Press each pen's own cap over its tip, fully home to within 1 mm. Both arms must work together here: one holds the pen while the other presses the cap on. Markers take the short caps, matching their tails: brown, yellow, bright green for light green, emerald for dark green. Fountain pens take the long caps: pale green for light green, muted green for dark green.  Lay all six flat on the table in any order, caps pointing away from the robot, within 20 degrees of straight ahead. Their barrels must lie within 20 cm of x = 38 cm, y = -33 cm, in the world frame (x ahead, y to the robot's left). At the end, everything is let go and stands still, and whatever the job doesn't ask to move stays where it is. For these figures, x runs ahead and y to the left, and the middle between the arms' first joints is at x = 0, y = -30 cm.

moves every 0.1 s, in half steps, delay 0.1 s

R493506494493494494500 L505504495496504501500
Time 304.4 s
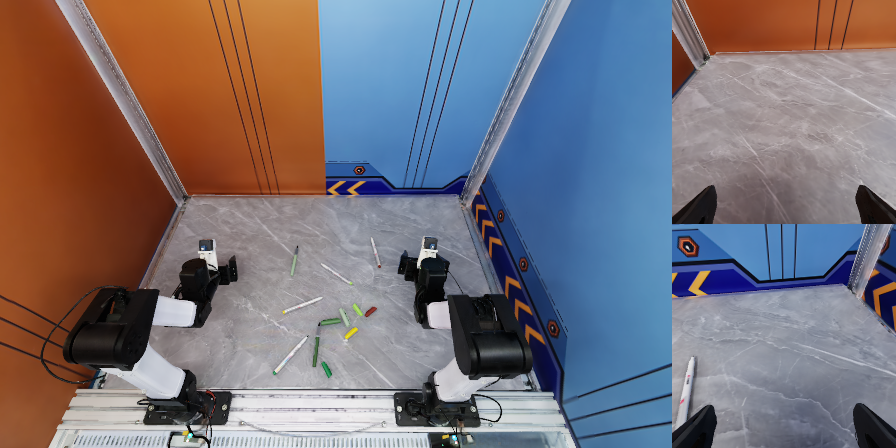C550 R564695384515534593599501484092 L405700386491538592599507507092

R487512487486488489500 L512506490493508503500
R458542450456458470500 L534524467475524509500
R432564417431432452500 L553536444462538516500
R417554404427414443500 L569530431457548517500
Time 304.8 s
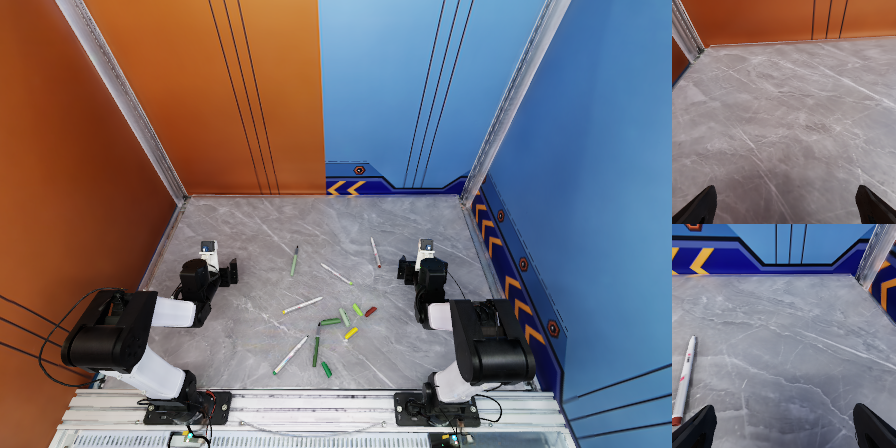C550 R559699378505549587599485503092 L409701382497547588599512497092

R411546402431406443500 L576532427457552519500
R415534405438402447500 L574528426457552517500
R417524404445400453500 L573520430462552516500
R419516404450398458500 L572508436466554515500
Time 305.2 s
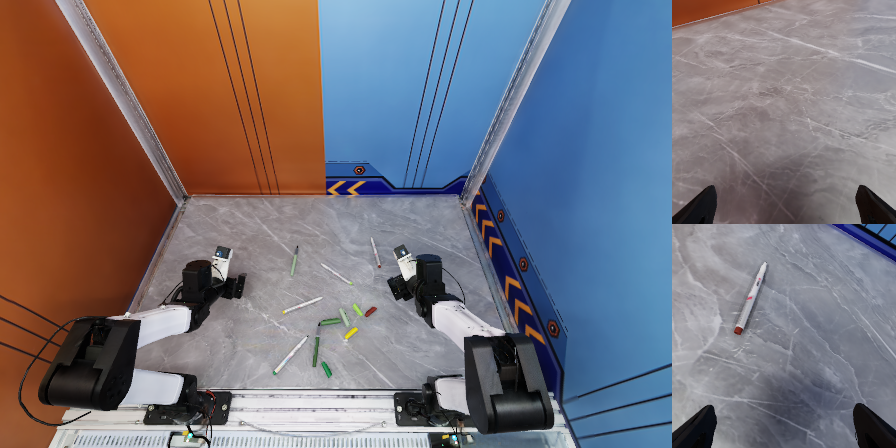C550 R547701367485572568580468551092 L420704372513563577594517470092

R419512404453396463500 L573502438468554513500
R419508406458396468500 L573502438469554511500
R421508404459396474500 L572502436471554512500
R421516402457396480500 L570500436471552510500
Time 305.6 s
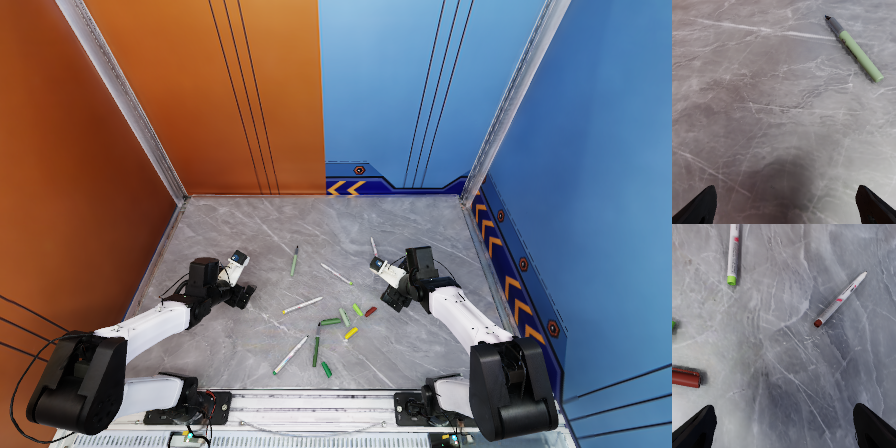C550 R534700358471585543539469587092 L431704364527574562582516445092

R424516401458396485500 L570498436471552510500
R424512401461396491500 L569494438474552508500
R424506401462396498500 L569494438474552506500
R426502401462400504500 L566500435472552506500
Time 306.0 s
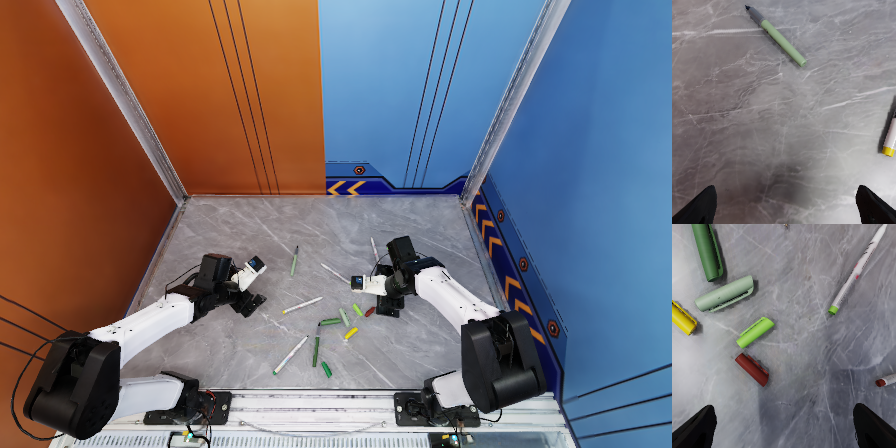C550 R524701350464592516496482598092 L440703357536580548567513427092

R426500401461402508500 L566504433470552506500
R433498407462412512500 L561502438472548504500
R440496413464422514500 L558500443475542503500
R455496426468442513500 L546498457482532500500
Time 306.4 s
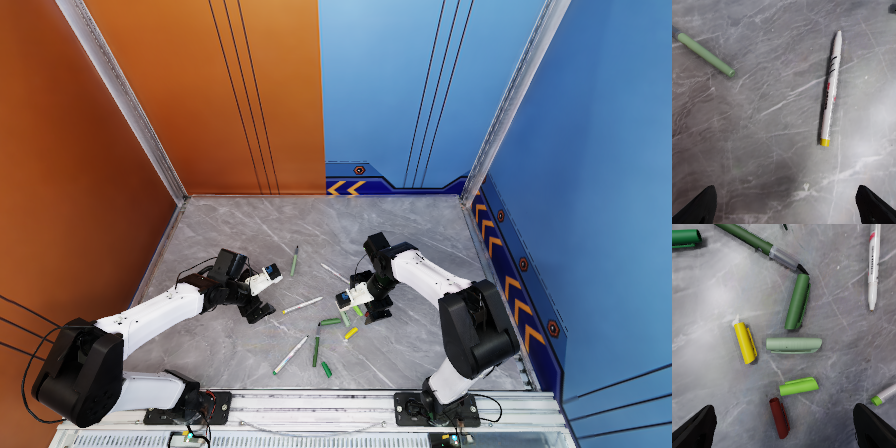C550 R511703340461591484449493586092 L451703349543586527546505411092

R465496439473456510500 L538496468486526499500
R479494456478476507500 L525494481490516498500
R489494469483488502500 L518492492494510499500
R496494472485494501500 L513492495497506497500
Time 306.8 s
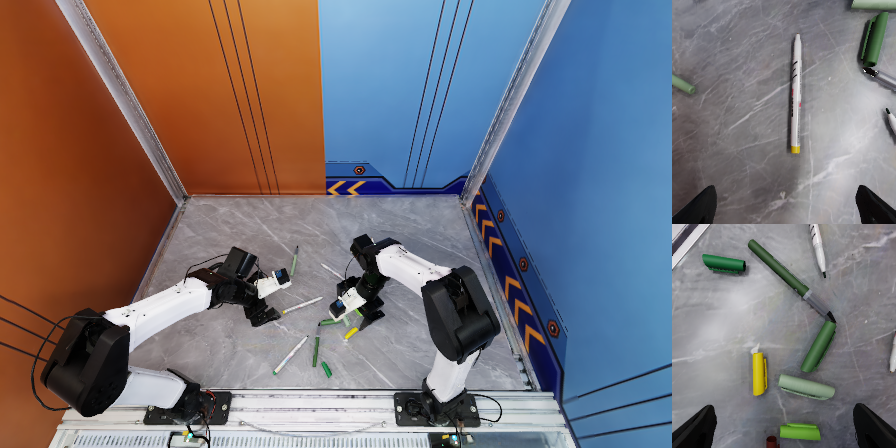C550 R507703338461589476439495579092 L453703347544587521540502408092

R498494473485496501500 L510494494497506497500
R500494473485498501500 L508494494497504497500
R500494473485498501500 L508494492497504497500
R500494473485498501500 L508494492497504497500
R500494473486498499500 L508494494497504497500
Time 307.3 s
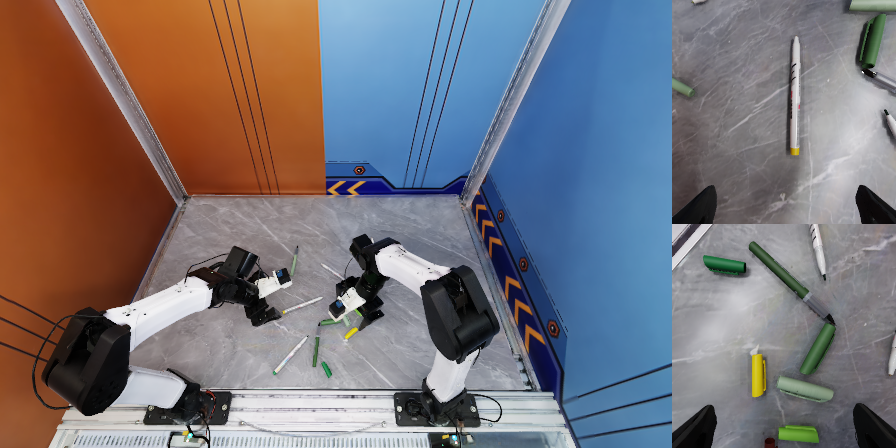C550 R507703337461589475439495579092 L454703347544587521539502408092

R499494475486498499500 L508494494
R500496482490498500500 L507496495
R501496488494500501500 L505498497
R501498494
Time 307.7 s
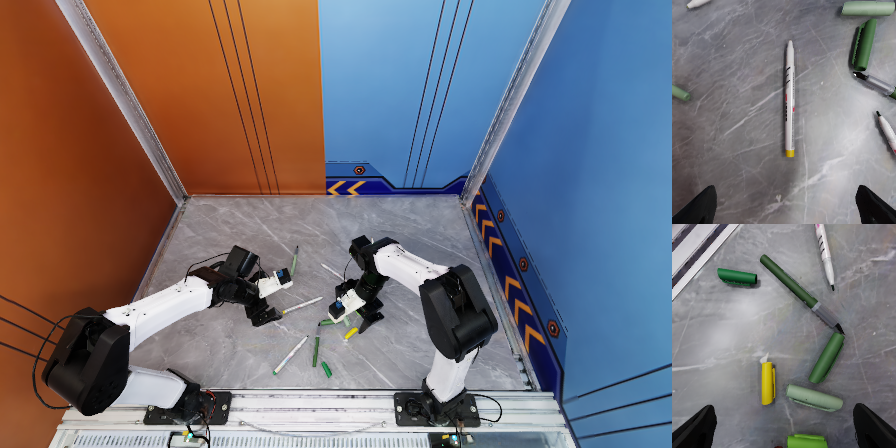C550 R507703335461587470438499578092 L455703347545587519538501408092

hold
hold
hold
hold
R502500502500500498460 L500500502500500502460
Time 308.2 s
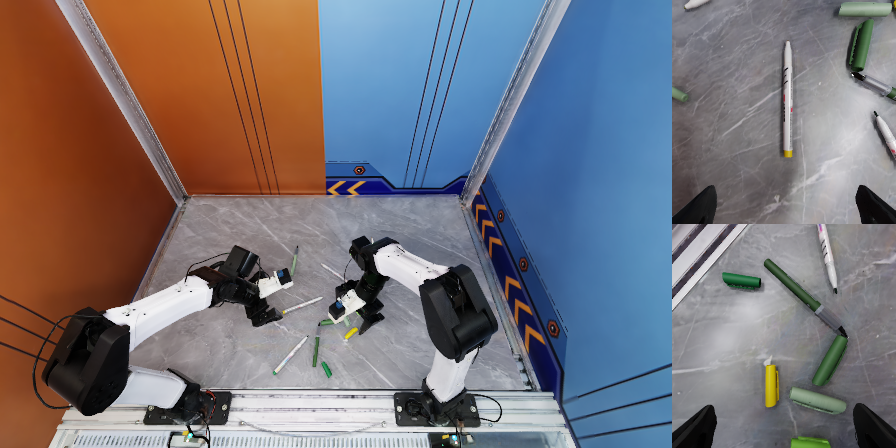C550 R507702334461587469438500578092 L455702346546587519538500407092

R502500502500500498460 L500500502500500500460
R502500502500500498460 L500500502500500500460
R502500502500500498471 L498502500500500500474
R502500502500500498481 L498502500500500500484
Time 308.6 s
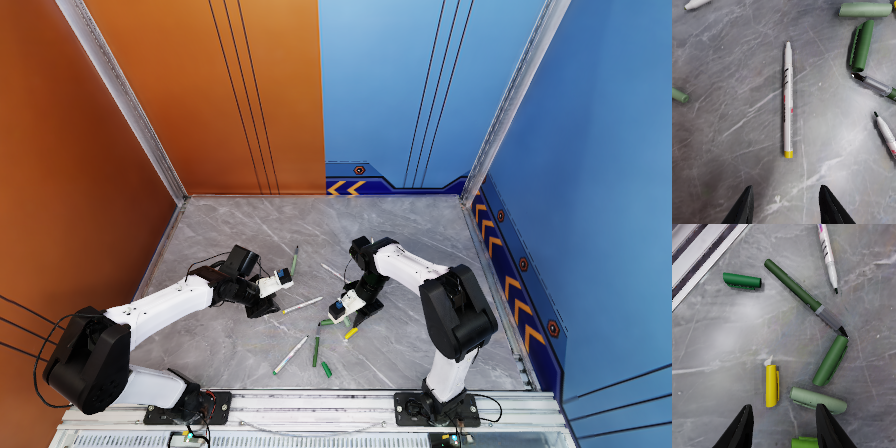C550 R507702334461587469438500578028 L455702347545587519538501407031

R502502502500500498495
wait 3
R502502498 L504504501
R502502498503498497500 L512506503
R528530514530506466500 L551520530505494497500
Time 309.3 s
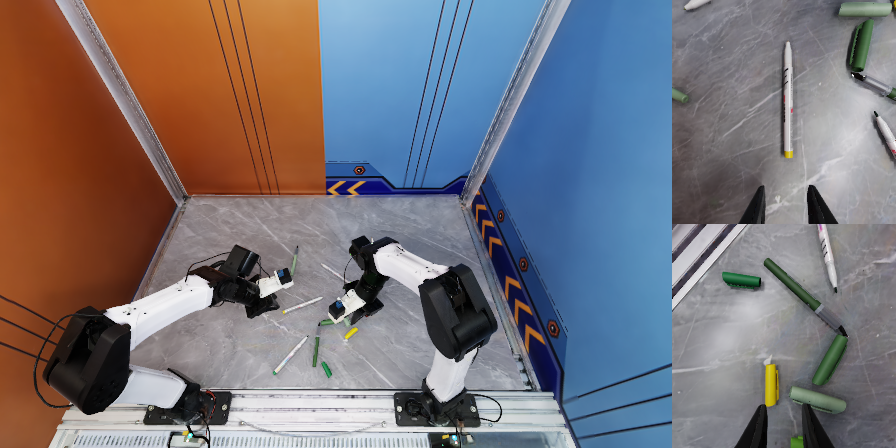C550 R507703335464588470438501578024 L456703347545587518537500407028

R551556530557514437500 L592532557512488492500
R528562512549508456500 L588544555512492494500
R494548501529500490500 L566544545512496494500
R485530503513500507500 L536532533511496496500
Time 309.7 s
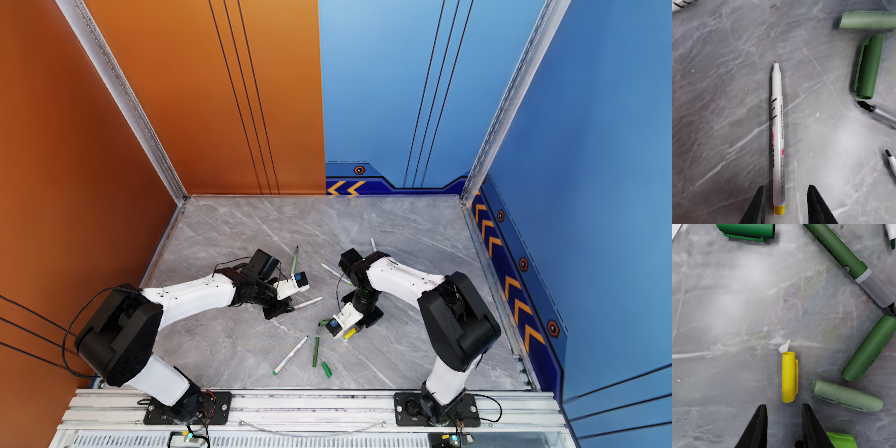C550 R510712332483597483436502577024 L467712349546587516535499406028

R490522498505500507500 L521528525507494497500
R494518499503502505500 L515524518506494499500
R492520498 L511526513504494501500
R490524500 L508522508
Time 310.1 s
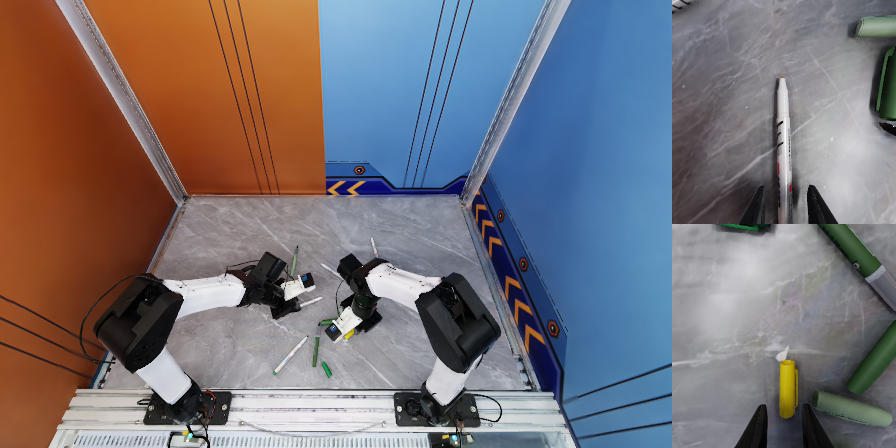C550 R510714332482597485436500577024 L470717352547587518535500406028

R488528499 L503522505502496502500
R490530498 L498516502
R490528498 L494514499499496504500
R495520495 L494512499499496504500
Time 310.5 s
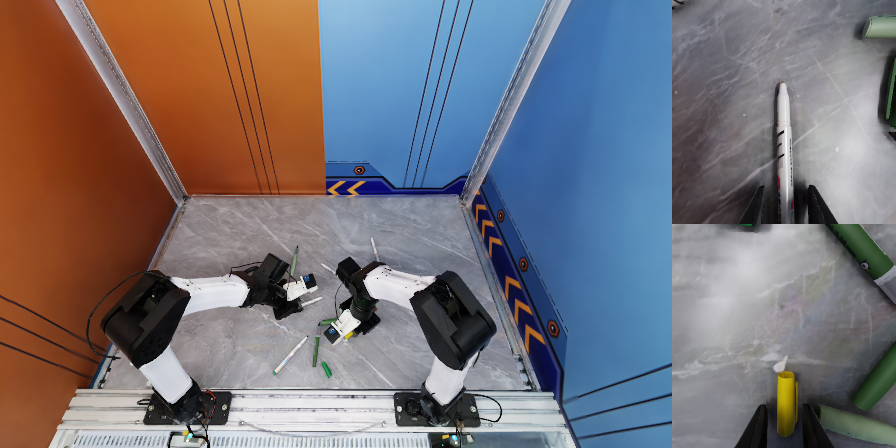C550 R509718331482597485436500577024 L470718352547586518535500406028

R497514493500502502500 L494510499
R499510494 L494512499
R497506497 L494510499
R497506497 L496510499
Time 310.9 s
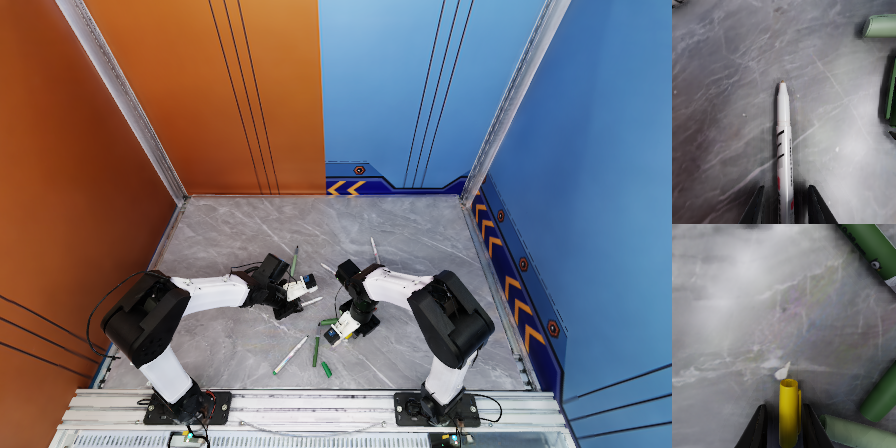C550 R509719331482597485436501577024 L470718352547587518535500406028

R497506497 L496510499
R497506497 L496508499500496502472
R498506498 L498506500500498502472
R498506498 L497506497500498502491
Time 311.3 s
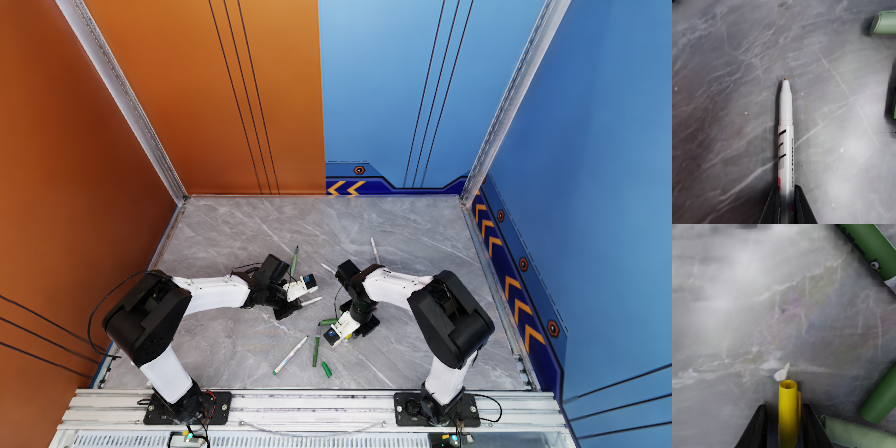C550 R509719331482597485437500578024 L470719352546587519537501407008

R498504498 L497506495498500502492
R498504498500500502477 L497504495498500502492
R498504498500500502477 L497504495498500502492
R501504496500500502488 L489486485495500505492
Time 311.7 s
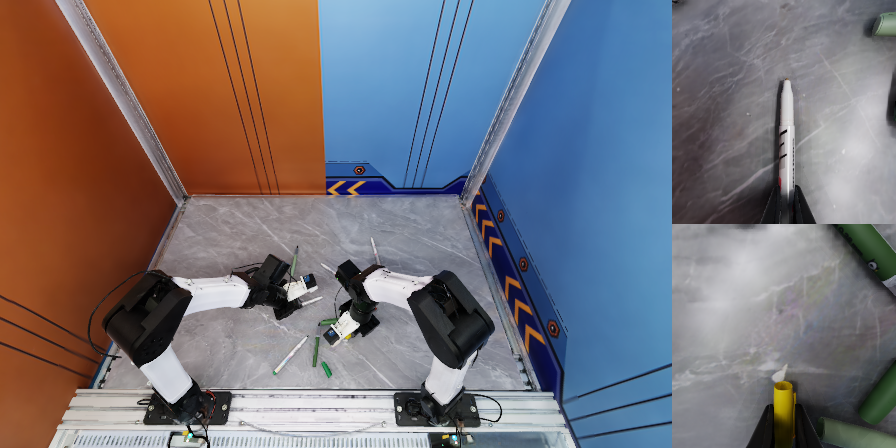C550 R509719331481597485437500578014 L470719352546587520537501407009

R501504496500500502488 L482466478490500508492
R503492495498500500488 L472436469484500509492
R506480491 L466406468482498506492
R517444479491500496490 L482392490477492491492
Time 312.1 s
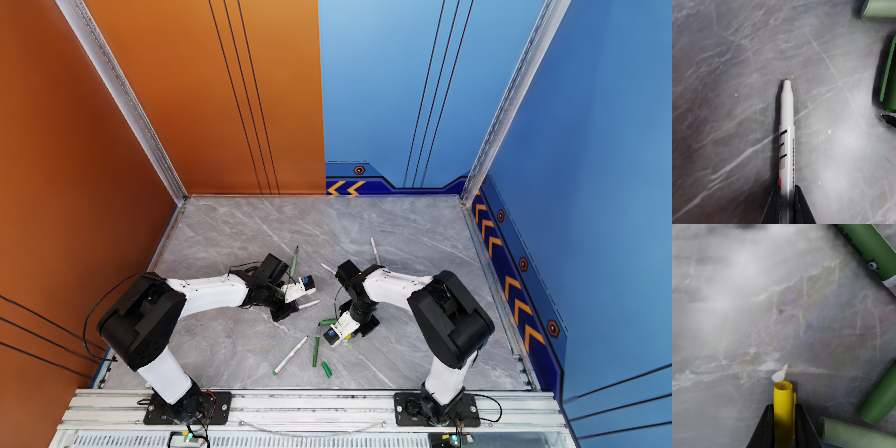C550 R509719331481597485437500578014 L467715348541590513537497407009

R528406467484500490490 L496392507473486475492
R508396526512500511490 L513412532467478472492
R487404585540502532490 L528426541464476476492
R470416653576506554490 L541442546474482480492
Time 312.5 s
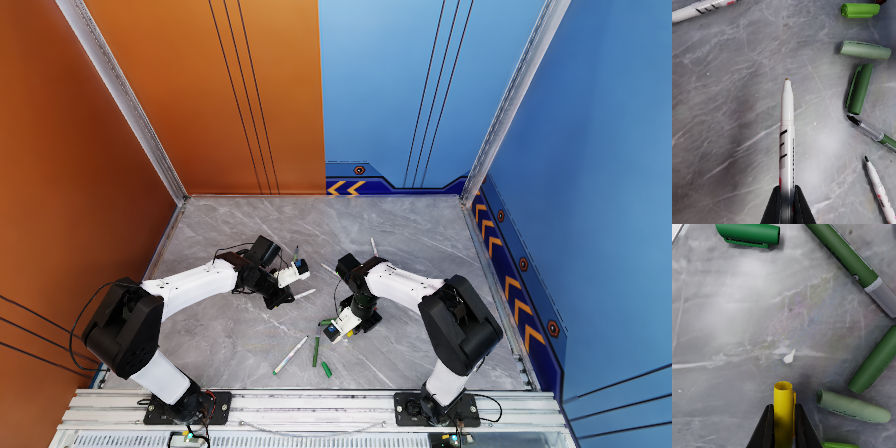C550 R510708333479597488438496578014 L467702353548588507545483413009

R450414706605510571490 L539456544483486484492
R440406712616514577490 L524466530492492488492
R436392705618518578490 L515470524500498492492
R431384679611520572490 L509472516502500492492
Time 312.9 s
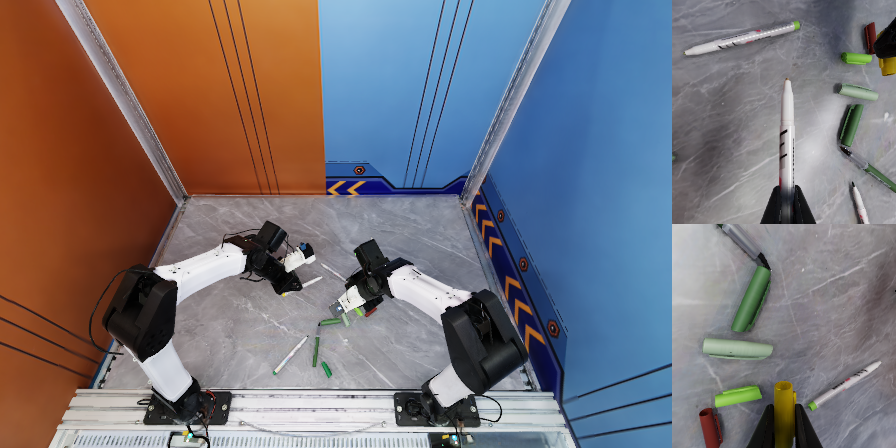C550 R506703357453583530453447571014 L472699358550586504549476416009

R433376661606522569490 L507474514504500493492
R446404621581518551490 L506474512502500492492
R462438588558514535490 L506474512502500492492
R479464549533508518490 L506474512502500492492
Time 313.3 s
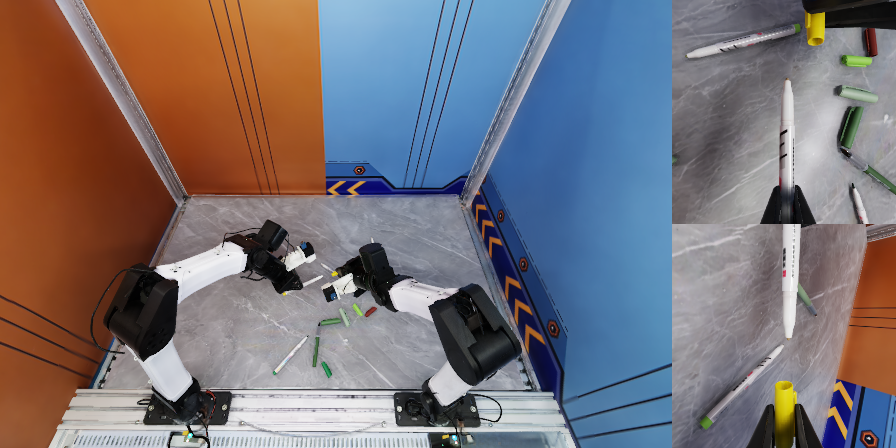C550 R498698373440555558474418551014 L472699358550586504549476416009

R489486522517504508490 L506474512504500493492
R495484513509504504490 L504478511504500493492
R497484512509504504490 L503484507
R499480514509504504490 L501488504
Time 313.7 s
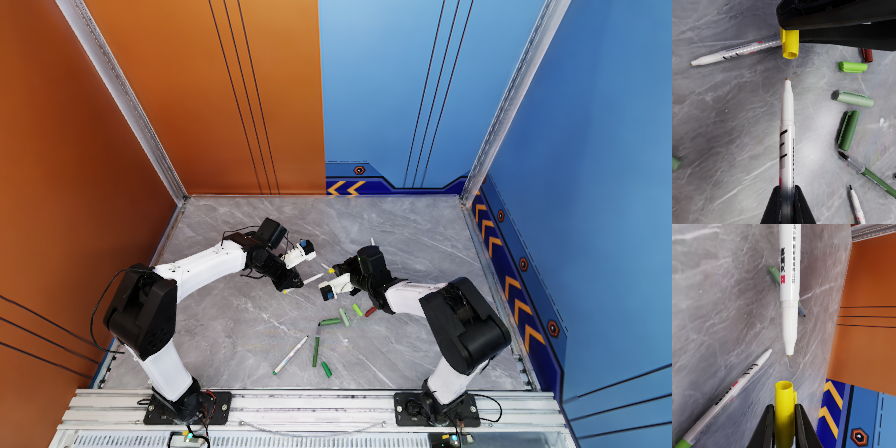C550 R497699374439553560475416549014 L472697359552585504549475416009

R501480515509504504490 L502490502
R500478516509504504490 L502492500
R500478516509504504490 L500494500
R501480515510504502490 L500494500
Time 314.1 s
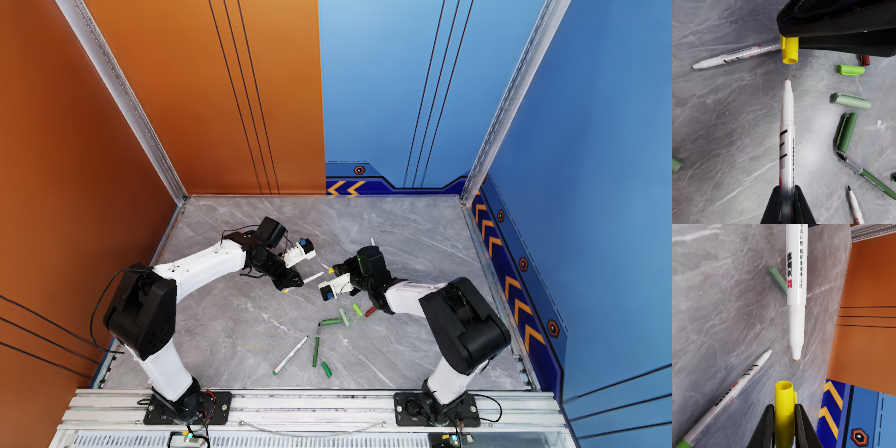C550 R497699374439552560476416548014 L473697360553585504548474416009

R499482512508502502490 L500494500
R500486508506502501490 L500496500
R499490506 L500494500
R499492504 L500496500
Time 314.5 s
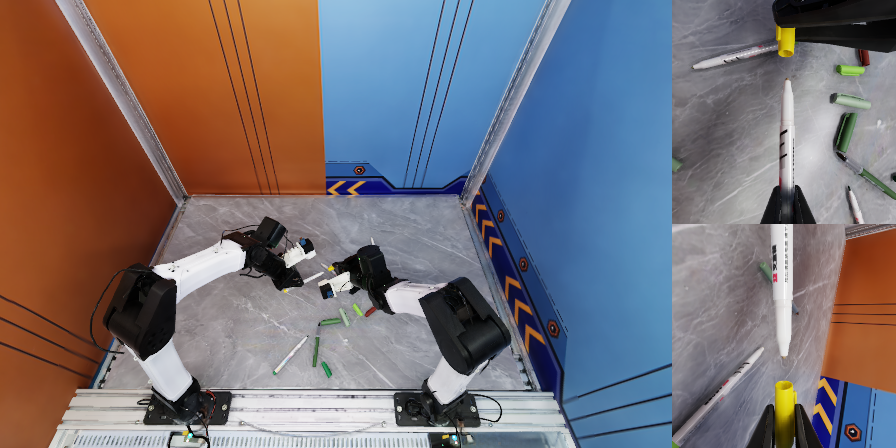C550 R497698375440550562477414546014 L473697360553585505548474416009

R500494502
R500494502
R500496502
R500496502
R500496502
R500496502
R500496502
R498496502
R498496500
hold
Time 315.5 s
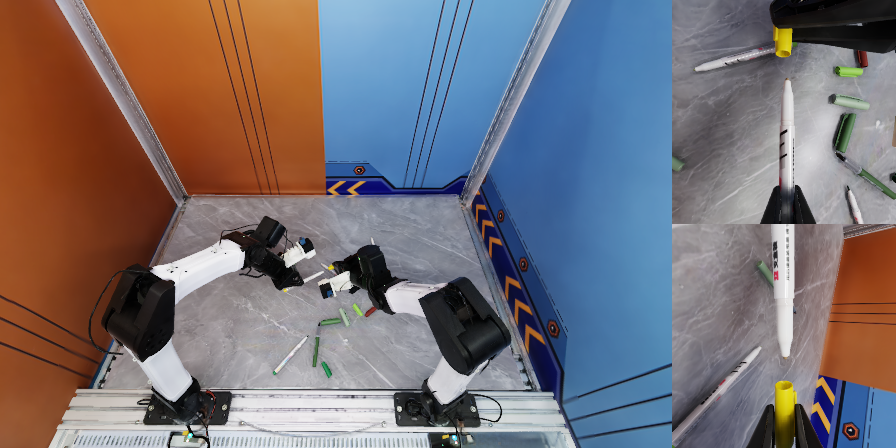C550 R497697376440549563477414546014 L473696360553584505548475416009

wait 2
R500496500
R500496500
R497494497
R493496494500498500490
R490496492
R486498489500496500490
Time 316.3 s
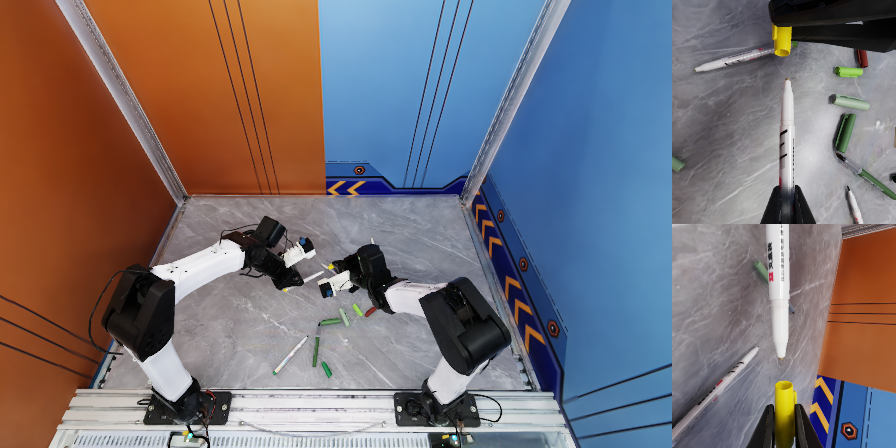C550 R496697375439549562477414545014 L473696360553584505548475416009

R488498489
R490498492
R494498492
R495498495
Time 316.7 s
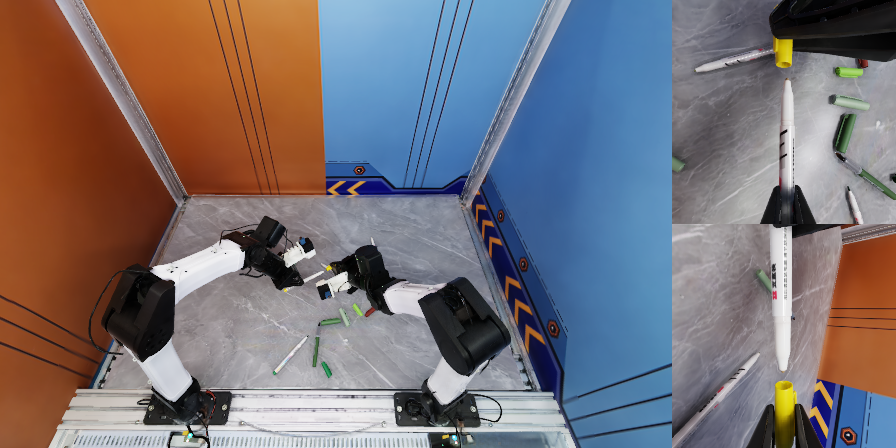C550 R495697374438549562476414545014 L473696360553584505548475416009

R499498496
R499498496
R499498496
R499498496
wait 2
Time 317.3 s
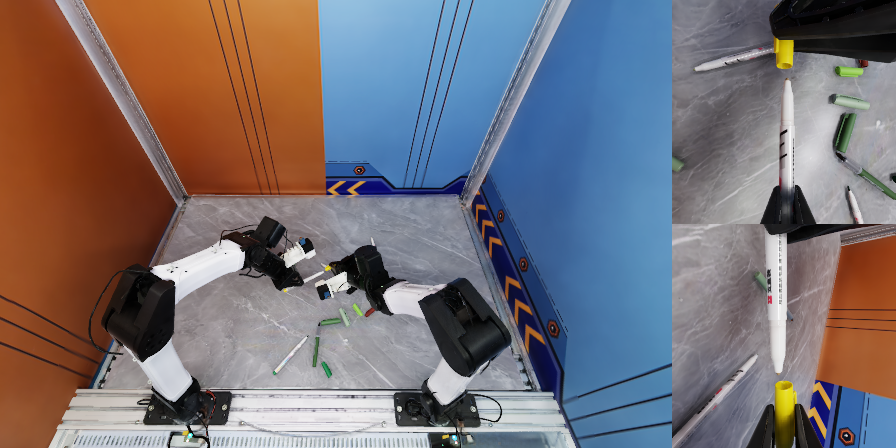C550 R494696374438548562476413544014 L473696360553584505548475416009

R500504498
R500506498
R500506498
R500504498
R502504498
R502504498
R500504498
hold
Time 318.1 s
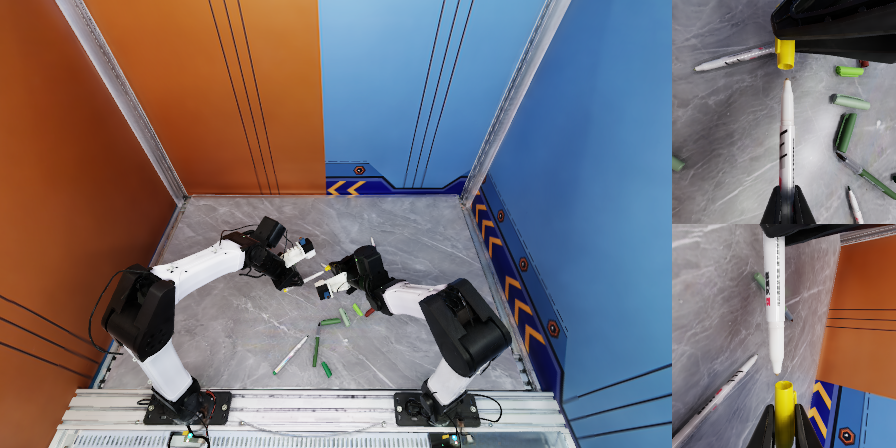C550 R494696374439549562476414545014 L473696360553585505548475416009

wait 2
R500504498
R500506498500498500490
R497504495
R492504492500496500490
R488502491500494500490
R484502490500494500490
R486500491500494500490
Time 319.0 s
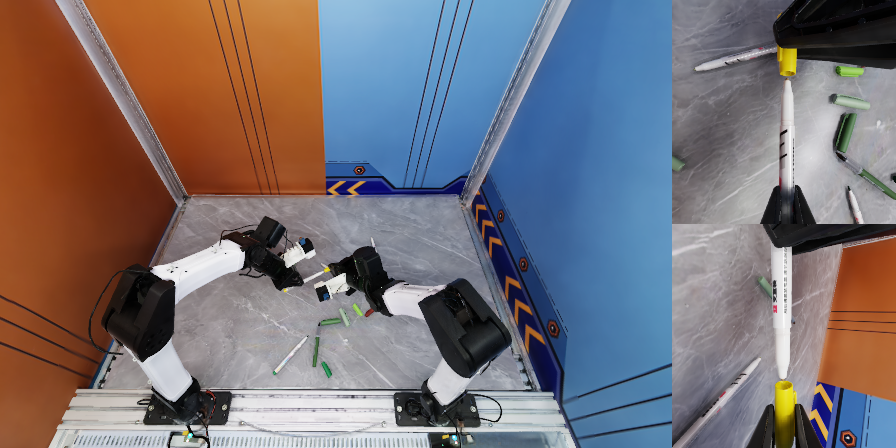C550 R493697373438549561476414545014 L473696360553584505548475416009

R484500490500492500490
R476500487
R471502483500496500490
R462502479500498500490
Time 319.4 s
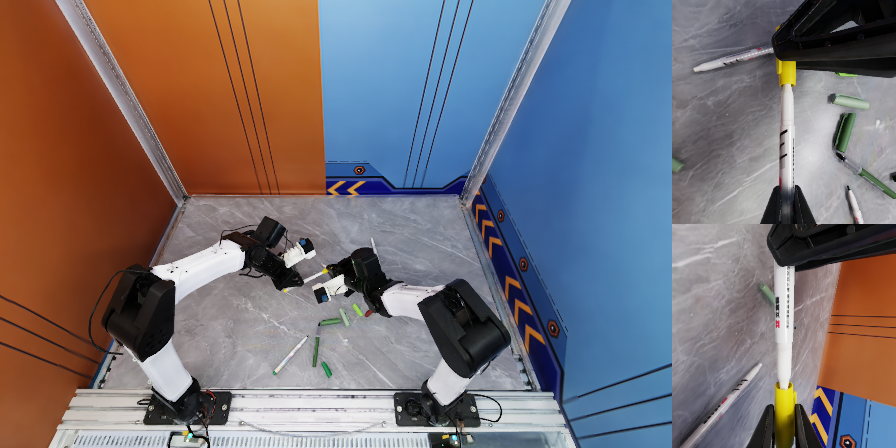C550 R491697371437550560475414544014 L473696359553584505548475416009

R460502479500502500490
R460500477499496504490 L508492510505500497492
R455498473501488506490 L516484518508502492492
R448494466500476508490 L531472534518504485492
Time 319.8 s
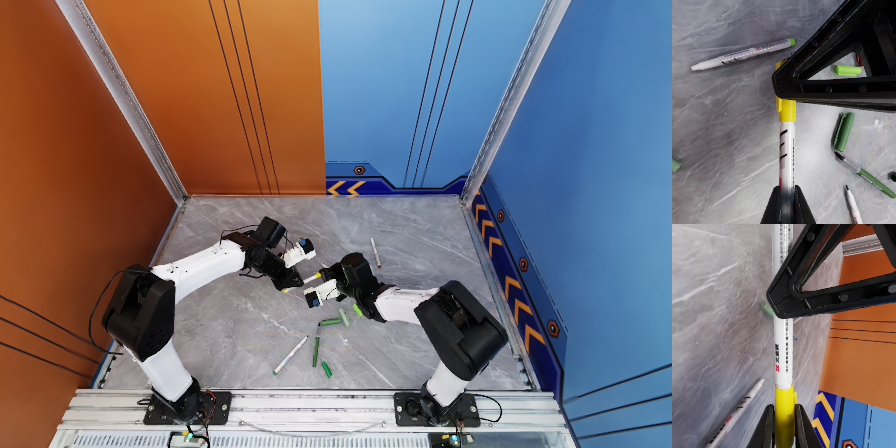C550 R487697369438550561476414546014 L473696359553584505548474416009

R427490449499464512490 L549458548526506477492
R422488446497462514490 L554454551528506474492
R419488441497460516490 L557450558531504472492
R420488443497460516490 L555450557531504472492
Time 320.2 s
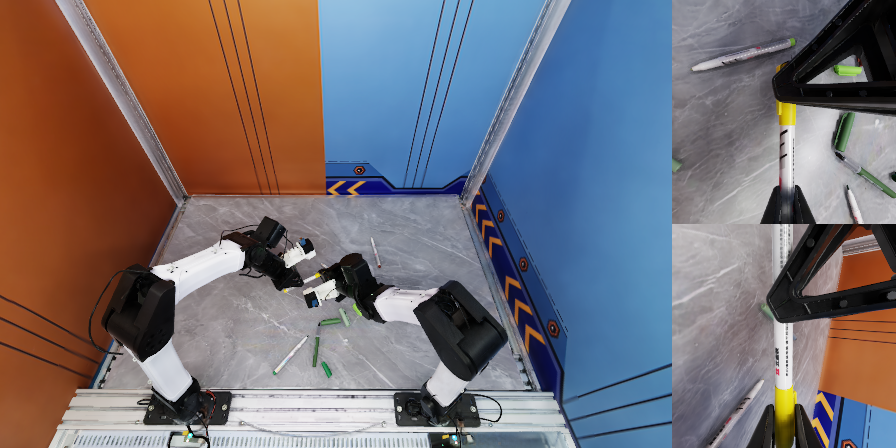C550 R487697369438550561476414545014 L473696359553584505548475416009

R422488444497460516490 L555450557531504472492
R423488442497460514490 L555450557529506472492
R423488442497460514490 L555450555529506472492
R423488442497460514490 L555450555529506472492
R423488442497460514490 L555450555529506472492
R423488442497460516490 L555450555529506472492
R423488442497460516490 L555450557529506472492
R430490447497462514490 L548456550526504475492
R435490453497466512490 L543462545523504479492
R459496470499478506490 L519480523510502490492
R484500490502490500490 L496498501498498502492
R494502499502496498521 L494502501
R506504508503500497521 L492504498497498503492
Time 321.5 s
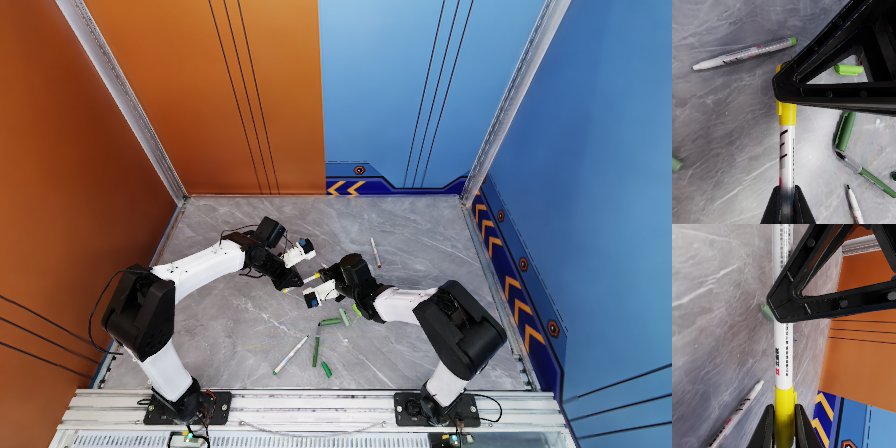C550 R486697369438550561476414545017 L473696359553585505548475416009

R503502505502498498516 L498500502500500502492
R501500504502496500500 L503498503500500498492
R505498497 L503498503
R512494492 L502498500
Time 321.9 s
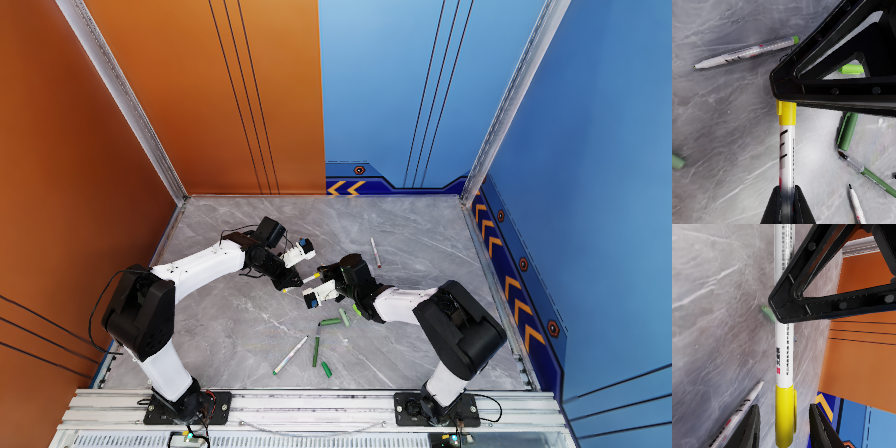C550 R486697368438550560475414545033 L472697360552585505548476416009

R540490470495494497500 L504498501
R562482452489492495500 L504498501498498500492
R558490450477496495500 L498508518495472513492
R542510452462500496500 L492518535494446525492
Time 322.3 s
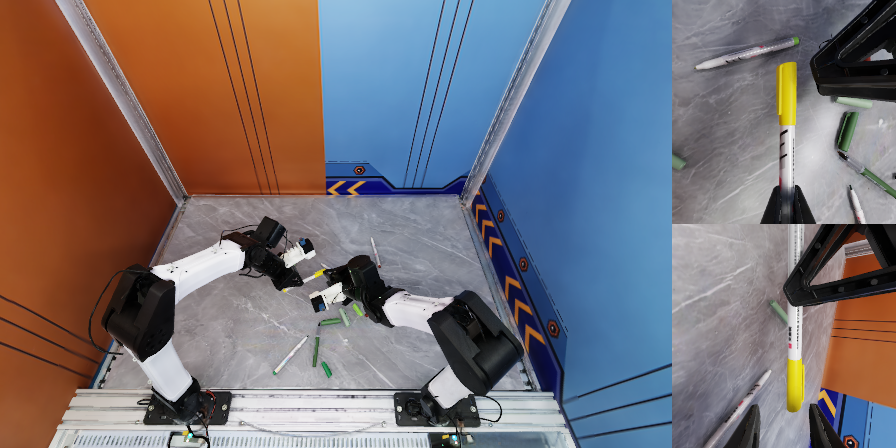C550 R494693362438552558475416549033 L472697361550586508554476419009

R524538448446502492500 L488524561498412536492
R520546445438504492500 L488530579503388542492
R517528451440506495500 L495532587514380536492
R514518454443508498500 L497530587524380528492
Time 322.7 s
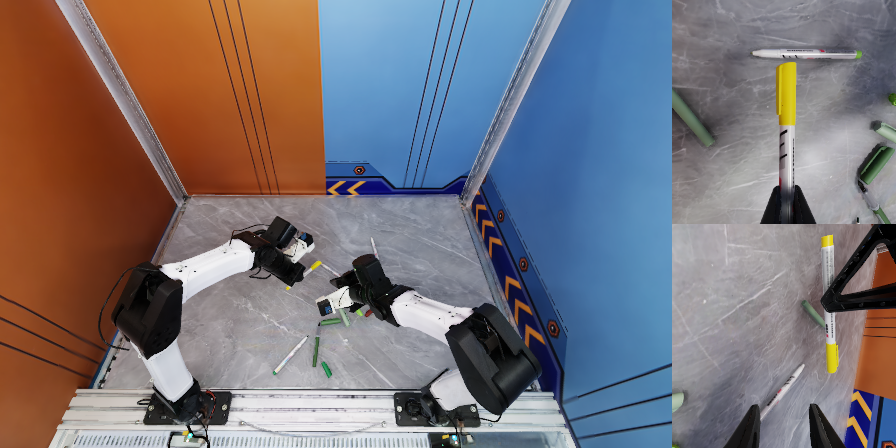C550 R497699355441569543473433569033 L473701370525593526587490452009

R514514454443510498500 L498524582533386518492
R514514454443510498500 L502518580541392509492
R515516452441512497500 L508526565536420502492
R515520452440512495500 L515536551531448499492
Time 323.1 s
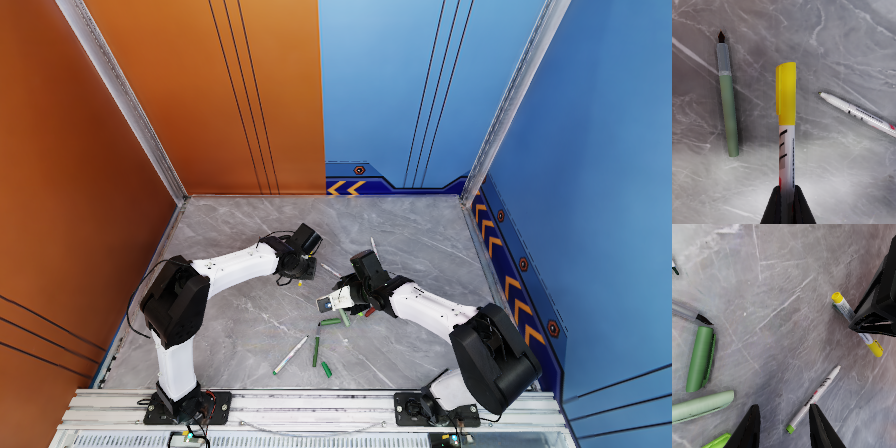C550 R498699351444577531475449582033 L474706378504590544600500491009

R515528450438514494500 L517552533519476498492
R516530448436514494500 L518564520511494498492
R516526448436516492500 L505566505503500503492
R513522450438516492500 L497560495498500508492
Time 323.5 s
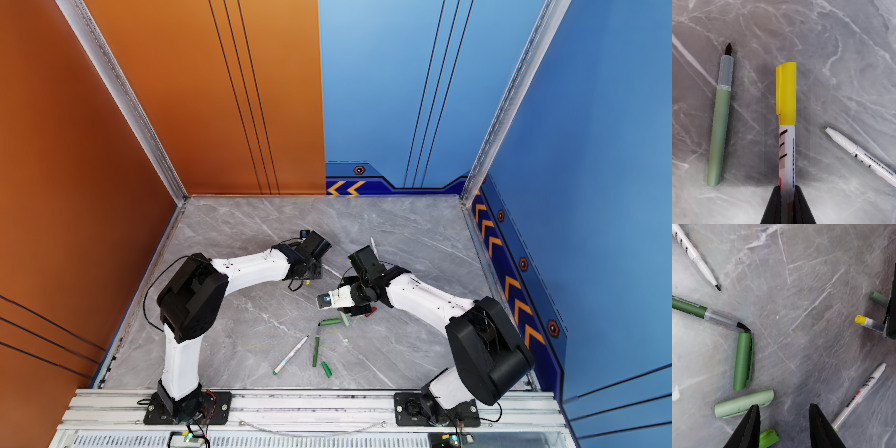C550 R500702344449585511481476595033 L476714381502587550600498499009

R510518457446514494500 L495540495498500508492
R510516463452514495500 L493528494498500508492
R506512473462510496500 L493522494498500508492
R504508482472508498500 L495522495498500508492
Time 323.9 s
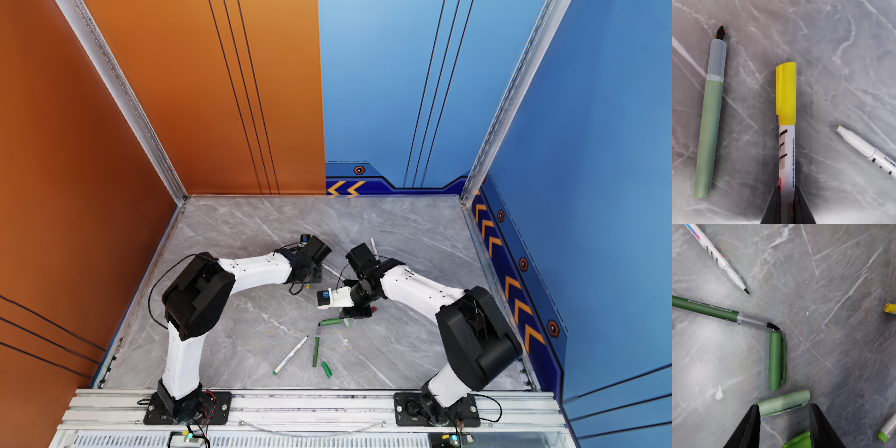C550 R501704341452588499486493599033 L476716380502587549600498499009

R500504492482504500500 L495520495498500508492
R499502496487502501500 L495520495498500508492
R498502498489502502500 L495520495498500508526
R500502498491500504500 L495518495498500508526
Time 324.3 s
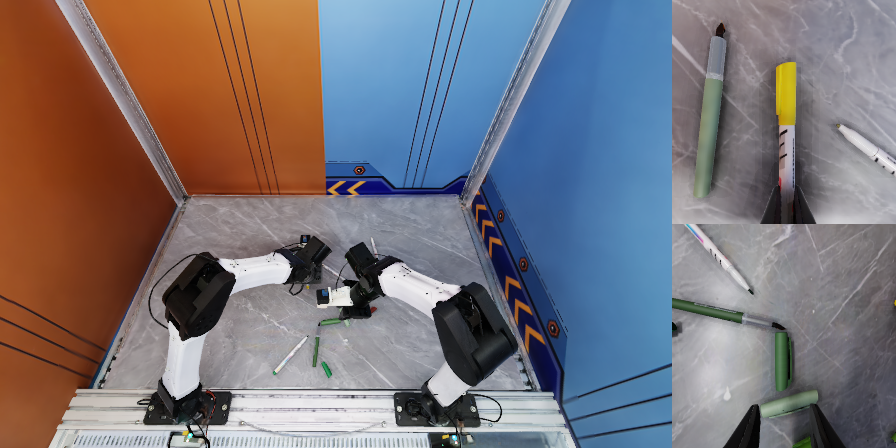C550 R500704341453588498487496599033 L476717380501587549600499499014

R498502498491500504500 L495504495499500506519
R500502498491500502500 L495488495
R501502496489500502500 L487460485496498507500
R501502496491500502500 L481432475494498509500
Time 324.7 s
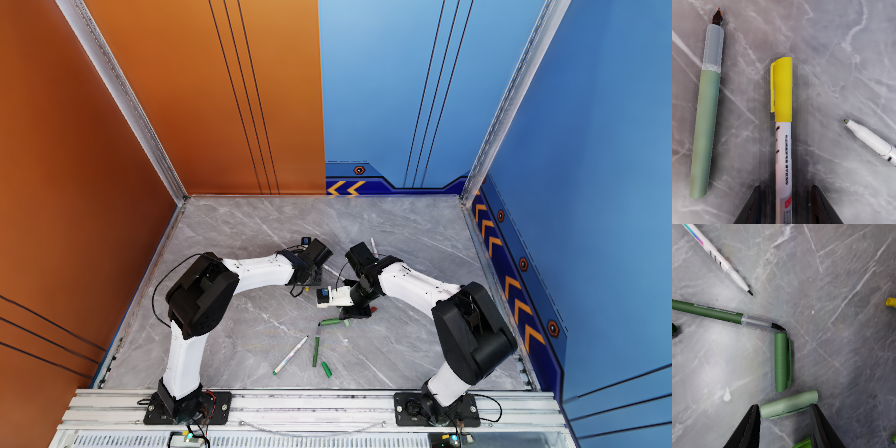C550 R500705341452588496488498599033 L474718378497589546600504499033

L495412487500498502500
L510398502508498492500
L514414511510498490500
L508440508508498492500
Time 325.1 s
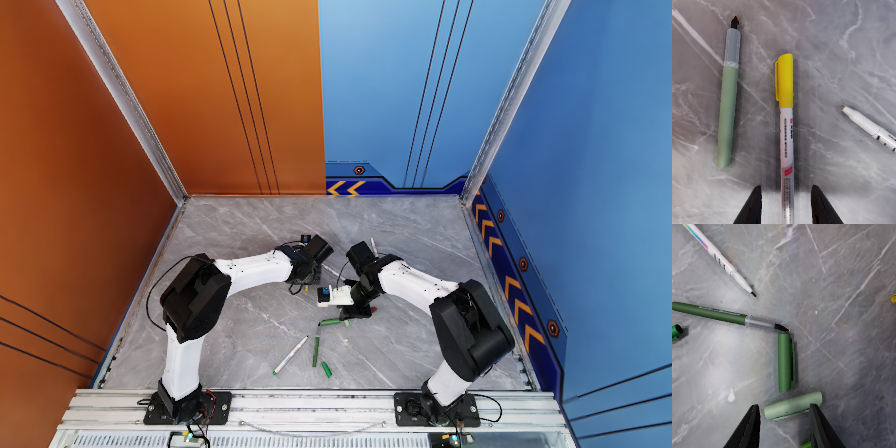C550 R500705340451587494488500599033 L475710378497588547600504498033

L502460502505498495500
L500466500
L502466502505498495500
L502466502505498495500
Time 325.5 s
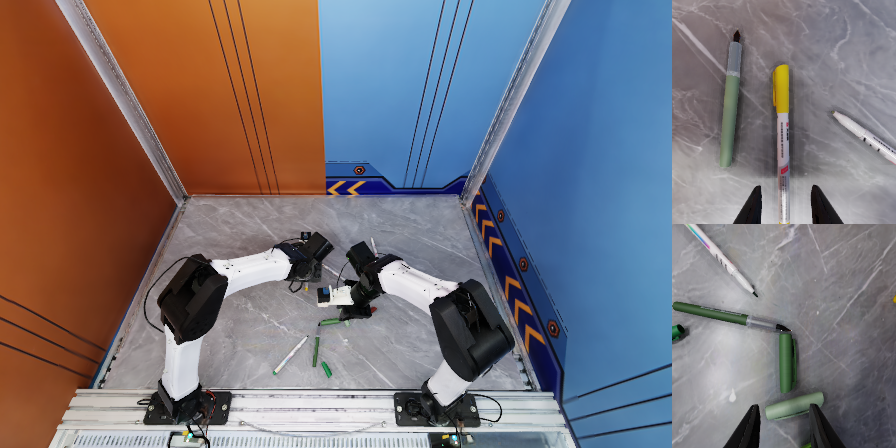C550 R500705340451587494488500599033 L475709378497588547600504499033

L503468503503498495500
L503476503
L503486503
L502496502
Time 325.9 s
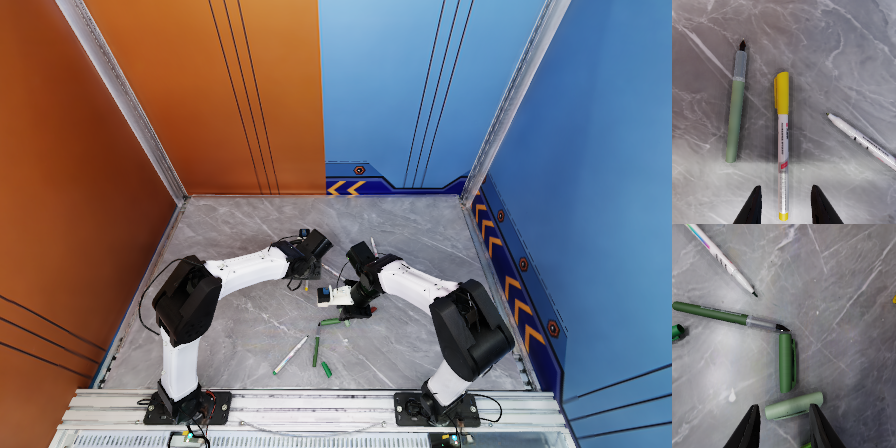C550 R500705340451587494488500599033 L475705378499587549600502499033

L502500500
hold
R495508505
R490514506504500501500
R479532514508502502500
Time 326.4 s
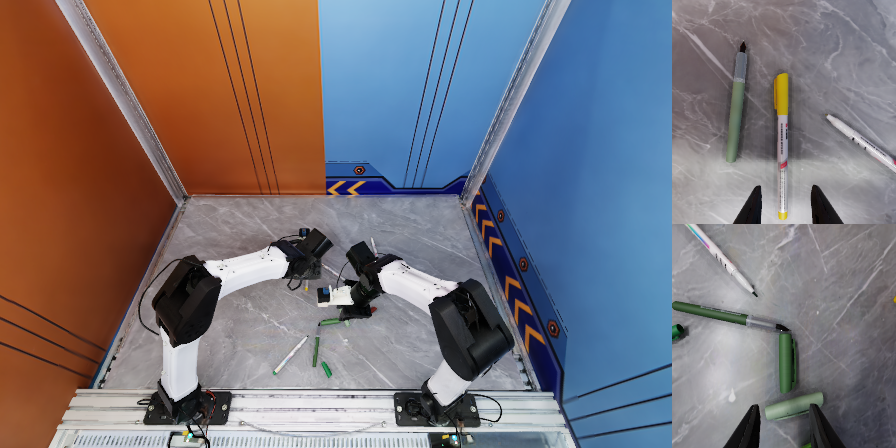C550 R500705340452587493488501599033 L475705378499587549600502500033

R465546519511502505500
R469558510506502501500
R476560497
R485548493500502498500
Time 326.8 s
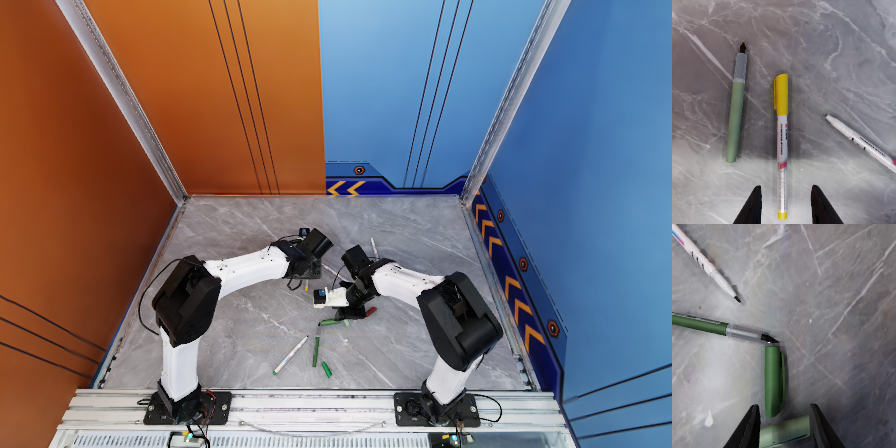C550 R496712342450587495487499599033 L475705378499587549600502500033

R490540492500502498500
R491532494
R492530492
R497524487499500496500
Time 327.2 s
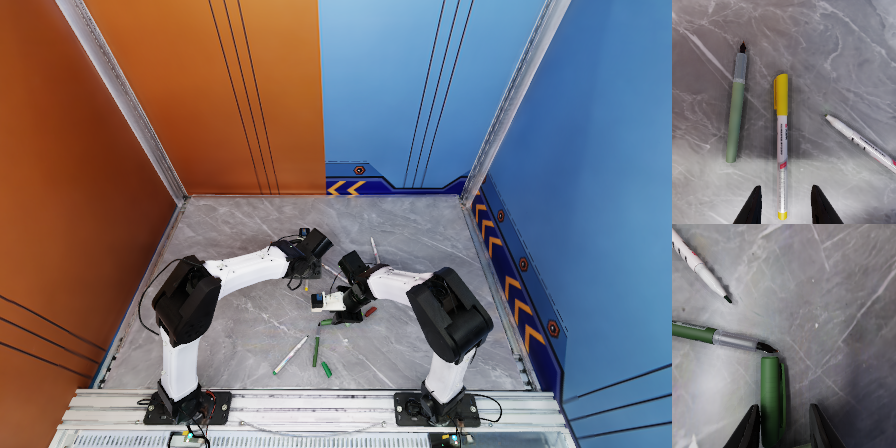C550 R495717342450586495488499599033 L475705378499587549600502500033

R502520484497500493500
R505516485497500493500
R505514487497502493500
R505514487497502495500
R505514487497502495500
R505514487 L491498494
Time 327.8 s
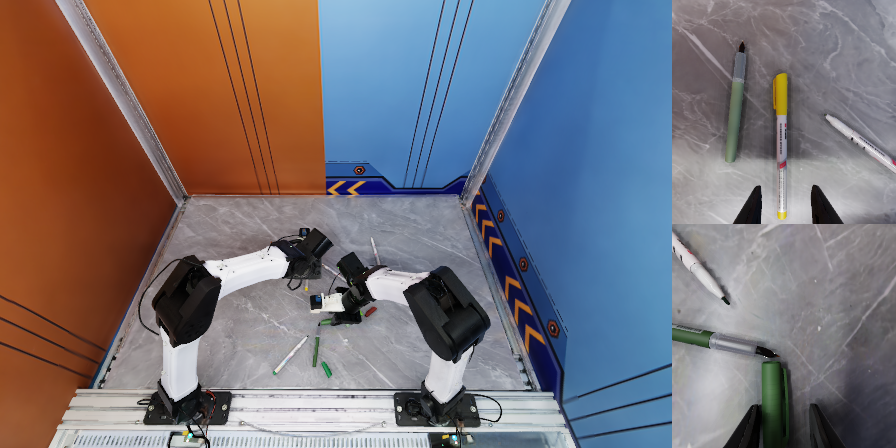C550 R494718342450587494487499599033 L475705378499587548600502499033

R505512489 L484494488
R501508494 L451484454500502500500
R500504498 L417474422500504500500
R502504498500500498467 L391468392496504501500
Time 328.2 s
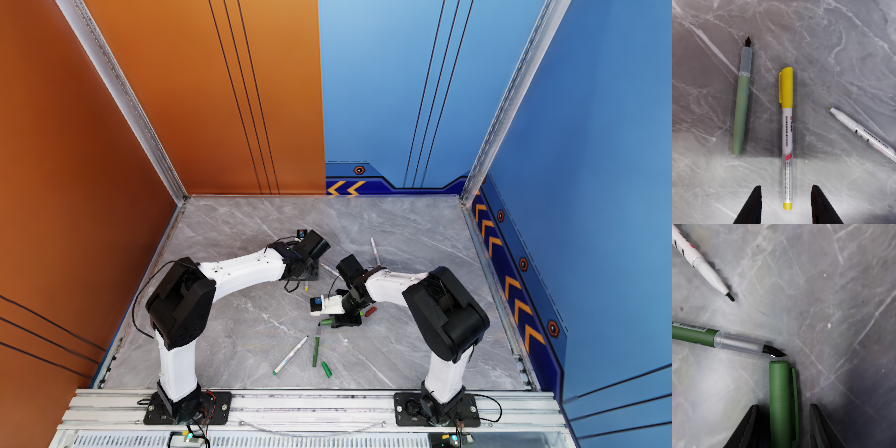C550 R495719341451587494488500599033 L470704372499588548600502499033

R503504497500500498467 L388464387496504501500
R502504498500500498484 L394476388495504505500
R505504497500500498484 L397492385492502508500
R510486492497498495484 L414502391489500512500
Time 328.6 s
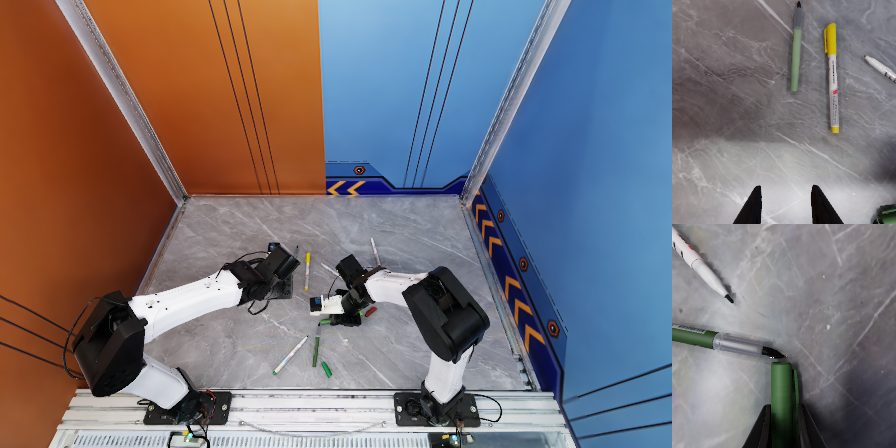C550 R494719341451587494488500599017 L454695354502587549600499498033

R515470487495498495490 L426506393489500512500
R523438481491498494490 L449510398492498510500
R530406476489496493490 L456514402493496511500
R508390539530488523490 L472518414496492509500
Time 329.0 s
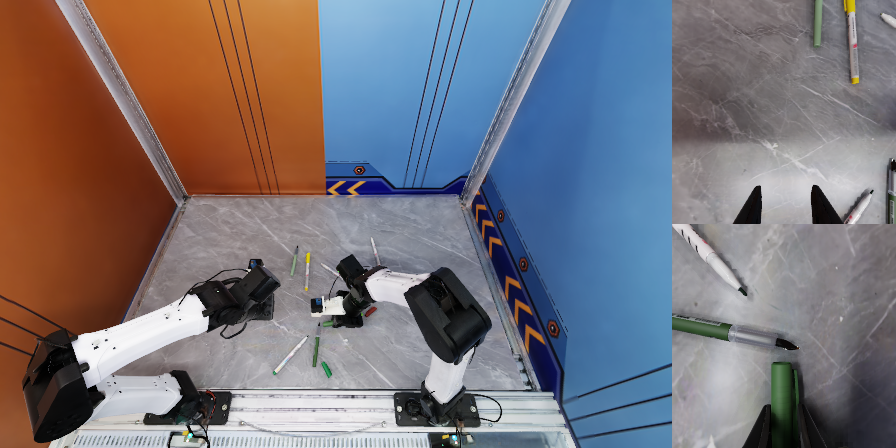C550 R497713338454588490487504599017 L448693337504588547600498495033

R488390598566480552490 L482520424500490510500
R496408628592472564490 L503524433500488508500
R500414637610466568490 L517526440503488507500
R509414633620466560490 L538530449503488505500
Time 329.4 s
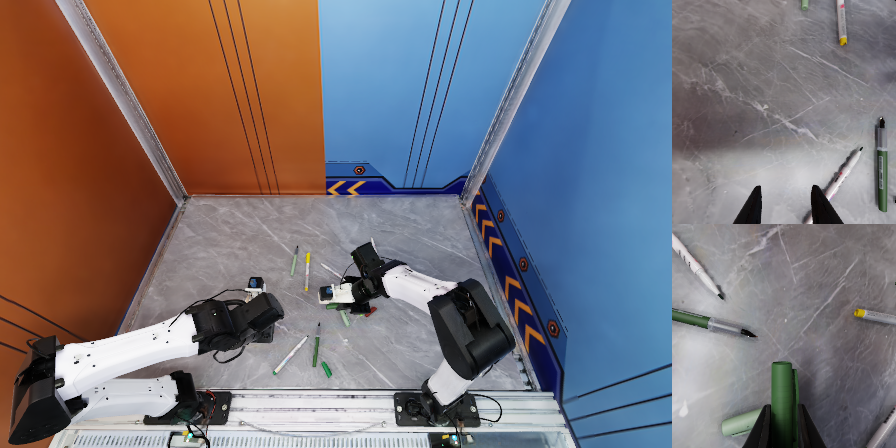C550 R501706353435574515484467593017 L453694325506588547600497493033

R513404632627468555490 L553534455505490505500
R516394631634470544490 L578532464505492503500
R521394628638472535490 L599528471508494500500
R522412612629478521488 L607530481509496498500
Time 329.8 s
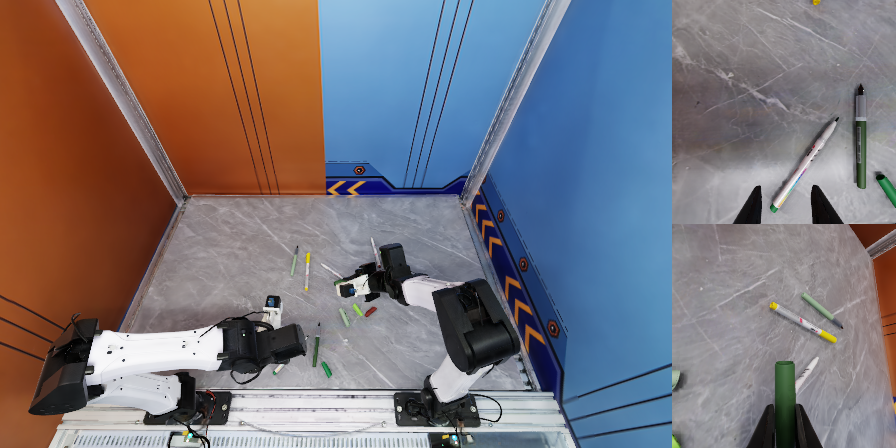C550 R505701369422549539487426567000 L465699317504589546600499492033

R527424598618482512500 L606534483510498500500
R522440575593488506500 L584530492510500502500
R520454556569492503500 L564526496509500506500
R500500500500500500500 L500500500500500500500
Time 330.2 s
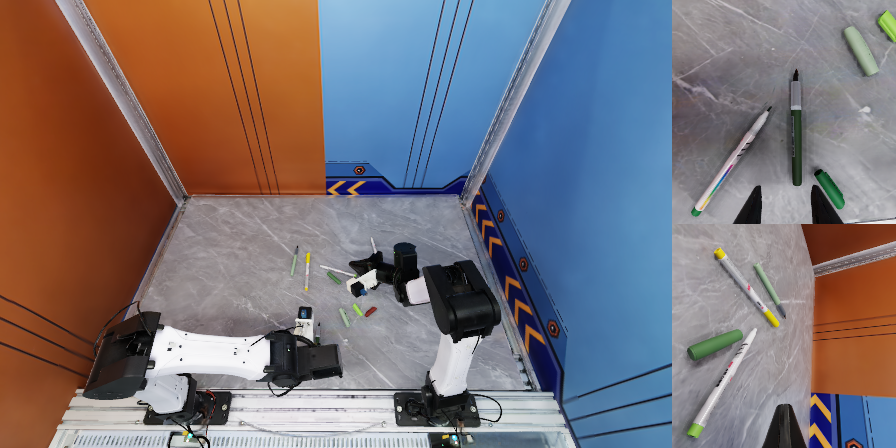C550 R510700380418528550488406533000 L483703314507588547599498490033

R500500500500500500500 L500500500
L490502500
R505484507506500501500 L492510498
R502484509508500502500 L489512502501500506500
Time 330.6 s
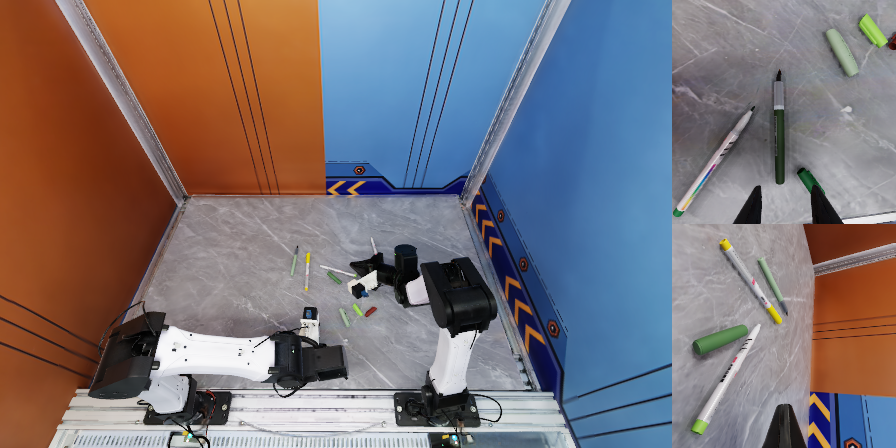C550 R510702380419530550488408536000 L484702314509588547599495490033

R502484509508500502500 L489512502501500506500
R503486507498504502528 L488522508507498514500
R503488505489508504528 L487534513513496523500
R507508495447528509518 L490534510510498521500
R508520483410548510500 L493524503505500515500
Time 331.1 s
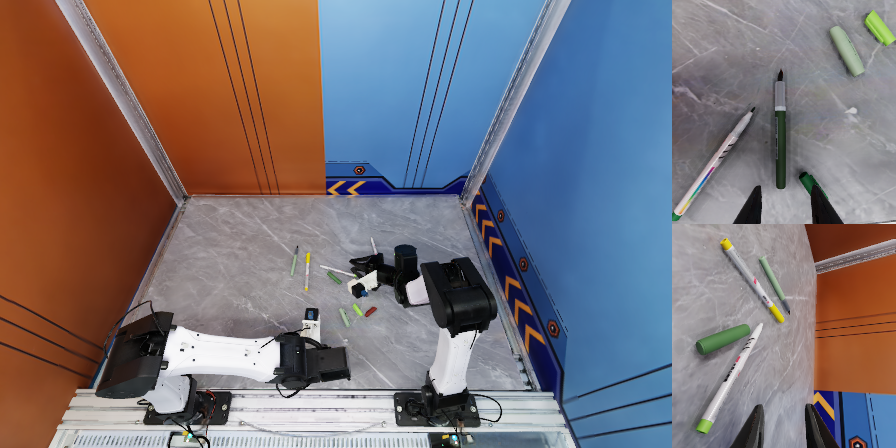C550 R510704379421536550492414550028 L484706314504588548600500491033

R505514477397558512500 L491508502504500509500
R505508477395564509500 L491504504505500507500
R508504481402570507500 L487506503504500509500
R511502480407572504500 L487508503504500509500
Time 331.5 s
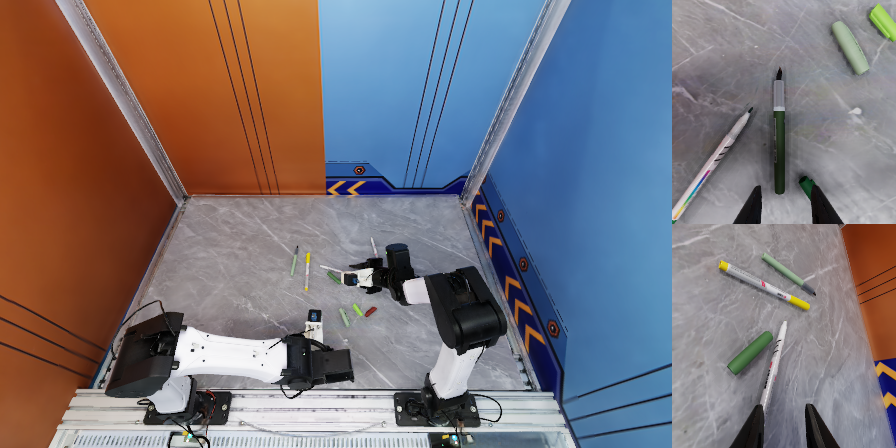C550 R509706375432555548511443581028 L485705314505588548600500491033

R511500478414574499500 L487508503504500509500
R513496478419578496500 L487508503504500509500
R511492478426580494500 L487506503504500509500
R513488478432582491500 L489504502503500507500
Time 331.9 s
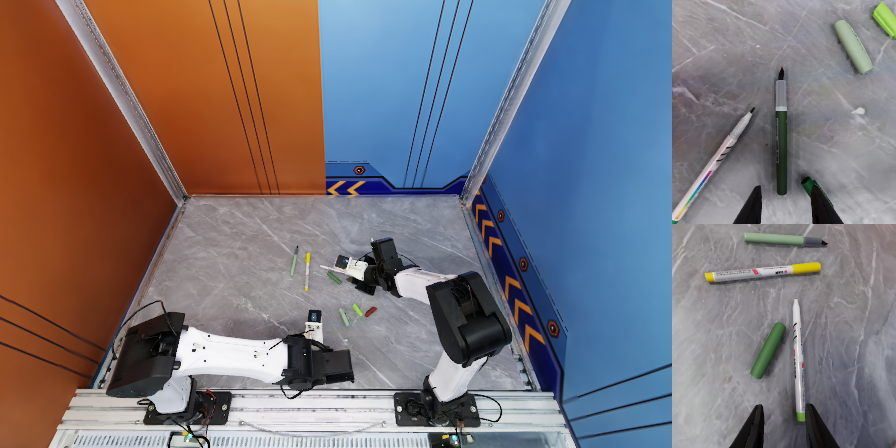C550 R508707372449575541540478589028 L484706314503587549600502490033

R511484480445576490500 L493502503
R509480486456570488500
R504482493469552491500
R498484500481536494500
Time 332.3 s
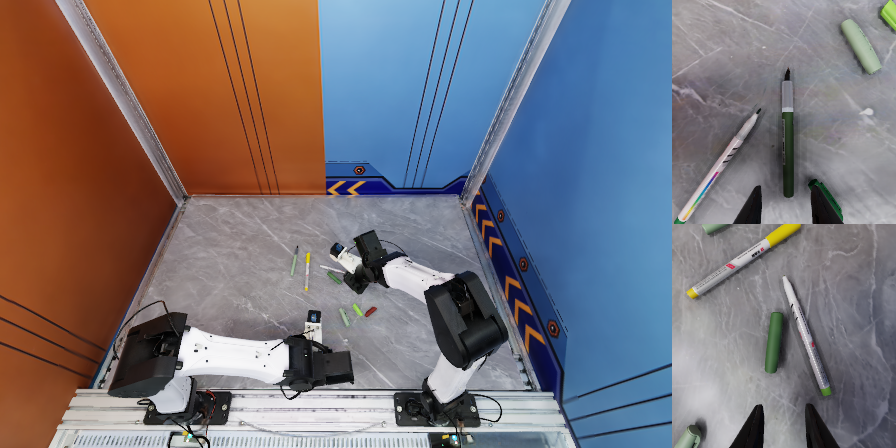C550 R507705370465586536566496575028 L483706314501587550599504490033

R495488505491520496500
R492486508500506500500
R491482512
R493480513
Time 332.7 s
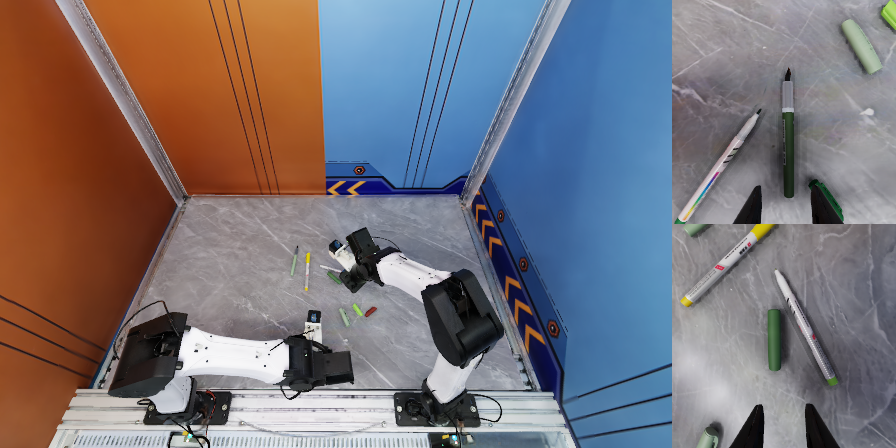C550 R506705369469589534571498571028 L483706314501587550599504490033

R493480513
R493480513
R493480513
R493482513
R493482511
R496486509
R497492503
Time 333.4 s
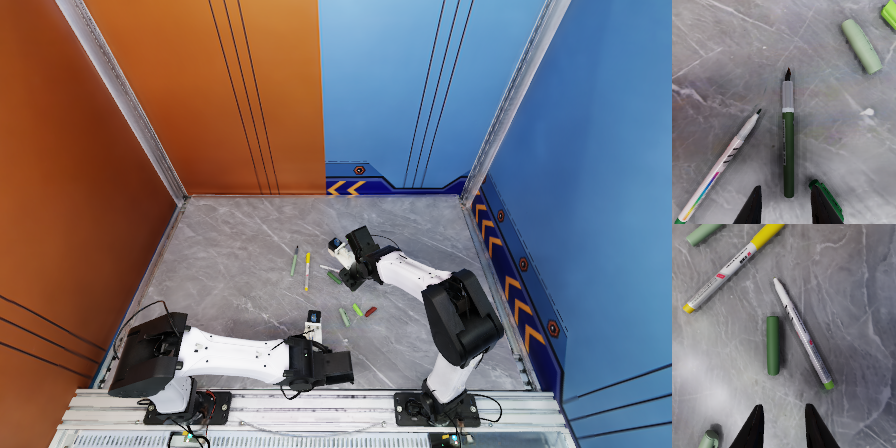C550 R506703371468588536571497571028 L483706314501587550599504490033

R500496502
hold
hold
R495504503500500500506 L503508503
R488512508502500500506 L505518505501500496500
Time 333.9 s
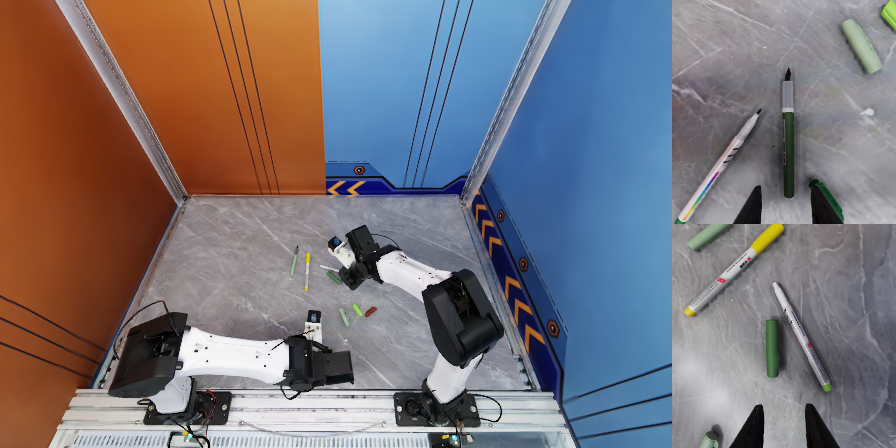C550 R505703371468588536571497571031 L483707314501587550599505490033

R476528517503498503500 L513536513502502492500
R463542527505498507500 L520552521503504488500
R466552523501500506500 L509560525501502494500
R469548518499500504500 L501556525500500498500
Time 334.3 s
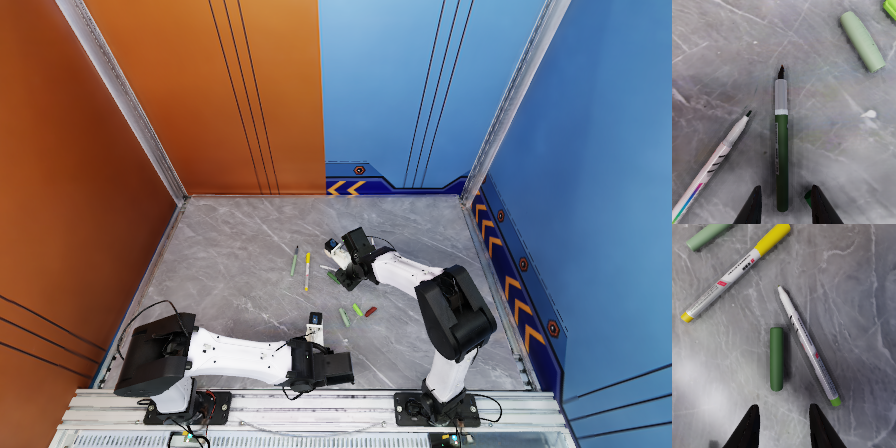C550 R502709372467588535570497572034 L484713316503587550600502490033

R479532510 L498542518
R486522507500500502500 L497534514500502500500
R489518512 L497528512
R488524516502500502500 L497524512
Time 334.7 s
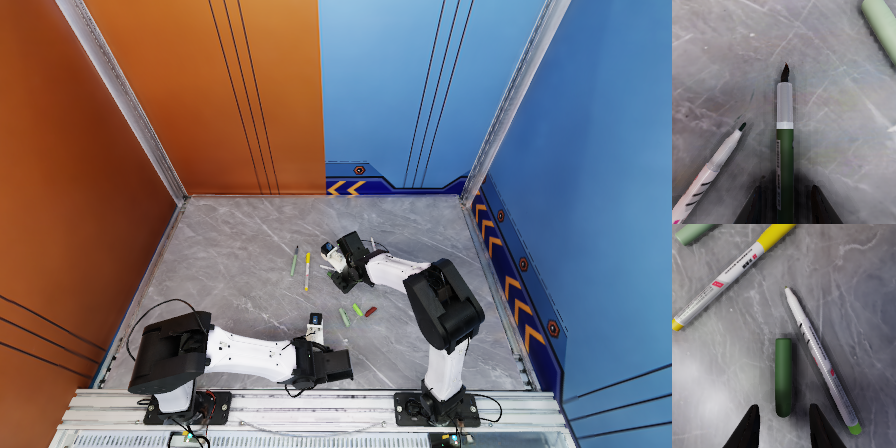C550 R500713373467588534569498572034 L484719318503586550600502491033

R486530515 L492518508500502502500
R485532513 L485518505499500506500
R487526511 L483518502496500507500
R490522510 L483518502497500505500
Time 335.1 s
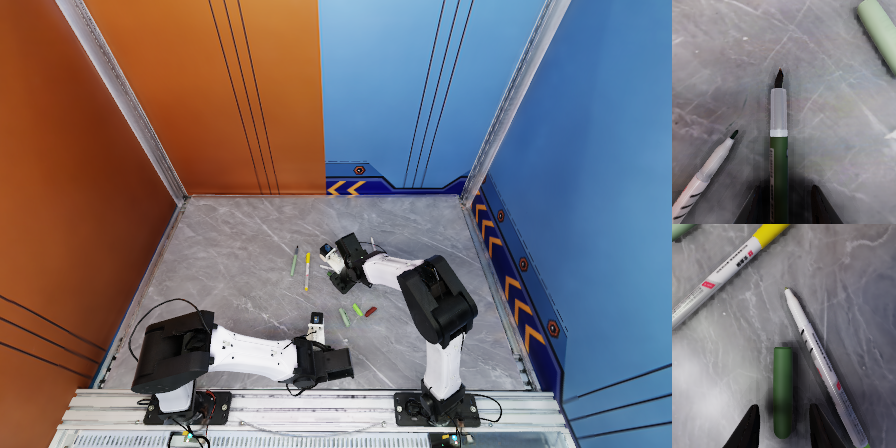C550 R498716374467588534569498572034 L485719319504586551600501491033

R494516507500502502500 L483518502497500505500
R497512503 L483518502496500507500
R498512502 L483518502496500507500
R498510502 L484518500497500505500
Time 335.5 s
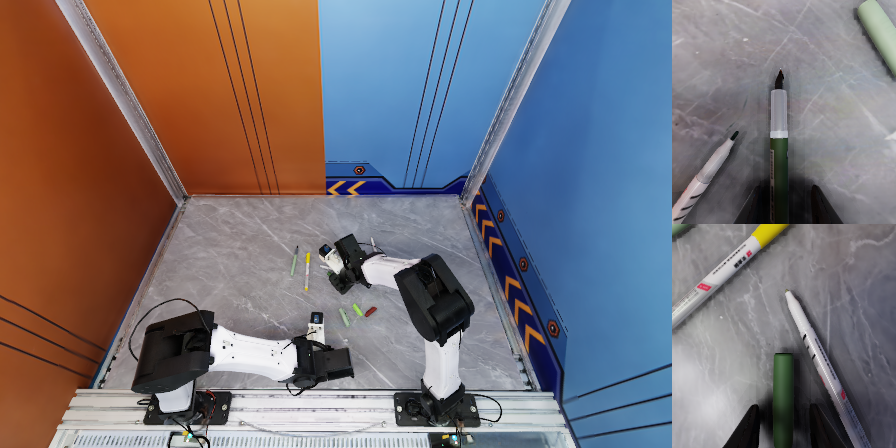C550 R498717374467588534569498572034 L485719320504586551600501491033

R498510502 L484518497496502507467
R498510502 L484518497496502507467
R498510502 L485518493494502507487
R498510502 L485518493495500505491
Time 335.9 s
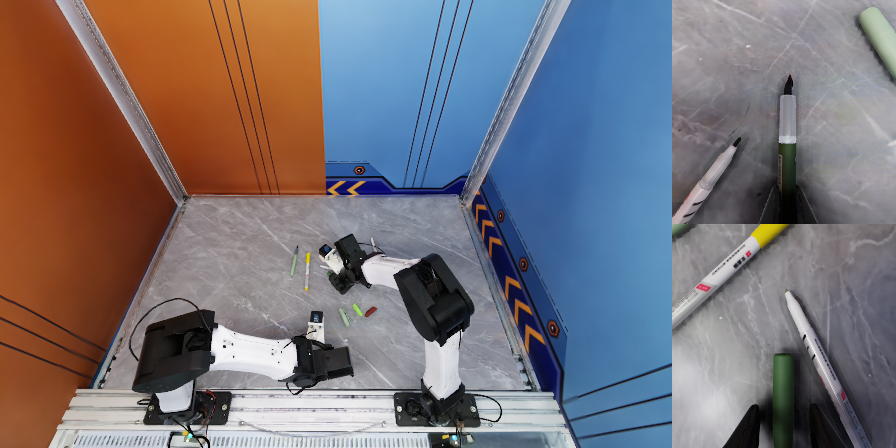C550 R498718375467588534569498572034 L485719320503585552600502491010

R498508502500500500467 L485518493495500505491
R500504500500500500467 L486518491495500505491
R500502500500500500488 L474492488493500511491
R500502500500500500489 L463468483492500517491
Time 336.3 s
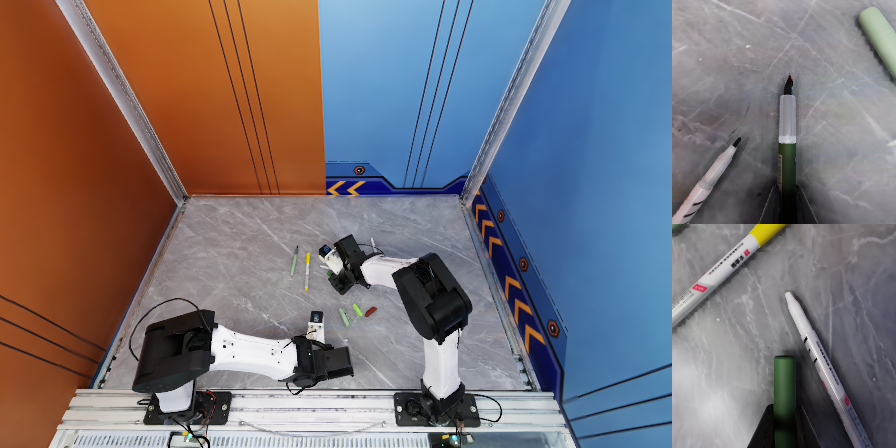C550 R498718375466588534569498572013 L484719320502585552600503491010

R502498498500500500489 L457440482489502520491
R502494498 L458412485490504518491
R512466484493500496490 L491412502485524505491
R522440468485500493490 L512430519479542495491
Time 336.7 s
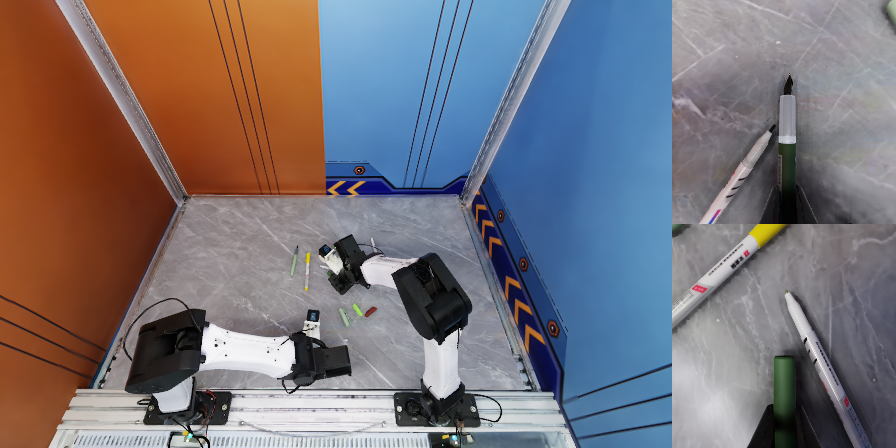C550 R498718374467589533569499572013 L479711320497588547598511486010

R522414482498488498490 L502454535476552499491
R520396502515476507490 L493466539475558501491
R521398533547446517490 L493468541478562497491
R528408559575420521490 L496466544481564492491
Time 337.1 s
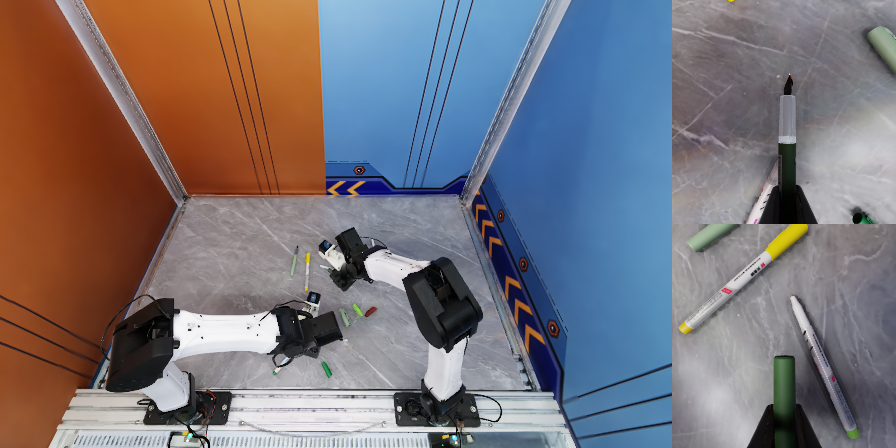C550 R500707375462586535563496578013 L476708327501593536594511468010

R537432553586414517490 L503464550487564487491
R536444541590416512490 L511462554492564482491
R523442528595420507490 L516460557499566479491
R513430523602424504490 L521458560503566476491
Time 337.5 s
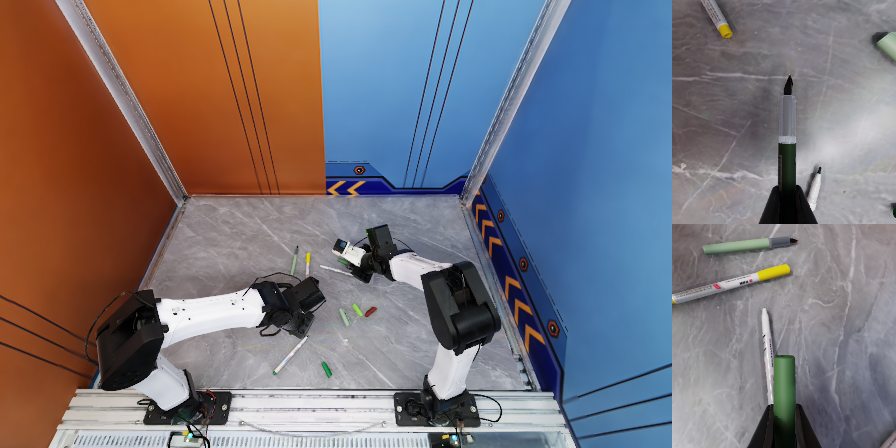C550 R509705382444570544534471589013 L471706337510596526584506446010

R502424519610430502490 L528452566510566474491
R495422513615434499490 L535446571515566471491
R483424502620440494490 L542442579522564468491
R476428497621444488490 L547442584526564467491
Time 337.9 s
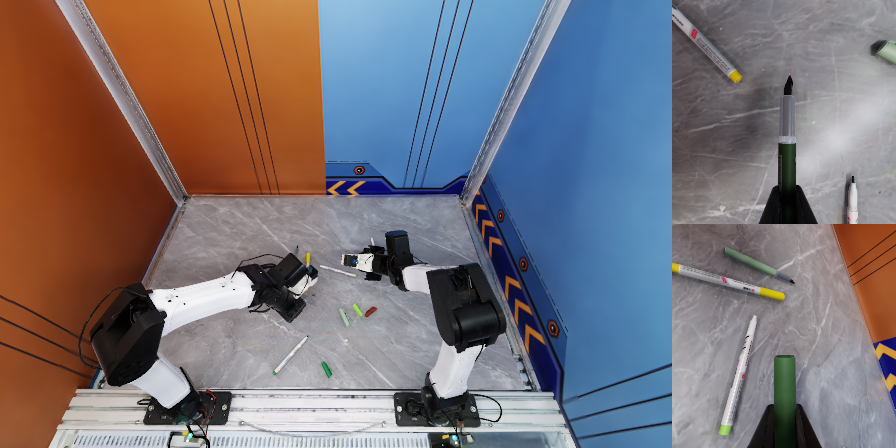C550 R510699384428546553509431572013 L469704348523595523568501426010

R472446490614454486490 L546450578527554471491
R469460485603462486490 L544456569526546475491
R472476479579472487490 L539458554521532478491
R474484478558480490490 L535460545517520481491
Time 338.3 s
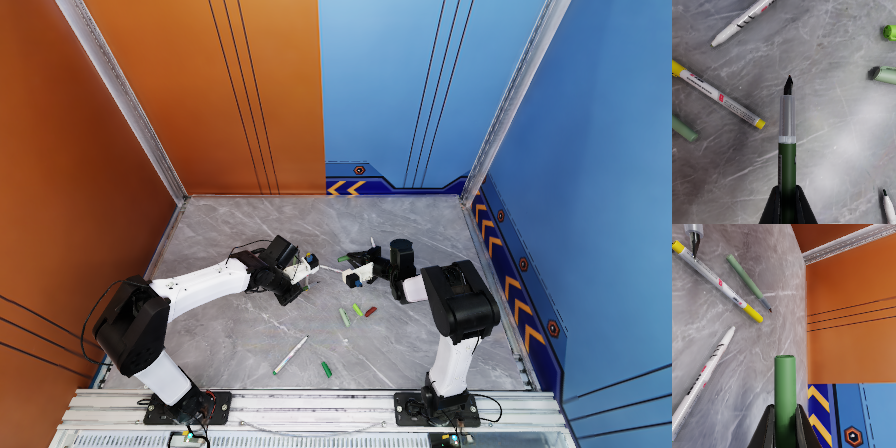C550 R507696382420526555493406534013 L470702357533591523553503415010

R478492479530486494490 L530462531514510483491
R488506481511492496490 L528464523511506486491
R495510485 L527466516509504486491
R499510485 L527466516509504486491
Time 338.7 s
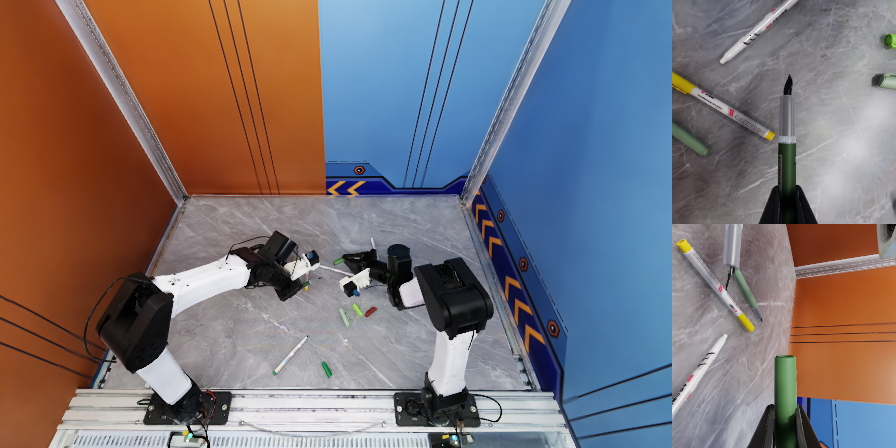C550 R504696381418522554490403523013 L471702359535591524551503414010

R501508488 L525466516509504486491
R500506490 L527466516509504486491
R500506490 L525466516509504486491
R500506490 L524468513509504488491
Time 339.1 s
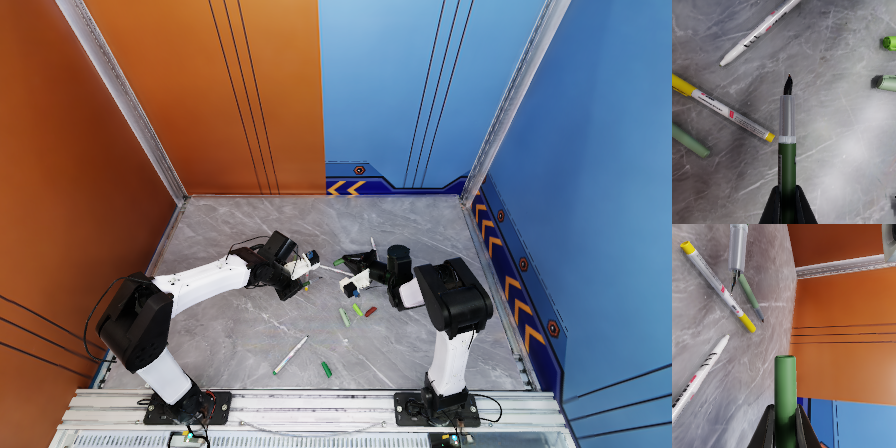C550 R504696380418522553489403523013 L472701360538589525550503414010

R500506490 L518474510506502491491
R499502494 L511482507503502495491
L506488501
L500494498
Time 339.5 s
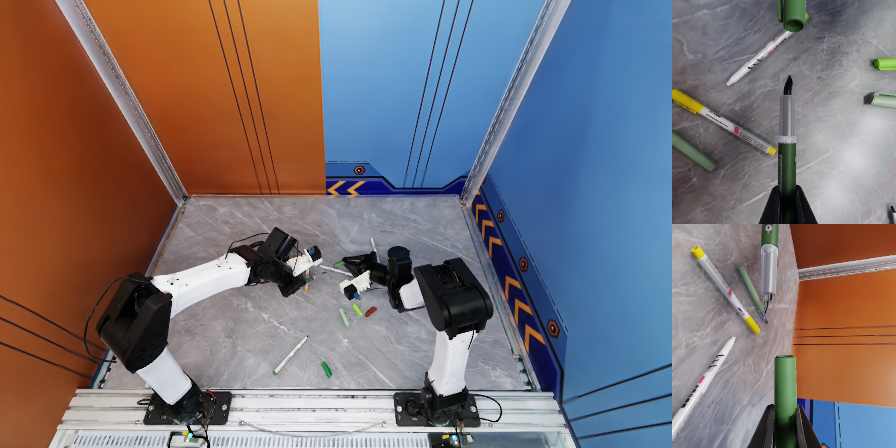C550 R504697379418522553488403523013 L474698361541588526549503413010

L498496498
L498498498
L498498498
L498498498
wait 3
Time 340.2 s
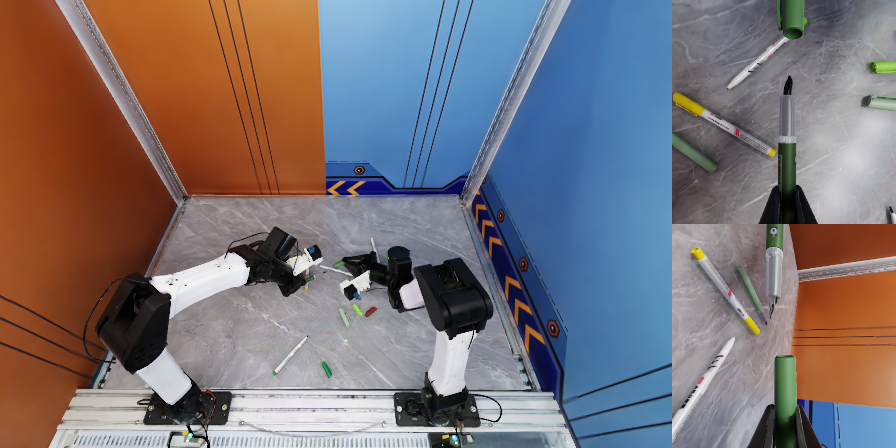C550 R504697379418522553488403523013 L474698361541587527549503413010

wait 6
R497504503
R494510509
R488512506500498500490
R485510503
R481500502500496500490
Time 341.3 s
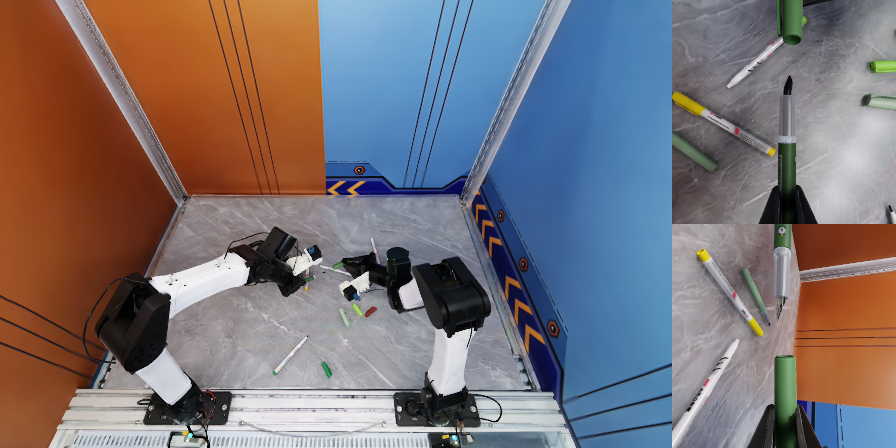C550 R503699378417523551488404524013 L474698361541587526549503413010

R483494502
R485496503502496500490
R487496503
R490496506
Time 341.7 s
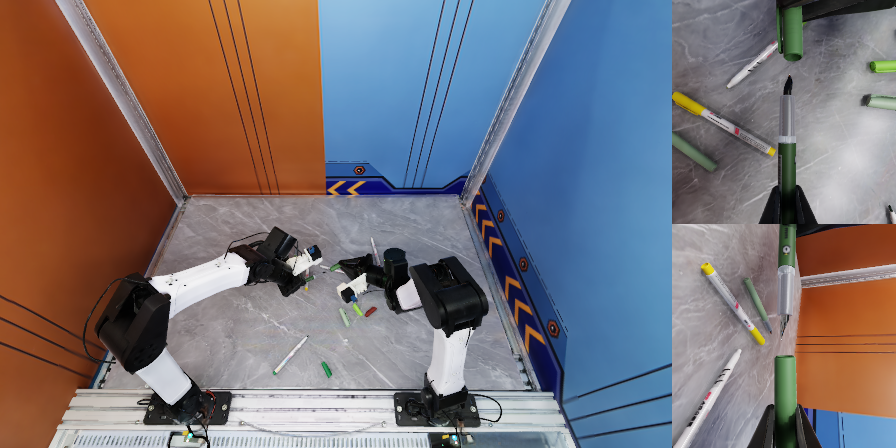C550 R501699378416523550488404523013 L474698361541587526549503413010

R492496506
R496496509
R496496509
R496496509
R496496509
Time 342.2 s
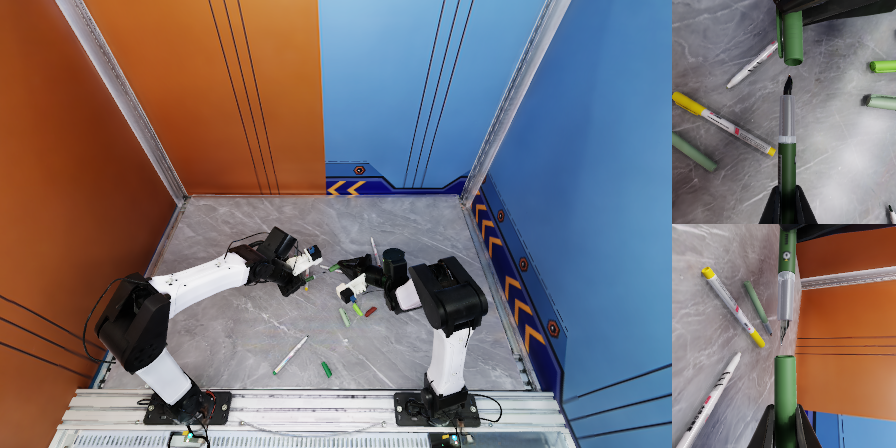C550 R500698378416522549488403523013 L474698361541587526549503413010

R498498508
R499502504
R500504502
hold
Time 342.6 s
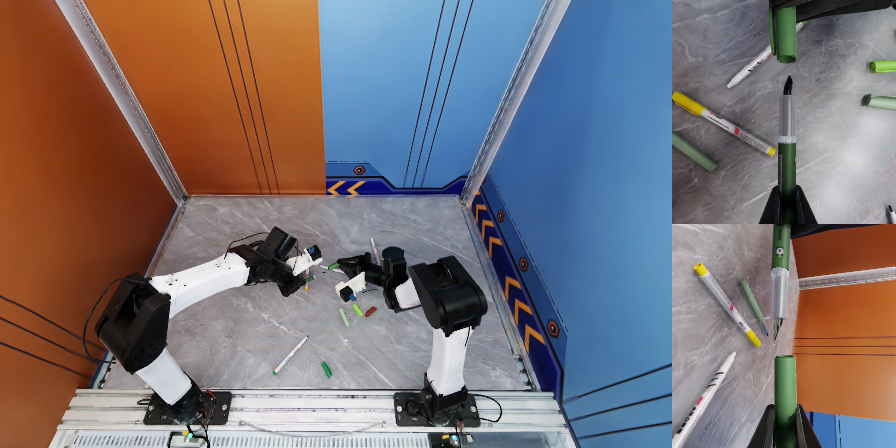C550 R500698378416522549488403522013 L474698361541587526549503413010

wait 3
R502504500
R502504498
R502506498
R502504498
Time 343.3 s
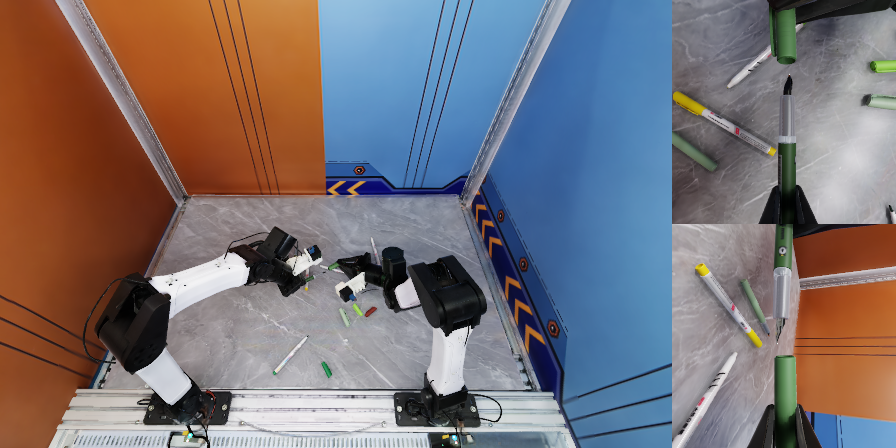C550 R500698379416522549488403523013 L474698361541587526549503413010

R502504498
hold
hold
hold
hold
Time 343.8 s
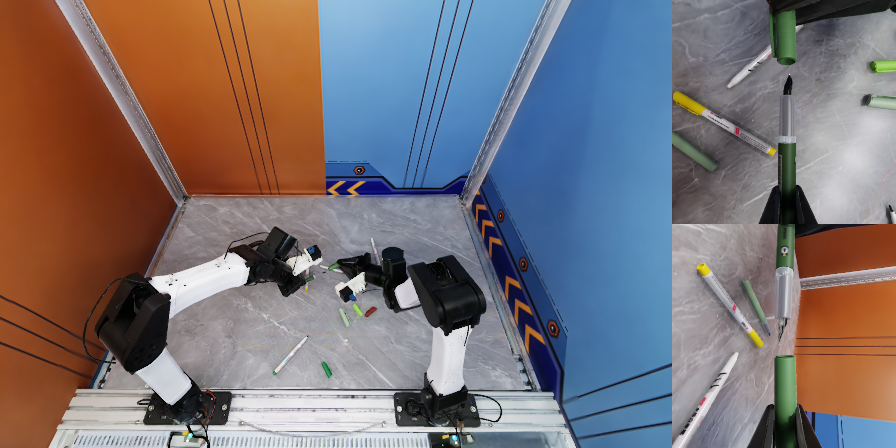C550 R500698379416522549488403522013 L474698361541587526549503413010

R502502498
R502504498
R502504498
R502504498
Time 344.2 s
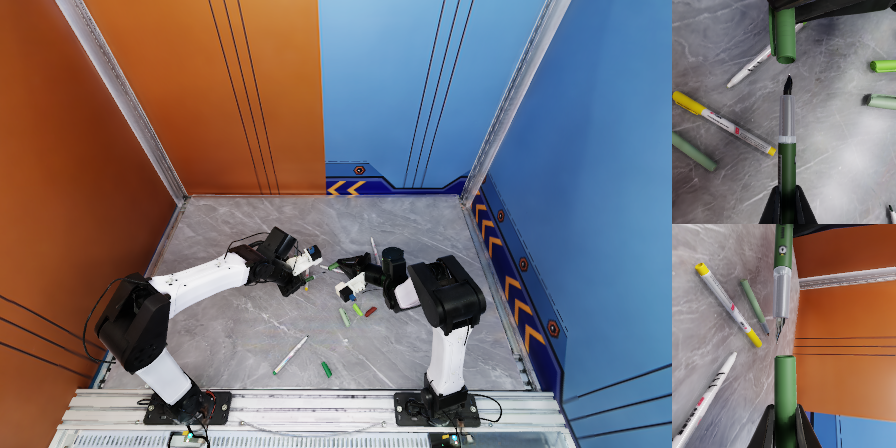C550 R500699378416522549488403522013 L474698361541587526549503413010

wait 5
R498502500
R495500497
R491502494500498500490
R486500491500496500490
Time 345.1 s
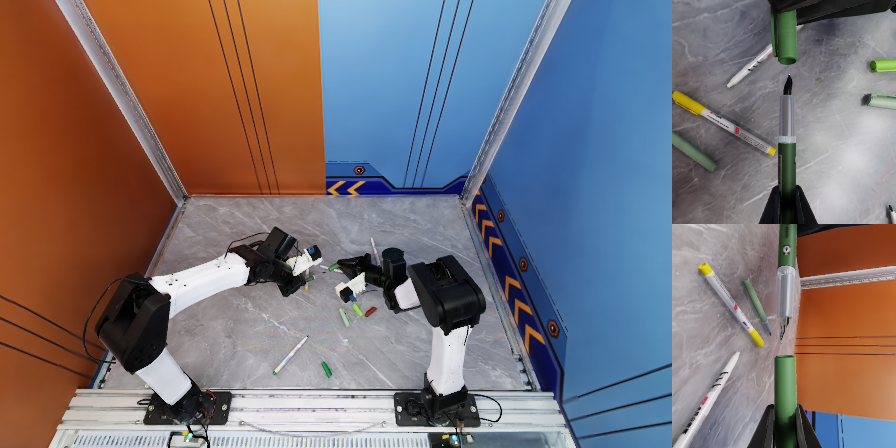C550 R500699378416523550487403523013 L474698361541587526549503413010

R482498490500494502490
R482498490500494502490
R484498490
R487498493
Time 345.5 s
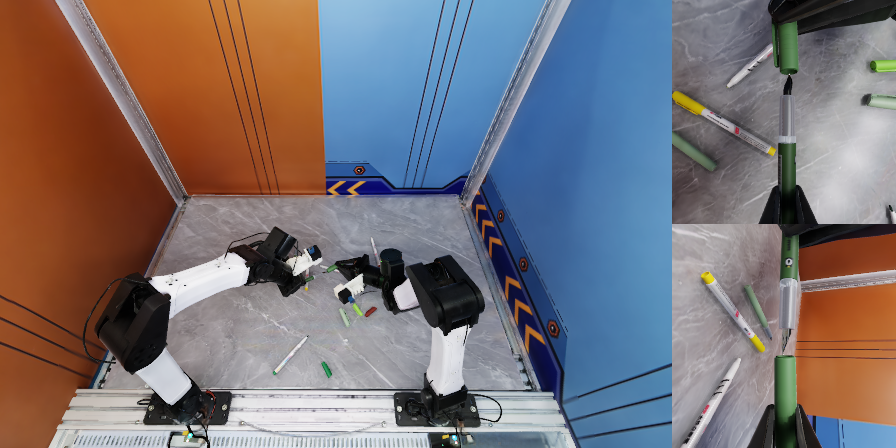C550 R498699377415522548487403523013 L474698361541588526549503413010

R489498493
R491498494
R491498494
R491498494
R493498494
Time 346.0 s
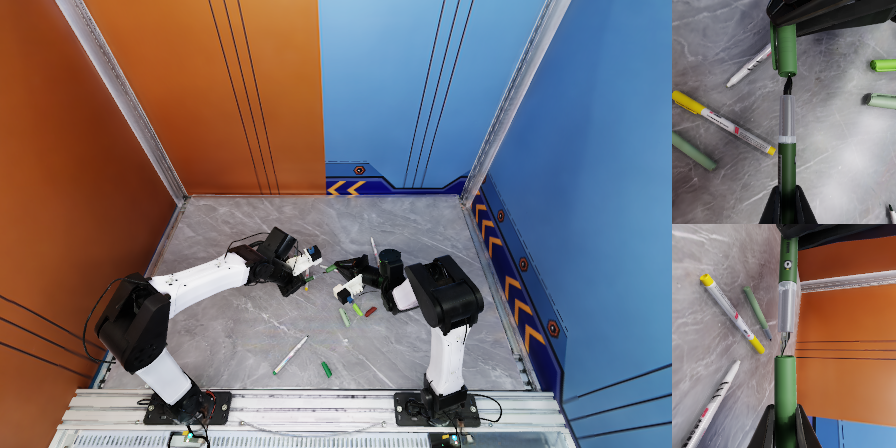C550 R497699377415522548487403523013 L474698361541588526549503413010

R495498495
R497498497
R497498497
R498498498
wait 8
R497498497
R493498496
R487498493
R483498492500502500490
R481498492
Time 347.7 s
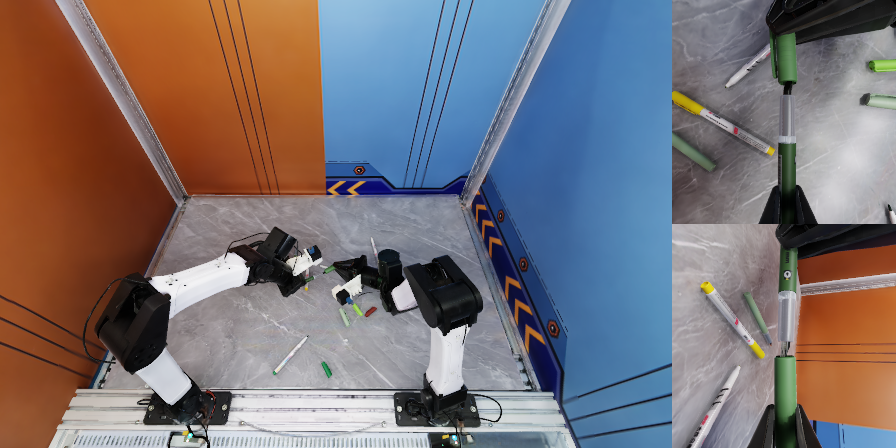C550 R496699376415522547488403523013 L474698361541588526549503413010

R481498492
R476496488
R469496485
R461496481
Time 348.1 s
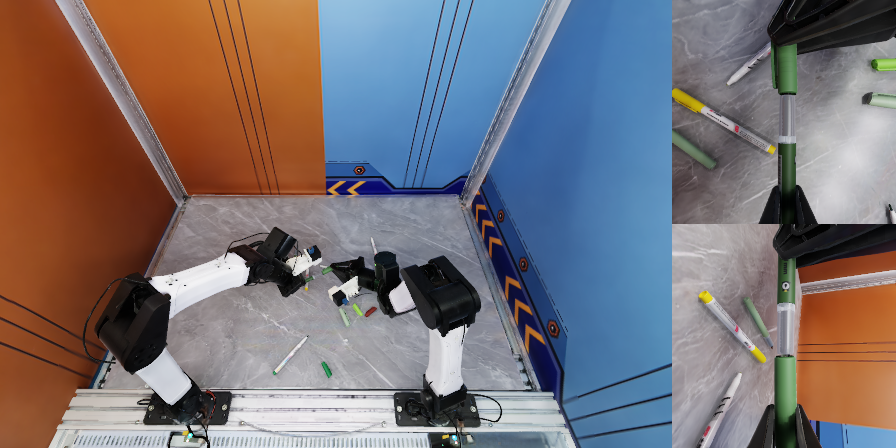C550 R493699375415522548489404525013 L474698361540588526550503414010

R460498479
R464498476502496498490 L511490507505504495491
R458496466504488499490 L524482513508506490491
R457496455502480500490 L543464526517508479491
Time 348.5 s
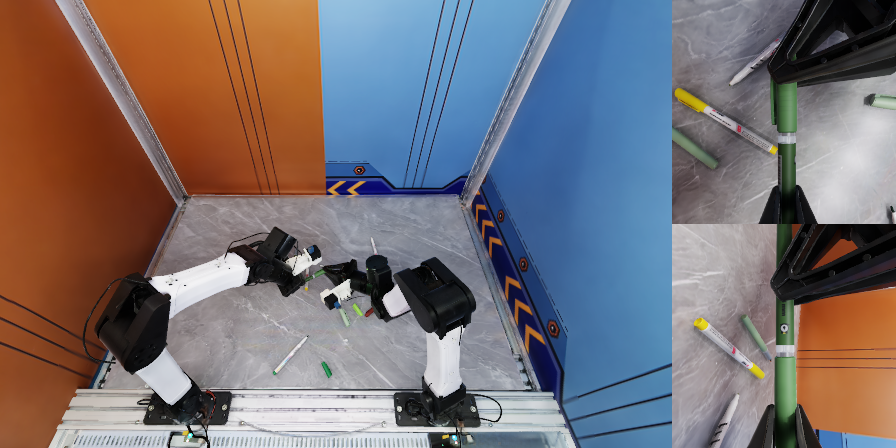C550 R488699372415522548489404525013 L474698362540588527551504414010

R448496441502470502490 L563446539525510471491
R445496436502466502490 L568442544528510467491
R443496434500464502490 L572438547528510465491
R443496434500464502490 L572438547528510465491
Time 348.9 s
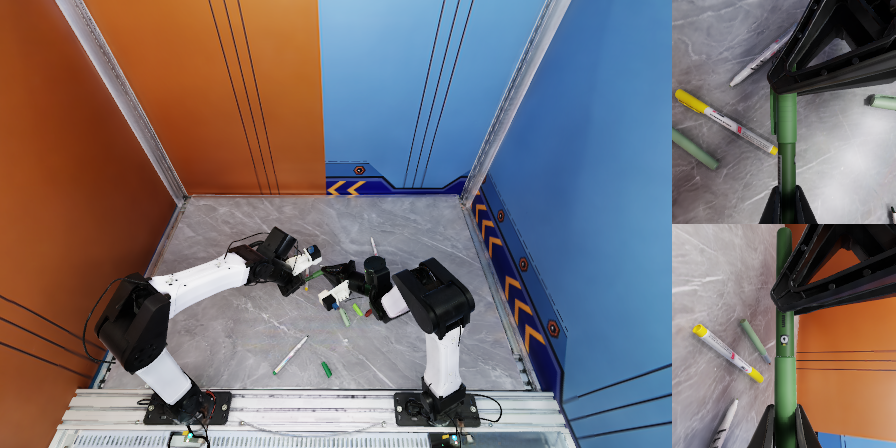C550 R488699372415522548489404524015 L474698362540588527550504414010

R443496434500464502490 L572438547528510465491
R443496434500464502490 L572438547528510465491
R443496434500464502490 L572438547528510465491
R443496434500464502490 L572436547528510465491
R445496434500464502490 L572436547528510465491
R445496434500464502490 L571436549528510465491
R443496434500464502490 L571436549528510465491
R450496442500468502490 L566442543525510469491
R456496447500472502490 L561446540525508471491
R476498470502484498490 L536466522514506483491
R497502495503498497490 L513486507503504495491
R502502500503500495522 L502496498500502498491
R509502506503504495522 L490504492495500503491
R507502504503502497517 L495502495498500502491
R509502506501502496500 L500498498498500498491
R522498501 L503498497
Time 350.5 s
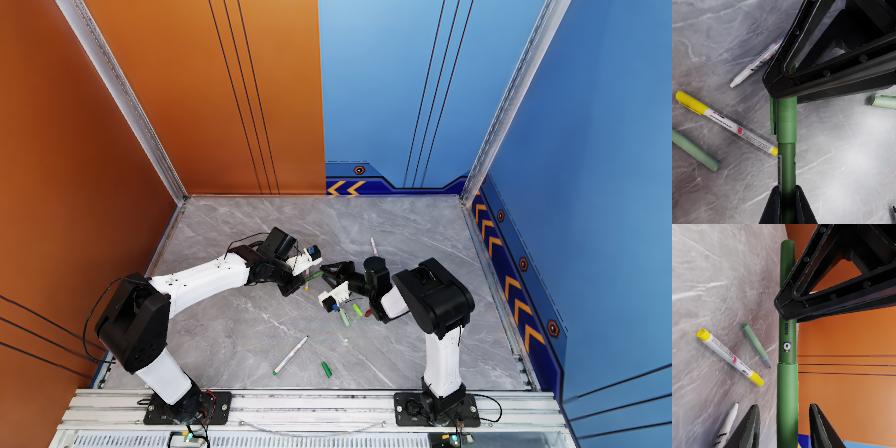C550 R487699371414521546488403523033 L474698362540587527550504413010

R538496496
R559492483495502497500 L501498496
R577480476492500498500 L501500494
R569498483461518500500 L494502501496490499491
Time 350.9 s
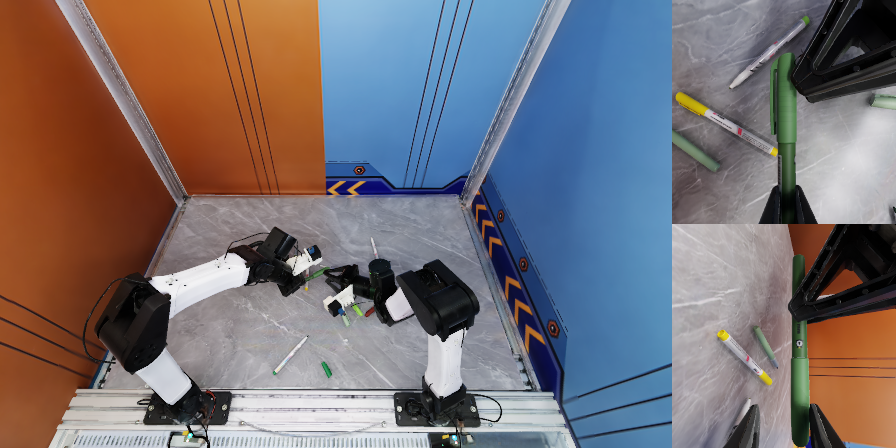C550 R495698367413523544488404527033 L474698362540587527549504413010

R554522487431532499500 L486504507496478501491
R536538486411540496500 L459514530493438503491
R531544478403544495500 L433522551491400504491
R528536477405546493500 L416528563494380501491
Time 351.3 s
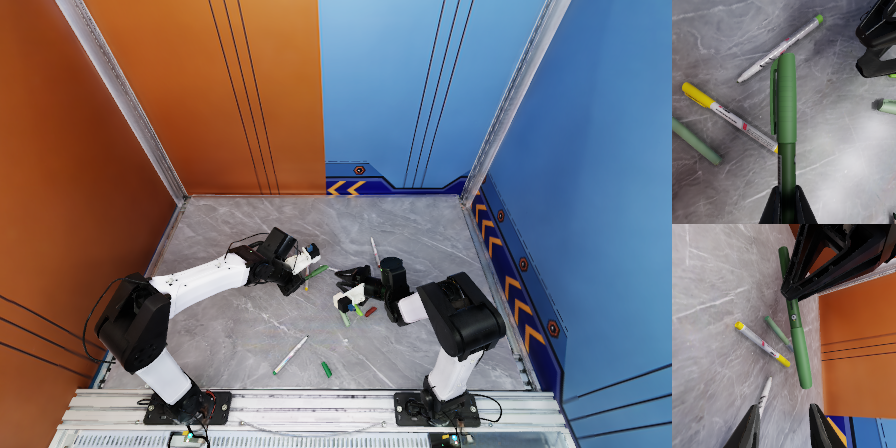C550 R499700363418538543495421560033 L470699365532588534570502428010

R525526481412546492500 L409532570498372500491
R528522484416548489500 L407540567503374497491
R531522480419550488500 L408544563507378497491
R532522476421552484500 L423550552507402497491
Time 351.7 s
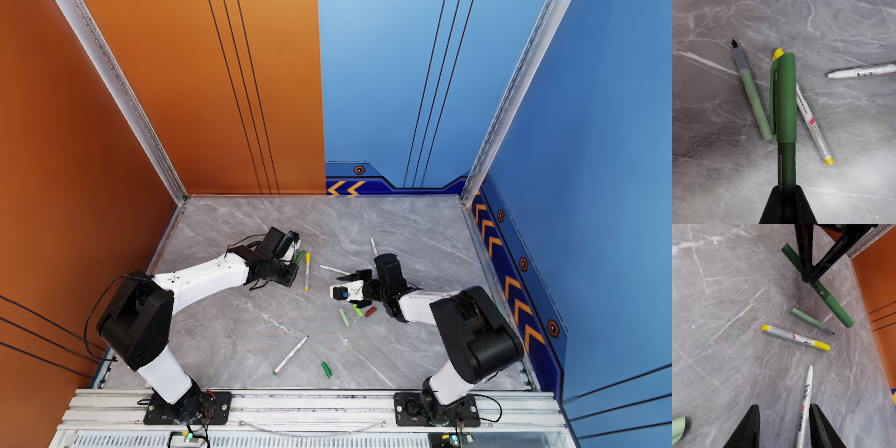C550 R500701360425553539505445584033 L460702374514588546596501470010

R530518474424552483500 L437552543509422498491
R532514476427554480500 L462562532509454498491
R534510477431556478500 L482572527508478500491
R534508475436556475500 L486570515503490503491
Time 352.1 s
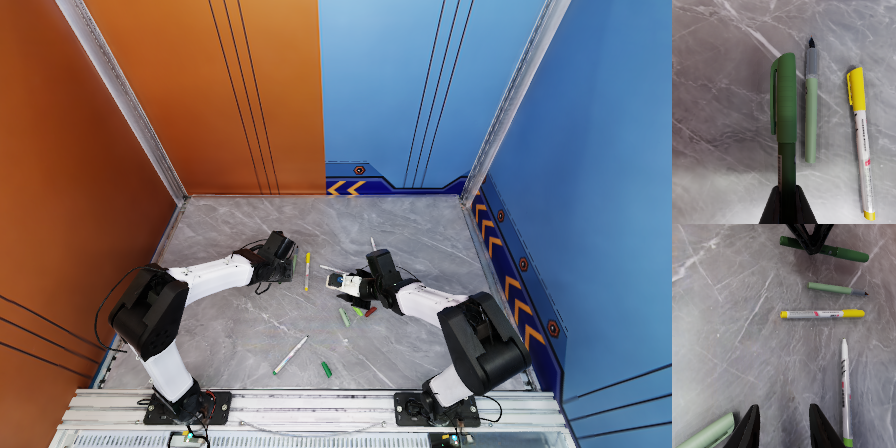C550 R500702357435569532522477595033 L455710378503586551600499495010

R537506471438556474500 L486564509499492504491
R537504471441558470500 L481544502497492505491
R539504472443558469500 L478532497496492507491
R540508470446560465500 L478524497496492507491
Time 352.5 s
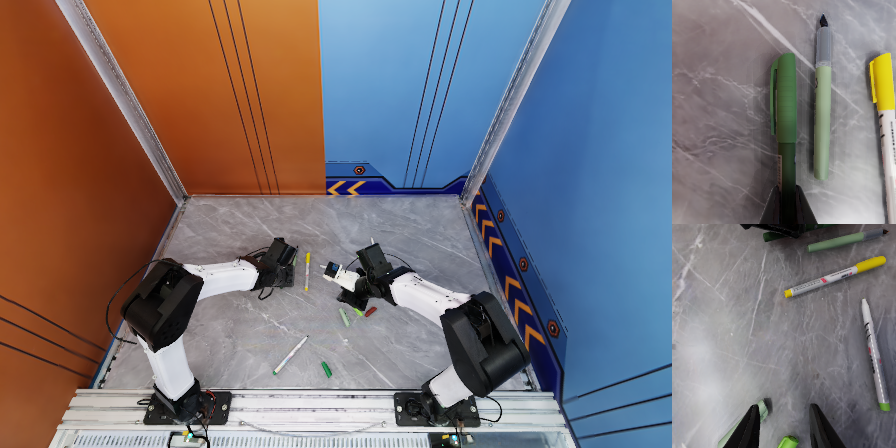C550 R501701354447581524542501591033 L455716378503586551600499496010

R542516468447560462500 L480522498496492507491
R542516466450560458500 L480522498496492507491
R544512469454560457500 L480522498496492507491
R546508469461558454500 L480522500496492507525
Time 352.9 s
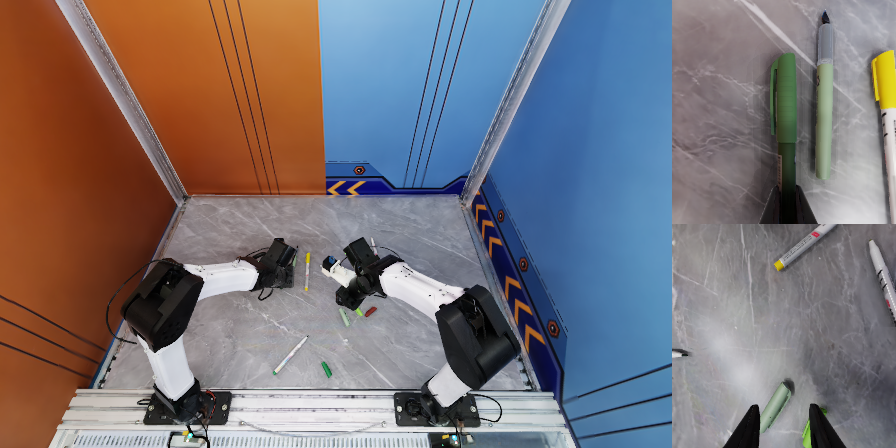C550 R502702350463592514564514575033 L455716378503586550600499496010

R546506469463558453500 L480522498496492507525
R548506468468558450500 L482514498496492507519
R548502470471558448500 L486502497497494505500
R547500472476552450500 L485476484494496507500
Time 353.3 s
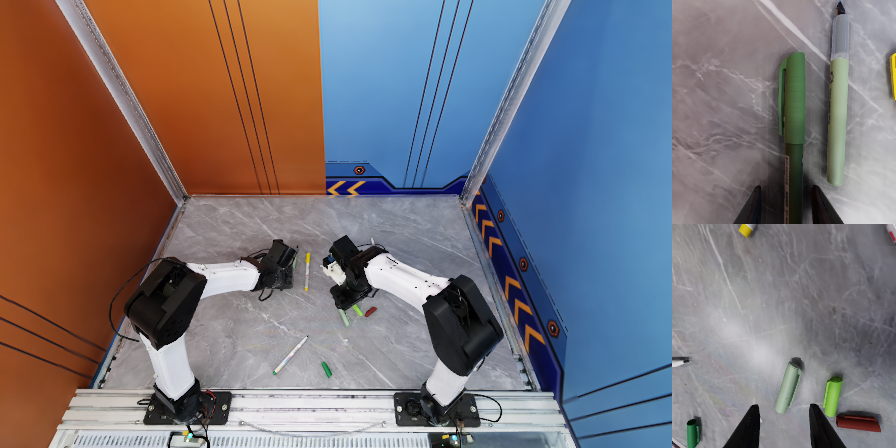C550 R502704347481598505583514554033 L453718378500587550600501498033

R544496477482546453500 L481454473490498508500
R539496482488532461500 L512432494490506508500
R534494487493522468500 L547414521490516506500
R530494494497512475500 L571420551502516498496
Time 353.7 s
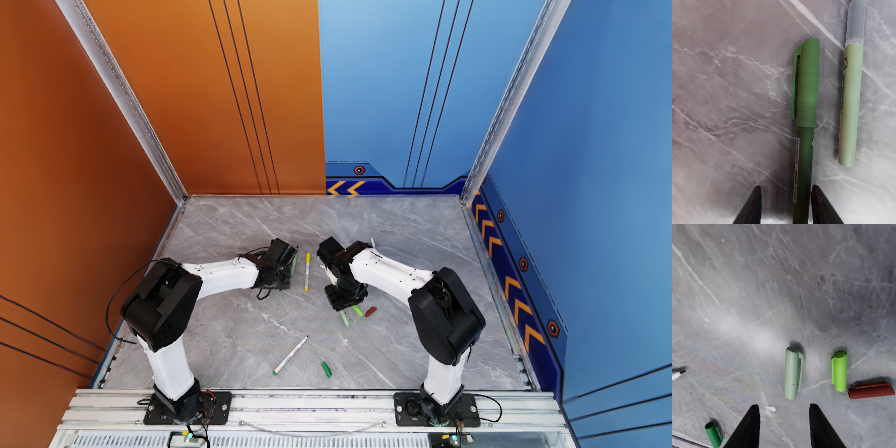C550 R502704345493600499592507538033 L454712379497589546600504498033

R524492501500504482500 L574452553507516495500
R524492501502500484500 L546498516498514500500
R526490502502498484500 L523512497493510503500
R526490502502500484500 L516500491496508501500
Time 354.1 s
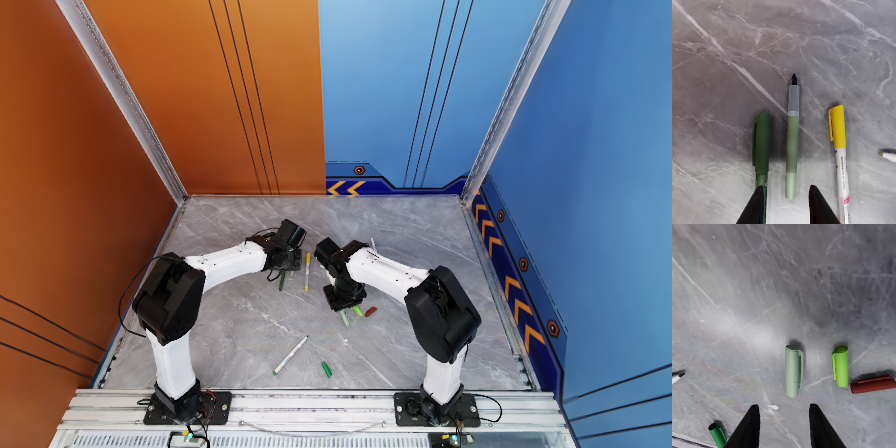C550 R502704345494600499593506537033 L461707386500587550600503495030

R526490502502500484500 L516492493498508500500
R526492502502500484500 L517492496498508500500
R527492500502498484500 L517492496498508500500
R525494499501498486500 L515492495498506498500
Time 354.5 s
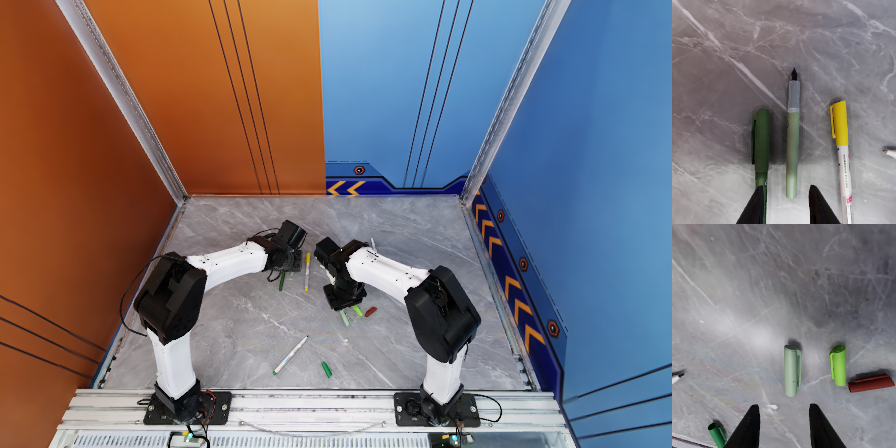C550 R503704345497600499593503536033 L462706386501587549600503493030

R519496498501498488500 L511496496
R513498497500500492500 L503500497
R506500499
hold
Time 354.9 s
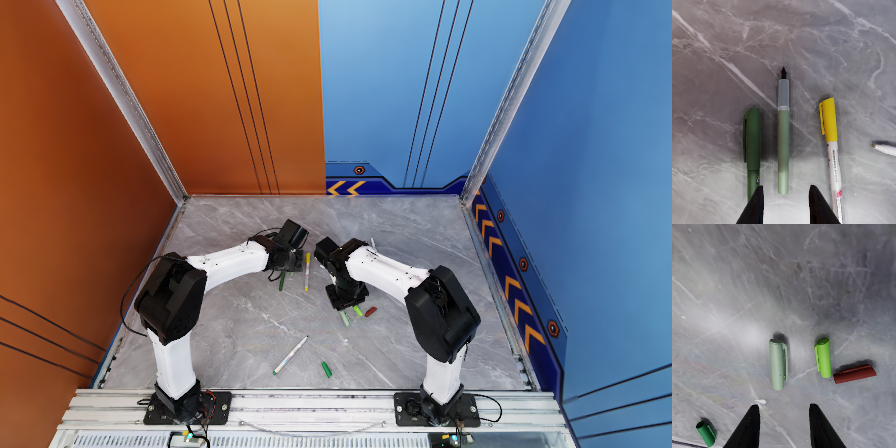C550 R505703345502600500593498536033 L463706385502587548600502492030

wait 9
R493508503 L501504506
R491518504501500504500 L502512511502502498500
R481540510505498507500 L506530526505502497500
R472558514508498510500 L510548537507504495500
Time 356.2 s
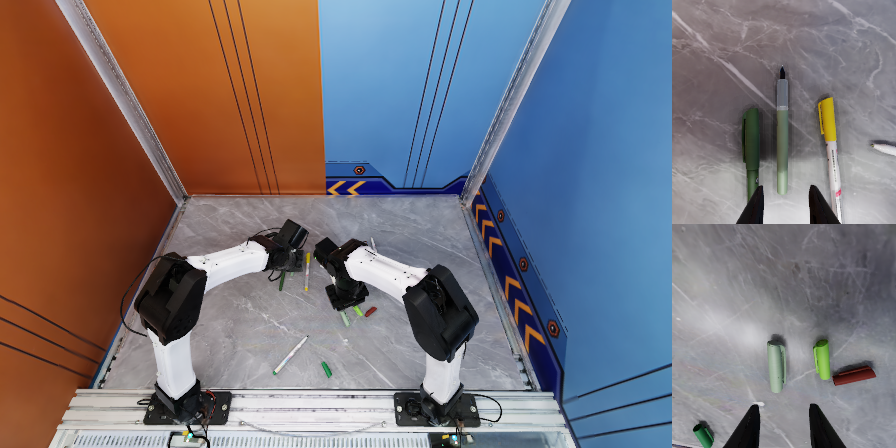C550 R504705346501600501593499537033 L464706386503587550600501491030

R478568505503498505500 L503562533504502499500
R484566498 L492562525500500500500
R491552496500500502500 L490552516
R498540491498500502500 L490546510498498502500
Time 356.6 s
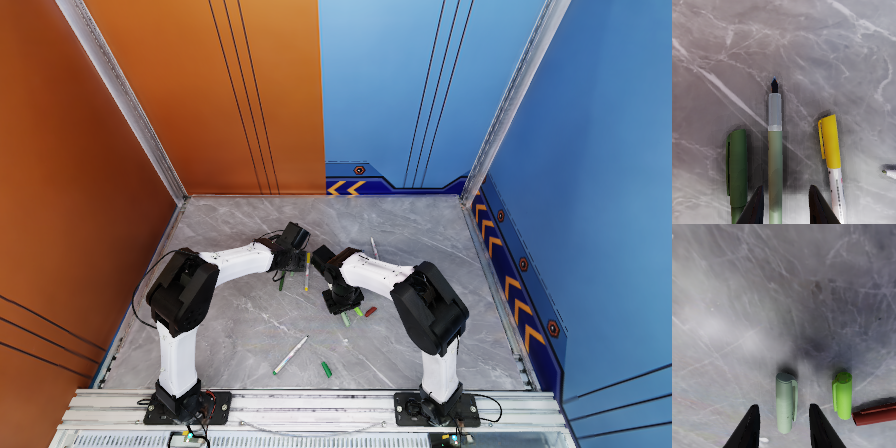C550 R502714346501600501592499538033 L464713390504586551600501490030

R499532494 L490542506
R502530492 L489540502
R505524489496500499500 L490532500
R507518485 L488526497497500503500
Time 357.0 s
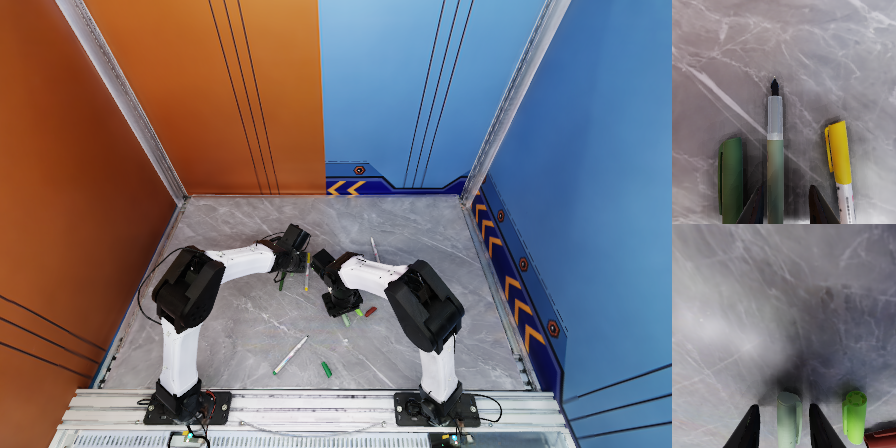C550 R502718347500600502592499538033 L465716391504586550600501490030

R507512487 L486524497
R507512487 L487526495
R505510489 L487526495
R505510489 L487526495
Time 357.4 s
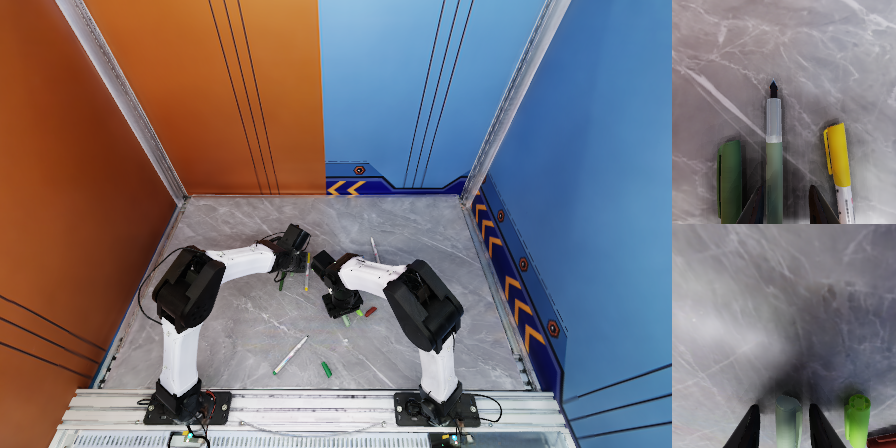C550 R502718346501600501592499538033 L464717391504586550599501490030

R505510489 L487524495
R505510489 L492514498
R504508491 L496506499498500500470
R501504494 L497506497498500500470
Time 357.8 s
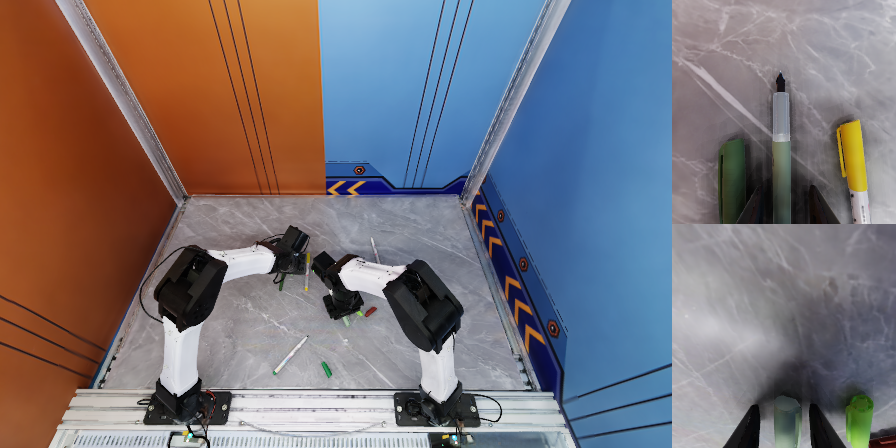C550 R503719345501600500592499538033 L463718391503587550600502490011

R500502498498500500467 L497506497498498502490
R500502498498500500467 L497506495498498502491
R500502498500500498485 L497504495498500502491
R500502498500500498485 L497504495498500502491
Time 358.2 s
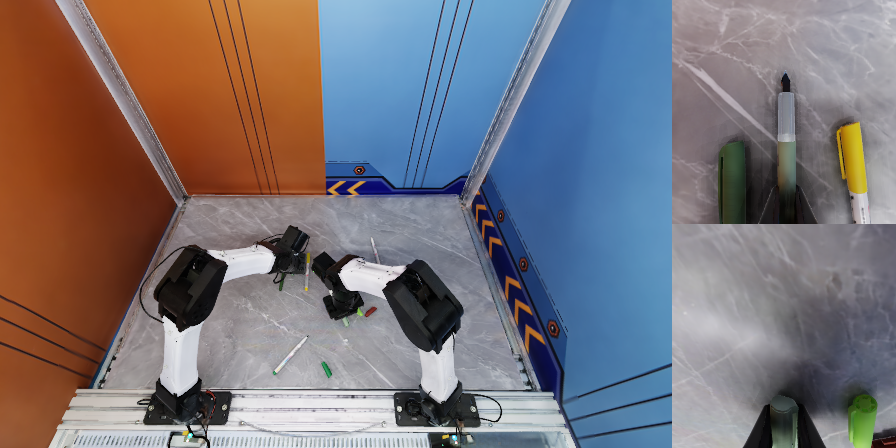C550 R502719345501600500593499538016 L463719391504587550600502490010

R506482493497500497485 L491478484493498505491
R511462488495500495490 L485454474488498508491
R520426484492502492490 L487428464487504503491
R526394485492504492490 L491404459488508499491
R511394554510528519490 L518398449490526479491
R501410615530550541490 L543400446494544464491
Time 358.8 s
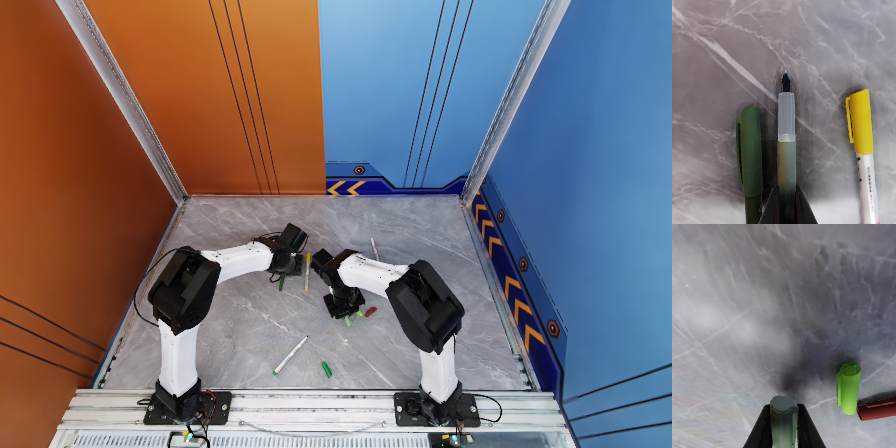C550 R503711344503600496593499537016 L461713384503591541599503487010

R509430654534578557490 L546418430489552457491
R509440670537594566490 L542440415485556458491
R498438657533598571490 L542446415483556457491
R486434644532596575490 L547444420485556456491
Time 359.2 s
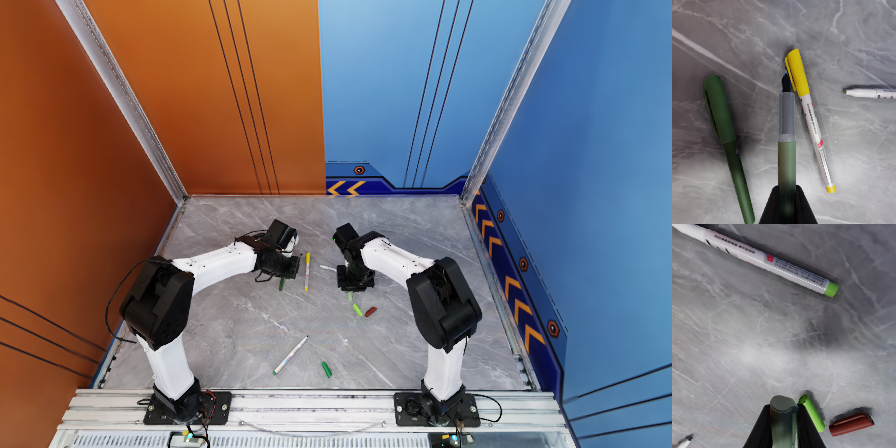C550 R509706366481597513598520494016 L465706373527592529593483466010

R470428624530592578490 L555436430490554453491
R459420618529592582490 L560434433495554450491
R451418598528582578490 L560436442497550450491
R448414587529576574490 L558436451500544453491
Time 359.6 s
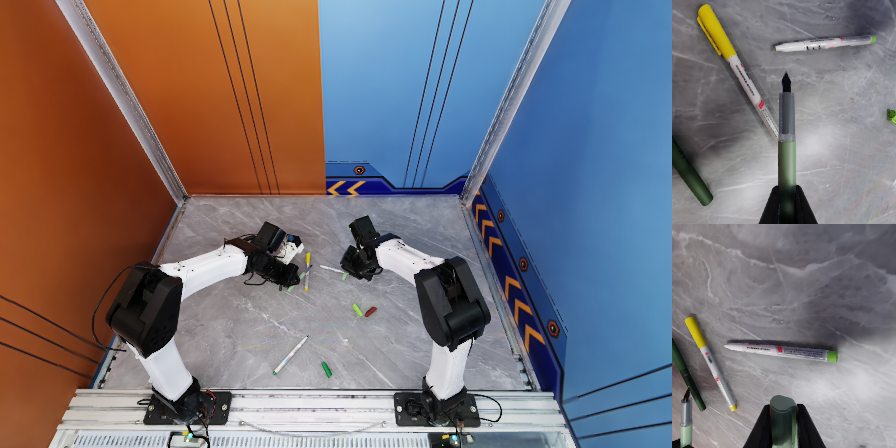C550 R505705379462587533575550456016 L470703363549586512577463449010

R455424564526556559490 L550442468503534460491
R461432545523540544490 L541446481505526468491
R470442526521520527490 L528454492507516477491
R482452515517508514490 L518462500509508486491
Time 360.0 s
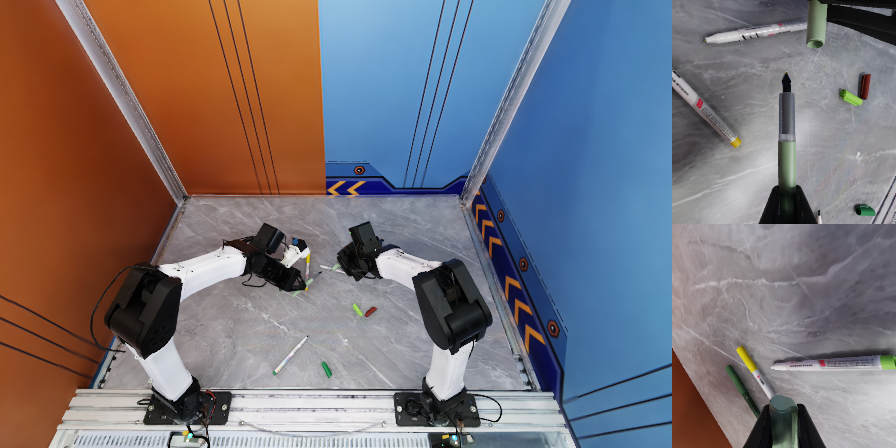C550 R500704382454577544551564442016 L475701359560580502566452442010

R494452517517504508490 L516464503509504488491
R498452518517502506490 L513466505508504490491
R498450520517502506490 L513466505508504490491
R498450520518502504490 L514466503508504490491
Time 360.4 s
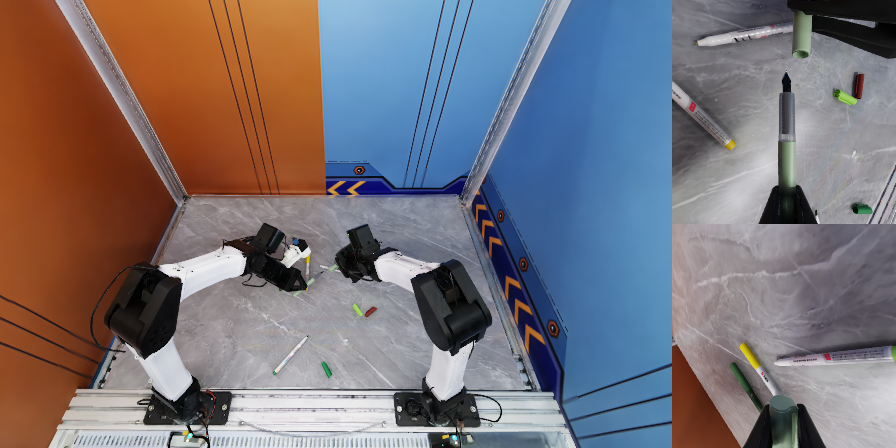C550 R500704382454577544550564442016 L475700359561579503565452441010

R498450520518502504490 L514466503508504490491
R498450520517502506490 L511468505508504490491
R498456520516502503490 L509470504508504492491
R500470516512502503490 L507478504505502495491
R502488511 L503488503
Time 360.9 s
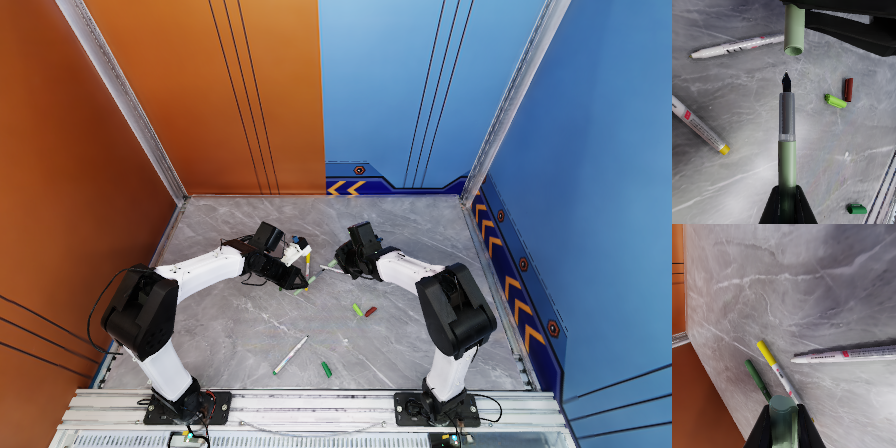C550 R499698383452573549548569446016 L476697359564577504562451439010

R501496506 L502494502
R501498504 L502496502
L502496502
L502496502
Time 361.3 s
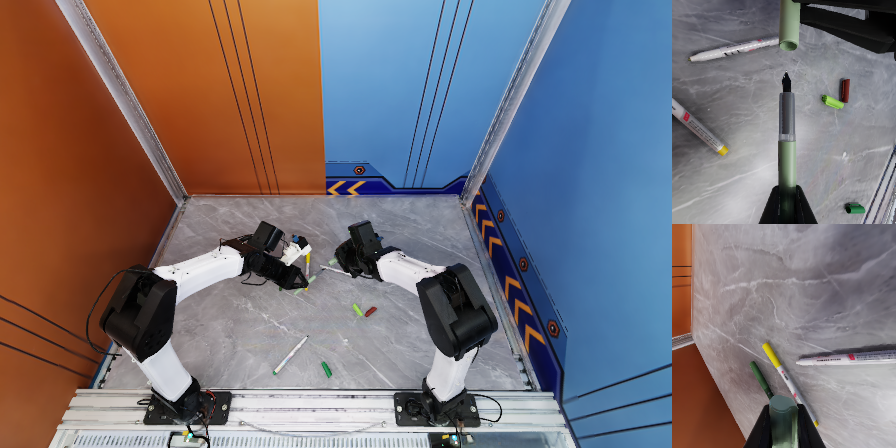C550 R499698384453572550548569446016 L476697359564576504562451439010

L502496502
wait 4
R500498500
R500498498
R495498493
R490498492500496500490
R490498490
R486498489
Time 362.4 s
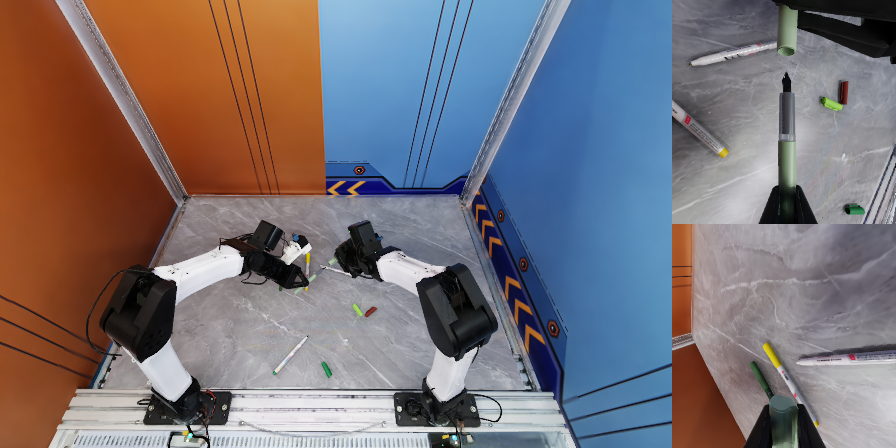C550 R499698384452572550549569447016 L477696360564576504562451439010

R488498489
R492498492
R497498495
R497498495
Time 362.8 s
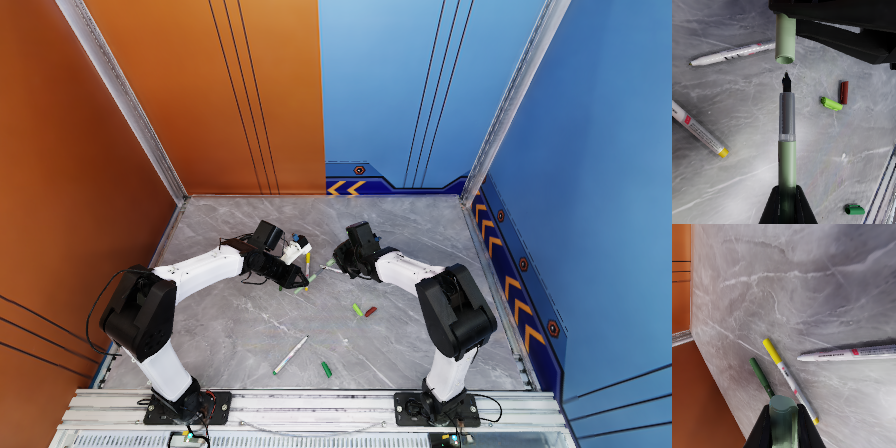C550 R498698383452572550549569447016 L477696360564576504562451439010

R497498495
R497498495
R497498495
R499500496
hold
R501502496
R503504497
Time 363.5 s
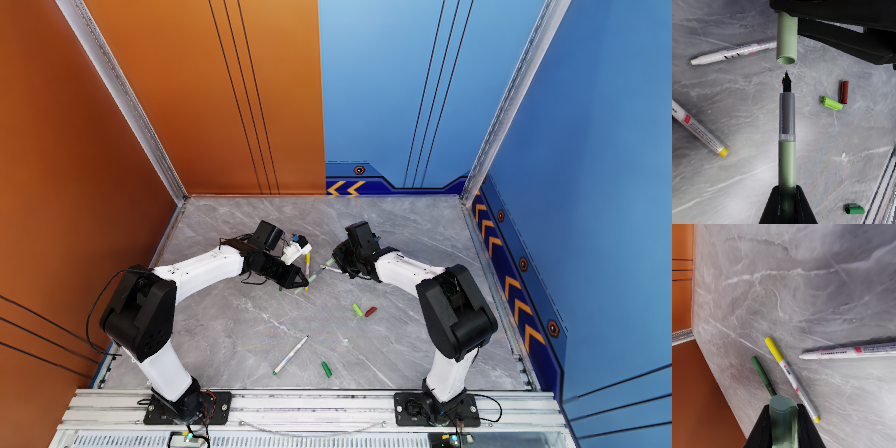C550 R497697383452572550549570448016 L477696359564576504562451439010

R501504496
R503506497
R503506497
R501506496
R502504498
R500504498
hold
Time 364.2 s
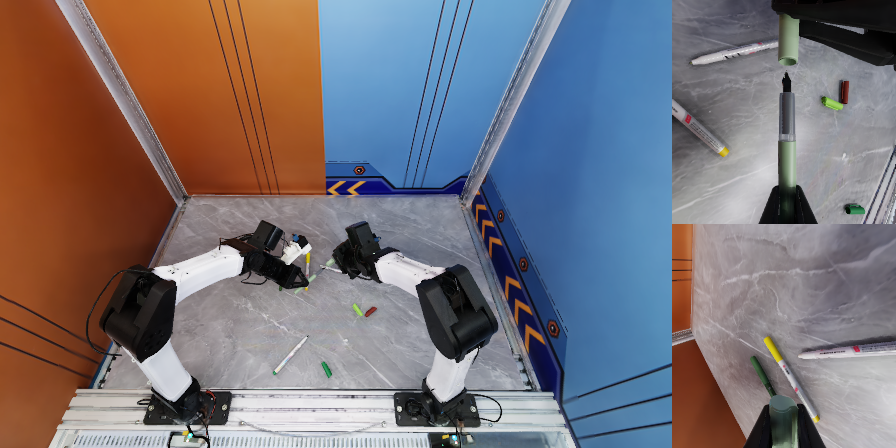C550 R498698382452572550549569447016 L476696360564577504562451439010

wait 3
R498500500500498500490
R495500497
R491500494
R487500493500496500490
R487500493500494500490
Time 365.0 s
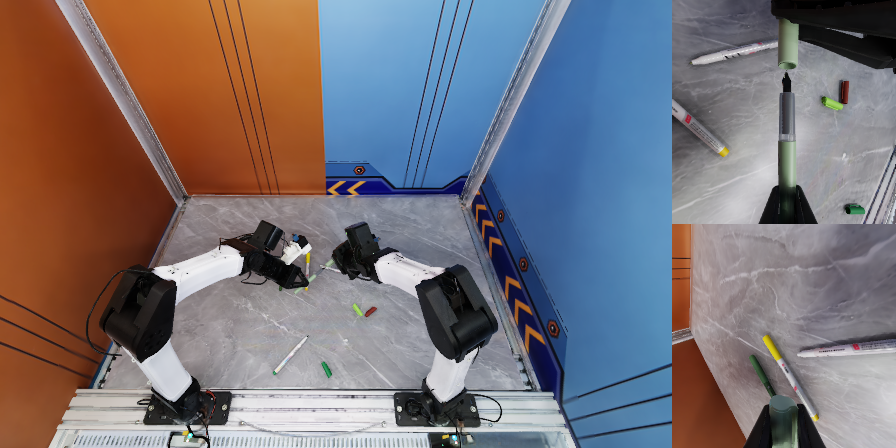C550 R497698382451572549550569448016 L476696360564577504562451439010

R487500493
R487500493
R487500493
R491500496
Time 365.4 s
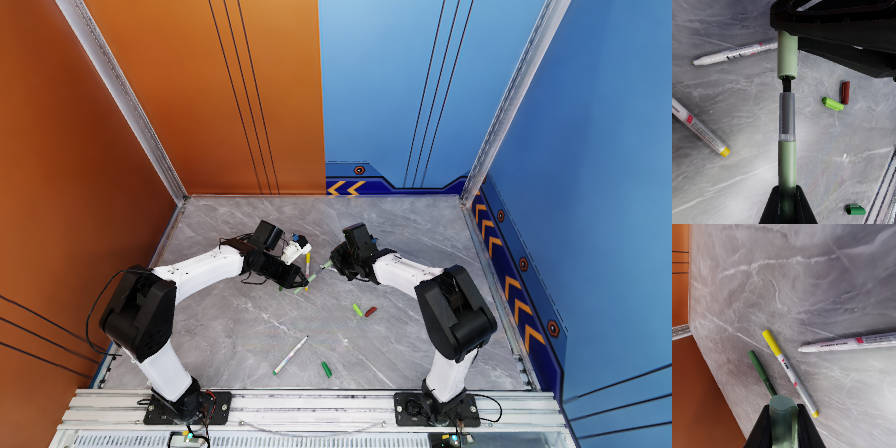C550 R495698381451572549550569448016 L476696360564577505563452439010

R495500497
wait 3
R497498497
R495498495
R492496492
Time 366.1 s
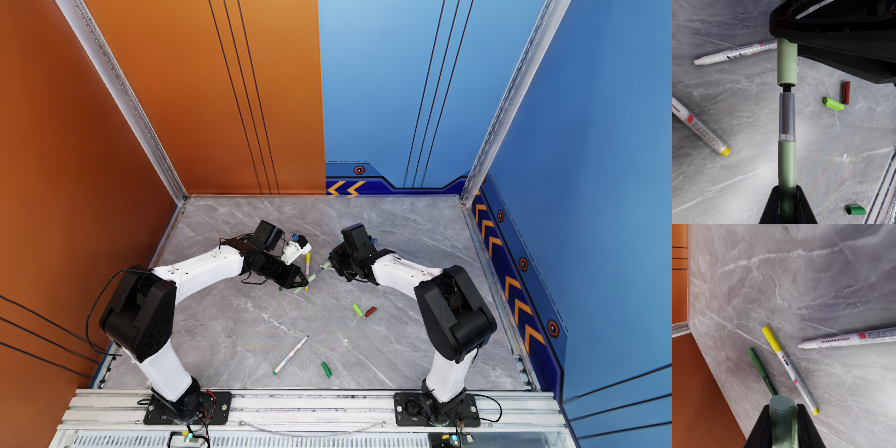C550 R494698380450572548551569449016 L476696360564577505563452439010

R490496490
R492496490500504500490
R492494490
R489496487
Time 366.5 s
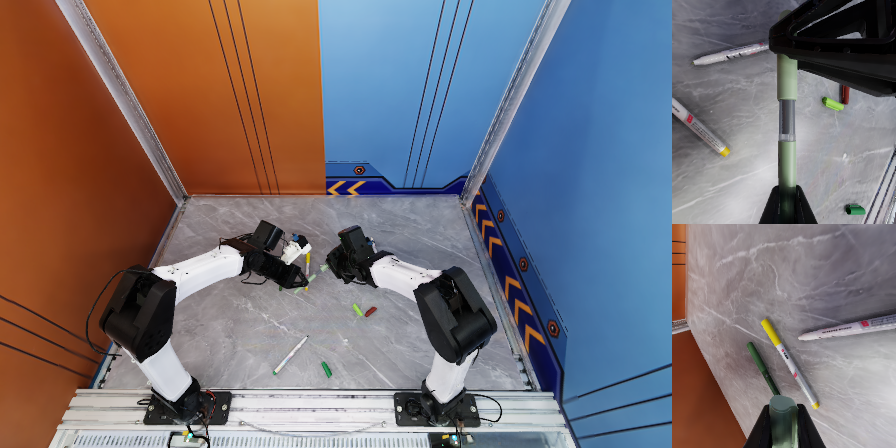C550 R492698378450573548551569448016 L476696360564577505562451439010

R485496484
R478496479
R475496476
R473496473500500502490 L504496509505500497491
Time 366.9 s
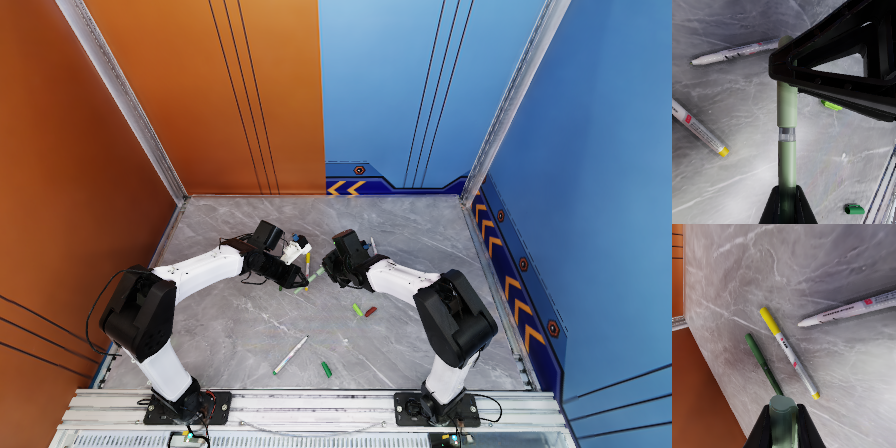C550 R489698374451573548551568448016 L476696359564577504562451439010

R471496473497494505490 L510490519510500494491
R450498456492482510490 L522474540521498488491
R432500438486472515490 L534460559531498482491
R427500432486468515490 L537456566533498481491
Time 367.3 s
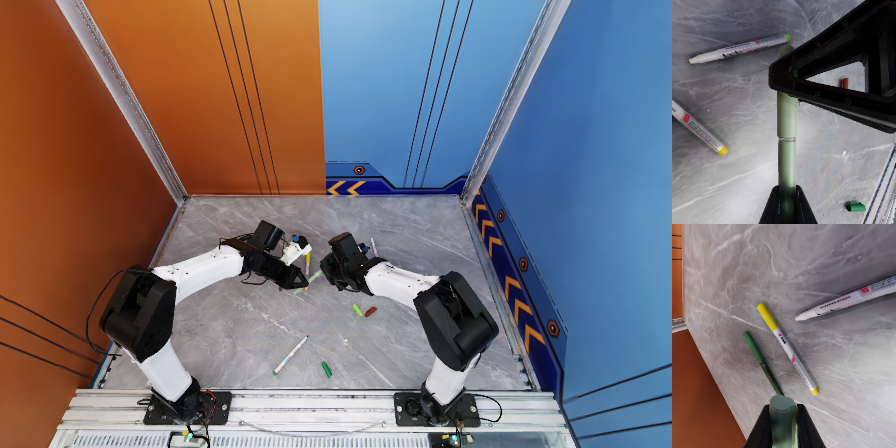C550 R488698373452573549551568447016 L476696359564577504561452438010

R425502430484466517490 L540452570537498480491
R425502430484466517490 L540452570537498480491
R425502430484466517490 L540452570537498480491
R425502430484468517490 L537452572537498480491
R425500430484466517490 L537452572535498479491
R425502430484466517490 L537452572537498480491
R425502430484466517490 L540452570537498480491
R425502430484466517490 L540452570537498480491
R425502430484466517490 L538452570537498480491
R432502436484468515490 L533458563533498481491
R437500441486472515490 L529464556528498484491
R459500464492482508490 L512482527512498492491
R481498485499492504490 L498502500498498502491
R492496498502496502518 L498502498
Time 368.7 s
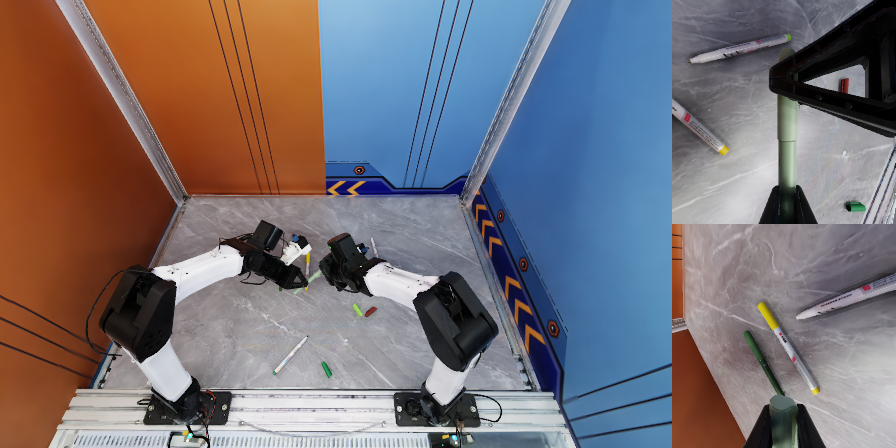C550 R488698373452573549551568447016 L476696359564577503562451438010

R504494511504502499518 L498504500
R502494509504500501515 L501500504
R501494506502498502500 L502498509502498498491
R505490503 L503500507
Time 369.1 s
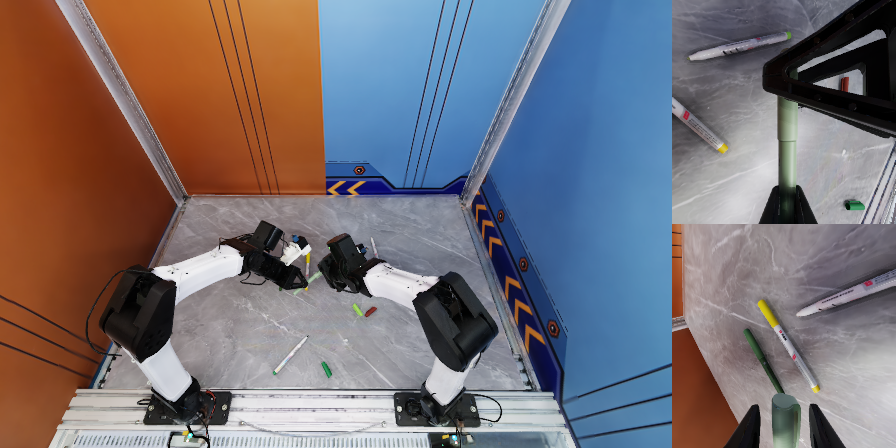C550 R488698373452573549550569448033 L476696359564577503562451438010

R510486500 L503500507
R535474479497494495495 L503500507502496500491
R562468463492490490495 L503502505502494502491
R575476486505484477500 L492518506495470530491
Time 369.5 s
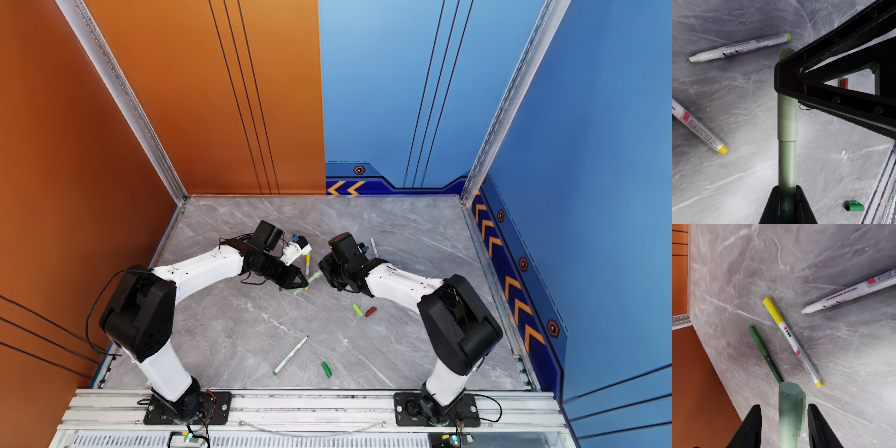C550 R492691371451572549551569450029 L476696359563577504563451440010

R571492514518478465500 L481536504488446555491
R566524527519472453500 L482540506496420571491
R569540532519468445500 L477540513507400579491
R574544537517468442500 L480544514525396571491
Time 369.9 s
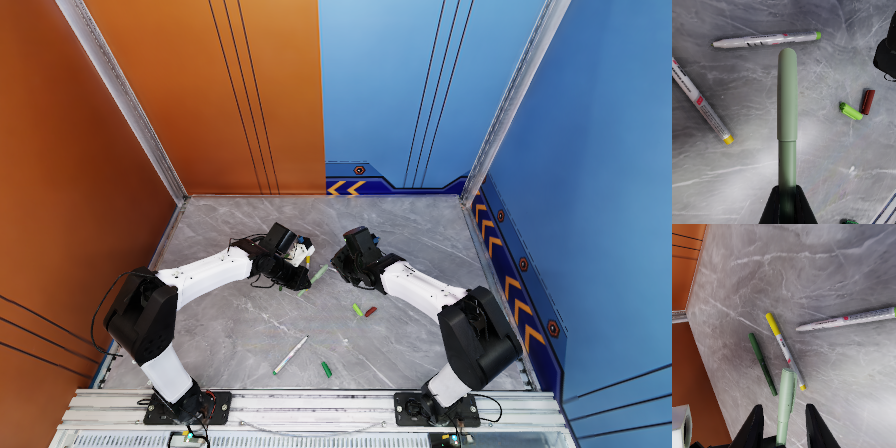C550 R502691374459575552568563464029 L480699358537591520588472463010

R573544541515468444500 L486542517539396562491
R572538543513468443500 L487540513547410547491
R570534544510466445500 L492532517554422535491
R570534544508466444500 L498544516543450520491
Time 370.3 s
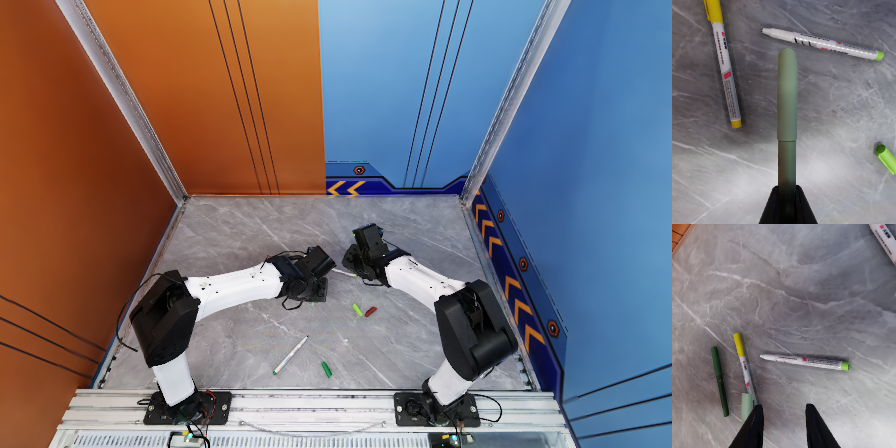C550 R510695379469579553584549477029 L484704355509591541599494491010

R570536542506466444500 L511558515531474509491
R573540539502464443500 L503570513517490506491
R573538539500464445500 L491580504506498510491
R573538539498464446500 L479566501503498513491
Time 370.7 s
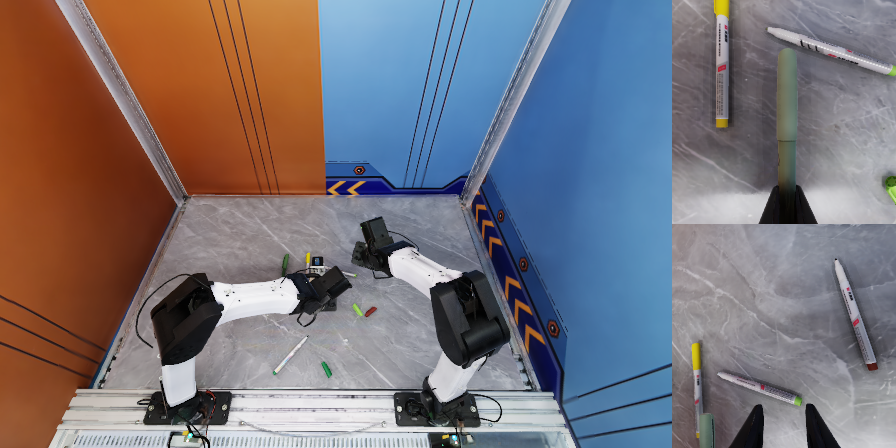C550 R521699386482583553597525495029 L487713355505587549600495498010

R572538537495464448500 L471550500502496517491
R563536530492468453500 L471532500503496515491
R557534527490472461500 L471526500503496515491
R545530520490480471500 L471526500503496515491
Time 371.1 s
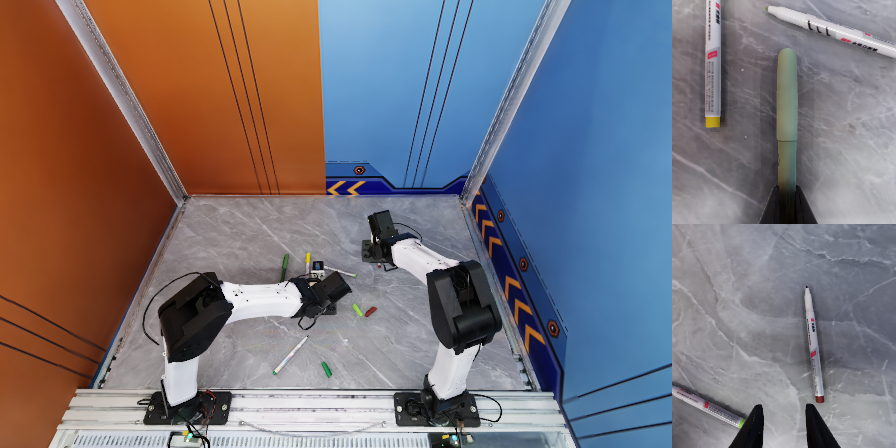C550 R528701391491585552600506508029 L487715355505587549600496498010

R535526516492488480500 L471526500503496515491
R524522510492496488500 L471526500503496515525
R517520508493500494500 L471526500503496515525
R513518507493502496500 L475522501501498513519
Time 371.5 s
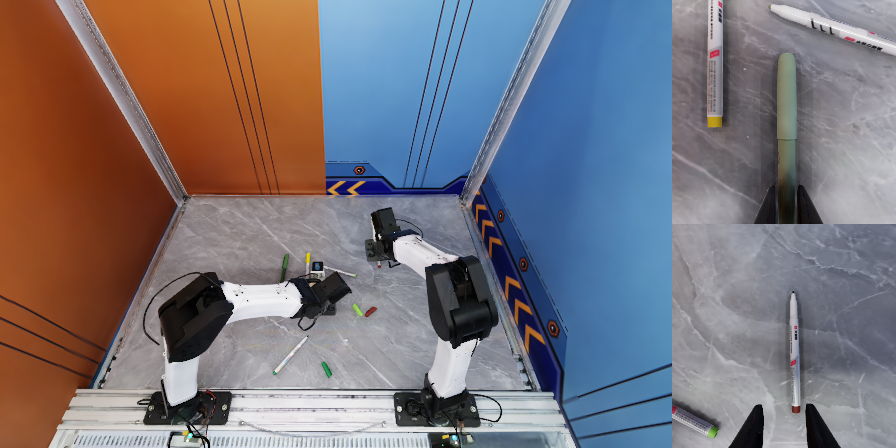C550 R531702393494586551599500512029 L486717355502587549600498498032

R513518505492502498500 L484510500502498509500
R513518505492502498500 L485484495500498508500
R514518503492502498500 L484464488498498510500
R510516502492500498500 L486436479493502511500
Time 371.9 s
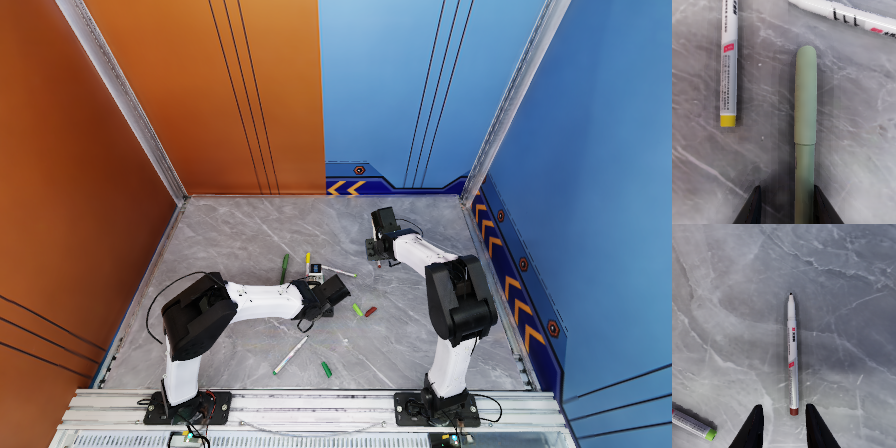C550 R532704394495587549599500511029 L482718354496588548600505500033

R504512499 L494408474494508509500
R498504498 L555406475494540499500
L610420477496574489500
L647448467494604490500
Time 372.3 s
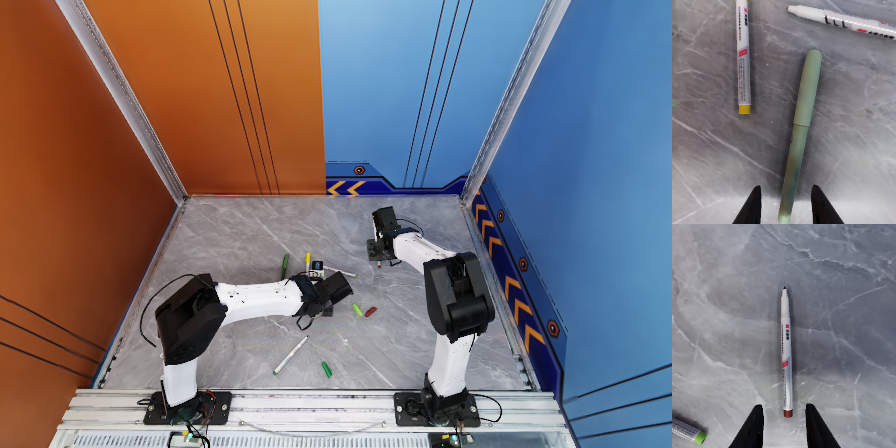C550 R533705393496588548599499511029 L487709352500588547599506488033

L661468456494620492500
L657478457498614491500
L644486461502606492500
L612488468504582493500
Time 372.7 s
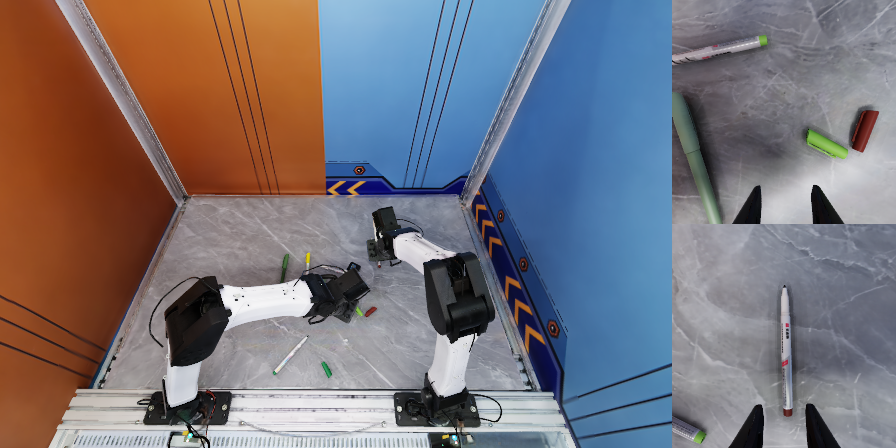C550 R533705393495588548599499511029 L510707346526589538577504436033

L591482477504562491500
L563480485503536488500
L543480491500520490500
L532482495498510489500
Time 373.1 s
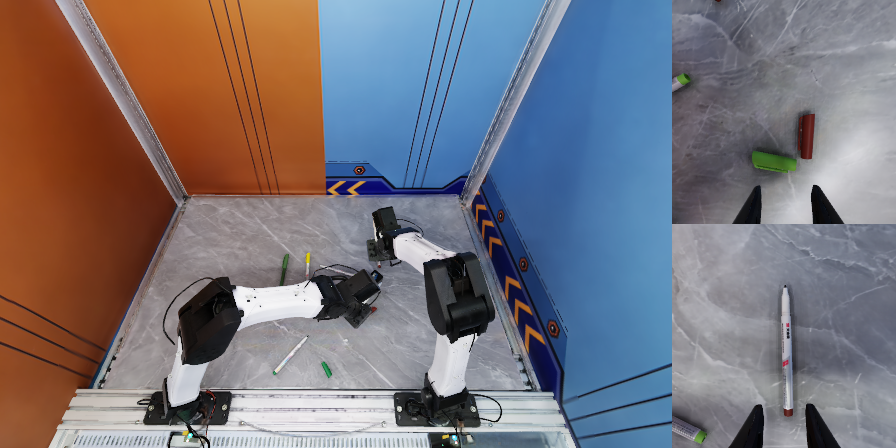C550 R533705393495588547599499511029 L516707345532588534566505425033

L530482496498508491500
L528482496498508491500
L526482495498508491500
L524482493498508491500
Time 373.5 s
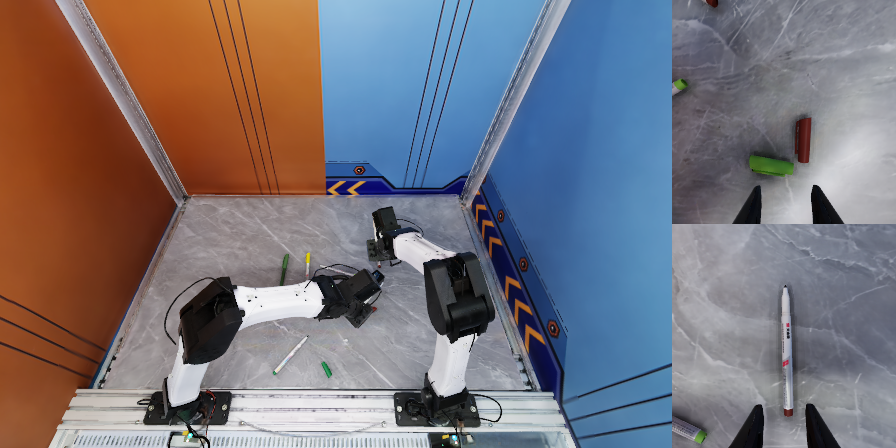C550 R533705393495588547599499511029 L517706345534588533566504425033

L520486494499508494500
L513490495499506496500
L509494498
L504498499
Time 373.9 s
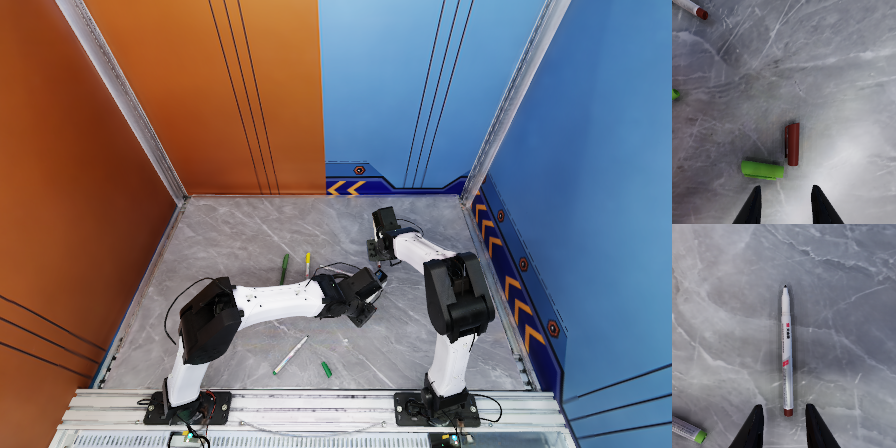C550 R533705393495588547599499511029 L519705344536588532564502423033

hold
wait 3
R500506508 L503508503
R499512512504500501500 L509516506502498498500
R498530528506498501500 L520532513503500497500
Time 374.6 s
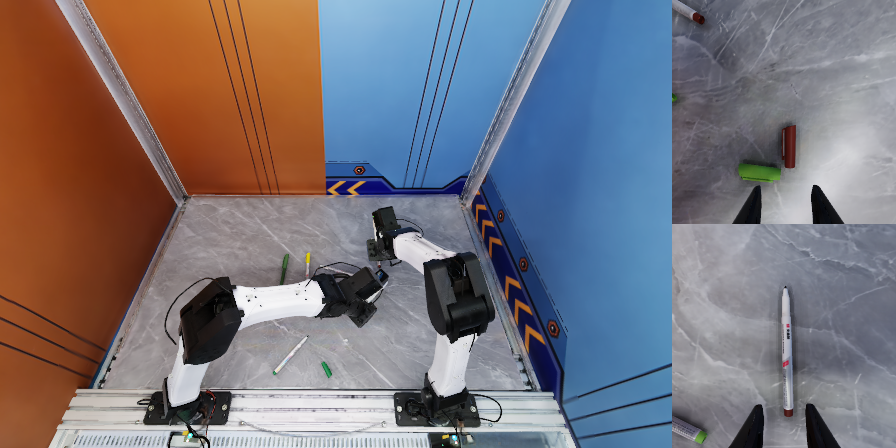C550 R533704394495587548599499511029 L520706344537587532563501422033

R498550538508496502500 L531542519503500495500
R500562535502496500500 L531548519
R504560528 L527546518502500498500
R504544519500500498500 L519532515
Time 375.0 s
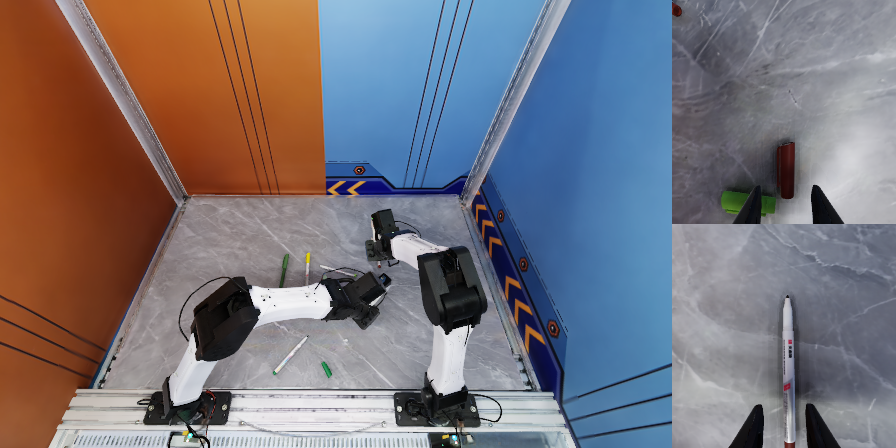C550 R533713398494587548599500512029 L523715346537587532563502422033

R502534517 L515520514
R501528515 L511514513
R501526515 L510514512
R502522509500500500500 L506510510500498500500
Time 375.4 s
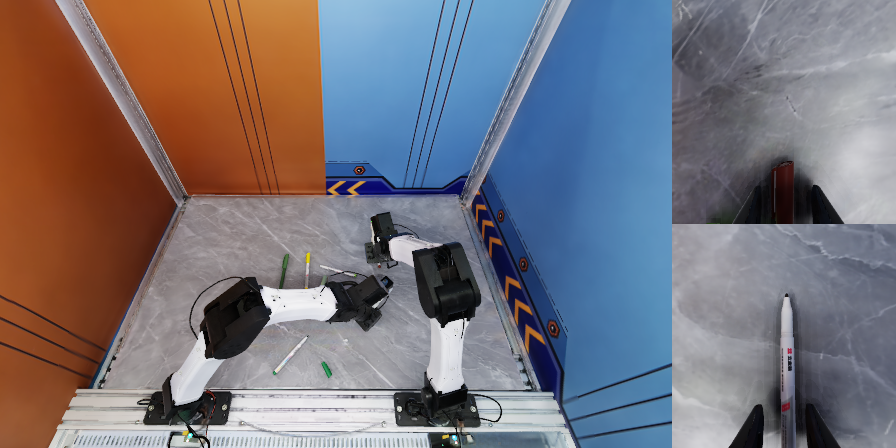C550 R532717399494587549599500513029 L525719347538587532563502422033

R503518503 L500506508
R504514501 L497506505
R504512501 L493506505
R504514499 L493506505
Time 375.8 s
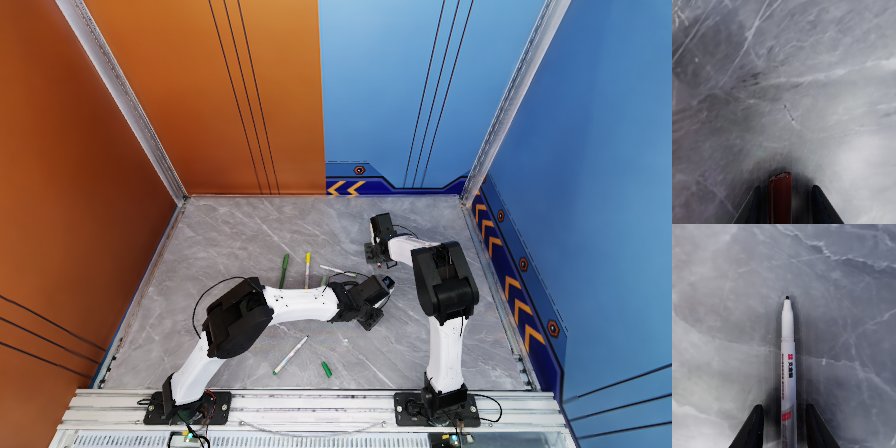C550 R532717400494587549599500513029 L526719347538587532563501422033

R504514499 L493506505
R506514499 L493506503
R505514497 L494506501
R505512497 L494506499
R503508497 L496506499
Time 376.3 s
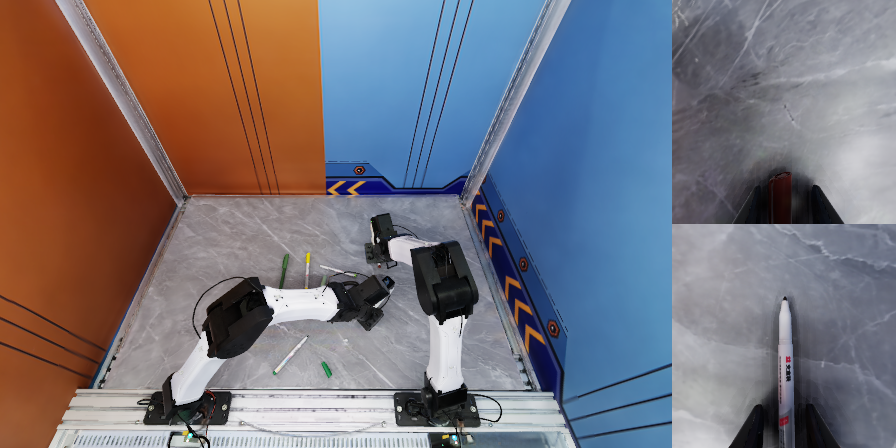C550 R533718400494587549599500512029 L526719347538587532563501422033

R501506496496500499472 L496506499500500502467
R501504496496500499472 L496506499500500502467
R501504496496500499491 L494506499500500502487
R501504496498500500493 L494506499498500502487
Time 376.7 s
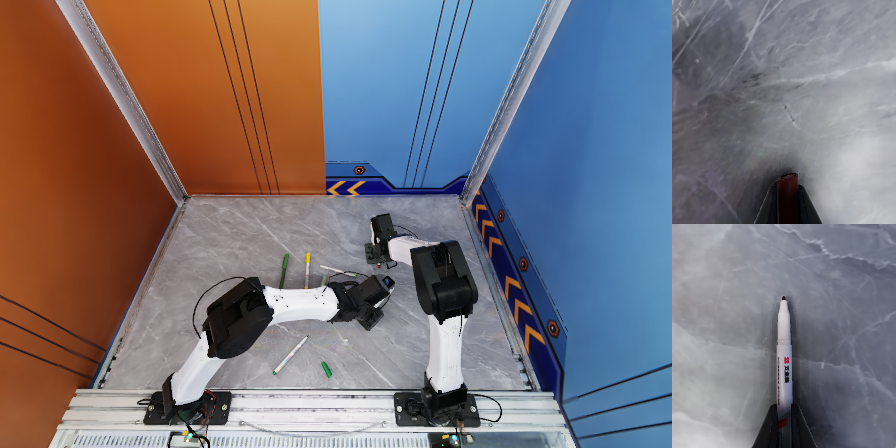C550 R533718401494587549599500512009 L526719347538587532563502422014

R502490492496500499493 L493496496497500503487
R503478486494500499493 L491484496
R505446470488500497493 L476454488496498509490
R506416456482500496493 L461426483493498513490
R486376444485490505493 L449396501500478492490
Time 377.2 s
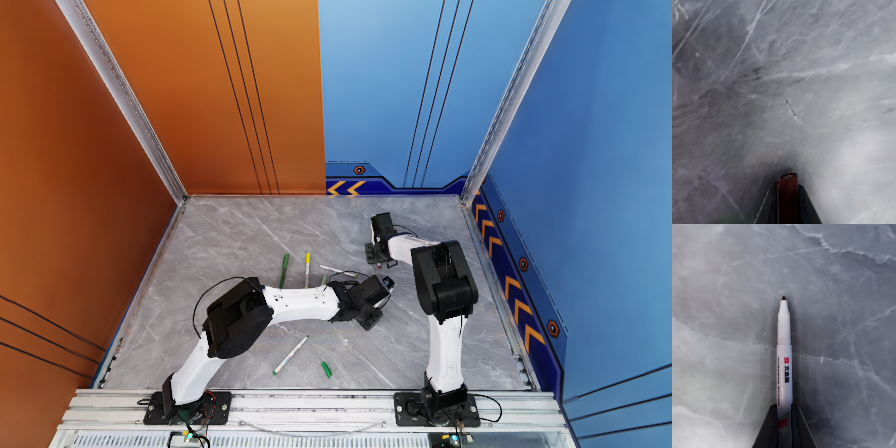C550 R533717398496590544599499512009 L524718346533589530563503422014

R460342442488480516493 L442370520507456467490
R431328423488470526493 L410362545513424441490
R416332401482462533493 L385368566515400423490
R403356394484458533493 L369392573513392423490
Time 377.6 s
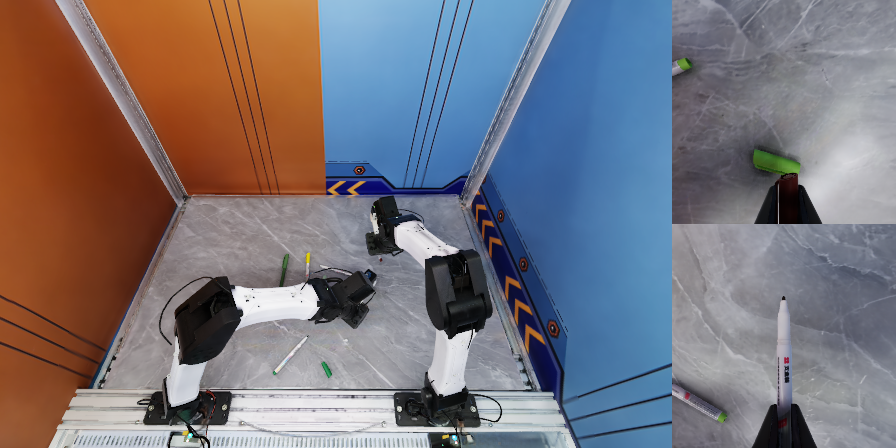C550 R526691390481590538596511524009 L504706348535584542584491447014

R398376397486458534493 L369408571513394425490
R398408405490458535493 L389414574514400421490
R401426412494458538493 L399420574514402417490
R400456414498460538493 L416424582518404412490
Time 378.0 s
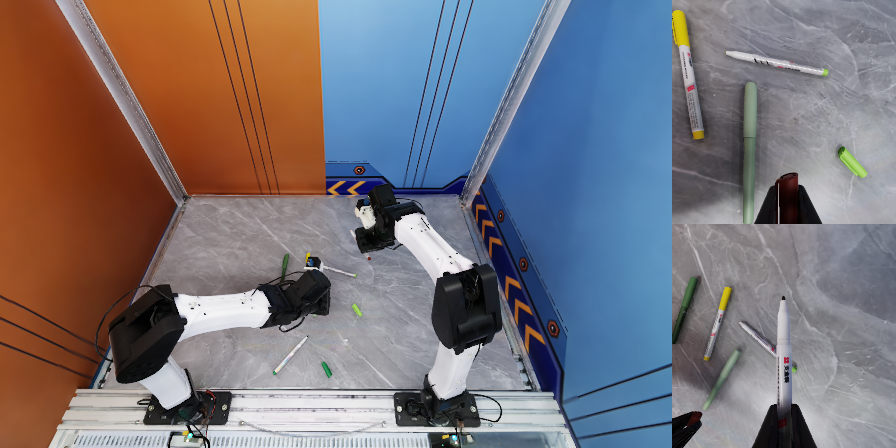C550 R513681380463588528589525539009 L485701355532574558594469487014

R398476418500460539493 L427426586521404408490
R399510420501460539493 L445430592521406404490
R398526432505460540493 L454430594524408403490
R412538443506466536493 L469438592527416408490
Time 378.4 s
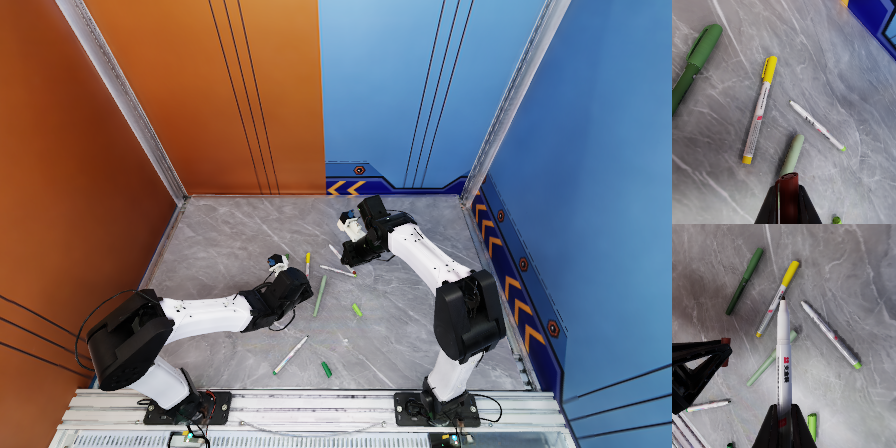C550 R499688366444582513574542552009 L473697368525558578569433528014

R422538454509470533493 L477460585523424417490
R442526467507478524493 L482480564518442438490
R461524471502484517493 L486482552514456454490
R476512480500490510493 L496472538514474472490
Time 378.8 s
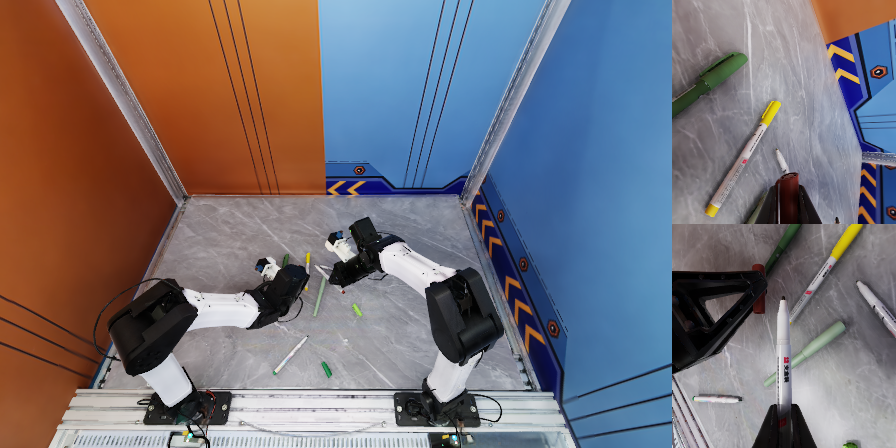C550 R493695360437577507566548558009 L471700375517551584544420540014

R486508480499494504493 L500470527512486484490
R487500483499494504493 L500466520513492489490
R487496485499494504493 L498466516512494490490
R489494487501496504493 L498466516510494492490
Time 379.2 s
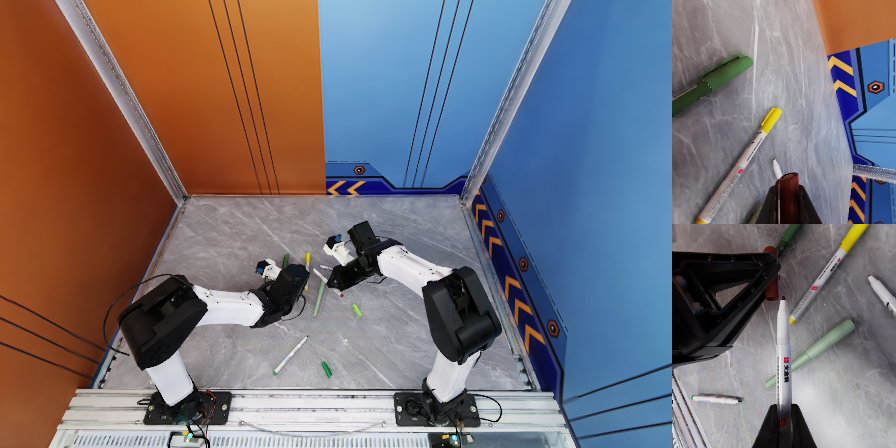C550 R493697359437577506565549558009 L471701377516550585540418541014

R489494487501496504493 L497468516510494492490
R489494487 L497468516510494494490
R489492487499496504493 L497468514510494494490
R490492490 L497470512510494494490
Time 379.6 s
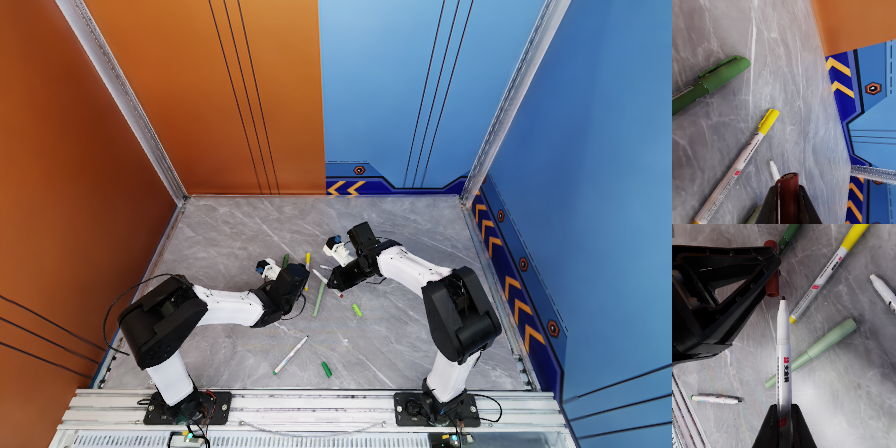C550 R492697359437577506565549559009 L471700378515549586539417540014

R493490494 L500474508508496494490
R497492497 L499480506505498495490
R498492498 L501484504
R498494500 L502486502
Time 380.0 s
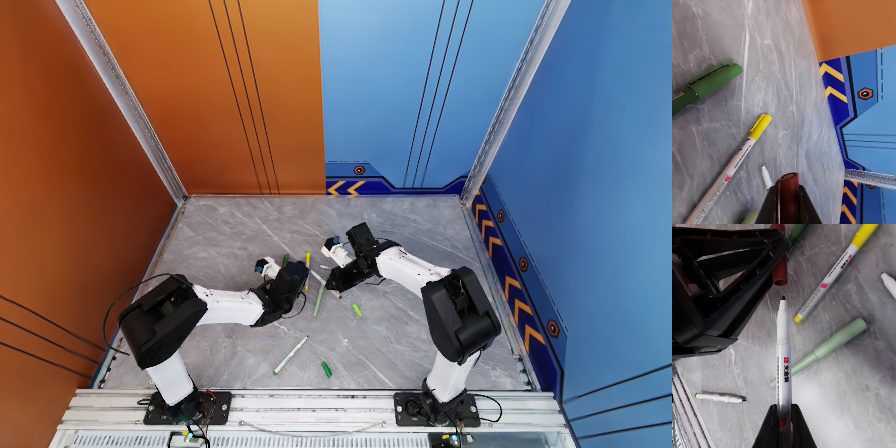C550 R492697358436577504563550559009 L471698379514546587537416539014

R500494500 L502488500
R500494500 L502492498
R500494500
R500494500
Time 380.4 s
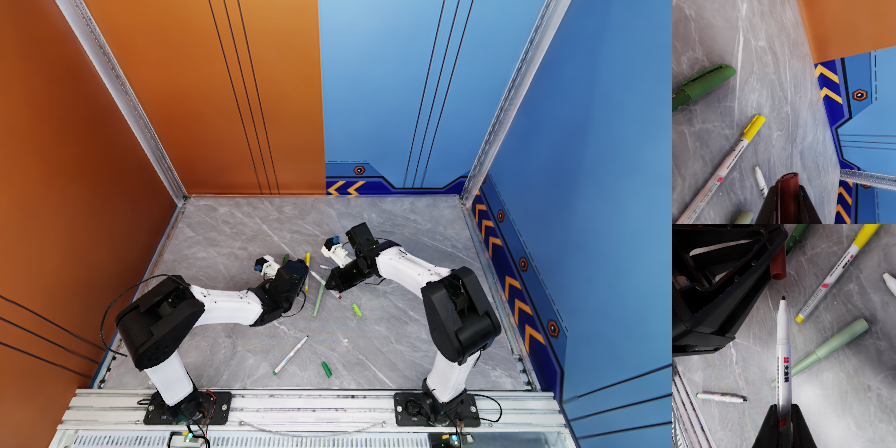C550 R492697358436576504563550559009 L471696379515545588536415538014

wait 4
L503502497
L505502495
L508502494
L505502495500502500490
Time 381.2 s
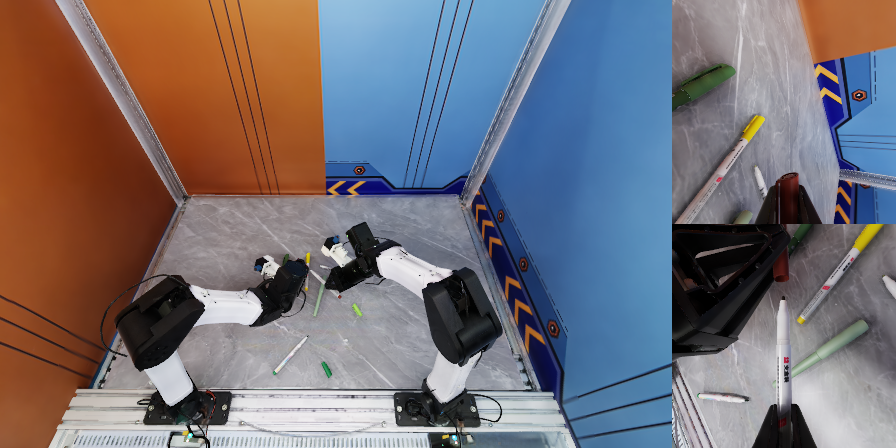C550 R491696358435576505563550559009 L471696379514545588535415538014

L505502495
L505502495
L505502495
L505502495
L505502495
L505502495
L503502497
L500504498
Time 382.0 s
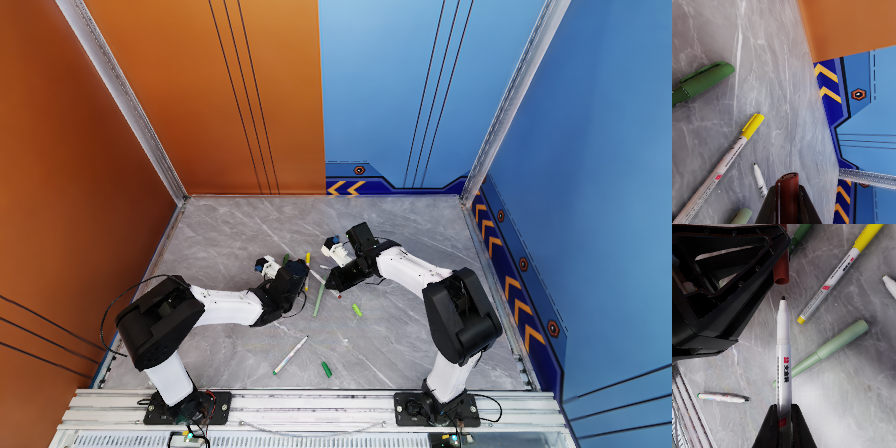C550 R491696358435576505563550559009 L471696379515545588535414538014

hold
L498504498
L498504498
L498504498
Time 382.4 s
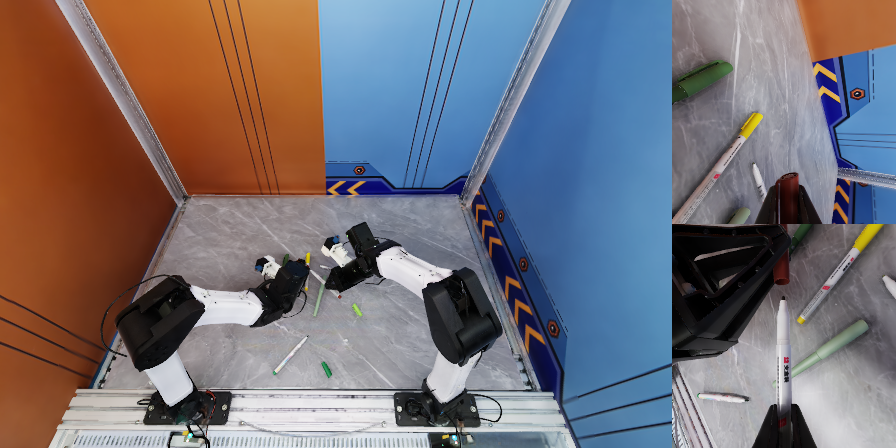C550 R491696358435576505563550559009 L471696379515545588535414538014

L498504498
L498506498
L498504498
L498504498
L498504498
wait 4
L502500498
L505500497500502502490
L510500494
L512500492500504502490
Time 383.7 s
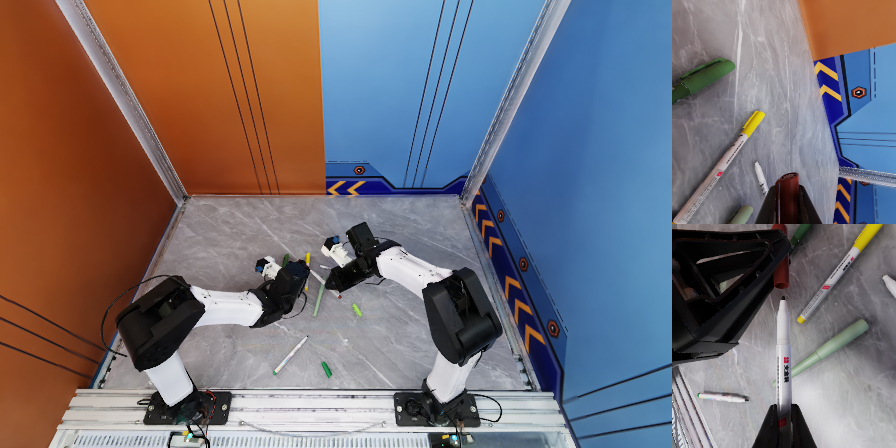C550 R491696358435576505563550559009 L472697378516545588536415537014

L512500492
L510500492500504502490
L510500494
L510500492
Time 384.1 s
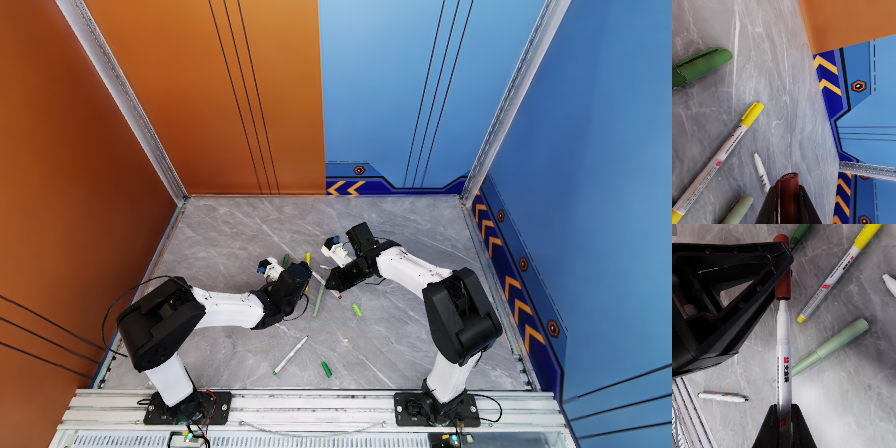C550 R492696358436576505564550559009 L474697376518545587537415537014

L516500485
L521500480
L524500475
L522500474498494500490
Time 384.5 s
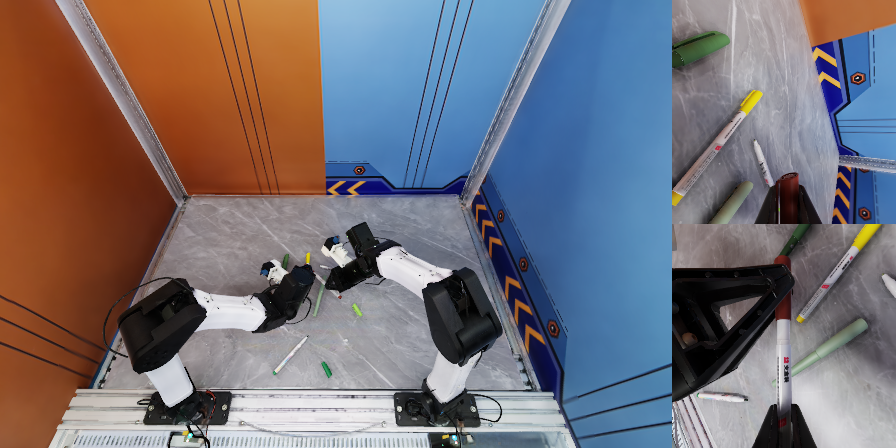C550 R492696357436577504563550559009 L477697373518545588537415536014

R495492513507500504493 L532500474496500499490
R490484528515500507493 L545500473495510497490
R478470551526502512493 L569500466494522492490
R468456571537502517493 L590500457490532488490
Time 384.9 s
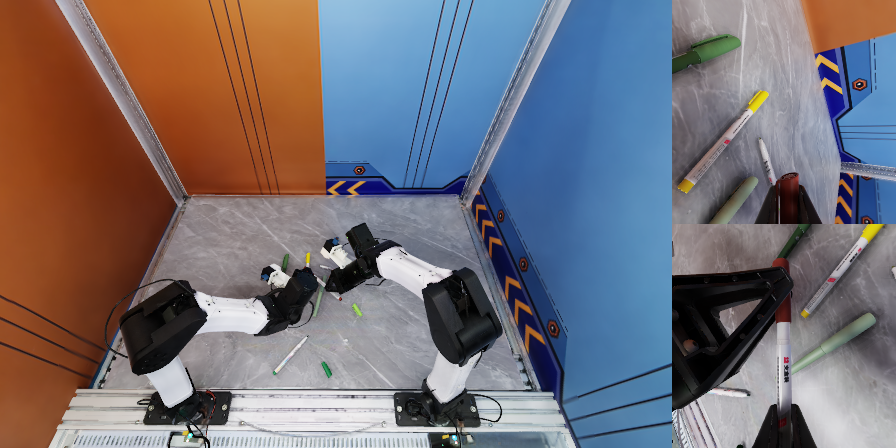C550 R491696357436576503562550560009 L477697371515545588536414537014

R466452577539504519493 L594500455490536488490
R465450572536502520493 L585506458490534490490
R465452572537502518493 L582506461490534490490
R465452572537502518493 L582506461490534490490
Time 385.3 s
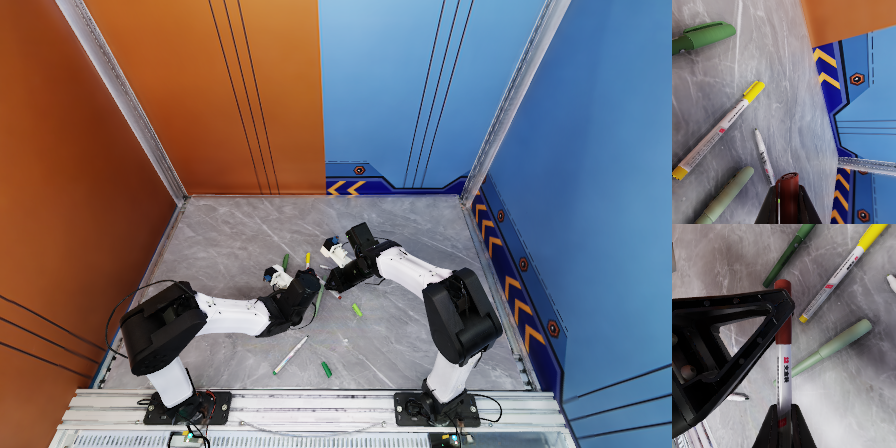C550 R491696357435576504562550560009 L479696371516545588536414537014

R465452572537502518493 L581506461490534490490
R465452572537502518493 L581506461490534490490
R465452572537502518493 L581506461490534490490
R465452572537502518493 L582506461490534490490
R465452572537502518493 L581506461490534490490
R465452572537502518493 L581506461490534490490
R470458563531502517493 L573506465490530492490
R476464554528502514493 L564506471492526492490
R490484526511502505493 L536502486497514497490
R507502497497502497493 L508500502500502502490
R504504499 L501500506499500504520
R504504499 L496500509501498504520
R503502503500502500493 L500502508500500502516
R501500506 L503502507498502500500
R501500506 L489494485498500502500
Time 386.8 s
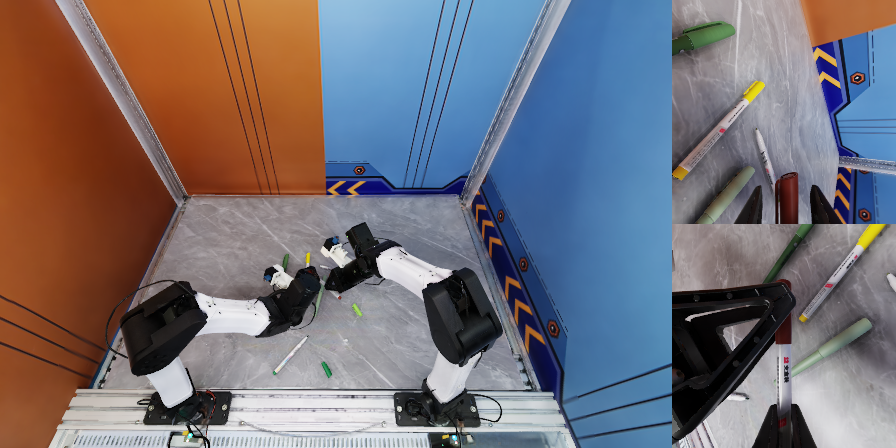C550 R491696357435576504563550560009 L479696370517545588537415537032

R501500504 L475486464497500505500
R503502505501504496493 L463486447494508519500
R503504503499506494493 L463492438491516529500
R526522504495536466493 L466508441490528545500
R545538502489564440493 L468526440487538557500
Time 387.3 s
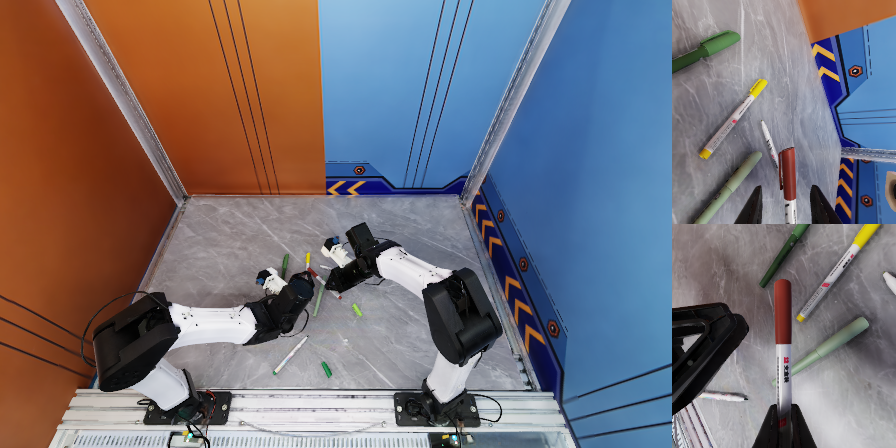C550 R492698357442581508571546554009 L474692361520548585549420534032

R553538502500588428493 L468534440485542558500
R559532509513602425493 L466534439485544558500
R552518516534604438493 L466532439485544556500
R547512519550604450493 L467532437485544556500
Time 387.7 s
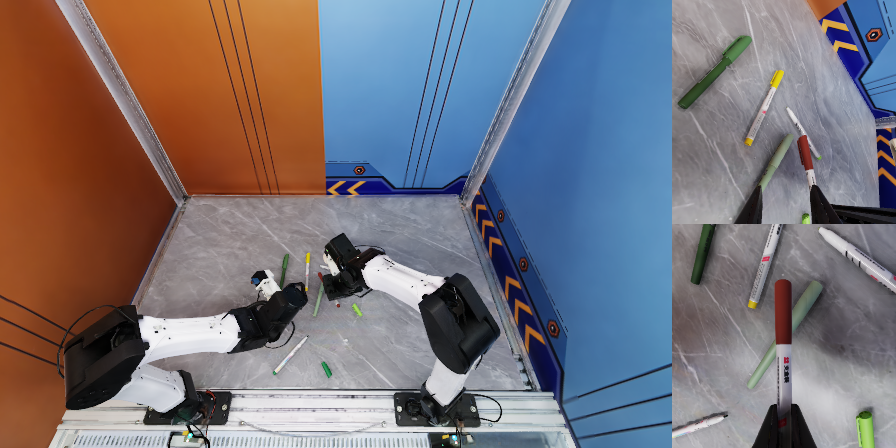C550 R494703355474593524594519527009 L470694353523556580570434526032

R538516515553584465493 L467532437484546554500
R528520512550566476493 L465534437484546554500
R511542515535538489493 L463534436484546552500
R495564515521516499493 L463534434486546552500
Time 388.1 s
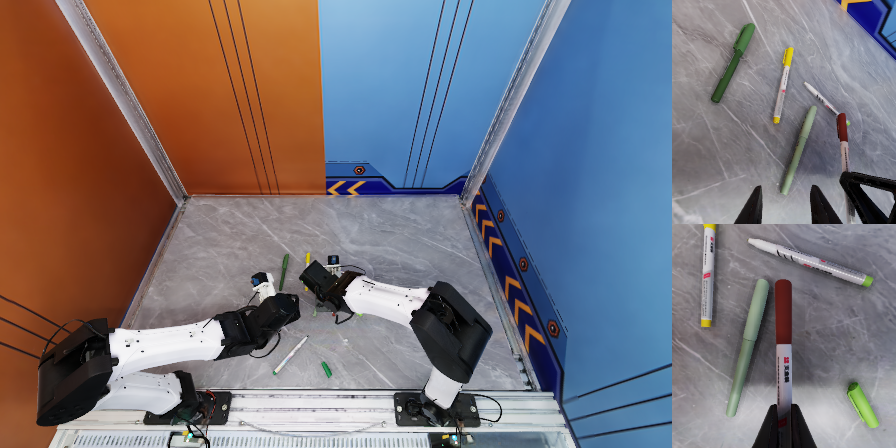C550 R495706352497588547600504501009 L466695345525565572587453512032

R499574512509506496493 L461532434486548552500
R506570508504502493493 L461532436485548550500
R511544505502502490493 L459530437485548550500
R516530500502502490493 L459530436485548548500
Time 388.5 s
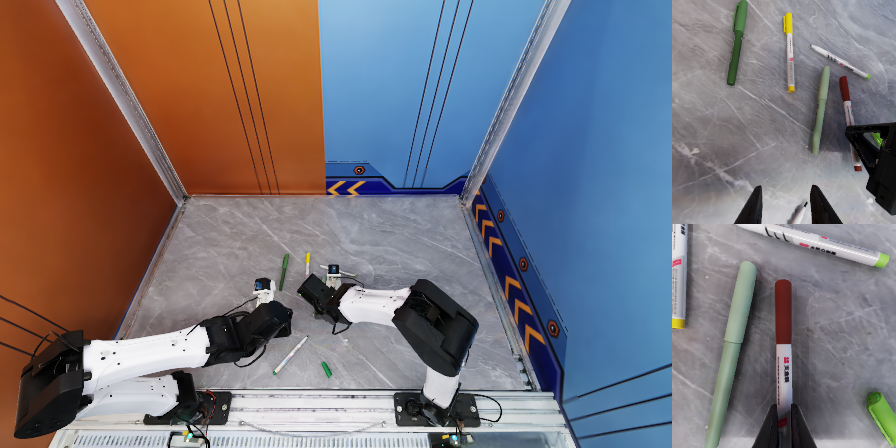C550 R495715352498588548600503500009 L462697336526573563596472493032

R516522502502502490493 L459530436485548548500
R516520502502502490493 L457530435486550546500
R514516503502504490493 L457528437486548544500
R512516503502504490493 L459526437485548542500
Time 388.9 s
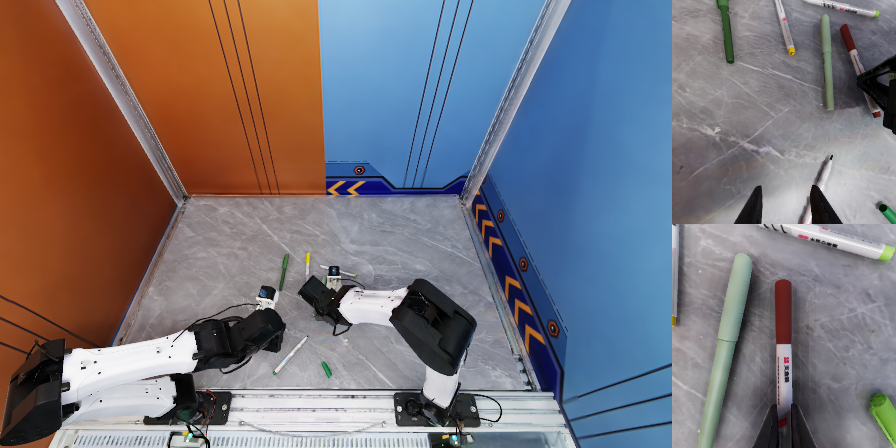C550 R495716352498588548600503500009 L458699328526580554595490470032

R514516503502502490527 L465524445486540536500
R512514503502502492527 L469520454487534530500
R510502502501502494519 L479514467491522521500
R508492500 L486508479493514513500
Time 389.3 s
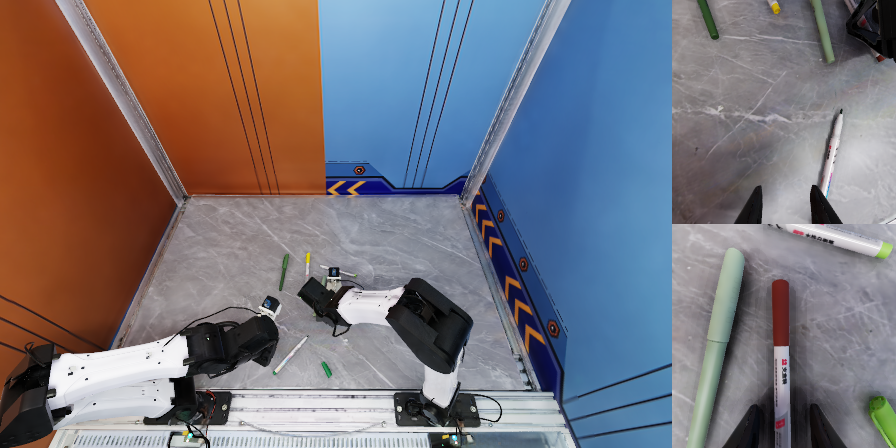C550 R496718352501587549600500499034 L455701321524585546589500454032

R516468485496502491500 L492506488494506507500
R524442475492502488500 L494504492
R514422458495496493500 L495502495
R501410451500488500500 L495502495
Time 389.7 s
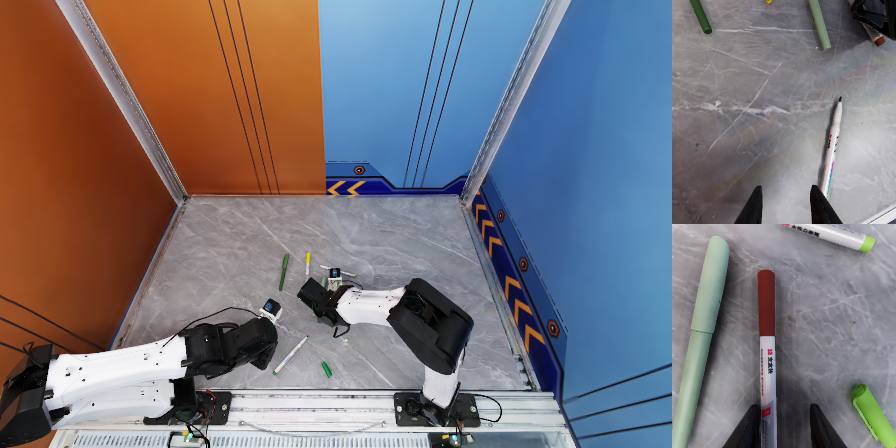C550 R498712348504588547600495500034 L455702320523586545588502452032

R487430413503474507500 L495502495
R480456381504462509500 L495502495
R495484347501456504500 L495502495
R508494338498456500500 L497500497
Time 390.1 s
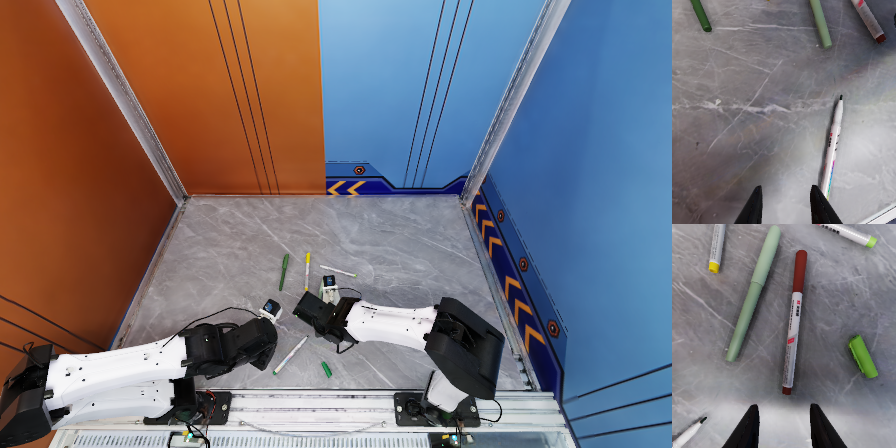C550 R495706331492587548598498520034 L454702320523587544587502451032

R508492354498462500500
R507490368500466500500
R507492397500474500500 L503496503
R508494420500480500500 L503496503
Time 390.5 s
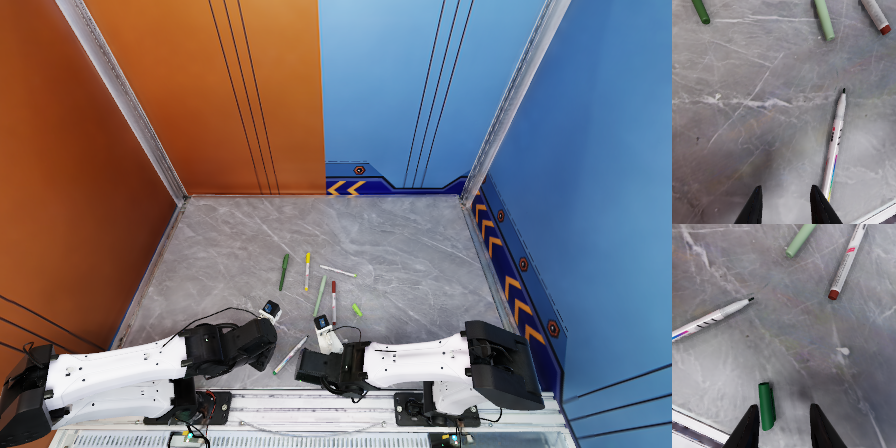C550 R493706306480587544590498544034 L454702319522587543587502451032

R510492457500490500500 L503496503
R509492477500494500500
R510492492
R509492498
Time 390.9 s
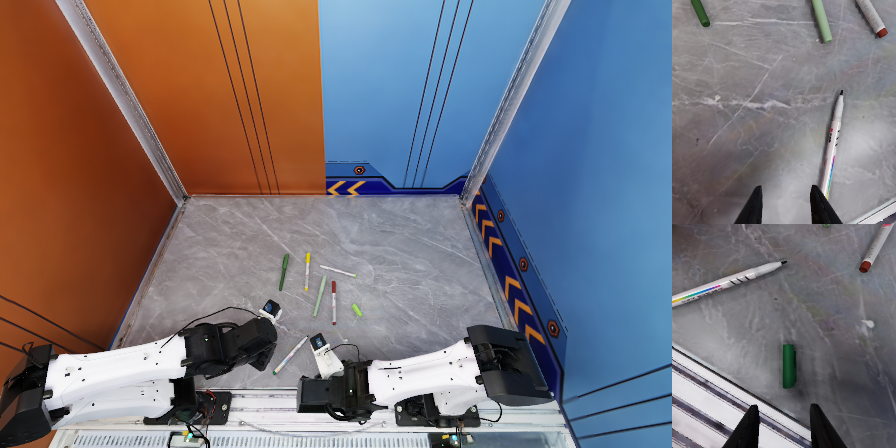C550 R493706300477587543587499549034 L454702319522587543587502451032

R510494500
R510494500
R510494500
R510492500
R508494500
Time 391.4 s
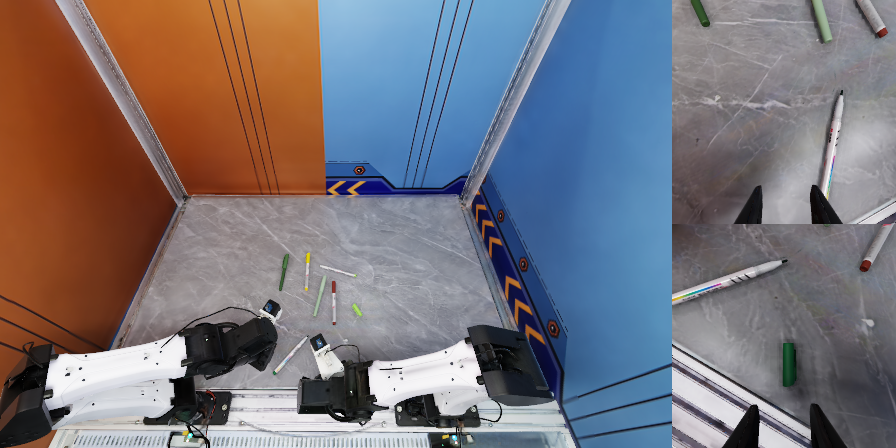C550 R494705300477587543587499549034 L454702319522587543587502451032

R506496501
hold
hold
hold
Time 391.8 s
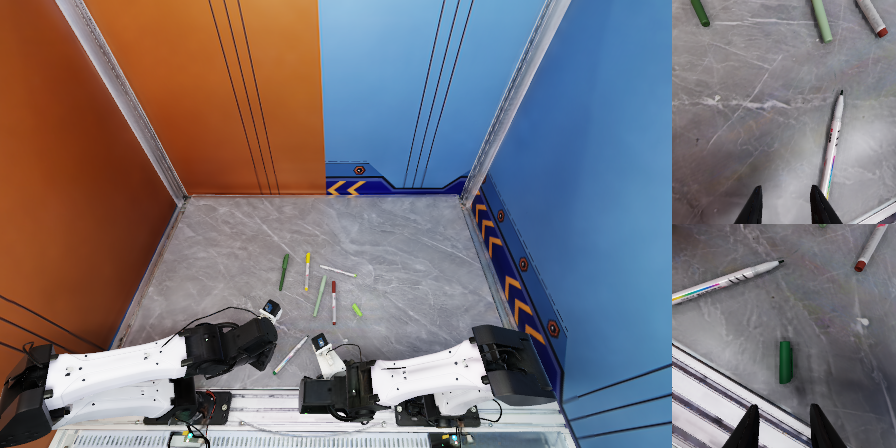C550 R494705300477587543587498549034 L454702319522587543587502451032

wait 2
R493506503500498502500 L511506486502508498500
R488514506499498504500 L523510472503516497500
R472530514500496510500 L537518453503526495500
R454542522501492515500 L539526443503532495500
R459550526500494510500 L521530453500524500500
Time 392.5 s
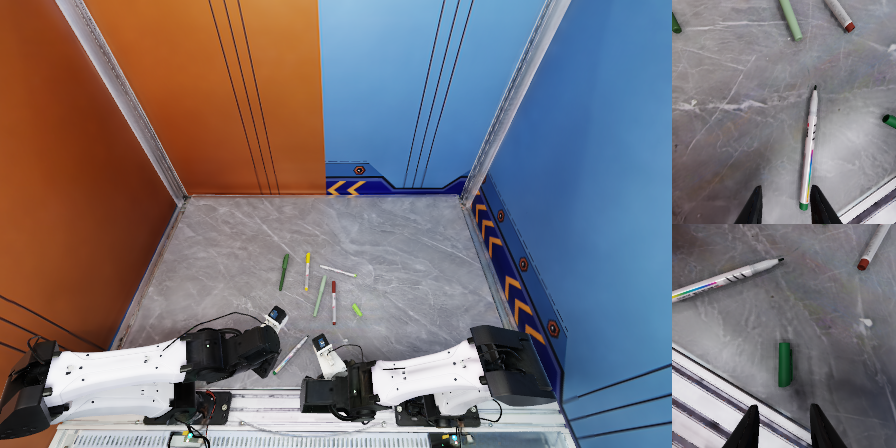C550 R494708302476587544587500550034 L460703313531586541580500440032

R467550521499496506500 L504526472499514504500
R474540515497496503500 L494520488499504504500
R481536510 L489518493
R484530507 L489516493
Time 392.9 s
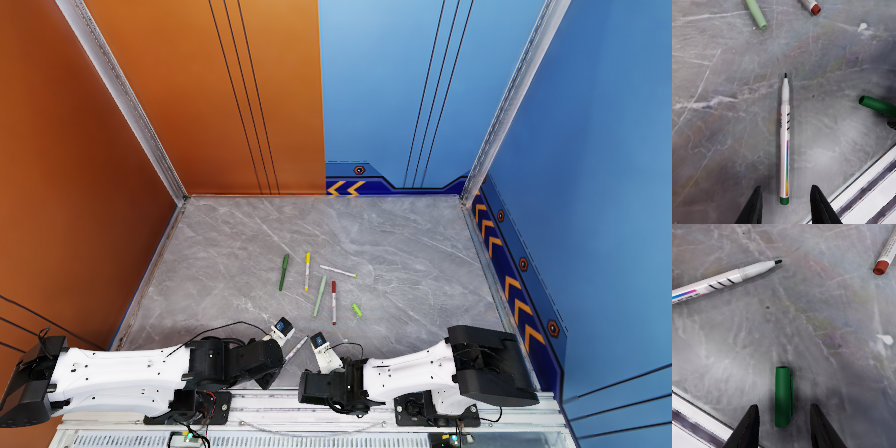C550 R492715306476586545587499549034 L461704310533586539577500436032

R485528505496498501500 L489516495
R487520501 L491514496
R494516499495498497500 L491514496
R494510499 L493512496
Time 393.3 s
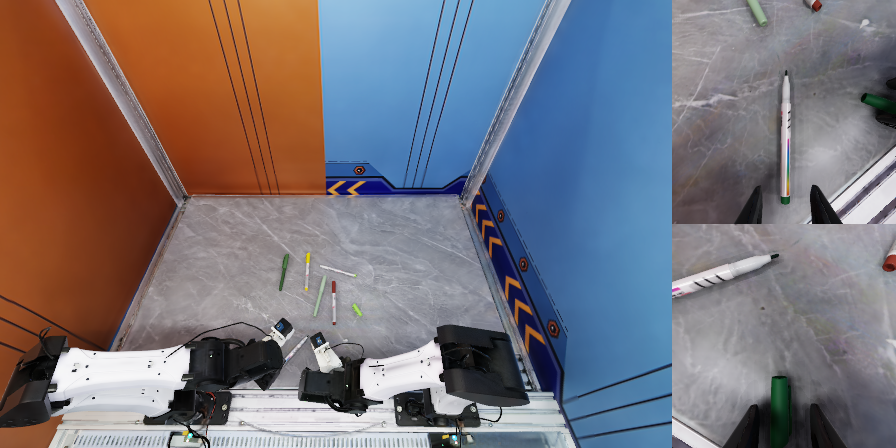C550 R492718306476586545587498549034 L461705310532587539576501435032

R494510499 L497506497
R494510499
R495510497
R493510496
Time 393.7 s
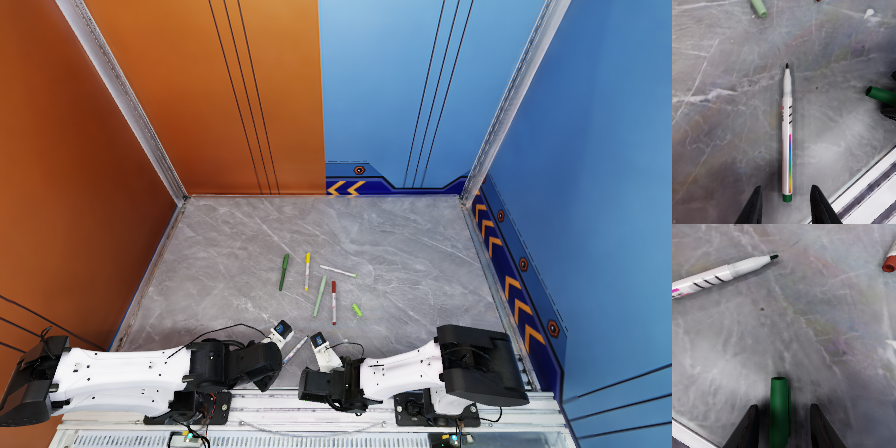C550 R492718307476586545587498549034 L460706309531587538576501435032

R495510497
R492508498
R492504498
R495504497498498502466
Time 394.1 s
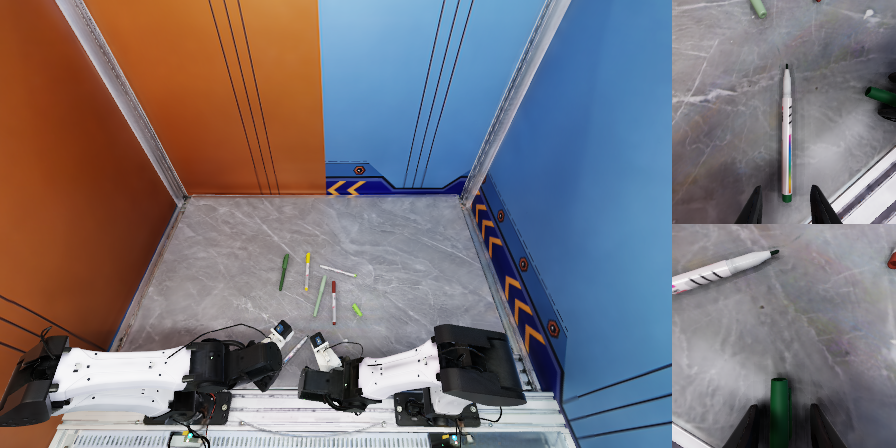C550 R491719307477587544587498550034 L460706309531587538576501435032

R498504498498500502466
R502504498500500500488
R502504498500500500488
R513486497499500494488
R524468495500500490490
R540438495498500483490
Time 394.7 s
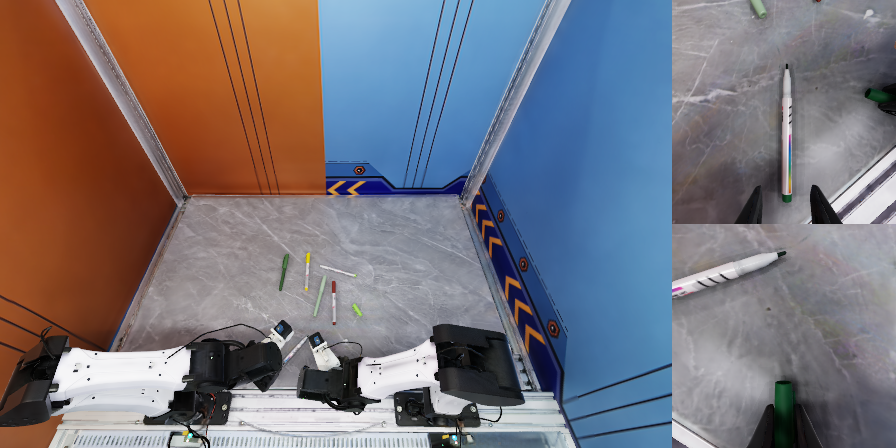C550 R493718306479588542586496550014 L460706309531587538576501435032

R548408494498498483490
R530406505497474497490
R519424517492452506490
R538450531494432509490
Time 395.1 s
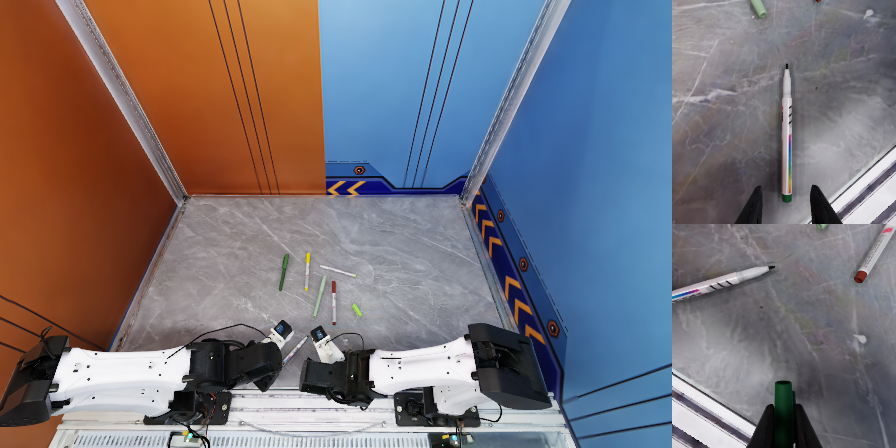C550 R495705308475589539583499556014 L460706309531587538576501435032

R550466534498416508490
R549470540508410512490
R533462544518408520490
R519460551531410525490
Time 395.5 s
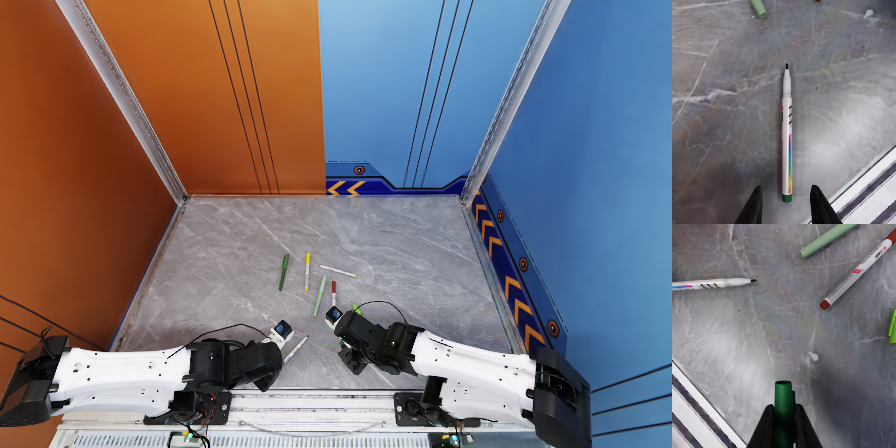C550 R507701319462588529564502577014 L460706309531587538576501435032

R510456558542410532490
R499454569554414533490
R495450579566418533490
R489452588577424530490
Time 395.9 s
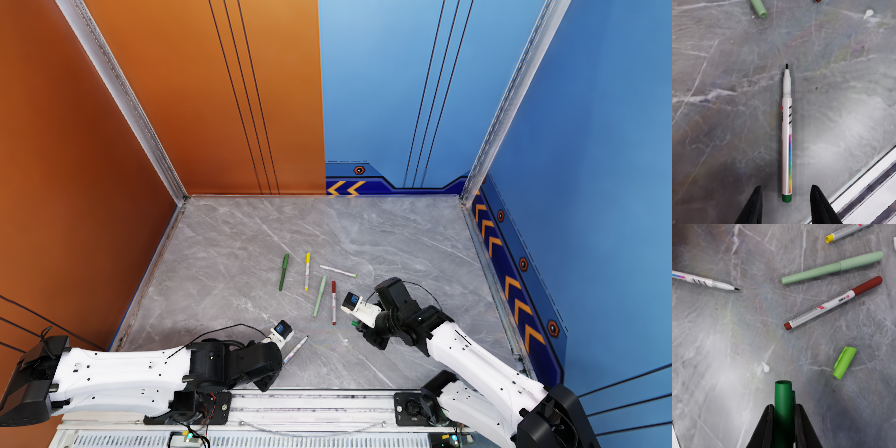C550 R514698332444577529539494592014 L460706309531587538576501435032

R487452595586430527490
R481450602596436521490
R480446608605442517490
R475442613614448511490
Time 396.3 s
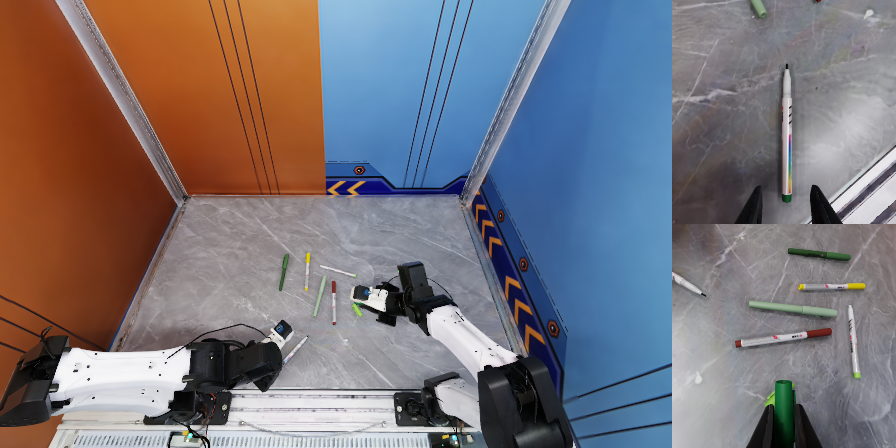C550 R515697350428558538514459590014 L460706309531587538576501435032

R474440617619452508490
R468440618625458501490
R463438619630464496490
R460440614625470491490
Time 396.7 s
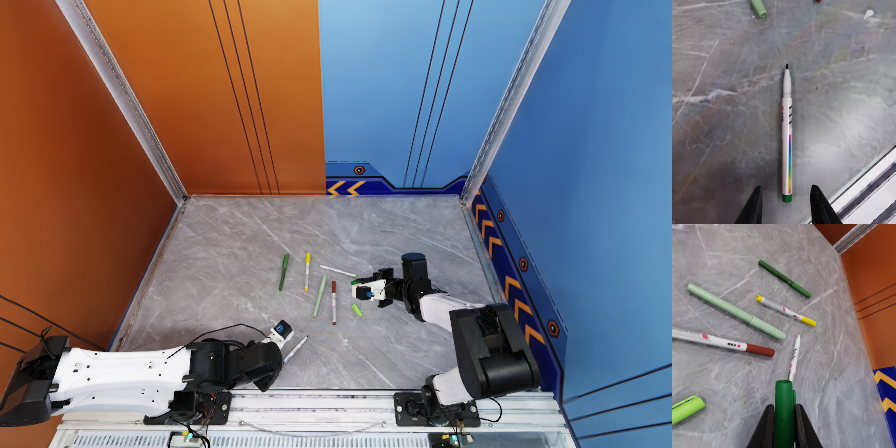C550 R513698365421542546500426567014 L460706309531587538576501435032

R459442610617476489490
R462450588592482490490
R464466562568486491490
R470476532538490496490
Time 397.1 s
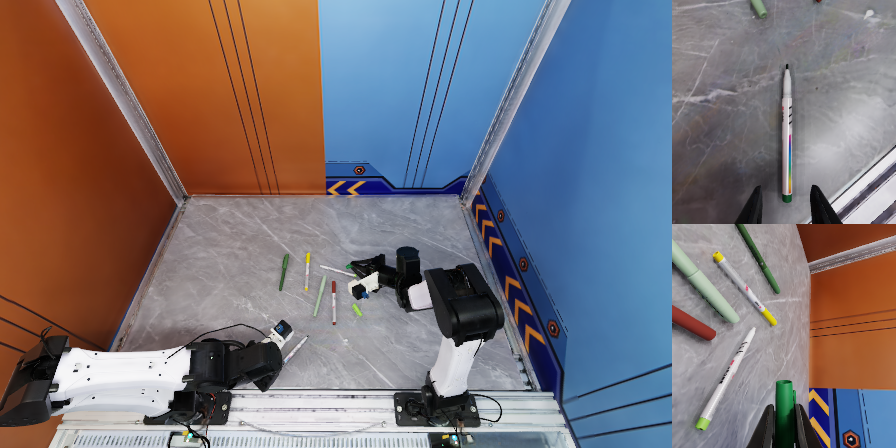C550 R509699379419526552489405530014 L460706309531587538576501435032

R478486518516494500490
R484486509510496502490
R486484507508498502490
R487482505508498502490
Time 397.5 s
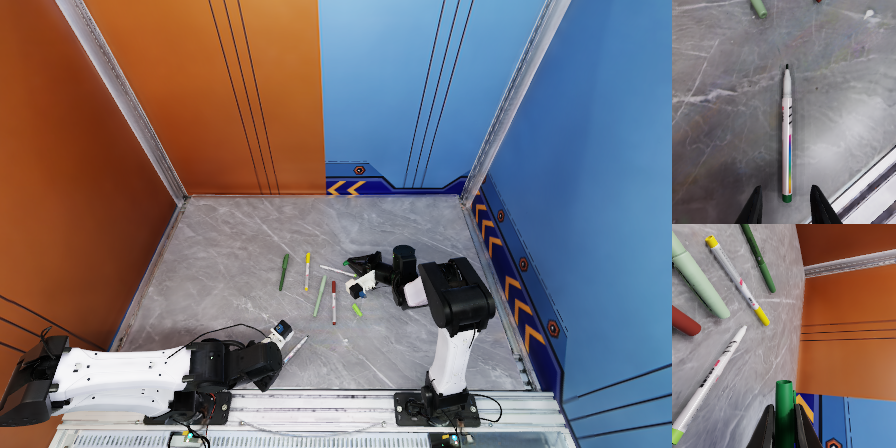C550 R508699380418525552488405528014 L460706309531587538576501435032

R487480505508498502490
R488482506508498502490
R488482506508498502490
R490482506506498501490
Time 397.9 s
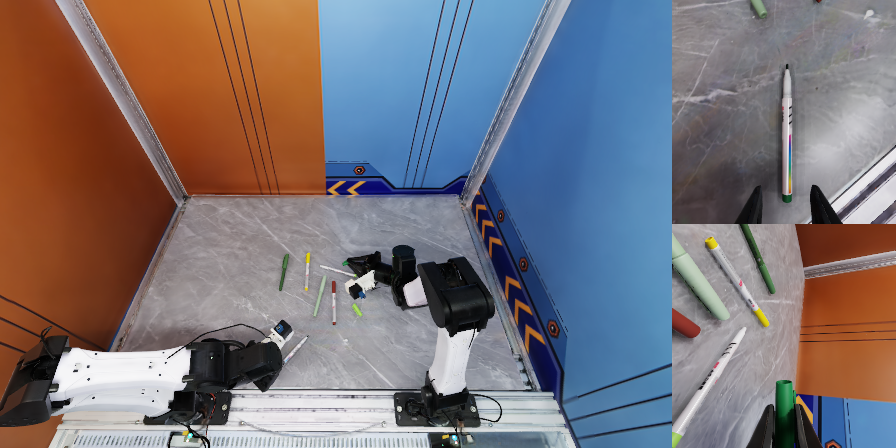C550 R507699380418524552488404526014 L460706309531587538576501435032

R493488505
R498492502
R500496500
hold
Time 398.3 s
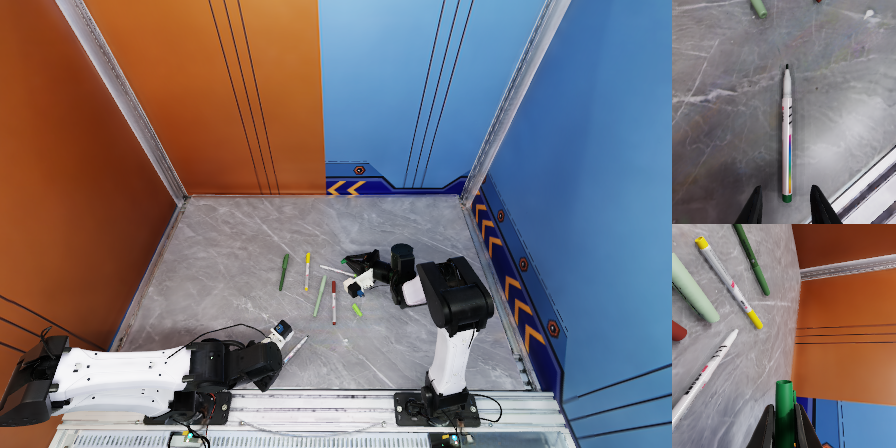C550 R506698381417523551488404525014 L460706309531587538576501435032

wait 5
R504498501 L505506503
R508498502 L511512507500502498500
R496496499 L529526515504504493500
R485494495502504500490 L549538521505506487500
R468492489502508502490 L542542524502504490500
R453488481503512503490 L534538522502502492500
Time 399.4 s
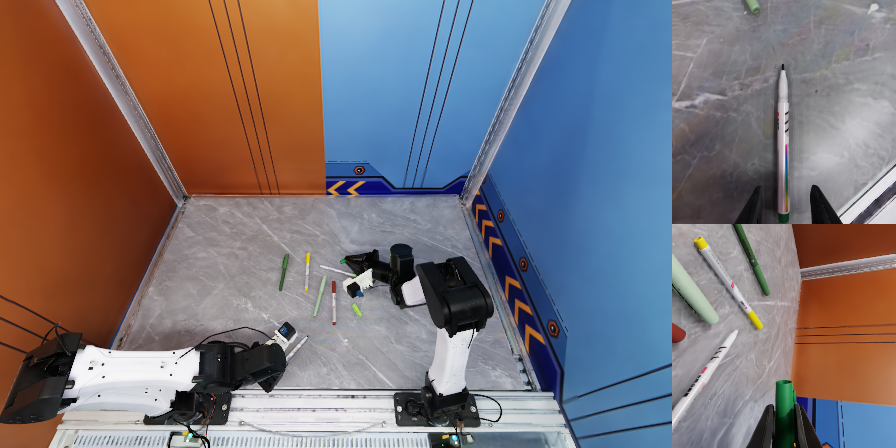C550 R503697380418523552488404524014 L463713312532586539576502435032

R459494474502506502490 L525530516499502494500
R472498477500500502490 L518528510498504498500
R494498488 L514524509
R502498492 L512520509
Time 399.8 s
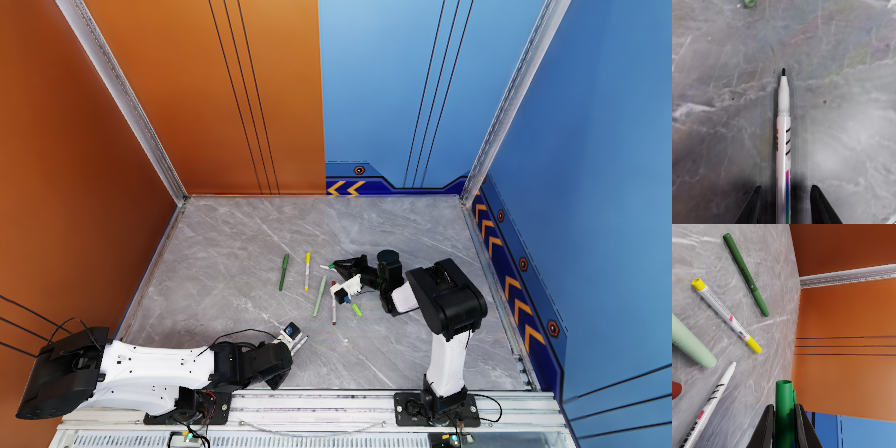C550 R497697376417523551488404524014 L465718313532586540576502435032

R505498495 L505516503498502500500
R505498497 L498514500497502503500
R505496497 L500510500
R505496497 L500508500
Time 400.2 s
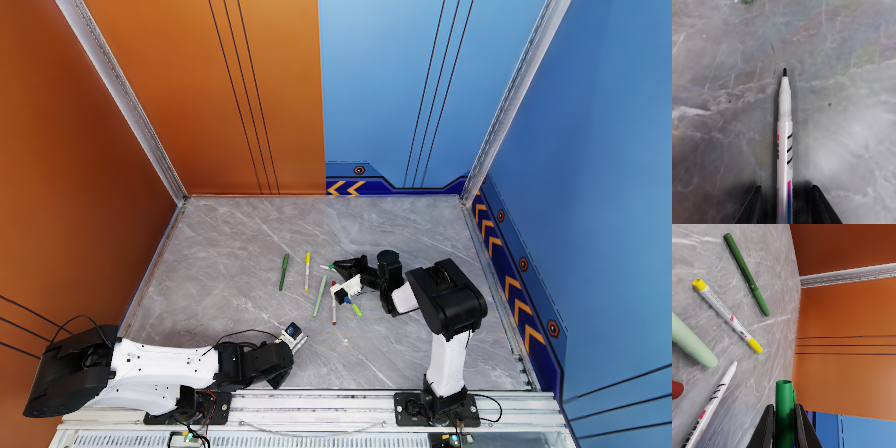C550 R497698376418523552488404524014 L465719314532586540576502435032

R505498497 L500508500
R504498499 L500508500
L500508500
L500508500
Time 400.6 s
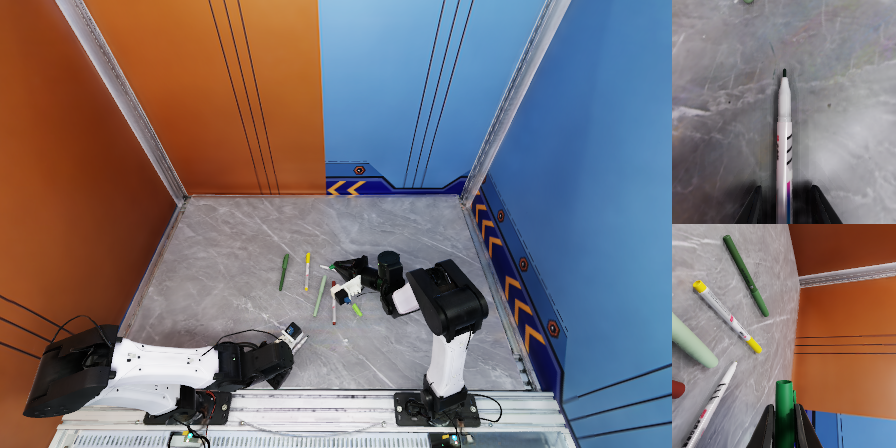C550 R497697376418523552489404524014 L465719314532586540576502435032

L498508500
L497508497
L496508499495502503468
L497508497495502503468
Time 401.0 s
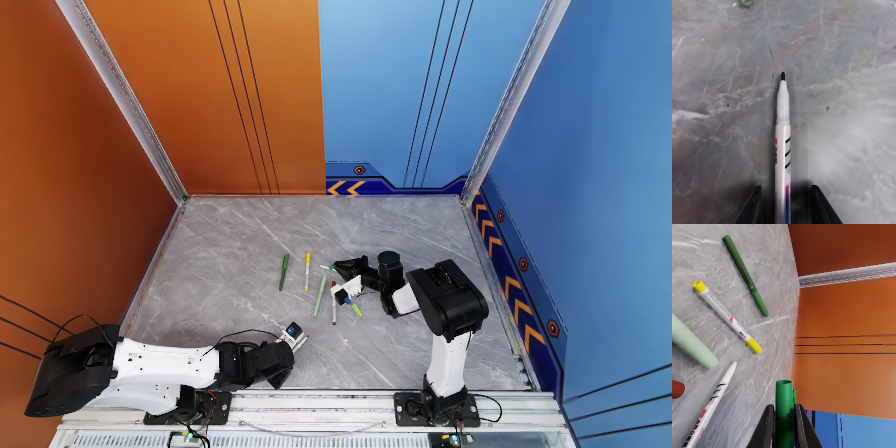C550 R497697376418523552489404524014 L466719314533586540576501435012

L493508496497502503488
L494508492497502503492
L493508494497502503492
L493508494497502503492
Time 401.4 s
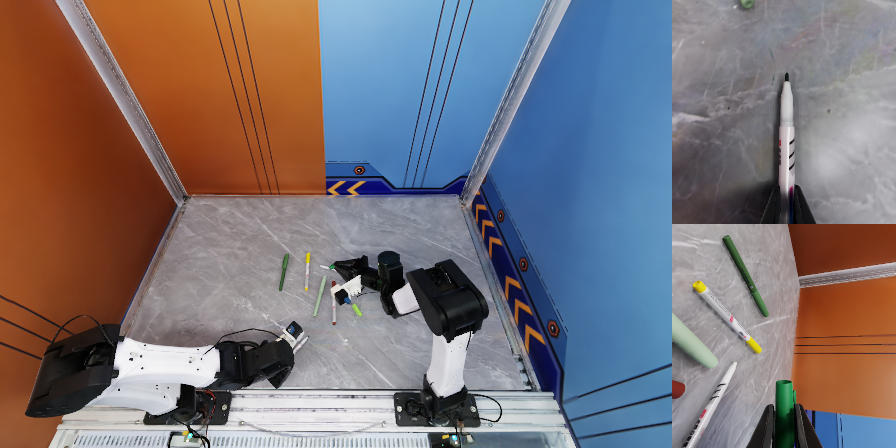C550 R497697376418523552489404524014 L465719314532586540576502435008

L493508494
L493508496
L487496493497500505492
L481486492496500509492
L460458485494498517492
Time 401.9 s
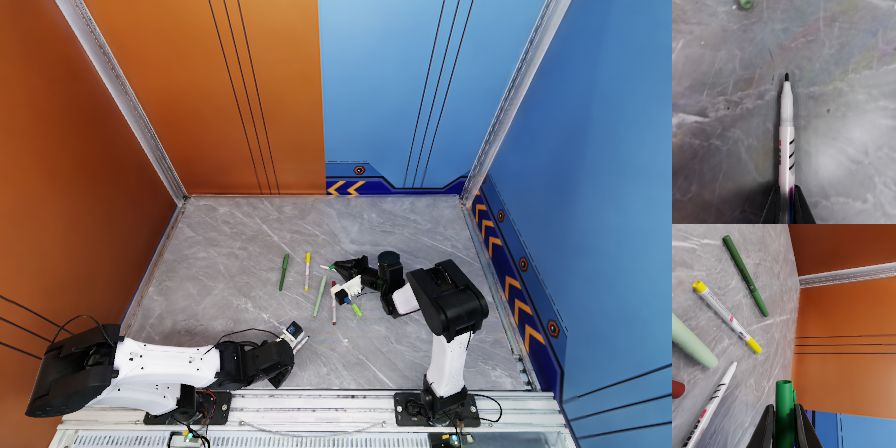C550 R497697376418523552489404524014 L464718313530587538575503434008

L441432481492498525492
L475416509493514513492
L514416536497530497492
L530434576497548493492
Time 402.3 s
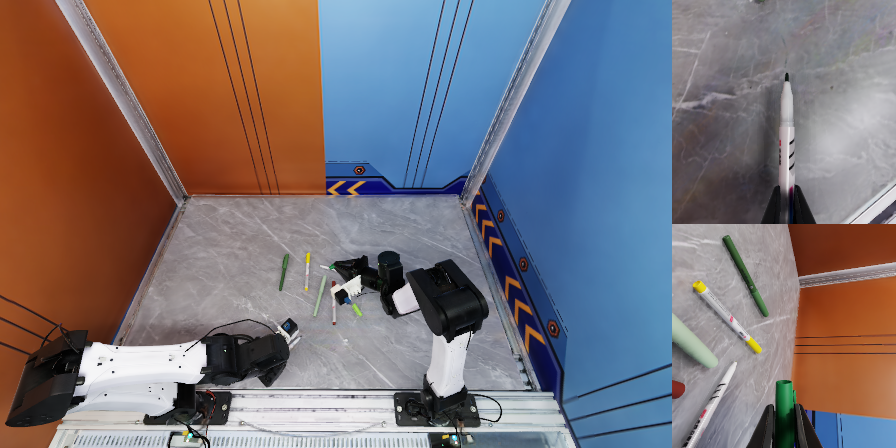C550 R497697376418523552489404524014 L461708317527590533572504431009

L540444597498564491492
L548446625502560490492
L557444640505554487492
L563446639510546484492
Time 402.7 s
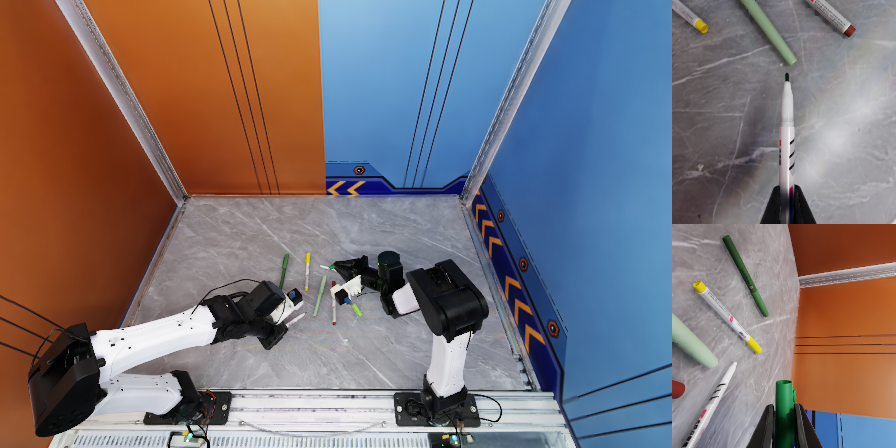C550 R497697376418523552489404524014 L464703338533592524559500419009

L564446637514538483492
L555454611514526485492
L547460591513518487492
L534466559511508488492
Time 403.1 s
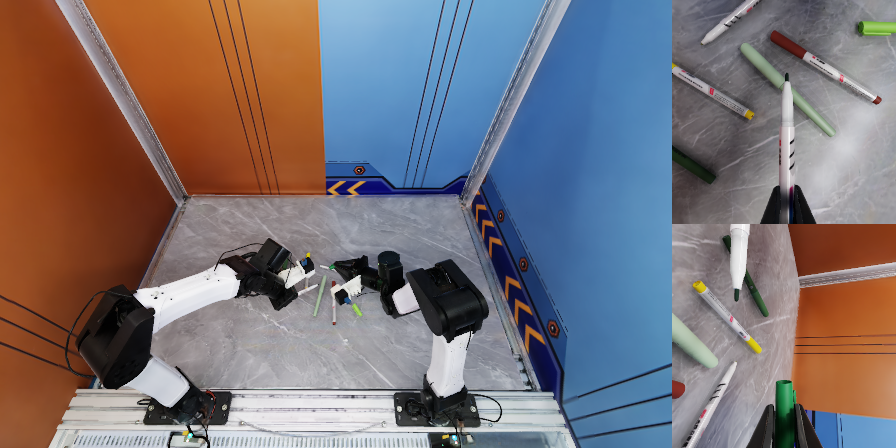C550 R497697376418523552489404524014 L470700355539590522550500414009

L523472542508502492492
L515474524508500492492
L514474520508500494492
L513474517508500494492
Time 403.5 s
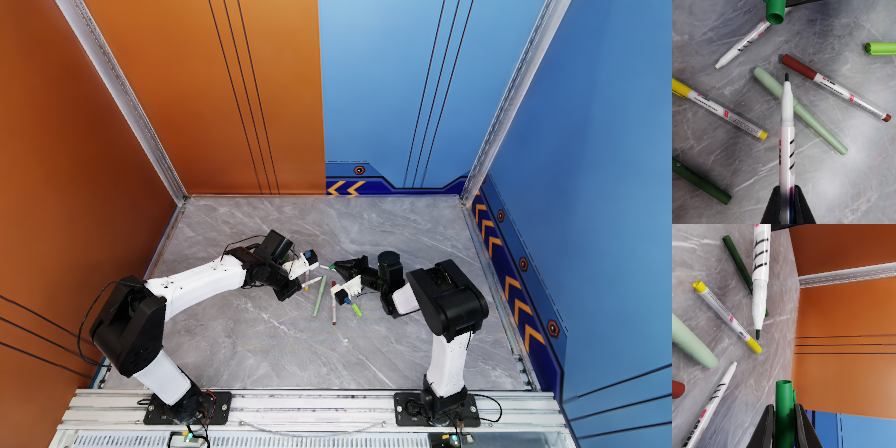C550 R497697376418523552489404524014 L471699358539589522550500413009

L513474517508500494492
L513474517508500494492
L513476517508500494492
L510480512508500494492
L506486510505500495492
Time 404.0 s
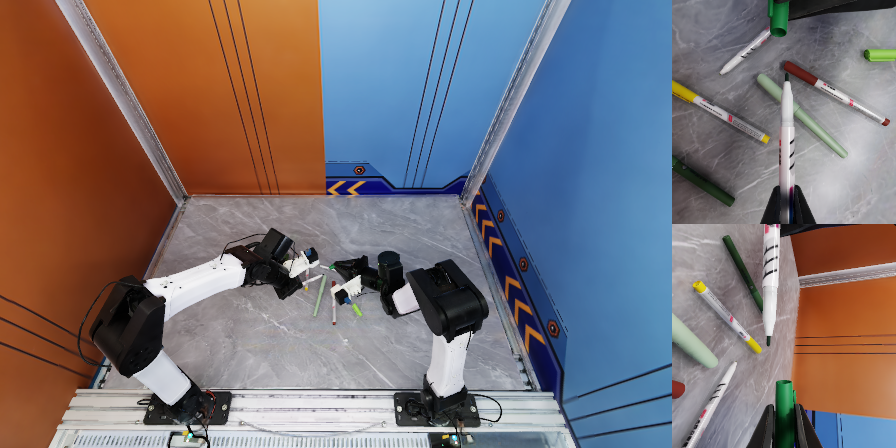C550 R497697376418523552489404524014 L472698359541588524549501413009

L505490507
L505490505
L505490505
L503492503
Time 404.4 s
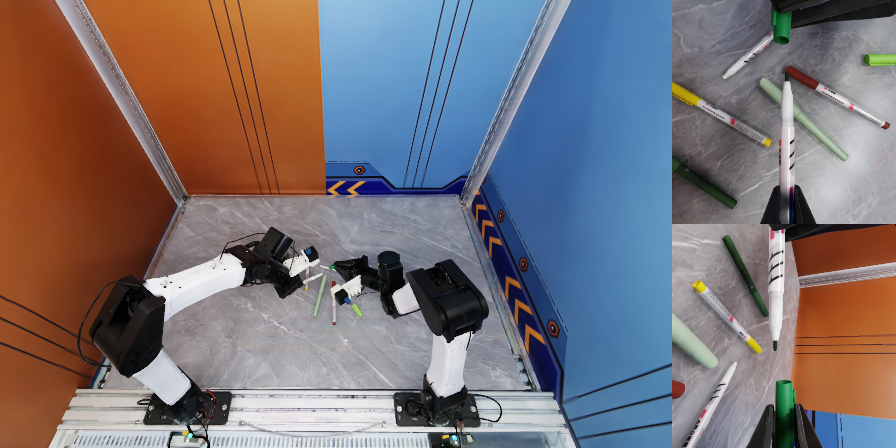C550 R497697376418523552489404524014 L472697359541588524550501413009

L502492502
L502494500
L500494500
L500494500
L500496500
L500496500
hold
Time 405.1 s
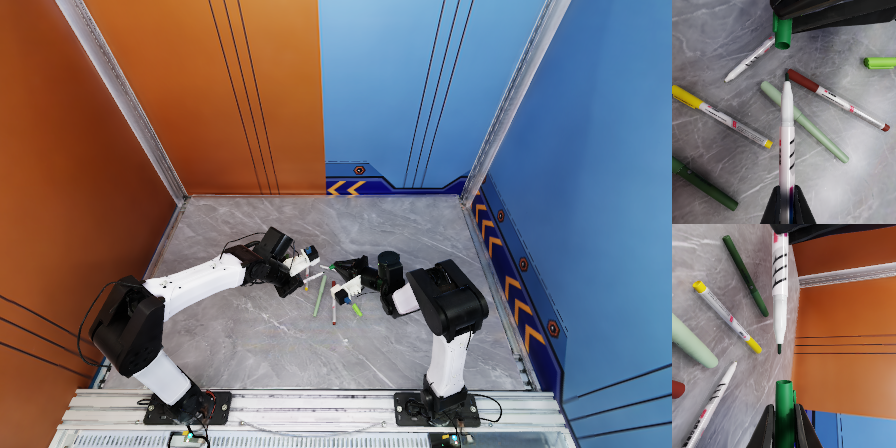C550 R497697376418523552489404524014 L473697360542587525550501413009

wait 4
R498498500
hold
R495498497500498500490
R491498494500496500490
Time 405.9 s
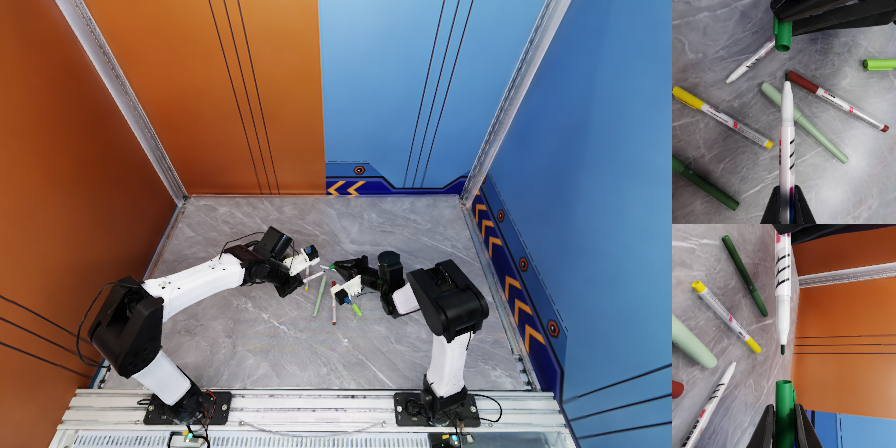C550 R497697376418522552489404524014 L473696360542587525550501413009

R488500491
R484500488500494500490
R481500485500492498490
R483500486498492500490
R481500485498492500490
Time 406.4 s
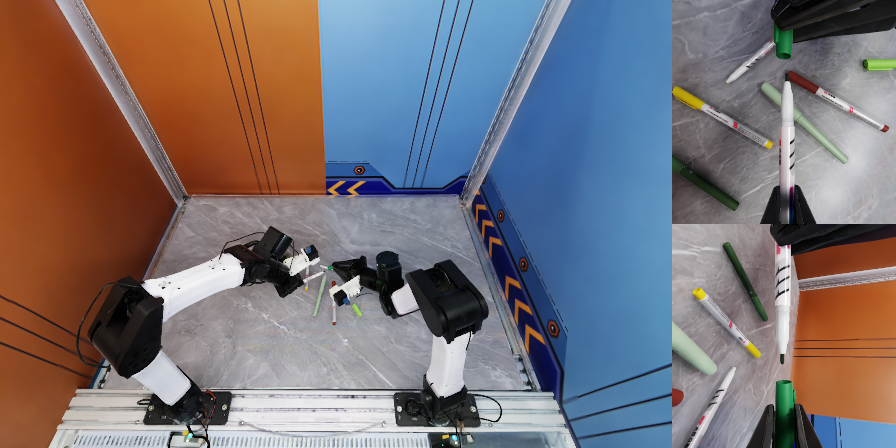C550 R496697374417523550488404524014 L473696360542587525550501413009

R481502485500492500490
R479502485500492500490
R481500485500494500490
R473500484
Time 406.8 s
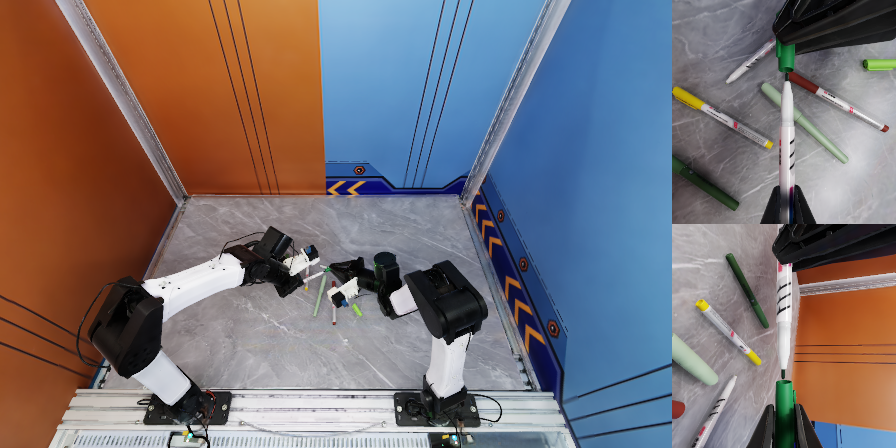C550 R494697373415523548488404524014 L473696360542587525550501413009

R467500480
R460500479
R460502479500502500490
R463500475500500500490 L507494506503500497492
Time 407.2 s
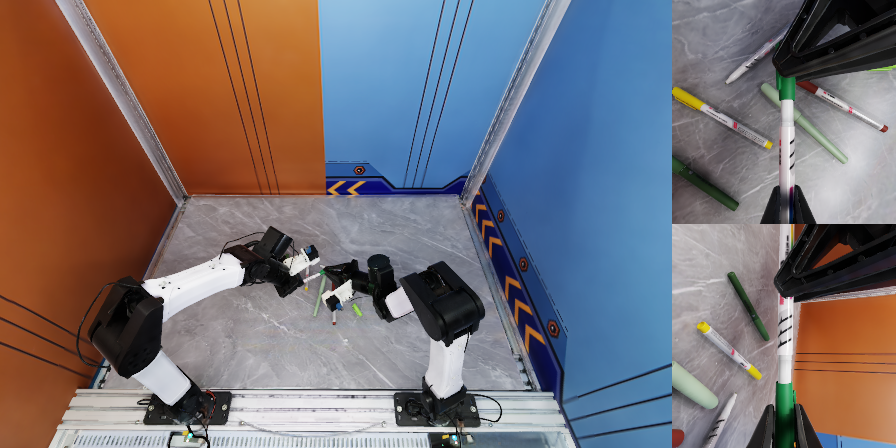C550 R489697370415523548487404524014 L472697360542587525550501413009

R461498471500494502490 L518486512508502492492
R447494451501478504490 L543466528517504481492
R433490432501464506490 L563446547527506471492
R430490427501460506490 L571442551528506467492
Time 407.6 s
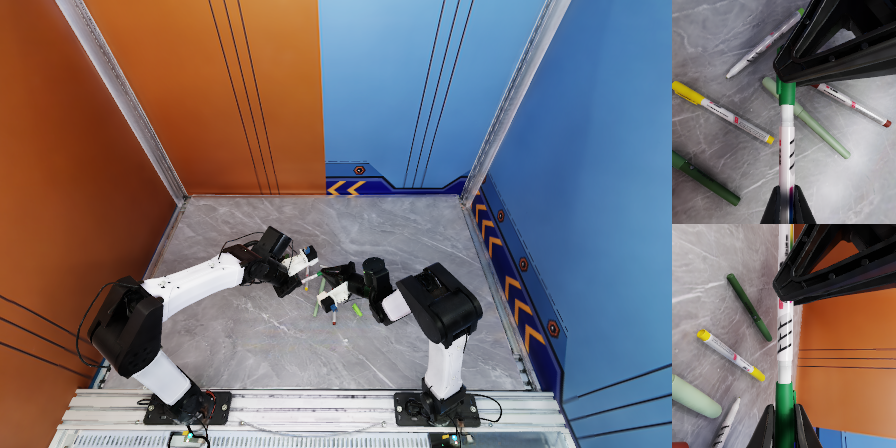C550 R486696369416523549488404525014 L473696360543587525550501413009

R440498429499462504490 L568440552529506470492
R442498432499460506490 L568440552529506470492
R442498432499460506490 L566442552529508470492
R442498432499462506490 L568440552529508470492
R442498432499460504490 L568442552529506470492
R442498432499460504490 L569442550529506470492
R442498432499462504490 L566442552529506470492
R442498432499462506490 L566442552529508470492
R442498432499462506490 L566442552529508470492
R448498439499464504490 L561446547527506471492
R453498444499468504490 L556452543524506475492
R474502470502482500490 L532472523513502487492
R495504495502496498490 L507492504502500498492
R500504498502498498521 L498500498500500502492
R505504503502500498521 L490508492496498507492
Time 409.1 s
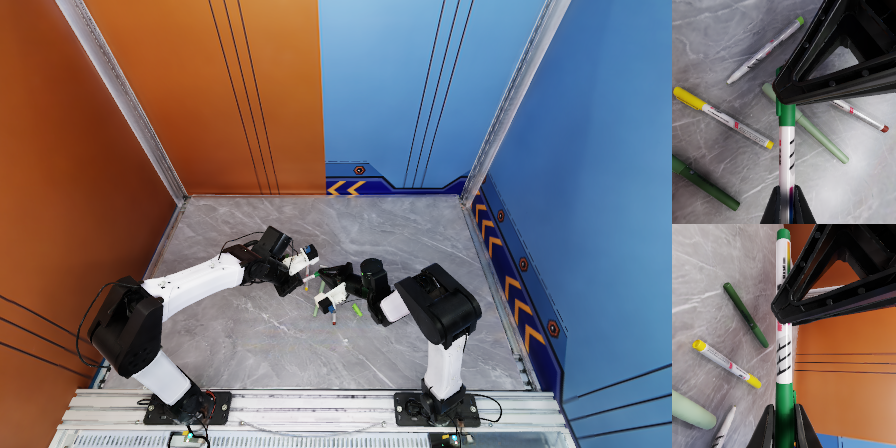C550 R486696369416523549488404524017 L473696360543587525550501413009

R504504501502498498517 L495504497497498503492
R501502496 L500500500500500500492
R515500487500494500500 L500500500
R533496479500492500500
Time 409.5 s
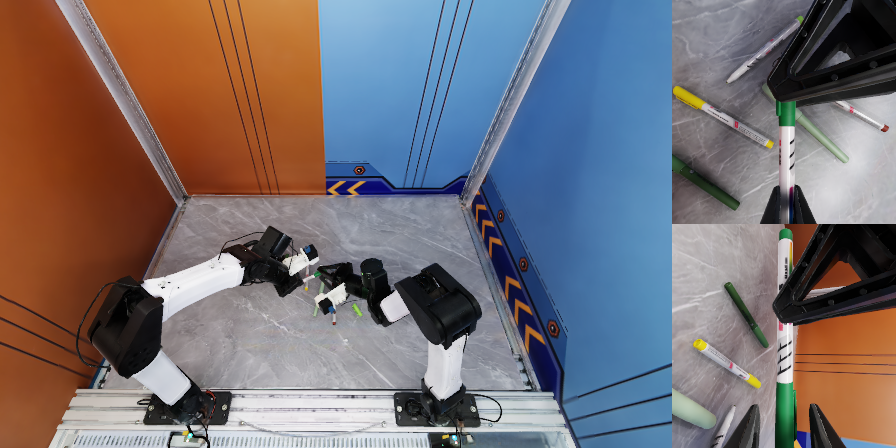C550 R486697368416523548487404524033 L472696360543587525550501413009

R565496474490496500495
R584498472480500498495
R614528486442526495500 L518506502495484503492
R633562499407548494500 L533510509491466504492
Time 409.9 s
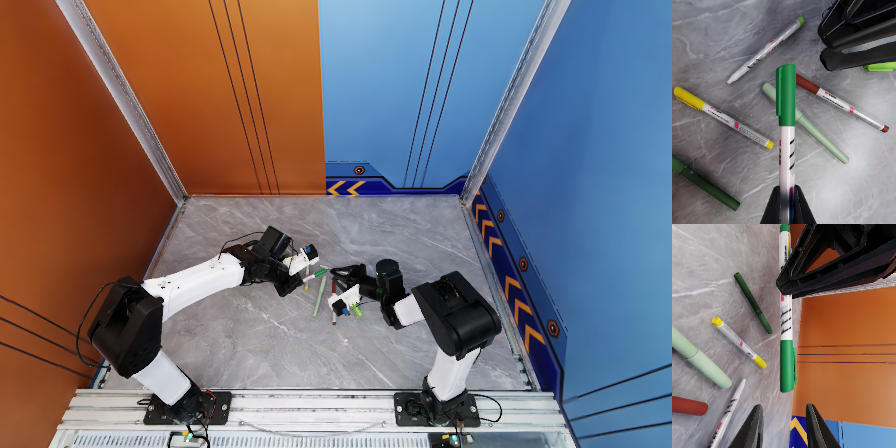C550 R500694366418526551489405531029 L473696360542587525550501414009

R645574510390562498500 L569522524484424507492
R649572511385568501500 L596538536478386507492
R648554517392572507500 L617552534478374505492
R646540518399576510500 L619556529483374504492
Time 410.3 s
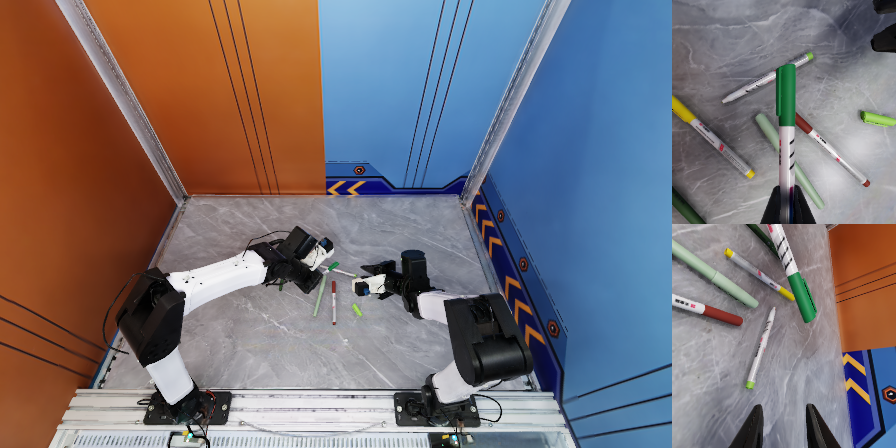C550 R527699373440554559512433573029 L495698364531589534581494442009

R646538516403578513500 L611554527494378501492
R644536514402580515500 L606552528500380498492
R643544513401580519500 L589554522504398499492
R640550507401582521500 L572560518506416501492
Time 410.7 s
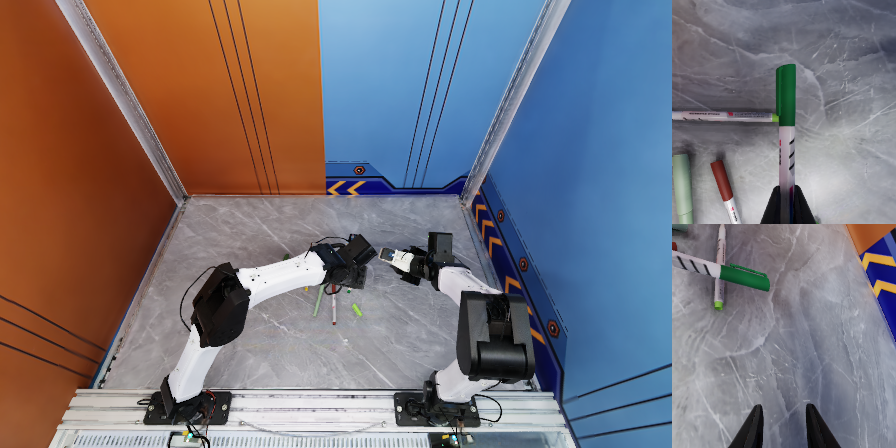C550 R551698383459572555548465581029 L521702368519587545598486486009

R626546504409576521500 L548572515508448500492
R615540501418570520500 L537580517509474498492
R587532503439554517500 L510588510505488505492
R569528505454540514500 L504584511505494505492
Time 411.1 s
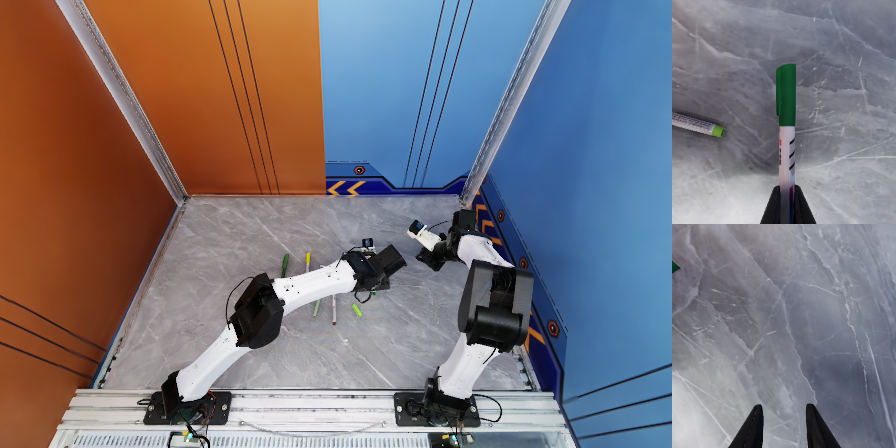C550 R569700389469584545573491567029 L529709370517586549598481497009

R540524503471524510500 L489574504502494511492
R523518507484512507500 L476564499500494516492
R510518500491504504500 L476554499500494516492
R504518499491502504500 L476550497501494515492
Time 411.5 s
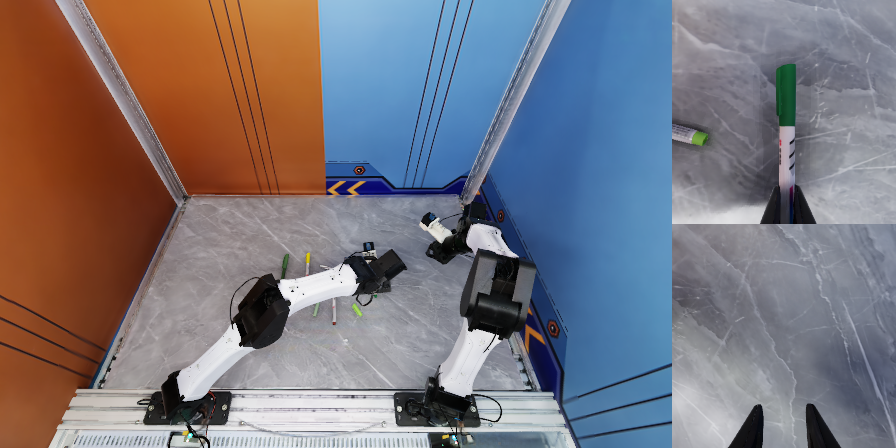C550 R574700390471586541579497561029 L529712370518585549598481497009

R504518499491502504500 L476550497501496515492
R504518499491502504500 L478548497501496515492
R504518499491502504500 L482540500501496513526
R503520497491502504500 L484536500501496513526
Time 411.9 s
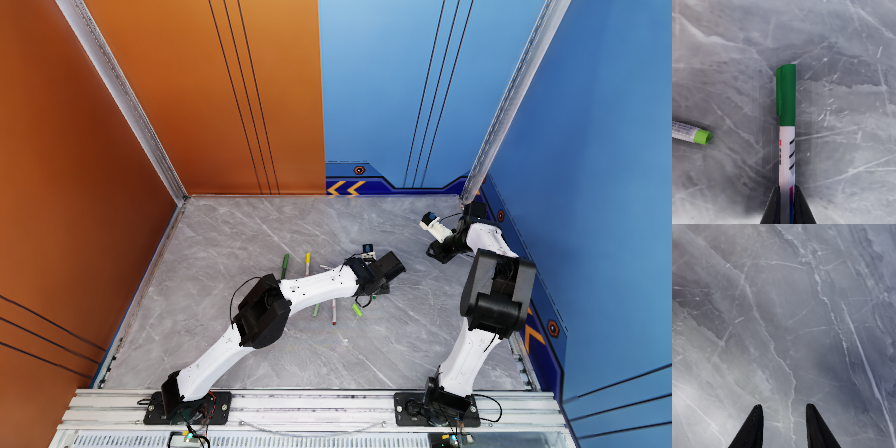C550 R574700391471587541579497561029 L528714370516586549598483498014

R503516497493502503500 L484532498501496513519
R501510496 L486524497500496510500
L484488488498498510500
L479454483496498509500
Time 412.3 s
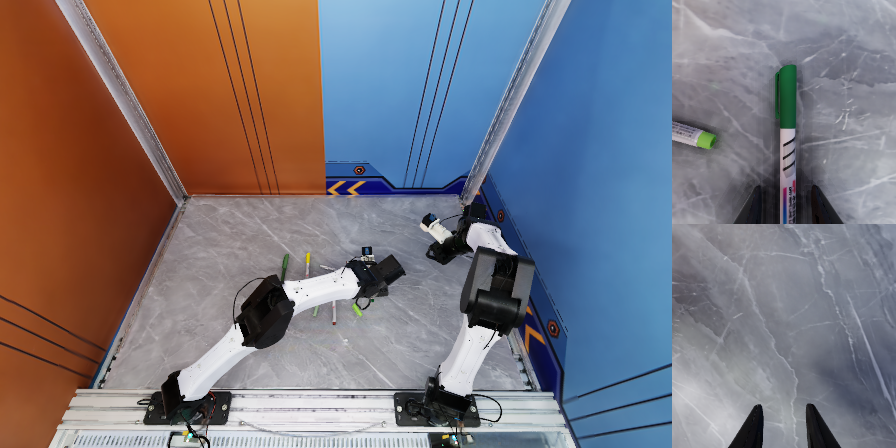C550 R575702390470587538580500561029 L526718370511586549599488499033

L476434478493506515500
L477414474494516517500
L488422473494554525500
L495440468492592535500
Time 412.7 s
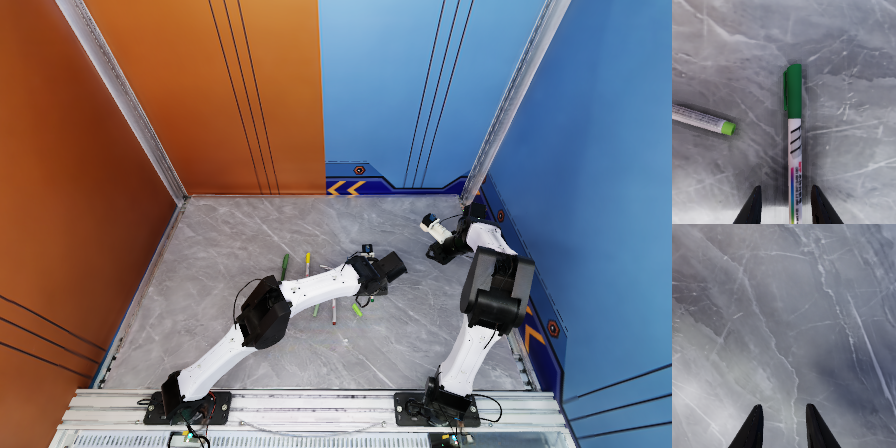C550 R575702390470587538580500561029 L524712368507588547600495493033

L491450465487612538500
L485452466485620538500
L483448467486620534500
L477446474488618528500
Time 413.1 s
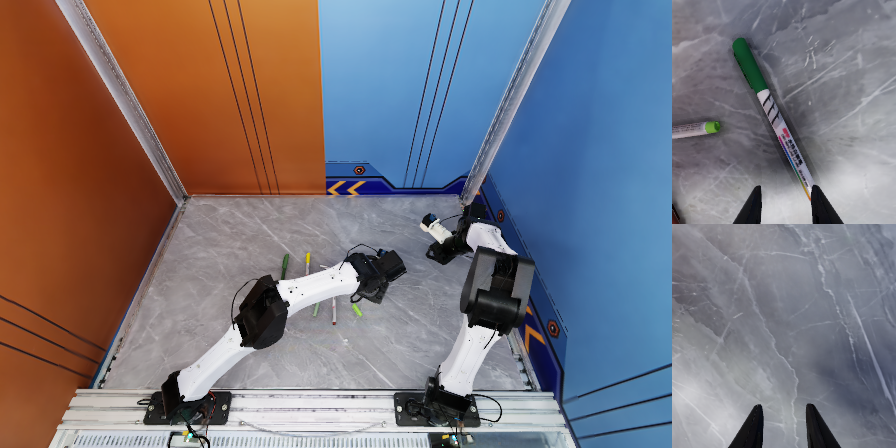C550 R575702390470587538580500561029 L523712361510594533576514437033

L475450476487618524500
L475452474487620520500
L474456470486620515500
L475458466487622513500
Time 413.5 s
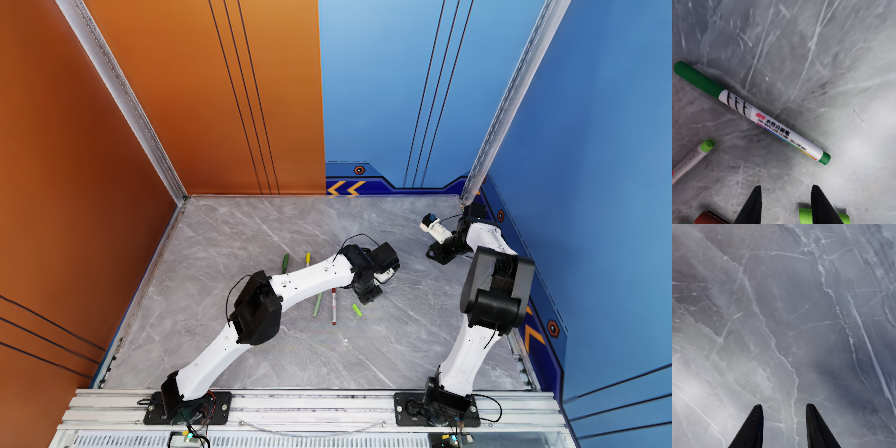C550 R575702390470587538580500561029 L520711360513597523537517409033

L475458464488622508500
L477458464487622501500
L477454466489622495500
L479452467488620491500
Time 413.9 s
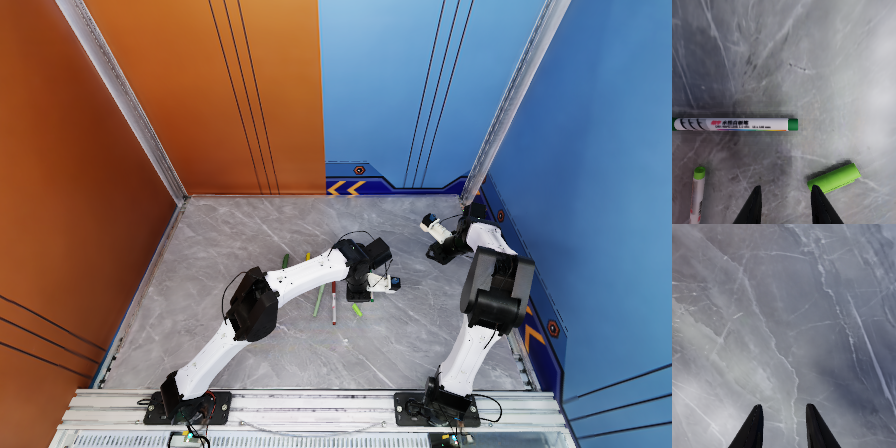C550 R575702390470587538580500561029 L516710356516598508474512404033

L477452464489620485500
L478454462490620481500
L480454463490610479500
L481452465491598475500
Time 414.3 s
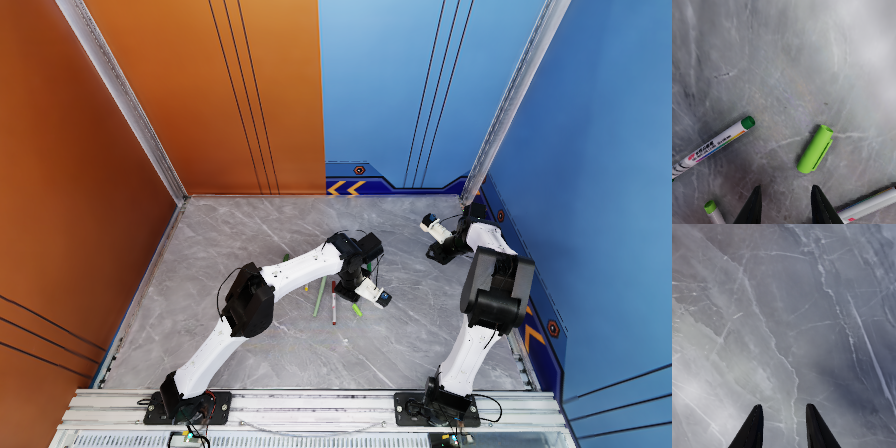C550 R575702390470587538580500561029 L513710353519598495429510431033

L484454470491574477500
L483456474492554482500
L490456481491530486500
L491458484492512490500
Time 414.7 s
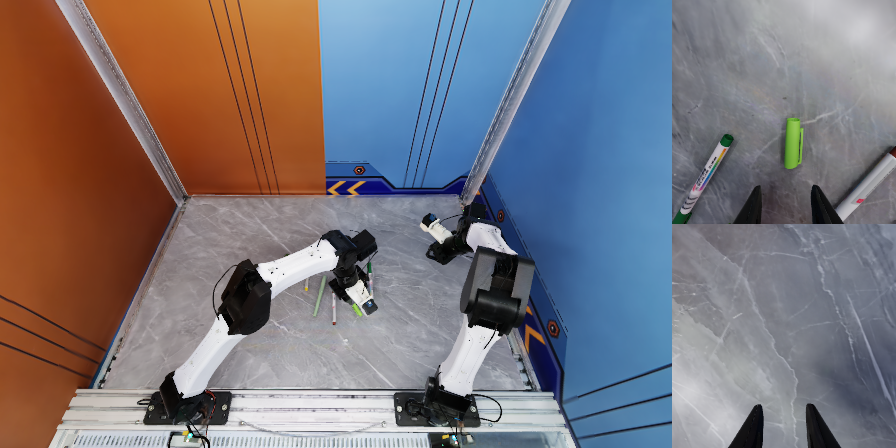C550 R575702390470587539580500561029 L511710352521597489414513450033

L491458486492504492500
L493458486492500492500
L493458486492500492500
L493458486492500492500
L493458486492500492500
L493458486492500492500
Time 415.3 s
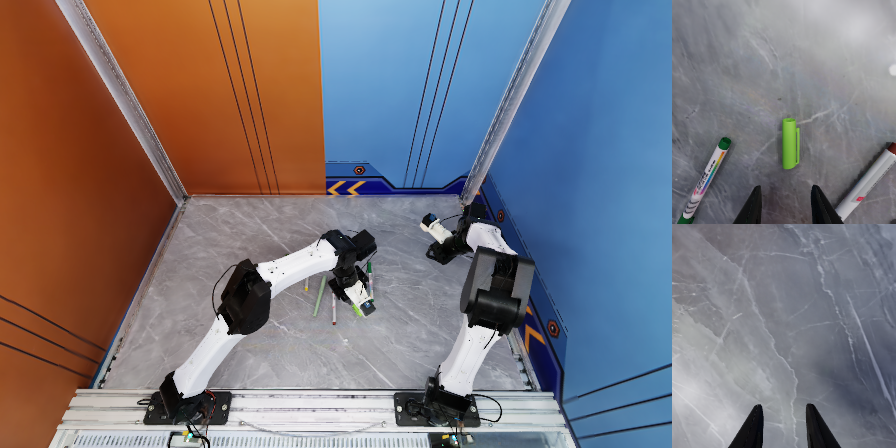C550 R575702390470587539580500561029 L511709352521597488414513451033

L494462488492500492500
L496476491493502494500
L497494493
L499506494
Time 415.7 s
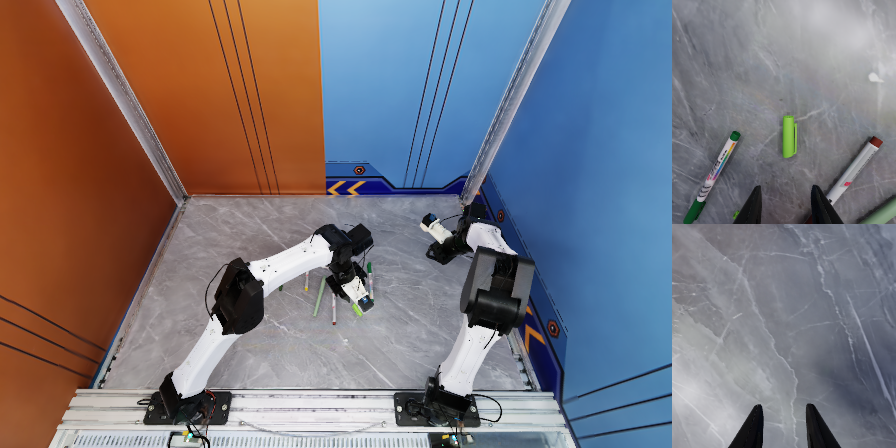C550 R575702390470587539580500561029 L510704350525596485414515450033

L500506498
L502506500
L502506502
L502506502
L502506502
L502506502
L502506502
L502506502
L502506502
L502506502
L502506502
L502506502
L502506502
L502506502
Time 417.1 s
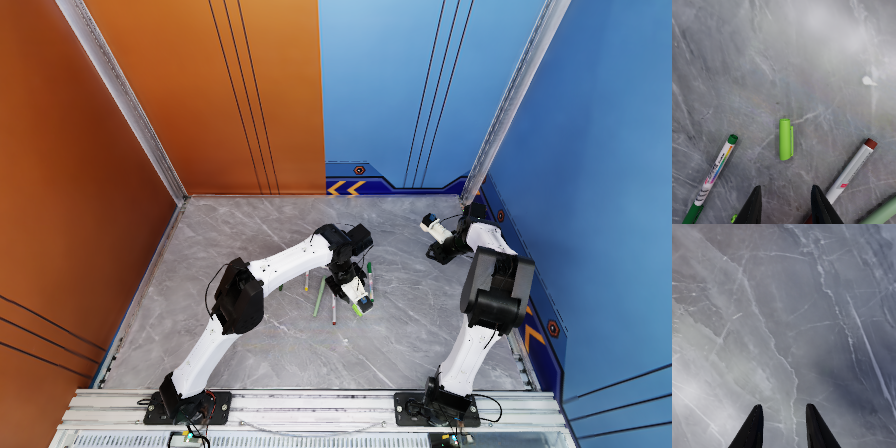C550 R575702390470587539580500561029 L510704350525595484414514451033

L502504502
hold
hold
hold
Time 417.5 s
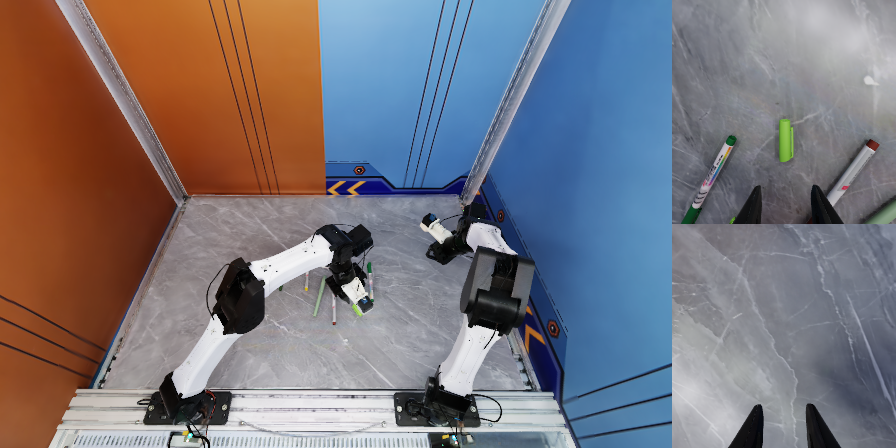C550 R575702390470587539580500561029 L510704350525595484414514451033

L504506501
L508512502502498498500
L520532502505496497500
L530552503505494495500
L525564497502494498500
L521568490500496502500
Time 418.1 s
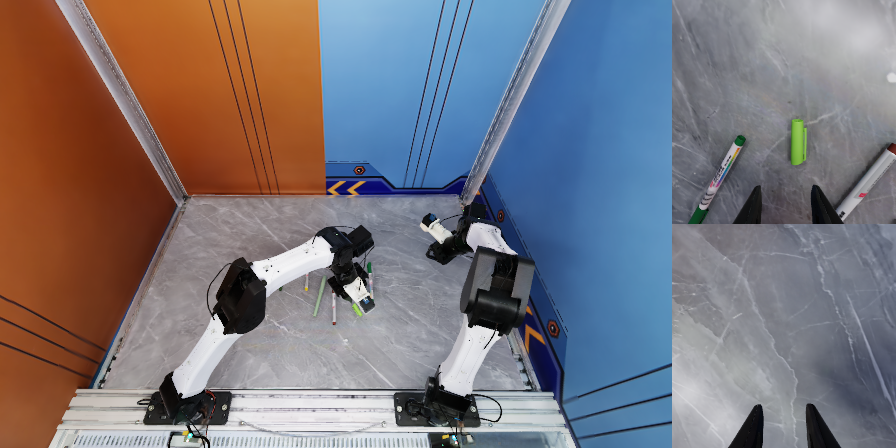C550 R575702390470587539580500561029 L513709352528595487415518450033

L514556485
L506544483497498505500
L503536484
L503532488
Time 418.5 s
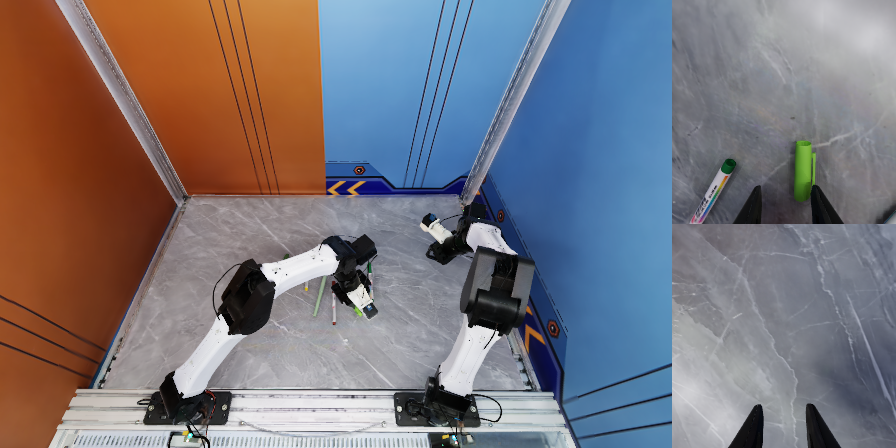C550 R575702390470587539580500561029 L514716351527595486415517450033

L501528488
L497524485
L493520484497498505500
L493516484497498505500
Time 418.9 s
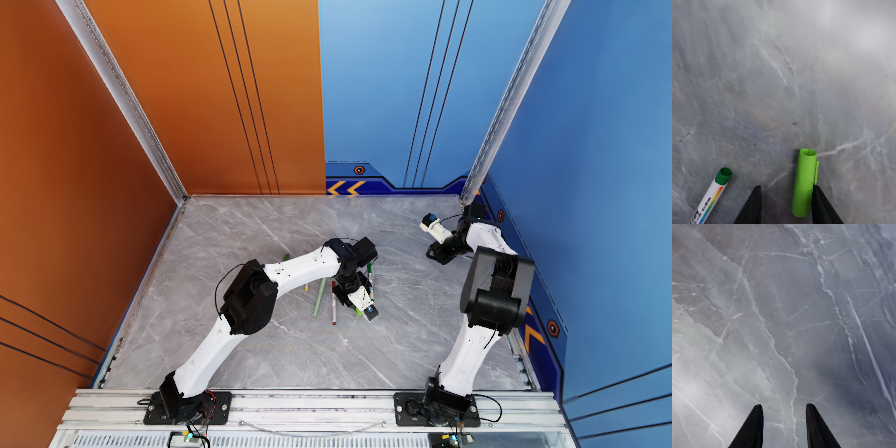C550 R575702390470587539580500561029 L515718351528595486415517450033

L493516484497498505500
L493516484497498505500
L493516484497498505500
L493516484497498505500
L493514484497500505500
L493514484499500506500
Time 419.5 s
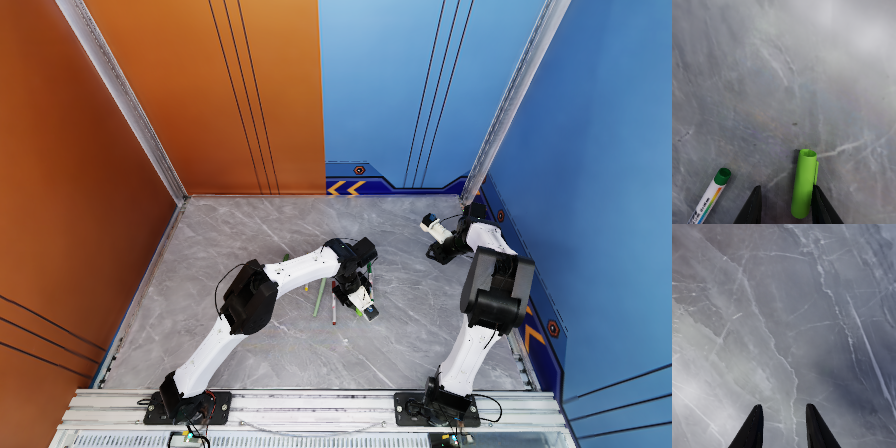C550 R575702390470587539580500561029 L515718351528595486416517449033

L491514484499500506467
L489514483499500504467
L489512483499500504487
L489512485499500504490
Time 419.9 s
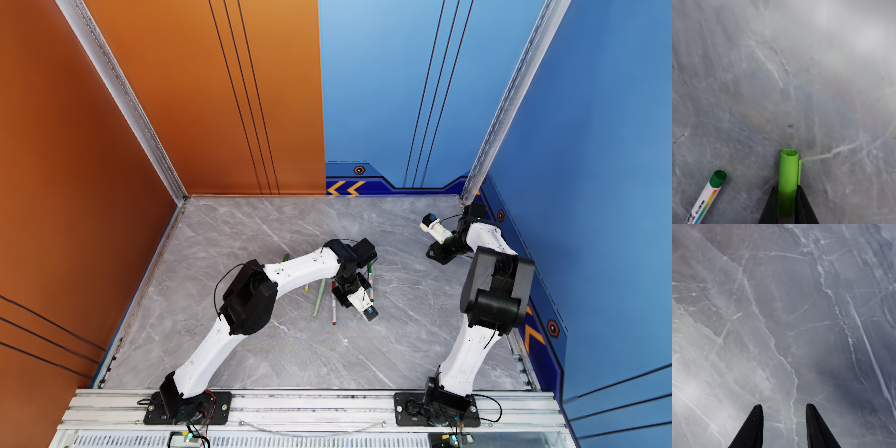C550 R575702390470587539580500561029 L514718351528595486416517449011

R498500500 L487514485499500506490
L487514483496500507490
R476500497500492500500 L482496480496500509490
R456502494500486500500 L476476478493500511490
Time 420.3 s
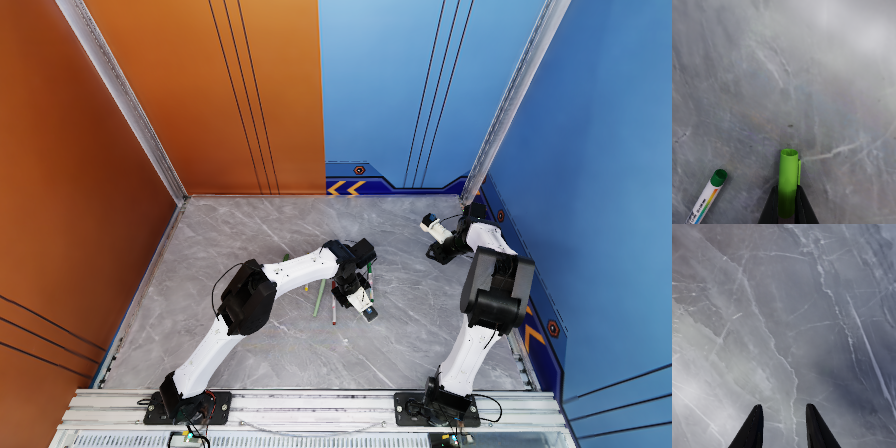C550 R574702390470587538579500561029 L514718351528595487416518449011

R423502489502478500500 L463444473491500514490
R391504484502470500500 L452414469488500518490
R374502478502466500500 L480394524510492474490
R374490478504466501500 L507384579534486430490
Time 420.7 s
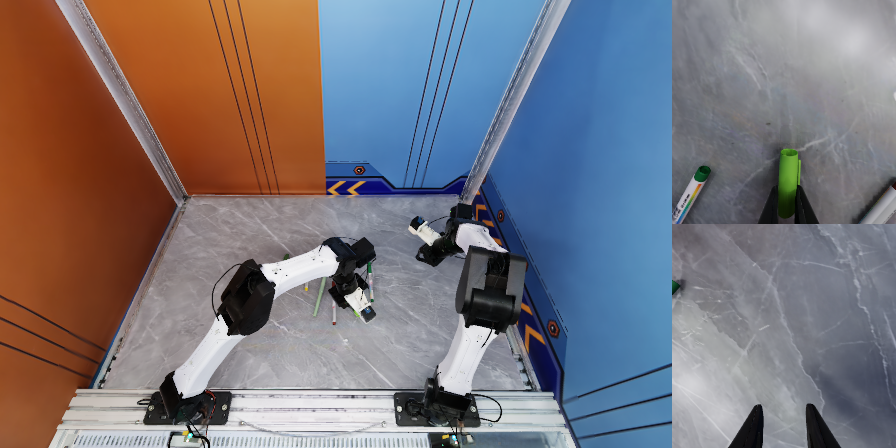C550 R559706388465588531570503571029 L510712348526595485416515448011

R379480481506466499500 L482376617554482397490
R382480480508466500500 L470360653569480376490
R382484478506466501500 L439370646578482382490
R383488474504466501500 L422376630581486393490
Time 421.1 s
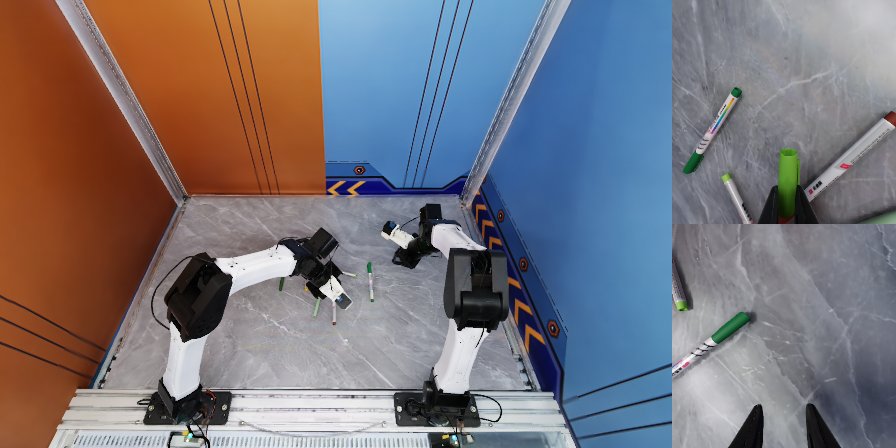C550 R540706386460588525556502583029 L494706364564576512442558443011

R385488474504468501500 L410380609590492408490
R384490476504468501500 L407374602599496416490
R394490480504470501500 L416378592597498432490
R405492485503474503500 L421388579592498445490
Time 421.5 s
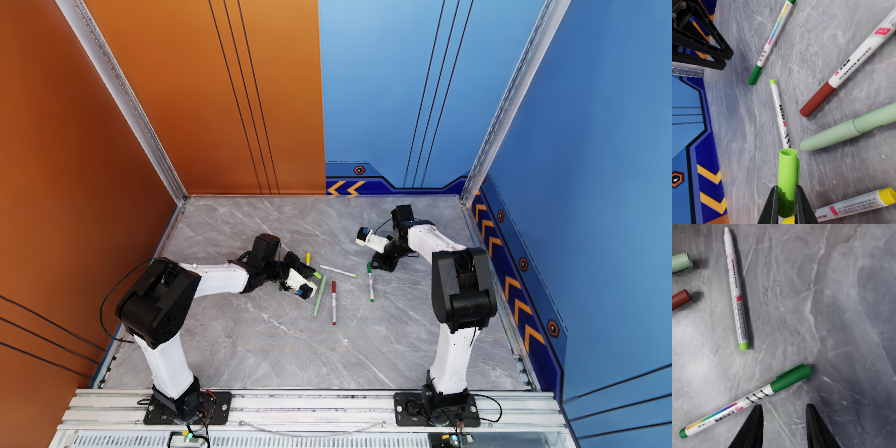C550 R523705383456588519542501591029 L476703377580547537468586459011

R426496490502480502500 L438418558572498463490
R445504490500484502500 L449458538548498478490
R463504492498490502500 L468486515525500489490
R475500494500492502500 L478498505509500496490
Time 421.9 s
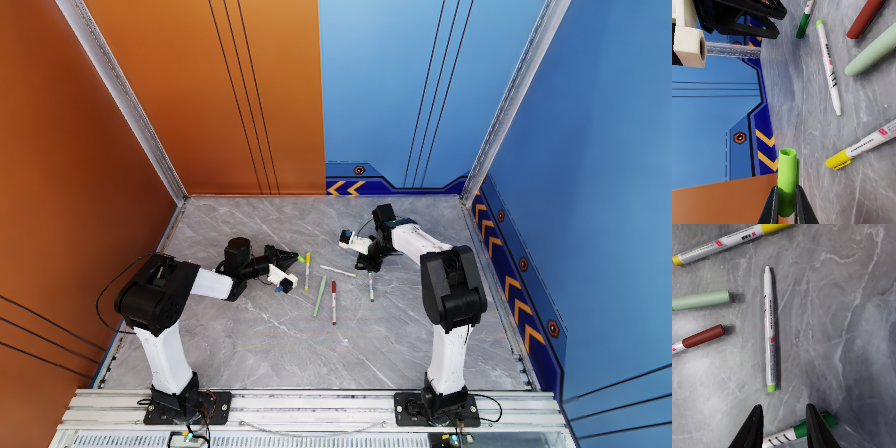C550 R514705382455588517534500594029 L466699385583527549481596479011

R483498494 L490496500
R487498493 L496492499
R487500493 L497492497
R487500493 L496492499
R487500493 L496492499
R489500493 L496492499
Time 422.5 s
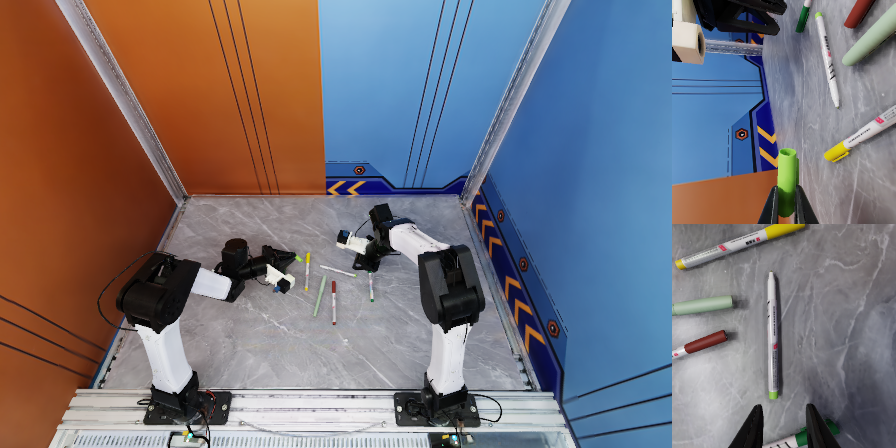C550 R513705382454588516533500594029 L465699385583527549482596479011

R493500494 L496492499
R497500497 L496492499
R497500497 L498494500
L500494500
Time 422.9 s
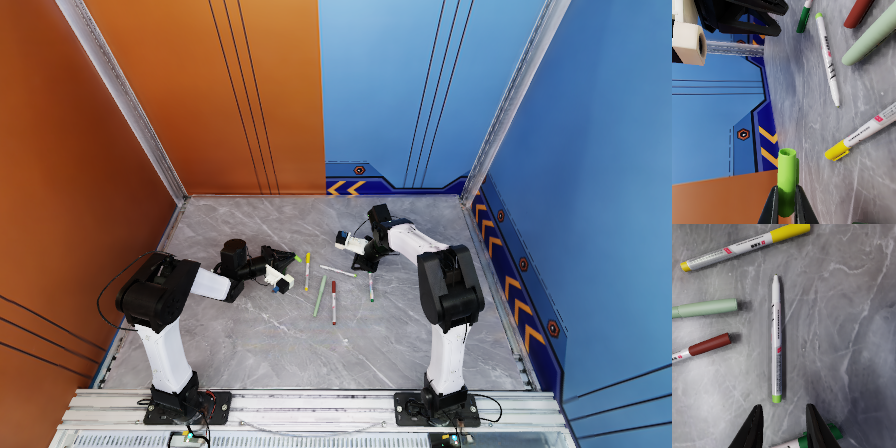C550 R512705381454587516532500595029 L465699385583526549482596480011

L500496500
hold
hold
hold
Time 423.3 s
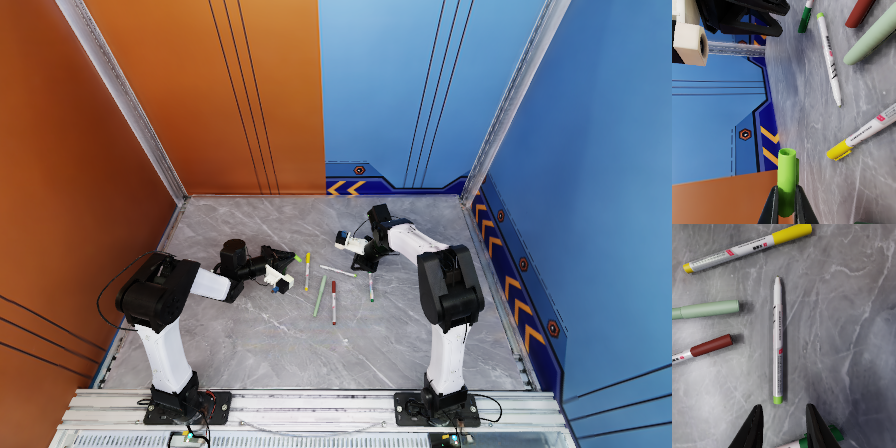C550 R512705381453587515532500595029 L465698385583525549482597481011

R496508501 L497498503
R489514504 L495498505
R474528515502504500500 L505496497
R462540524506506501500 L517494489500496500490
R460544524506506501500 L532492474502494498490
R465546519504506499500 L545486465502490498490
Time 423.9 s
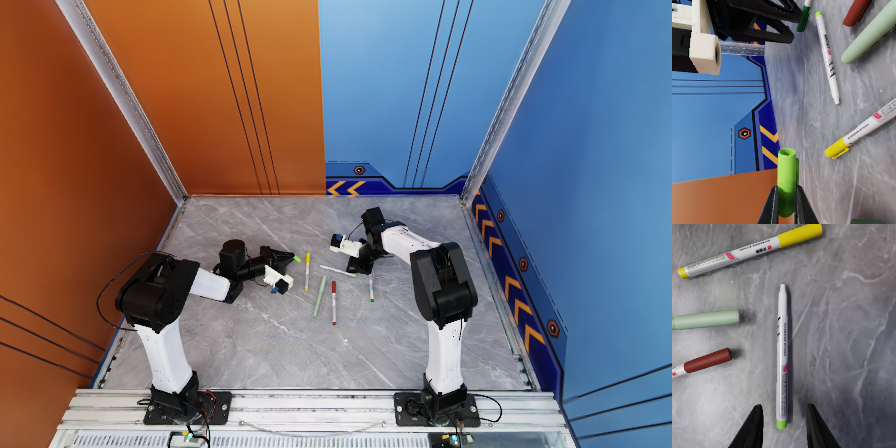C550 R506711382452587514530501595029 L465700384583526550482596480011

R479540512502506498500 L542482468503496497490
R488536506501506496500 L529476480503498497490
R497532505501506496500 L513478497
R499530506501506496500 L506482501
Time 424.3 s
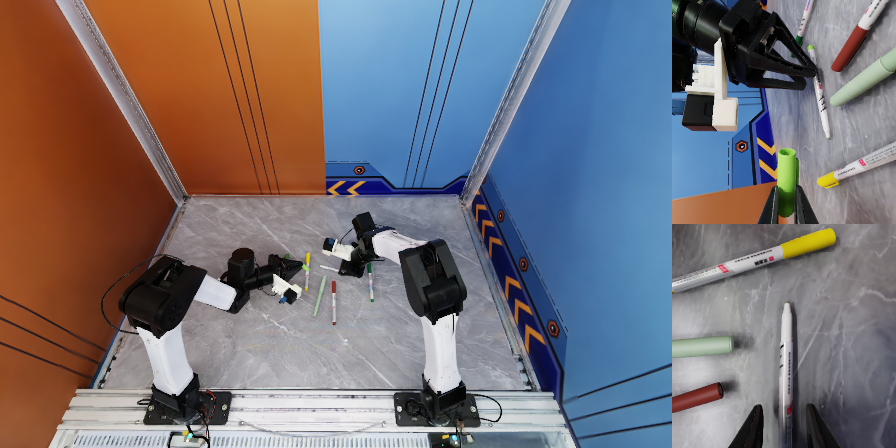C550 R501716383452586514529501596029 L471700378583526548481596480011

R506528501499506496500 L503482505
R509522498499506494500 L503482503
R511516496499506494500 L503482503
R511512498499506494500 L503484503
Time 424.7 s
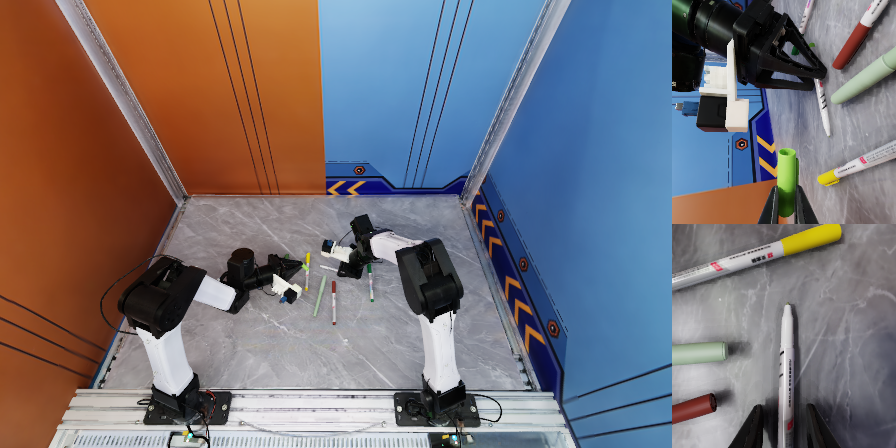C550 R501718383452586514530501596029 L471699378583526550482596480011

R510512500499506496500 L504490501
R510512500499506496500 L502496500
R508510500499506496500
R506508499
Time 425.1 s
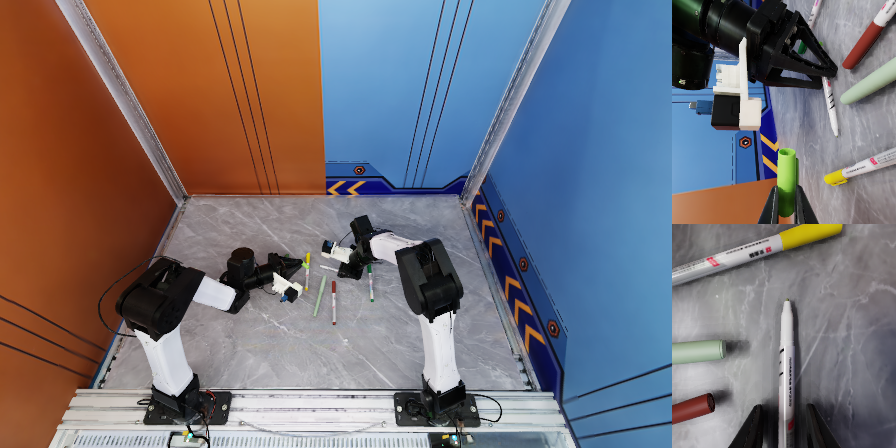C550 R502719383453587515531501595029 L471698378583525551483596480011

R504504501
R504504499
R505504497500500498472
R505504497500500498472
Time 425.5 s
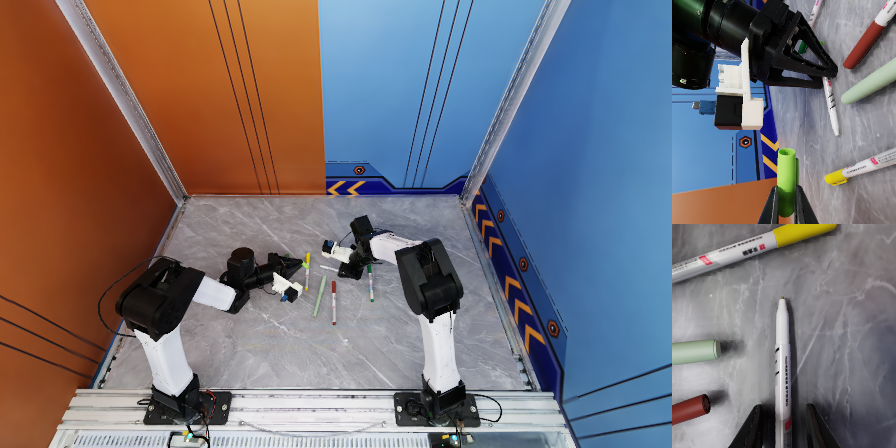C550 R501719383453587516532500595009 L471698378583525551483597480011

R505504495498500498490
R503504495498500498493
R506490491497500497493
R509476488495500497493
R517442471489500495493
R522410456485502493493
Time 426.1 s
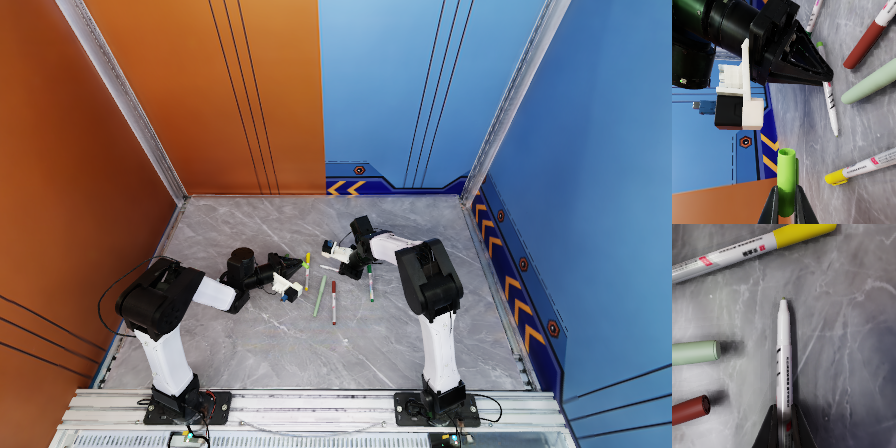C550 R502719382454588514533501595009 L471698378583525551483597480011

R515390444495532493493
R498378446511560496493
R471388430516582502493
R451406427515594507493
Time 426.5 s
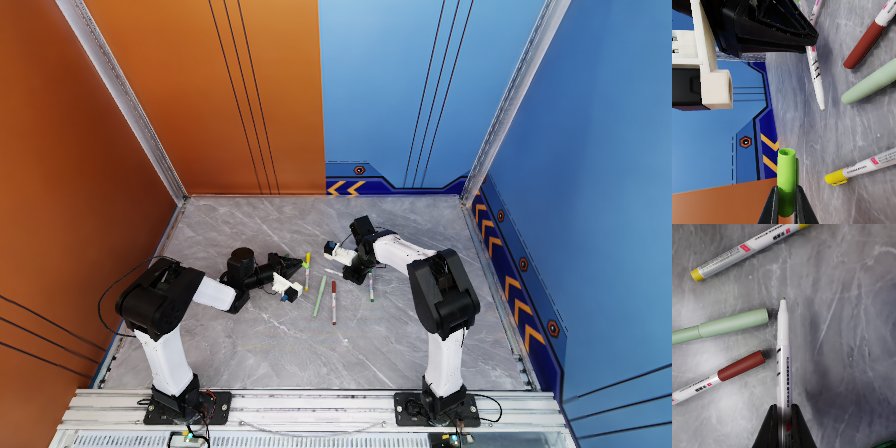C550 R502705366465591522554501584009 L471698378583525551483597480011

R440428446513578513493
R442442465513558515493
R456452488511530513493
R468460497512510511493
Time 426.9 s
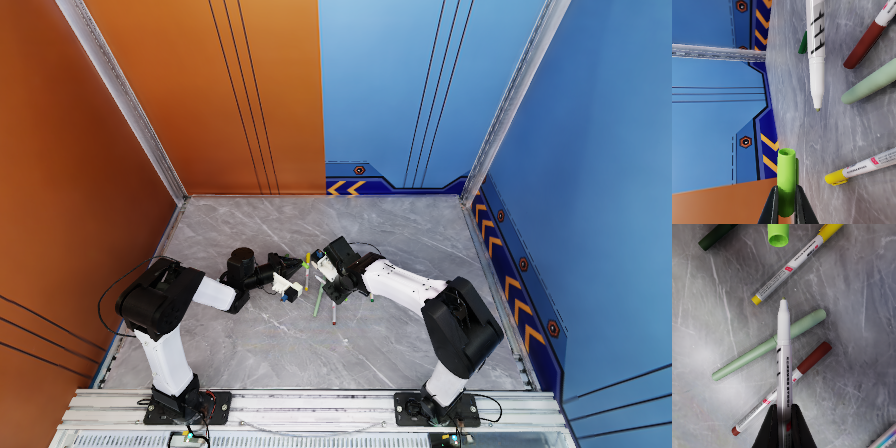C550 R494701356470591530571500571009 L471698378583525551483597480011

R480460506512502511493
R485460511512500511493
R485460511510500510493
R485458513512500511493
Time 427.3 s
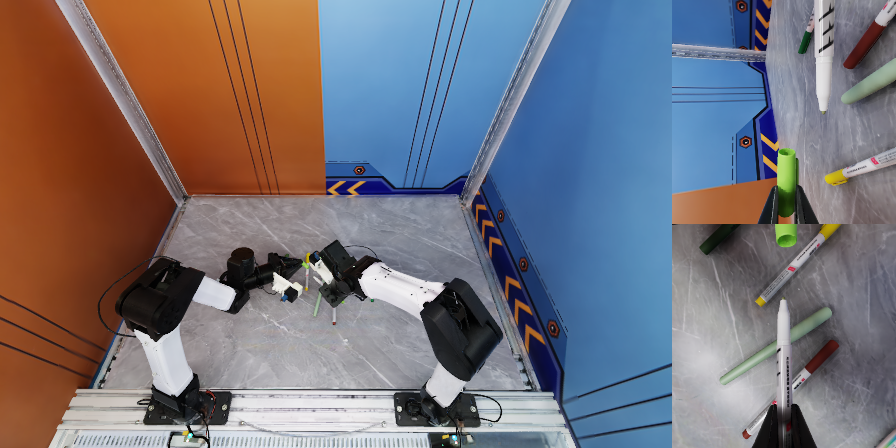C550 R493702356471591531572500569009 L471698378583525551483597480011

R485458513512498511493
R485458513512498511493
R485462511510498510493
R488474510506498508493
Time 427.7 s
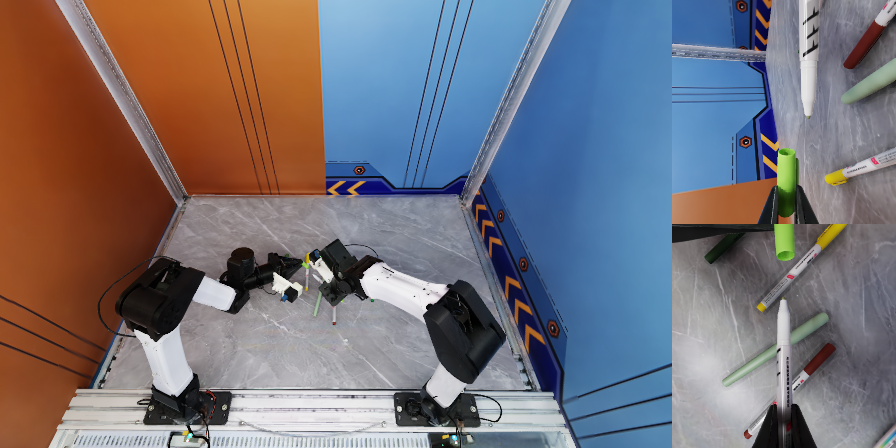C550 R493698357469589534572499569009 L471698378583525551483597480011

R490486506
R493492505
R493492503
R495494503
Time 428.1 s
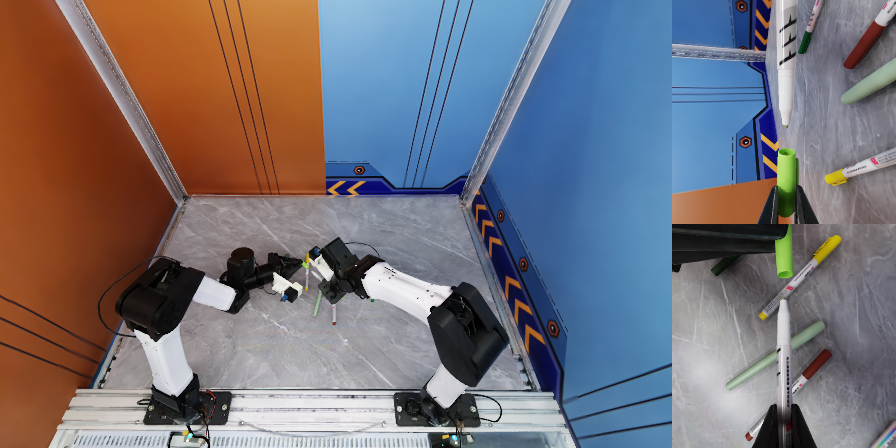C550 R492697358467588535572499569009 L471698378583525551483597480011

hold
hold
R500504498
R500504498
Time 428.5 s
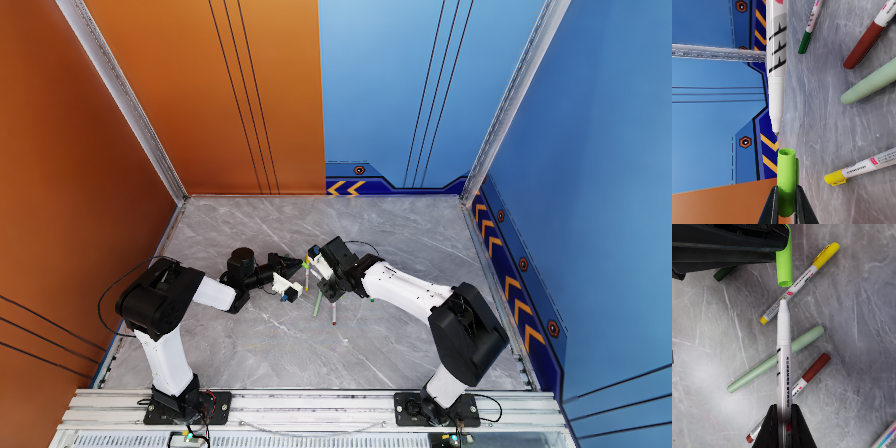C550 R491696358466587535572500569009 L471698378583525550483597480011

R500504498
R500504498
R502504498
hold
R502504498
R502504498
R502504498
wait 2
L498492498
L497486493
L500486492500502500490
L505496489
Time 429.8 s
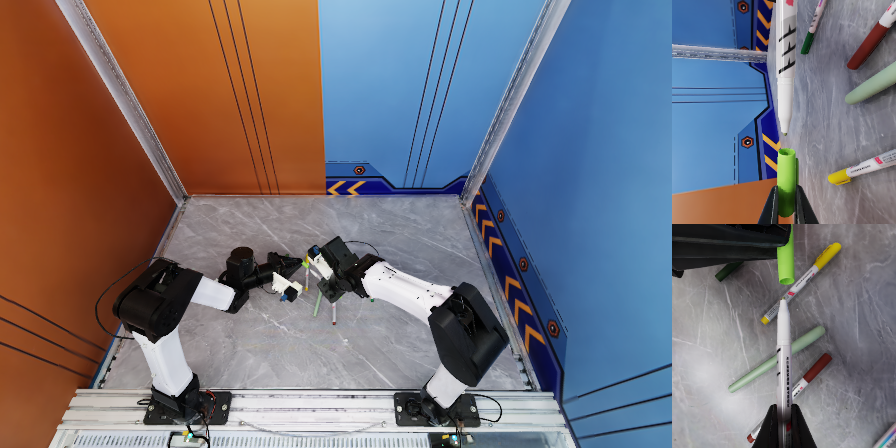C550 R491696358466587535572500569009 L471695378583524551483597482011

L502508490
L502514492
L499512494
L499512494
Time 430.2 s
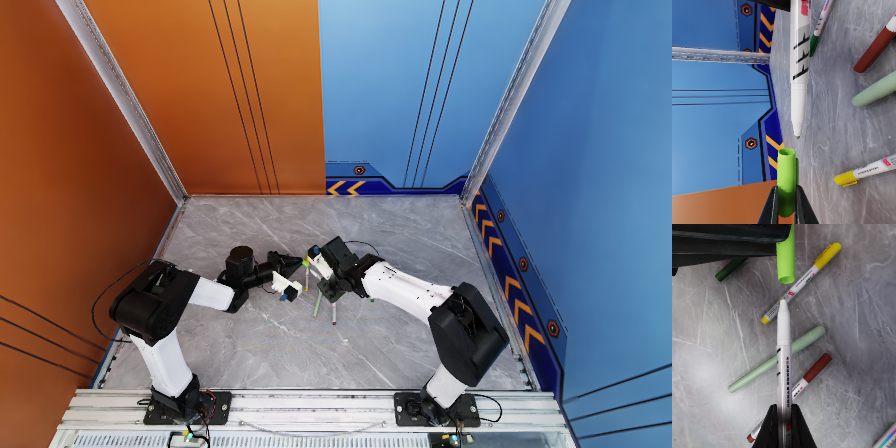C550 R492696358467587535572500569009 L472695378583524550483597482011

L499512494
L499510494
L499510494
L499510496
L500506498
L500504500
L500504500
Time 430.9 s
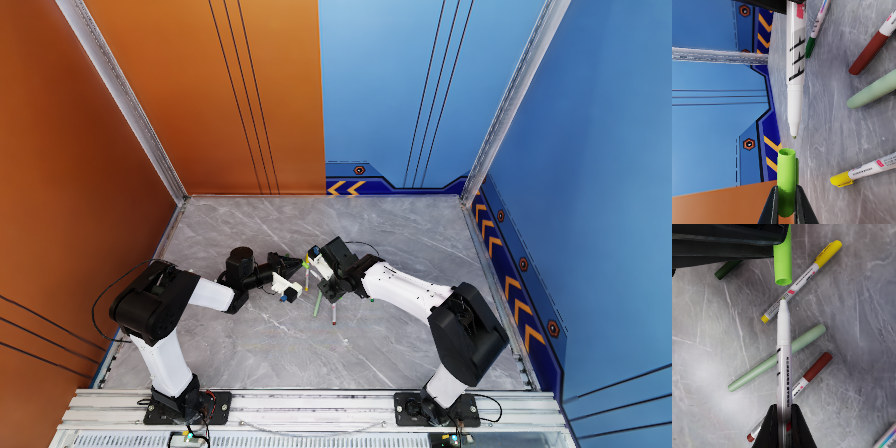C550 R492696358467588535572500569009 L472696377583525549483597481011

L500504500
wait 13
L498504500
L498506500
L500506500
L502502500502502500490
hold
L502496500
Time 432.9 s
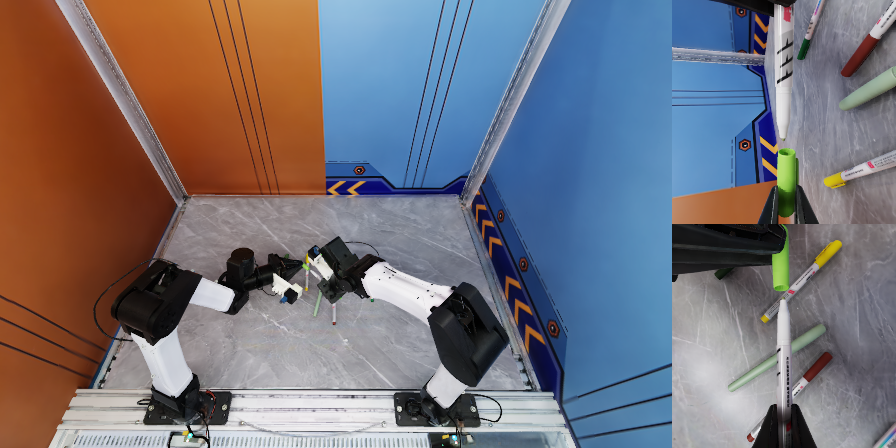C550 R492696358467588535572500569009 L472698377583526549482596480011

L502494500
L502494500
L502494500
L502494500
L502494500
L502494500
L502496500
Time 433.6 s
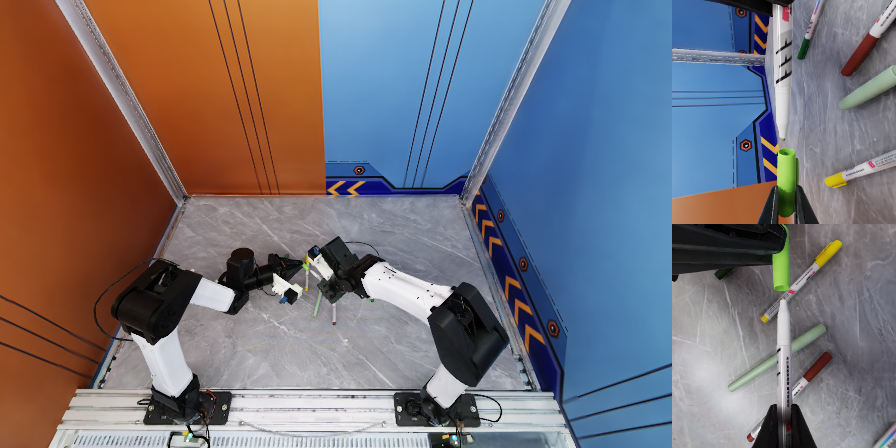C550 R492696358467588535572500569009 L472697377583526549482596481011

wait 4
L500498502
L500496502
L502496500
L502494500
L502494500
L502494500
L502494500
L502494500
L500494502
L500496502
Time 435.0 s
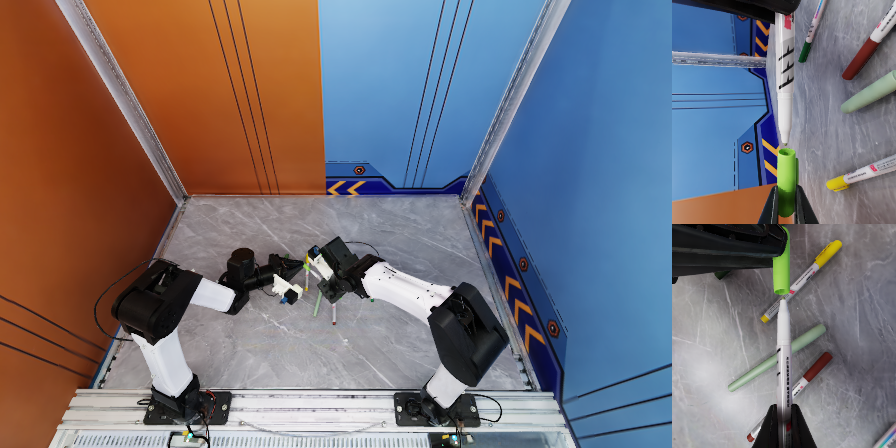C550 R492696358467588535572500569009 L472697376584525548482596481011

L500496502
L500494502
L500494502
L500494502
L500494502
L500496502
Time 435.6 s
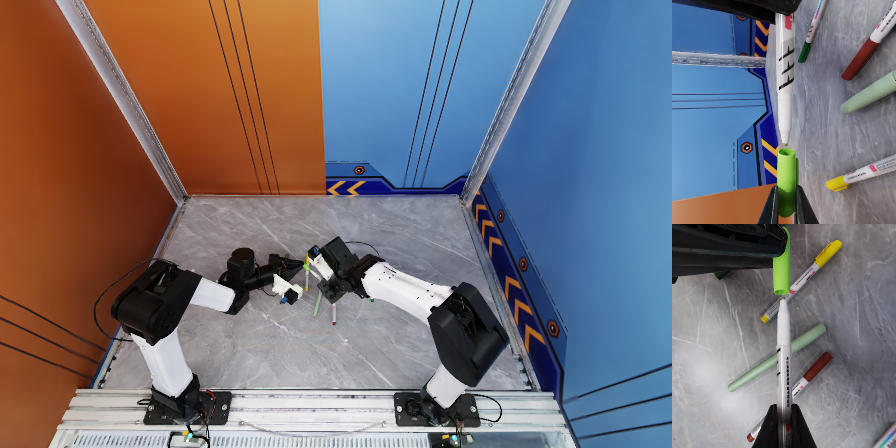C550 R492696358467588535572500569009 L472697376584525548482596481011

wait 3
L500498500
L500496500
L500496500
L500496498
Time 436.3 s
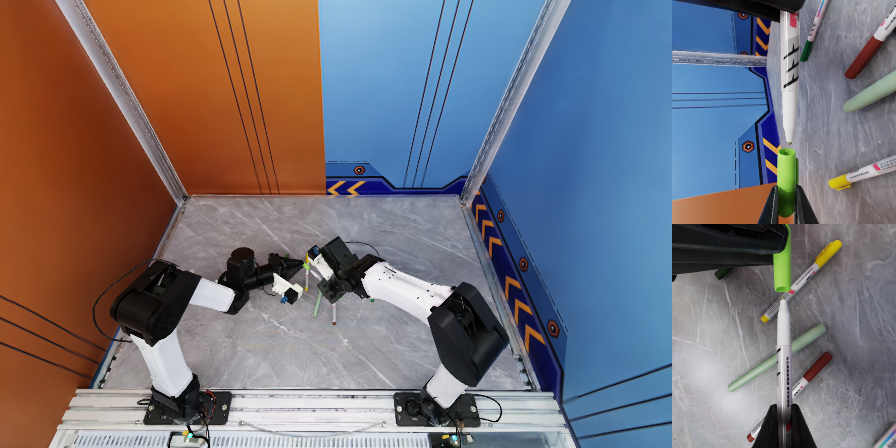C550 R492696358467588535572500569009 L472696376584525549482597482011

hold
hold
hold
hold
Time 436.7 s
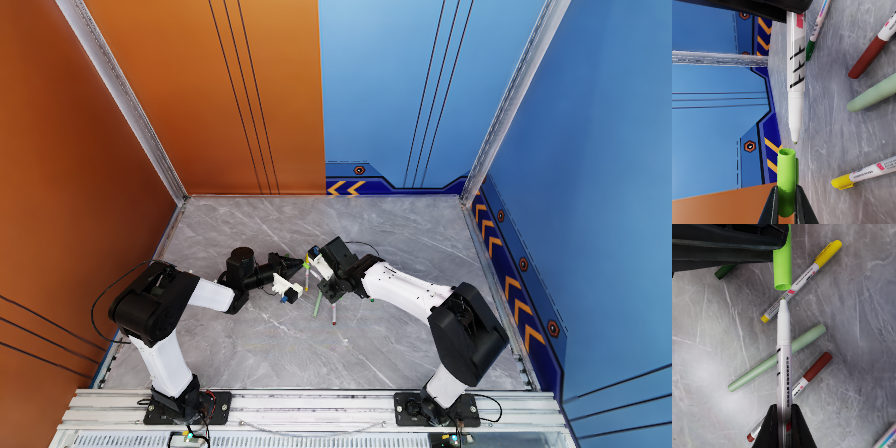C550 R492696358467588535572500569009 L472696376584525549482597482011

hold
L500504500
L500506500
L500508500
L500508500
L500508500
L500510498
L500508500
L500508500
L500508500
L500510498
L500508498
L500504498
hold
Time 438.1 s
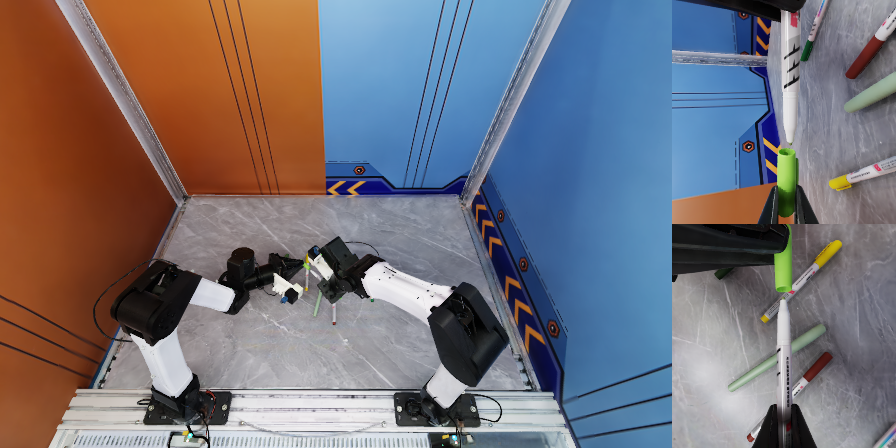C550 R492696358467588535572500569009 L472696376584525549482597482011

hold
L500504498
L501504496
L506504493498504500490
L508504490
L513504487498506500490
L516502485500506500490
L518500484
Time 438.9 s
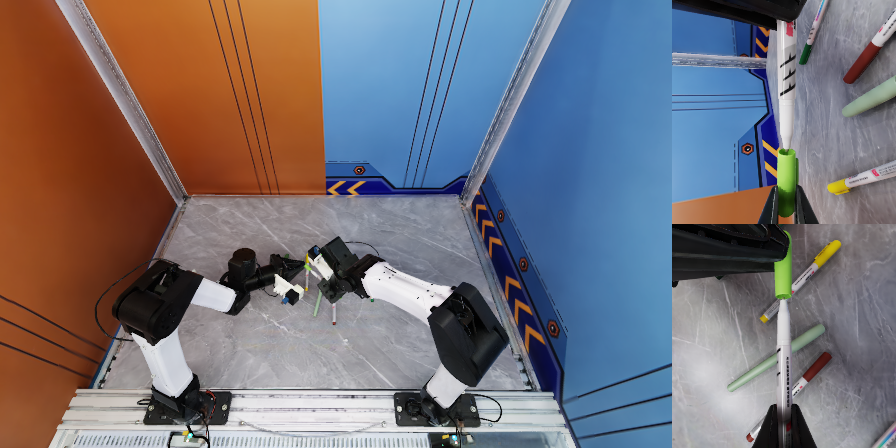C550 R492696358467588535572499569009 L474697375584525547482597481011

L517500481
L520500474
L523502468
R493494505503500505493 L524502466500500500490
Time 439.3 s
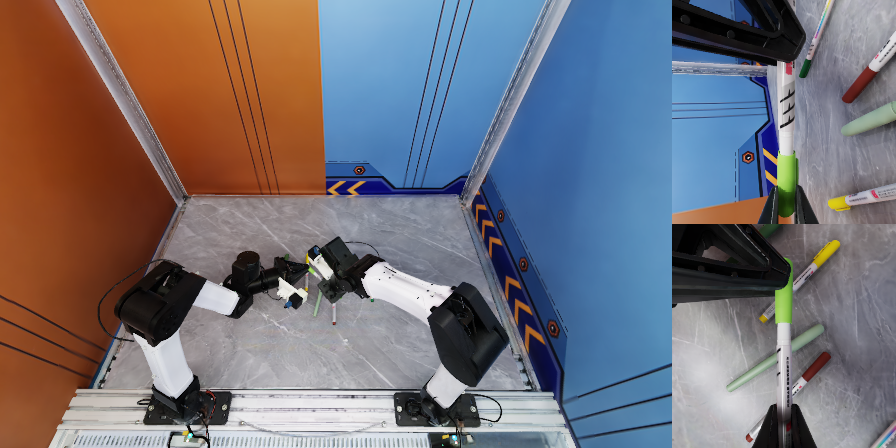C550 R492697357468588535572499569009 L477698372585525547482596481011

R484484515506500508493 L527498461500506500490
R462458541520500519493 L542494442500522498490
R443438561531498527493 L546496430498532498490
R435430570536498533493 L550496425498536498490
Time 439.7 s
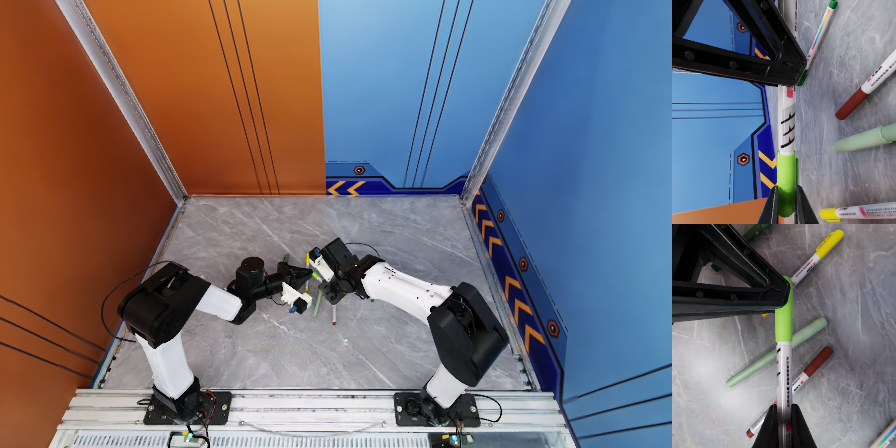C550 R492698357468589534572500569009 L480698369585525547483596479011

R428422576539498535493 L555496418498540498490
R430422575537500535493 L553494420498540498490
R430422573537500535493 L552494422498540498490
R430420573539500535493 L552492422499540496490
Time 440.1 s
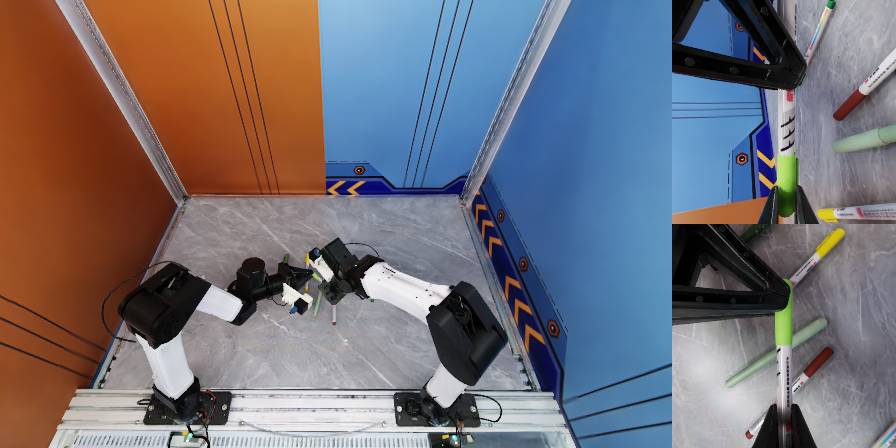C550 R492698357468589534572499569009 L480699369584526547482596478011

R430418575539500535493 L552492422499540496490
R430418575539500535493 L552490422499542496490
R430418575539500535493 L552490422499542496490
R430418575539500535493 L552490422499542496490
R430418575539500535493 L552490422499542496490
R436424568536500533493 L547490428501538496490
R439428564534500530493 L543490434501534496490
R460450542522500521493 L525490461504522499490
R481470520510500510493 L507488487506508501490
R492482508505500505493 L498488498508502502523
R500492498500500500493 L490486508510498502523
R498490502502500502493 L493486505508500502518
R494486507503500503493 L496486501506502501500
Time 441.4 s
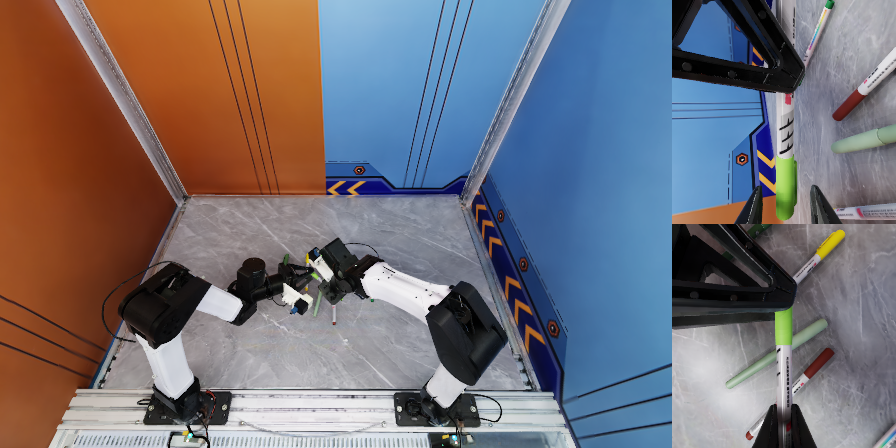C550 R492698357468589534572500570009 L480699369584526547482596479032

R495486505 L487484495506504501500
R495486505 L477482493506504501500
R495486505 L445476480504506501500
R495486505 L418470471502508500500
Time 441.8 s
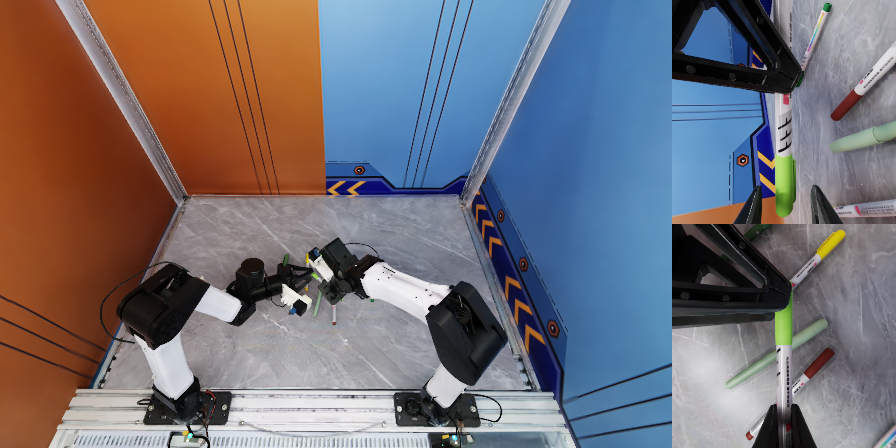C550 R492698357468589534572500570009 L475698368584526547482596479032

R504490511503512503493 L402464499500492502500
R511496517502522502493 L403462530499476504500
R539508537502564502493 L418466539497472503500
R565520556502600502493 L426472537497474503500
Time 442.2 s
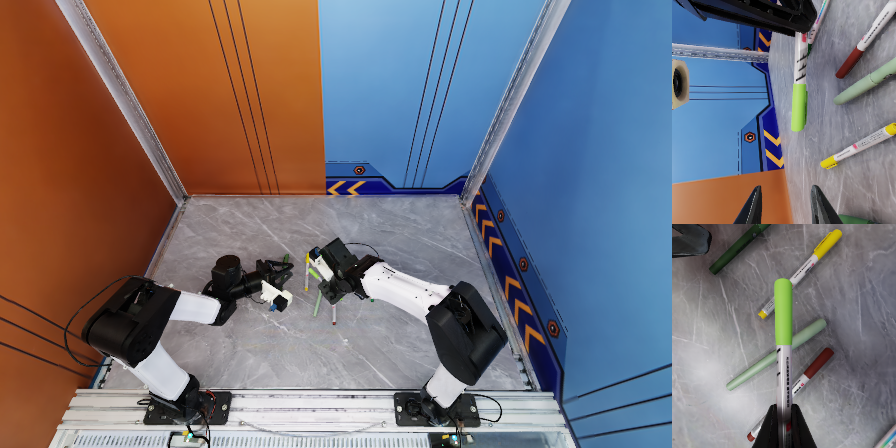C550 R493698358469588536577501564009 L462692371580525554484596479032

R580534565504618501493 L442476532499480504500
R590548565506622501493 L455474527502484502500
R580552557508602500493 L473474521504490501500
R566550545510580500493 L482472516506492501500
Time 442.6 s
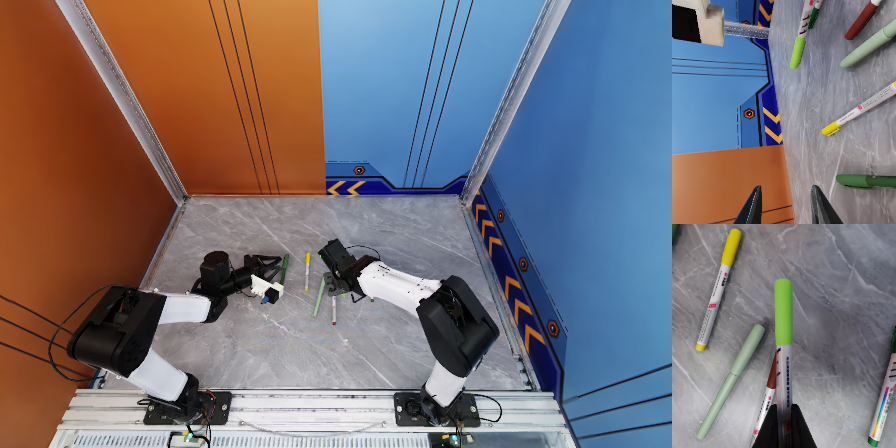C550 R502704366491588546599502517009 L456690374575527560485596476032

R539556535510546500493 L487474513506494501500
R518564529510522502493 L489476512506496501500
R513564515507510497493 L489476512506496501500
R515556507503506495493 L489478512506496499500
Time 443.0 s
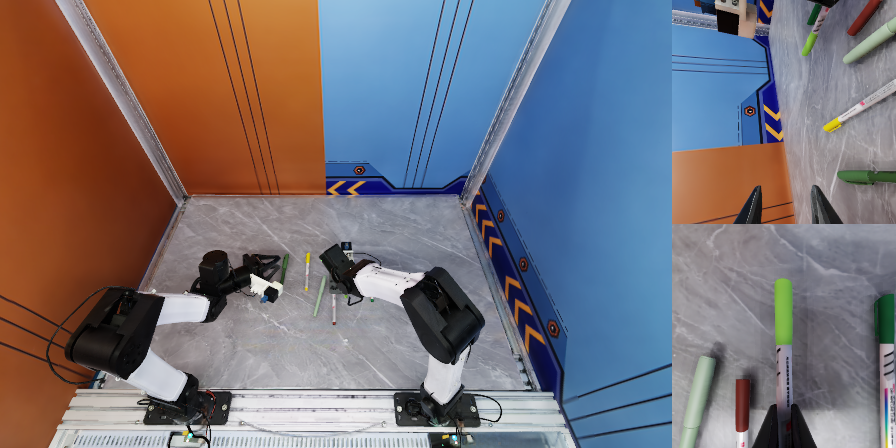C550 R505713369497587549600502502009 L455690374575527561485596476032

R520536502501506494493 L489478512506496499500
R523524499500506492493 L492480510506496501500
R523514499500506492493 L494486507
R521512499500506492493 L497494503
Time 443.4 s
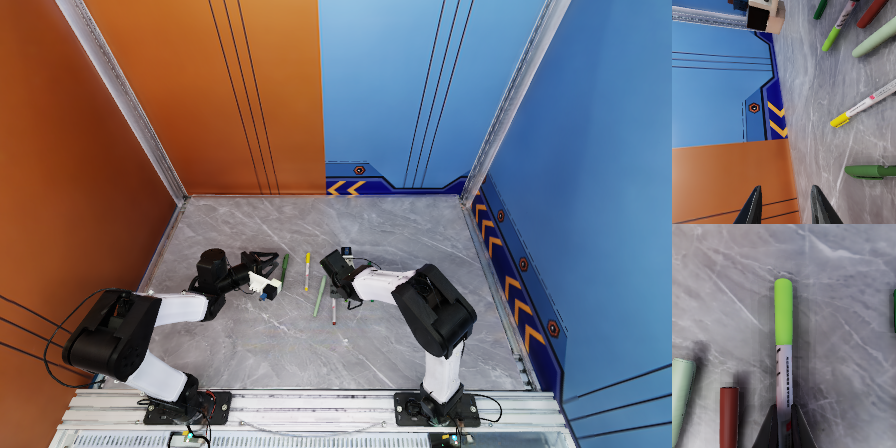C550 R505717369497588548600502502009 L454687376574525563486597478032

R520512500500506492493
R521514499500506492493 L498506500
R521514499500506492527
R520512500500506492527
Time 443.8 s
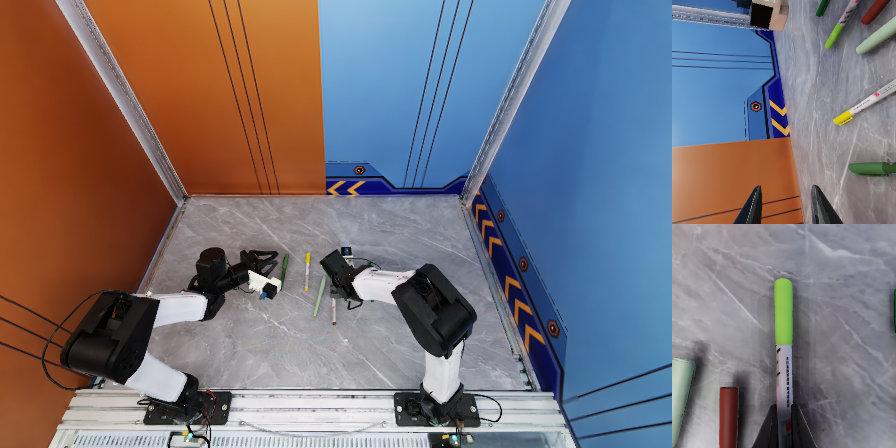C550 R505717369498588548600502501015 L454687376574525563486597478032

R519506498499506494518
R517496496499504496500
R520470482495504493500
R525446469490504490500
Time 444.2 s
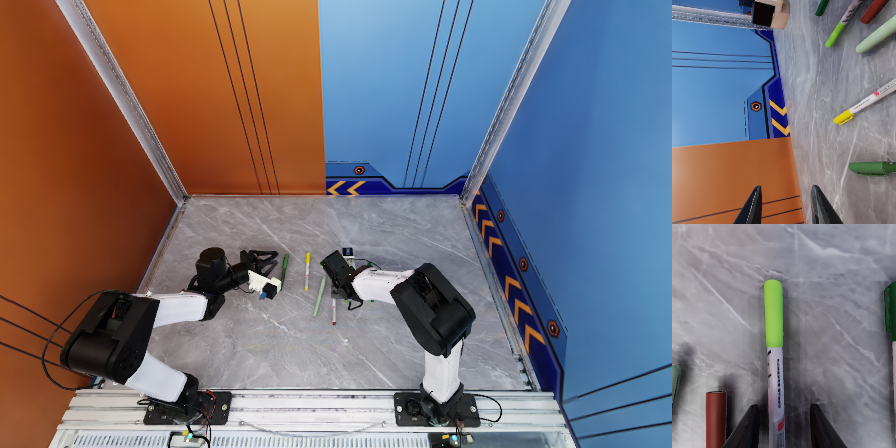C550 R508718368502588547600498499034 L454687376574525563485597478032

R542400458488500489500
R551356456491498494500
R558344462497496497500
R563356465498494500500
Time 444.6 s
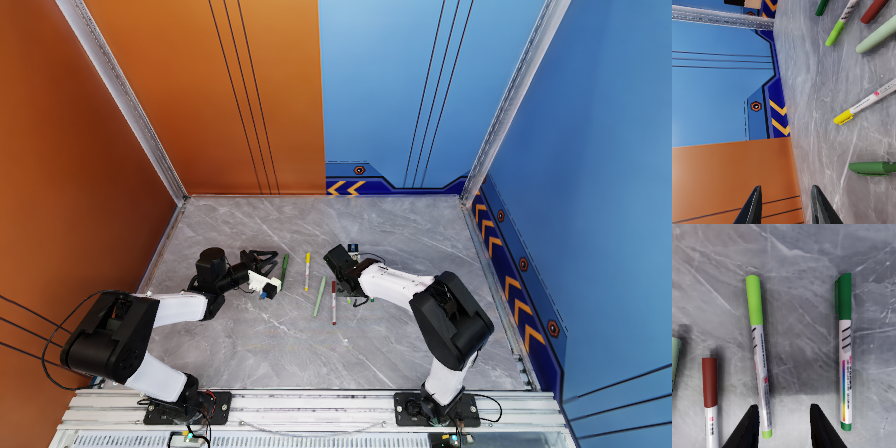C550 R514701364504589546600496498034 L454687376574525563485597478033

R544400479500494502500
R520432492503496505500
R501462496503496505500
R495472497501496506500
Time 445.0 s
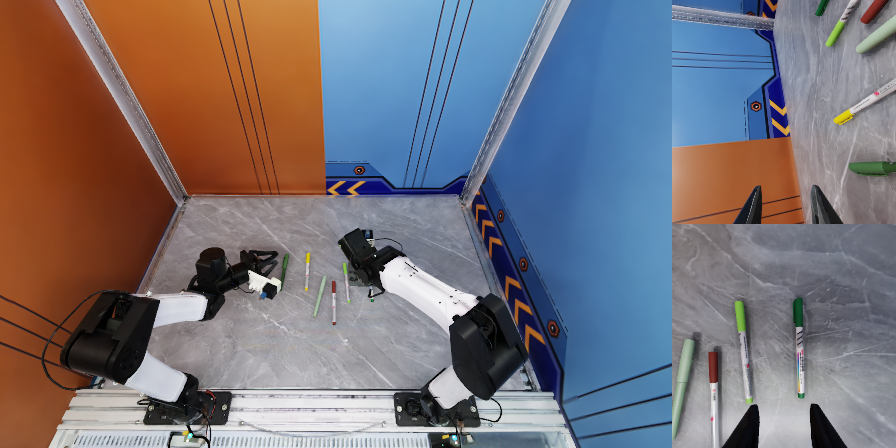C550 R519690364505588548600497497034 L454687376574525563485597478033

R495474497503496507500
R495474497503496507500
R494474499503496507500
R494474499503496505500
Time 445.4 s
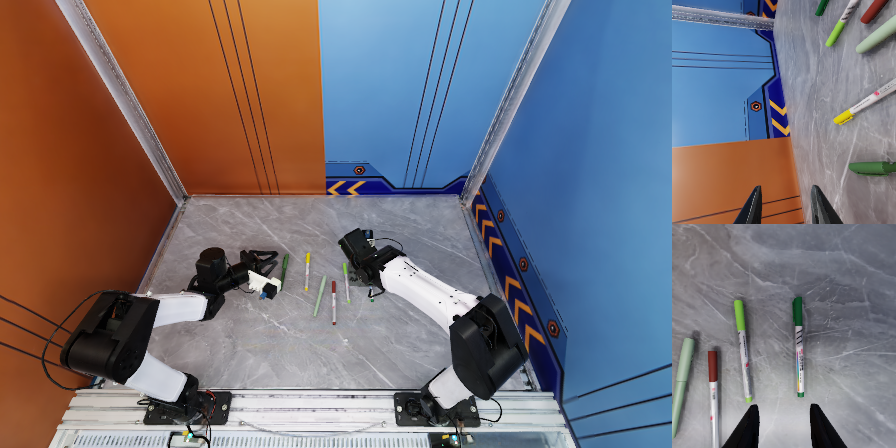C550 R519690363504588547600497497034 L454687376574525563485597478033

R494476499503496505500
R494482499
R497492497
hold
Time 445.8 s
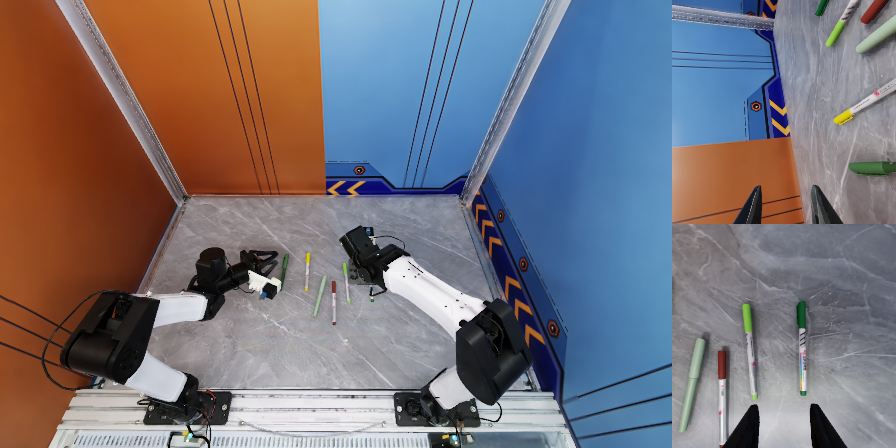C550 R519687363501587549600499498034 L454687376574525563485597478033

hold
hold
hold
hold
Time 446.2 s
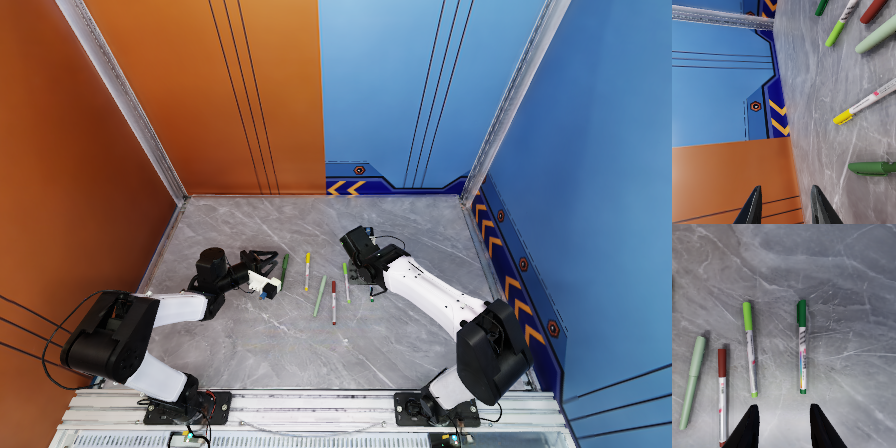C550 R519687363501587548600499499034 L454687376574525563485597478033

hold
hold
hold
hold
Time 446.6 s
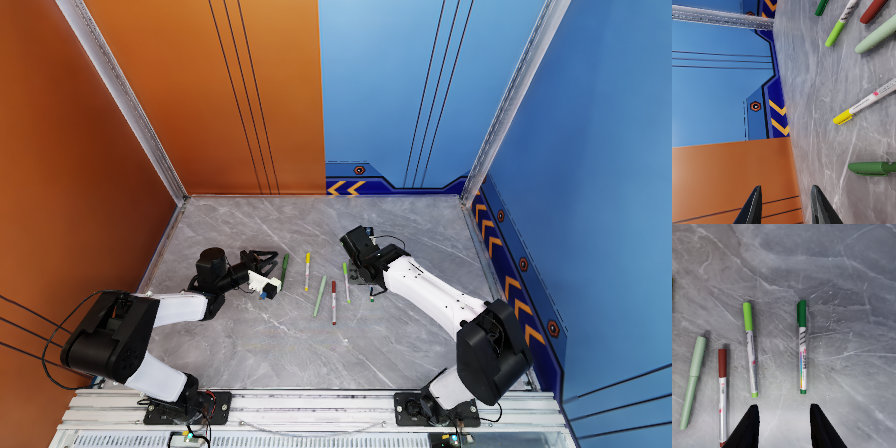C550 R519687363501587548600499499034 L454687376574525563485597478033

hold
hold
hold
hold
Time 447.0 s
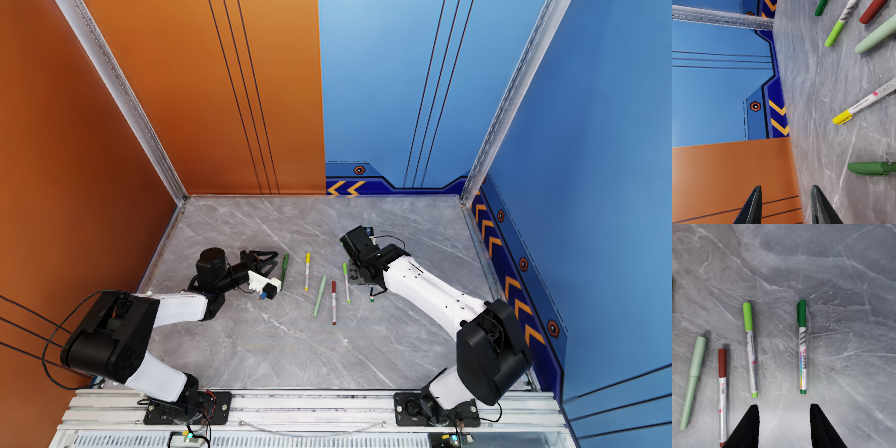C550 R519687363501587548600499499034 L454687376574525563485596478033

hold
hold
hold
hold
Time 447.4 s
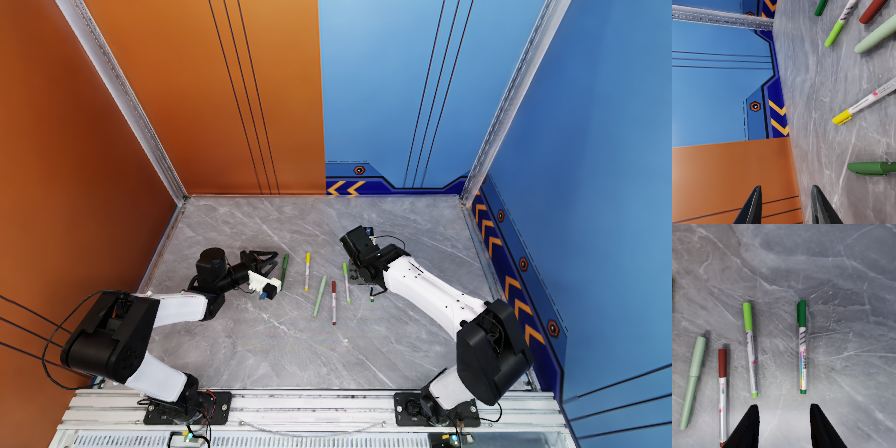C550 R519687363501587548600499499034 L454687376574525563485596478033

done
